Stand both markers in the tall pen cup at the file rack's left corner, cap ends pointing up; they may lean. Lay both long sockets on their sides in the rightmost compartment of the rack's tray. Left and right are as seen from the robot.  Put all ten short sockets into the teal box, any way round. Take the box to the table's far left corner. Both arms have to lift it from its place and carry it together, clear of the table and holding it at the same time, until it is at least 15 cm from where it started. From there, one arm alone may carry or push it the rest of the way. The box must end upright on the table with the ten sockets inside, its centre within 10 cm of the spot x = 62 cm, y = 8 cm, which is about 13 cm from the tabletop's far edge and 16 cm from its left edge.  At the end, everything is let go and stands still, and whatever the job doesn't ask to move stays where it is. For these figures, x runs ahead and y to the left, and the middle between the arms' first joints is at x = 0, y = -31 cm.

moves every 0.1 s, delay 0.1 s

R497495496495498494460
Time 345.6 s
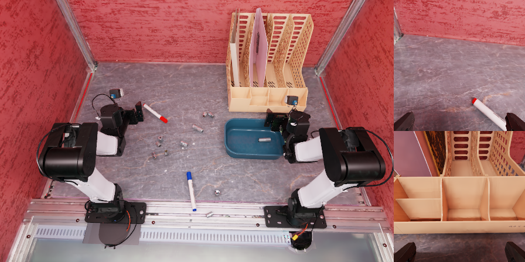C557 R581689396504533594600501495089 L431687405504530595600491499089

R494490491490496488460
R491487487487493483471
R489486486486492480492
R490499483482491479500
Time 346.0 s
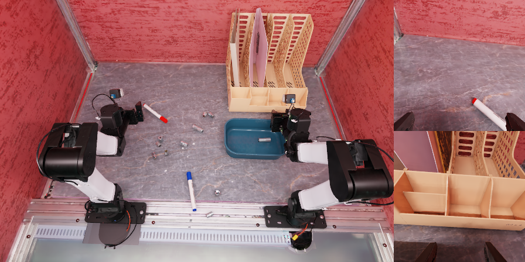C557 R579685394503539592600492500044 L431687405504530595600491499089

R492511480479491478500
R494513479479490478500
R494509481480489479500
R494504482482488480500
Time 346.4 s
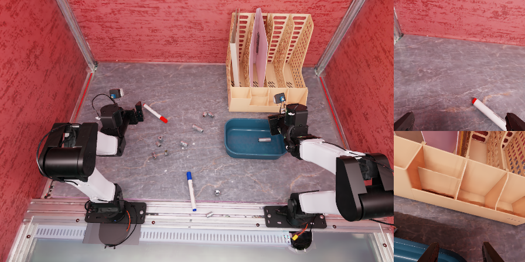C557 R576687389502556583596475514042 L431687405504530595600491499089

R493502484483487480500
R494502484483486481500
R494502484483485481500
R495502485483484482500
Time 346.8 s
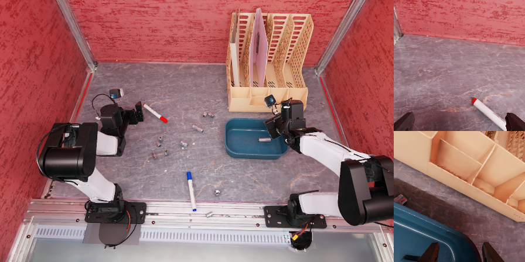C557 R573689384502569572588464532042 L431687405504530595600491499089

R495504485483483483500
R495506485482482483500
R495507485481482484500
R494506485481480485500
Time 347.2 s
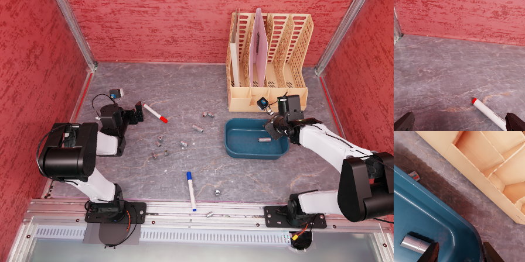C557 R572689381503580560575459551042 L431687405504530595600491499089

R494506486482480487500
R494506485482479488500
R493506485481478489500
R492505486481477490500
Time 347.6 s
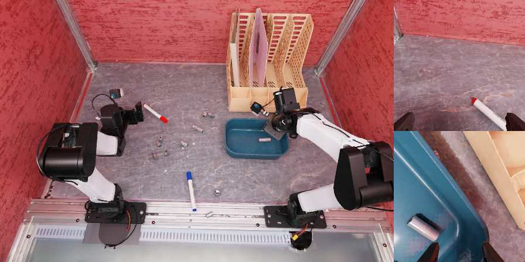C557 R571691379504588546559460570042 L431687405504530595600491499089

R492505486481477491500
R493505486481476493500
R493505485481476494500
R494505485480475495500
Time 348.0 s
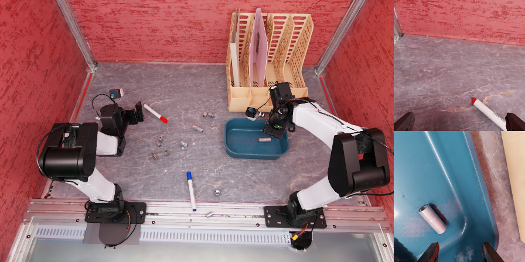C557 R570693377504595532540469586042 L431687405504530595600491499089

R495505485480475496500
R496505485480475497500
R496505485480475497500
R497505485480476498500
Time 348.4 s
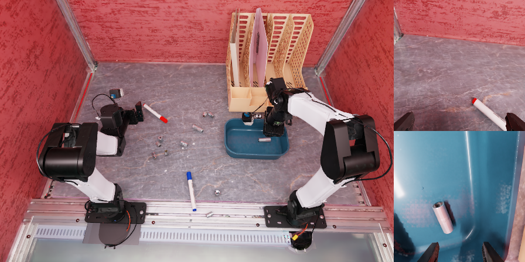C557 R568695377503599516518483597042 L431687405504530595600491499089

R498505486479476499500
R499502486483483500500
R500500486488489501500
R500498485492494502500
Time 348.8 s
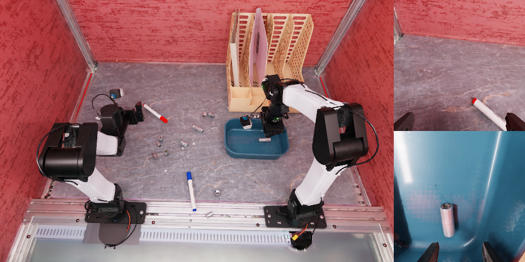C557 R567697377503600503498497600042 L431687405504530595600491499089

R500497487494496502500
R500497489494498501500
R500497490495499501500
R500497492496499501500
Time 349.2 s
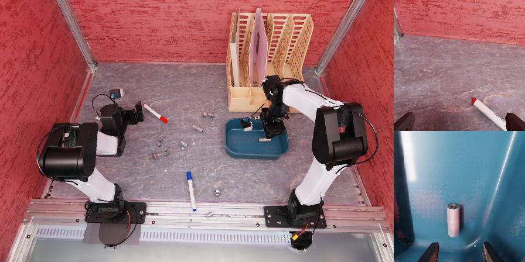C557 R567697375502600500494500600042 L431687405504530595600491499089

R500497495
R500497498
R500498500
hold
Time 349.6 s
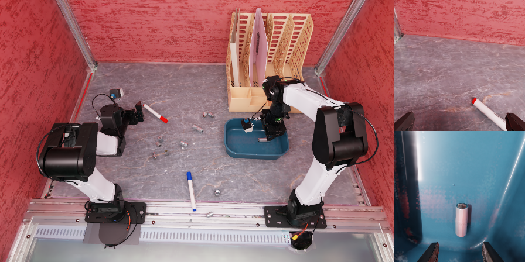C557 R567697373501600497494503600042 L431687405504530595600491499089

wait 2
R500502501
R501505501500501500500
R501508501500502500500
R502511501
R501513500
R501516499500502500500
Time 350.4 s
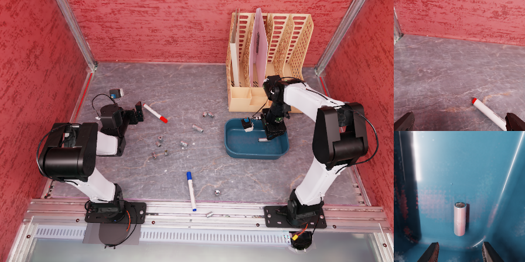C557 R568697374501600498494502600042 L431687405504530595600491499089

R501518497
R501518498499503500500
R501518499499503500500
R501519499499503500500
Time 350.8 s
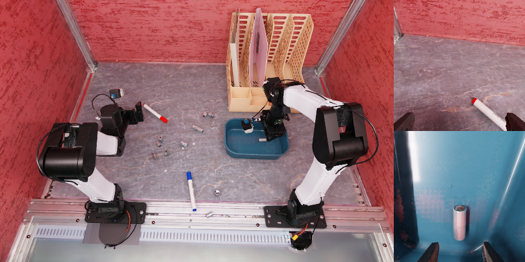C557 R568699374501600499494501600042 L431687405504530595600491499089

R501520497498503499500
R501520497498503499500
R501518498498503499500
R501518497
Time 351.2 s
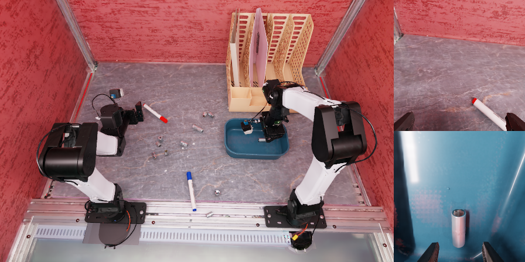C557 R568702374501600498495502600042 L431687405504530595600491499089

R501519497
R501519496
R501519497
R501519497
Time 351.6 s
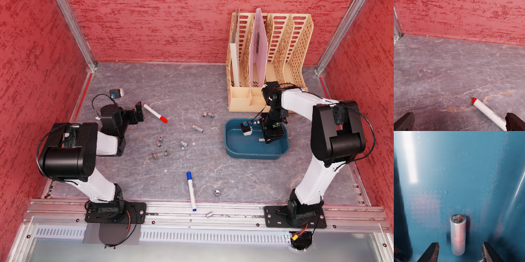C557 R568704374501600498495502600042 L431687405504530595600491499089

R501517497
R501517496
R501518496
R501516496
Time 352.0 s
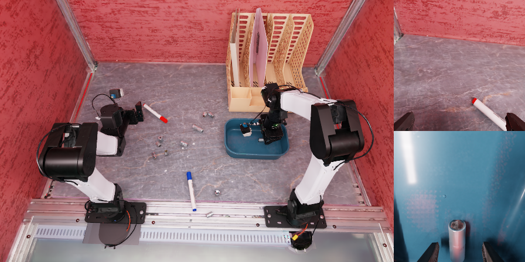C557 R568706374501600499495501600042 L431687405504530595600491499089

R501515496
R501512496
R501511496
R501511495
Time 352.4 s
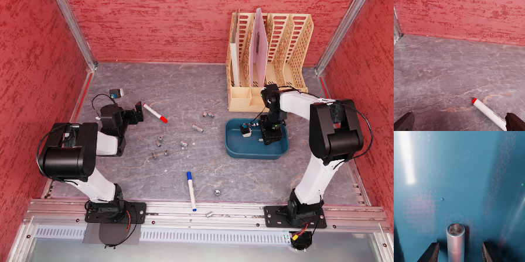C557 R568707374501600499495501600042 L431687405504530595600491499089

R501511495
R501509495
R500500500500500500500
hold
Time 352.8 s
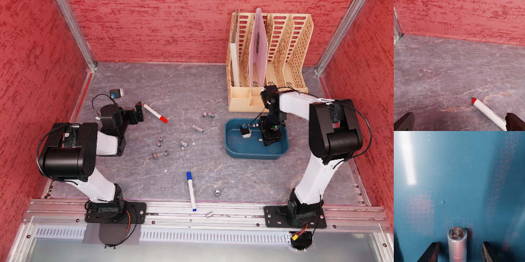C557 R568709374501600498497502600042 L431687405504530595600491499089

R500499500
R500498500
R500497499
R500496499
R500495499
R500494499
R500494499
R500494499
R500494499500500500460
R500494499500500500460
R500494500500500500479
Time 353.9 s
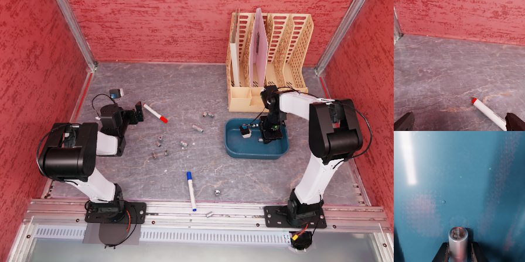C557 R568709374501600497497503600018 L431687405504530595600491499089

R500494502501500500484
R499494503502500500484
R499494504502500500484
R499495504
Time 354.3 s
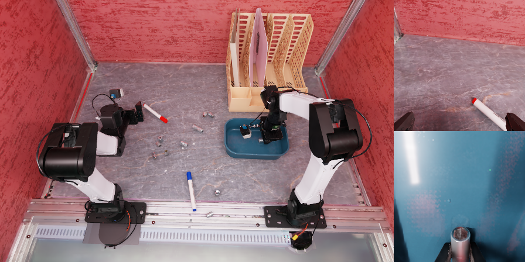C557 R568708373501600496497504600016 L431687405504530595600491499089

R500496503
R500481502
R501466500502500500490
R503448498503501500490
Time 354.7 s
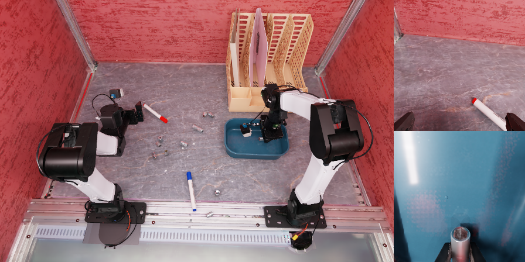C557 R568705374501600498497502600016 L431687405504530595600491499089

R506438493503501500490
R513437485501501499490
R519441478500502498490
R530448475498501498490
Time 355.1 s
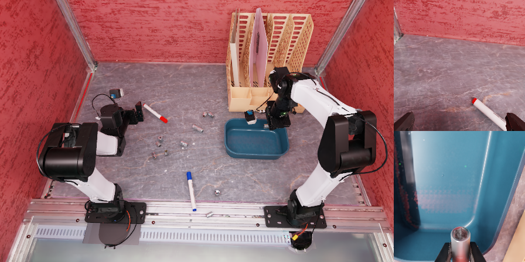C557 R569684375499600507499493600016 L431687405504530595600491499089

R538453475498500498490
R542469491498499498490
R539484505499498498490
R533496515498496498490
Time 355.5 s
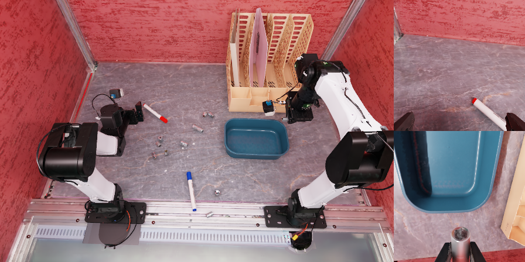C557 R581667371501599511504489599016 L431687405504530595600491499089

R527507526498496499490
R524514535499496500490
R522516539500496500490
R519517544502497500490
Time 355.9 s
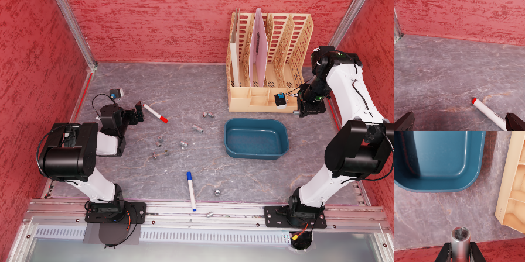C557 R590666377502599510504490599016 L431687405504530595600491499089

R517518548503497500490
R516519548504497501490
R516522548504498501490
R516524548504498501490
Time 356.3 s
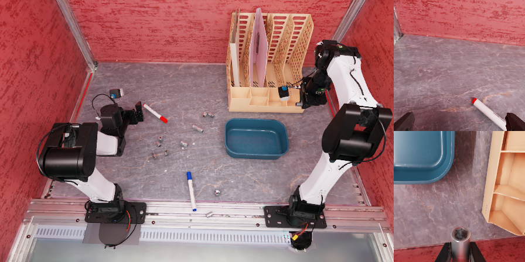C557 R596670389502599512504487599016 L431687405504530595600491499089

R515524548504498501490
R513528548504498501490
R512529545503499501490
R511530540503499501490
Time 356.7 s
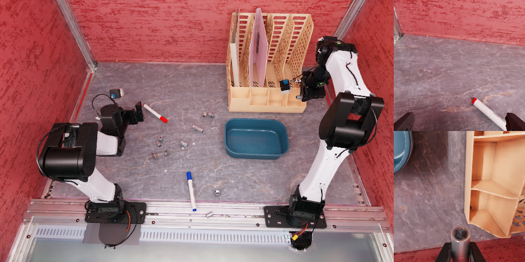C557 R601675402502599516505484599016 L431687405504530595600491499089

R509526534
R507526526
R506525521502498501490
R505525518
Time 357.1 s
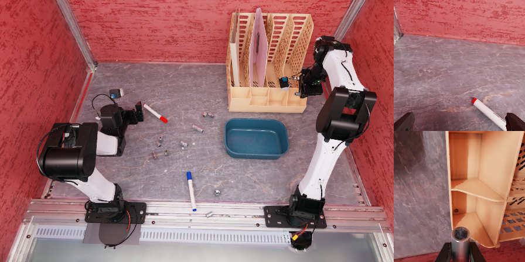C557 R604680409502598518505482598016 L431687405504530595600491499089

R504525516502499501490
R504526514
R503526512
R503529510
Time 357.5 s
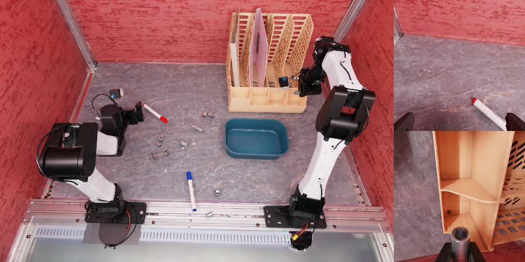C557 R605682413502598521505479598016 L431687405504530595600491499089

R503531509
R503531508
R502528506
R502524505
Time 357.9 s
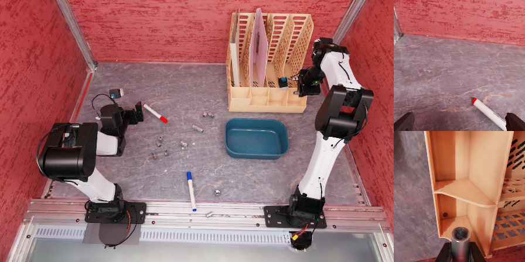C557 R605684414502598521505478598016 L431687405504530595600491499089

R502521504
R501521503
R501521503
R501521503
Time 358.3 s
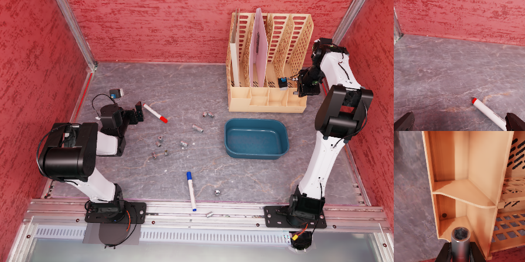C557 R605685415502598522505478597016 L431687405504530595600491499089

R501520502
R501514501
R501505501
hold
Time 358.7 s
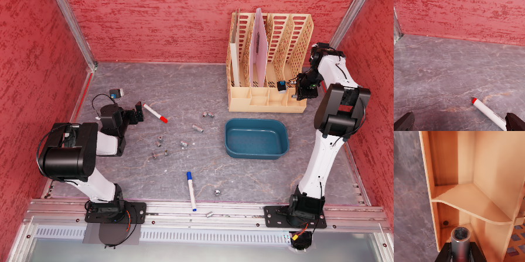C557 R605690415501598519505481598016 L431687405504530595600491499089

R500497501
R500497500
R500497500
R500497500
R500498500
R500498500
R500498500
R500498500
R500498500
R500498500
R500498500
R500498500
R500498500
R500498500
R500498500
R500501501
R500504501
R500507502
R499509503
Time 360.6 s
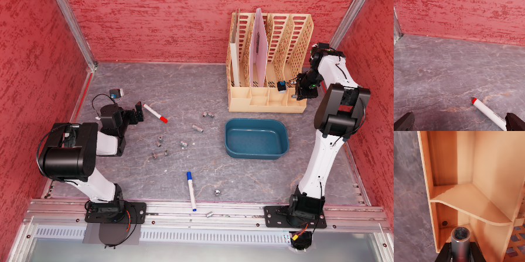C557 R606690415501598520505480598016 L431687405504530595600491499089

R499511502
R499514501
R499517501499501500490
R499518501
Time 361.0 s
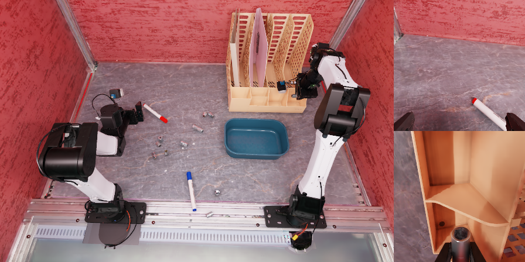C557 R606691416501598521505479598016 L431687405504530595600491499089

R499518502
R499519502
R498521502
R498523502
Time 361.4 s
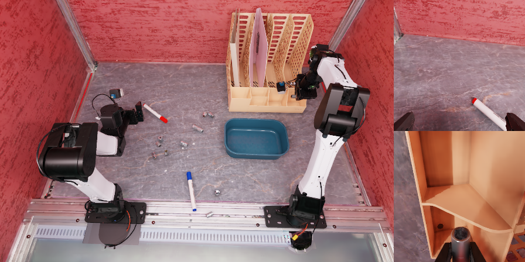C557 R606692417501598522505478597016 L431687405504530595600491499089

R498522501
R499523501
R499524500
R499523500
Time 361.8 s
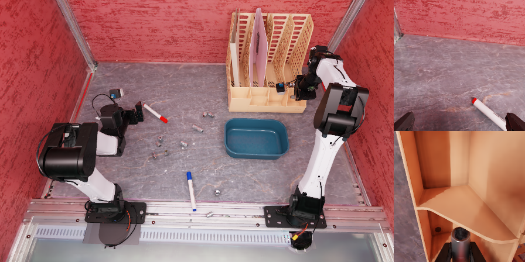C557 R606694418501597522504477597016 L431687405504530595600491499089

R499524500
R499525500
R499522500
R498523500
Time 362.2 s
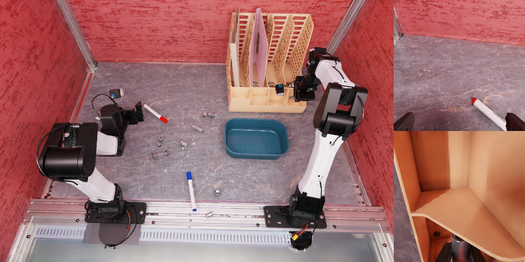C557 R606697418501597522504478597016 L431687405504530595600491499089

R498523500
R498521499
R499520498
R499518498
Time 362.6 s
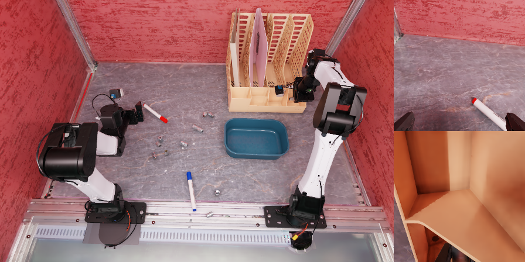C557 R606699419501597522504477597016 L431687405504530595600491499089

R499517498
R498517498
R498517497497501500490
R499515497
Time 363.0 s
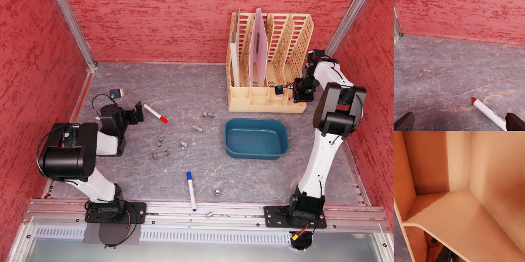C557 R606700419501597522505478597016 L431687405504530595600491499089

R499509498
hold
R500498501
R500498501
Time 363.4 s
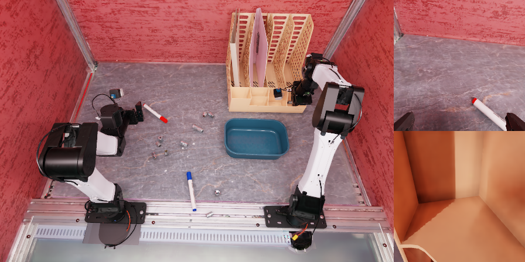C557 R606704418501598520506480598016 L431687405504530595600491499089

R500498500
R500498500
R499498500
R500498500
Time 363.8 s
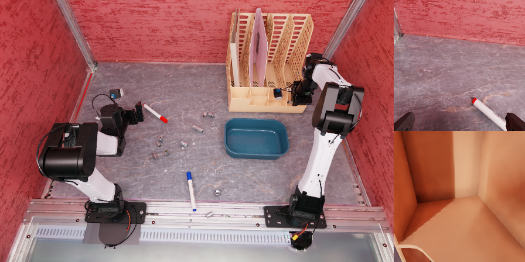C557 R606704418501598520506480598016 L431687405504530595600491499089

hold
R500498500
R500498500
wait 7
R500498500500500500514
R500498500500500500506
hold
R500498501
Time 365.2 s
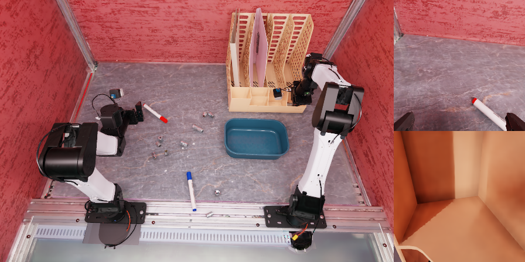C557 R606704418502598520506480598024 L431687405504530595600491499089

R500498501
R500498501
R500498501
R500483497
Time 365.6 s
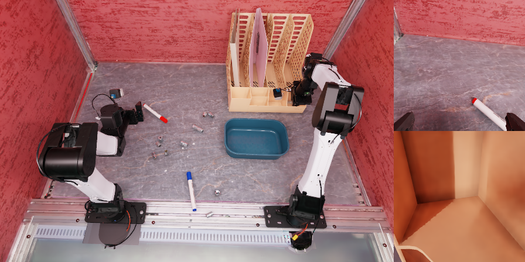C557 R606704418502598520506480598022 L431687405504530595600491499089

R500467493
R497447490501501501500
R495431489501502502500
R482431483500503503500
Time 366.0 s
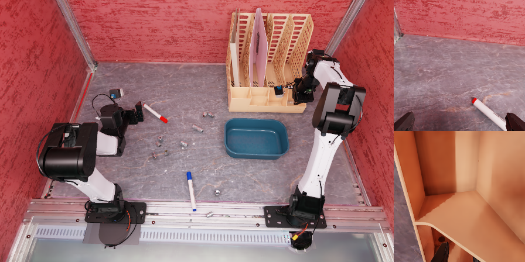C557 R606696417502598520506480598022 L431687405504530595600491499089

R468441474497504505500
R456465467494504506500
R452480467493504507500
R457490472494504507500
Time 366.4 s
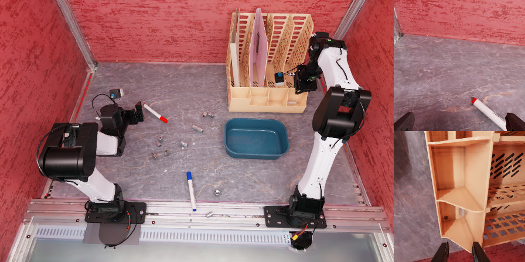C557 R597677413500598521508479597022 L431687405504530595600491499089

R459497474494506507500
R459501476495506507500
R458502479496506507500
R456503481496506507500
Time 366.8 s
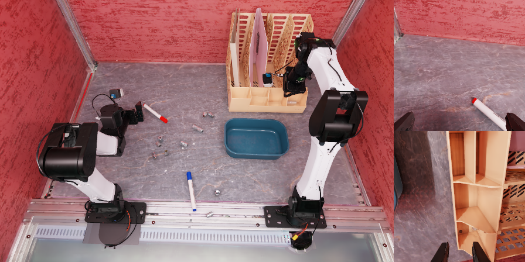C557 R584676407497599517511484598022 L431687405504530595600491499089

R456503485497506507500
R457505486497506507500
R456507487497507507500
R455508490498507507500
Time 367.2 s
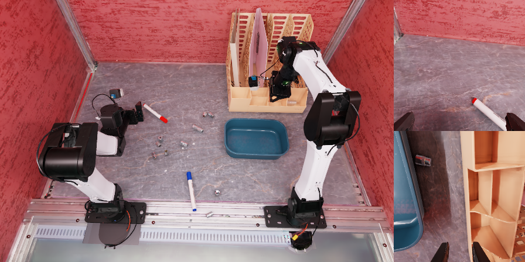C557 R570677402494599513514488598022 L431687405504530595600491499089

R457508492499507507500
R456509494499507507500
R456510496498507507500
R457510498498507507500
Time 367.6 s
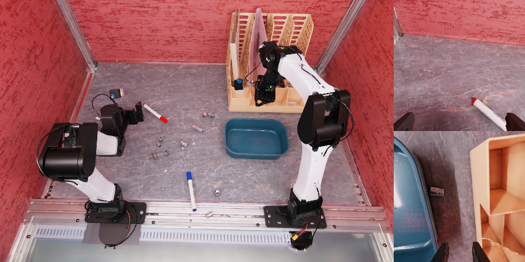C557 R556680400491599511518491598022 L431687405504530595600491499089

R456515500497507507500
R455519503496507507500
R455523505496506507500
R454524507496506507500
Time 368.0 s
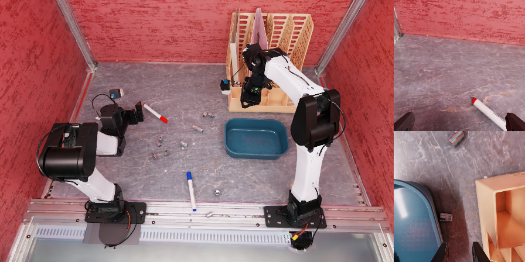C557 R543682399487599510522493597022 L431687405504530595600491499089

R454523508496506506500
R455521510496506506500
R455523511496506506500
R458524509496506506500
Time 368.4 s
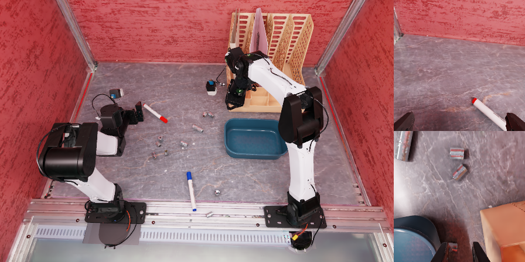C557 R530687401484598509525496597022 L431687405504530595600491499089

R462523508496505506500
R469520507496504505500
R474518507497504505500
R478517506497504504500
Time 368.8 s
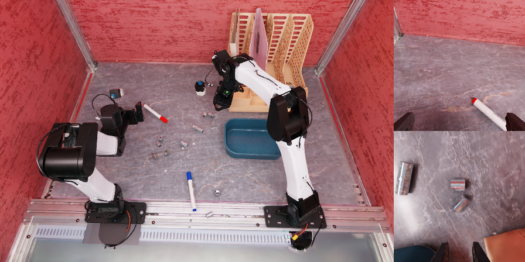C557 R520691404481598508529498596022 L431687405504530595600491499089

R481517504496503503500
R482516504496502503500
R484516502496502503500
R487516499496502502500
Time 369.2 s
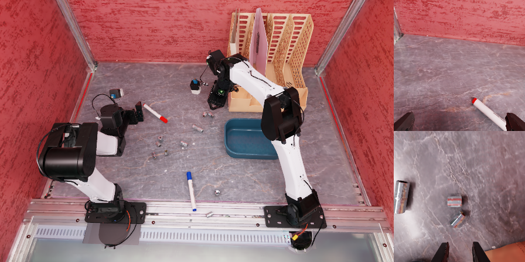C557 R515693406479598508531498595022 L431687405504530595600491499089

R488516499495501502500
R487516500496501502500
R488516500496501502500
R492516498496501502500
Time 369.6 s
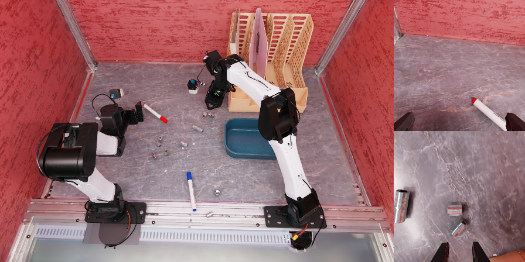C557 R512694407479597508532499595022 L431687405504530595600491499089

R493514498496501502500
R495512499496500502500
R495513499496500501500
R495513499497500501500
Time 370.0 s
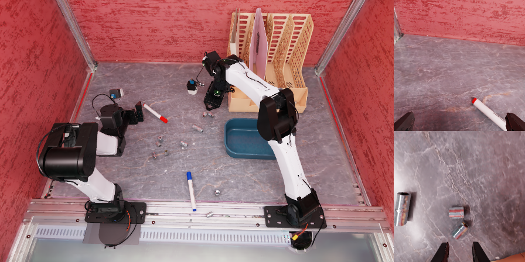C557 R512695407478597508532500595022 L431687405504530595600491499089

R496513498497500501500
R497512498497500501500
R498509498
R498507499
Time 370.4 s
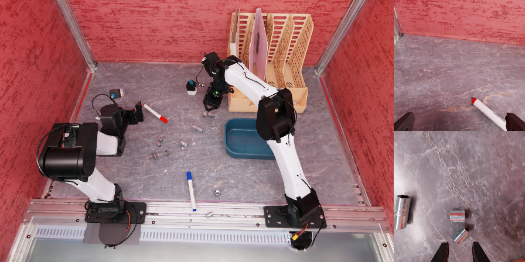C557 R511697406477597506532502595022 L431687405504530595600491499089

R499504499
R500502500
hold
hold
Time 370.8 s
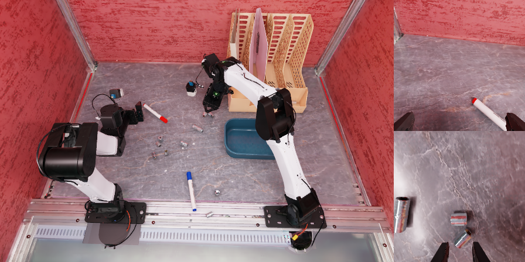C557 R510698406477597505532503595022 L431687405504530595600491499089

hold
R499502500500499500525
R498505500500498500525
R497508500500497500514
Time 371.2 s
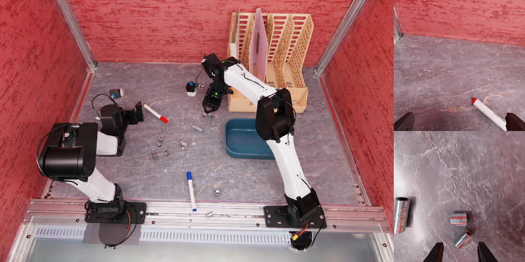C557 R510698406477597505532503595040 L431687405504530595600491499089

R497510499500496499500
R497511499500496499500
R497511500500496499500
R497510501500496500500
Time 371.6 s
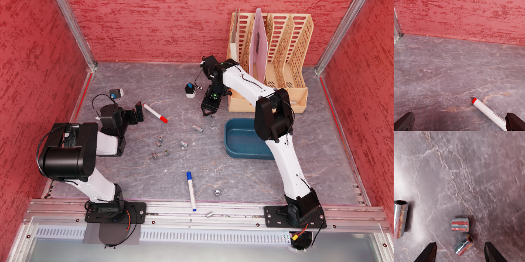C557 R509701406477597504531503595046 L431687405504530595600491499089

R498508501500496500500
R498507501501496500500
R498507501501496500500
R498507501501497500500
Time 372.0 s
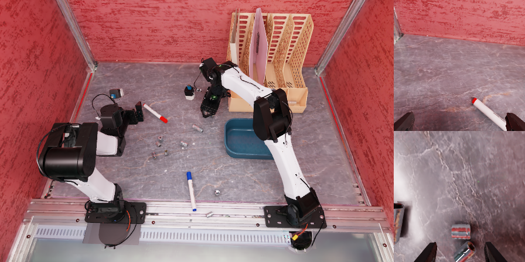C557 R509703406477597503530504595046 L431687405504530595600491499089

R497508501
R497510501
R498508501
R498508501
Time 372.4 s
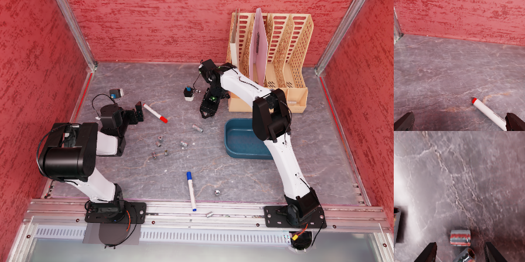C557 R508705406477597503529503596046 L431687405504530595600491499089

R498509501
R498507501
R499505500
R500503500
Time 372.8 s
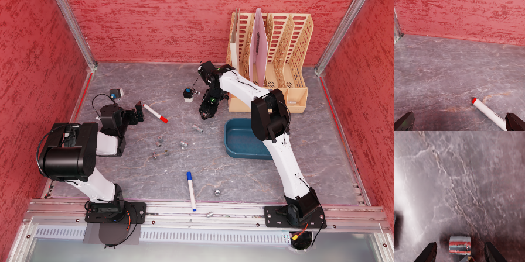C557 R508707407477597503528503596046 L431687405504530595600491499089

hold
hold
hold
hold
R500501500500499500460
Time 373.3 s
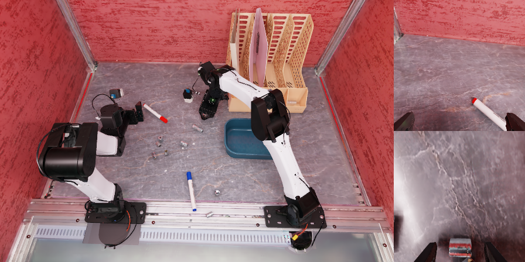C557 R507708407477597503528503596046 L431687405504530595600491499089

R500501500500499500460
R500501500500499500472
R500501500500500500480
R500501500500500500480
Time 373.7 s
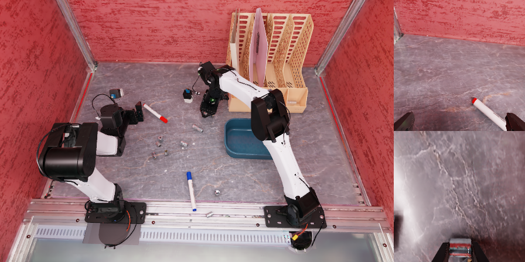C557 R507708407477597503527503596021 L431687405504530595600491499089

R500501500500500500480
R501500500
R501501499
R505486497
R509472495500500501490
R520457485500500502490
R529443476501500504490
R533437472503500505490
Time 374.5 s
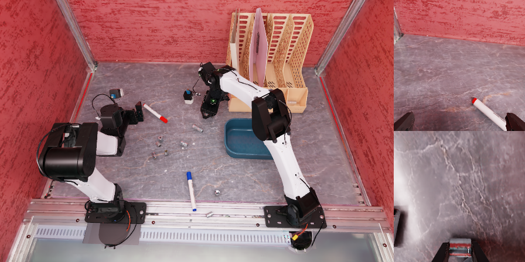C557 R509707403477597500526506596021 L431687405504530595600491499089

R532434478506501508490
R527444483507501508490
R526458481506500508490
R526468478506500507490
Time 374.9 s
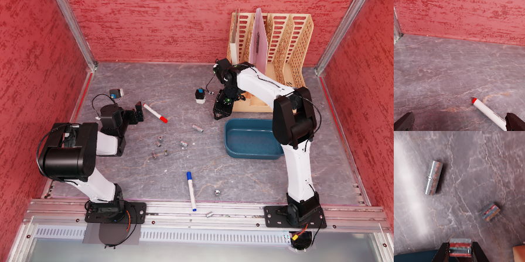C557 R520694393474597500526507596021 L431687405504530595600491499089

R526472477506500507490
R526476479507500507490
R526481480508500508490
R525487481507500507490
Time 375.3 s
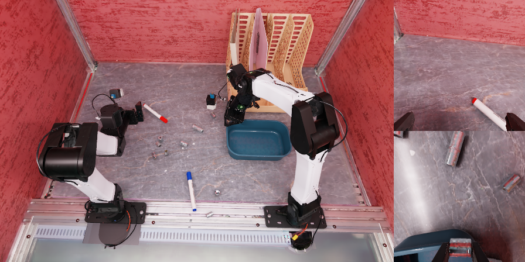C557 R529691383471596500526508596010 L431687405504530595600491499089

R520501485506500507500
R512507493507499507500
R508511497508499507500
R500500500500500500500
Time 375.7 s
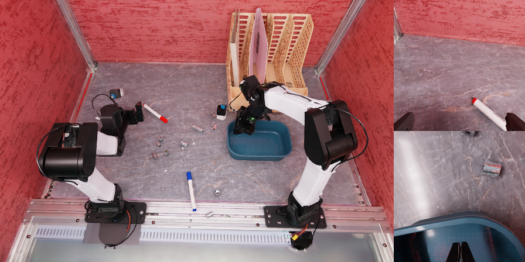C557 R536697374468595500526509596000 L431687405504530595600491499089

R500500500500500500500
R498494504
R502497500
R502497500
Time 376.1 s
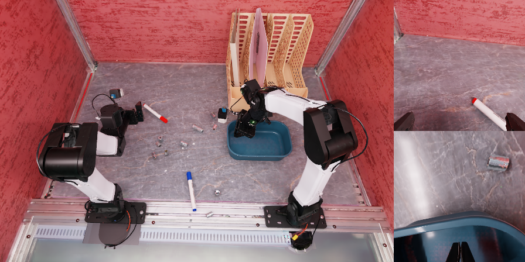C557 R537700374467595499526510596000 L431687405504530595600491499089

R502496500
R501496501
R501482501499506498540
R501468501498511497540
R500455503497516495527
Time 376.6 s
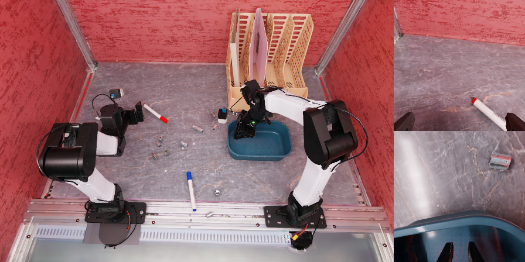C557 R537699373468595498528511595026 L431687405504530595600491499089

R499446504498519494500
R499443502497522493500
R500443499496524493500
R500444499496525492500
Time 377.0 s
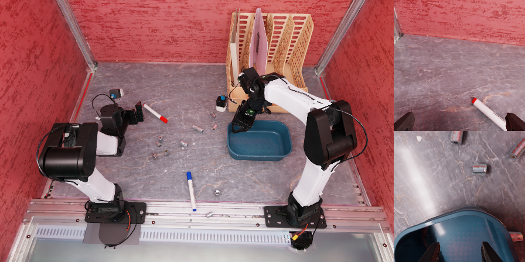C557 R535686376471596500542513590040 L431687405504530595600491499089

R499447499496526492500
R495453501495526491500
R492461503493527490500
R486477507493528490500
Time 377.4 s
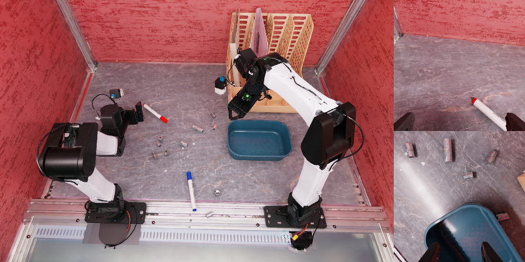C557 R531669379475597505561512578040 L431687405504530595600491499089

R482489510493529489500
R484506509494530489500
R485517510496530490500
R492524508498530490500
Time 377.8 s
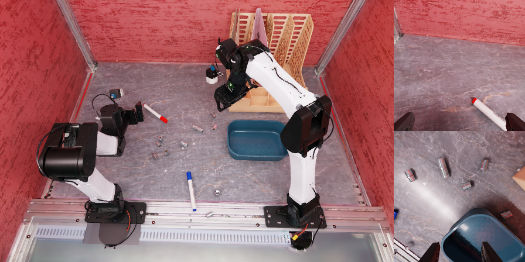C557 R522668384483599503578511561040 L431687405504530595600491499089

R493524511501530491500
R494523513503530492500
R494524515505530493500
R495526515505529493500
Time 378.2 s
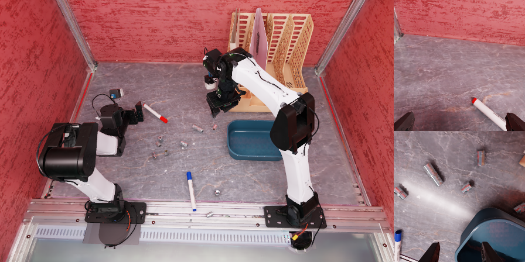C557 R518677385492600501592507539040 L431687405504530595600491499089

R497528513505529493500
R498527512506528493500
R499526511507528493500
R500524511507527493500
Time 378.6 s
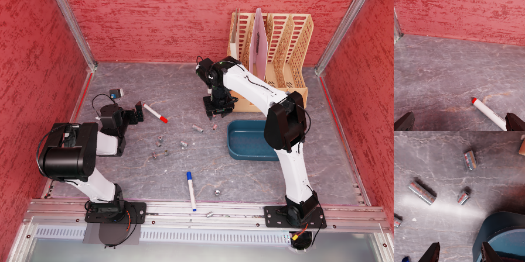C557 R516687386499600502599500515040 L431687405504530595600491499089

R500523512508527494500
R502522511508526494500
R503521510508526493500
R503518509509525493500
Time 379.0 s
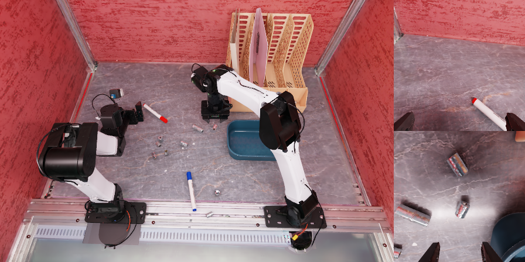C557 R516695387505600504600495492040 L431687405504530595600491499089

R503517509509524493500
R505515508508521494500
R506514508508518494500
R507513508507512495500
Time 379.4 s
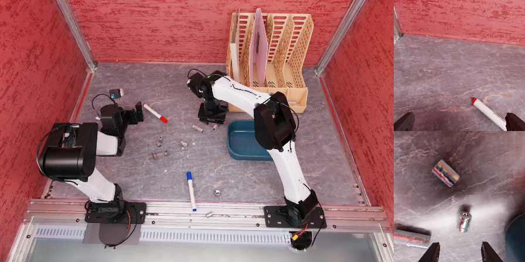C557 R515701388510599507596492472040 L431687405504530595600491499089

R506511508506508496500
R505507507505505496500
R504507507505503496500
R505507507504502496500
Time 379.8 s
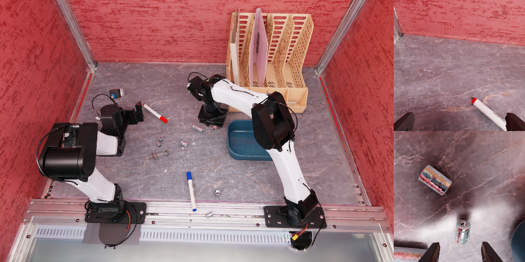C557 R516704389512599507593492465040 L431687405504530595600491499089

R506506506504502496500
R506506506504502496500
R507507507504502496500
R506505507504502496500
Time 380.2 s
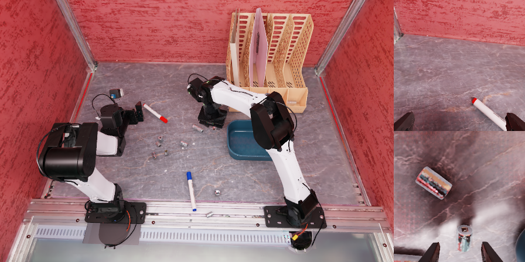C557 R516706389512599508593492465040 L431687405504530595600491499089

R506503507504502496500
R507501506504502496500
R507500506504502496500
R507499506504502496500
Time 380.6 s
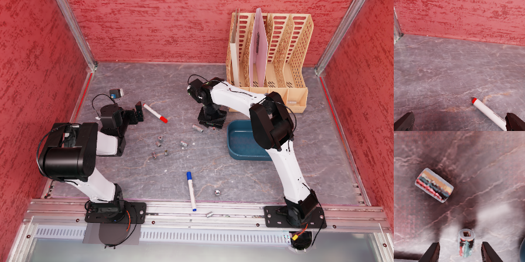C557 R516708389512599508593492465040 L431687405504530595600491499089

R507498506504502496500
R506498505503502497500
R504498504502501498500
R502499502
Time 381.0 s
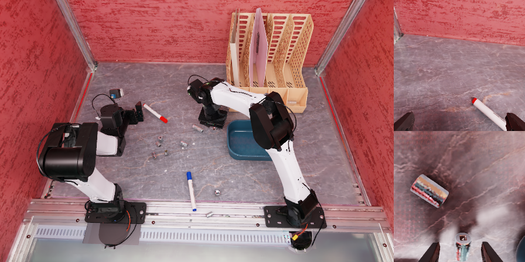C557 R517708390514598510593490464040 L431687405504530595600491499089

hold
hold
hold
hold
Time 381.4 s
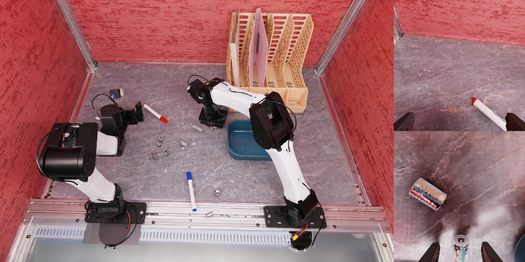C557 R517708390515598511592490463040 L431687405504530595600491499089

R499500500500500500460
R499499500500500500460
R500500500500500500481
R500500500500500500484
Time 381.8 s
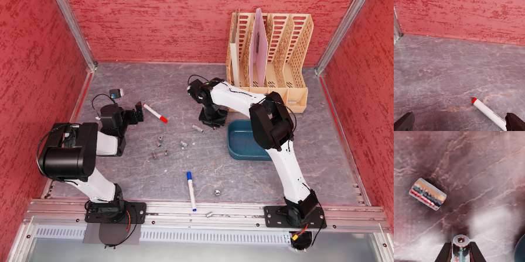C557 R517708390515598511592489463016 L431687405504530595600491499089

R500500500500500500484
R500500500500500500484
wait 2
R499485499
R498470498500498501490
R499450498501496502490
R501437496501494503490
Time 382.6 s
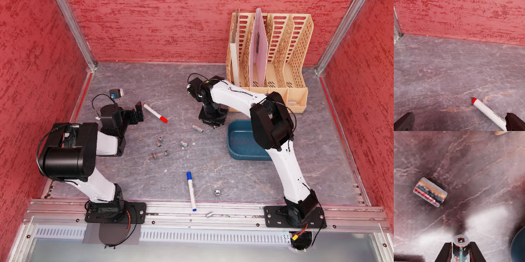C557 R517704391515598511592490463016 L431687405504530595600491499089

R508428492501493503490
R514420489501491504490
R525429484501491504490
R535442481501491504490
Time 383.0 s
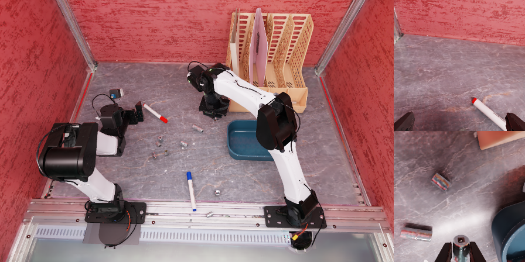C557 R518689390513598513594491468016 L431687405504530595600491499089

R536460481500492504490
R537484482499492504490
R533501485500491504490
R529509487501490505490
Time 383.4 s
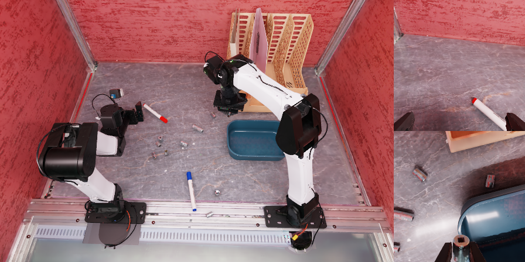C557 R530679384512598513596491473016 L431687405504530595600491499089

R523513493504490507490
R518515498507490509490
R514515500507491509490
R511519503507491509490
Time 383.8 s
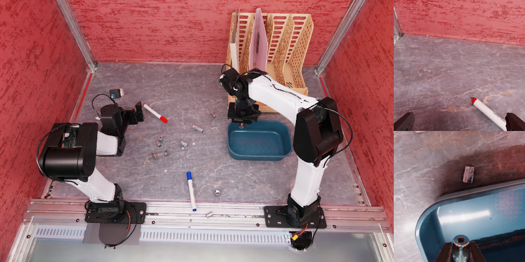C557 R542688378512599510597490478016 L431687405504530595600491499089

R506519506508491509490
R504519506508492509490
R500512507508493508490
R496507509508494508490
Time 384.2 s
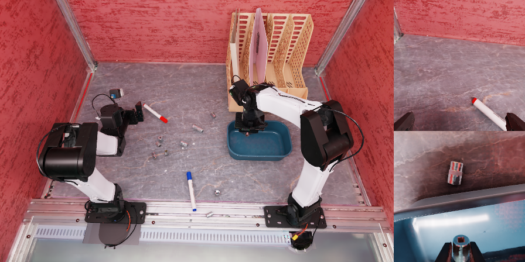C557 R548698376510599511598492483016 L431687405504530595600491499089

R493503509507494508490
R493502508506495507490
R493501506505496506490
R494501505505497506490
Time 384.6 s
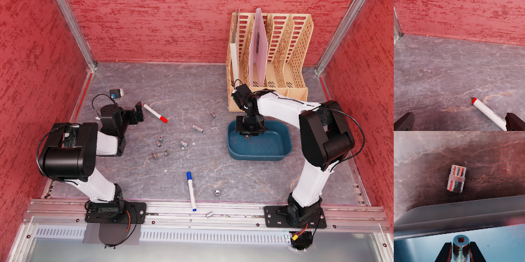C557 R548702377507599514599495486016 L431687405504530595600491499089

R495502504504497505490
R496503503503497505490
R496503503503497505490
R496502503503497505490
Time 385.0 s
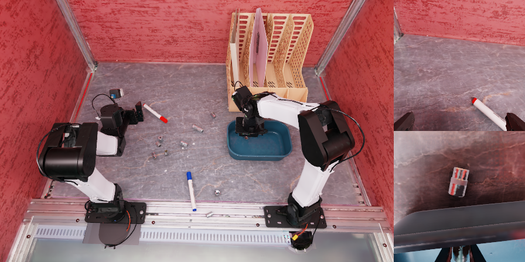C557 R548704377506599516599497486016 L431687405504530595600491499089

R496500502502497504490
R495498502502497504490
R495497502502498504490
R495497502502498504490
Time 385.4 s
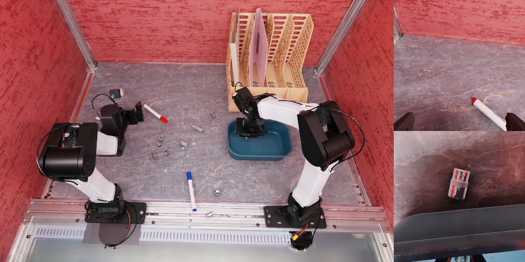C557 R548706377505598517599497487016 L431687405504530595600491499089

R496497501501498504490
R497497501501498503490
R498496501501498502490
R498496501
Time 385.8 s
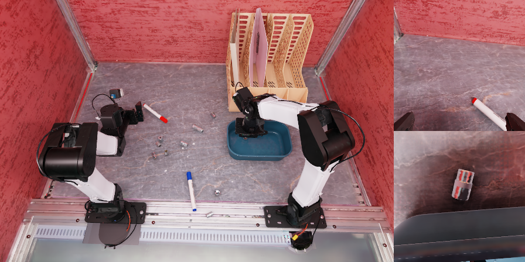C557 R547706377503599517599499488016 L431687405504530595600491499089

R499496501
R499496501
R500498500
hold
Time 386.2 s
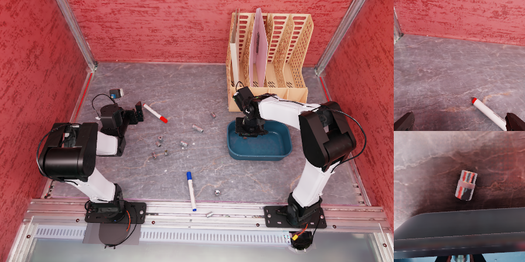C557 R547705378501598518599500489016 L431687405504530595600491499089

hold
hold
R500500500500501500527
R500500500500501500527
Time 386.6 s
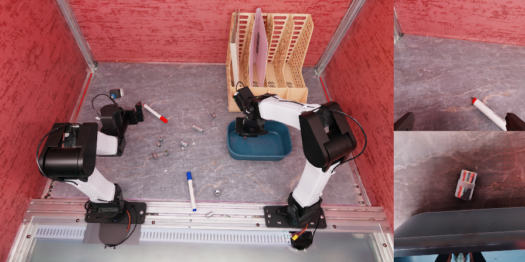C557 R547705378501598518599500489018 L431687405504530595600491499089

R500500500500501500522
hold
hold
hold
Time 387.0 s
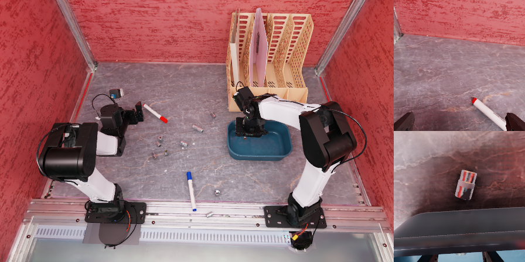C557 R547705378501598518599500489042 L431687405504530595600491499089

R500485500500498500500
R500469500500497500500
R496450499500491500500
R491436500500487500500
R480438496498482499500
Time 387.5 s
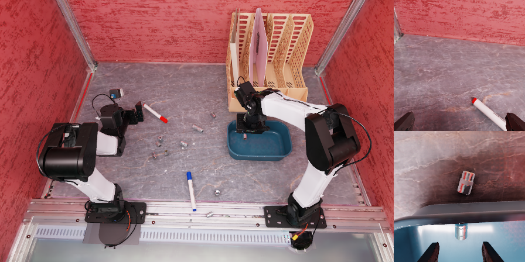C557 R546696378500598519600501492042 L431687405504530595600491499089

R471448490495480498500
R465474493493479497500
R463498500491480496500
R468517506491483495500
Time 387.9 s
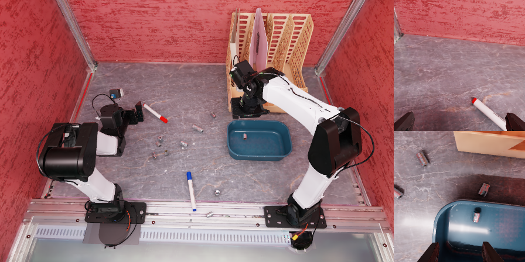C557 R537677381495597523600503509042 L431687405504530595600491499089

R472526514491484495500
R473525520494484497500
R473520525497484498500
R474524527497484499500
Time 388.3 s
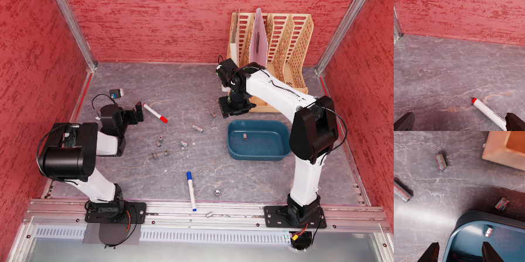C557 R529683387496599517597501522042 L431687405504530595600491499089

R476528528497483499500
R477529528497483499500
R480534526497484499500
R482535524498485500500
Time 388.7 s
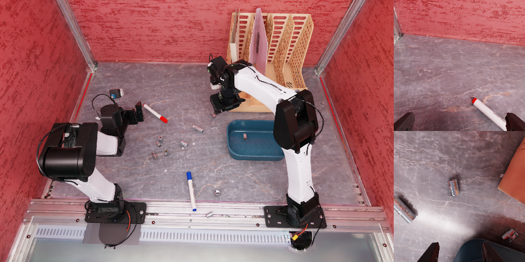C557 R522690396494599515593500536042 L431687405504530595600491499089

R485534521498487500500
R488529518498489500500
R491525514499492501500
R493523510499494501500
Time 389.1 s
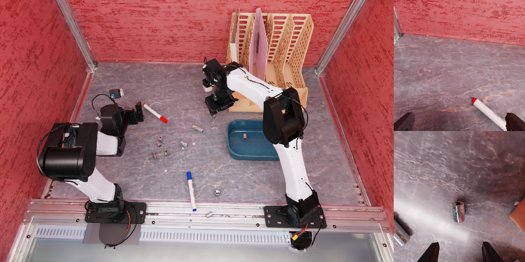C557 R519698402494599513589500546042 L431687405504530595600491499089

R494523506499496501500
R495525505498497500500
R497528503497497500500
R498529501497498499500
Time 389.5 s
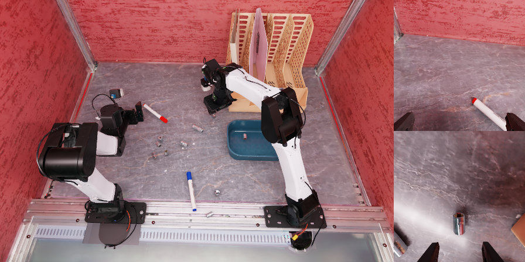C557 R517700404492599515588500548042 L431687405504530595600491499089

R498528500497498499500
R499527500497498499500
R499526500497498499500
R499524499496498499500
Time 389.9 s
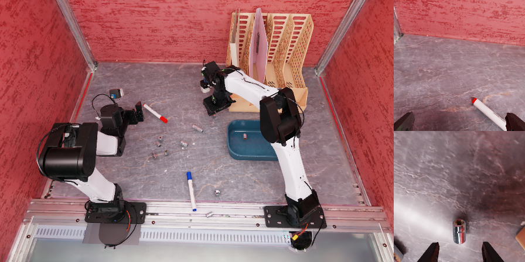C557 R517702405491598515587500549042 L431687405504530595600491499089

R499522499496498499500
R500520498496498499500
R499518498497498499500
R499517499497498499500
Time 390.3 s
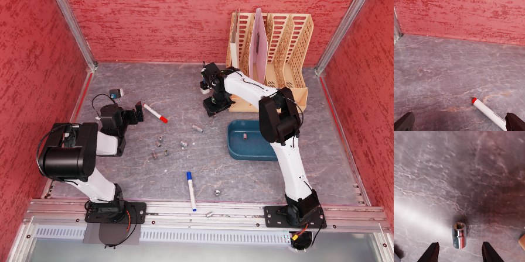C557 R517704405492599515587500549042 L431687405504530595600491499089

R500518498496498499500
R500516498496499499500
R500510499
hold
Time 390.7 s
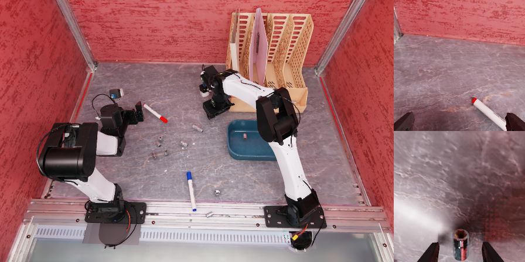C557 R517709404493599512587501550042 L431687405504530595600491499089

R499495502
R499496502
R499496501
R500497500
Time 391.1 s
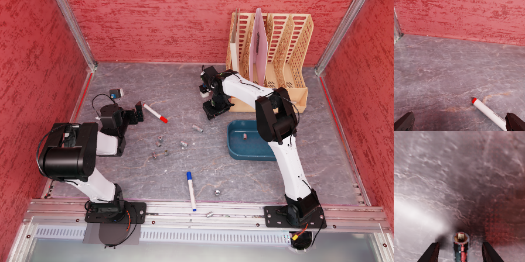C557 R517709404492599511587501550042 L431687405504530595600491499089

hold
hold
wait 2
R500499500501500500460
R500498500501500500460
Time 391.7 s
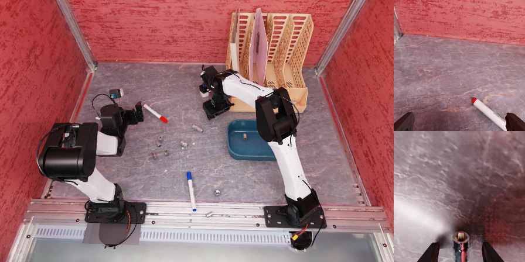C557 R517709404492599511587501550031 L431687405504530595600491499089

R500498500501500500479
R500499500501500500485
R500499500501500500485
R500499500501500500485
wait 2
R501484499501497501490
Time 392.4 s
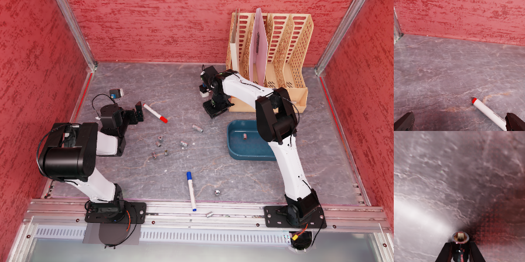C557 R517709404492599511587501550015 L431687405504530595600491499089

R502470497500495502490
R506453492501490503490
R508438489501486505490
R512432484503482507490
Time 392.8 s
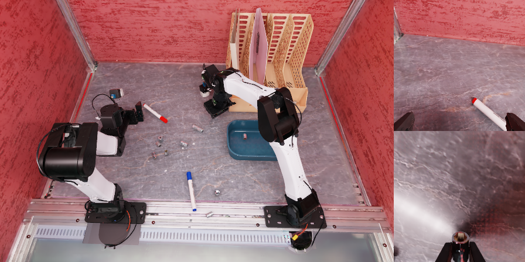C557 R518704403492599510584502554015 L431687405504530595600491499089

R516435477503479507490
R521451469501478506490
R524468463499478505490
R519483468498482504490
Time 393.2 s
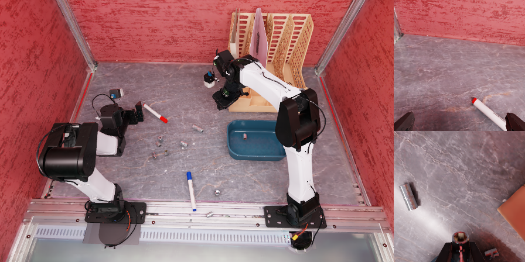C557 R524684397483598514573503568015 L431687405504530595600491499089

R518493468499482504490
R518496468501481506490
R515497473502483506490
R514500477504483507490
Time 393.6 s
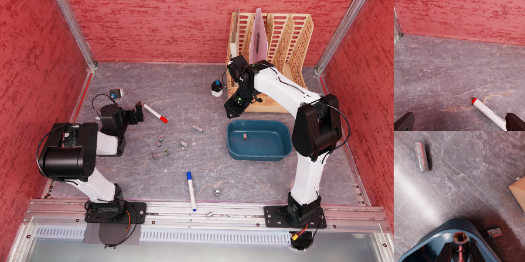C557 R532683385480598508562507578015 L431687405504530595600491499089

R512506480506481509490
R508509482505484508490
R506516486505483508490
R502520492507482509490
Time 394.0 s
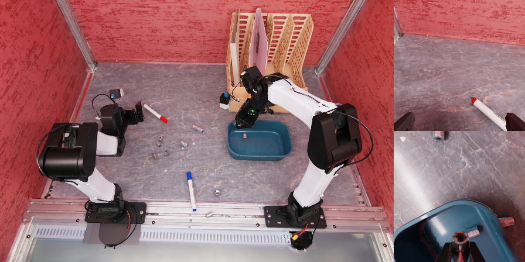C557 R538687377474596506550508586015 L431687405504530595600491499089

R500518494506485508490
R498519497506486508490
R494515503507487508490
R494514503506488508490
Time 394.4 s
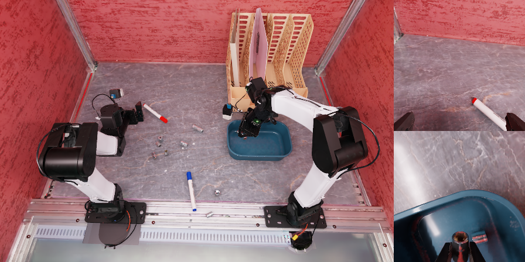C557 R541695373470595505538507592015 L431687405504530595600491499089

R494512503505489507490
R494510504504492506490
R494510503503494505490
R494510502501495505490
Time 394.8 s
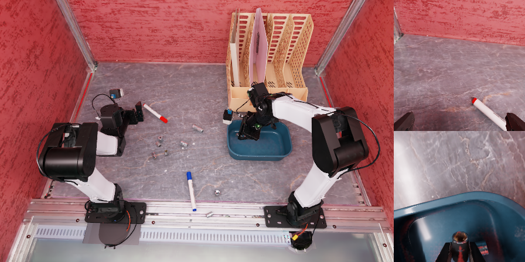C557 R541700373466594508530503595015 L431687405504530595600491499089

R495511501500496504490
R495511500499497504490
R496514499498497503490
R496514498497498503490
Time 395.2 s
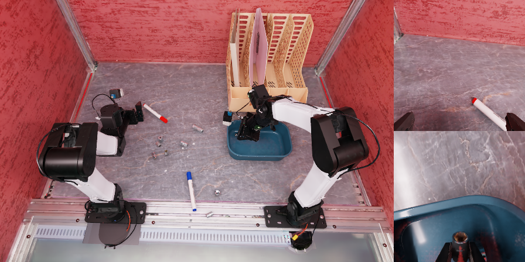C557 R540702374464593510527500596015 L431687405504530595600491499089

R496511499497498503490
R497508499497499503490
R497506498497499502490
R497506497497499502490
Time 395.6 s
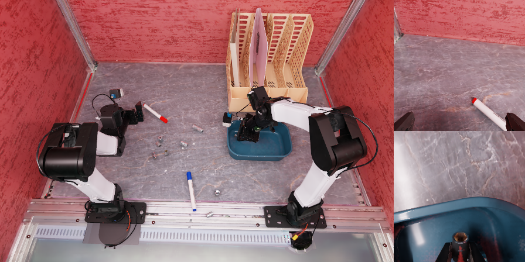C557 R540703374464593510527500596015 L431687405504530595600491499089

R497506497496499502490
R497506497496499502490
R497505497497499502490
R498502498
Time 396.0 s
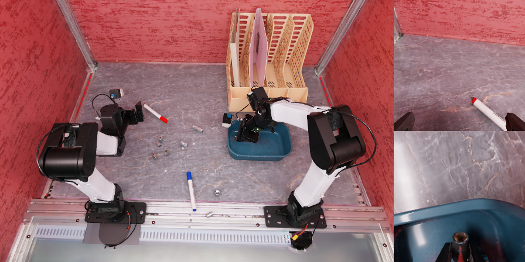C557 R540705374463593508526502596015 L431687405504530595600491499089

hold
hold
hold
hold
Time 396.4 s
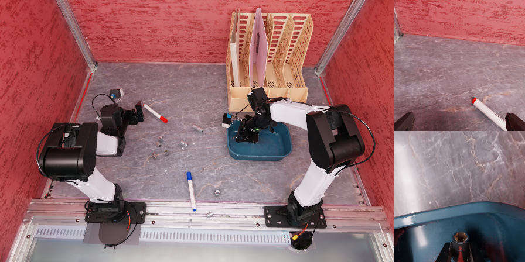C557 R539705373462592507526503597015 L431687405504530595600491499089

R501500501500500500517
R501500501500500500517
R500500500500500500515
hold
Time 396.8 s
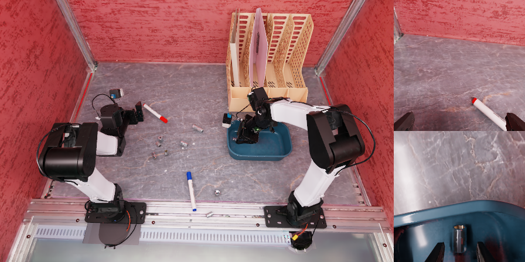C557 R540705373461592507526503597031 L431687405504530595600491499089

hold
hold
R500484500500499498500
R501467499499498497500
R509449497499495495500
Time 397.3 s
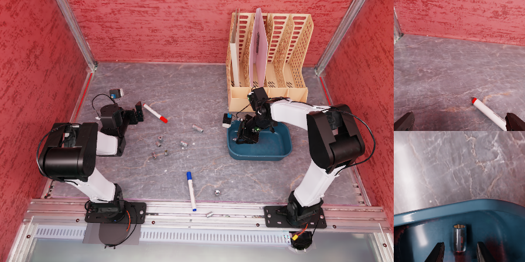C557 R540704373462592506525505597031 L431687405504530595600491499089

R518436494499493493500
R528447499498492491500
R537463507496492489500
R539482510494493489500
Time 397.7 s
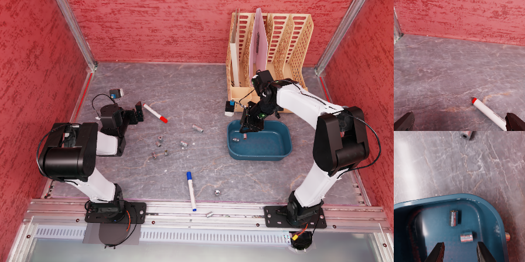C557 R542687377463593506520502598031 L431687405504530595600491499089

R534500516492492488500
R527508517492492489500
R522508519493492490500
R518504516495493491500
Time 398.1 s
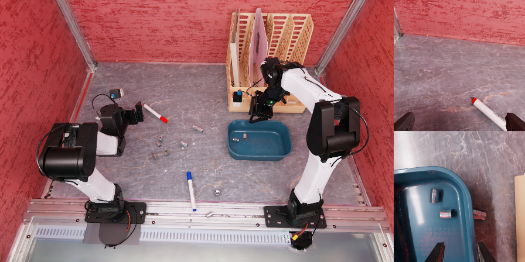C557 R551686386470595499514505599031 L431687405504530595600491499089

R516503512496494492500
R514505508497495493500
R513506505496496494500
R512507504496497494500
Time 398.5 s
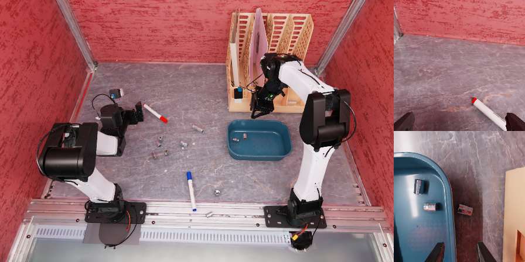C557 R554687391474596496509507599031 L431687405504530595600491499089

R511505505497497494500
R510504504498498495500
R509503503497498495500
R510504504497498495500
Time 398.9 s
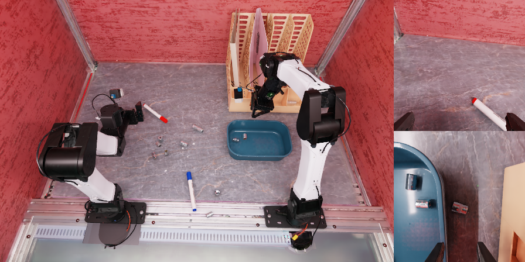C557 R555689394476597494507508599031 L431687405504530595600491499089

R509503503497498495500
R509503500497499495500
R508501497497499496500
R508499496498500496500
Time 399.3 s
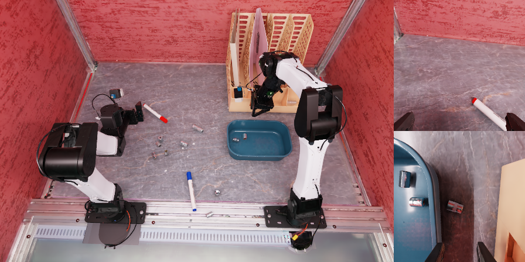C557 R555691396477597493505508600031 L431687405504530595600491499089

R507499496498500496500
R507500497498500496500
R506499497498500497500
R504500498
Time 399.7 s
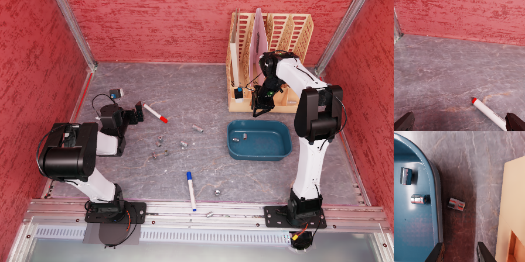C557 R556690395479597492505509599031 L431687405504530595600491499089

R503501498
R501501499
hold
hold
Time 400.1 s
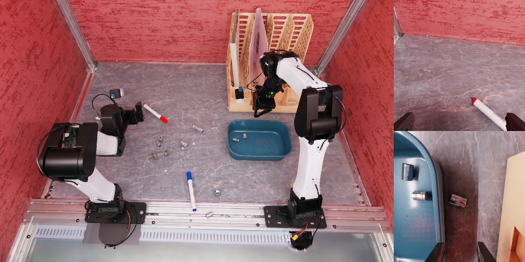C557 R557690395480598491505511599031 L431687405504530595600491499089

hold
hold
R500502500500500501474
R500505500500500502474
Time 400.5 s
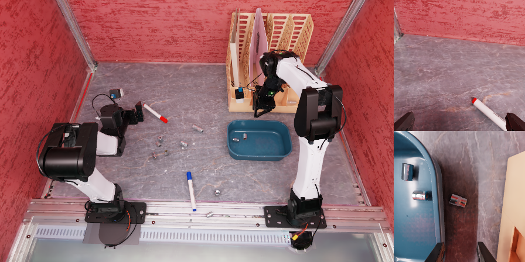C557 R557690395480598491505511599024 L431687405504530595600491499089

R501508499499500502488
R500509499
R499512498498500503500
R498514497497500503500
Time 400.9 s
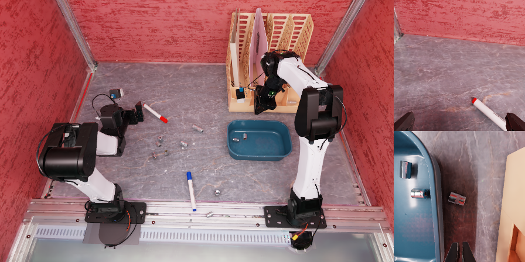C557 R558691395480598491505510599002 L431687405504530595600491499089

R499515497497501504500
R498513497497501504500
R497512497498501504500
R496512497498500505500
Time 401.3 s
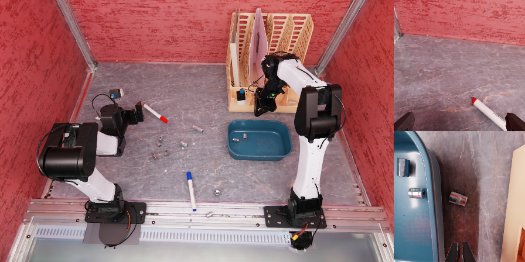C557 R559694395480597489506513599002 L431687405504530595600491499089

R495514497497500505500
R496512497498500505500
R496512498498500504500
R495512497498500504500
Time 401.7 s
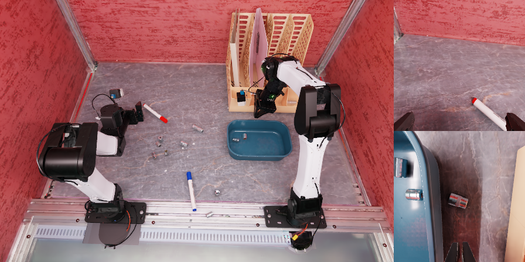C557 R559696395478597487506514599002 L431687405504530595600491499089

R495513498499500503500
R495512497499500503500
R496513497499500503500
R496513498499500503500
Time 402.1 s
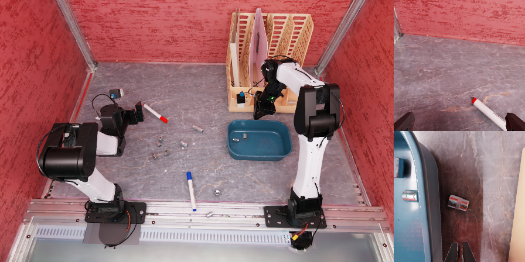C557 R559698394477597487505515599002 L431687405504530595600491499089

R495514498498500503500
R495513497498501503500
R495513497498501503500
R495512497499501503500
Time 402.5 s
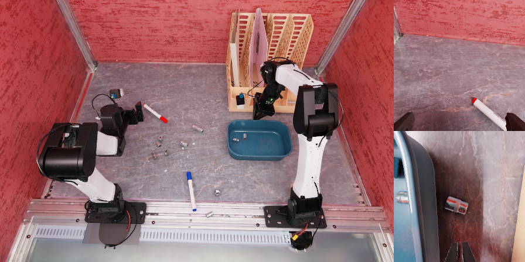C557 R559701394477596486505516599002 L431687405504530595600491499089

R495513497499501503500
R495512497499501503500
R495512497498501503500
R494513497498501503500
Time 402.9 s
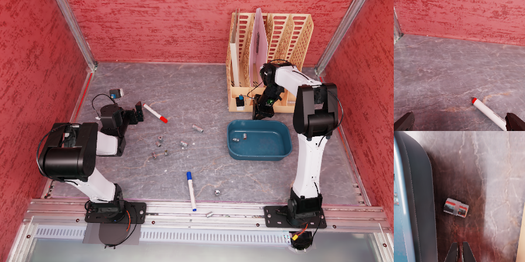C557 R559703394477596486505516599002 L431687405504530595600491499089

R493514497498501503500
R493513497499501503500
R491510497
R488509497
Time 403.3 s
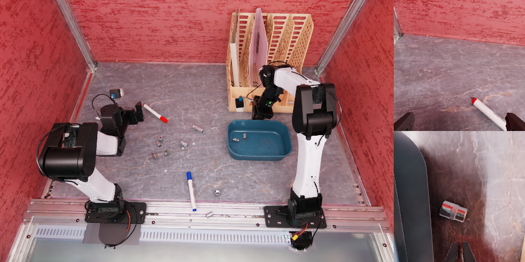C557 R559706395477596486505516599002 L431687405504530595600491499089

R487508497
R486507496
R483507495499501502500
R482506495
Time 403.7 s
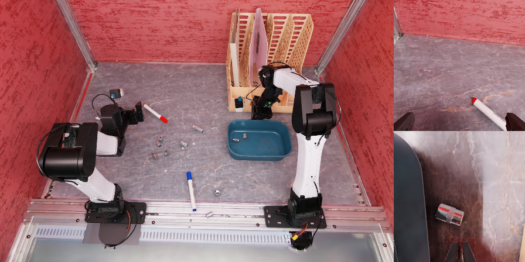C557 R558706395477596487505515599002 L431687405504530595600491499089

R484506495500501502500
R500500500500500500500
hold
hold
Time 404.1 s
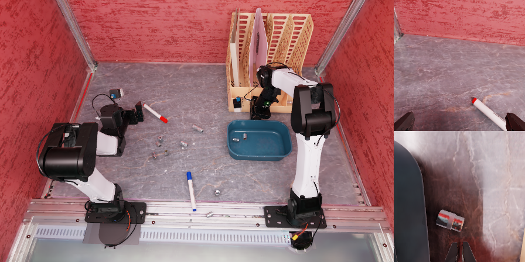C557 R557706395477596487505515599002 L431687405504530595600491499089

hold
R498501498
R499502496
R499503494499500500500
R499504493
R499505493498500501500
R498506493
R496506493
R494507493
R491507493499500501500
R489507493
R488507493
R500500500500500500500
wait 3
R500498500501500500500
R501497499503500500500
R502497498505500499500
R502498496506500498500
R502500495506500497500
R500497499507500497500
R497494504507500497500
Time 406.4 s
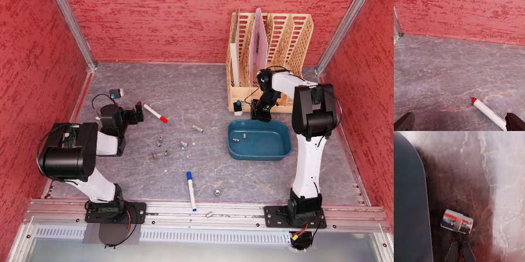C557 R558709393479597487505514599002 L431687405504530595600491499089

R496495504506500497500
R495495503505500497500
R493496503505501498500
R490496503504501499500
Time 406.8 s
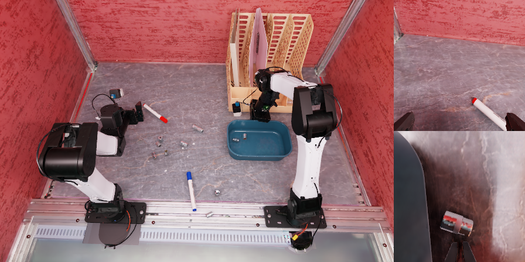C557 R558709393482598489504512599002 L431687405504530595600491499089

R489496503504501499500
R491496502503501500500
R490496502503502500500
R490496502503502500500
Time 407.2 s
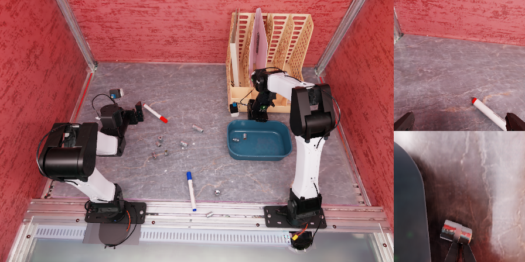C557 R556709393484598490503510599002 L431687405504530595600491499089

R490496502503502500500
R489496503503502500500
R489496503503502501500
R491496503503502501500
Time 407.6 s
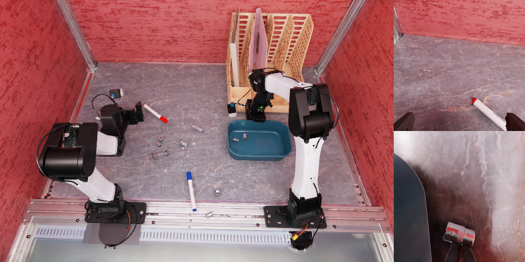C557 R553709393484598491504510599002 L431687405504530595600491499089

R490496504503502501500
R489496504503502501500
R489496504503502501500
R488496504503502501500
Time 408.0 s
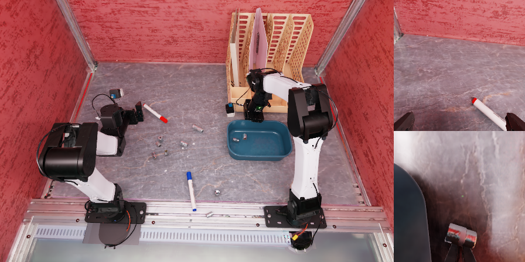C557 R551709393484598491504509600002 L431687405504530595600491499089

R488496504504502501500
R489496505504502500500
R488496505504502501500
R489496505505502500500
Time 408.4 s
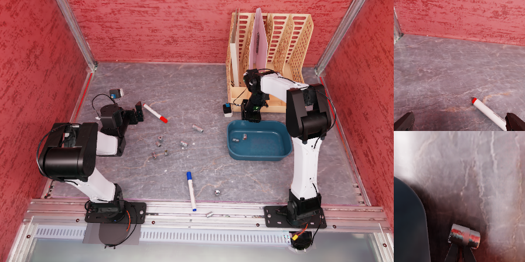C557 R549709394484598492504508600002 L431687405504530595600491499089

R490496505504502501500
R490496506505502501500
R489496506505502501500
R490496505505502501500
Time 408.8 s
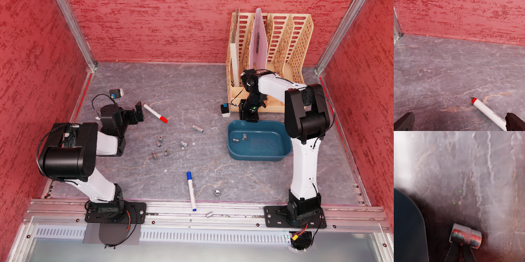C557 R547709394484599494504507600002 L431687405504530595600491499089

R489496504504502501500
R488496504504502501500
R490496504504502500500
R490495505504502500500
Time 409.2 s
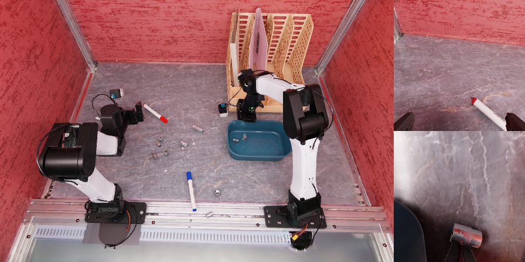C557 R544709395484599496504505600002 L431687405504530595600491499089

R489495505505502501500
R490495505505502501500
R489495506505502501500
R489495505505502501500
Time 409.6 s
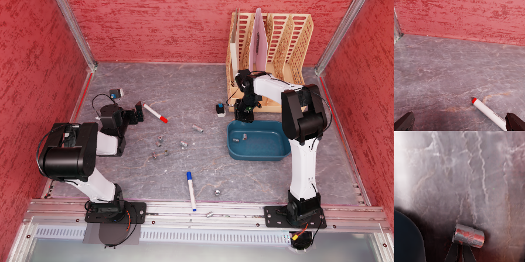C557 R542709395485599497503503600002 L431687405504530595600491499089

R490495505504502501500
R492495505504502501500
R494495505503502501500
R496495505503502501500
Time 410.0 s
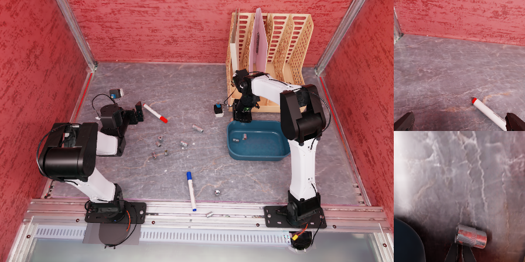C557 R540709395485599498503503600002 L431687405504530595600491499089

R496495505503502501500
R496495505503502501500
R496495505503502501500
R496495505503501501500
R497496504503501501500
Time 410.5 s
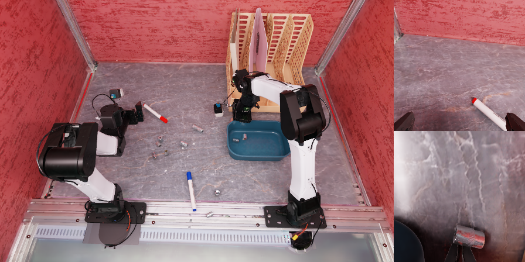C557 R540709395485599499505502600002 L431687405504530595600491499089

R498496503
R499496502
R500496501
R500496500
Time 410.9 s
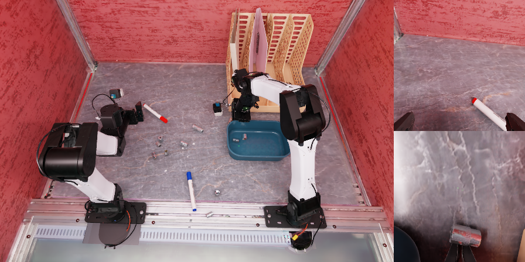C557 R539709396484599501506500600002 L431687405504530595600491499089

R500497499
R500497499
R500497499
hold
R501501498
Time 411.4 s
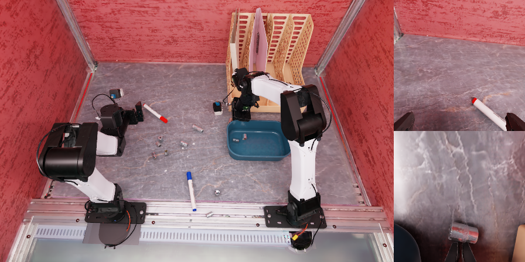C557 R539708397484599502506499600002 L431687405504530595600491499089

R501502498
R501502498
R501502498
R501502498
R501502498
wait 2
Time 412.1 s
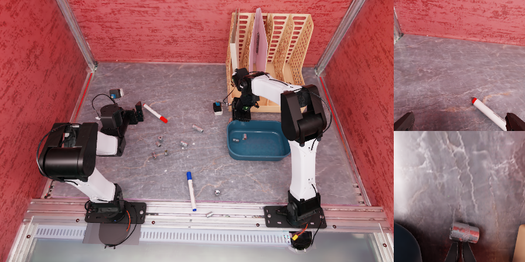C557 R539708396484599502506499600002 L431687405504530595600491499089

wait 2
R497501501501500499500
R494501501
R492501502502500499500
R491501503503500499500
R491501504503501499500
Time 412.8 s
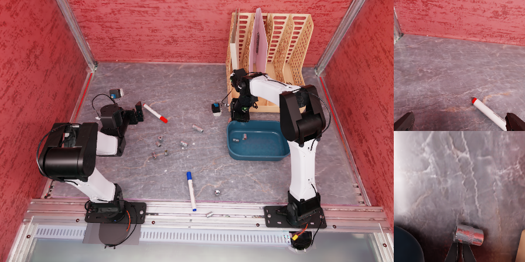C557 R538708396485599502504499600002 L431687405504530595600491499089

R492501505503501499500
R492501505503501499500
R492501505503501499500
R492501506503502499500
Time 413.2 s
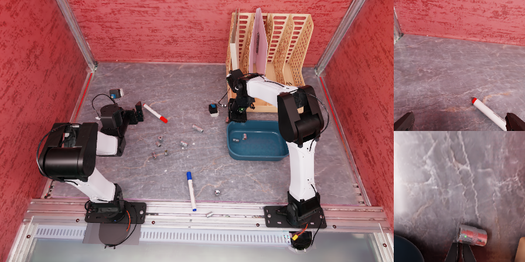C557 R536708396487599504504497600002 L431687405504530595600491499089

R491500506503502499500
R490500506503502499500
R490500507
R489500507
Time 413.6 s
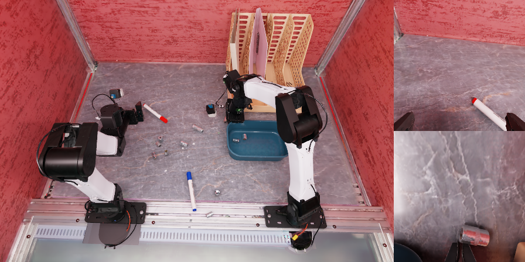C557 R533708396488599506504495600002 L431687405504530595600491499089

R489500508502501500500
R490502508
R490504507502501499500
R490506507
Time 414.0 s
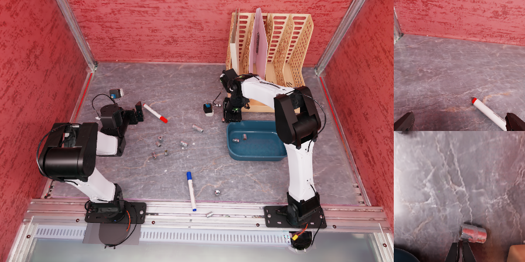C557 R531707396488599508504493600002 L431687405504530595600491499089

R490507507501501498500
R489507508
R490508507501502498500
R491510505500502497500
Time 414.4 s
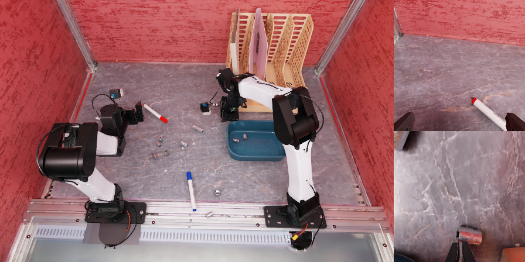C557 R528705397489599510504490599002 L431687405504530595600491499089

R491511505500502497500
R491510506500502497500
R492511505499502498500
R495511504
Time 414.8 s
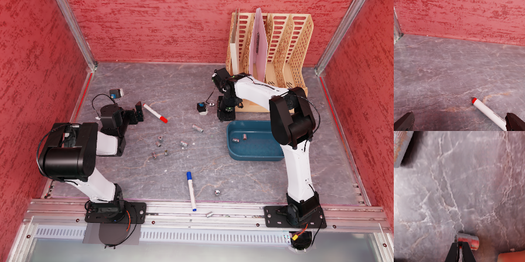C557 R525705398490599512504488599002 L431687405504530595600491499089

R498511503
R500511503
R500511503
R499511503
R499511503
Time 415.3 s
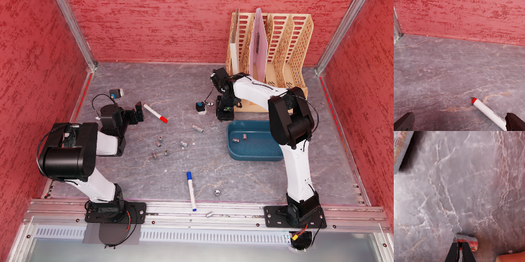C557 R524705399490599513505488599002 L431687405504530595600491499089

R500511502
R501511500
R503511498
R503511498
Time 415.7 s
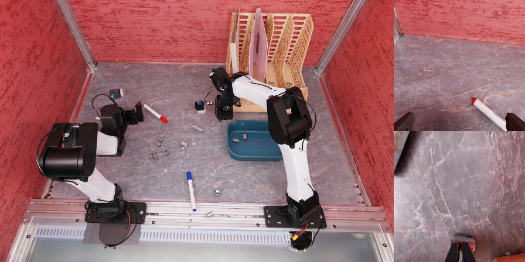C557 R523705400490599513505488599002 L431687405504530595600491499089

R503511498
R502503497499500498520
R501496497499500498520
R500491494497500498511
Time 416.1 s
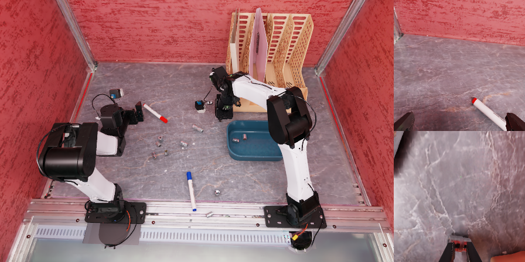C557 R523705401491599514506486599016 L431687405504530595600491499089

R500486492497500499500
R498482495498503500500
R498480496499507501500
R498480498500515501500
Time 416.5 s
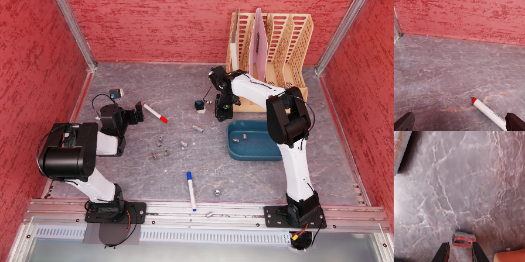C557 R524704399493599511507490599021 L431687405504530595600491499089

R498483498499521501500
R498484498499525501500
R498485500500527501500
R499489499500528501500
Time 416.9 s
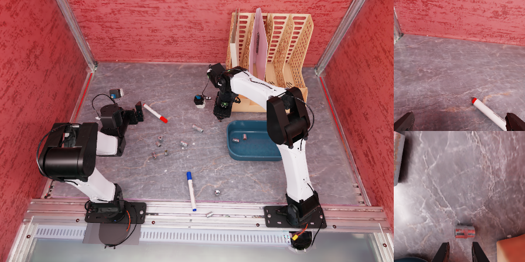C557 R523700399495599511525491596021 L431687405504530595600491499089

R500491499499529500500
R500492499499529500500
R500491501500529501500
R500491500500529501500
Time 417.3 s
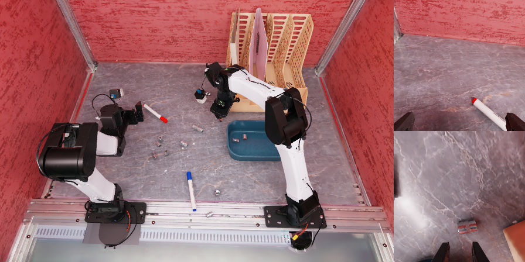C557 R522699398498599510550492586021 L431687405504530595600491499089

R500490500501529501500
R499490501501529501500
R499491500501529500500
R499493501502530500500
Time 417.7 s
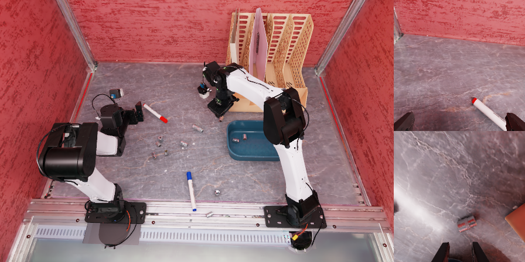C557 R522698399501599510572492569021 L431687405504530595600491499089

R499494501502530500500
R500496501502530500500
R500496502503529500500
R501496502504529500500
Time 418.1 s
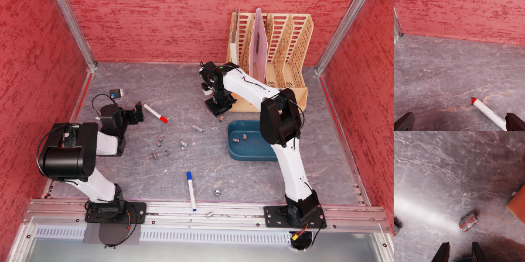C557 R521698399504599510588492546021 L431687405504530595600491499089

R501496502504529500500
R501495503504530501500
R500495504505530501500
R501496503505530500500
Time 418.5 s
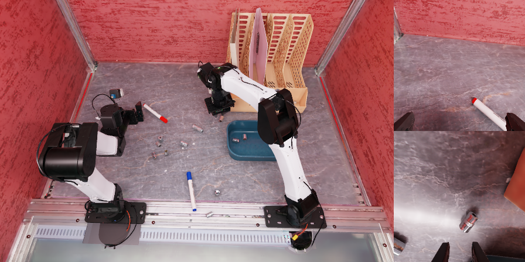C557 R521699399507599510598491519021 L431687405504530595600491499089

R501496502505529500500
R501497502506529500500
R502497502506529499500
R502495503505521499500
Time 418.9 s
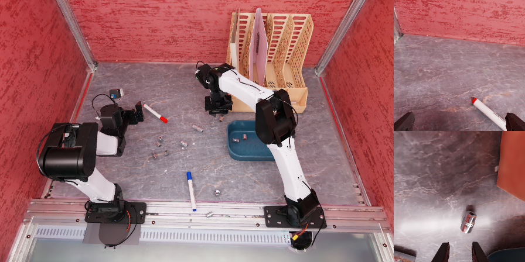C557 R521700399511599510599490491021 L431687405504530595600491499089

R502494503504513499500
R502494503503507499500
R502493502503503499500
R502493503503502499500
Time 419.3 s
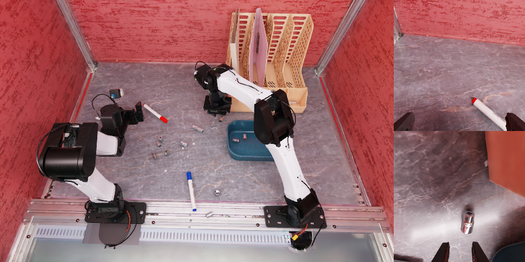C557 R521700399512599510597490477021 L431687405504530595600491499089

R502493503
R501493502
R500494502
R500494501
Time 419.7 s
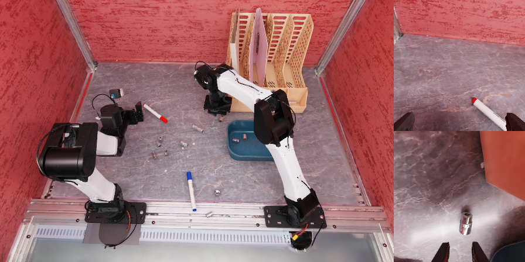C557 R522700400514598511596489476021 L431687405504530595600491499089

R499495501
R500495500
R500496500
R499496500
R499496500
R499496500
R499496500
R500496500
R500496500
R500496500
R500497500
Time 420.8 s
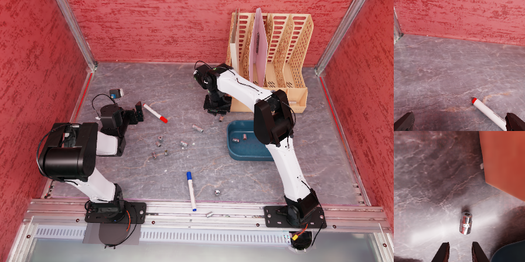C557 R521699400514598512596489476021 L431687405504530595600491499089

hold
hold
hold
hold
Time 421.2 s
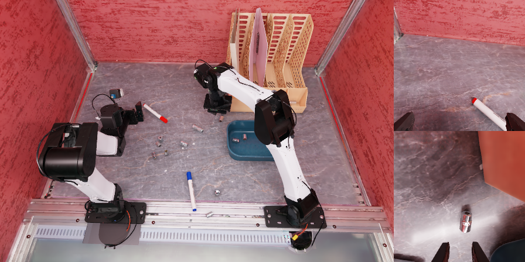C557 R521698400514598513596490476021 L431687405504530595600491499089

hold
R501504500499501498520
R502507500498503496520
R503510500498505494511
R504515500498506493500
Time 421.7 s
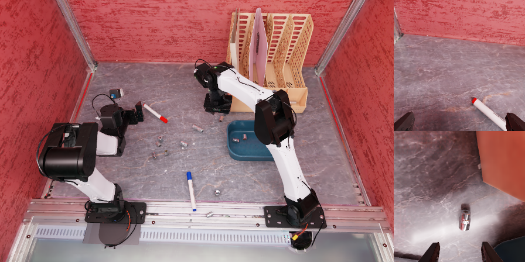C557 R521697400514598513596490475040 L431687405504530595600491499089

R506525498496506492500
R508531496494505491500
R507530498495505492500
R506525499496504493500
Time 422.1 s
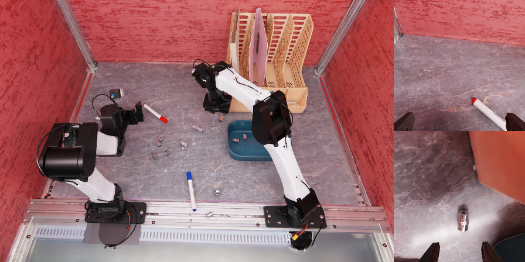C557 R522698400518598512595486471041 L431687405504530595600491499089

R505523499497503494500
R505523500497502495500
R505524499497502495500
R505527499497502496500
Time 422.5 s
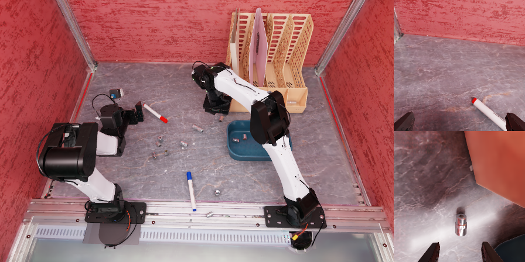C557 R523699400521597511594484469041 L431687405504530595600491499089

R505530500497501496500
R505529499496501496500
R505529500497501496500
R506530501497501496500
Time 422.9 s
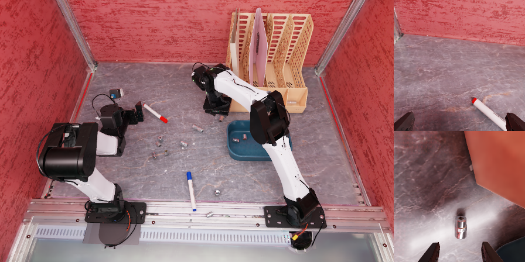C557 R523701400521597511593483468041 L431687405504530595600491499089

R506530501497501496500
R506527500497501496500
R506526500497501496500
R506525499496501496500
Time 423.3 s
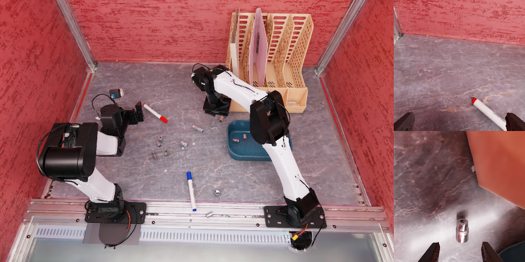C557 R523702400521597512593484468041 L431687405504530595600491499089

R506524499496501496500
R506524499496501496500
R505520499497501497500
R503512500
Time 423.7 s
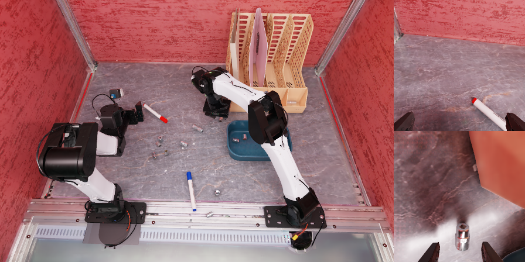C557 R523706400523597509593481469041 L431687405504530595600491499089

R502503500
hold
R500500500
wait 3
R501500500500500500460
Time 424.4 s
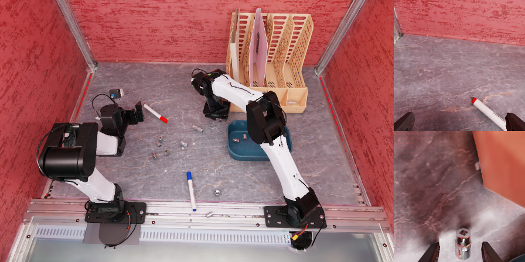C557 R524708400524597508593480469041 L431687405504530595600491499089

R500500500500500500460
R501500500500500500480
R500500500500500500485
R500500500500500500485
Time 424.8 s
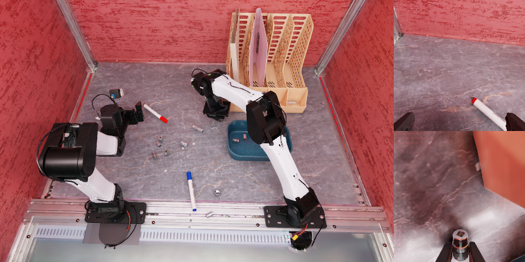C557 R524708400524597508593480469015 L431687405504530595600491499089

R500500499500500500485
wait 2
R499485499499498501490
R497470498499495502490
R497450495498489504490
R497434494498484506490
R502425486498479508490
R508417480499477510490
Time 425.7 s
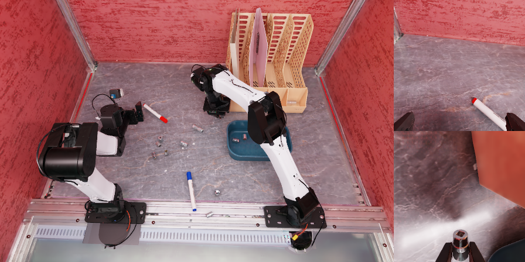C557 R523701399523597508595480477015 L431687405504530595600491499089

R508432482500482509490
R514451476499483508490
R519473470498482507490
R520484467497482507490
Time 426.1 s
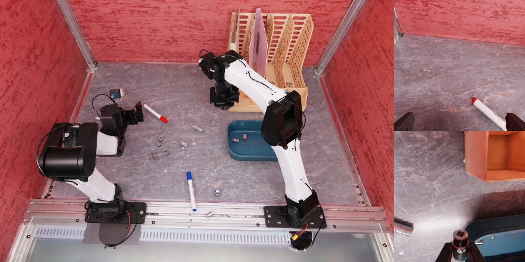C557 R527683394516598511599485493015 L431687405504530595600491499089

R516488474501481510490
R512492480505480513490
R510498482506481513490
R509506484506481513490
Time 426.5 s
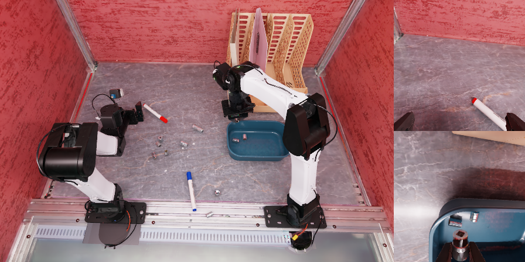C557 R537685380512599507599487509015 L431687405504530595600491499089

R506510488507480513490
R504511491508481513490
R503513493508481513490
R500512497509482513490
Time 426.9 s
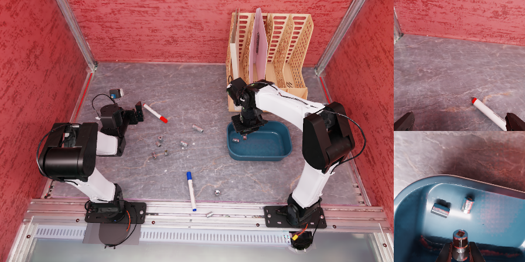C557 R544693371506600507597492524015 L431687405504530595600491499089

R498511499509483512490
R495505502508486511490
R491502507508488511490
R489500509508491510490
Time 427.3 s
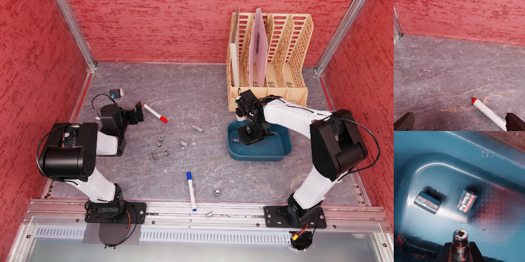C557 R549701366501600509594496535015 L431687405504530595600491499089

R489500509507493509490
R489499507506494508490
R489497508506494508490
R490497507505495508490
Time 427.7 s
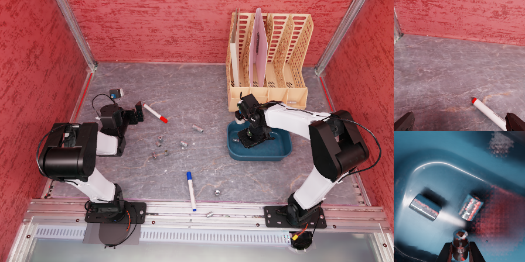C557 R549705366498599512592497539015 L431687405504530595600491499089

R491497507505495507490
R491497506504495507490
R491496506504496507490
R491494506504496507490
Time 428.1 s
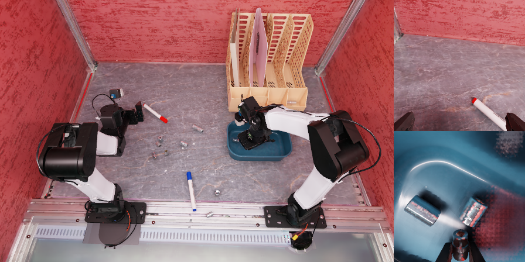C557 R549707366497599513591497541015 L431687405504530595600491499089

R491494506503497506490
R491494506503497506490
R491494506503497506490
R491494505502497506490
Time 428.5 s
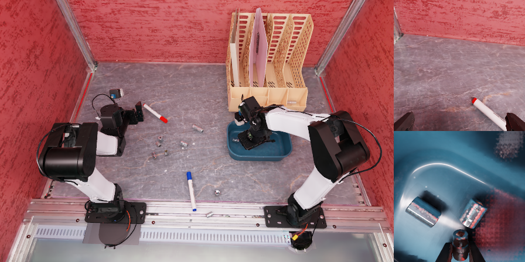C557 R549707367496599514591498542015 L431687405504530595600491499089

R492494504502497505490
R492494504502498505490
R493494503502498504490
R496494502501499502490
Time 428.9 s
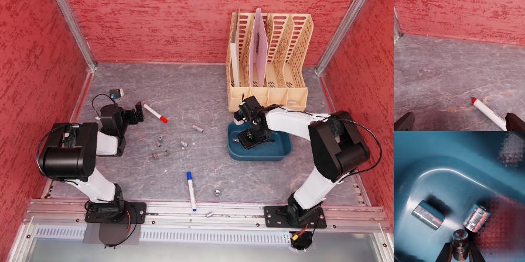C557 R548707367493599514590500543015 L431687405504530595600491499089

R498495501
R499496501
R500497501
R500497501
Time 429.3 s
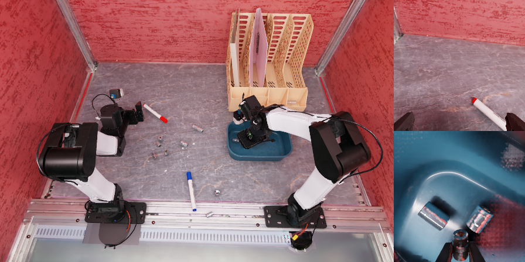C557 R547707368491598515590502544015 L431687405504530595600491499089

R500498501
R500498501
R500498501
R500498501
hold
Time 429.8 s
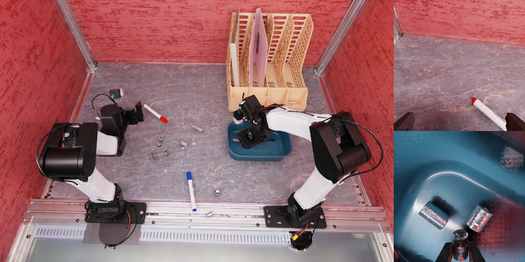C557 R547706368491598515590502544015 L431687405504530595600491499089

hold
hold
R500500501501501500527
R500500501501500500527
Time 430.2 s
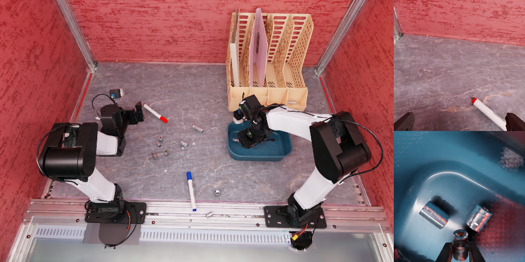C557 R547706368491598515590502544017 L431687405504530595600491499089

R500500501501500500522
hold
hold
hold
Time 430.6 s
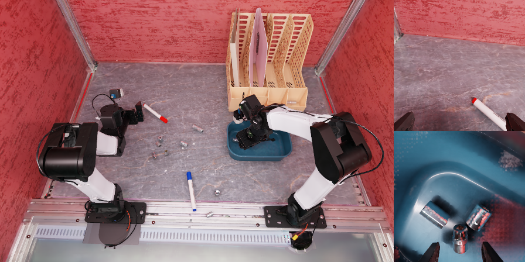C557 R547706368491598515590502544041 L431687405504530595600491499089

R500486500500499500500
R500471500500497500500
R496452500499493500500
R493441498499489499500
R486442493496486497500
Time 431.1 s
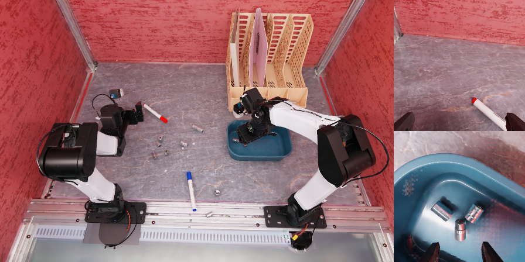C557 R545695371489598519589501546041 L431687405504530595600491499089

R482449486494485496500
R473467481492484495500
R468484480491485494500
R470499482489487493500
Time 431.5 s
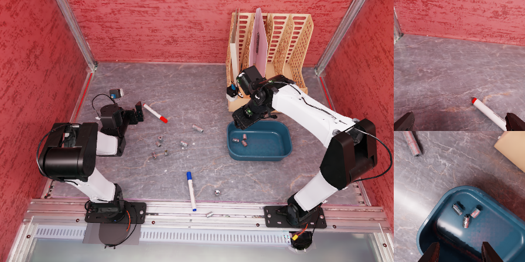C557 R537675372485597522582499558041 L431687405504530595600491499089

R468510486490489493500
R466513490492489495500
R465514492494489496500
R463519493495489496500
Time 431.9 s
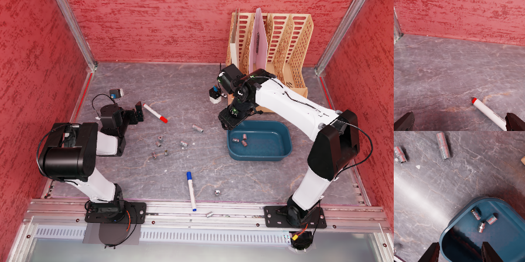C557 R525675370487598515574500568041 L431687405504530595600491499089

R462522494496489497500
R463524495496489497500
R462527497497489497500
R460528500498489498500
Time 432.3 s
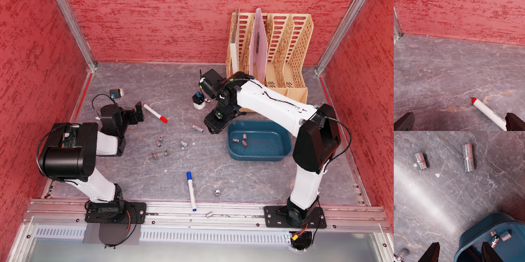C557 R513679369487599511566500575041 L431687405504530595600491499089

R462528500498489499500
R462531499498489499500
R462534499498488499500
R463534499498489499500
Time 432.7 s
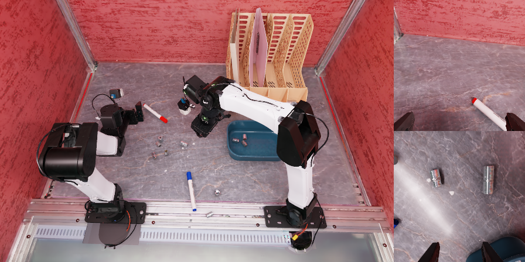C557 R502686370487599509558500581041 L431687405504530595600491499089

R464537498498488499500
R467537497498489500500
R471535497498490500500
R476530498498492500500
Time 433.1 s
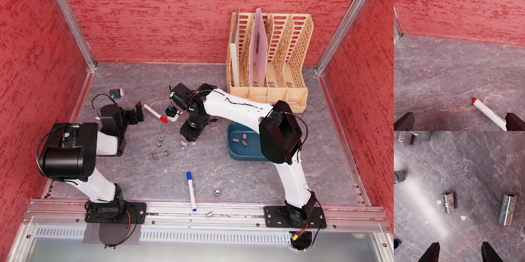C557 R492694370487599508550500586041 L431687405504530595600491499089

R482528498498494500500
R487526498498496500500
R491526497497496499500
R493527496497497499500
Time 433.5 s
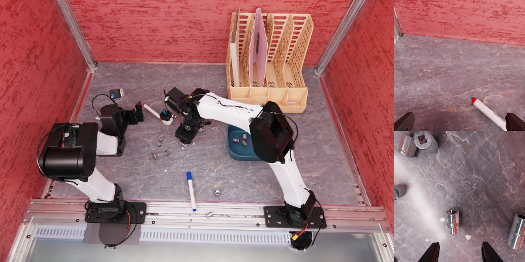C557 R488699371486599508547500588041 L431687405504530595600491499089

R495527495497497498500
R495527495497497498500
R497528493496497498500
R498530493496497497500
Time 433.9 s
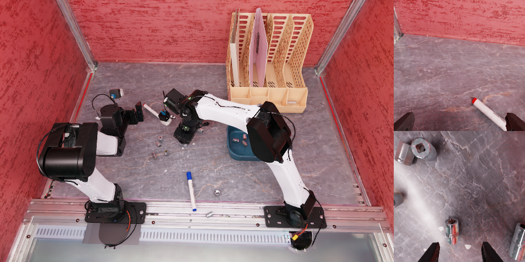C557 R486701372484598509546499589041 L431687405504530595600491499089

R499529492495497497500
R500527491495497497500
R501524491495497497500
R502522491496497497500
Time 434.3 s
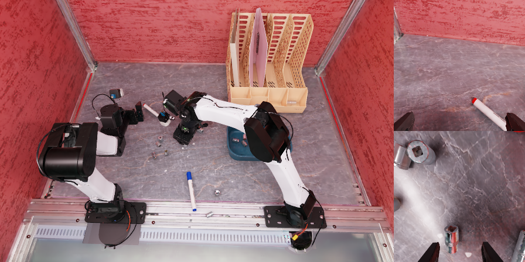C557 R485703373484598509546499589041 L431687405504530595600491499089

R503522491496498496500
R503522490495498496500
R503519491496498496500
R502513493497498498500
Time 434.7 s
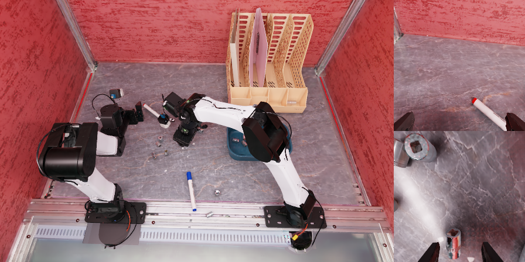C557 R485706371485599507545500589041 L431687405504530595600491499089

R502505497
hold
R498497501
R499497502
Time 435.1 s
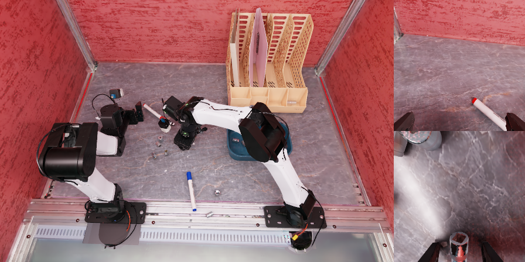C557 R486709370487599504543502590041 L431687405504530595600491499089

R499498501
R499498501
R499498501
R500498501
R500498501
R500498501
R500498501
R500498501
R500498501
R500498501
R500498501
R500498501
R500498501
hold
R500498501500501500460
R500498500500501500460
R499498500500500500481
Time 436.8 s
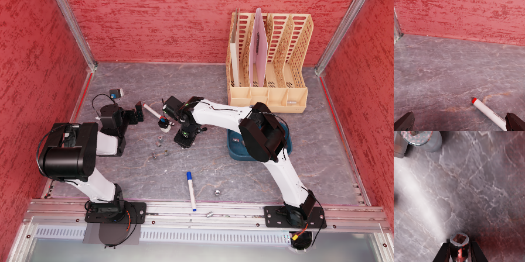C557 R486709370486599504543502590018 L431687405504530595600491499089

R499498500500500500484
R500498501500500500484
R500498501500501500484
hold
hold
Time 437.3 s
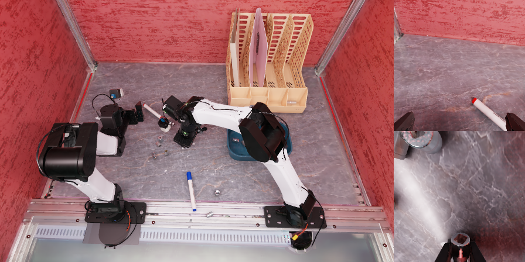C557 R486709370486599505543502590016 L431687405504530595600491499089

R503484499
R506468498
R519452499
R530440499
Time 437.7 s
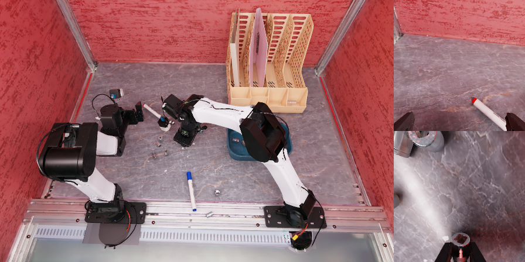C557 R486706369487599504543502590016 L431687405504530595600491499089

R540444499
R546457500501499501490
R548475496
R549490493498497498490
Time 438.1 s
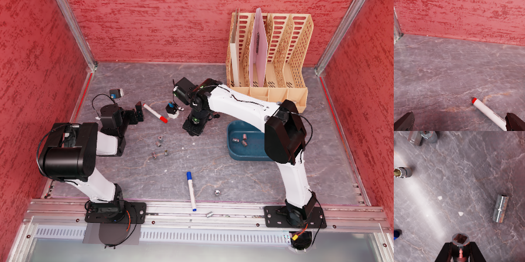C557 R496687371484598508545501589016 L431687405504530595600491499089

R547495494498497499490
R546494495499497500490
R545493498500497501490
R544495499500497502490
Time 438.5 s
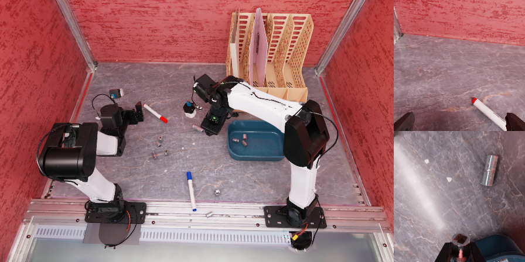C557 R512685369486599505546502589016 L431687405504530595600491499089

R543498498500496502490
R543503498500496502490
R542506499501496502490
R541507499501496502490
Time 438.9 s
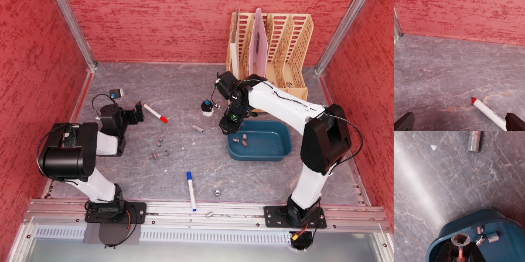C557 R527684369486599505547503588016 L431687405504530595600491499089

R540511500502496502490
R538514500502495502490
R537516499502495502490
R534522500501495503490
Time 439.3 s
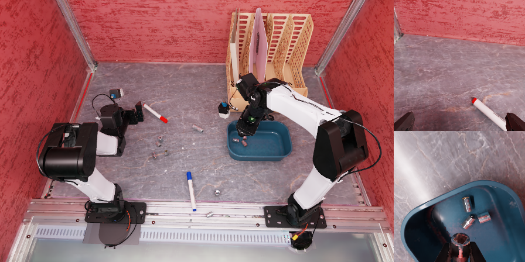C557 R541687368486599505547503588016 L431687405504530595600491499089

R529526500502495503490
R524527500502495503490
R516521500502495503490
R508518502503495503490
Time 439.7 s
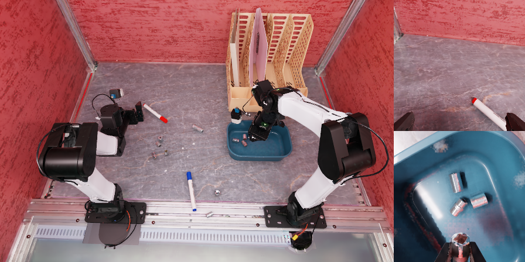C557 R552695368485599503547504588016 L431687405504530595600491499089

R502517502503496503490
R500518499502497502490
R500518498501498502490
R501517498
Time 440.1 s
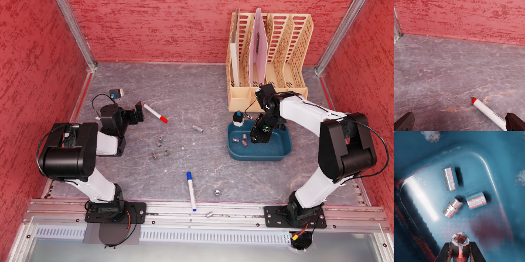C557 R554699368484599506545502590016 L431687405504530595600491499089

R501516498
R501517498
R501518497
R502518495498498501490
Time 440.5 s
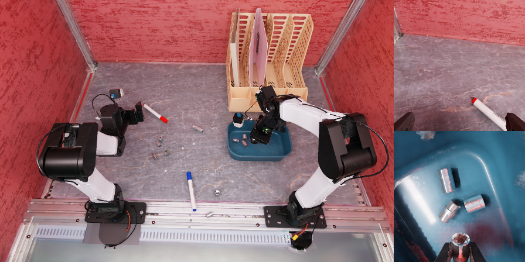C557 R554701369483598508544500590016 L431687405504530595600491499089

R502516494497499501490
R501513494497499501490
R500512495497499501490
R501511494497499501490
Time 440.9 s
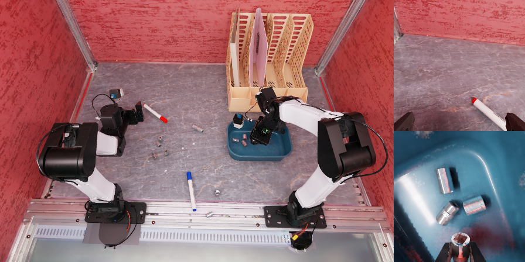C557 R554702369483598508544500590016 L431687405504530595600491499089

R501511494497499501490
R501511493497499501490
R501509494497499500490
R500506496
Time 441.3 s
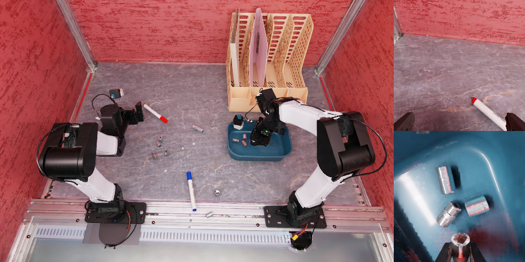C557 R554704368482598507544502590016 L431687405504530595600491499089

R500502499
hold
hold
hold
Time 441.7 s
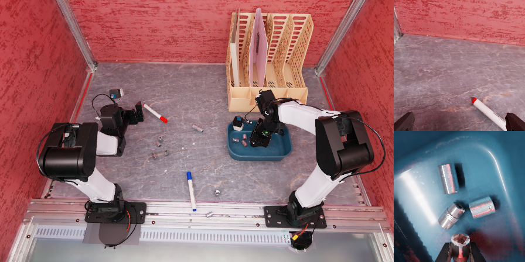C557 R554705368482598505543503590016 L431687405504530595600491499089

R500500500500500500526
R500500500500500500526
R500500500500500500522
hold
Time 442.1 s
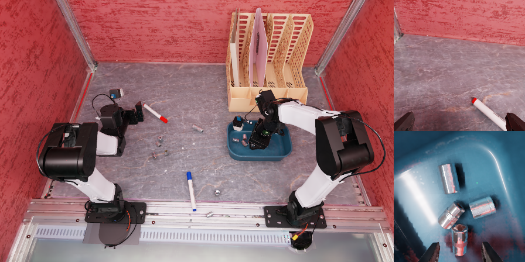C557 R554705368482598505543503590041 L431687405504530595600491499089

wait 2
R500484499
R500469499500499499500
R496450495500499498500
R491434492501498497500
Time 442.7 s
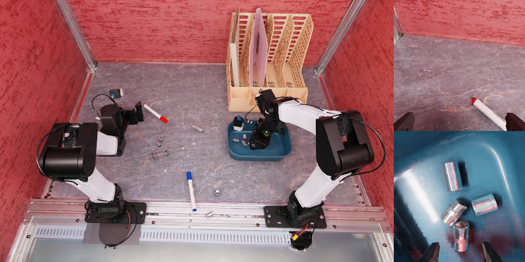C557 R554703367483598504543504590041 L431687405504530595600491499089

R484435477501498496500
R480443462498498494500
R480462453496499493500
R482474454496501492500
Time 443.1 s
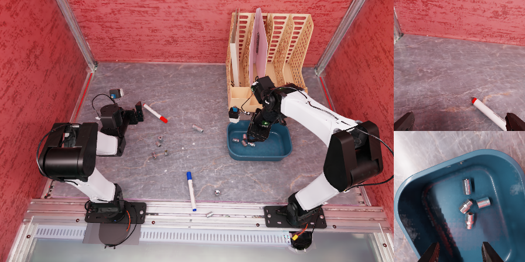C557 R547685363483598506537501593041 L431687405504530595600491499089

R486482461497503493500
R485486464499504493500
R483489466501504494500
R482491468502504495500
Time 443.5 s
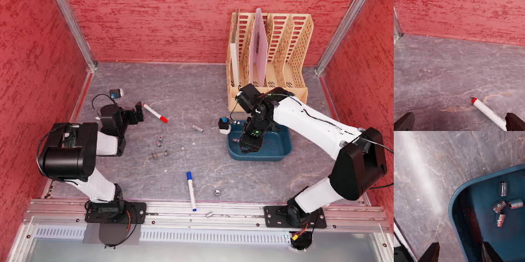C557 R539681350488599500534504594041 L431687405504530595600491499089

R482496468502504495500
R483501468502504495500
R485504469501504495500
R484507469502504495500
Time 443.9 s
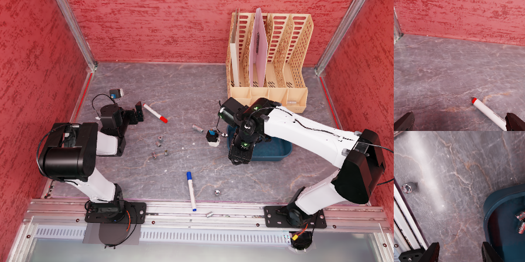C557 R530682339492600499531504595041 L431687405504530595600491499089

R483510471502505495500
R482513473502504495500
R482518475502504496500
R483520479502505496500
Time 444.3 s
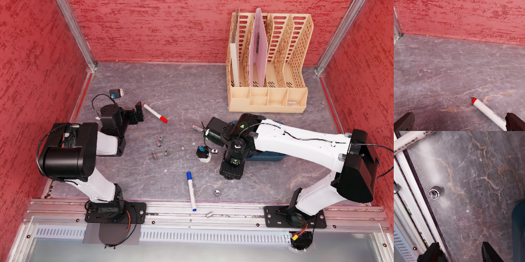C557 R524685328496600496529505596041 L431687405504530595600491499089

R484519482503504497500
R486515488503504498500
R489514493504504499500
R492513497504503499500
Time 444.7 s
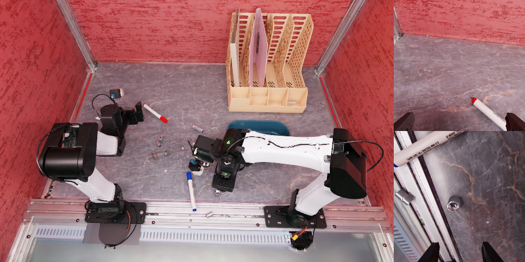C557 R519691321500600495529505595041 L431687405504530595600491499089

R494513498504503499500
R495511499503502499500
R496509500503502499500
R496508500503501499500
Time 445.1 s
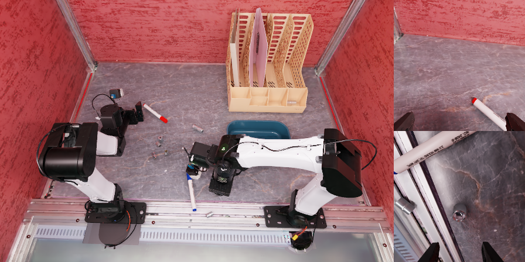C557 R517695319501600495531505595041 L431687405504530595600491499089

R496508499503501499500
R497509498503501499500
R498507499503501499500
R499504500503501499500
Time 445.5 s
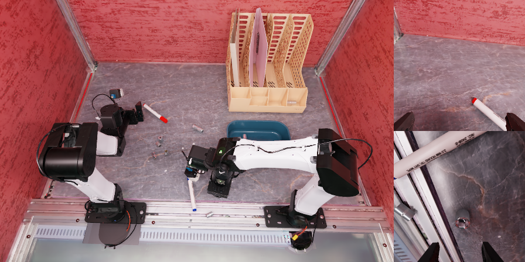C557 R516697318501600495530504595041 L431687405504530595600491499089

R499502502503501499500
R499501502503501499500
R500501502503501499500
R500500502503501499500
R500500502503501499500
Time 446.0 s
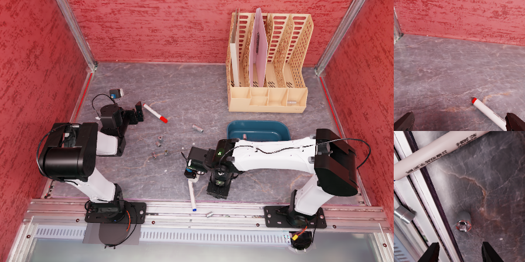C557 R516698318501600495531504595041 L431687405504530595600491499089

hold
hold
hold
hold
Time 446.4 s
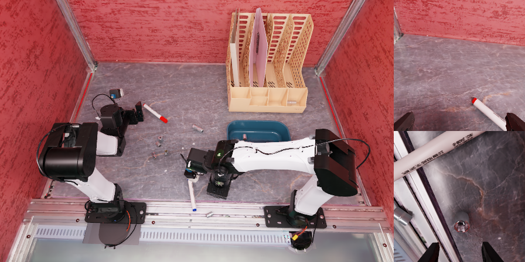C557 R516698318502600498531502595041 L431687405504530595600491499089

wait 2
R499502500
R499505501
R499508501
R500510501
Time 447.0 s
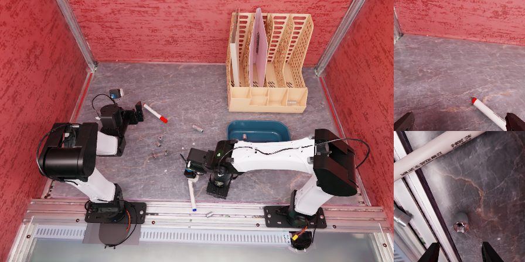C557 R516699319502600498532501595041 L431687405504530595600491499089

R501511501
R501511501
R501511501
R502508501
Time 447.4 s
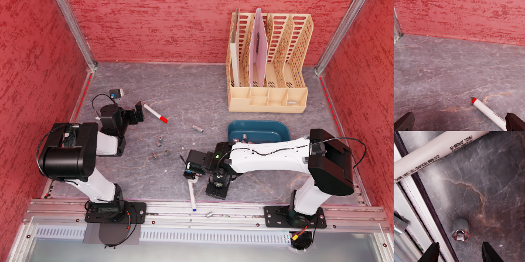C557 R515702319502600498532501595041 L431687405504530595600491499089

R502508501
R502509501
R502510501
R502511501
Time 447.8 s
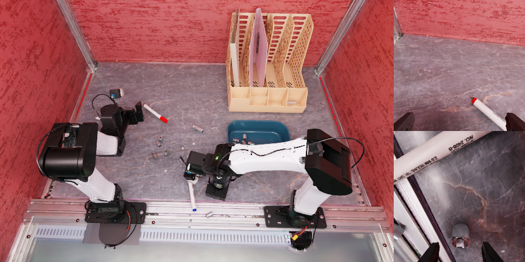C557 R515704319502600498532501595041 L431687405504530595600491499089

R502511501
R502508501
R502508501
R501508501
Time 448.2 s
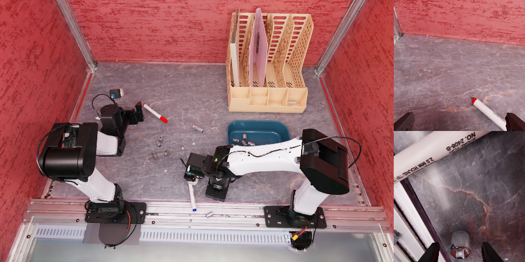C557 R515706319502600498532501595041 L431687405504530595600491499089

R502507501
R503506501
R503503500
R503503500
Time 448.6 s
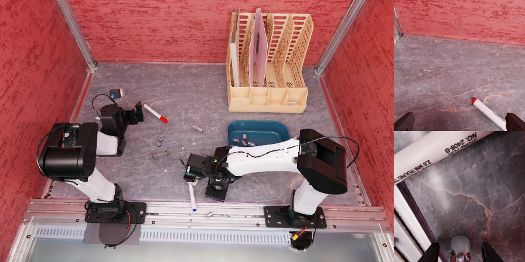C557 R515708319502600498531501595041 L431687405504530595600491499089

R503502500
R503502500
R503502500
R502501500
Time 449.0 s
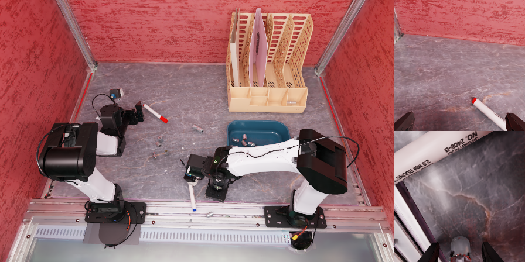C557 R515708319502600498531501595041 L431687405504530595600491499089

hold
hold
hold
R500500500500499500460
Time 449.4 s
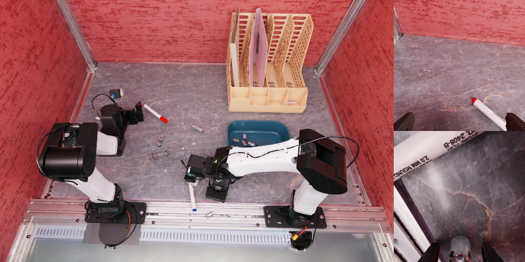C557 R516708319502600498531501595041 L431687405504530595600491499089

R500500500500499500460
R500500500500499500480
R500500500500500500481
R500500500500500500481
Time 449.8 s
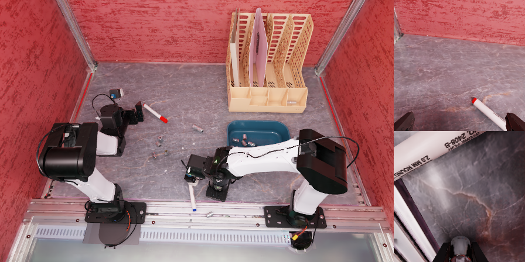C557 R516708319502600498531501595019 L431687405504530595600491499089

R500500500500500500481
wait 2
R501484502
R503469503500498500490
R511453513500497501490
R518441523500495502490
R526446528500495502490
R532457527500493500490
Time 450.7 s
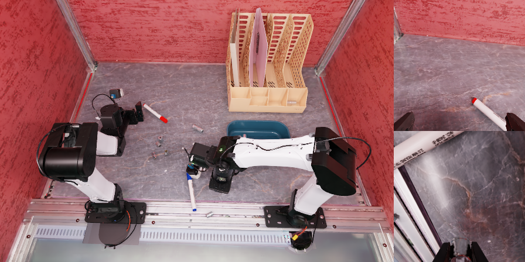C557 R518698324501600498530501595019 L431687405504530595600491499089

R533469522499492498490
R533474523499492498490
R530475526500491500490
R529475527501491501490
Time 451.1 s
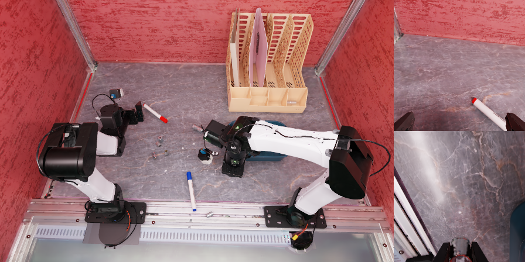C557 R529690333503600497527502596019 L431687405504530595600491499089

R529478528501491501490
R530481529501490501490
R529483528501490501490
R529487528502490502490
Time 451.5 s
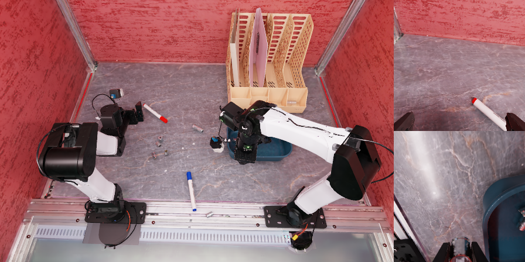C557 R539687342503600496523503597019 L431687405504530595600491499089

R529490529502490502490
R528492529502490501490
R526498530502490501490
R525504531502490501490
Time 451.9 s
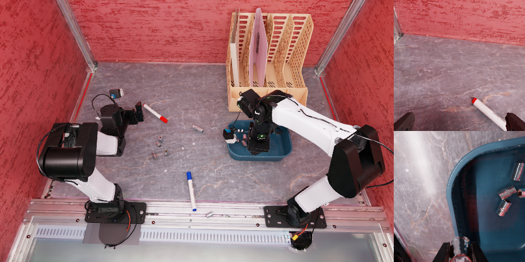C557 R550686351502600496518503598019 L431687405504530595600491499089

R523509531502490501490
R520518529502491501490
R515523524502491501490
R512526519502492501490
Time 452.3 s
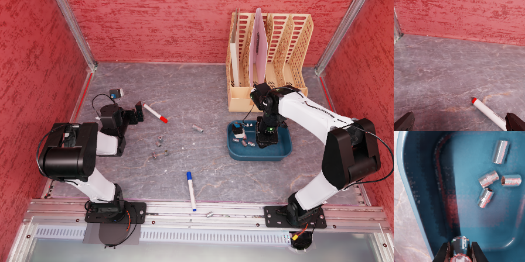C557 R558691359502600496513504599019 L431687405504530595600491499089

R510521513501494501490
R505518510502495501490
R502515508502497501490
R500515504501497501490
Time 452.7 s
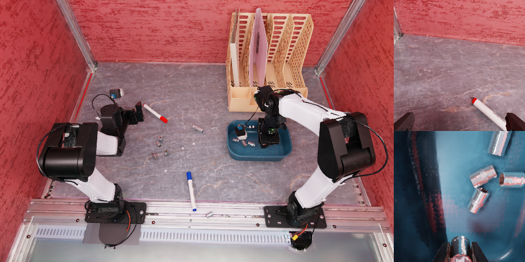C557 R561698363502600496507503600019 L431687405504530595600491499089

R501513503
R501511502
R501509502
R500509501
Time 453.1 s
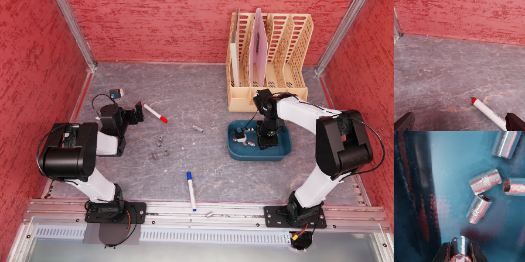C557 R561702363502600497505503600019 L431687405504530595600491499089

R500509501
R501509500
R501506500
R501503500
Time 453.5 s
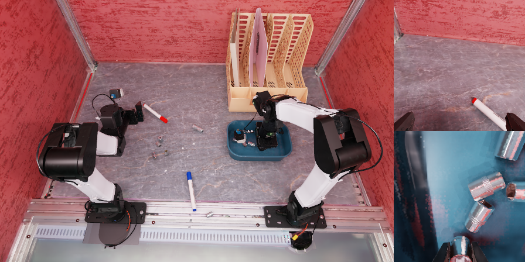C557 R561705364502600497505502600019 L431687405504530595600491499089

hold
hold
hold
hold
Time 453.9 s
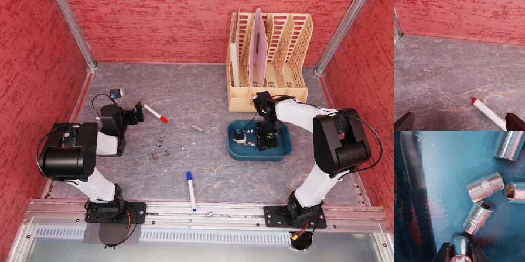C557 R561705364502600498505502600019 L431687405504530595600491499089

hold
R500500498
R499500498
R499500498
R499500498
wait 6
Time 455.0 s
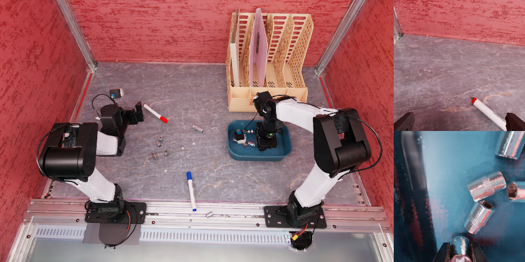C557 R562705364501600497505503600019 L431687405504530595600491499089

hold
R500500500501500500523
R500500500500500500523
R500500500501500500520
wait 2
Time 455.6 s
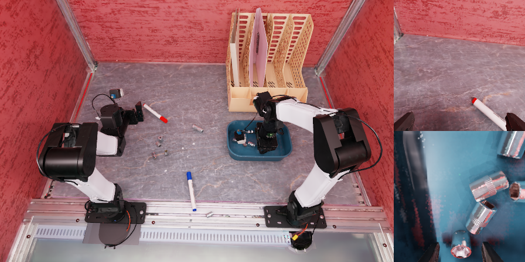C557 R562706363501600497505503600041 L431687405504530595600491499089

R500499502
R500482502501499500500
R499465502
R496444498501496500500
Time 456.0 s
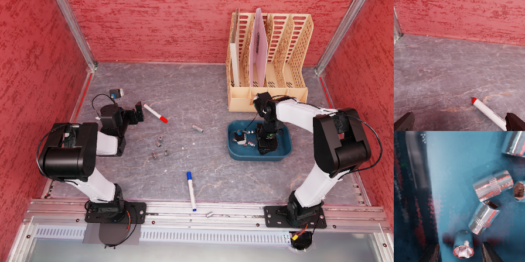C557 R562705363502600495505505600041 L431687405504530595600491499089

R492429496503494501500
R487428482501492500500
R483433468499490499500
R477446454496490498500
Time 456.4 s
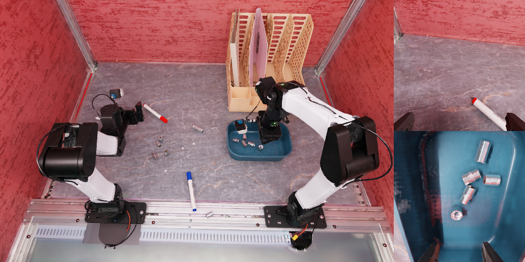C557 R558686364500600501500499600041 L431687405504530595600491499089

R474454448496492498500
R474467450497494498500
R476475455498497498500
R479482461499499499500
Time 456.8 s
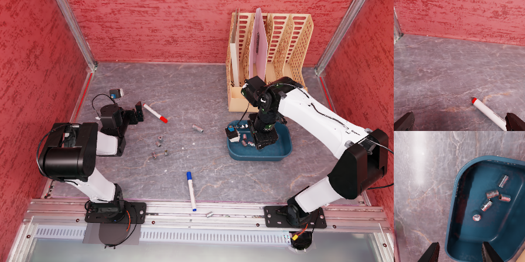C557 R547674350501600498486502599041 L431687405504530595600491499089

R478487464500500499500
R476489465501499500500
R475491466502499501500
R475496467502499501500
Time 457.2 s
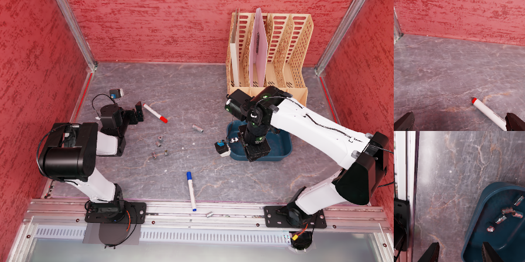C557 R539672338503600496480504598041 L431687405504530595600491499089

R475499467502500501500
R475503468502500501500
R475508469502500501500
R474513471502500502500
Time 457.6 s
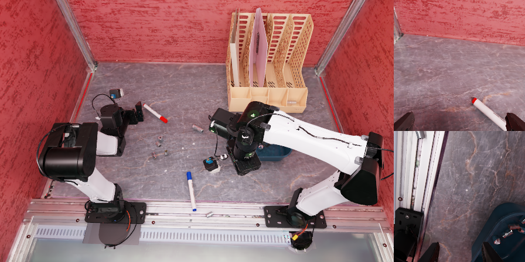C557 R530672326504600497473504596041 L431687405504530595600491499089

R472516472502500502500
R471520473502500501500
R470522474502499502500
R470523475502499502500
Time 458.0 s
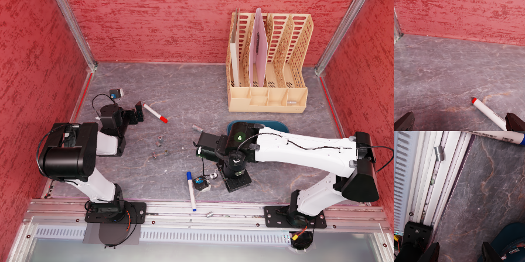C557 R523677315504600497468504595041 L431687405504530595600491499089

R471526477502499503500
R471529478502499503500
R472531478502499503500
R474535481501499503500
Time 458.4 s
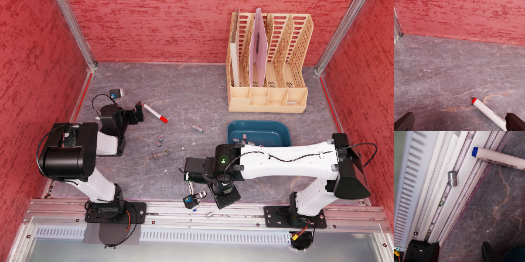C557 R516686307506600498463504593041 L431687405504530595600491499089

R477536485501499504500
R480535489501499504500
R482527492501499505500
R483522495501499505500
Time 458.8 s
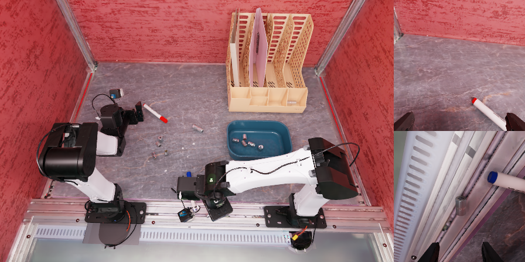C557 R512697302507600498461504592041 L431687405504530595600491499089

R487519498501500505500
R490518499501500504500
R492516499
R492513499
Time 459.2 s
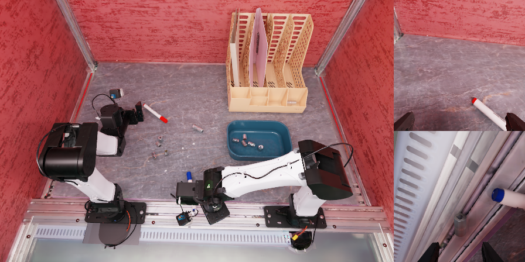C557 R510703301505600498460503592041 L431687405504530595600491499089

R492512499
R493511499
R494512499
R495511499
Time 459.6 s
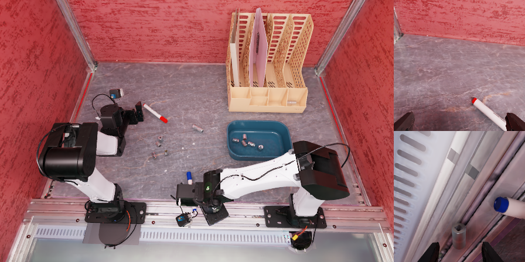C557 R510706301503600499460503592041 L431687405504530595600491499089

R495508499
R495505499
R495503499
R496503499
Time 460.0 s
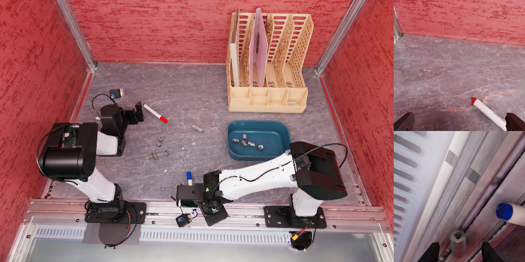C557 R509708301503600499460502592041 L431687405504530595600491499089

R497503499
R498502499
hold
hold
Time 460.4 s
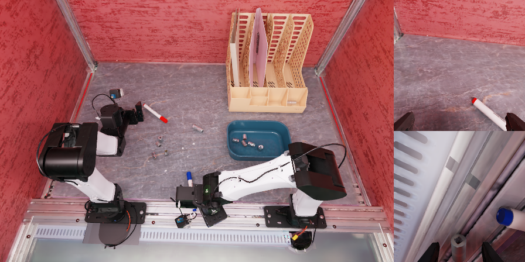C557 R508708301502600499460502592041 L431687405504530595600491499089

hold
hold
R500501501501500499460
R500501501501499499460
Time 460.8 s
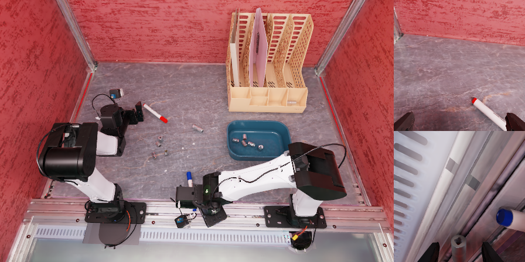C557 R508708301502600498460502592031 L431687405504530595600491499089

R500501502501500500479
R499500502501500500487
R499500502501500500487
R500500502501500500487
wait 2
R501485505500500501490
R503470509499500502490
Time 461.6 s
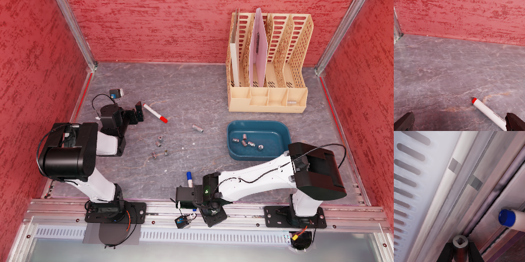C557 R508708300502600498460502592013 L431687405504530595600491499089

R510457524498499505490
R514447536496499509490
R517449541495498510490
R519460537495496509490
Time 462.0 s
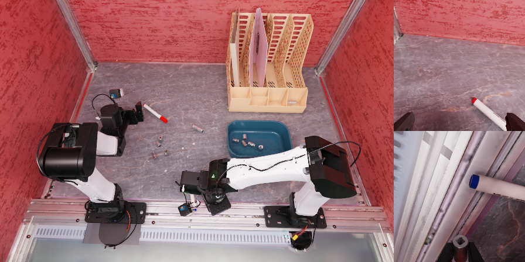C557 R512700310499600500463500593013 L431687405504530595600491499089

R519470528493494507490
R517475526492493508490
R516475527492493509490
R515475527493492511490
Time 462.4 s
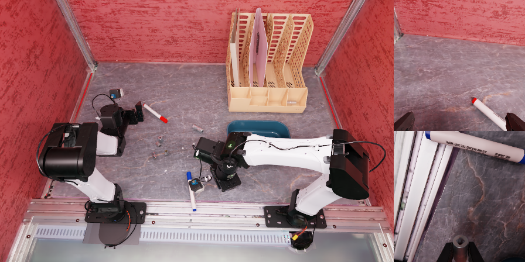C557 R519693324495600497465501594014 L431687405504530595600491499089

R513475527493492512490
R512476528494492513490
R510476528494492513490
R510480529495492513490
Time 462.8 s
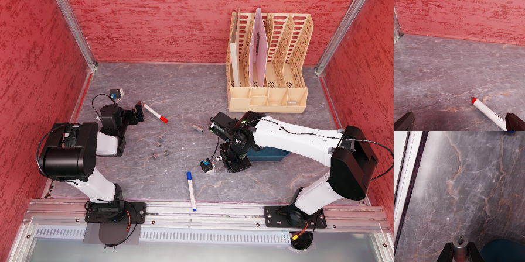C557 R526690336489599493466503594014 L431687405504530595600491499089

R510484529494492513490
R510489529494492513490
R510494529494492512490
R508496529494492513490
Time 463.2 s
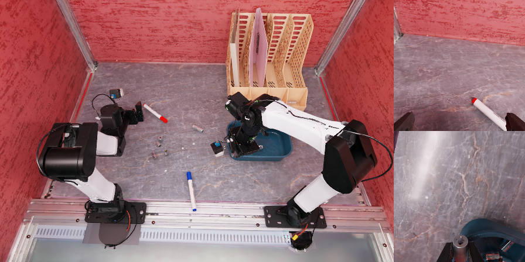C557 R533689349482598490465503594014 L431687405504530595600491499089

R507497529495493513490
R506506526495493514490
R503511521496494513490
R500513517497494513490
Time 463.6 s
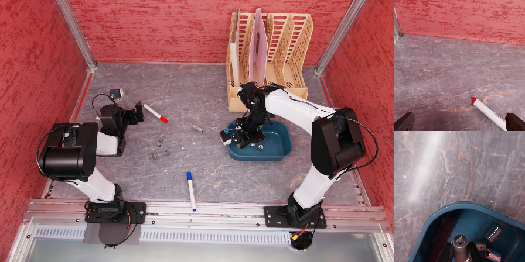C557 R539693360477596484463506593014 L431687405504530595600491499089

R495508514499495512490
R493506510500496512490
R491505505500497511490
R490505502500498510490
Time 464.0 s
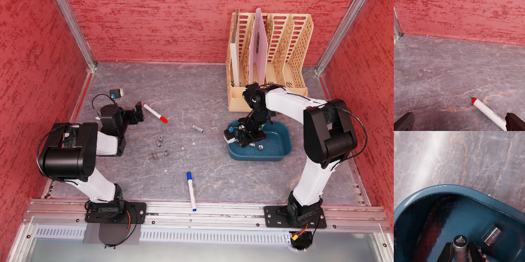C557 R542700364473595482461506592013 L431687405504530595600491499089

R492506498499498509490
R493505497498499508490
R493504498498499508490
R493503498498499507490
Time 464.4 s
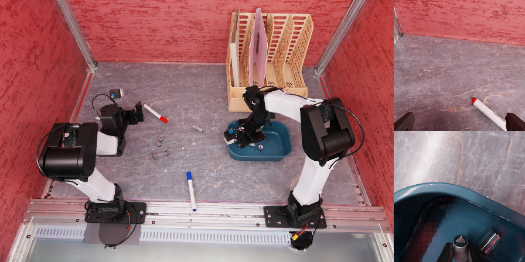C557 R541703365471594482459505591013 L431687405504530595600491499089

R494503497498499507490
R494503496498499507490
R494500495498500507490
R494497495498500507490
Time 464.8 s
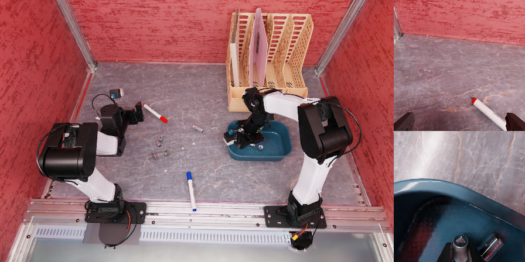C557 R541706366471594482459504591013 L431687405504530595600491499089

R494495496498500507490
R494494496498500507490
R494494495497500507490
R494494495497500506490
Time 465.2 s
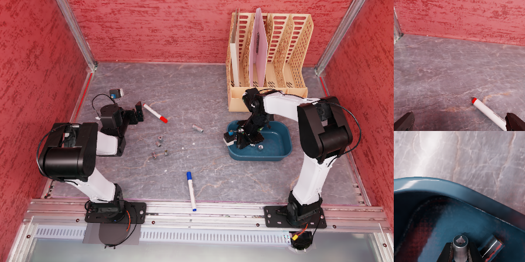C557 R541707366470594483459503591013 L431687405504530595600491499089

R495494495497500505490
R496495495498499504490
R498496496498499502490
R499497497
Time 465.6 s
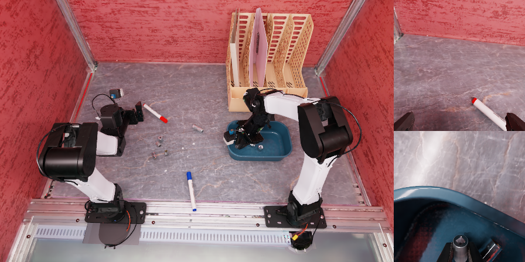C557 R540706365466592481459503591013 L431687405504530595600491499089

R500498498
hold
hold
R500499502
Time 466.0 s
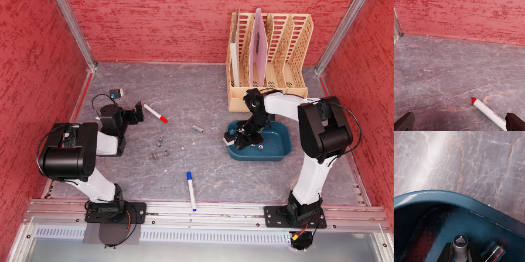C557 R540706364465591480458504591013 L431687405504530595600491499089

R500499502
R500499502
R500499502
R500499502
R500499502
R500499502
R500499502
R500499502
R500499502
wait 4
R500500500501500500529
R500500500501500500529
R500500500501500500523
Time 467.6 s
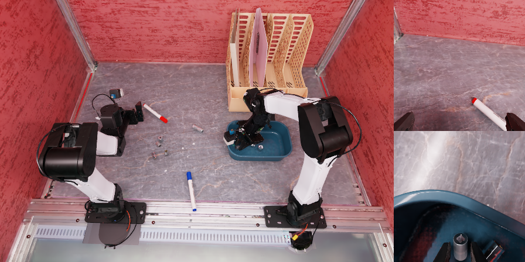C557 R540705364465592480458504591030 L431687405504530595600491499089

hold
hold
hold
R500484500500503499500
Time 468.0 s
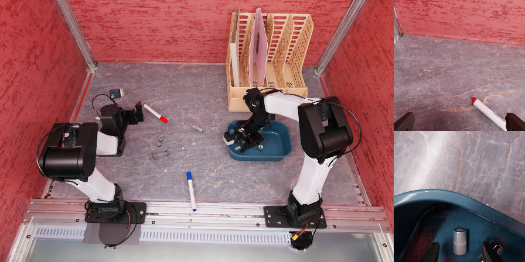C557 R540705365465592481458503591041 L431687405504530595600491499089

R500469499499505498500
R499452500498511495500
R497442502497516492500
R492442501494521490500
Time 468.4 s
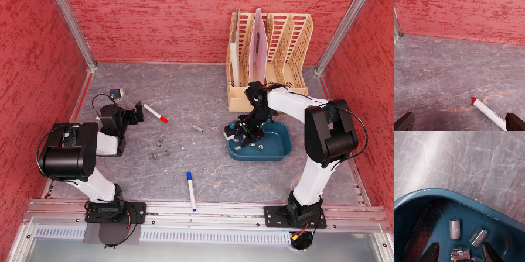C557 R539695367465593486463501593041 L431687405504530595600491499089

R487446498492523488500
R480462500490524488500
R475475504490525488500
R478492504489522489500
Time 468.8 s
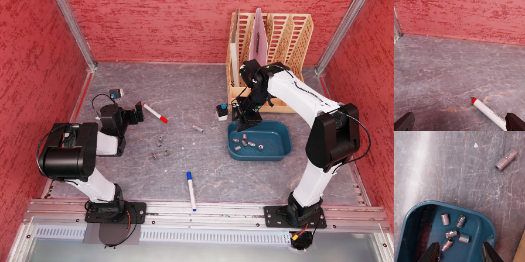C557 R532676371469595494480500598041 L431687405504530595600491499089

R477510508489523488500
R474519511491524489500
R474519513494521490500
R471524515496522491500
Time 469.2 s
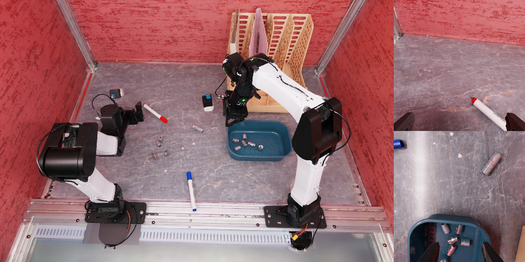C557 R523675375476597493499507600041 L431687405504530595600491499089

R471527518497523491500
R474526517498521492500
R473531519499521493500
R472534519499522493500
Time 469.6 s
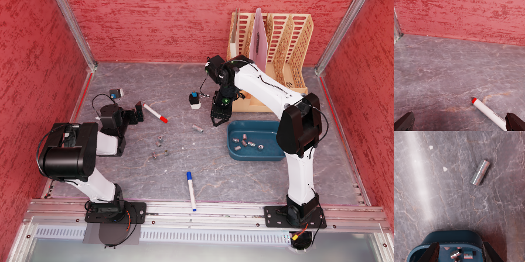C557 R515680379482598494517509598041 L431687405504530595600491499089

R475531518500520494500
R473535519501520494500
R474538518502521494500
R477533516502518495500
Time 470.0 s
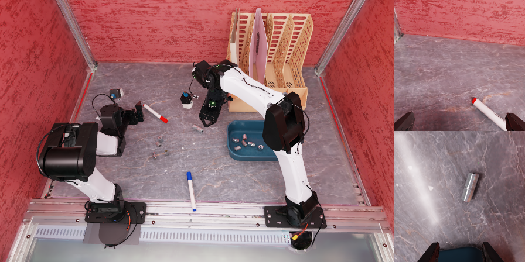C557 R508688383488599497535508594041 L431687405504530595600491499089

R480535514502517496500
R484533512502515496500
R485532513502514497500
R485530512502512497500
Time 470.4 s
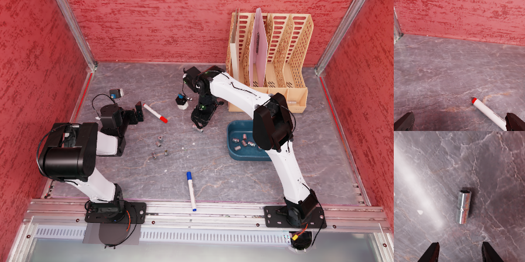C557 R503696386492600499548504588041 L431687405504530595600491499089

R488528509502508498500
R491526507501506499500
R494524505501503499500
R496525503
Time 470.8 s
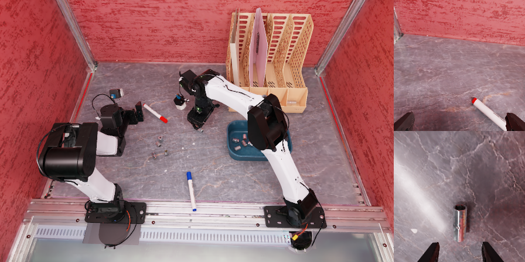C557 R500700388492600502554502584041 L431687405504530595600491499089

R497528501499502498500
R498529500499502498500
R497530500498502498500
R498527500498501497500
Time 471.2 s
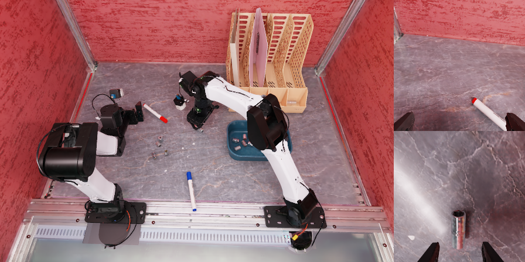C557 R500702388492600503555502584041 L431687405504530595600491499089

R497523500
R498520500
R497518500
R497517500
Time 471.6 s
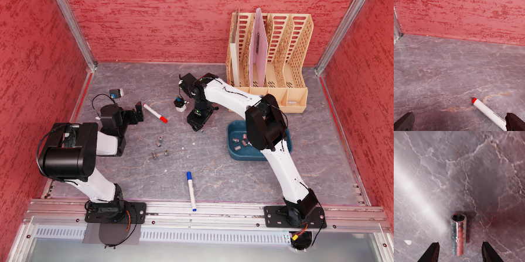C557 R500704388493600502555502584041 L431687405504530595600491499089

R497517500
R497515500
R498509501
R498502502
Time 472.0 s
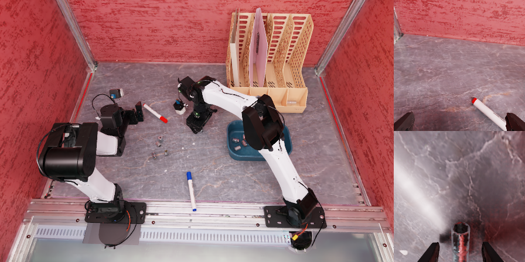C557 R500708388494600500555503583041 L431687405504530595600491499089

R499497503
R499497502
R499497501
R500498501
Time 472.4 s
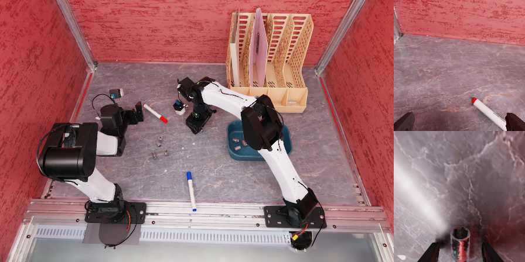C557 R499709388494600501555502583041 L431687405504530595600491499089

R500498501
R500498501
hold
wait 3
R501500499500500500460
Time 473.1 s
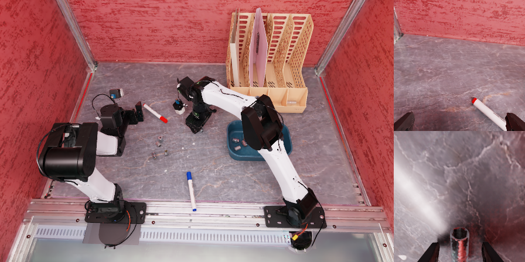C557 R499708388494600501555502583041 L431687405504530595600491499089

R501500499500500500460
R501500499500500500480
R501500499500500500483
R501500499500500500483
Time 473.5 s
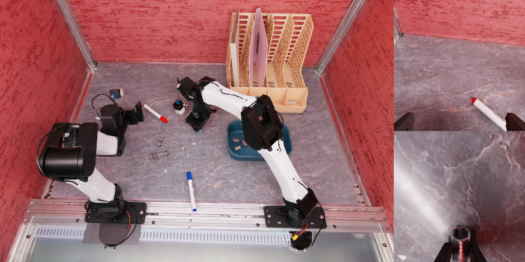C557 R499708389494600501555502583017 L431687405504530595600491499089

R501500499500500500483
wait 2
R504485499
R507470500501498500490
R520454504502496499490
R529439508503494500490
R540431514505493501490
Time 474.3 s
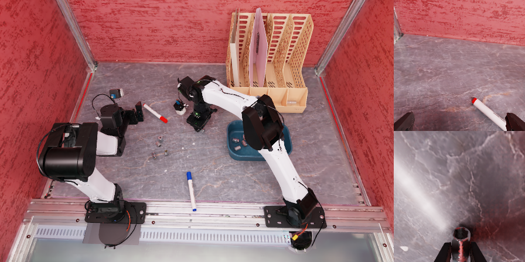C557 R501706387496600499554503584017 L431687405504530595600491499089

R548431518506492501490
R553439516506491500490
R554448514505489498490
R550458511504489498490
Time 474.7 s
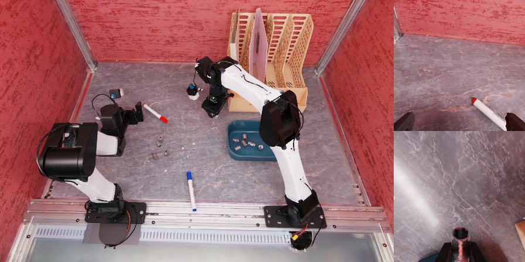C557 R516688394495600505551498586017 L431687405504530595600491499089

R546465508503489498490
R539469506502490498490
R538470506503490498490
R539470507503490498490
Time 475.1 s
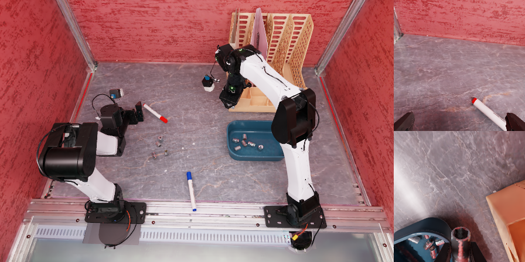C557 R531680397497600507545496589017 L431687405504530595600491499089

R538468508504490499490
R540466510505491499490
R540466510505490500490
R539468509505490500490
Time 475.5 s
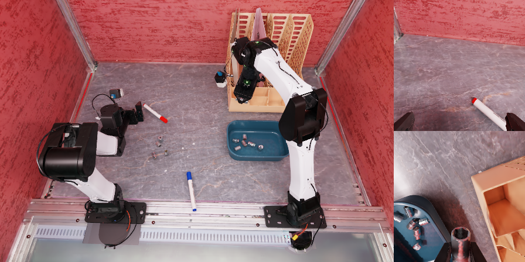C557 R543675400498600507540494592017 L431687405504530595600491499089

R540471508505490499490
R540472507504490499490
R538473507504490499490
R539474509505490499490
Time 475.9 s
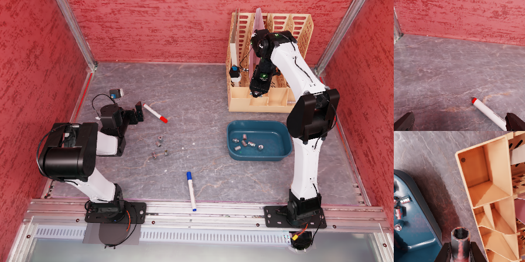C557 R556671404499600510534491593017 L431687405504530595600491499089

R540480508504490499490
R538484507503490499490
R539486508502490499490
R539489510502490499490
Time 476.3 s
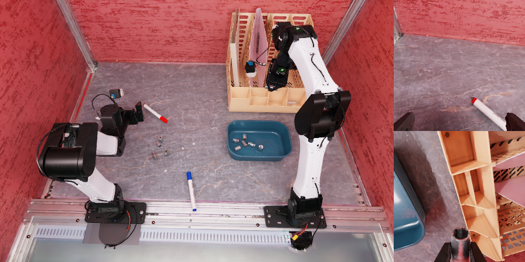C557 R570666407500599514529487595017 L431687405504530595600491499089

R537495510501490499490
R537507510499490499490
R537513510498490500490
R534513511499490500490
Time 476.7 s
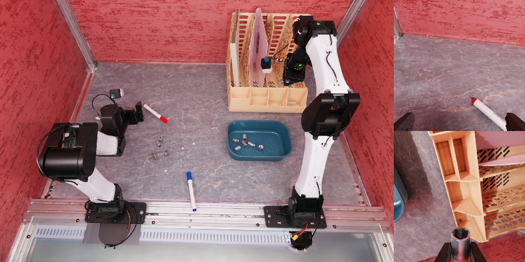C557 R584663410502598517524483596017 L431687405504530595600491499089

R533516512500490500490
R531520513502490500490
R528523514502491501490
R524532513502491501490
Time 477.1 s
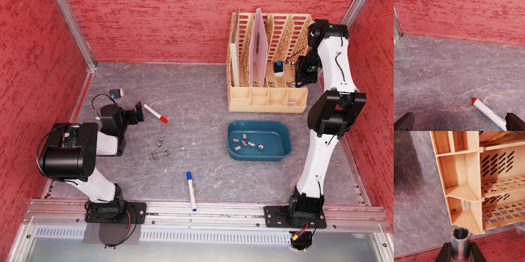C557 R597668411503599516518484597017 L431687405504530595600491499089

R519532514504491501490
R514533513503492501490
R510519513506493501490
R506509514508494500490
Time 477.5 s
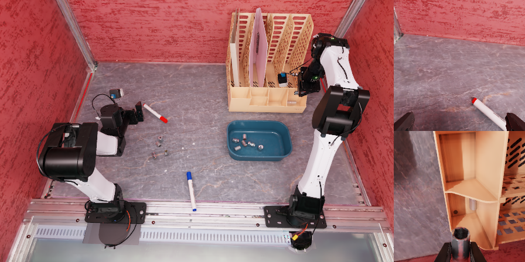C557 R604681412502599513513487598017 L431687405504530595600491499089

R503509511506495500490
R501506508506495501490
R501500508506496501490
R500498506506496501490
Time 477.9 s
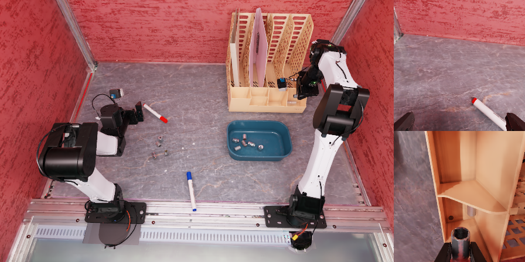C557 R605688413502599515509485598017 L431687405504530595600491499089

R500495506506497501490
R500495505506497501490
R501494505505497501490
R501493505505497501490
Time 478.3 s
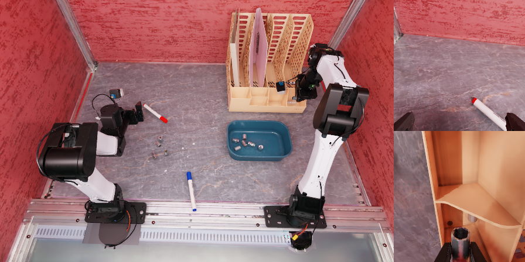C557 R605691414502599516507484598017 L431687405504530595600491499089

R501490505505498501490
R500490503504498501490
R499488502504498502490
R499487502504498502490
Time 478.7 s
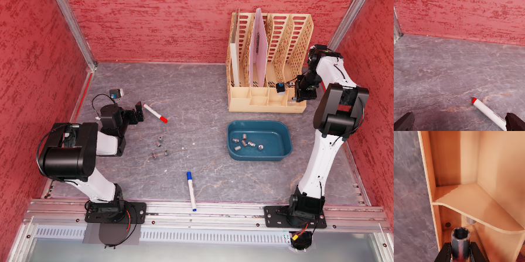C557 R606692415503598517507483598017 L431687405504530595600491499089

R499487501503499502490
R499487501503499501490
R499488501503499501490
R499491501
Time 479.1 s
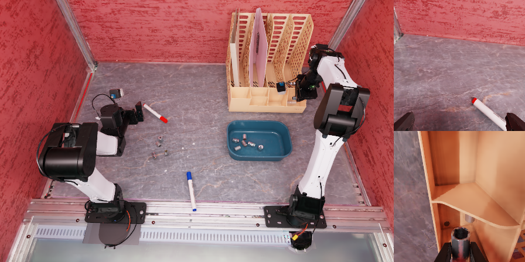C557 R606691415502598519506481598017 L431687405504530595600491499089

R499496501
hold
hold
hold
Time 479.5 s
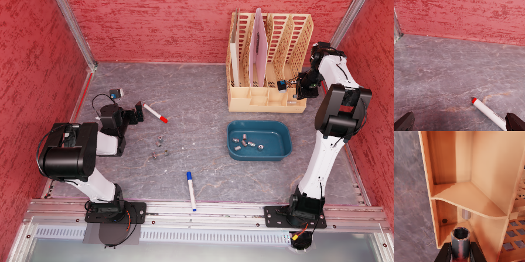C557 R605689415501598521506479598017 L431687405504530595600491499089

R500504501
R500507502
R500510502
R499513502
R499515503
R499518502
R499519502
R499521502
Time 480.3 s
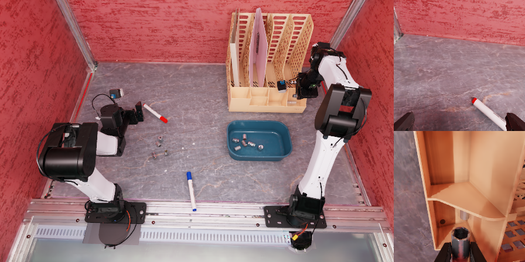C557 R606690416502598522505478597017 L431687405504530595600491499089

R498523502
R498521502
R498523501
R498525501497500501490
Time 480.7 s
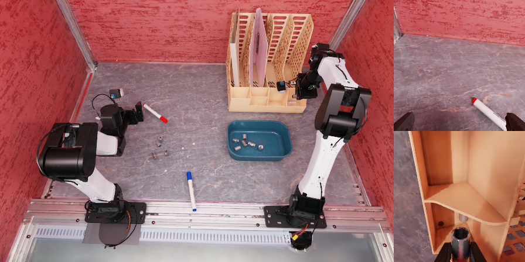C557 R606691416502597523505477597017 L431687405504530595600491499089

R498528501497500501490
R497527501496500501490
R497529501496500501490
R498530502496500501490
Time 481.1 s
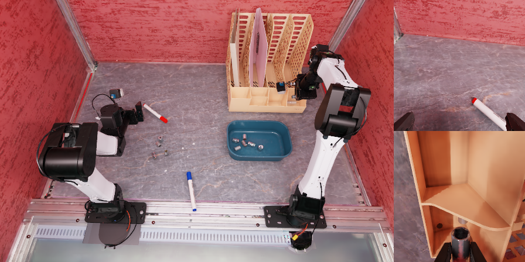C557 R606692417502597524505476597017 L431687405504530595600491499089

R498529502496501500490
R497530501496501501490
R497531500496500500490
R498529499496501500490
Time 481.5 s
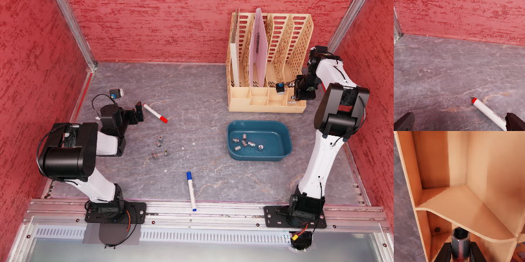C557 R606694418502597524505476597017 L431687405504530595600491499089

R498530500496501500490
R499530501496501500490
R499528500496501500490
R499527499496501501490
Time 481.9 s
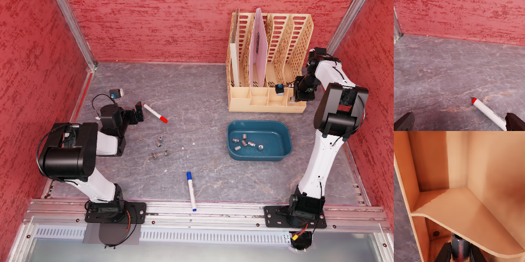C557 R606696418502597524505476597017 L431687405504530595600491499089

R499524497496501501490
R498523498496501501490
R497523497496501501490
R497523497496501501490
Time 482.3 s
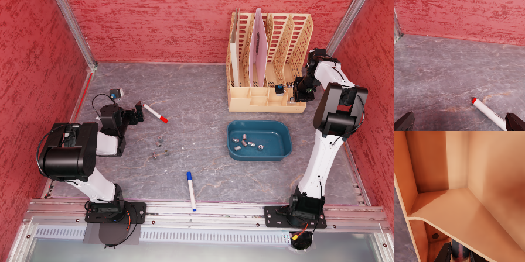C557 R606698419502597524505476597017 L431687405504530595600491499089

R498520497496501501490
R499513498497501500490
R500504500
R500498501
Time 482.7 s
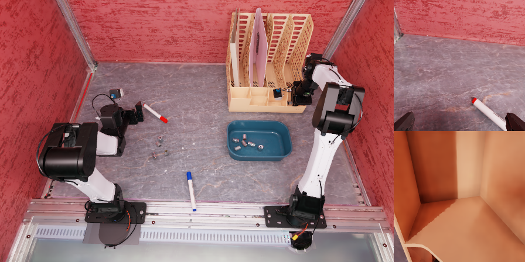C557 R606704417501598520506480598017 L431687405504530595600491499089

R500497501
R500497500
R500497500
R500497500
R500497500
R500497500
R500497500
R501497500
R501498500
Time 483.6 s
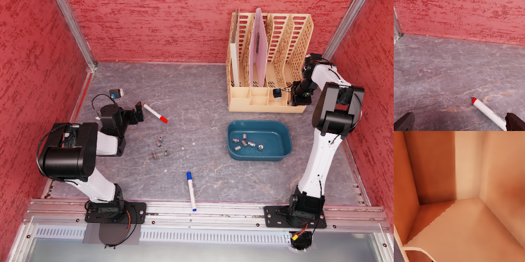C557 R606704418501598520506480598017 L431687405504530595600491499089

R500497500
R500497500
R500498500
R500498500
R500498501
R500498501
R500498501
R500498501501500500514 L506501500497502507460
R500498501 L513503500493503515460
R500484497 L518504500491505521473
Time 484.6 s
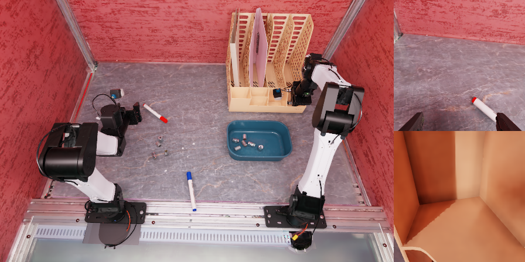C557 R606704418502598520506480598024 L432688404504532595600494498060

R500471494500500500491 L517502501490506525492
R500459487501502501491 L512504500489505526500
R500451483502504501494 L510507499487505527500
R500460469501509503500 L509508498487506527500
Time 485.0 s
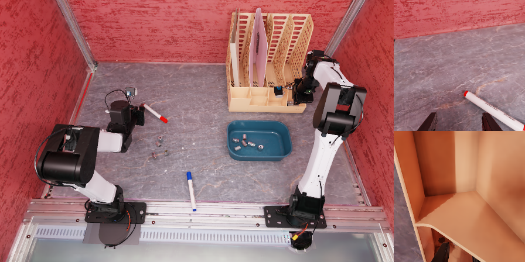C557 R606697416502598521507479598021 L439689405505540592598515489043

R501473459500514504500 L508508497487506527500
R500491464498512505500 L503506497490504520500
R501499463498514506500 L504505497490505520500
R503500464499516506500 L504504498490506521500
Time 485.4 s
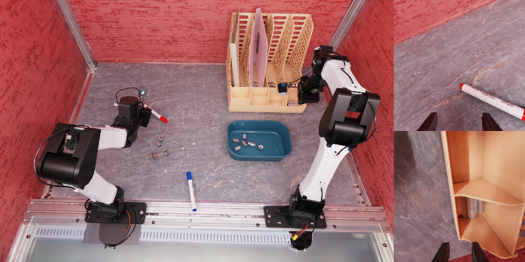C557 R604686406502597523516477596021 L442691404501549587591535479043

R502502470499514505500 L505501499492505517500
R502495471502515506500 L505502499491507518500
R502494470504517506500 L505505497489507519500
R501499473502514506500 L504505498491506516500
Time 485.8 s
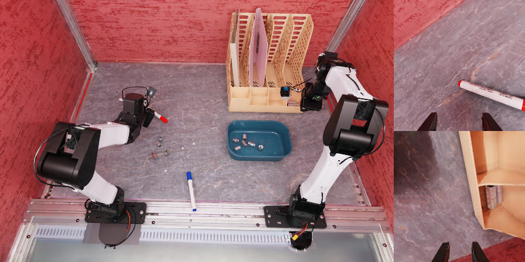C557 R604685396502598521530479593021 L444692404499555583583547470043

R501497471502516506500 L505506498490507517500
R500497470503518507500 L505510497488508519500
R500502473501515507500 L503509497489507516500
R500500471502516507500 L505508497489508517500
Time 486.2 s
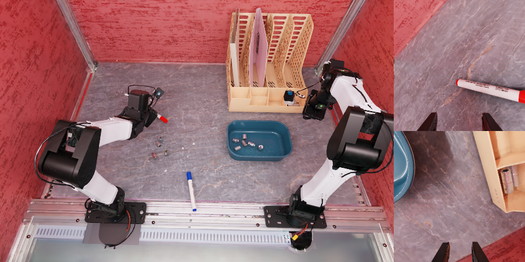C557 R604683385502597522544479587021 L447692404497561579572557460043

R500499470503518508500 L504509496487510519500
R498502460501521510500 L506509497486512521500
R499499459502523510500 L507509496485513522500
R498499462502524510500 L506510495484514523500
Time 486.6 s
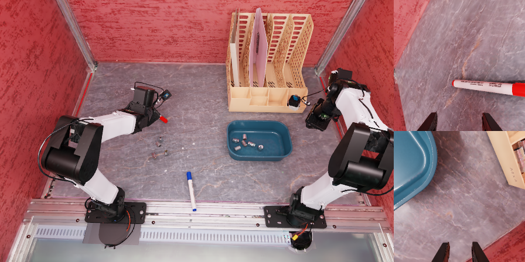C557 R604681374502597525560479577021 L449692404495567574557563447043

R497502461501524511500 L505511494483515523500
R497503462500524512500 L504511493482515523500
R497504462500524512500 L503511493482516522500
R496504464500523512500 L503511492482516522500
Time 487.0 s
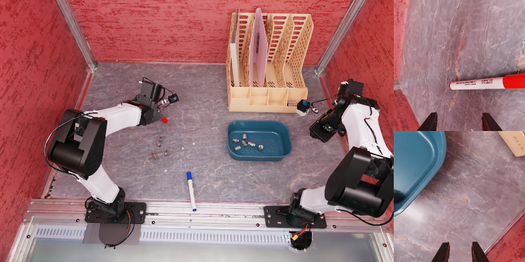C557 R604679362502596528578480560021 L452693404492574567535565432043

R495505464500523512500 L503511491482517521500
R494505466500522512500 L503511491481518521500
R494505468500522512500 L503510491481518520500
R494506470499521513500 L503510491481519520500
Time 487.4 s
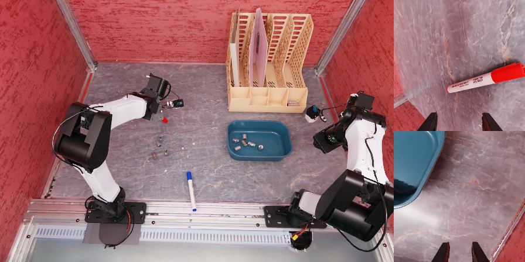C557 R603678351502595530590485540021 L454694404488580558511559420043

R494506472499521513500 L502510490481519520500
R494507474499520513500 L502510489480519519500
R493507477500518512500 L501510489480519518500
R493507484500513510500 L499508489484514514500
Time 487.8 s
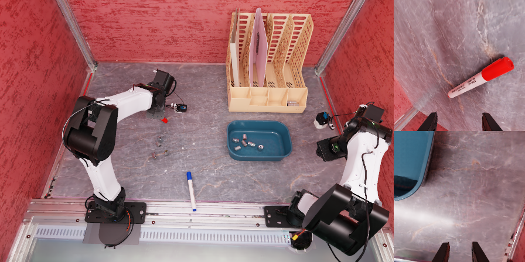C557 R603678343502595531598492519021 L456695405485586549487548413043

R493507488500512510500 L498508488484514513500
R494507490500511509500 L498509488484513512500
R495508490500511509500 L499508490485513511500
R495507493500507507500 L501508489483516512500
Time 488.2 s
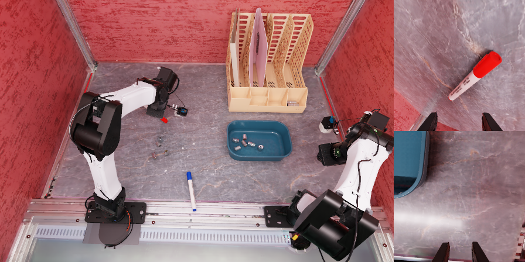C557 R602678338501595532600497507021 L456695404482589542471536412043

R495506497499504506500 L501508488481518513500
R495506499499502506500 L503508488479521513500
R496506500500501505500 L502509487478522513500
R497506501500501505500 L501511485477522513500
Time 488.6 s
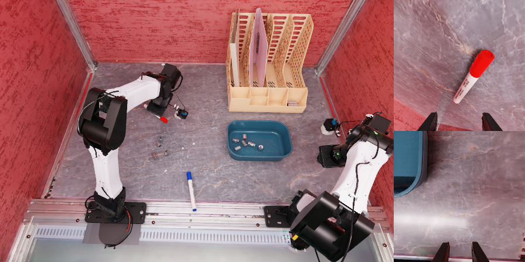C557 R602678337500595532600499502021 L458695405479591536454523414043

R497506501500501504500 L501511484476523513500
R497505501500500503500 L500510483480517510500
R498504501 L498508483485511507500
L497507482488506504500
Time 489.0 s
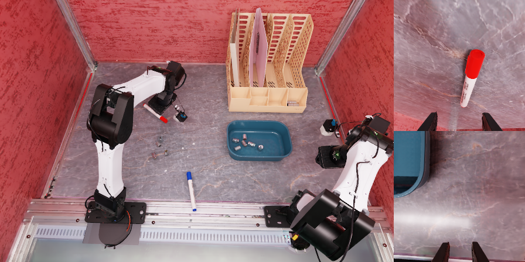C557 R601679337498595532600502502021 L459696406475593528437507422043

L498506485491503503500
R502499501 L498506487492502502500
R502499501 L499505489493502502500
L499505490494501502500
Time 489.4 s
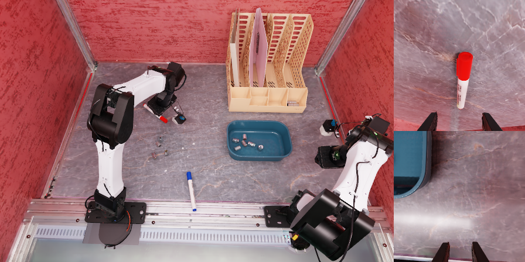C557 R601680337497595532600503502021 L458697404474593525435502424043

L500504493496501501500
L500502495
L500501498
hold
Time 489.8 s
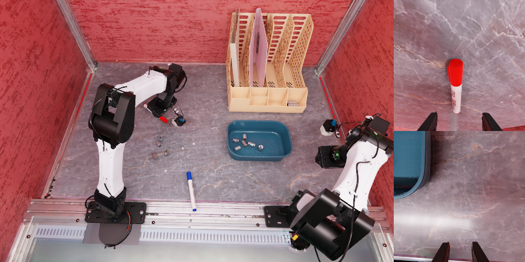C557 R601680337497595532600503502021 L458698402473594521434498425043

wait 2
L500503500
L500506501
L500509501
L501512501
L500513500
L500513500499501500500
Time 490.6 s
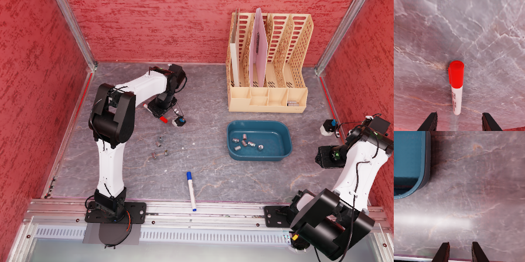C557 R601680337497595533600503502021 L458699402473594521434498425043

L500513501
L500513501
L499514501
L499515501
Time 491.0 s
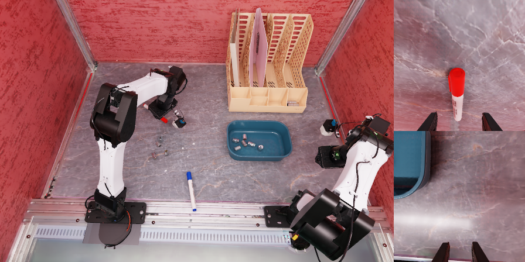C557 R601680337497595533600503502021 L459701403474594521433498426043

L498514502
L498514502
L497512502
L497512502
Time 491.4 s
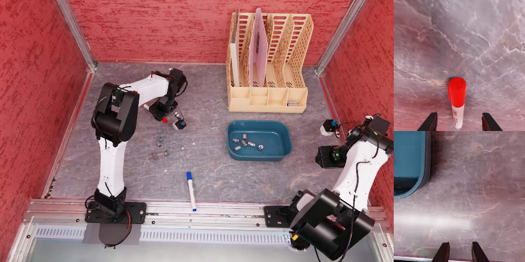C557 R601680337497595532600503502021 L459704403474594521433497426043

L497512502
L497512502
L496513502
L495513502
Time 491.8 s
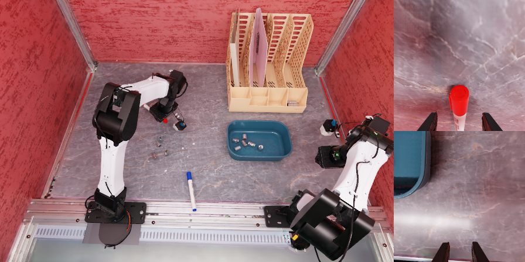C557 R601680337497595532600503502021 L459707403474594521432498426043

L495511501
L494511502
L493512502
L494511502
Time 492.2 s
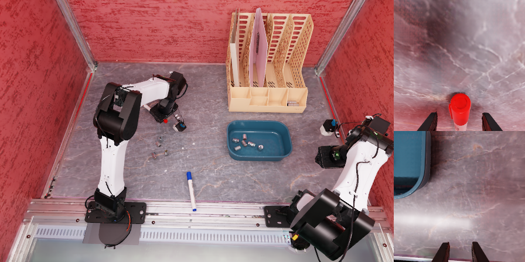C557 R601680337497595532600503502021 L459709404474594521432498427043

L494509501
L495506501
L495505501
L495505500
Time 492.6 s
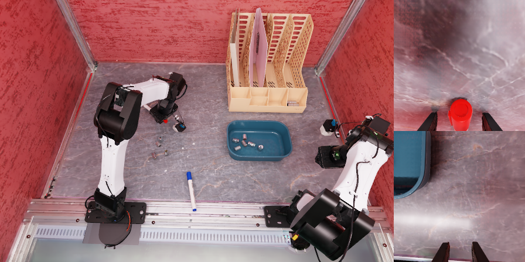C557 R601680337497595532600503502021 L459710404474594521432498427043

L496504500
L500500500
L500500500500500500500
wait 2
L500500500500500500460
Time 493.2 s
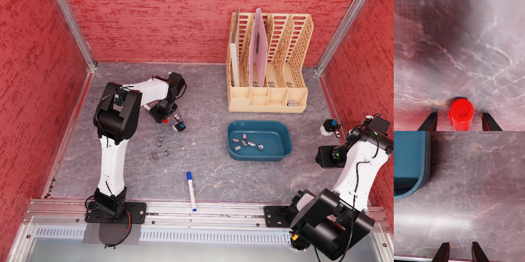C557 R601680337497594533600502502021 L458710404474594522432498426043

L500500500500500500460
L500500500500500500481
L500500500500500500484
L500500500500500500484
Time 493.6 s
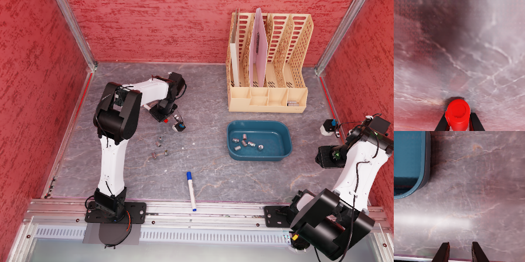C557 R601680337497595533600502502021 L458710404474594522432498426017

L500500500500500500484
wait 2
L508488499501499497490
L515476498502497494490
L529465500503495489490
L539456503505492484490
L549451506507491481490
L551451505507489479490
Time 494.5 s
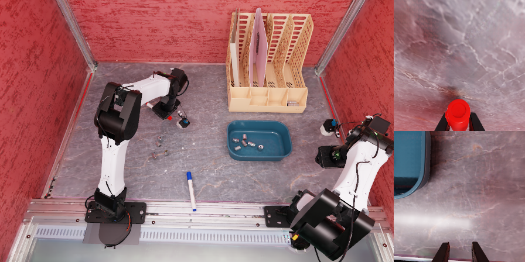C557 R601680337497595533600502502021 L465705405481596521436504424017

L550451504506488478490
L549451505506487477490
L550452505505487475490
L552454505504487475490
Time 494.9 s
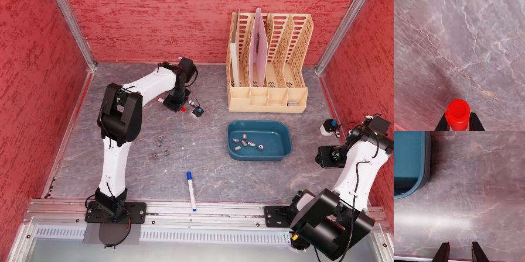C557 R601680337497595533600502502021 L479695407498597524446519418017

L553455505503487474490
L554457506502487473490
L554462506501487473490
L554466506500487473490
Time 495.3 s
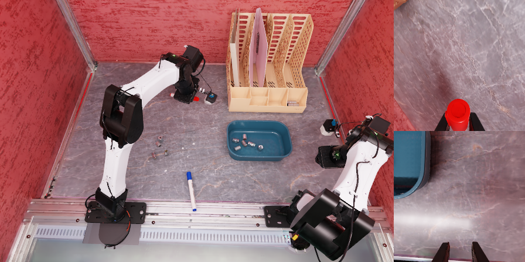C557 R601680337497595533600502502021 L493684409517594528462533414017

L555468507499487473490
L556466509499488472490
L556463511500488471490
L554462511500489471490
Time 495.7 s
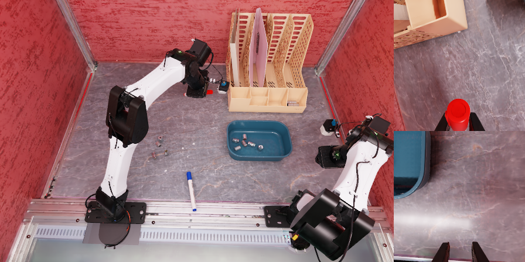C557 R601680337497595533600502502021 L507678410534590529480537409017

L542469508500492477490
L543468509500492477490
L545466510500492475490
L550463512500492472490
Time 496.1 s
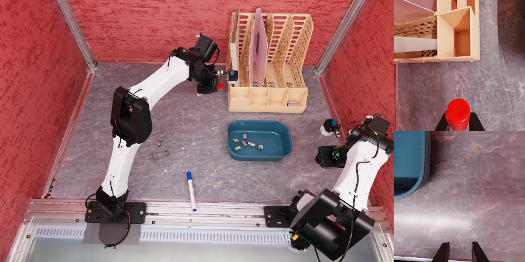C557 R601680337497595533600502502021 L518673411548583530496536407017

L553461511499492471490
L552460511499493470490
L549461510499493472490
L539465508500495477490
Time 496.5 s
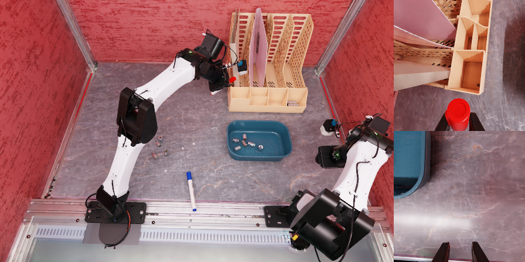C557 R601680337497595533600502502021 L531668413562573531511530405017

L535465508501496479490
L531467507502497480490
L529468507502497481490
L527470506503498483490
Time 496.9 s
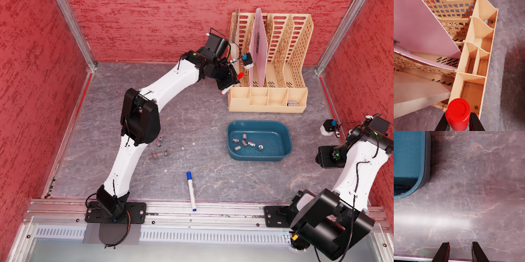C557 R601680337497595533600502502021 L538665415570564532521524405017

L523475504503499487490
L521478503502499487490
L520478503502499487490
L520477504503499486490
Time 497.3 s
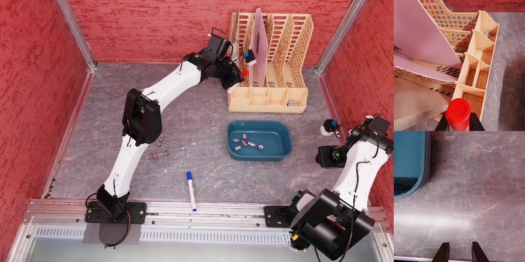C557 R601680337497595533600502502021 L542664415574560532525520405017

L522478503503499485490
L523480502503500485490
L518483501503500488490
L515482501504501490490
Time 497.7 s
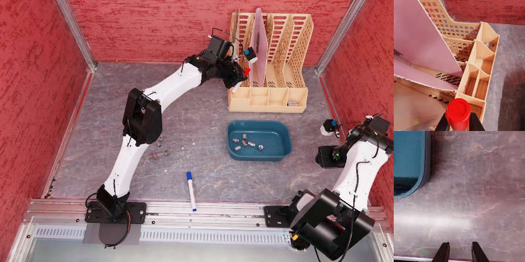C557 R601680337497595533600502502021 L545663416577554533529517406017

L512483501504501492490
L510483500504501494490
L509484500504501494490
L509485500504501495490
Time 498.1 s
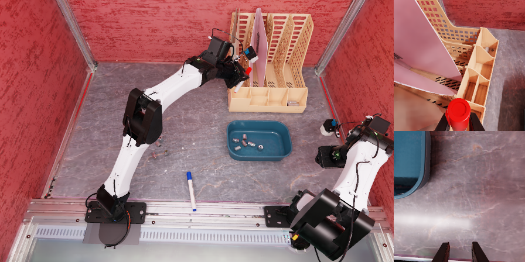C557 R601680337497595533600502502021 L547662416579551533529516406017

L508486500503501495490
L506490499502500497490
L503492500
L501494501
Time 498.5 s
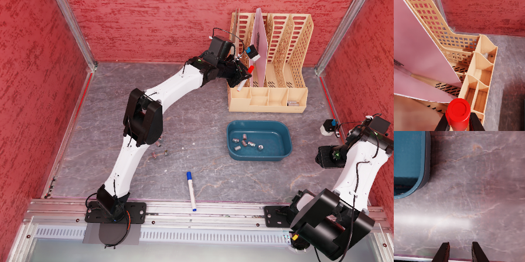C557 R601680337497595533600502502021 L549660416581548534529517406017

L499495501
L499496502
L499496501
L499496501
L499497501
L499497501
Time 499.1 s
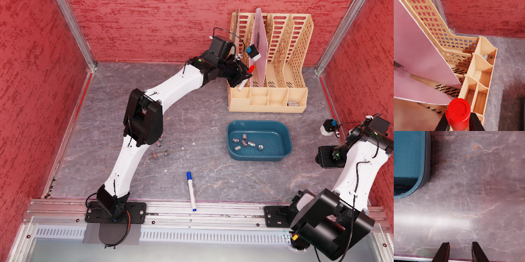C557 R601680337497595533600502502021 L549659416581547534529517406017

L499498501
hold
L498501501
L499502501
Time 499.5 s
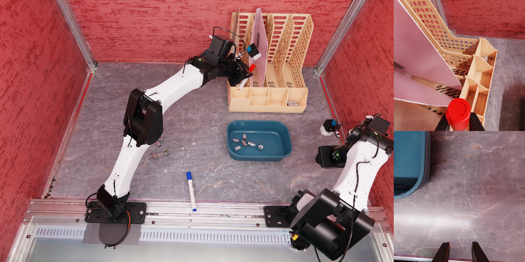C557 R601680337497595533600502502021 L549658416582547534530517406017

L499501500
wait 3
L499513499
L499524499
L500535500
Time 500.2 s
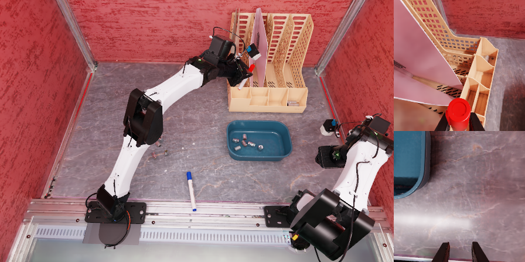C557 R601680337497595533600502502021 L549660416581547534530517406017

L502534501
L505525503503500497490
L506522505504501497490
L506520504503501498490
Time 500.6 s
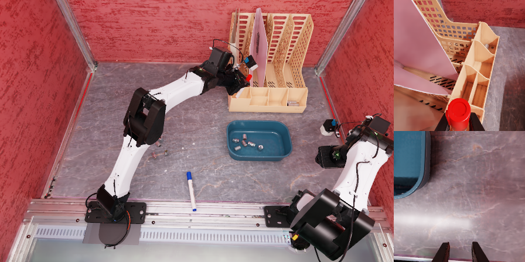C557 R601680337497595533600502502021 L549671416580549533530516406017

L506522503
L505525502
L504528501
L504527500
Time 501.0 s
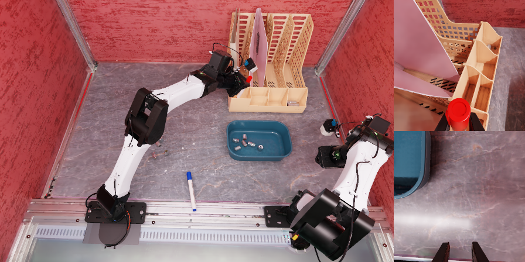C557 R601680337497595533600502502021 L550674417581547535530517406017

L504525499
L503522499
L503521499
L503522498
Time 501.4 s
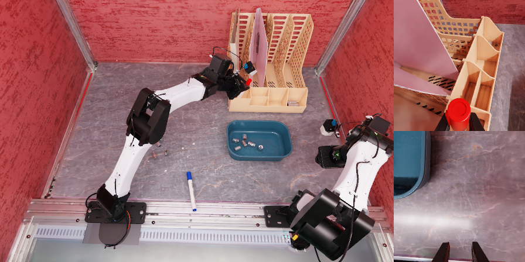C557 R601680337497595533600502502021 L550678418581547535530517406017

L503522498
L503520498
L503517498
L503515497
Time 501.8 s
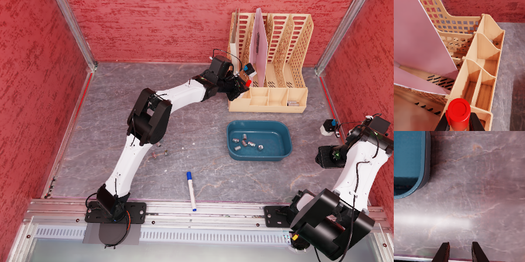C557 R601680337497595533600502502021 L550680418581547535530518406017

L502514497
L502514497
L502514497
L502514497
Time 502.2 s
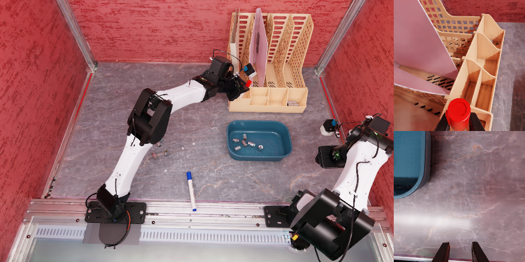C557 R601680337497595533600502502021 L551681418582546535530518406017

L501510498
L501505499
hold
L500497501
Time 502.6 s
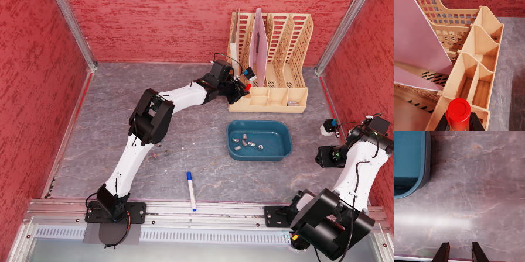C557 R601680337497595533600502502021 L551684417581548534529517406017

L499498501
L499498500
L499498500
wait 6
L500498500
L500498500
L500498500
L500498500
L500498500
L500498500500500499526
L500498500500500499526
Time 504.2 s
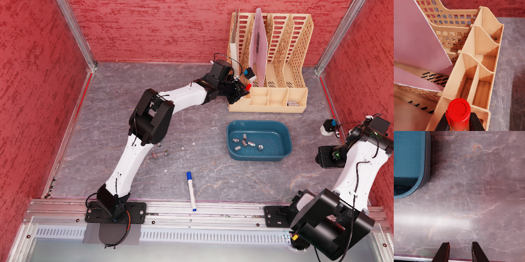C557 R601680337497595533600502502021 L551684417581548534529517406019

L500498500500500499522
L501498499
hold
hold
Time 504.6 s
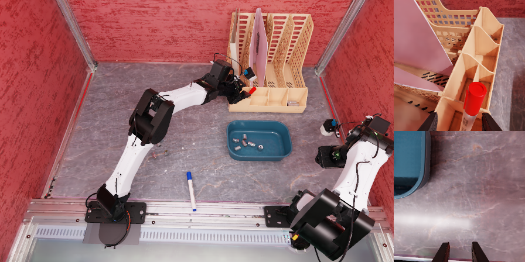C557 R601680337497595533600502502021 L551684417581547534529517406042

L490488495
L480479491
L469476484496498502500
L462472483493496502500
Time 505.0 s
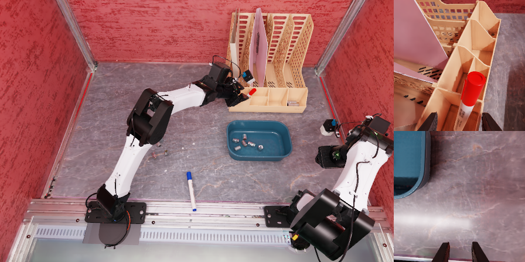C557 R601680337497595533600502502021 L548685414581550532529515405042

L467476488493496502500
L465489487489495504500
L463503483485495506500
L468511482485495507500
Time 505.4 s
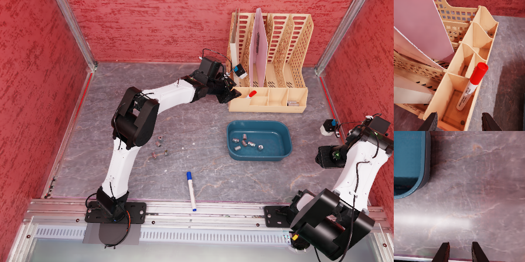C557 R601680337497595533600502502021 L538678411578552534532512406042

L464510480484494507500
L462506480484493507500
L466504482486493507500
L464504482485492507500
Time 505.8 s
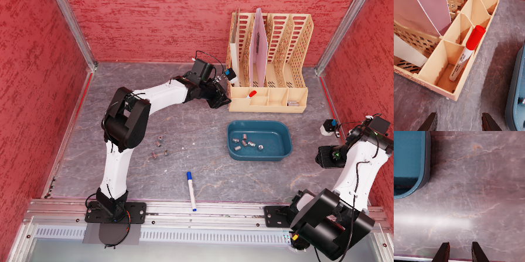C557 R601680337497595532600502502021 L528681405572563529537501407042

L461507480484490508500
L464509481485491508500
L461510481484490510500
L458510481484489511500
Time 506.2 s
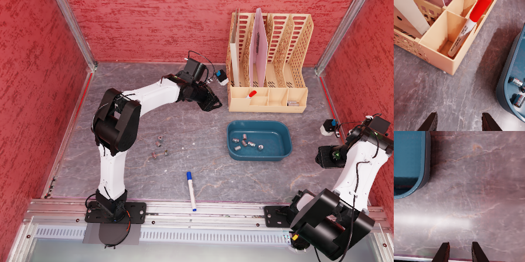C557 R601680337497595532600502502021 L519683401566570526543492410042

L463510482485490510500
L459512479485488511500
L457512478484487511500
L462511480486489510500
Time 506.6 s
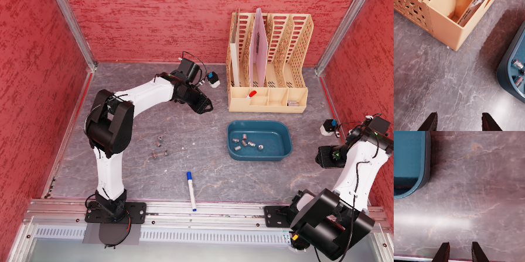C557 R601680337497595532600502502021 L509685396558579522552486416042

L459511480485487511500
L457512479485486513500
L462511479486488512500
L459512478486487513500
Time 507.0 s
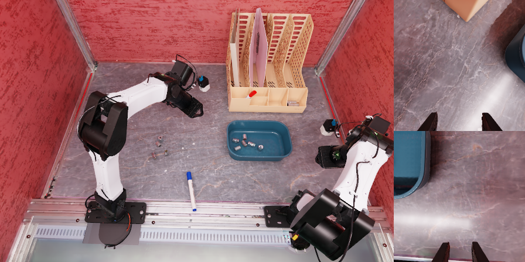C557 R601680337497595532600502502021 L499688392548586518562481424042

L457513476485486513500
L462511478487488512500
L460511478487486513500
L458512476487485514500
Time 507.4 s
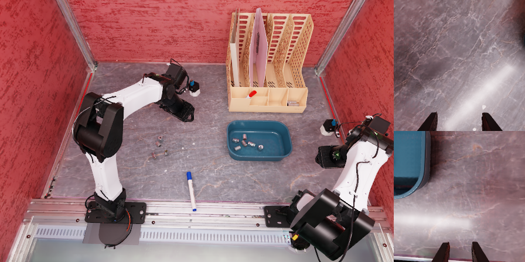C557 R601680337497595532600502502021 L489691388537592514572481433042

L465510479489488512500
L461511478488486513500
L459511477488485514500
L454514474487483516500
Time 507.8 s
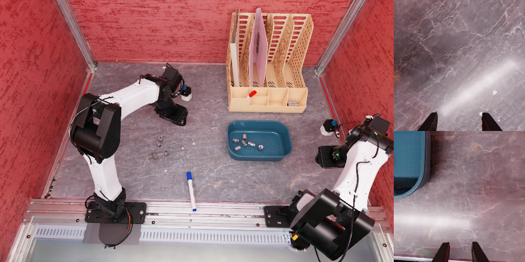C557 R601680337497595532600502502021 L480695384527596509581483444042

L452515472487482518500
L454516474488482518500
L458516475489484517500
L466511480491487514500
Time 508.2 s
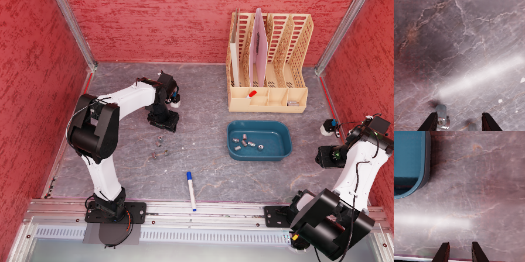C557 R601680337497595532600502502021 L470700378513599503590489458042

L474512484493490511500
L481513487494493509500
L484515488495494508500
L486514490495495507500
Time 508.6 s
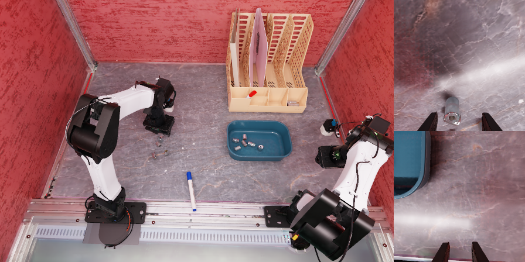C557 R601680337497595532600502502021 L465703376506600501594495466042

L488514492496496506500
L489514493496497506500
L489516493495498506500
L490516492495498505500
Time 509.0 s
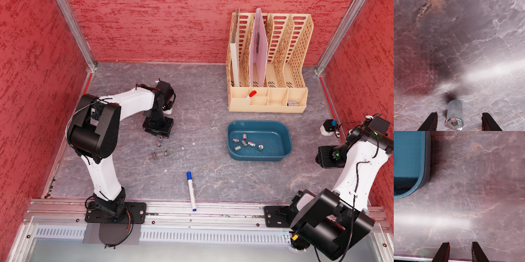C557 R601680337497595532600502502021 L464706375504600501595496468042

L490517492495498505500
L490514491495498505500
L490510492495498505500
L490508492495499505500
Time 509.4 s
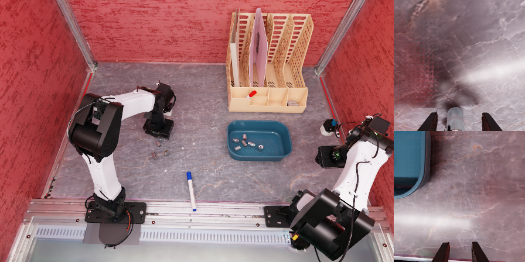C557 R601680337497595532600502502021 L464708375504600502595496469042

L490507492494499505500
L490507491494499505500
L490507491494499505500
L491505492495499505500
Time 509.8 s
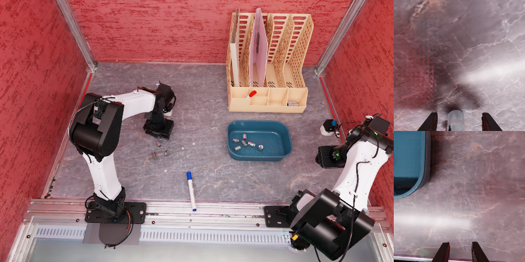C557 R601680337497595532600502502021 L463709375504600501595497469042

L493502494496499503500
L496500496498499502500
L498499498
hold
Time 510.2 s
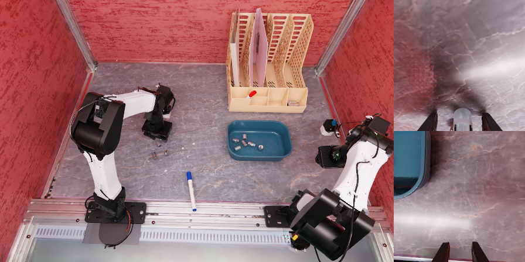C557 R601680337497595532600502502021 L461710374500600498595499470042

hold
hold
L502499501
hold
L502499501
L501499501
hold
hold
L501499501
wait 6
L501500501500500500460
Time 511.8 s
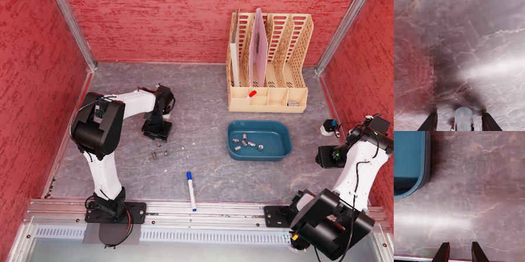C557 R601680337497595532600502502021 L461710374500600497595500470042

L501500501500500500460
L501500501500500500481
L500500501500500500485
L500500501500500500485
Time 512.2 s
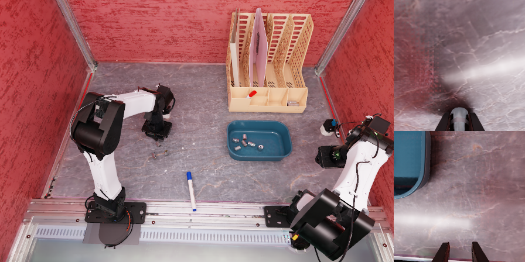C557 R601680337497595532600502502021 L461710374500600497595500470017

L501500501500500500485
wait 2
L504487500501500499490
L507473499501501498490
L524463499503502496490
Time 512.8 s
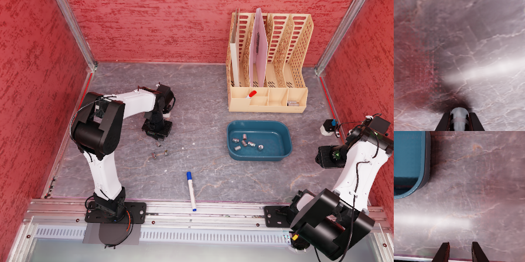C557 R601680337497595532600502502021 L461709375500600498595499470017

L539458497505502494490
L547463494506502493490
L546471492504501493490
L537479493503499493490
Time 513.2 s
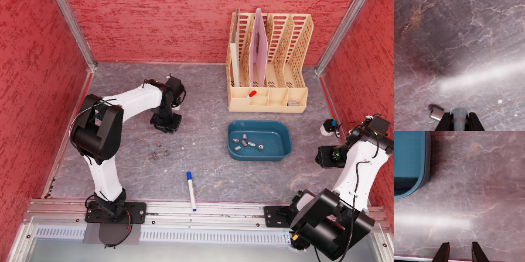C557 R601680337497595532600502502021 L473699376505600505594497466017

L537481496503499493490
L539483497504499493490
L540484498504500493490
L542487498504500493490
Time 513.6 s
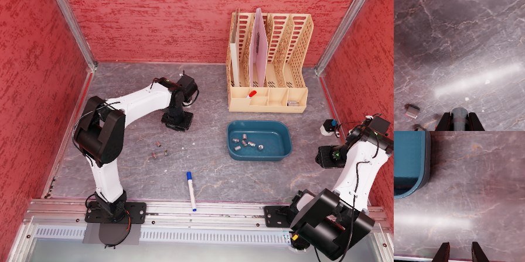C557 R601680337497595532600502502021 L485693374511599509593493464017

L543490499504500493490
L542493501504500494490
L544495502505500493490
L545495503506500493490
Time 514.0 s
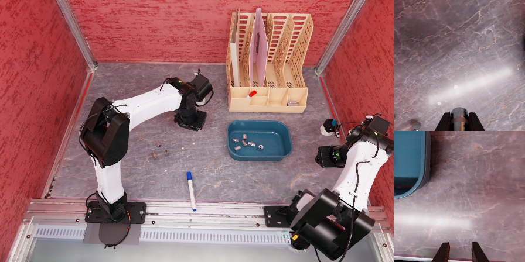C557 R601680337497595532600502502021 L498689373517598513592489461017

L544495503506500493490
L546495504506500493490
L546495506507500493490
L543496507507500493490
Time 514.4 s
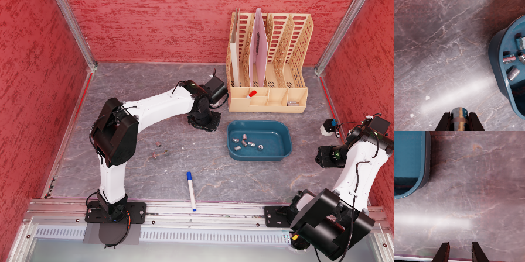C557 R601680337497595532600502502021 L512687372524596517590485458017

L544498507508500493490
L546499507508500493490
L545499507508500494490
L547500507508500494490
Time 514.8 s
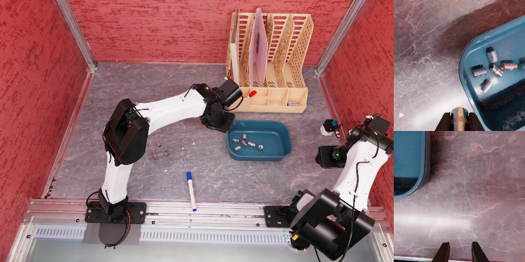C557 R601680337497595532600502502021 L525687372530593521588482456017

L547501507509499493490
L545502507509499493490
L545507507509499493490
L547509508509500493490
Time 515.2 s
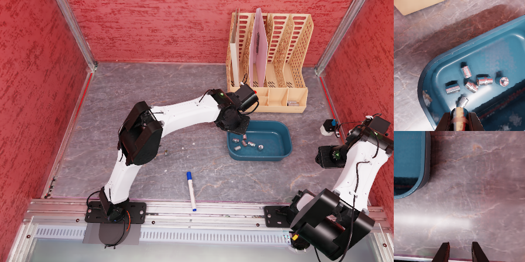C557 R601680337497595532600502502021 L539688371535590526586480453017

L545509509508500493490
L542516508508500493490
L536519508508499493490
L531521507508499494490
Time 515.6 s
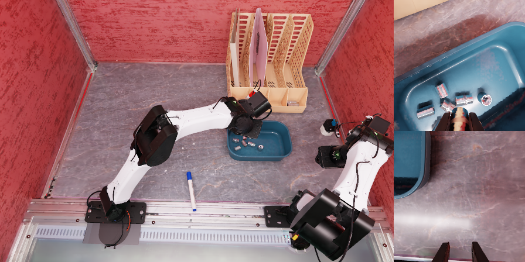C557 R601680337497595532600502502021 L551693371540587530584479450017

L526517507507499494490
L520515507506499495490
L514513507506499495490
L510513507505499496490
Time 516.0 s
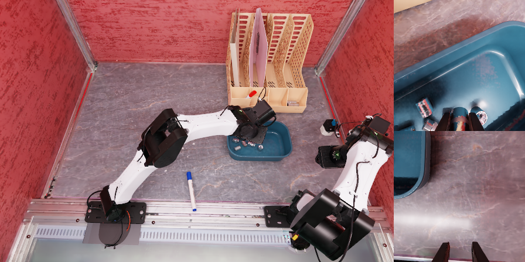C557 R601680337497595532600502502021 L557698371543584533583478449017

L506516505504499497490
L505518503503499498490
L504519502503499499490
L504519502
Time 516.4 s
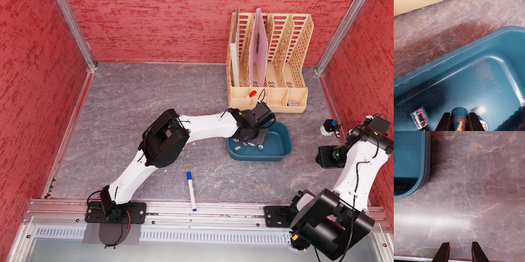C557 R601680337497595532600502502021 L558700372545582535583477449017

L504518501
L504516501
L503514501
L502512501
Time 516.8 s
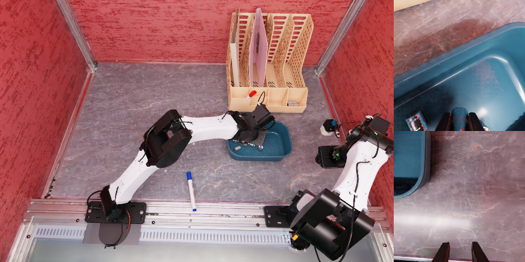C557 R601680337497595532600502502021 L559703372545582536583477449017

L501511501
L501511500
L501511500
L501509500
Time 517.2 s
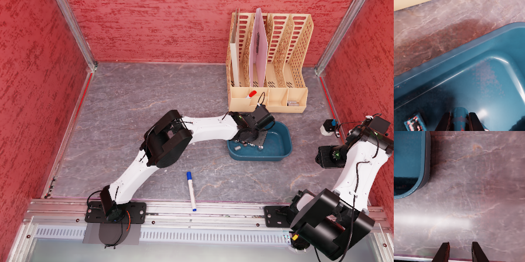C557 R601680337497595532600502502021 L559704373546581536583477449017

L501506500
hold
hold
hold
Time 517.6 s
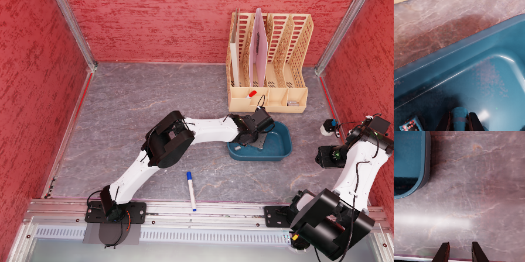C557 R601680337497595532600502502021 L559706373545581537583477449017

hold
hold
L499499500500501499527
L499499500500501500527
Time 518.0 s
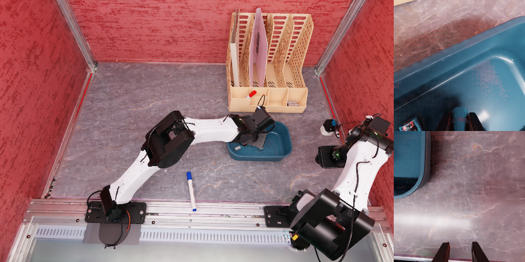C557 R601680337497595532600502502021 L559706373545581538583477449019

L499499500500501500521
L501496500
L501496500
L501496500
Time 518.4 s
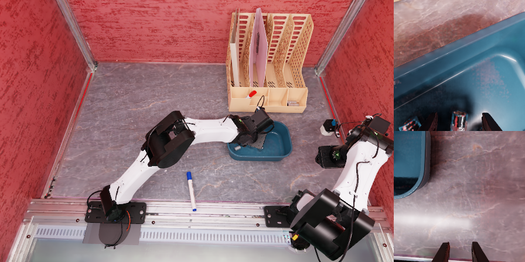C557 R601680337497595532600502502021 L559707372545581537583478449042

L500479500497499500500
L500463499495499500500
L491446492489496501500
L481438484484494502500
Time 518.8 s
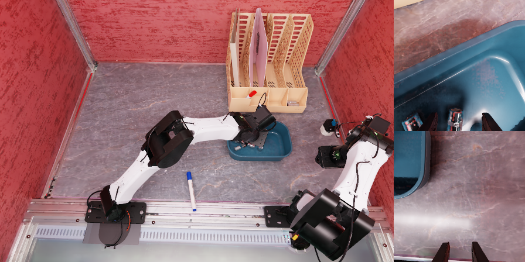C557 R601680337497595532600502502021 L560702372545582536583477449042

L465451476480492505500
L455461473480492506500
L451471471480492506500
L450483470480491506500
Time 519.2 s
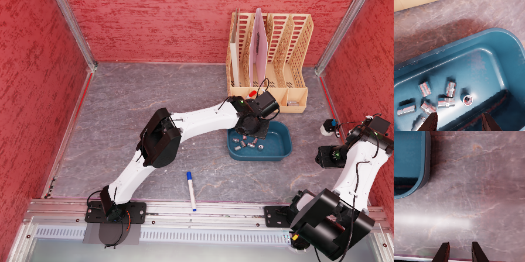C557 R601680337497595532600502502021 L554687368541587527586473458042

L450493467480491507500
L450498467480491507500
L452500468481491507500
L453500469481490506500
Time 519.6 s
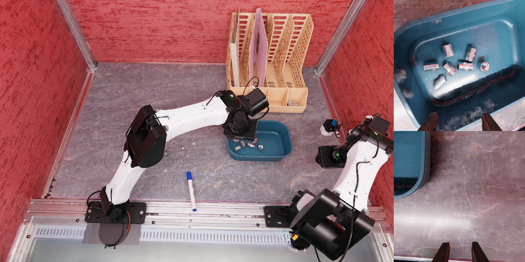C557 R601680337497595532600502502021 L540685360532594514591473469042

L455500469482490506500
L455503469482490506500
L456505469482490506500
L456506469482490507500
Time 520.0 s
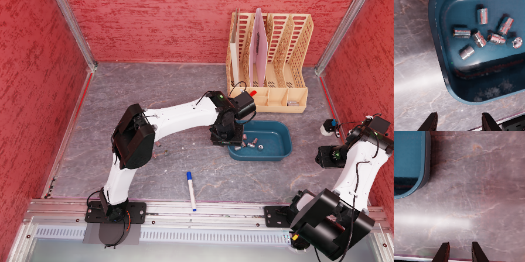C557 R601680337497595532600502502021 L527687353524597502595476481042

L457507469483490507500
L457508469483490507500
L458508468483490507500
L459510469483489508500
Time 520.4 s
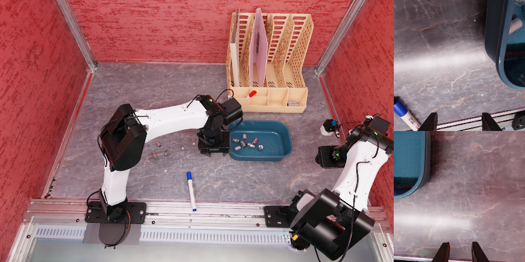C557 R601680337497595532600502502021 L515692345517598490598482492042

L459511469484490508500
L459512468484490509500
L460514468485490509500
L464514470486491508500
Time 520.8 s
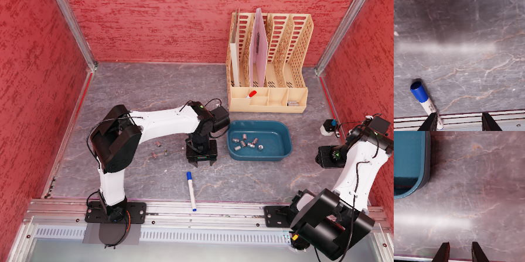C557 R601680337497595532600502502021 L504697338510597479599490503042

L468513473487492507500
L475509478490493505500
L485508483492494503500
L491508486495495502500
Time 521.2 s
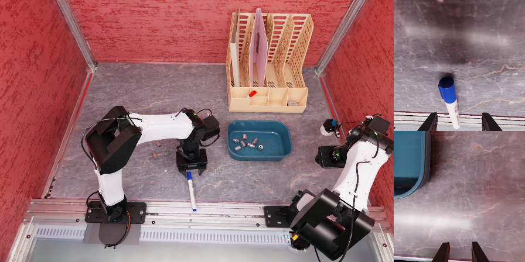C557 R601680337497595532600502502021 L494703332504595470600499509042

L494508488496496501500
L495508488496496501500
L495507489496497502500
L495506489496497502500
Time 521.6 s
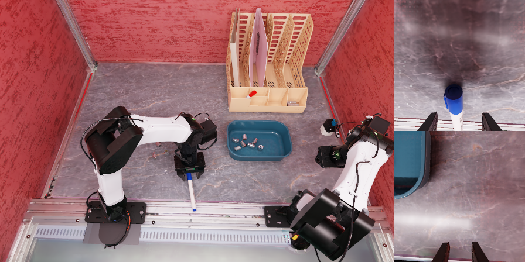C557 R601680337497595532600502502021 L493707330505595469599499512042

L495506489496498502500
L494507487495498503500
L494507487495498503500
L494505488495498503500
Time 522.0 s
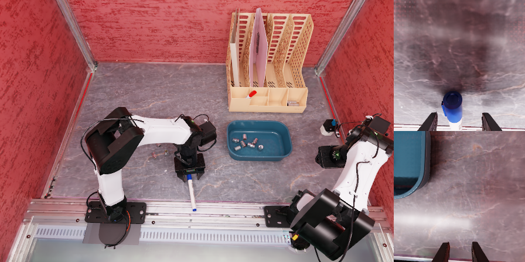C557 R601680337497595532600502502021 L494708330506595469599498513042

L493504488495498504500
L493502489495498504500
L492502489495499504500
L492502489494499504500
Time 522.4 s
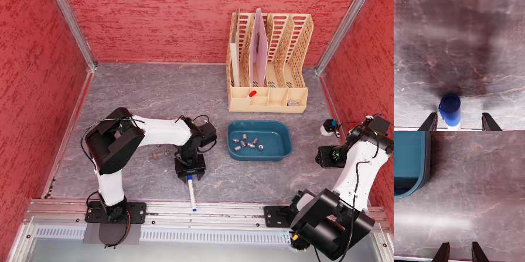C557 R601680337497595532600502502021 L494709330507595469599497513042

L492502489494499504500
L492501490495499504500
L492501492496499504500
L494500494497499503500
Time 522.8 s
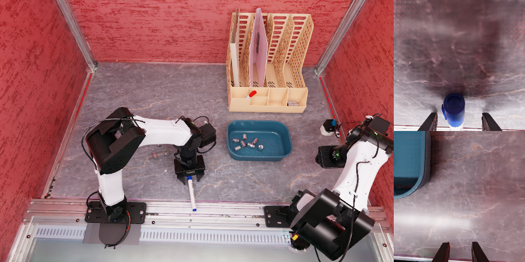C557 R601680337497595532600502502021 L493709328506594467599499514042

L497500497
L498500499
hold
hold
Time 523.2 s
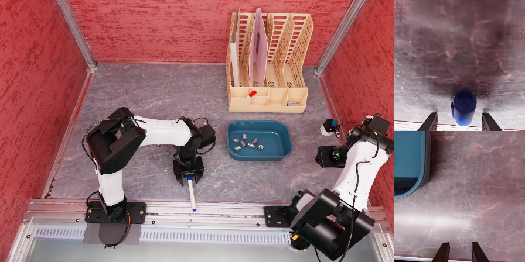C557 R601680337497595532600502502021 L492709327504593465599501515042

hold
hold
L500500501501500500460
L501500501501500500460
L500500501501500500481
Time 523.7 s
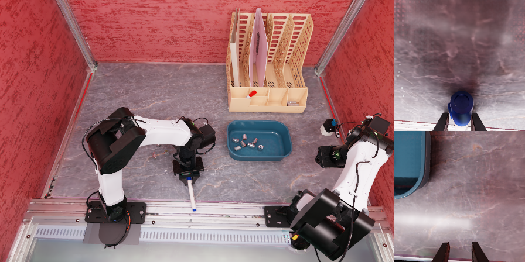C557 R601680337497595532600502502021 L492709327504593465599502515017

L501500501501500500487
L501500501501500500487
L501500501501500500487
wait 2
L502489508
L503478514
L509470524
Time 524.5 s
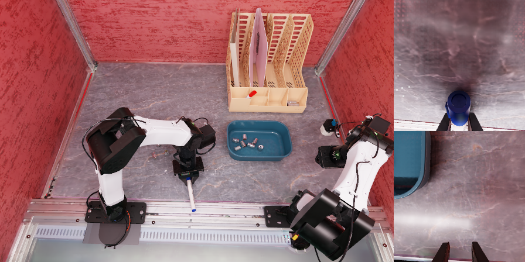C557 R601680337497595532600502502021 L492709327503593464599502515015

L512468531
L511471534
L508475532498502502490
L507476530497502503490
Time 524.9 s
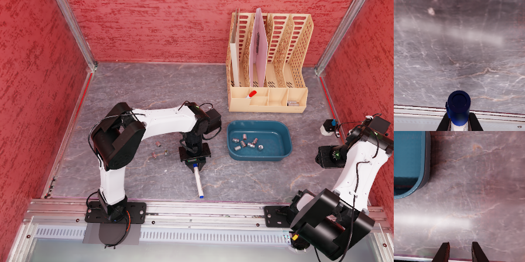C557 R601680337497595532600502502021 L499699337507594467599498516015

L507475530497503502490
L508475530498502502490
L508475530498502502490
L508476530499502502490
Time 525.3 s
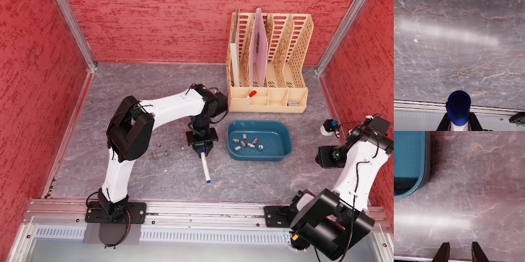C557 R601680337497595532600502502021 L505692348507594466599498516015

L507477530500502502490
L506478530506502499490
L506479530512502495490
L506479530517502492490
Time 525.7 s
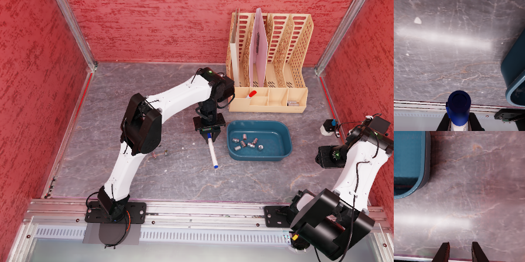C557 R601680337497595532600502502021 L511686358509595471599495515015

L510478534521501489490
L515472540526501486490
L517467543529501484490
L518466544531501484490
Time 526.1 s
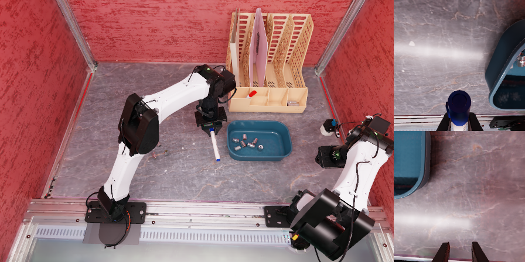C557 R601680337497595532600502502021 L514683365516598485598486513015

L519467545532501485490
L520468545532501485490
L522467546533501485490
L522465547534501486490
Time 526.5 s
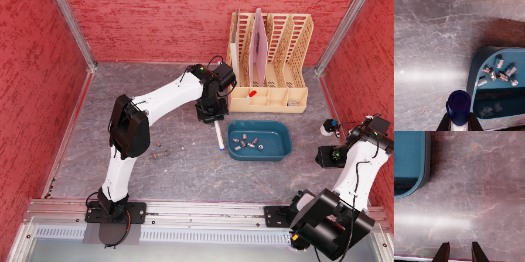C557 R601680337497595532600502502021 L518679374526596507596473508015

L523461547536501486490
L524459546537502486490
L525457545537502487490
L525454546537501488490
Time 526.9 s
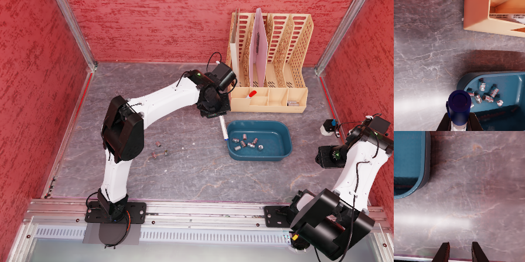C557 R601680337497595532600502502021 L522677384534589530593465499015

L525451547538501488490
L523451545537500490490
L521450543537500491490
L520448542535499493490
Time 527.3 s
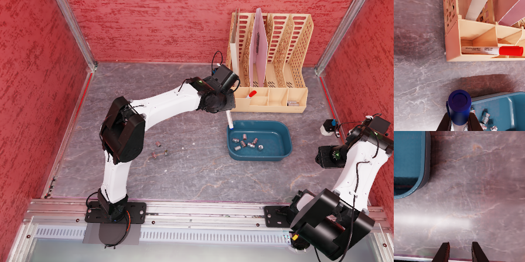C557 R601680337497595532600502502021 L528674393540576551591461487015

L519451540533499494490
L517455538531498497490
L517462536528498499490
L516468534525497502490
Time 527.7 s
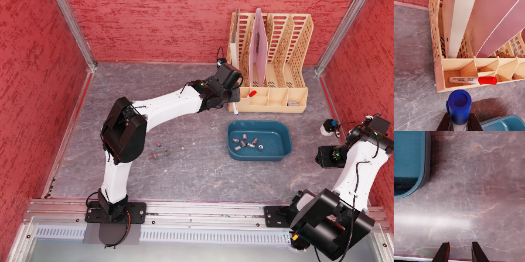C557 R601680337497595532600502502021 L533667402542561568590463477015

L516467533524497503490
L515463531523496503490
L513462529522496504490
L512464527520496505490
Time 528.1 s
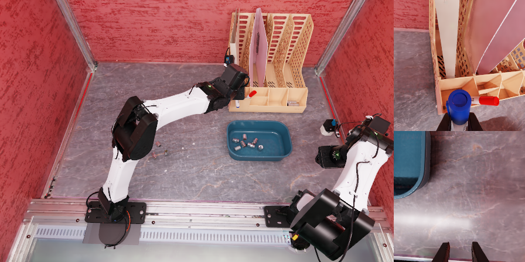C557 R601680337497595532600502502021 L537666409537552577593474473015

L510468525518496506490
L506472520514496503490
L505475518513496504490
L505477516512496505490
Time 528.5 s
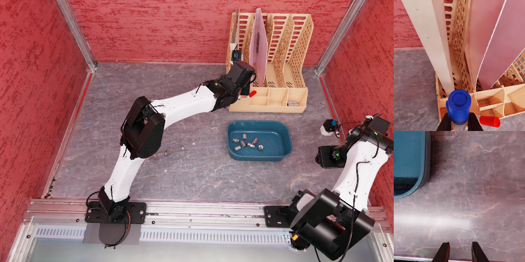C557 R601680337497595532600502502021 L540662414532546583595484473015

L505478515511496504490
L505481513510496505490
L504483513509496507490
L503483512508496505490
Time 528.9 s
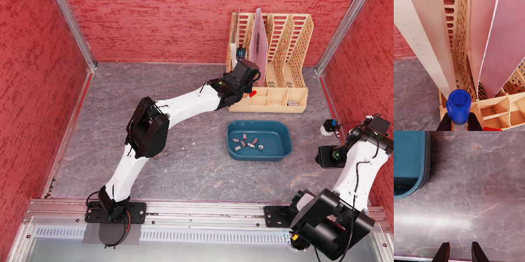C557 R601680337497595532600502502021 L541661417527543586596491474015

L502486511508496506490
L501489511508496507490
L502488510507496505490
L502488508506497503490
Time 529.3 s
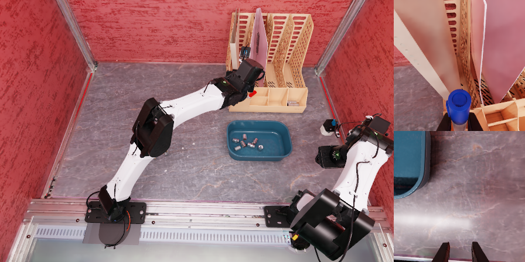C557 R601680337497595532600502502021 L542661419522542588597499476015

L501486506506498501490
L500485506506499499490
L501484506506499498490
L501484506506499498490
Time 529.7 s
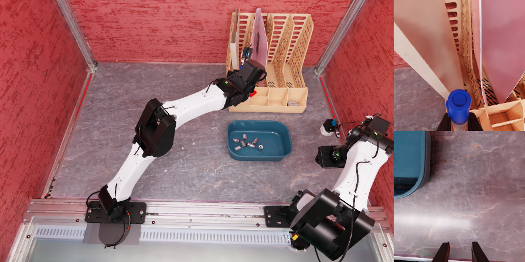C557 R601680337497595532600502502021 L542661419520542589597503477015

L501485506505499497490
L502487505504499497490
L501490504503499497490
L501496502
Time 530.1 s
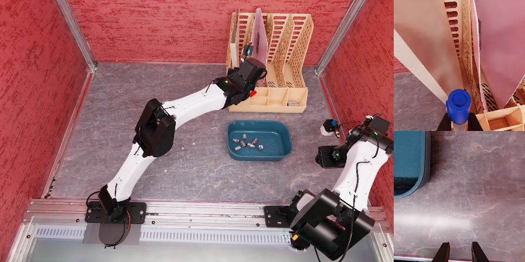C557 R601680337497595532600502502021 L542658420520538590597503478015

L500502501
L500504500
L500504500
L500504500
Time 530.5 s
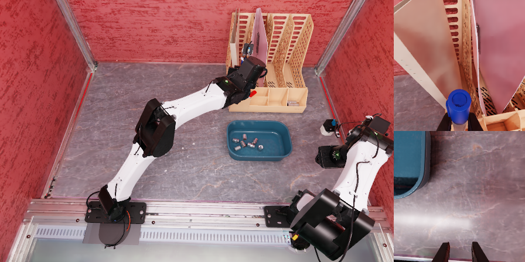C557 R601680337497595532600502502021 L542657421520536591598502478015

L500502499
hold
hold
L499513499
L499524499
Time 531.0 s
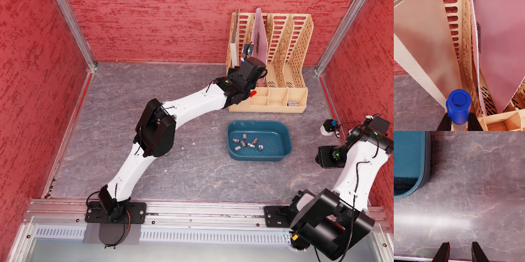C557 R601680337497595532600502502021 L543657421520537591598502478015

L498536499
L497537499
L498531500
L499524501502501496490
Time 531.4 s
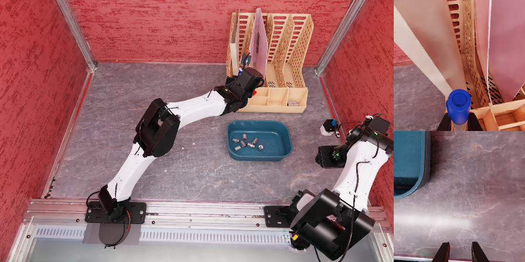C557 R601680337497595532600502502021 L541670420518540590597505478015

L500514501503501496490
L501512501502501497490
L501512501502501497490
L500514501
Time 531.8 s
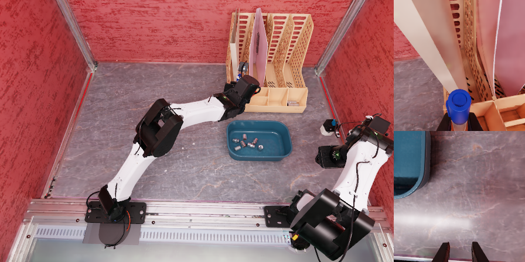C557 R601680337497595532600502502021 L541675420519538591598503478015

L499517501
L499517501
L498515501
L498514501
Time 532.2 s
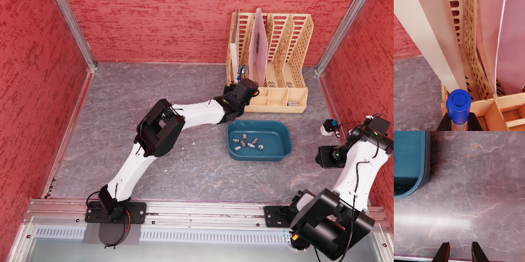C557 R601680337497595532600502502021 L541678420520537591598502478015

L498514501
L498514501
L497512501
L497510501
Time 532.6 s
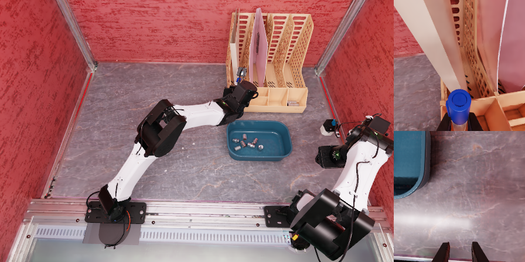C557 R601680337497595532600502502021 L541681420520536591598501478015

L497508501
L498507501
L498508501
L498507501
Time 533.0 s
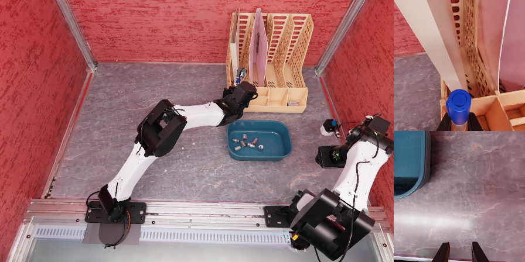C557 R601680337497595532600502502021 L541681420520536591598501478015

L499505501
L500503500
hold
hold
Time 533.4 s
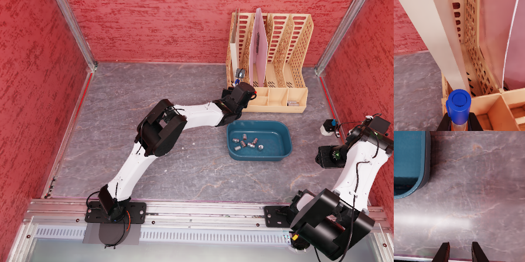C557 R601680337497595532600502502021 L540683420520537591597502478015

hold
hold
L500500499500500500523
L500500499500500500523
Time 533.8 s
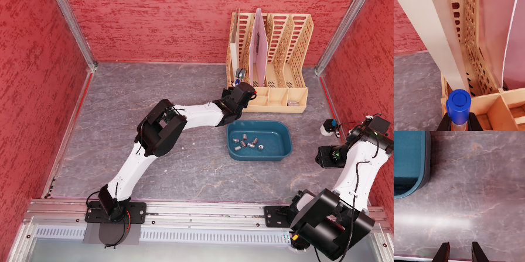C557 R601680337497595532600502502021 L540683420520537591597502477016

L500499499500500500518
hold
hold
hold
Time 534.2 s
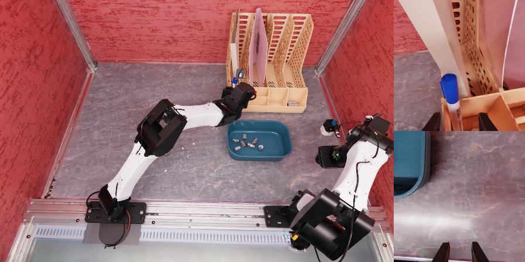C557 R601680337497595532600502502021 L540683420520537591597502477036

L498491488
L496482477
L485480469496498498500
L477468465493496493500
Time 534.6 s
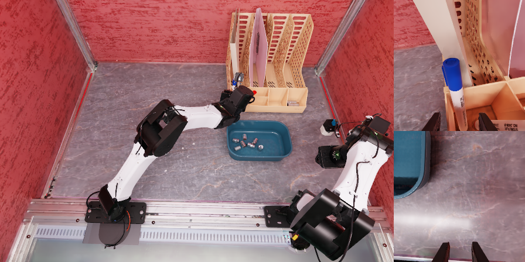C557 R601680337497595532600502502021 L538687417519540590597504477036

L469471466490495490500
L462479470488493489500
L472488478490495491500
L472497479487494491500
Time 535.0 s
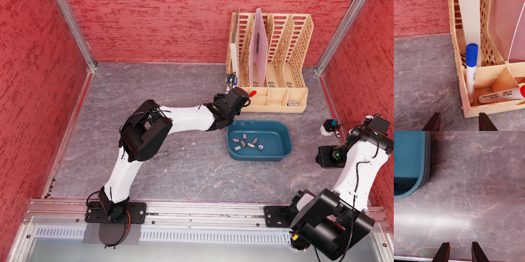C557 R601680337497595532600502502021 L530681407519547586598497480036

L468501479485493491500
L470499483488494493500
L467495482487493492500
L466495480486492490500
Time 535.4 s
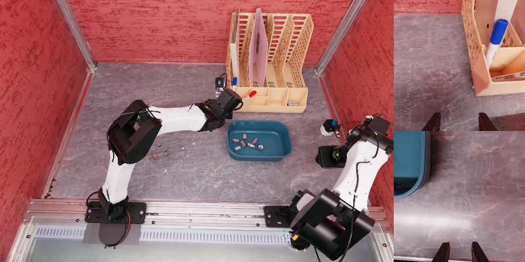C557 R601680337497595532600502502021 L522684401517557580599490486036

L472496481488494492500
L468498480487493492500
L467501478485492492500
L471500481487493493500
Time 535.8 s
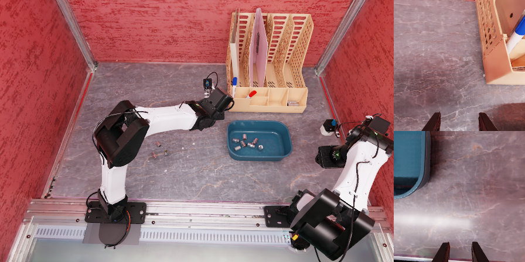C557 R601680337497595532600502502021 L513686397516566574598483494036

L469500480486491493500
L466501477485490493500
L471501479487492494500
L467502478486491494500
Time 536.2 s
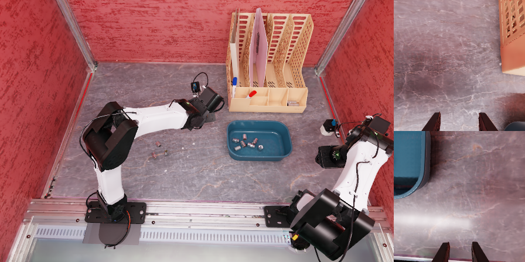C557 R601680337497595532600502502021 L504688392514575565597478505036

L466504476484490494500
L472502479487492495500
L469503478485490495500
L467505475484489495500
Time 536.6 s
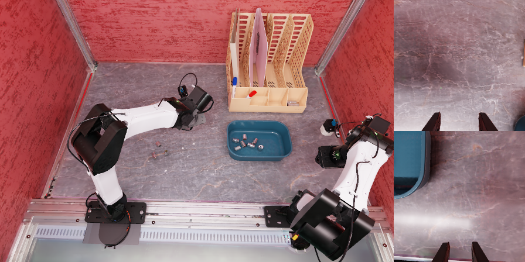C557 R601680337497595532600502502021 L495691387512582556596476516036

L461507472481487495500
L458509470479486496500
L461508470479486496500
L462509469479486497500
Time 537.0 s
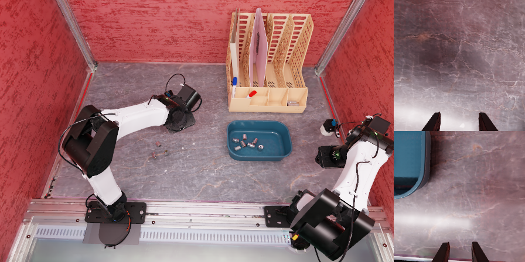C557 R601680337497595532600502502021 L485694383509590543592476532036

L464510468479486498500
L465510469479486498500
L467509469480486499500
L468509470480486500500
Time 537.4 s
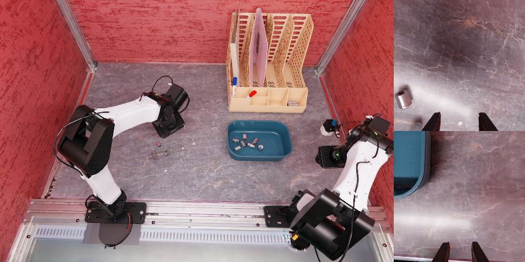C557 R601680337497595532600502502021 L474698377506596526586482548036

L470509470480486501500
L471511471480486501500
L474515473481487502500
L478518474481488503500
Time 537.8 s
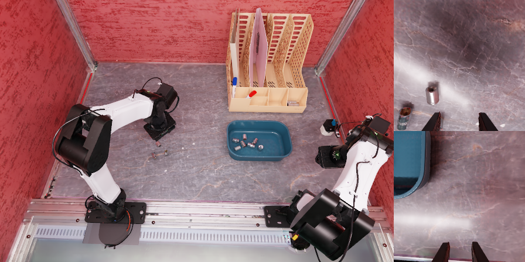C557 R601680337497595532600502502021 L466701374504599513578489561036

L484514477484491503500
L490512481488494502500
L493510484492496502500
L494510486494497502500
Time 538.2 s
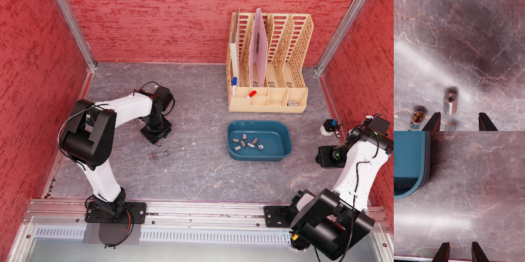C557 R601680337497595532600502502021 L463706371502600503574497567036

L495509488495497502500
L496508491496498501500
L496508492496498501500
L496509492496498501500
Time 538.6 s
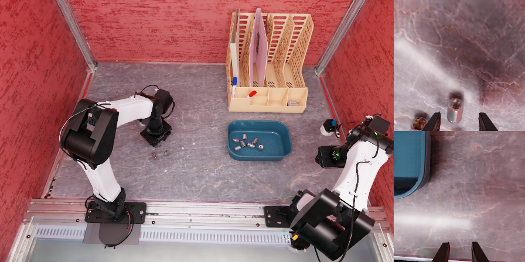C557 R601680337497595532600502502021 L462708370502600501574498568036

L496508491496498502500
L496505491496498502500
L496501492496498501500
L496500492496498501500
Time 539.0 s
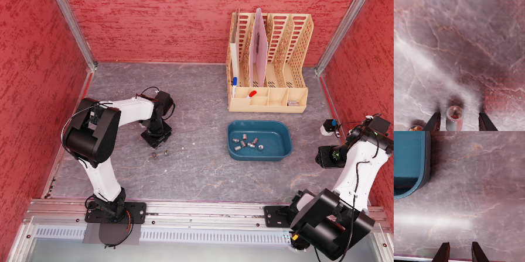C557 R601680337497595532600502502021 L462711370502600501574498568036

L495500491496498502500
L495500491496498502500
L495500491496498502500
L495500492496499502500
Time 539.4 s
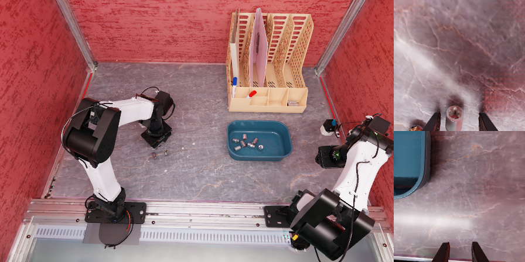C557 R601680337497595532600502502021 L462711369502600501573498568036

L496500494497499501500
L497500496
hold
hold
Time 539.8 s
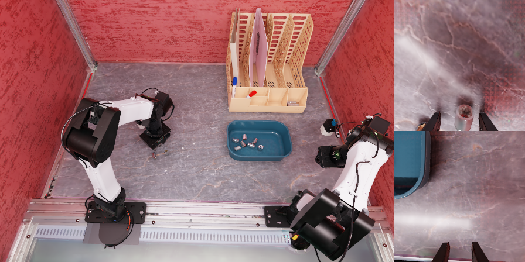C557 R601680337497595532600502502021 L461711368500600498572501569036

hold
hold
hold
L501499501501500500464
L501499501501500500464
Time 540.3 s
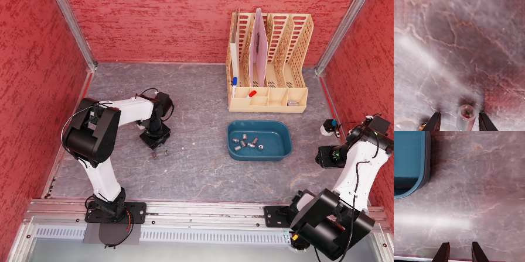C557 R601680337497595532600502502021 L461711367500600497572502569026

L501499501501500500486
L501500501501500500485
L501500502501500500486
L501500502
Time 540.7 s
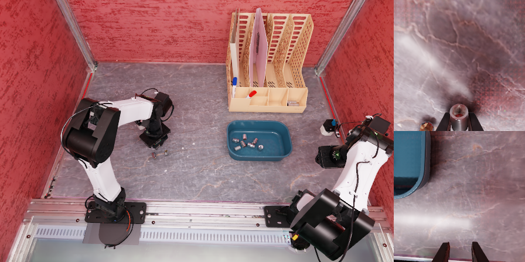C557 R601680337497595532600502502021 L461711367500600497572502569015

L501500502
L505486502502503499490
L509472502503505499490
L524462504505510498490
L539455508508515497490
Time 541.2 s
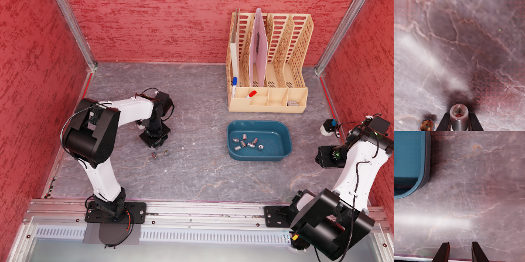C557 R601680337497595532600502502021 L462709367500600498573502568015

L546461507508517496490
L543469505507516497490
L532478503505513499490
L533481504505513499490
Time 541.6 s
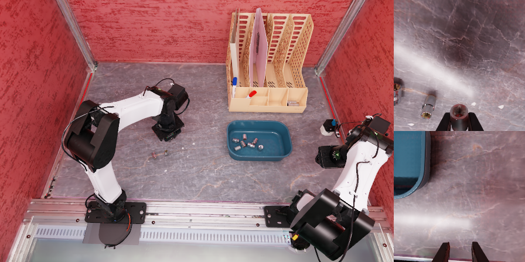C557 R601680337497595532600502502021 L476698369505600506583492556015

L536484505506514500490
L533487506506513501490
L535487507507514501490
L537487508508515501490
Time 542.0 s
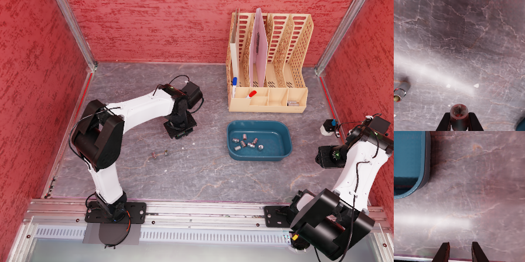C557 R601680337497595532600502502021 L488694369509599510589488544015

L534488509508514501490
L537489509509515501490
L538489510510515501490
L536490511510514501490
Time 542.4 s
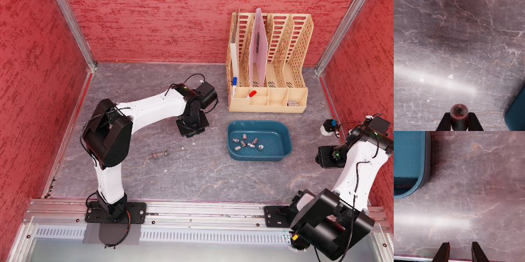C557 R601680337497595532600502502021 L499691369511598514594485531015

L538490510510515501490
L540490511511516501490
L537490512511514501490
L540491511511515501490
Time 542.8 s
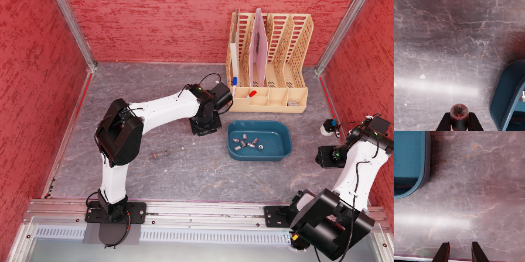C557 R601680337497595532600502502021 L511690370513597519597484516015

L542491512512515501490
L539492513512514501490
L541494512512515501490
L543494512513516502490
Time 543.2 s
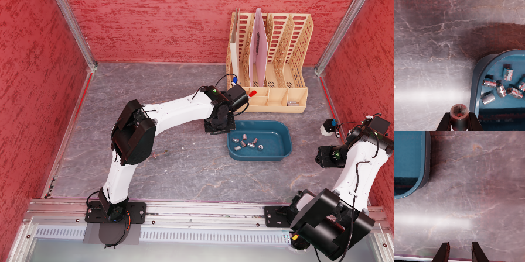C557 R601680337497595532600502502021 L523689371516595525599483501015

L540494513512514501490
L541496512513515502490
L542497511513515502490
L538497512513513502490
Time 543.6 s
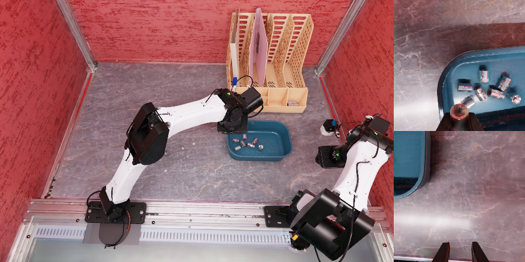C557 R601680337497595532600502502021 L535689372519593530598485485015

L540500511513514502490
L541502511514514503490
L536501511512512502490
L537506510513513503490
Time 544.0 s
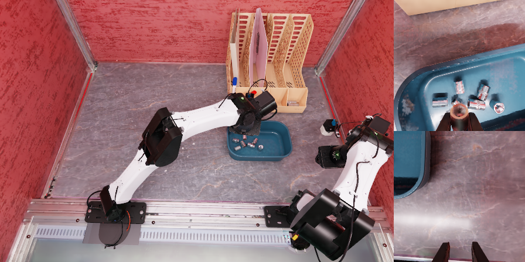C557 R601680337497595532600502502021 L547691373523590536595488471015

L536511510513513503490
L531508510512511503490
L526514509512511502490
L521514508512510502490
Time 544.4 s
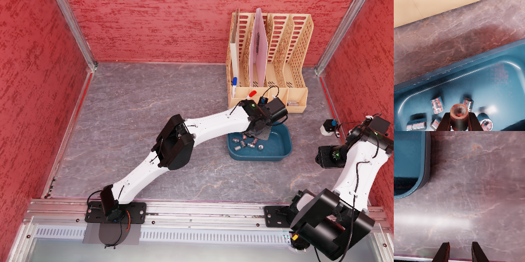C557 R601680337497595532600502502021 L556697374524588540591493460015

L519513509511509501490
L518514509510508501490
L514516507508506501490
L510515506507505500490
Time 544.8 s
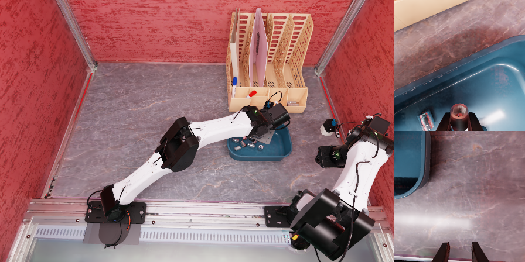C557 R601680337497595532600502502021 L560701375526586544588498452015

L508512505506503500490
L508509505506503499490
L510504506506502498490
L509506505506502498490
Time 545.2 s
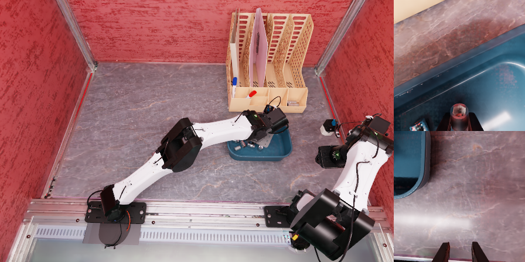C557 R601680337497595532600502502021 L560706375526586545587500450015

L508505505506502499490
L507504504505502499490
L507501504505502499490
L507500504504502499490
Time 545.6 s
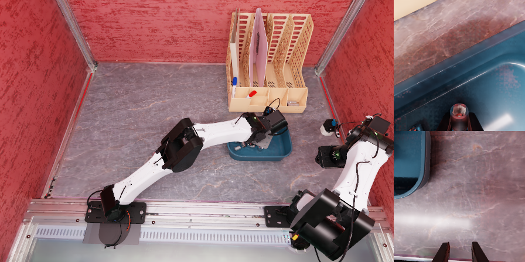C557 R601680337497595532600502502021 L560708375527585546586500449015

L506499504504502499490
L506499504504501499490
L506499504504501499490
L505500503503501499490
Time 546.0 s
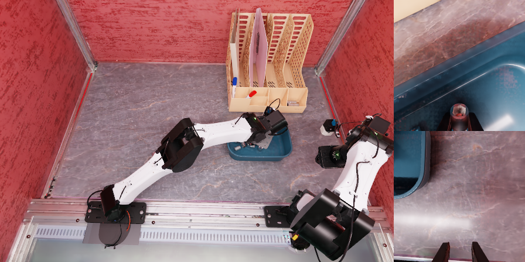C557 R601680337497595532600502502021 L561708376527584547586501449015

L504501502
L502502501
L500502500
hold
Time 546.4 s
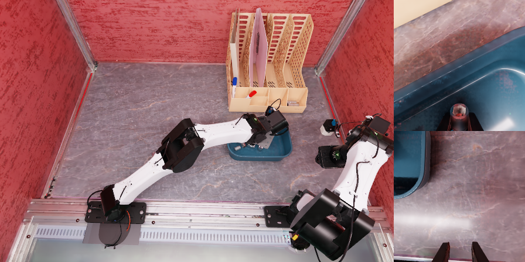C557 R601680337497595532600502502021 L562708376529583548585501448015

hold
hold
L499500500500500500528
L500500500500500500528
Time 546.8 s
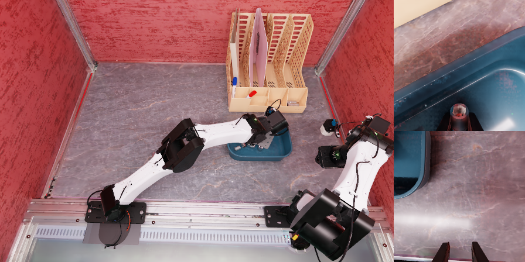C557 R601680337497595532600502502021 L562708376528583548585501448017

L500500499500500500522
hold
hold
hold
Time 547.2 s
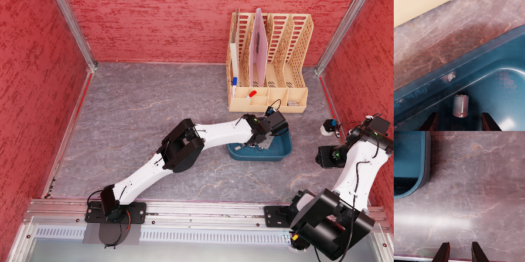C557 R601680337497595532600502502021 L562708376528583548585501448042

L498484500499500501500
L497469500498500502500
L484454497496502503500
L472448494494503505500
L456460488491504508500
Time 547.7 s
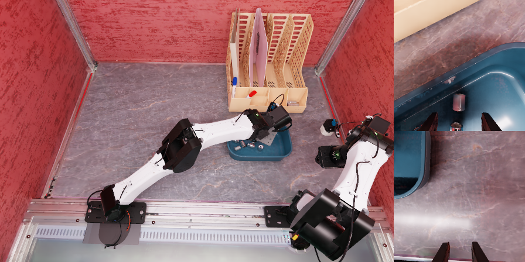C557 R601680337497595532600502502021 L562701376528583548585502447042

L451460488491504507500
L452463490492503504500
L454468491492503503500
L455474489492504502500
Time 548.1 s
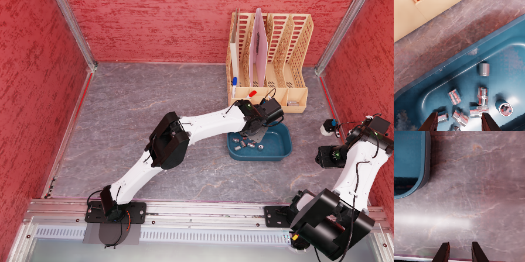C557 R601680337497595532600502502021 L548694373521589541583506445042

L457478488492505502500
L456480488492505502500
L457480488492505502500
L458481488492505501500
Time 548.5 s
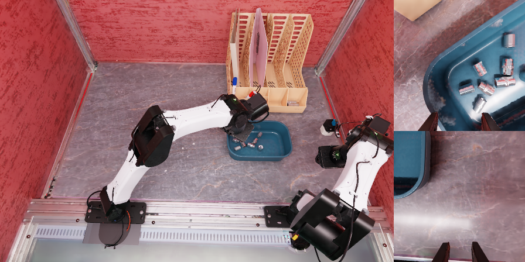C557 R601680337497595532600502502021 L534691371516593534581508442042

L457484487492505502500
L456486487492505502500
L458487487492505502500
L457489486491505502500
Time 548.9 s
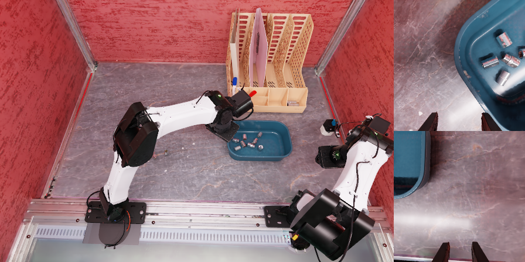C557 R601680337497595532600502502021 L520690368512595528579508439042

L456491486491505501500
L457492485491505501500
L456493485491505501500
L458494485491505501500
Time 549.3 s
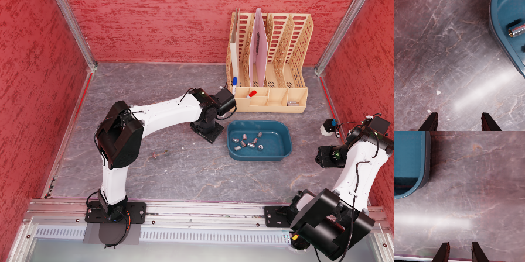C557 R601680337497595532600502502021 L506691366508598520576507436042

L459496485492505501500
L458498484491505502500
L458500484491506502500
L460500484491505501500
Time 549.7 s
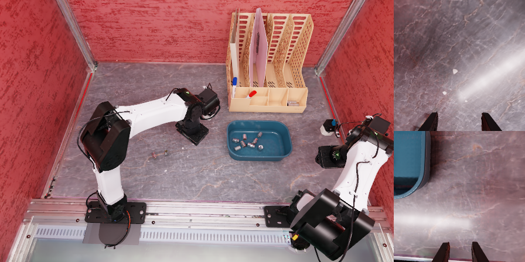C557 R601680337497595532600502502021 L493692364504599513574506433042

L460502484492505501500
L460504484492505500500
L463504485492505500500
L466510486492505499500
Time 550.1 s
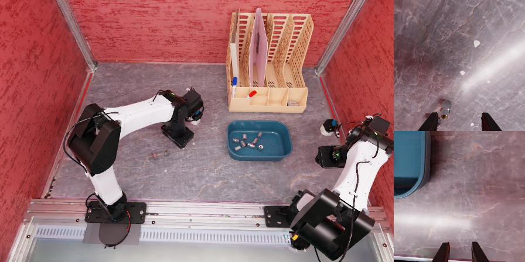C557 R601680337497595532600502502021 L479696361499600507572505430042

L473514488493505499500
L478515489494505499500
L486510492496504497500
L495508496498503496500
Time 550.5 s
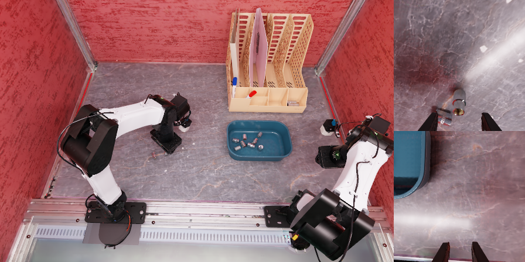C557 R601680337497595532600502502021 L469702359495600500569503428042

L500508497499501496500
L503508498499501495500
L503508498498500496500
L502508497498500496500
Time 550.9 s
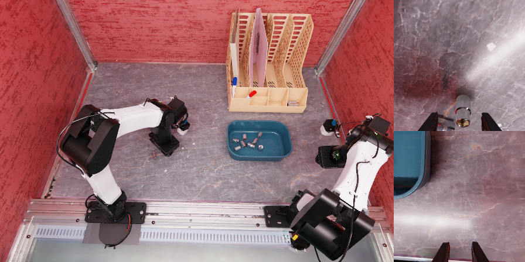C557 R601680337497595532600502502021 L467706359496600500567503426042

L502508497497499497500
L501508495497499497500
L501508496497499497500
L501507495496499497500
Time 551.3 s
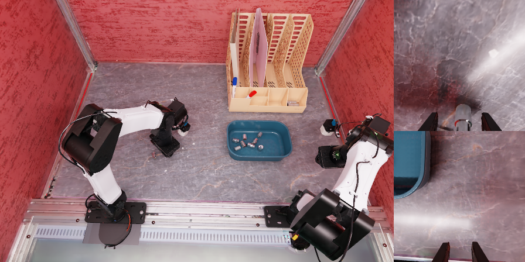C557 R601680337497595532600502502021 L468709359497600501567503426042

L501504495496499497500
L501501495496499497500
L500500495497499498500
L500499494496499498500
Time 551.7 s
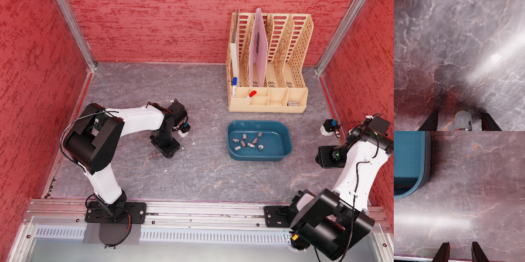C557 R601680337497595532600502502021 L468710359497600501567503425042

L500499494496498498500
L499499494496499498500
L499499495497499499500
L499499496
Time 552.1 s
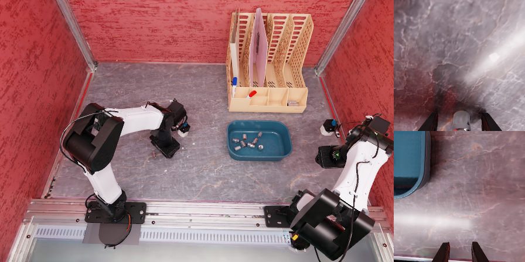C557 R601680337497595532600502502021 L468711359499600499567500426042

L500499497
hold
hold
hold
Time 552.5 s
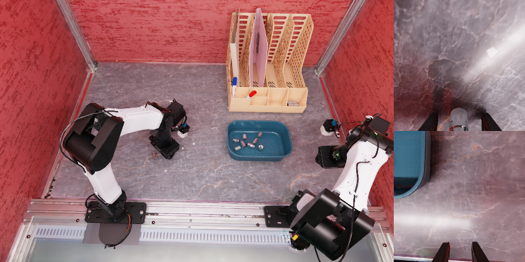C557 R601680337497595532600502502021 L468710358499600497568499426042

hold
hold
L500499501501500500460
L500499501501500500460
L500499501501500500482
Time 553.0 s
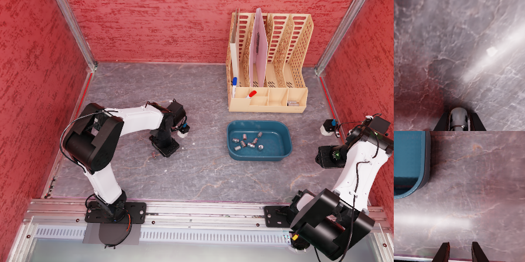C557 R601680337497595532600502502021 L468710357499600497568499426017

L500499501501500500486
L500499501501500500486
L500499501501500500486
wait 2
L505485502501500499490
L511470503502499497490
L529460506503499494490
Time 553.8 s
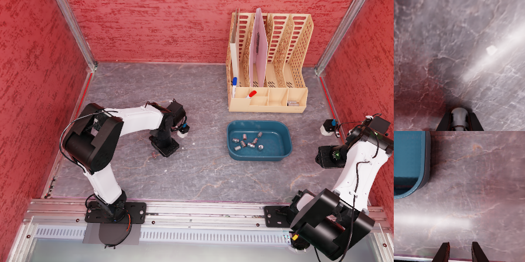C557 R601680337497595532600502502021 L468709357499600497568499426016

L546457510505499492490
L552466507503499491490
L549476504501498492490
L541486503499496494490
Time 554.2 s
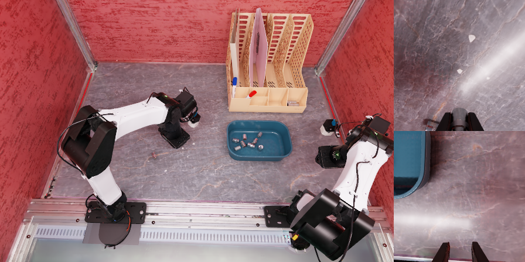C557 R601680337497595532600502502021 L481696361508600505567499425016

L541492504498496495490
L544492505499497494490
L546491507500497493490
L547491507501497492490
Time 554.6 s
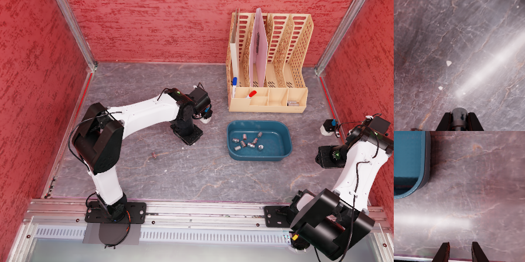C557 R601680337497595532600502502021 L493692361513599506568496427016

L548492508502497492490
L549493509502497492490
L551494510502498491490
L553494511503498490490
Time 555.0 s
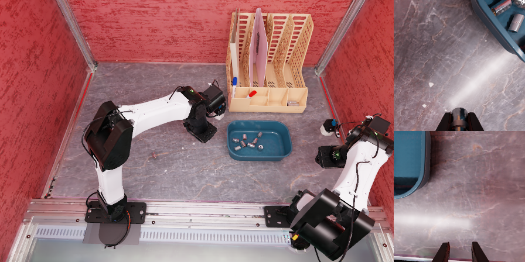C557 R601680337497595532600502502021 L506689362519598509569493427016

L552495511503498491490
L553496512503498490490
L554496512503498490490
L553497512503498490490
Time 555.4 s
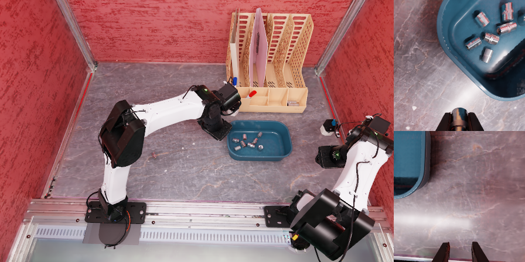C557 R601680337497595532600502502021 L520687364526596512569490428016

L554498512503498490490
L555500512504498490490
L554501512504498490490
L554503512504498490490
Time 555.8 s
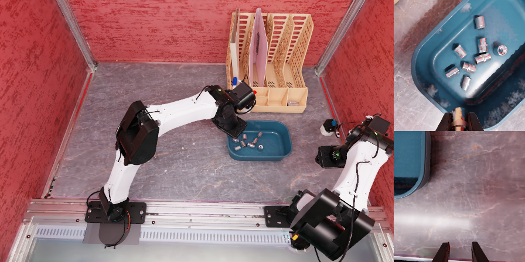C557 R601680337497595532600502502021 L535686366534593514569486429016

L555504512504498490490
L554504513504498490490
L554507513504498491490
L553511513504498491490
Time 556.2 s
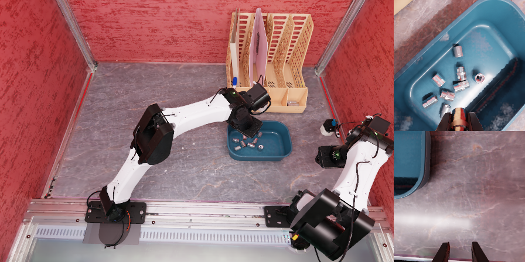C557 R601680337497595532600502502021 L550687368541590517568482429016

L551513513504498491490
L547522511504498492490
L543525511505498492490
L538526510505498492490
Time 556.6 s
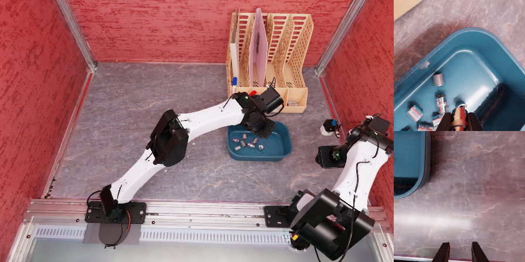C557 R601680337497595532600502502021 L563691369547586519567479429016

L532521510505499493490
L526517510504499493490
L520514510504499493490
L516514508504499494490
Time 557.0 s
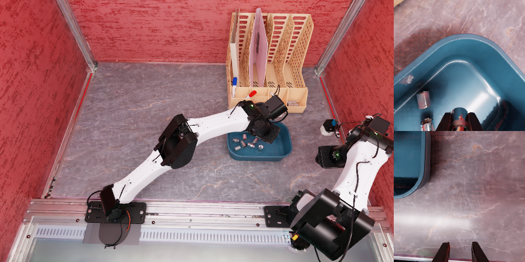C557 R601680337497595532600502502021 L570698370550585520567478429016

L513517507504499495490
L511517506503499496490
L511515505503499496490
L512513505503499496490
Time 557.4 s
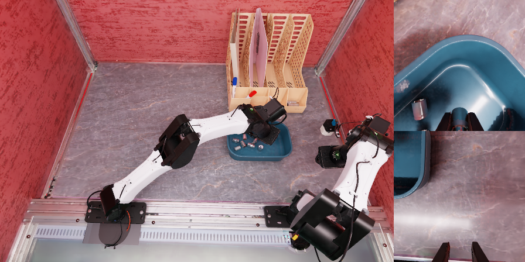C557 R601680337497595532600502502021 L571702370551583521567477429016

L511514505503500496490
L510514504503500497490
L509514504503500497490
L509511504502500498490
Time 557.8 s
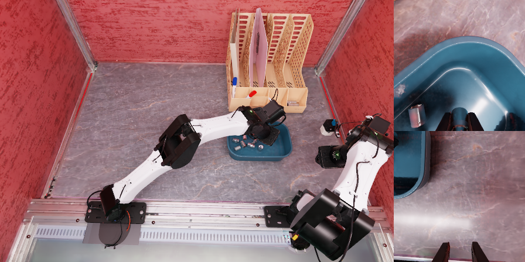C557 R601680337497595532600502502021 L572704371553582522566476429016

L509509503502500498490
L508508503502500498490
L508508503502500498490
L508508503502500498490
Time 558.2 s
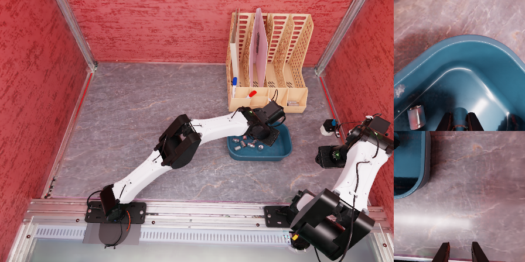C557 R601680337497595532600502502021 L572704371553582522566476429016

L507508503
L505507502
L504501502
L503495502
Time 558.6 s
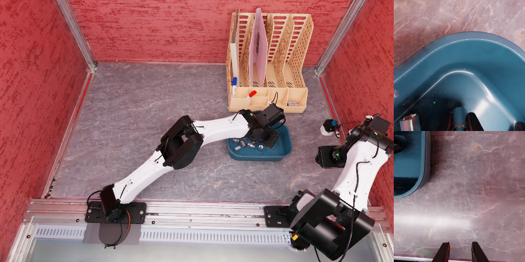C557 R601680337497595532600502502021 L573708371553582522566476429016

L503492502
L502494501
L500495500
L500496500
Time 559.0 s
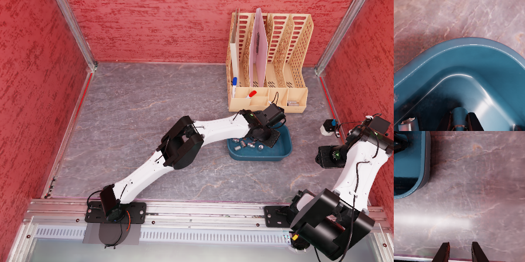C557 R601680337497595532600502502021 L574707372554581523566476429016

L499497500
L499497500
L499498500
L499497500
L499498500
L499498500
L499498500
L499498500
L499498500
L499498500
L499498500
L499498500500500500529
L500498499500500500529
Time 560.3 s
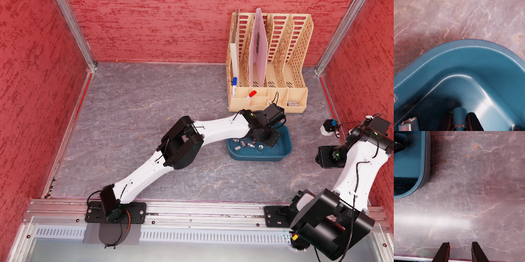C557 R601680337497595532600502502021 L574707372554581523566476429018

L500498499500500500523
L499498500
hold
hold
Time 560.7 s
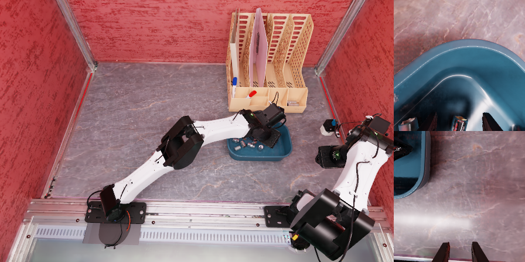C557 R601680337497595532600502502021 L574707372554581523566476429043

L496482499499498501500
L493466498497497501500
L476455496494493502500
L460450494492490502500
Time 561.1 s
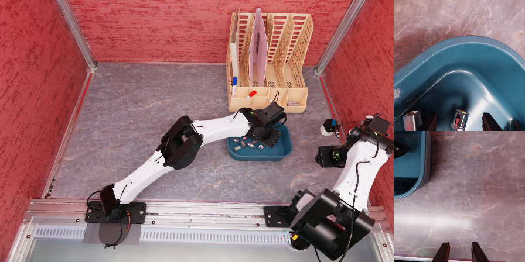C557 R601680337497595532600502502020 L572704371552582522567476430043

L450461490490489503500
L448478492489488504500
L450496495489489505500
L451509493488489507500
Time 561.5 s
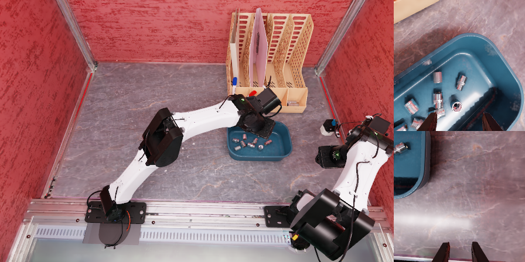C557 R601680337497595532600502502020 L560686369550584522574472439043

L452511491487489507500
L454506491488489505500
L454501491489489504500
L453500491489488504500
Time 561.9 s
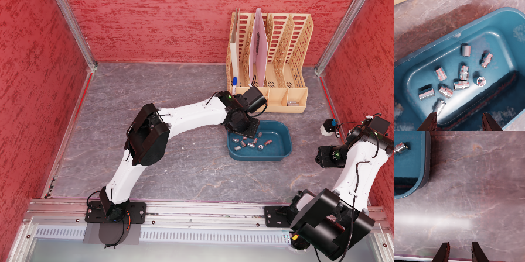C557 R601680337497595532600502502020 L544687367541589519582473450043

L453502491489488505500
L453506490489488505500
L451509489488488506500
L451510488488488506500
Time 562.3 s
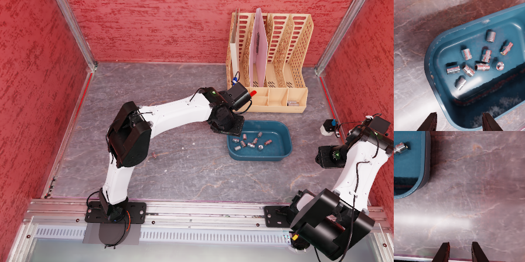C557 R601680337497595532600502502020 L530684365536592517588472462043

L452509489489488506500
L452510488489488507500
L452511488489488507500
L451512487489487507500
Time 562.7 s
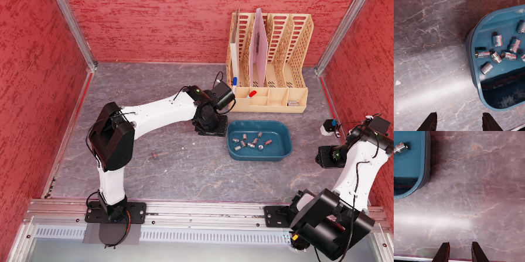C557 R601680337497595532600502502020 L516684364530594514593474475043

L450513487489487507500
L450513486489487507500
L451514487489487508500
L451515486489487508500
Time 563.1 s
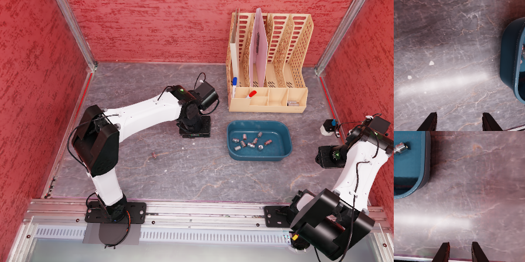C557 R601680337497595532600502502020 L501685362523597512597478489043

L451516486490488508500
L451517485490488508500
L451517485490488508500
L452517485490488508500
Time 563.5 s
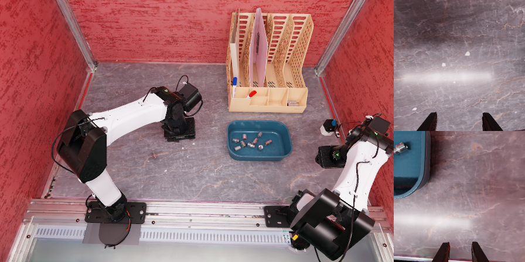C557 R601680337497595532600502502020 L487687360516598508599483503043

L452520485491488508500
L452522485491489508500
L452523485491489509500
L455528487492489509500
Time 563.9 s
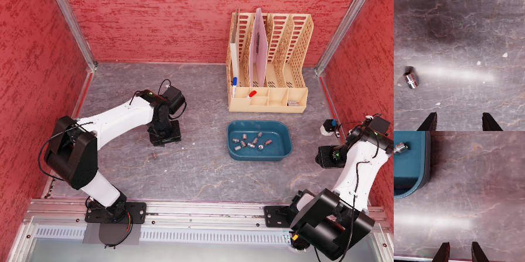C557 R601680337497595532600502502020 L473691358511599505598488516043

L460531488493490509500
L465532489494492508500
L474526493495494506500
L483523496497496505500
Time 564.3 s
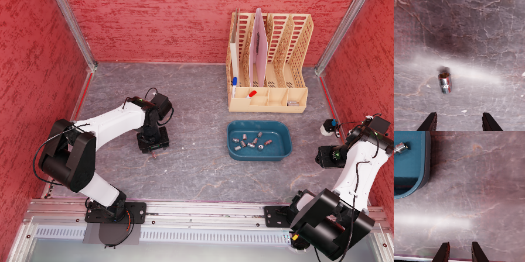C557 R601680337497595532600502502020 L462698355504600500596496527043

L490522498498498504500
L493523497497499503500
L494523496497499503500
L494522496496499503500
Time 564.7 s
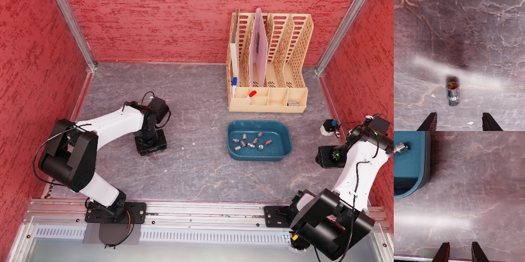C557 R601680337497595532600502502020 L460702355504600502596496529043

L493522495495499504500
L493521495495499504500
L493521494495498504500
L492520493495498504500
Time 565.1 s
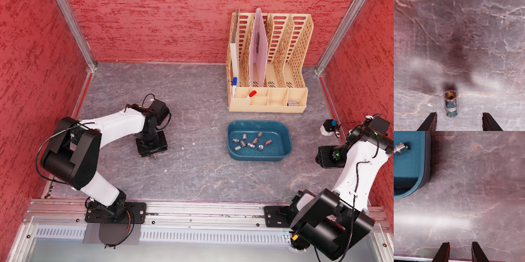C557 R601680337497595532600502502020 L460706356504600502596496529043

L492517493495498504500
L492514493495498504500
L492513493495499504500
L492512492494499504500
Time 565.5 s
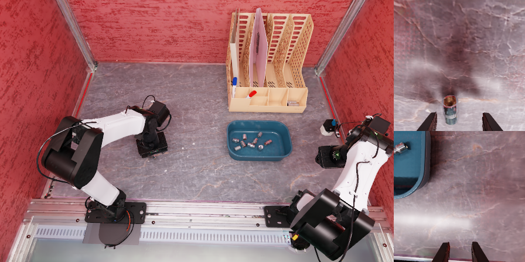C557 R601680337497595532600502502020 L460707356504600503596495529043

L492512492494499504500
L492512492494499504500
L493510492494499504500
L495506494496499503500
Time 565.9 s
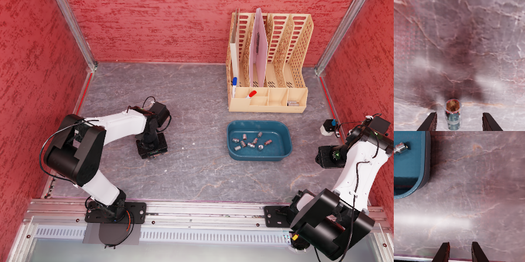C557 R601680337497595532600502502020 L459709355502600500595498530043

L497502496
L498500497
L499500498
hold
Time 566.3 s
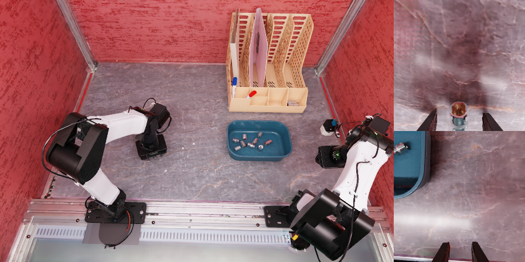C557 R601680337497595532600502502020 L458710354500600498595500530043

hold
hold
hold
hold
L500500501500500500460
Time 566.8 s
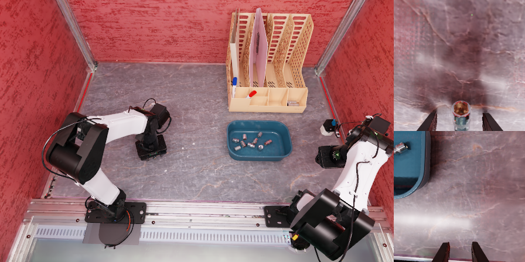C557 R601680337497595532600502502020 L458710354500600498595501531043

L500500501500500500460
L501500501501500500479
L501499501501500499486
L501499501501500499486
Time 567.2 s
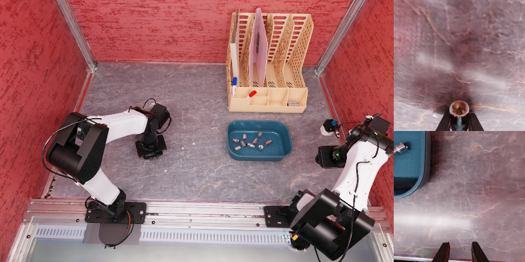C557 R601680337497595532600502502020 L458710354500600497595501531016

L501500501501500500486
L501500501
hold
L504485501501503498490
L506470502501506497490
L521459504501511495490
L536453506502516492490
L545462503501518491490
L546471498499518492490
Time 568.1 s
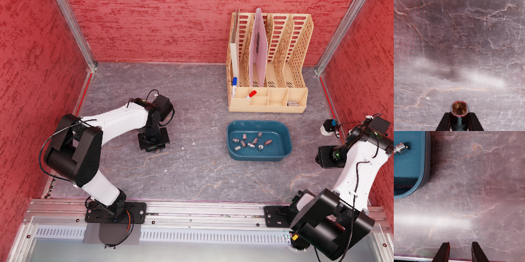C557 R601680337497595532600502502020 L464700357503600501597496523016

L537481497497515493490
L537486499497515494490
L540487500498516493490
L540488500499515493490
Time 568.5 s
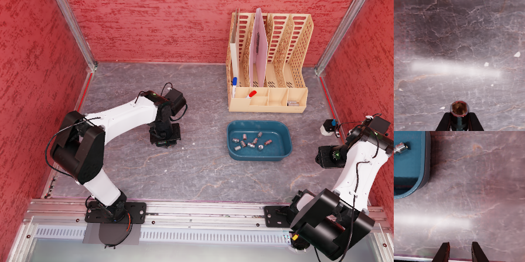C557 R601680337497595532600502502020 L475694358509600500599491508016

L543487502501516491490
L545488503501517491490
L542489503501516492490
L546489504502517491490
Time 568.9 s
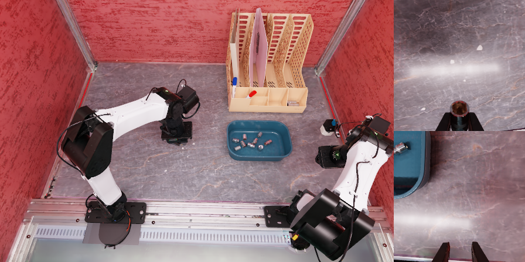C557 R601680337497595532600502502020 L487691358514599500599486494016

L547490504503518490490
L544490504503517491490
L547491504503518490490
L550491506504518489490
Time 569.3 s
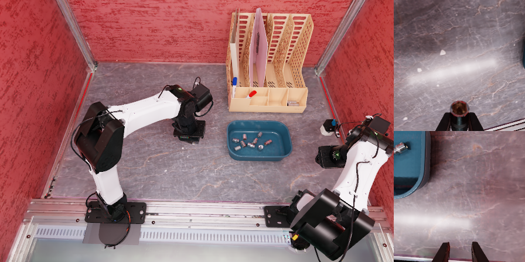C557 R601680337497595532600502502020 L498690359519598499596481479016

L547492506504517489490
L549492506505518489490
L551492506505519489490
L549492506505517489490
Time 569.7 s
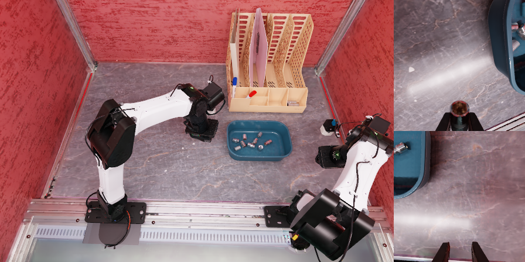C557 R601680337497595532600502502020 L510689360525597498590476465016

L551493505506518489490
L552493505507519488490
L549493505506517489490
L551494505507518488490
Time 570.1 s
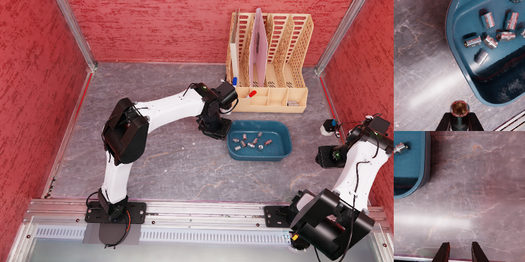C557 R601680337497595532600502502020 L522689362532595499582472451016

L553495505507518488490
L549495505507517489490
L551496505508518488490
L552497504508519488490
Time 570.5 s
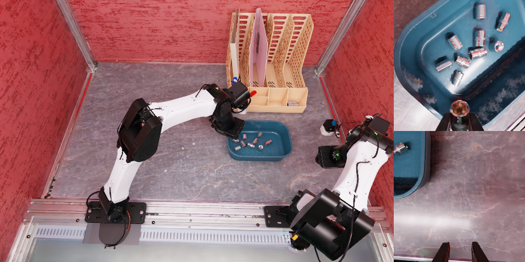C557 R601680337497595532600502502020 L534690364538593499573470439016

L547496504508517489490
L551498504508517488490
L552500503509518488490
L547499503508516489490
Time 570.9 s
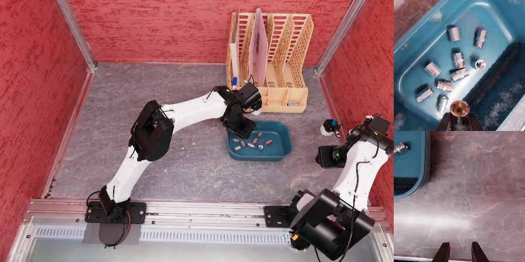C557 R601680337497595532600502502020 L546691365543590499562470428016

L548503502508517489490
L548505502509517488490
L543503502508515489490
L539507500508515489490
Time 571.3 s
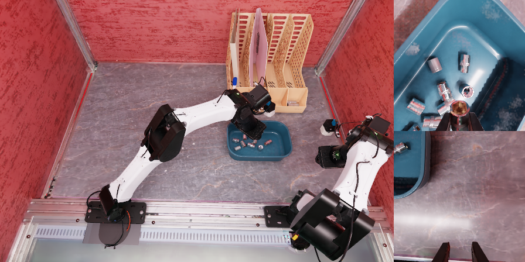C557 R601680337497595532600502502020 L557695367549587500551472419016

L535508500507514489490
L533508500507513489490
L531506500507512489490
L526504499506510490490
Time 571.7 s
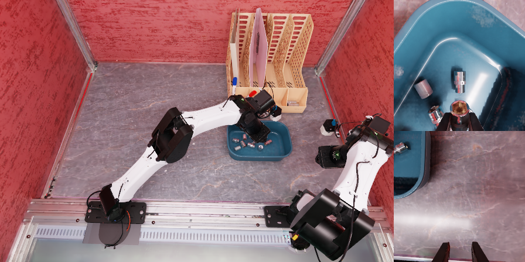C557 R601680337497595532600502502020 L563701367552586499542474413016

L523501498505509491490
L519501498504507492490
L516505497502507493490
L514510495502506494490
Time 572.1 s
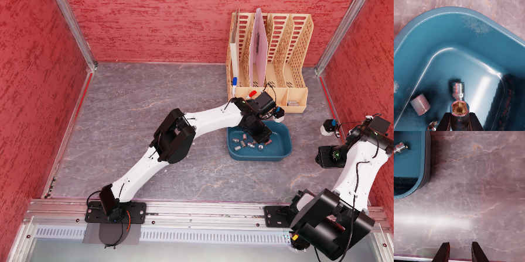C557 R601680337497595532600502502020 L566702368555583501538476411016

L512512495501506495490
L512512494501506495490
L513506495501506494490
L513503495501506494490
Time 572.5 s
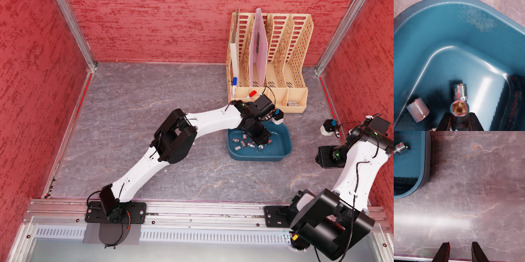C557 R601680337497595532600502502020 L566705368555583501537476410016

L512501495501505495490
L512500495501505495490
L511501495500505495490
L511501495500505495490
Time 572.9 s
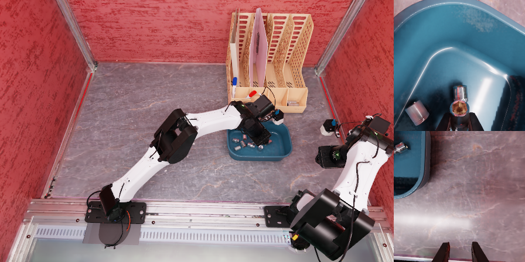C557 R601680337497595532600502502020 L567706368556583501536476410016

L509501495500504496490
L506502496500503498490
L504502497
hold
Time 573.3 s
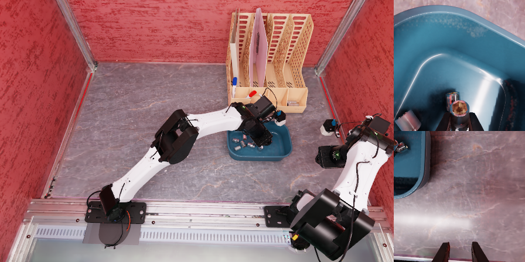C557 R601680337497595532600502502020 L569706367559581498531475408016

hold
hold
hold
hold
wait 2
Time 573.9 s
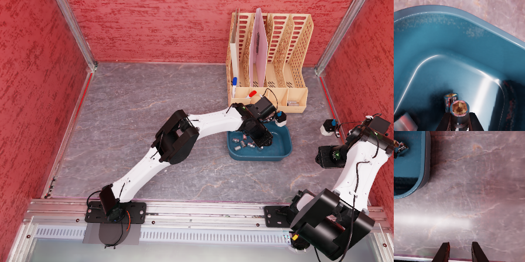C557 R601680337497595532600502502020 L569706367560580498531475408016

hold
hold
L498499500
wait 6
R500500500499500501523 L499499500500500500530
R500500500500500500523 L499499500500500500530
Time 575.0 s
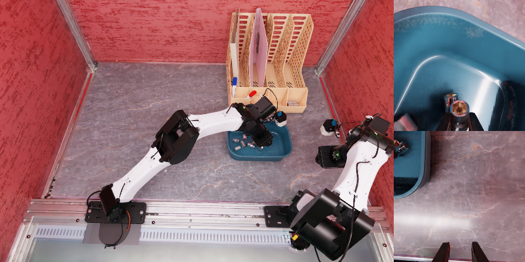C557 R601680337497595532600502502026 L569706367560580498531475408018

R500500500500500500513 L499499500500500500523
hold
hold
hold
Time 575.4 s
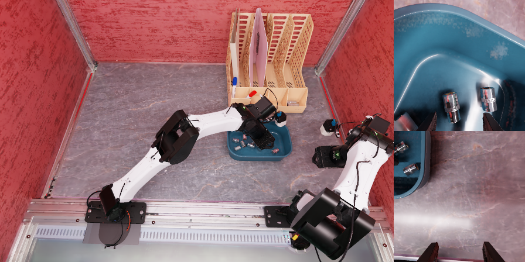C557 R601680337497595532600503502043 L569706367559581498531475408044

L500484500502501499500
L500468500504503499500
L496455496507506498500
L493441492511509496500
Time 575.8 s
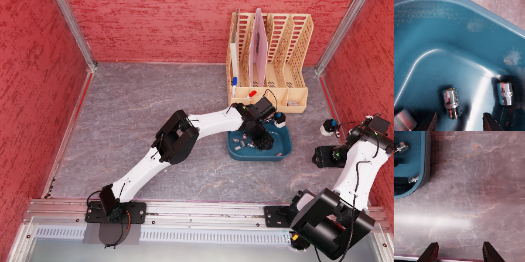C557 R601680337497595532600502502043 L568707366557582497530475408044

L492438490513510495500
L486445482514512495500
L481458476515513496500
L479473474514512497500
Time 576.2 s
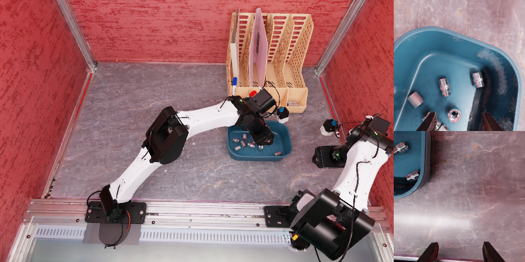C557 R601680337497595532600502502043 L563692363559581499521483404044

L481481474516512495500
L482483476517512493500
L484484478517512493500
R495502514495501502500 L489490483518512491500
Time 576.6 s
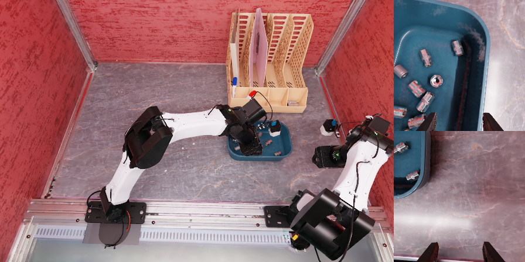C557 R601680337497595532600502502043 L552692352557582500510493401044

R489503527491501503500 L493497486519513490500
R491502527492502503500 L498498492516510492500
R495504531491506502500 L506491499512507492500
R496505533491508501500 L513481505509504492500
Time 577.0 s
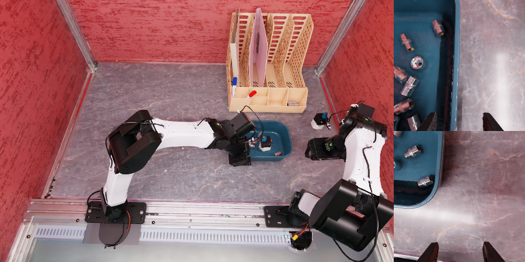C557 R597681343491597524600508506043 L545697346559581502498504400044

R492503540491506500500 L512480506507502492500
R490506544490506501500 L508483504505501494500
R491508540490507500500 L507483503504501494500
R492507536491507500500 L506486502503501496500
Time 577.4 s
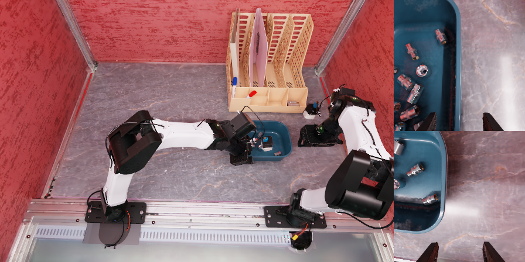C557 R594683355489599513599511503043 L547695347562578505496509400044

R495506527493506500500 L504491501501500497500
R496505521494505500500 L502496500
R496505516494504500500
R496505514494503500500
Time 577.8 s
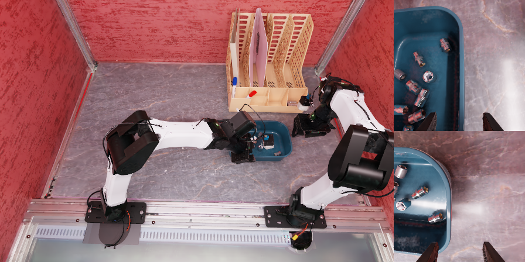C557 R592685365487599507599513498043 L548692348565576506496511401044

R496505511494502500500
R497505508494502500500
R497505506494502500500
R496505505494501500500
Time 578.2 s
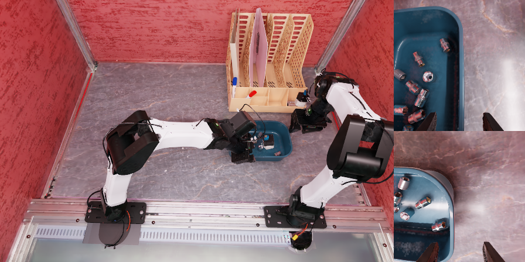C557 R591686370487599504599514497043 L548692348565576506496511401044

R496505505494501500500
R496505504495501500500
R497504502495501499500
R498503499496501499500
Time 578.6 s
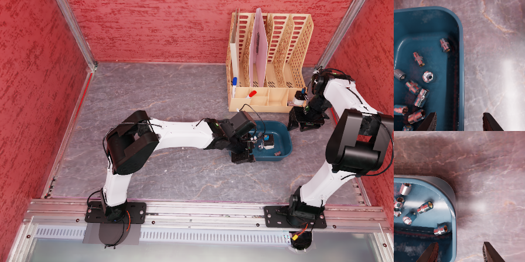C557 R590686372486599502599514496043 L548692348565576506496511401044

R499503499496501499500
R500503498497501499500
R500503498497500499500
R500503498497500499500
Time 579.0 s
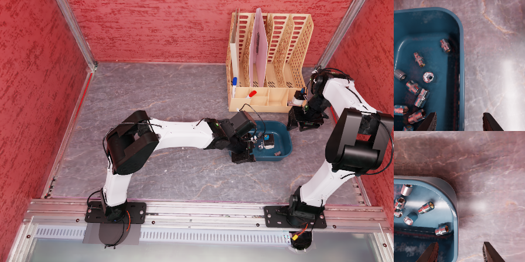C557 R590686372486599501599514495043 L549692348565576506497511401044

R500503498497500499500
R500502499
hold
hold
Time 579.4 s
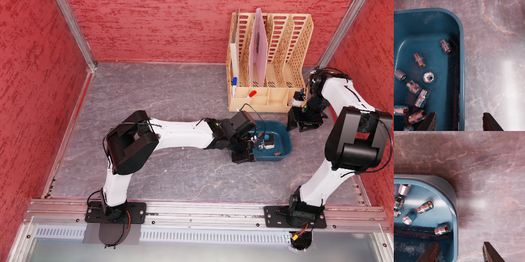C557 R589687372487599499599513495043 L549692348565576506497511401044

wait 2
R499503500 L502503500
R498505500 L504505500
R497508500 L505507501
R497511500 L506511501
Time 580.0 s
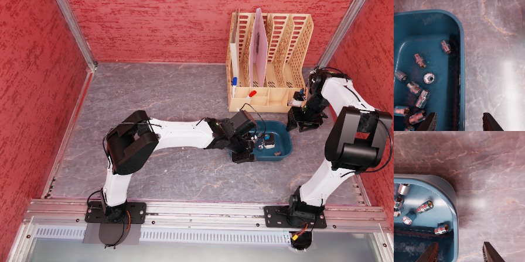C557 R589687372487599498599513495043 L549691348565576506497511401044

R497512499 L506513501
R498514498 L507517502
R498514499 L508520502
R498515499 L508521502
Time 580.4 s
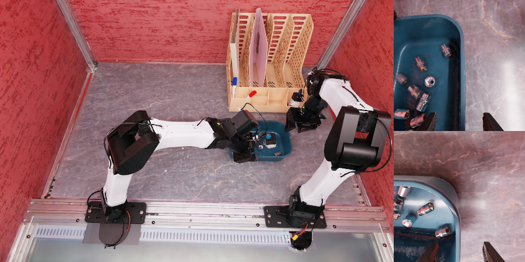C557 R588689372487599498599513495043 L550691348566575506496511401044

R497515499 L508520502
R497515499 L508519503
R498515499 L509518503
R498515499 L509519503
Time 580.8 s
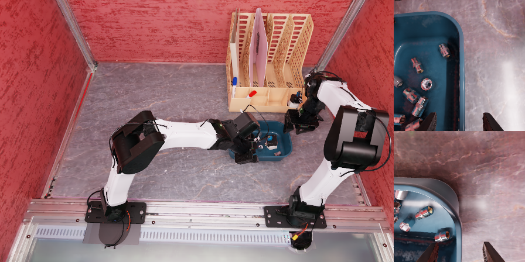C557 R588692372487599498599513495043 L552694348565576505496510401044

R499513499 L507518503
R498513499 L507518503
R499514499 L507518503
R498514498 L508518503
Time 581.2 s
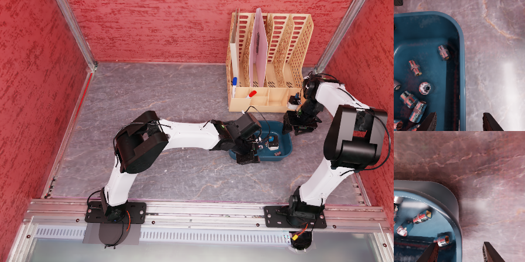C557 R587694372487599499599513495043 L553695348565575505496510401044

R498514498 L508519503
R498514499 L508520503
R499512498 L506519503
R499513498 L506519503
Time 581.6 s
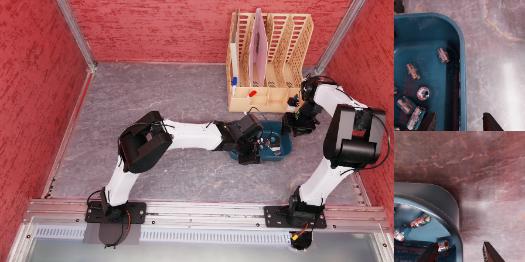C557 R587696372487599498599513495043 L555697348566575505496510401044

R499514498 L506520503
R499512498 L506518503
R499510498 L504517503
R499507498 L502515503
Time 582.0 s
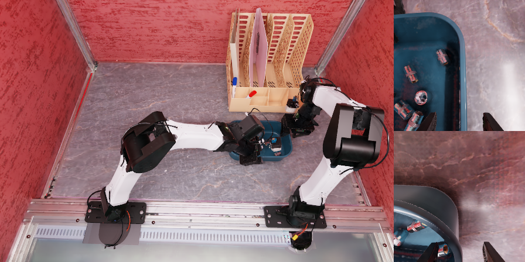C557 R587698372487599498599513495043 L557698348566575505496510401044

R499506498 L502514503
R499506497 L502514503
R499506497 L501513502
R499505497 L500509502
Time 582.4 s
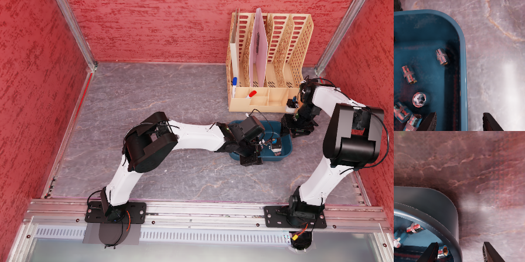C557 R587699372487599499599513495043 L557700349565576505496510401044

R499503499 L500503501
hold
hold
hold
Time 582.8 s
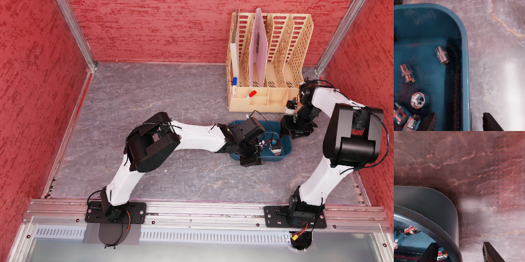C557 R587700372487599498599513495043 L557702349565576506496511401044

hold
hold
R500500499500499501460 L499501499500500501460
R500500499500499501460 L499501499500500501460
R500500499500499501477 L499501499500500501478
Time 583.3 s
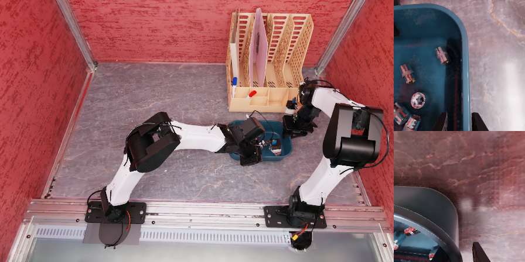C557 R587700372487599499599513495014 L558702349565576506496511401014

R501500499500500500494 L498501501500499501495
R501500499500500500495 L498501501
R501500499500500500495 L498501501
L498501501
hold
R499488499 L498489500
R499476499 L497476500
R490468501500501500495 L488469502499501500496
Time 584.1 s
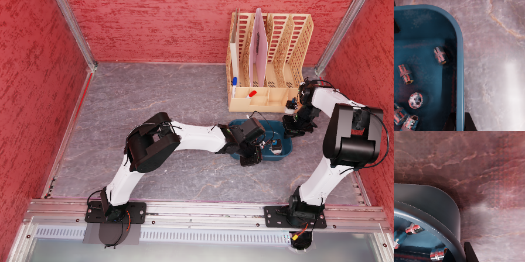C557 R587700372487599498599513495006 L558702348565576506496511401006

R482462503500503500495 L478464505500502499496
R471466505502505500495 L466470508500504499496
R465473506503507501495 L459478510501506499496
R464480505503508500495 L457485510501508499496
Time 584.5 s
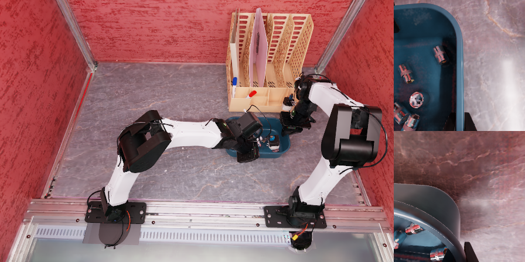C557 R581695372487599496599513494006 L552696349564577504495509401005

R464482506503508500495 L457487511501508498496
R464482508504508500495 L457488512502508497496
R463482510505508500495 L457488513502507497496
R463483510505507500495 L457489513502507497496
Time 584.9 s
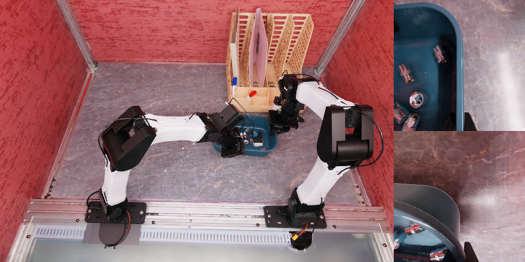C557 R570694373487599495598512487006 L539695352563577498487508401005

R463484511504507500495 L458489514502507497496
R462485511504507500495 L457490513502506498496
R461487511504507500495 L456492513501506498496
R461488510503507500495 L456492511501506498496
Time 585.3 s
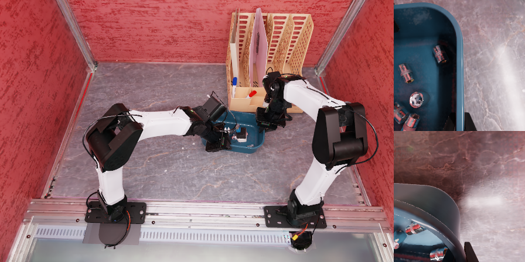C557 R559693375488599498597512480006 L527694356564577494480509402005

R463489509503506500495 L459492511501505498496
R472489509503505500495 L469492508501504498496
R477489507503504500495 L474492506501503498496
R480488507503504500495 L477492505501503498496
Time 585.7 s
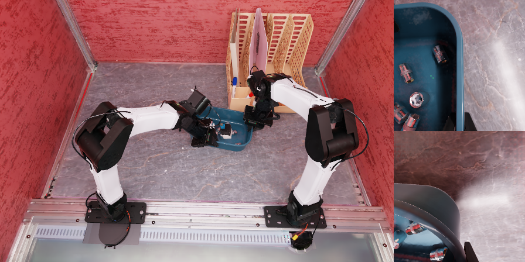C557 R549693376488599498596512475006 L516694360564576490475509404005

R479488508504503500495 L477491505501502498496
R481488508504503500495 L479491505
R484488507503502500495 L482491504500501498496
R485489507503502500495 L485491503
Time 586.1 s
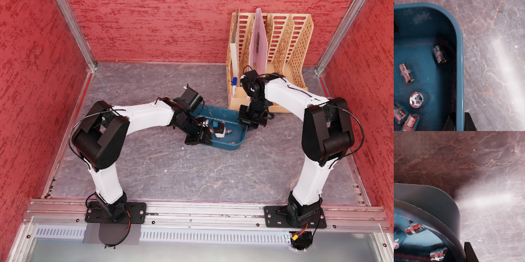C557 R544693377488599499595511472006 L511694361564576488472509404005

R486488507503502500495 L486491503500501498496
R487488506503501500495 L486491502
R487488506503501500495 L487491502
R488488506504501501495 L488491502501501498496
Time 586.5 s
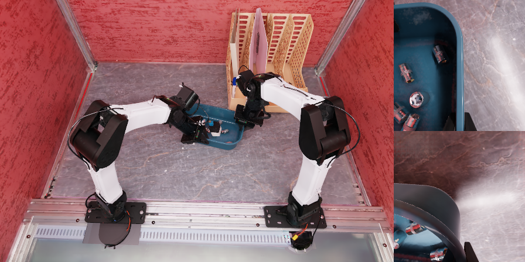C557 R542693377488599498595511470006 L508694362563576487471508405005

R490488506504501500495 L491491501
R492488506504500500495 L493490501
R494488507504500501495 L495490501
R494488507504500501495 L495490501
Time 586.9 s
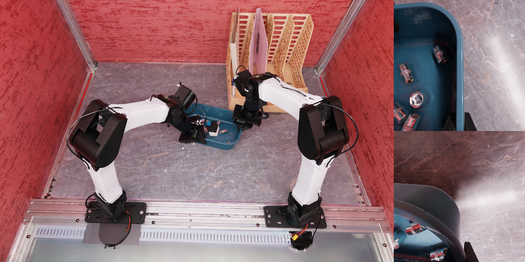C557 R540693377488599498594511469006 L506694363563576486470508405005

R494487507504500501495 L496490501
R495488507504500500495 L496490501
R495489506504499501495 L496491501
R497492505 L498494500
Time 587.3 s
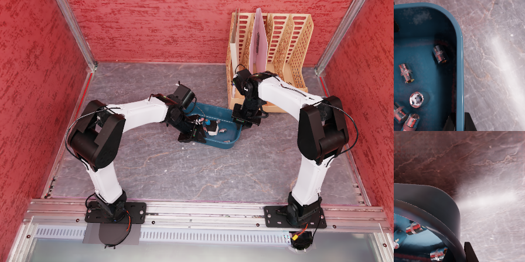C557 R539692378488599499595511470006 L505693363564576487470509405005

R500496503 L500497499
R501497502 L501498499
R500497502 L501498499
R501497502 L501498499
R501497502 L501498499
R501497502 L501498499
R500497502
R500497502 L501498499
R500498502
R500498502
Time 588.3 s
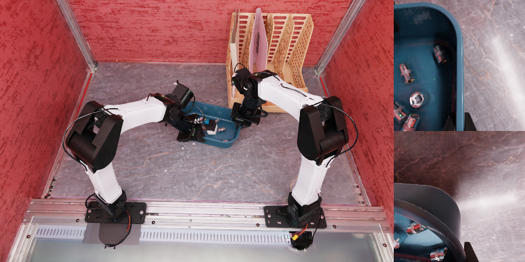C557 R539691378487599500595512470006 L505692363564576488470510405005

R500499502
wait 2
R500500501500500500539 L501500500501500499496
R500499501500500500539 L502500500502500498496
R500500500500500499527 L502499501504501498496
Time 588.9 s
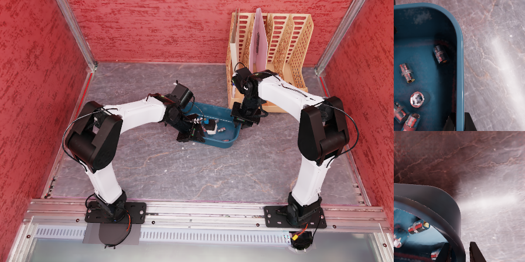C557 R538690379487599502595513471030 L504693363564576487472507404005

R501503497 L505494504508502497496
R504491495497500498500 L507491507510502496496
R506477495497501499500 L507491507511502496496
R509465490 L508492507510502496496
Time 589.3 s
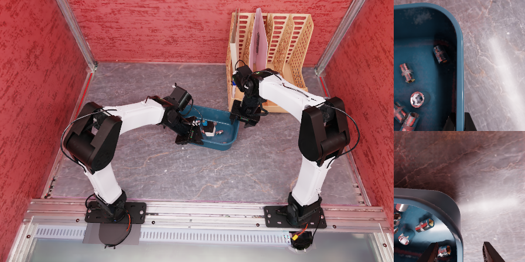C557 R538687380486599504595514471043 L503694361564576487473507404005

R513461483497500499500 L507493507509503497496
R515468478495500498500 L507494508508502497496
R519478468494500498500 L499494514508500498496
R522489460494500497500 L491494520507498498496
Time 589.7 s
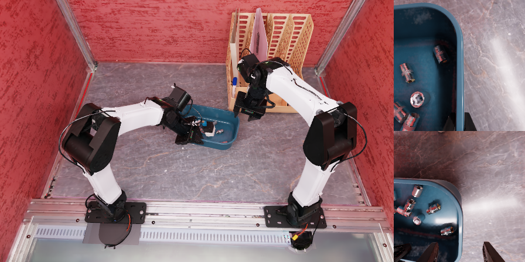C557 R540675378485599507594516471043 L503693362565575489473509404005

R524496458494500497500 L486495521506497499496
R525502454493500497500 L480497524505495500496
R525507455494500497500 L478497524504495500496
R523511459494500497500 L480497521504496500496
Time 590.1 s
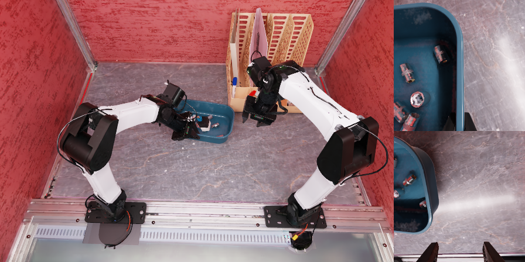C557 R545670367485599506594516471043 L499693368566575495479512403005

R516510472494500498500 L476497523503495500496
R509508485495500498500 L473497525502495500496
R504510493495500498500 L470496528502494500496
R503511493494500498500 L469496531502493500496
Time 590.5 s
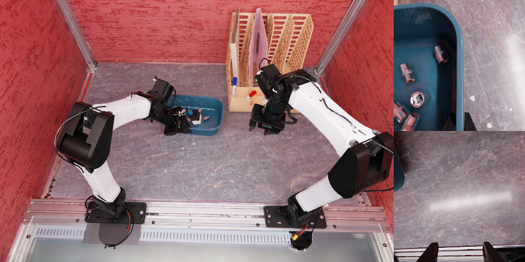C557 R549670360486599506594515471043 L490693375566575502488513402005

R503511493494500498500 L471496532502494499496
R503511493494500498500 L472499532501494499496
R503510493495500498500 L472502531499494499496
R502508495496500499500 L472503530499494499496
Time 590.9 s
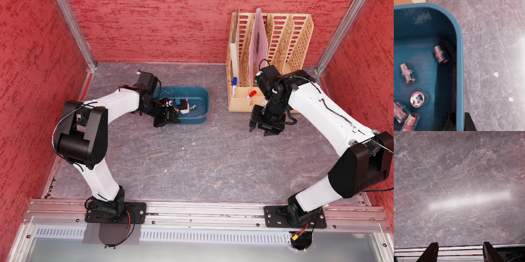C557 R549671359486599505595515471043 L480691386565575512499516401005

R501506498497500499500 L472503529499494499496
R500503499 L472502530499494499496
L472502531499494499496
L472502531499494499496
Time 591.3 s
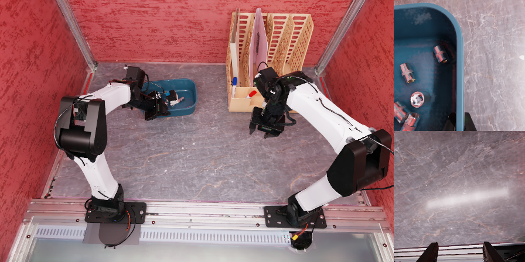C557 R550672358488599502595512471043 L470691396564575518510516402005

L471502531499494499496
L471503530499494499496
L471503531499494499496
L471503531499494499496
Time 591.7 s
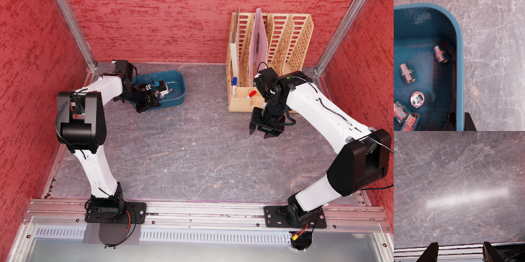C557 R550673358488599501595512471043 L459691406561575525520517403005

L472503531498494499496
L471504531498494498496
L471505531497493498496
L470506530496493498496
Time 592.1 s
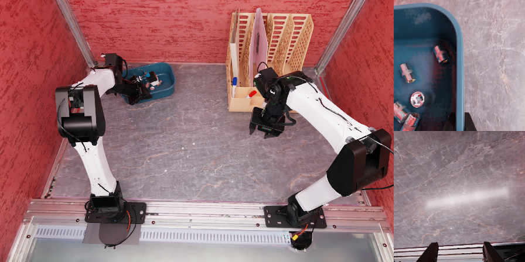C557 R550673358488599501595512471043 L450690417559575531528517406005

L470507529496492498496
L471507529495492498496
L471510529495492497496
L472513528495492497496
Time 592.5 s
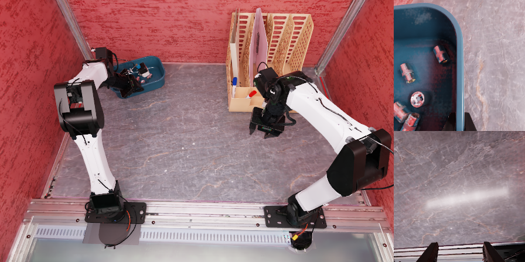C557 R550673358488599501595512471043 L440690428556574536537516409005

L480514519495494498496
L485518513495495498496
L489519511495497498496
L489519512496497498496
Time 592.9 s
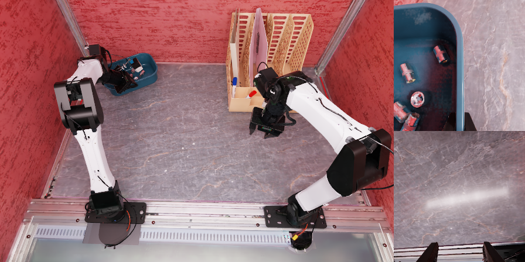C557 R550673358488599501595512471043 L433693434555574538544514411005

L489518512497497499496
L491518507497498499496
L494516505
L497516505
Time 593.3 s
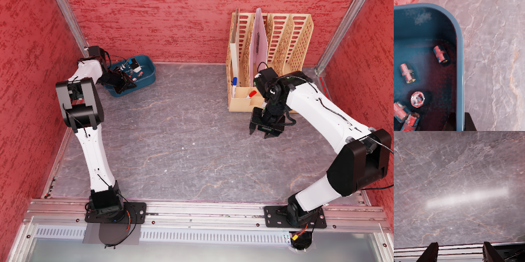C557 R550673358488599501595512471043 L431696437554575538546511412005

L498517505498500499496
L498518505
L498519505
L498515506
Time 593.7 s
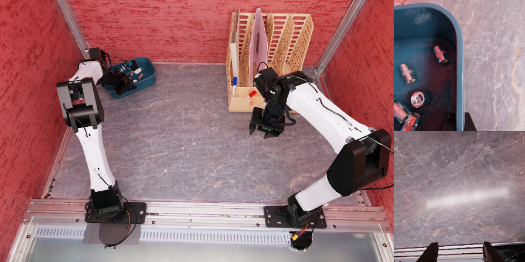C557 R550673358488599501595512471043 L431699436554575537547509412005

L498512505
L498512504
L498511504
L498512504
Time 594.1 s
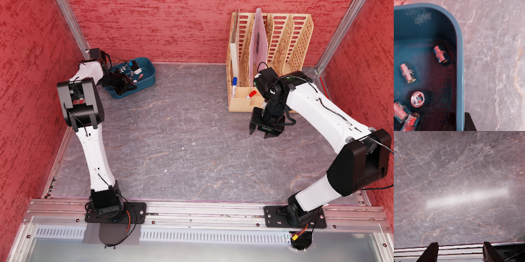C557 R550673358488599501595512471043 L431699437554575537547510412005

L498512503
L499511502
L499510500
L500508497497500499496
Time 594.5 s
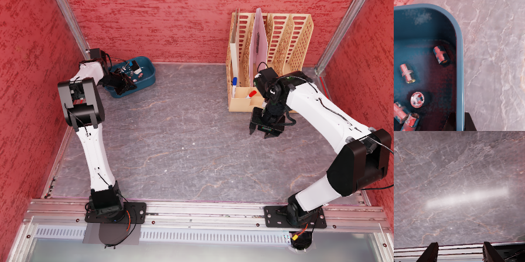C557 R550673358488599501595512471043 L430700439554575539546512412005

L501507496497500499496
L501506495496499499496
L501506495497499499496
L501506495497499499496
L501506495497500499496
L501506495497500499496
L501506495497500499496
L501506495497500499496
L501506495497500499496
L501505495497500499496
L501505495497500499496
L501505496497499499496
L501505496497499499496
L501505497
L501504497
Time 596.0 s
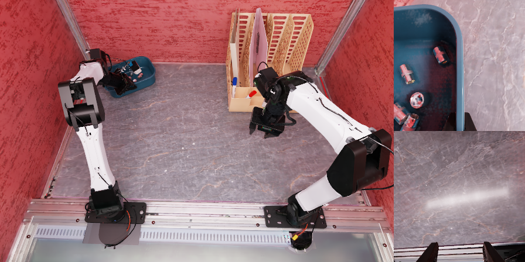C557 R550672358488599502595512471043 L430701439554575539546512412005

L501504498
L501503498
L500503498
L500502498
L500502498498499499540
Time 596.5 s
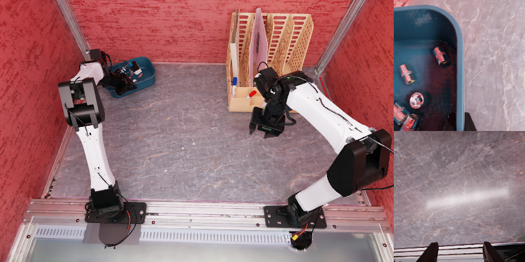C557 R550672358488599502595512471043 L430701439555574538546512412005

L500502498498499499540
L499499501501500501526
L498491506505501504500
L498492506505502505500
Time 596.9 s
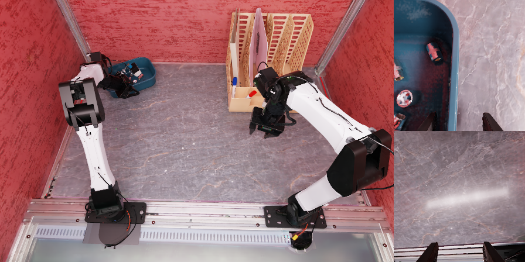C557 R550672358488599502595512471043 L431704437557574535548504412044

L498493505504502505500
L498493505504502505500
L497493505504501504500
L496493505504501504500
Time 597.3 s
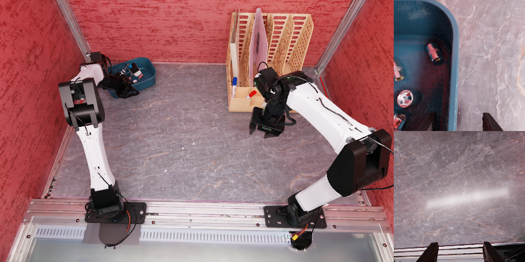C557 R550672358488599502595512471043 L431704437557574535548505412044

L496494504503500504500
L492484500503500503500
L488475496503500502500
L485465492
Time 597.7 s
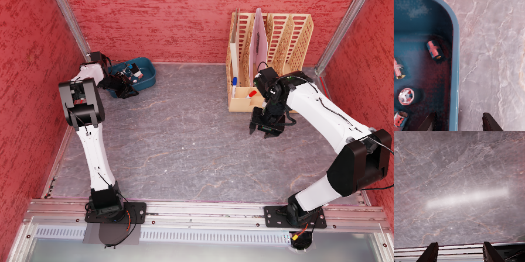C557 R550672358488599502595512471043 L430704437555576535547506412044

L483456490504500500500
L482451492505500500500
L485451492505500499500
L490457492504501498500
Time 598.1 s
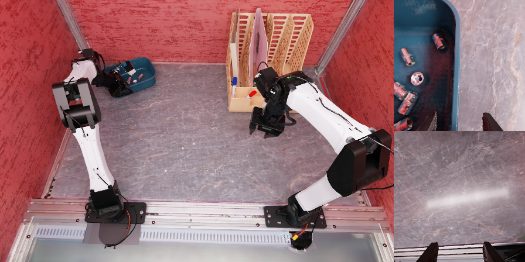C557 R550672358488599502595512471043 L424697434553577535547507412044

L493463490503501498500
L497471492502501497500
L500476495503501497500
L502479499504501497500
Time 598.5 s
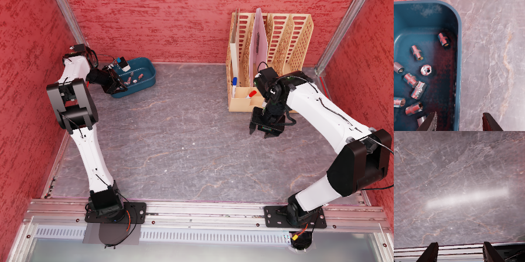C557 R550672358488599502595512471043 L421692432553578534547507412044

L503480501504501497500
L502480502505501497500
L502480502505500497500
L502482502505500497500
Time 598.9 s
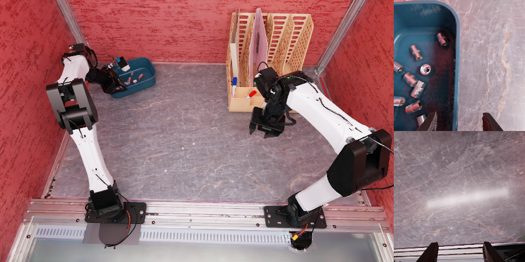C557 R550672358488599502595512471043 L421690431553578534547507412044

L502486501504500498500
L502493501
hold
L501505501
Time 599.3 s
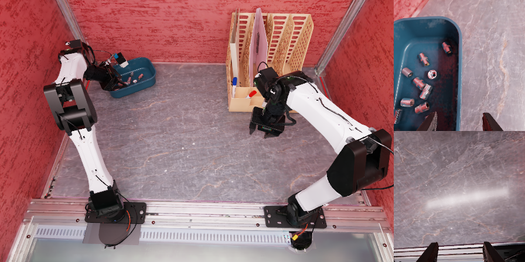C557 R550672358488599502595512471043 L421685432555575537546510412044

L500505500
L500506500
L500506499
L500505499
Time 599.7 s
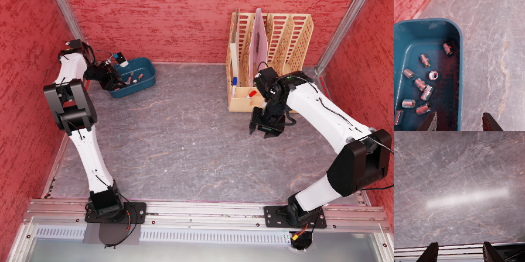C557 R550672358488599502595512471043 L421685432555575538546511412044

L500505499
L500504500
L500503500
L500503500
L500503500
L500503500
L500503500
L500503500
L500503500
L500503500
L500503500
L500503500
L500502500
L500502500
L500502500
hold
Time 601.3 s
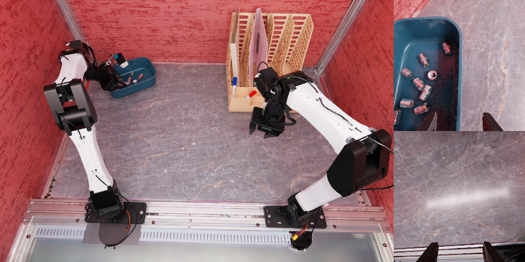C557 R550672358488599502595512471043 L421686432555575538547510412044

hold
hold
hold
hold
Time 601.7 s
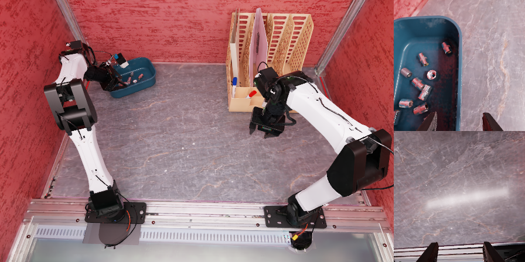C557 R550672358488599502595512471043 L421686432555575537547510412044

done
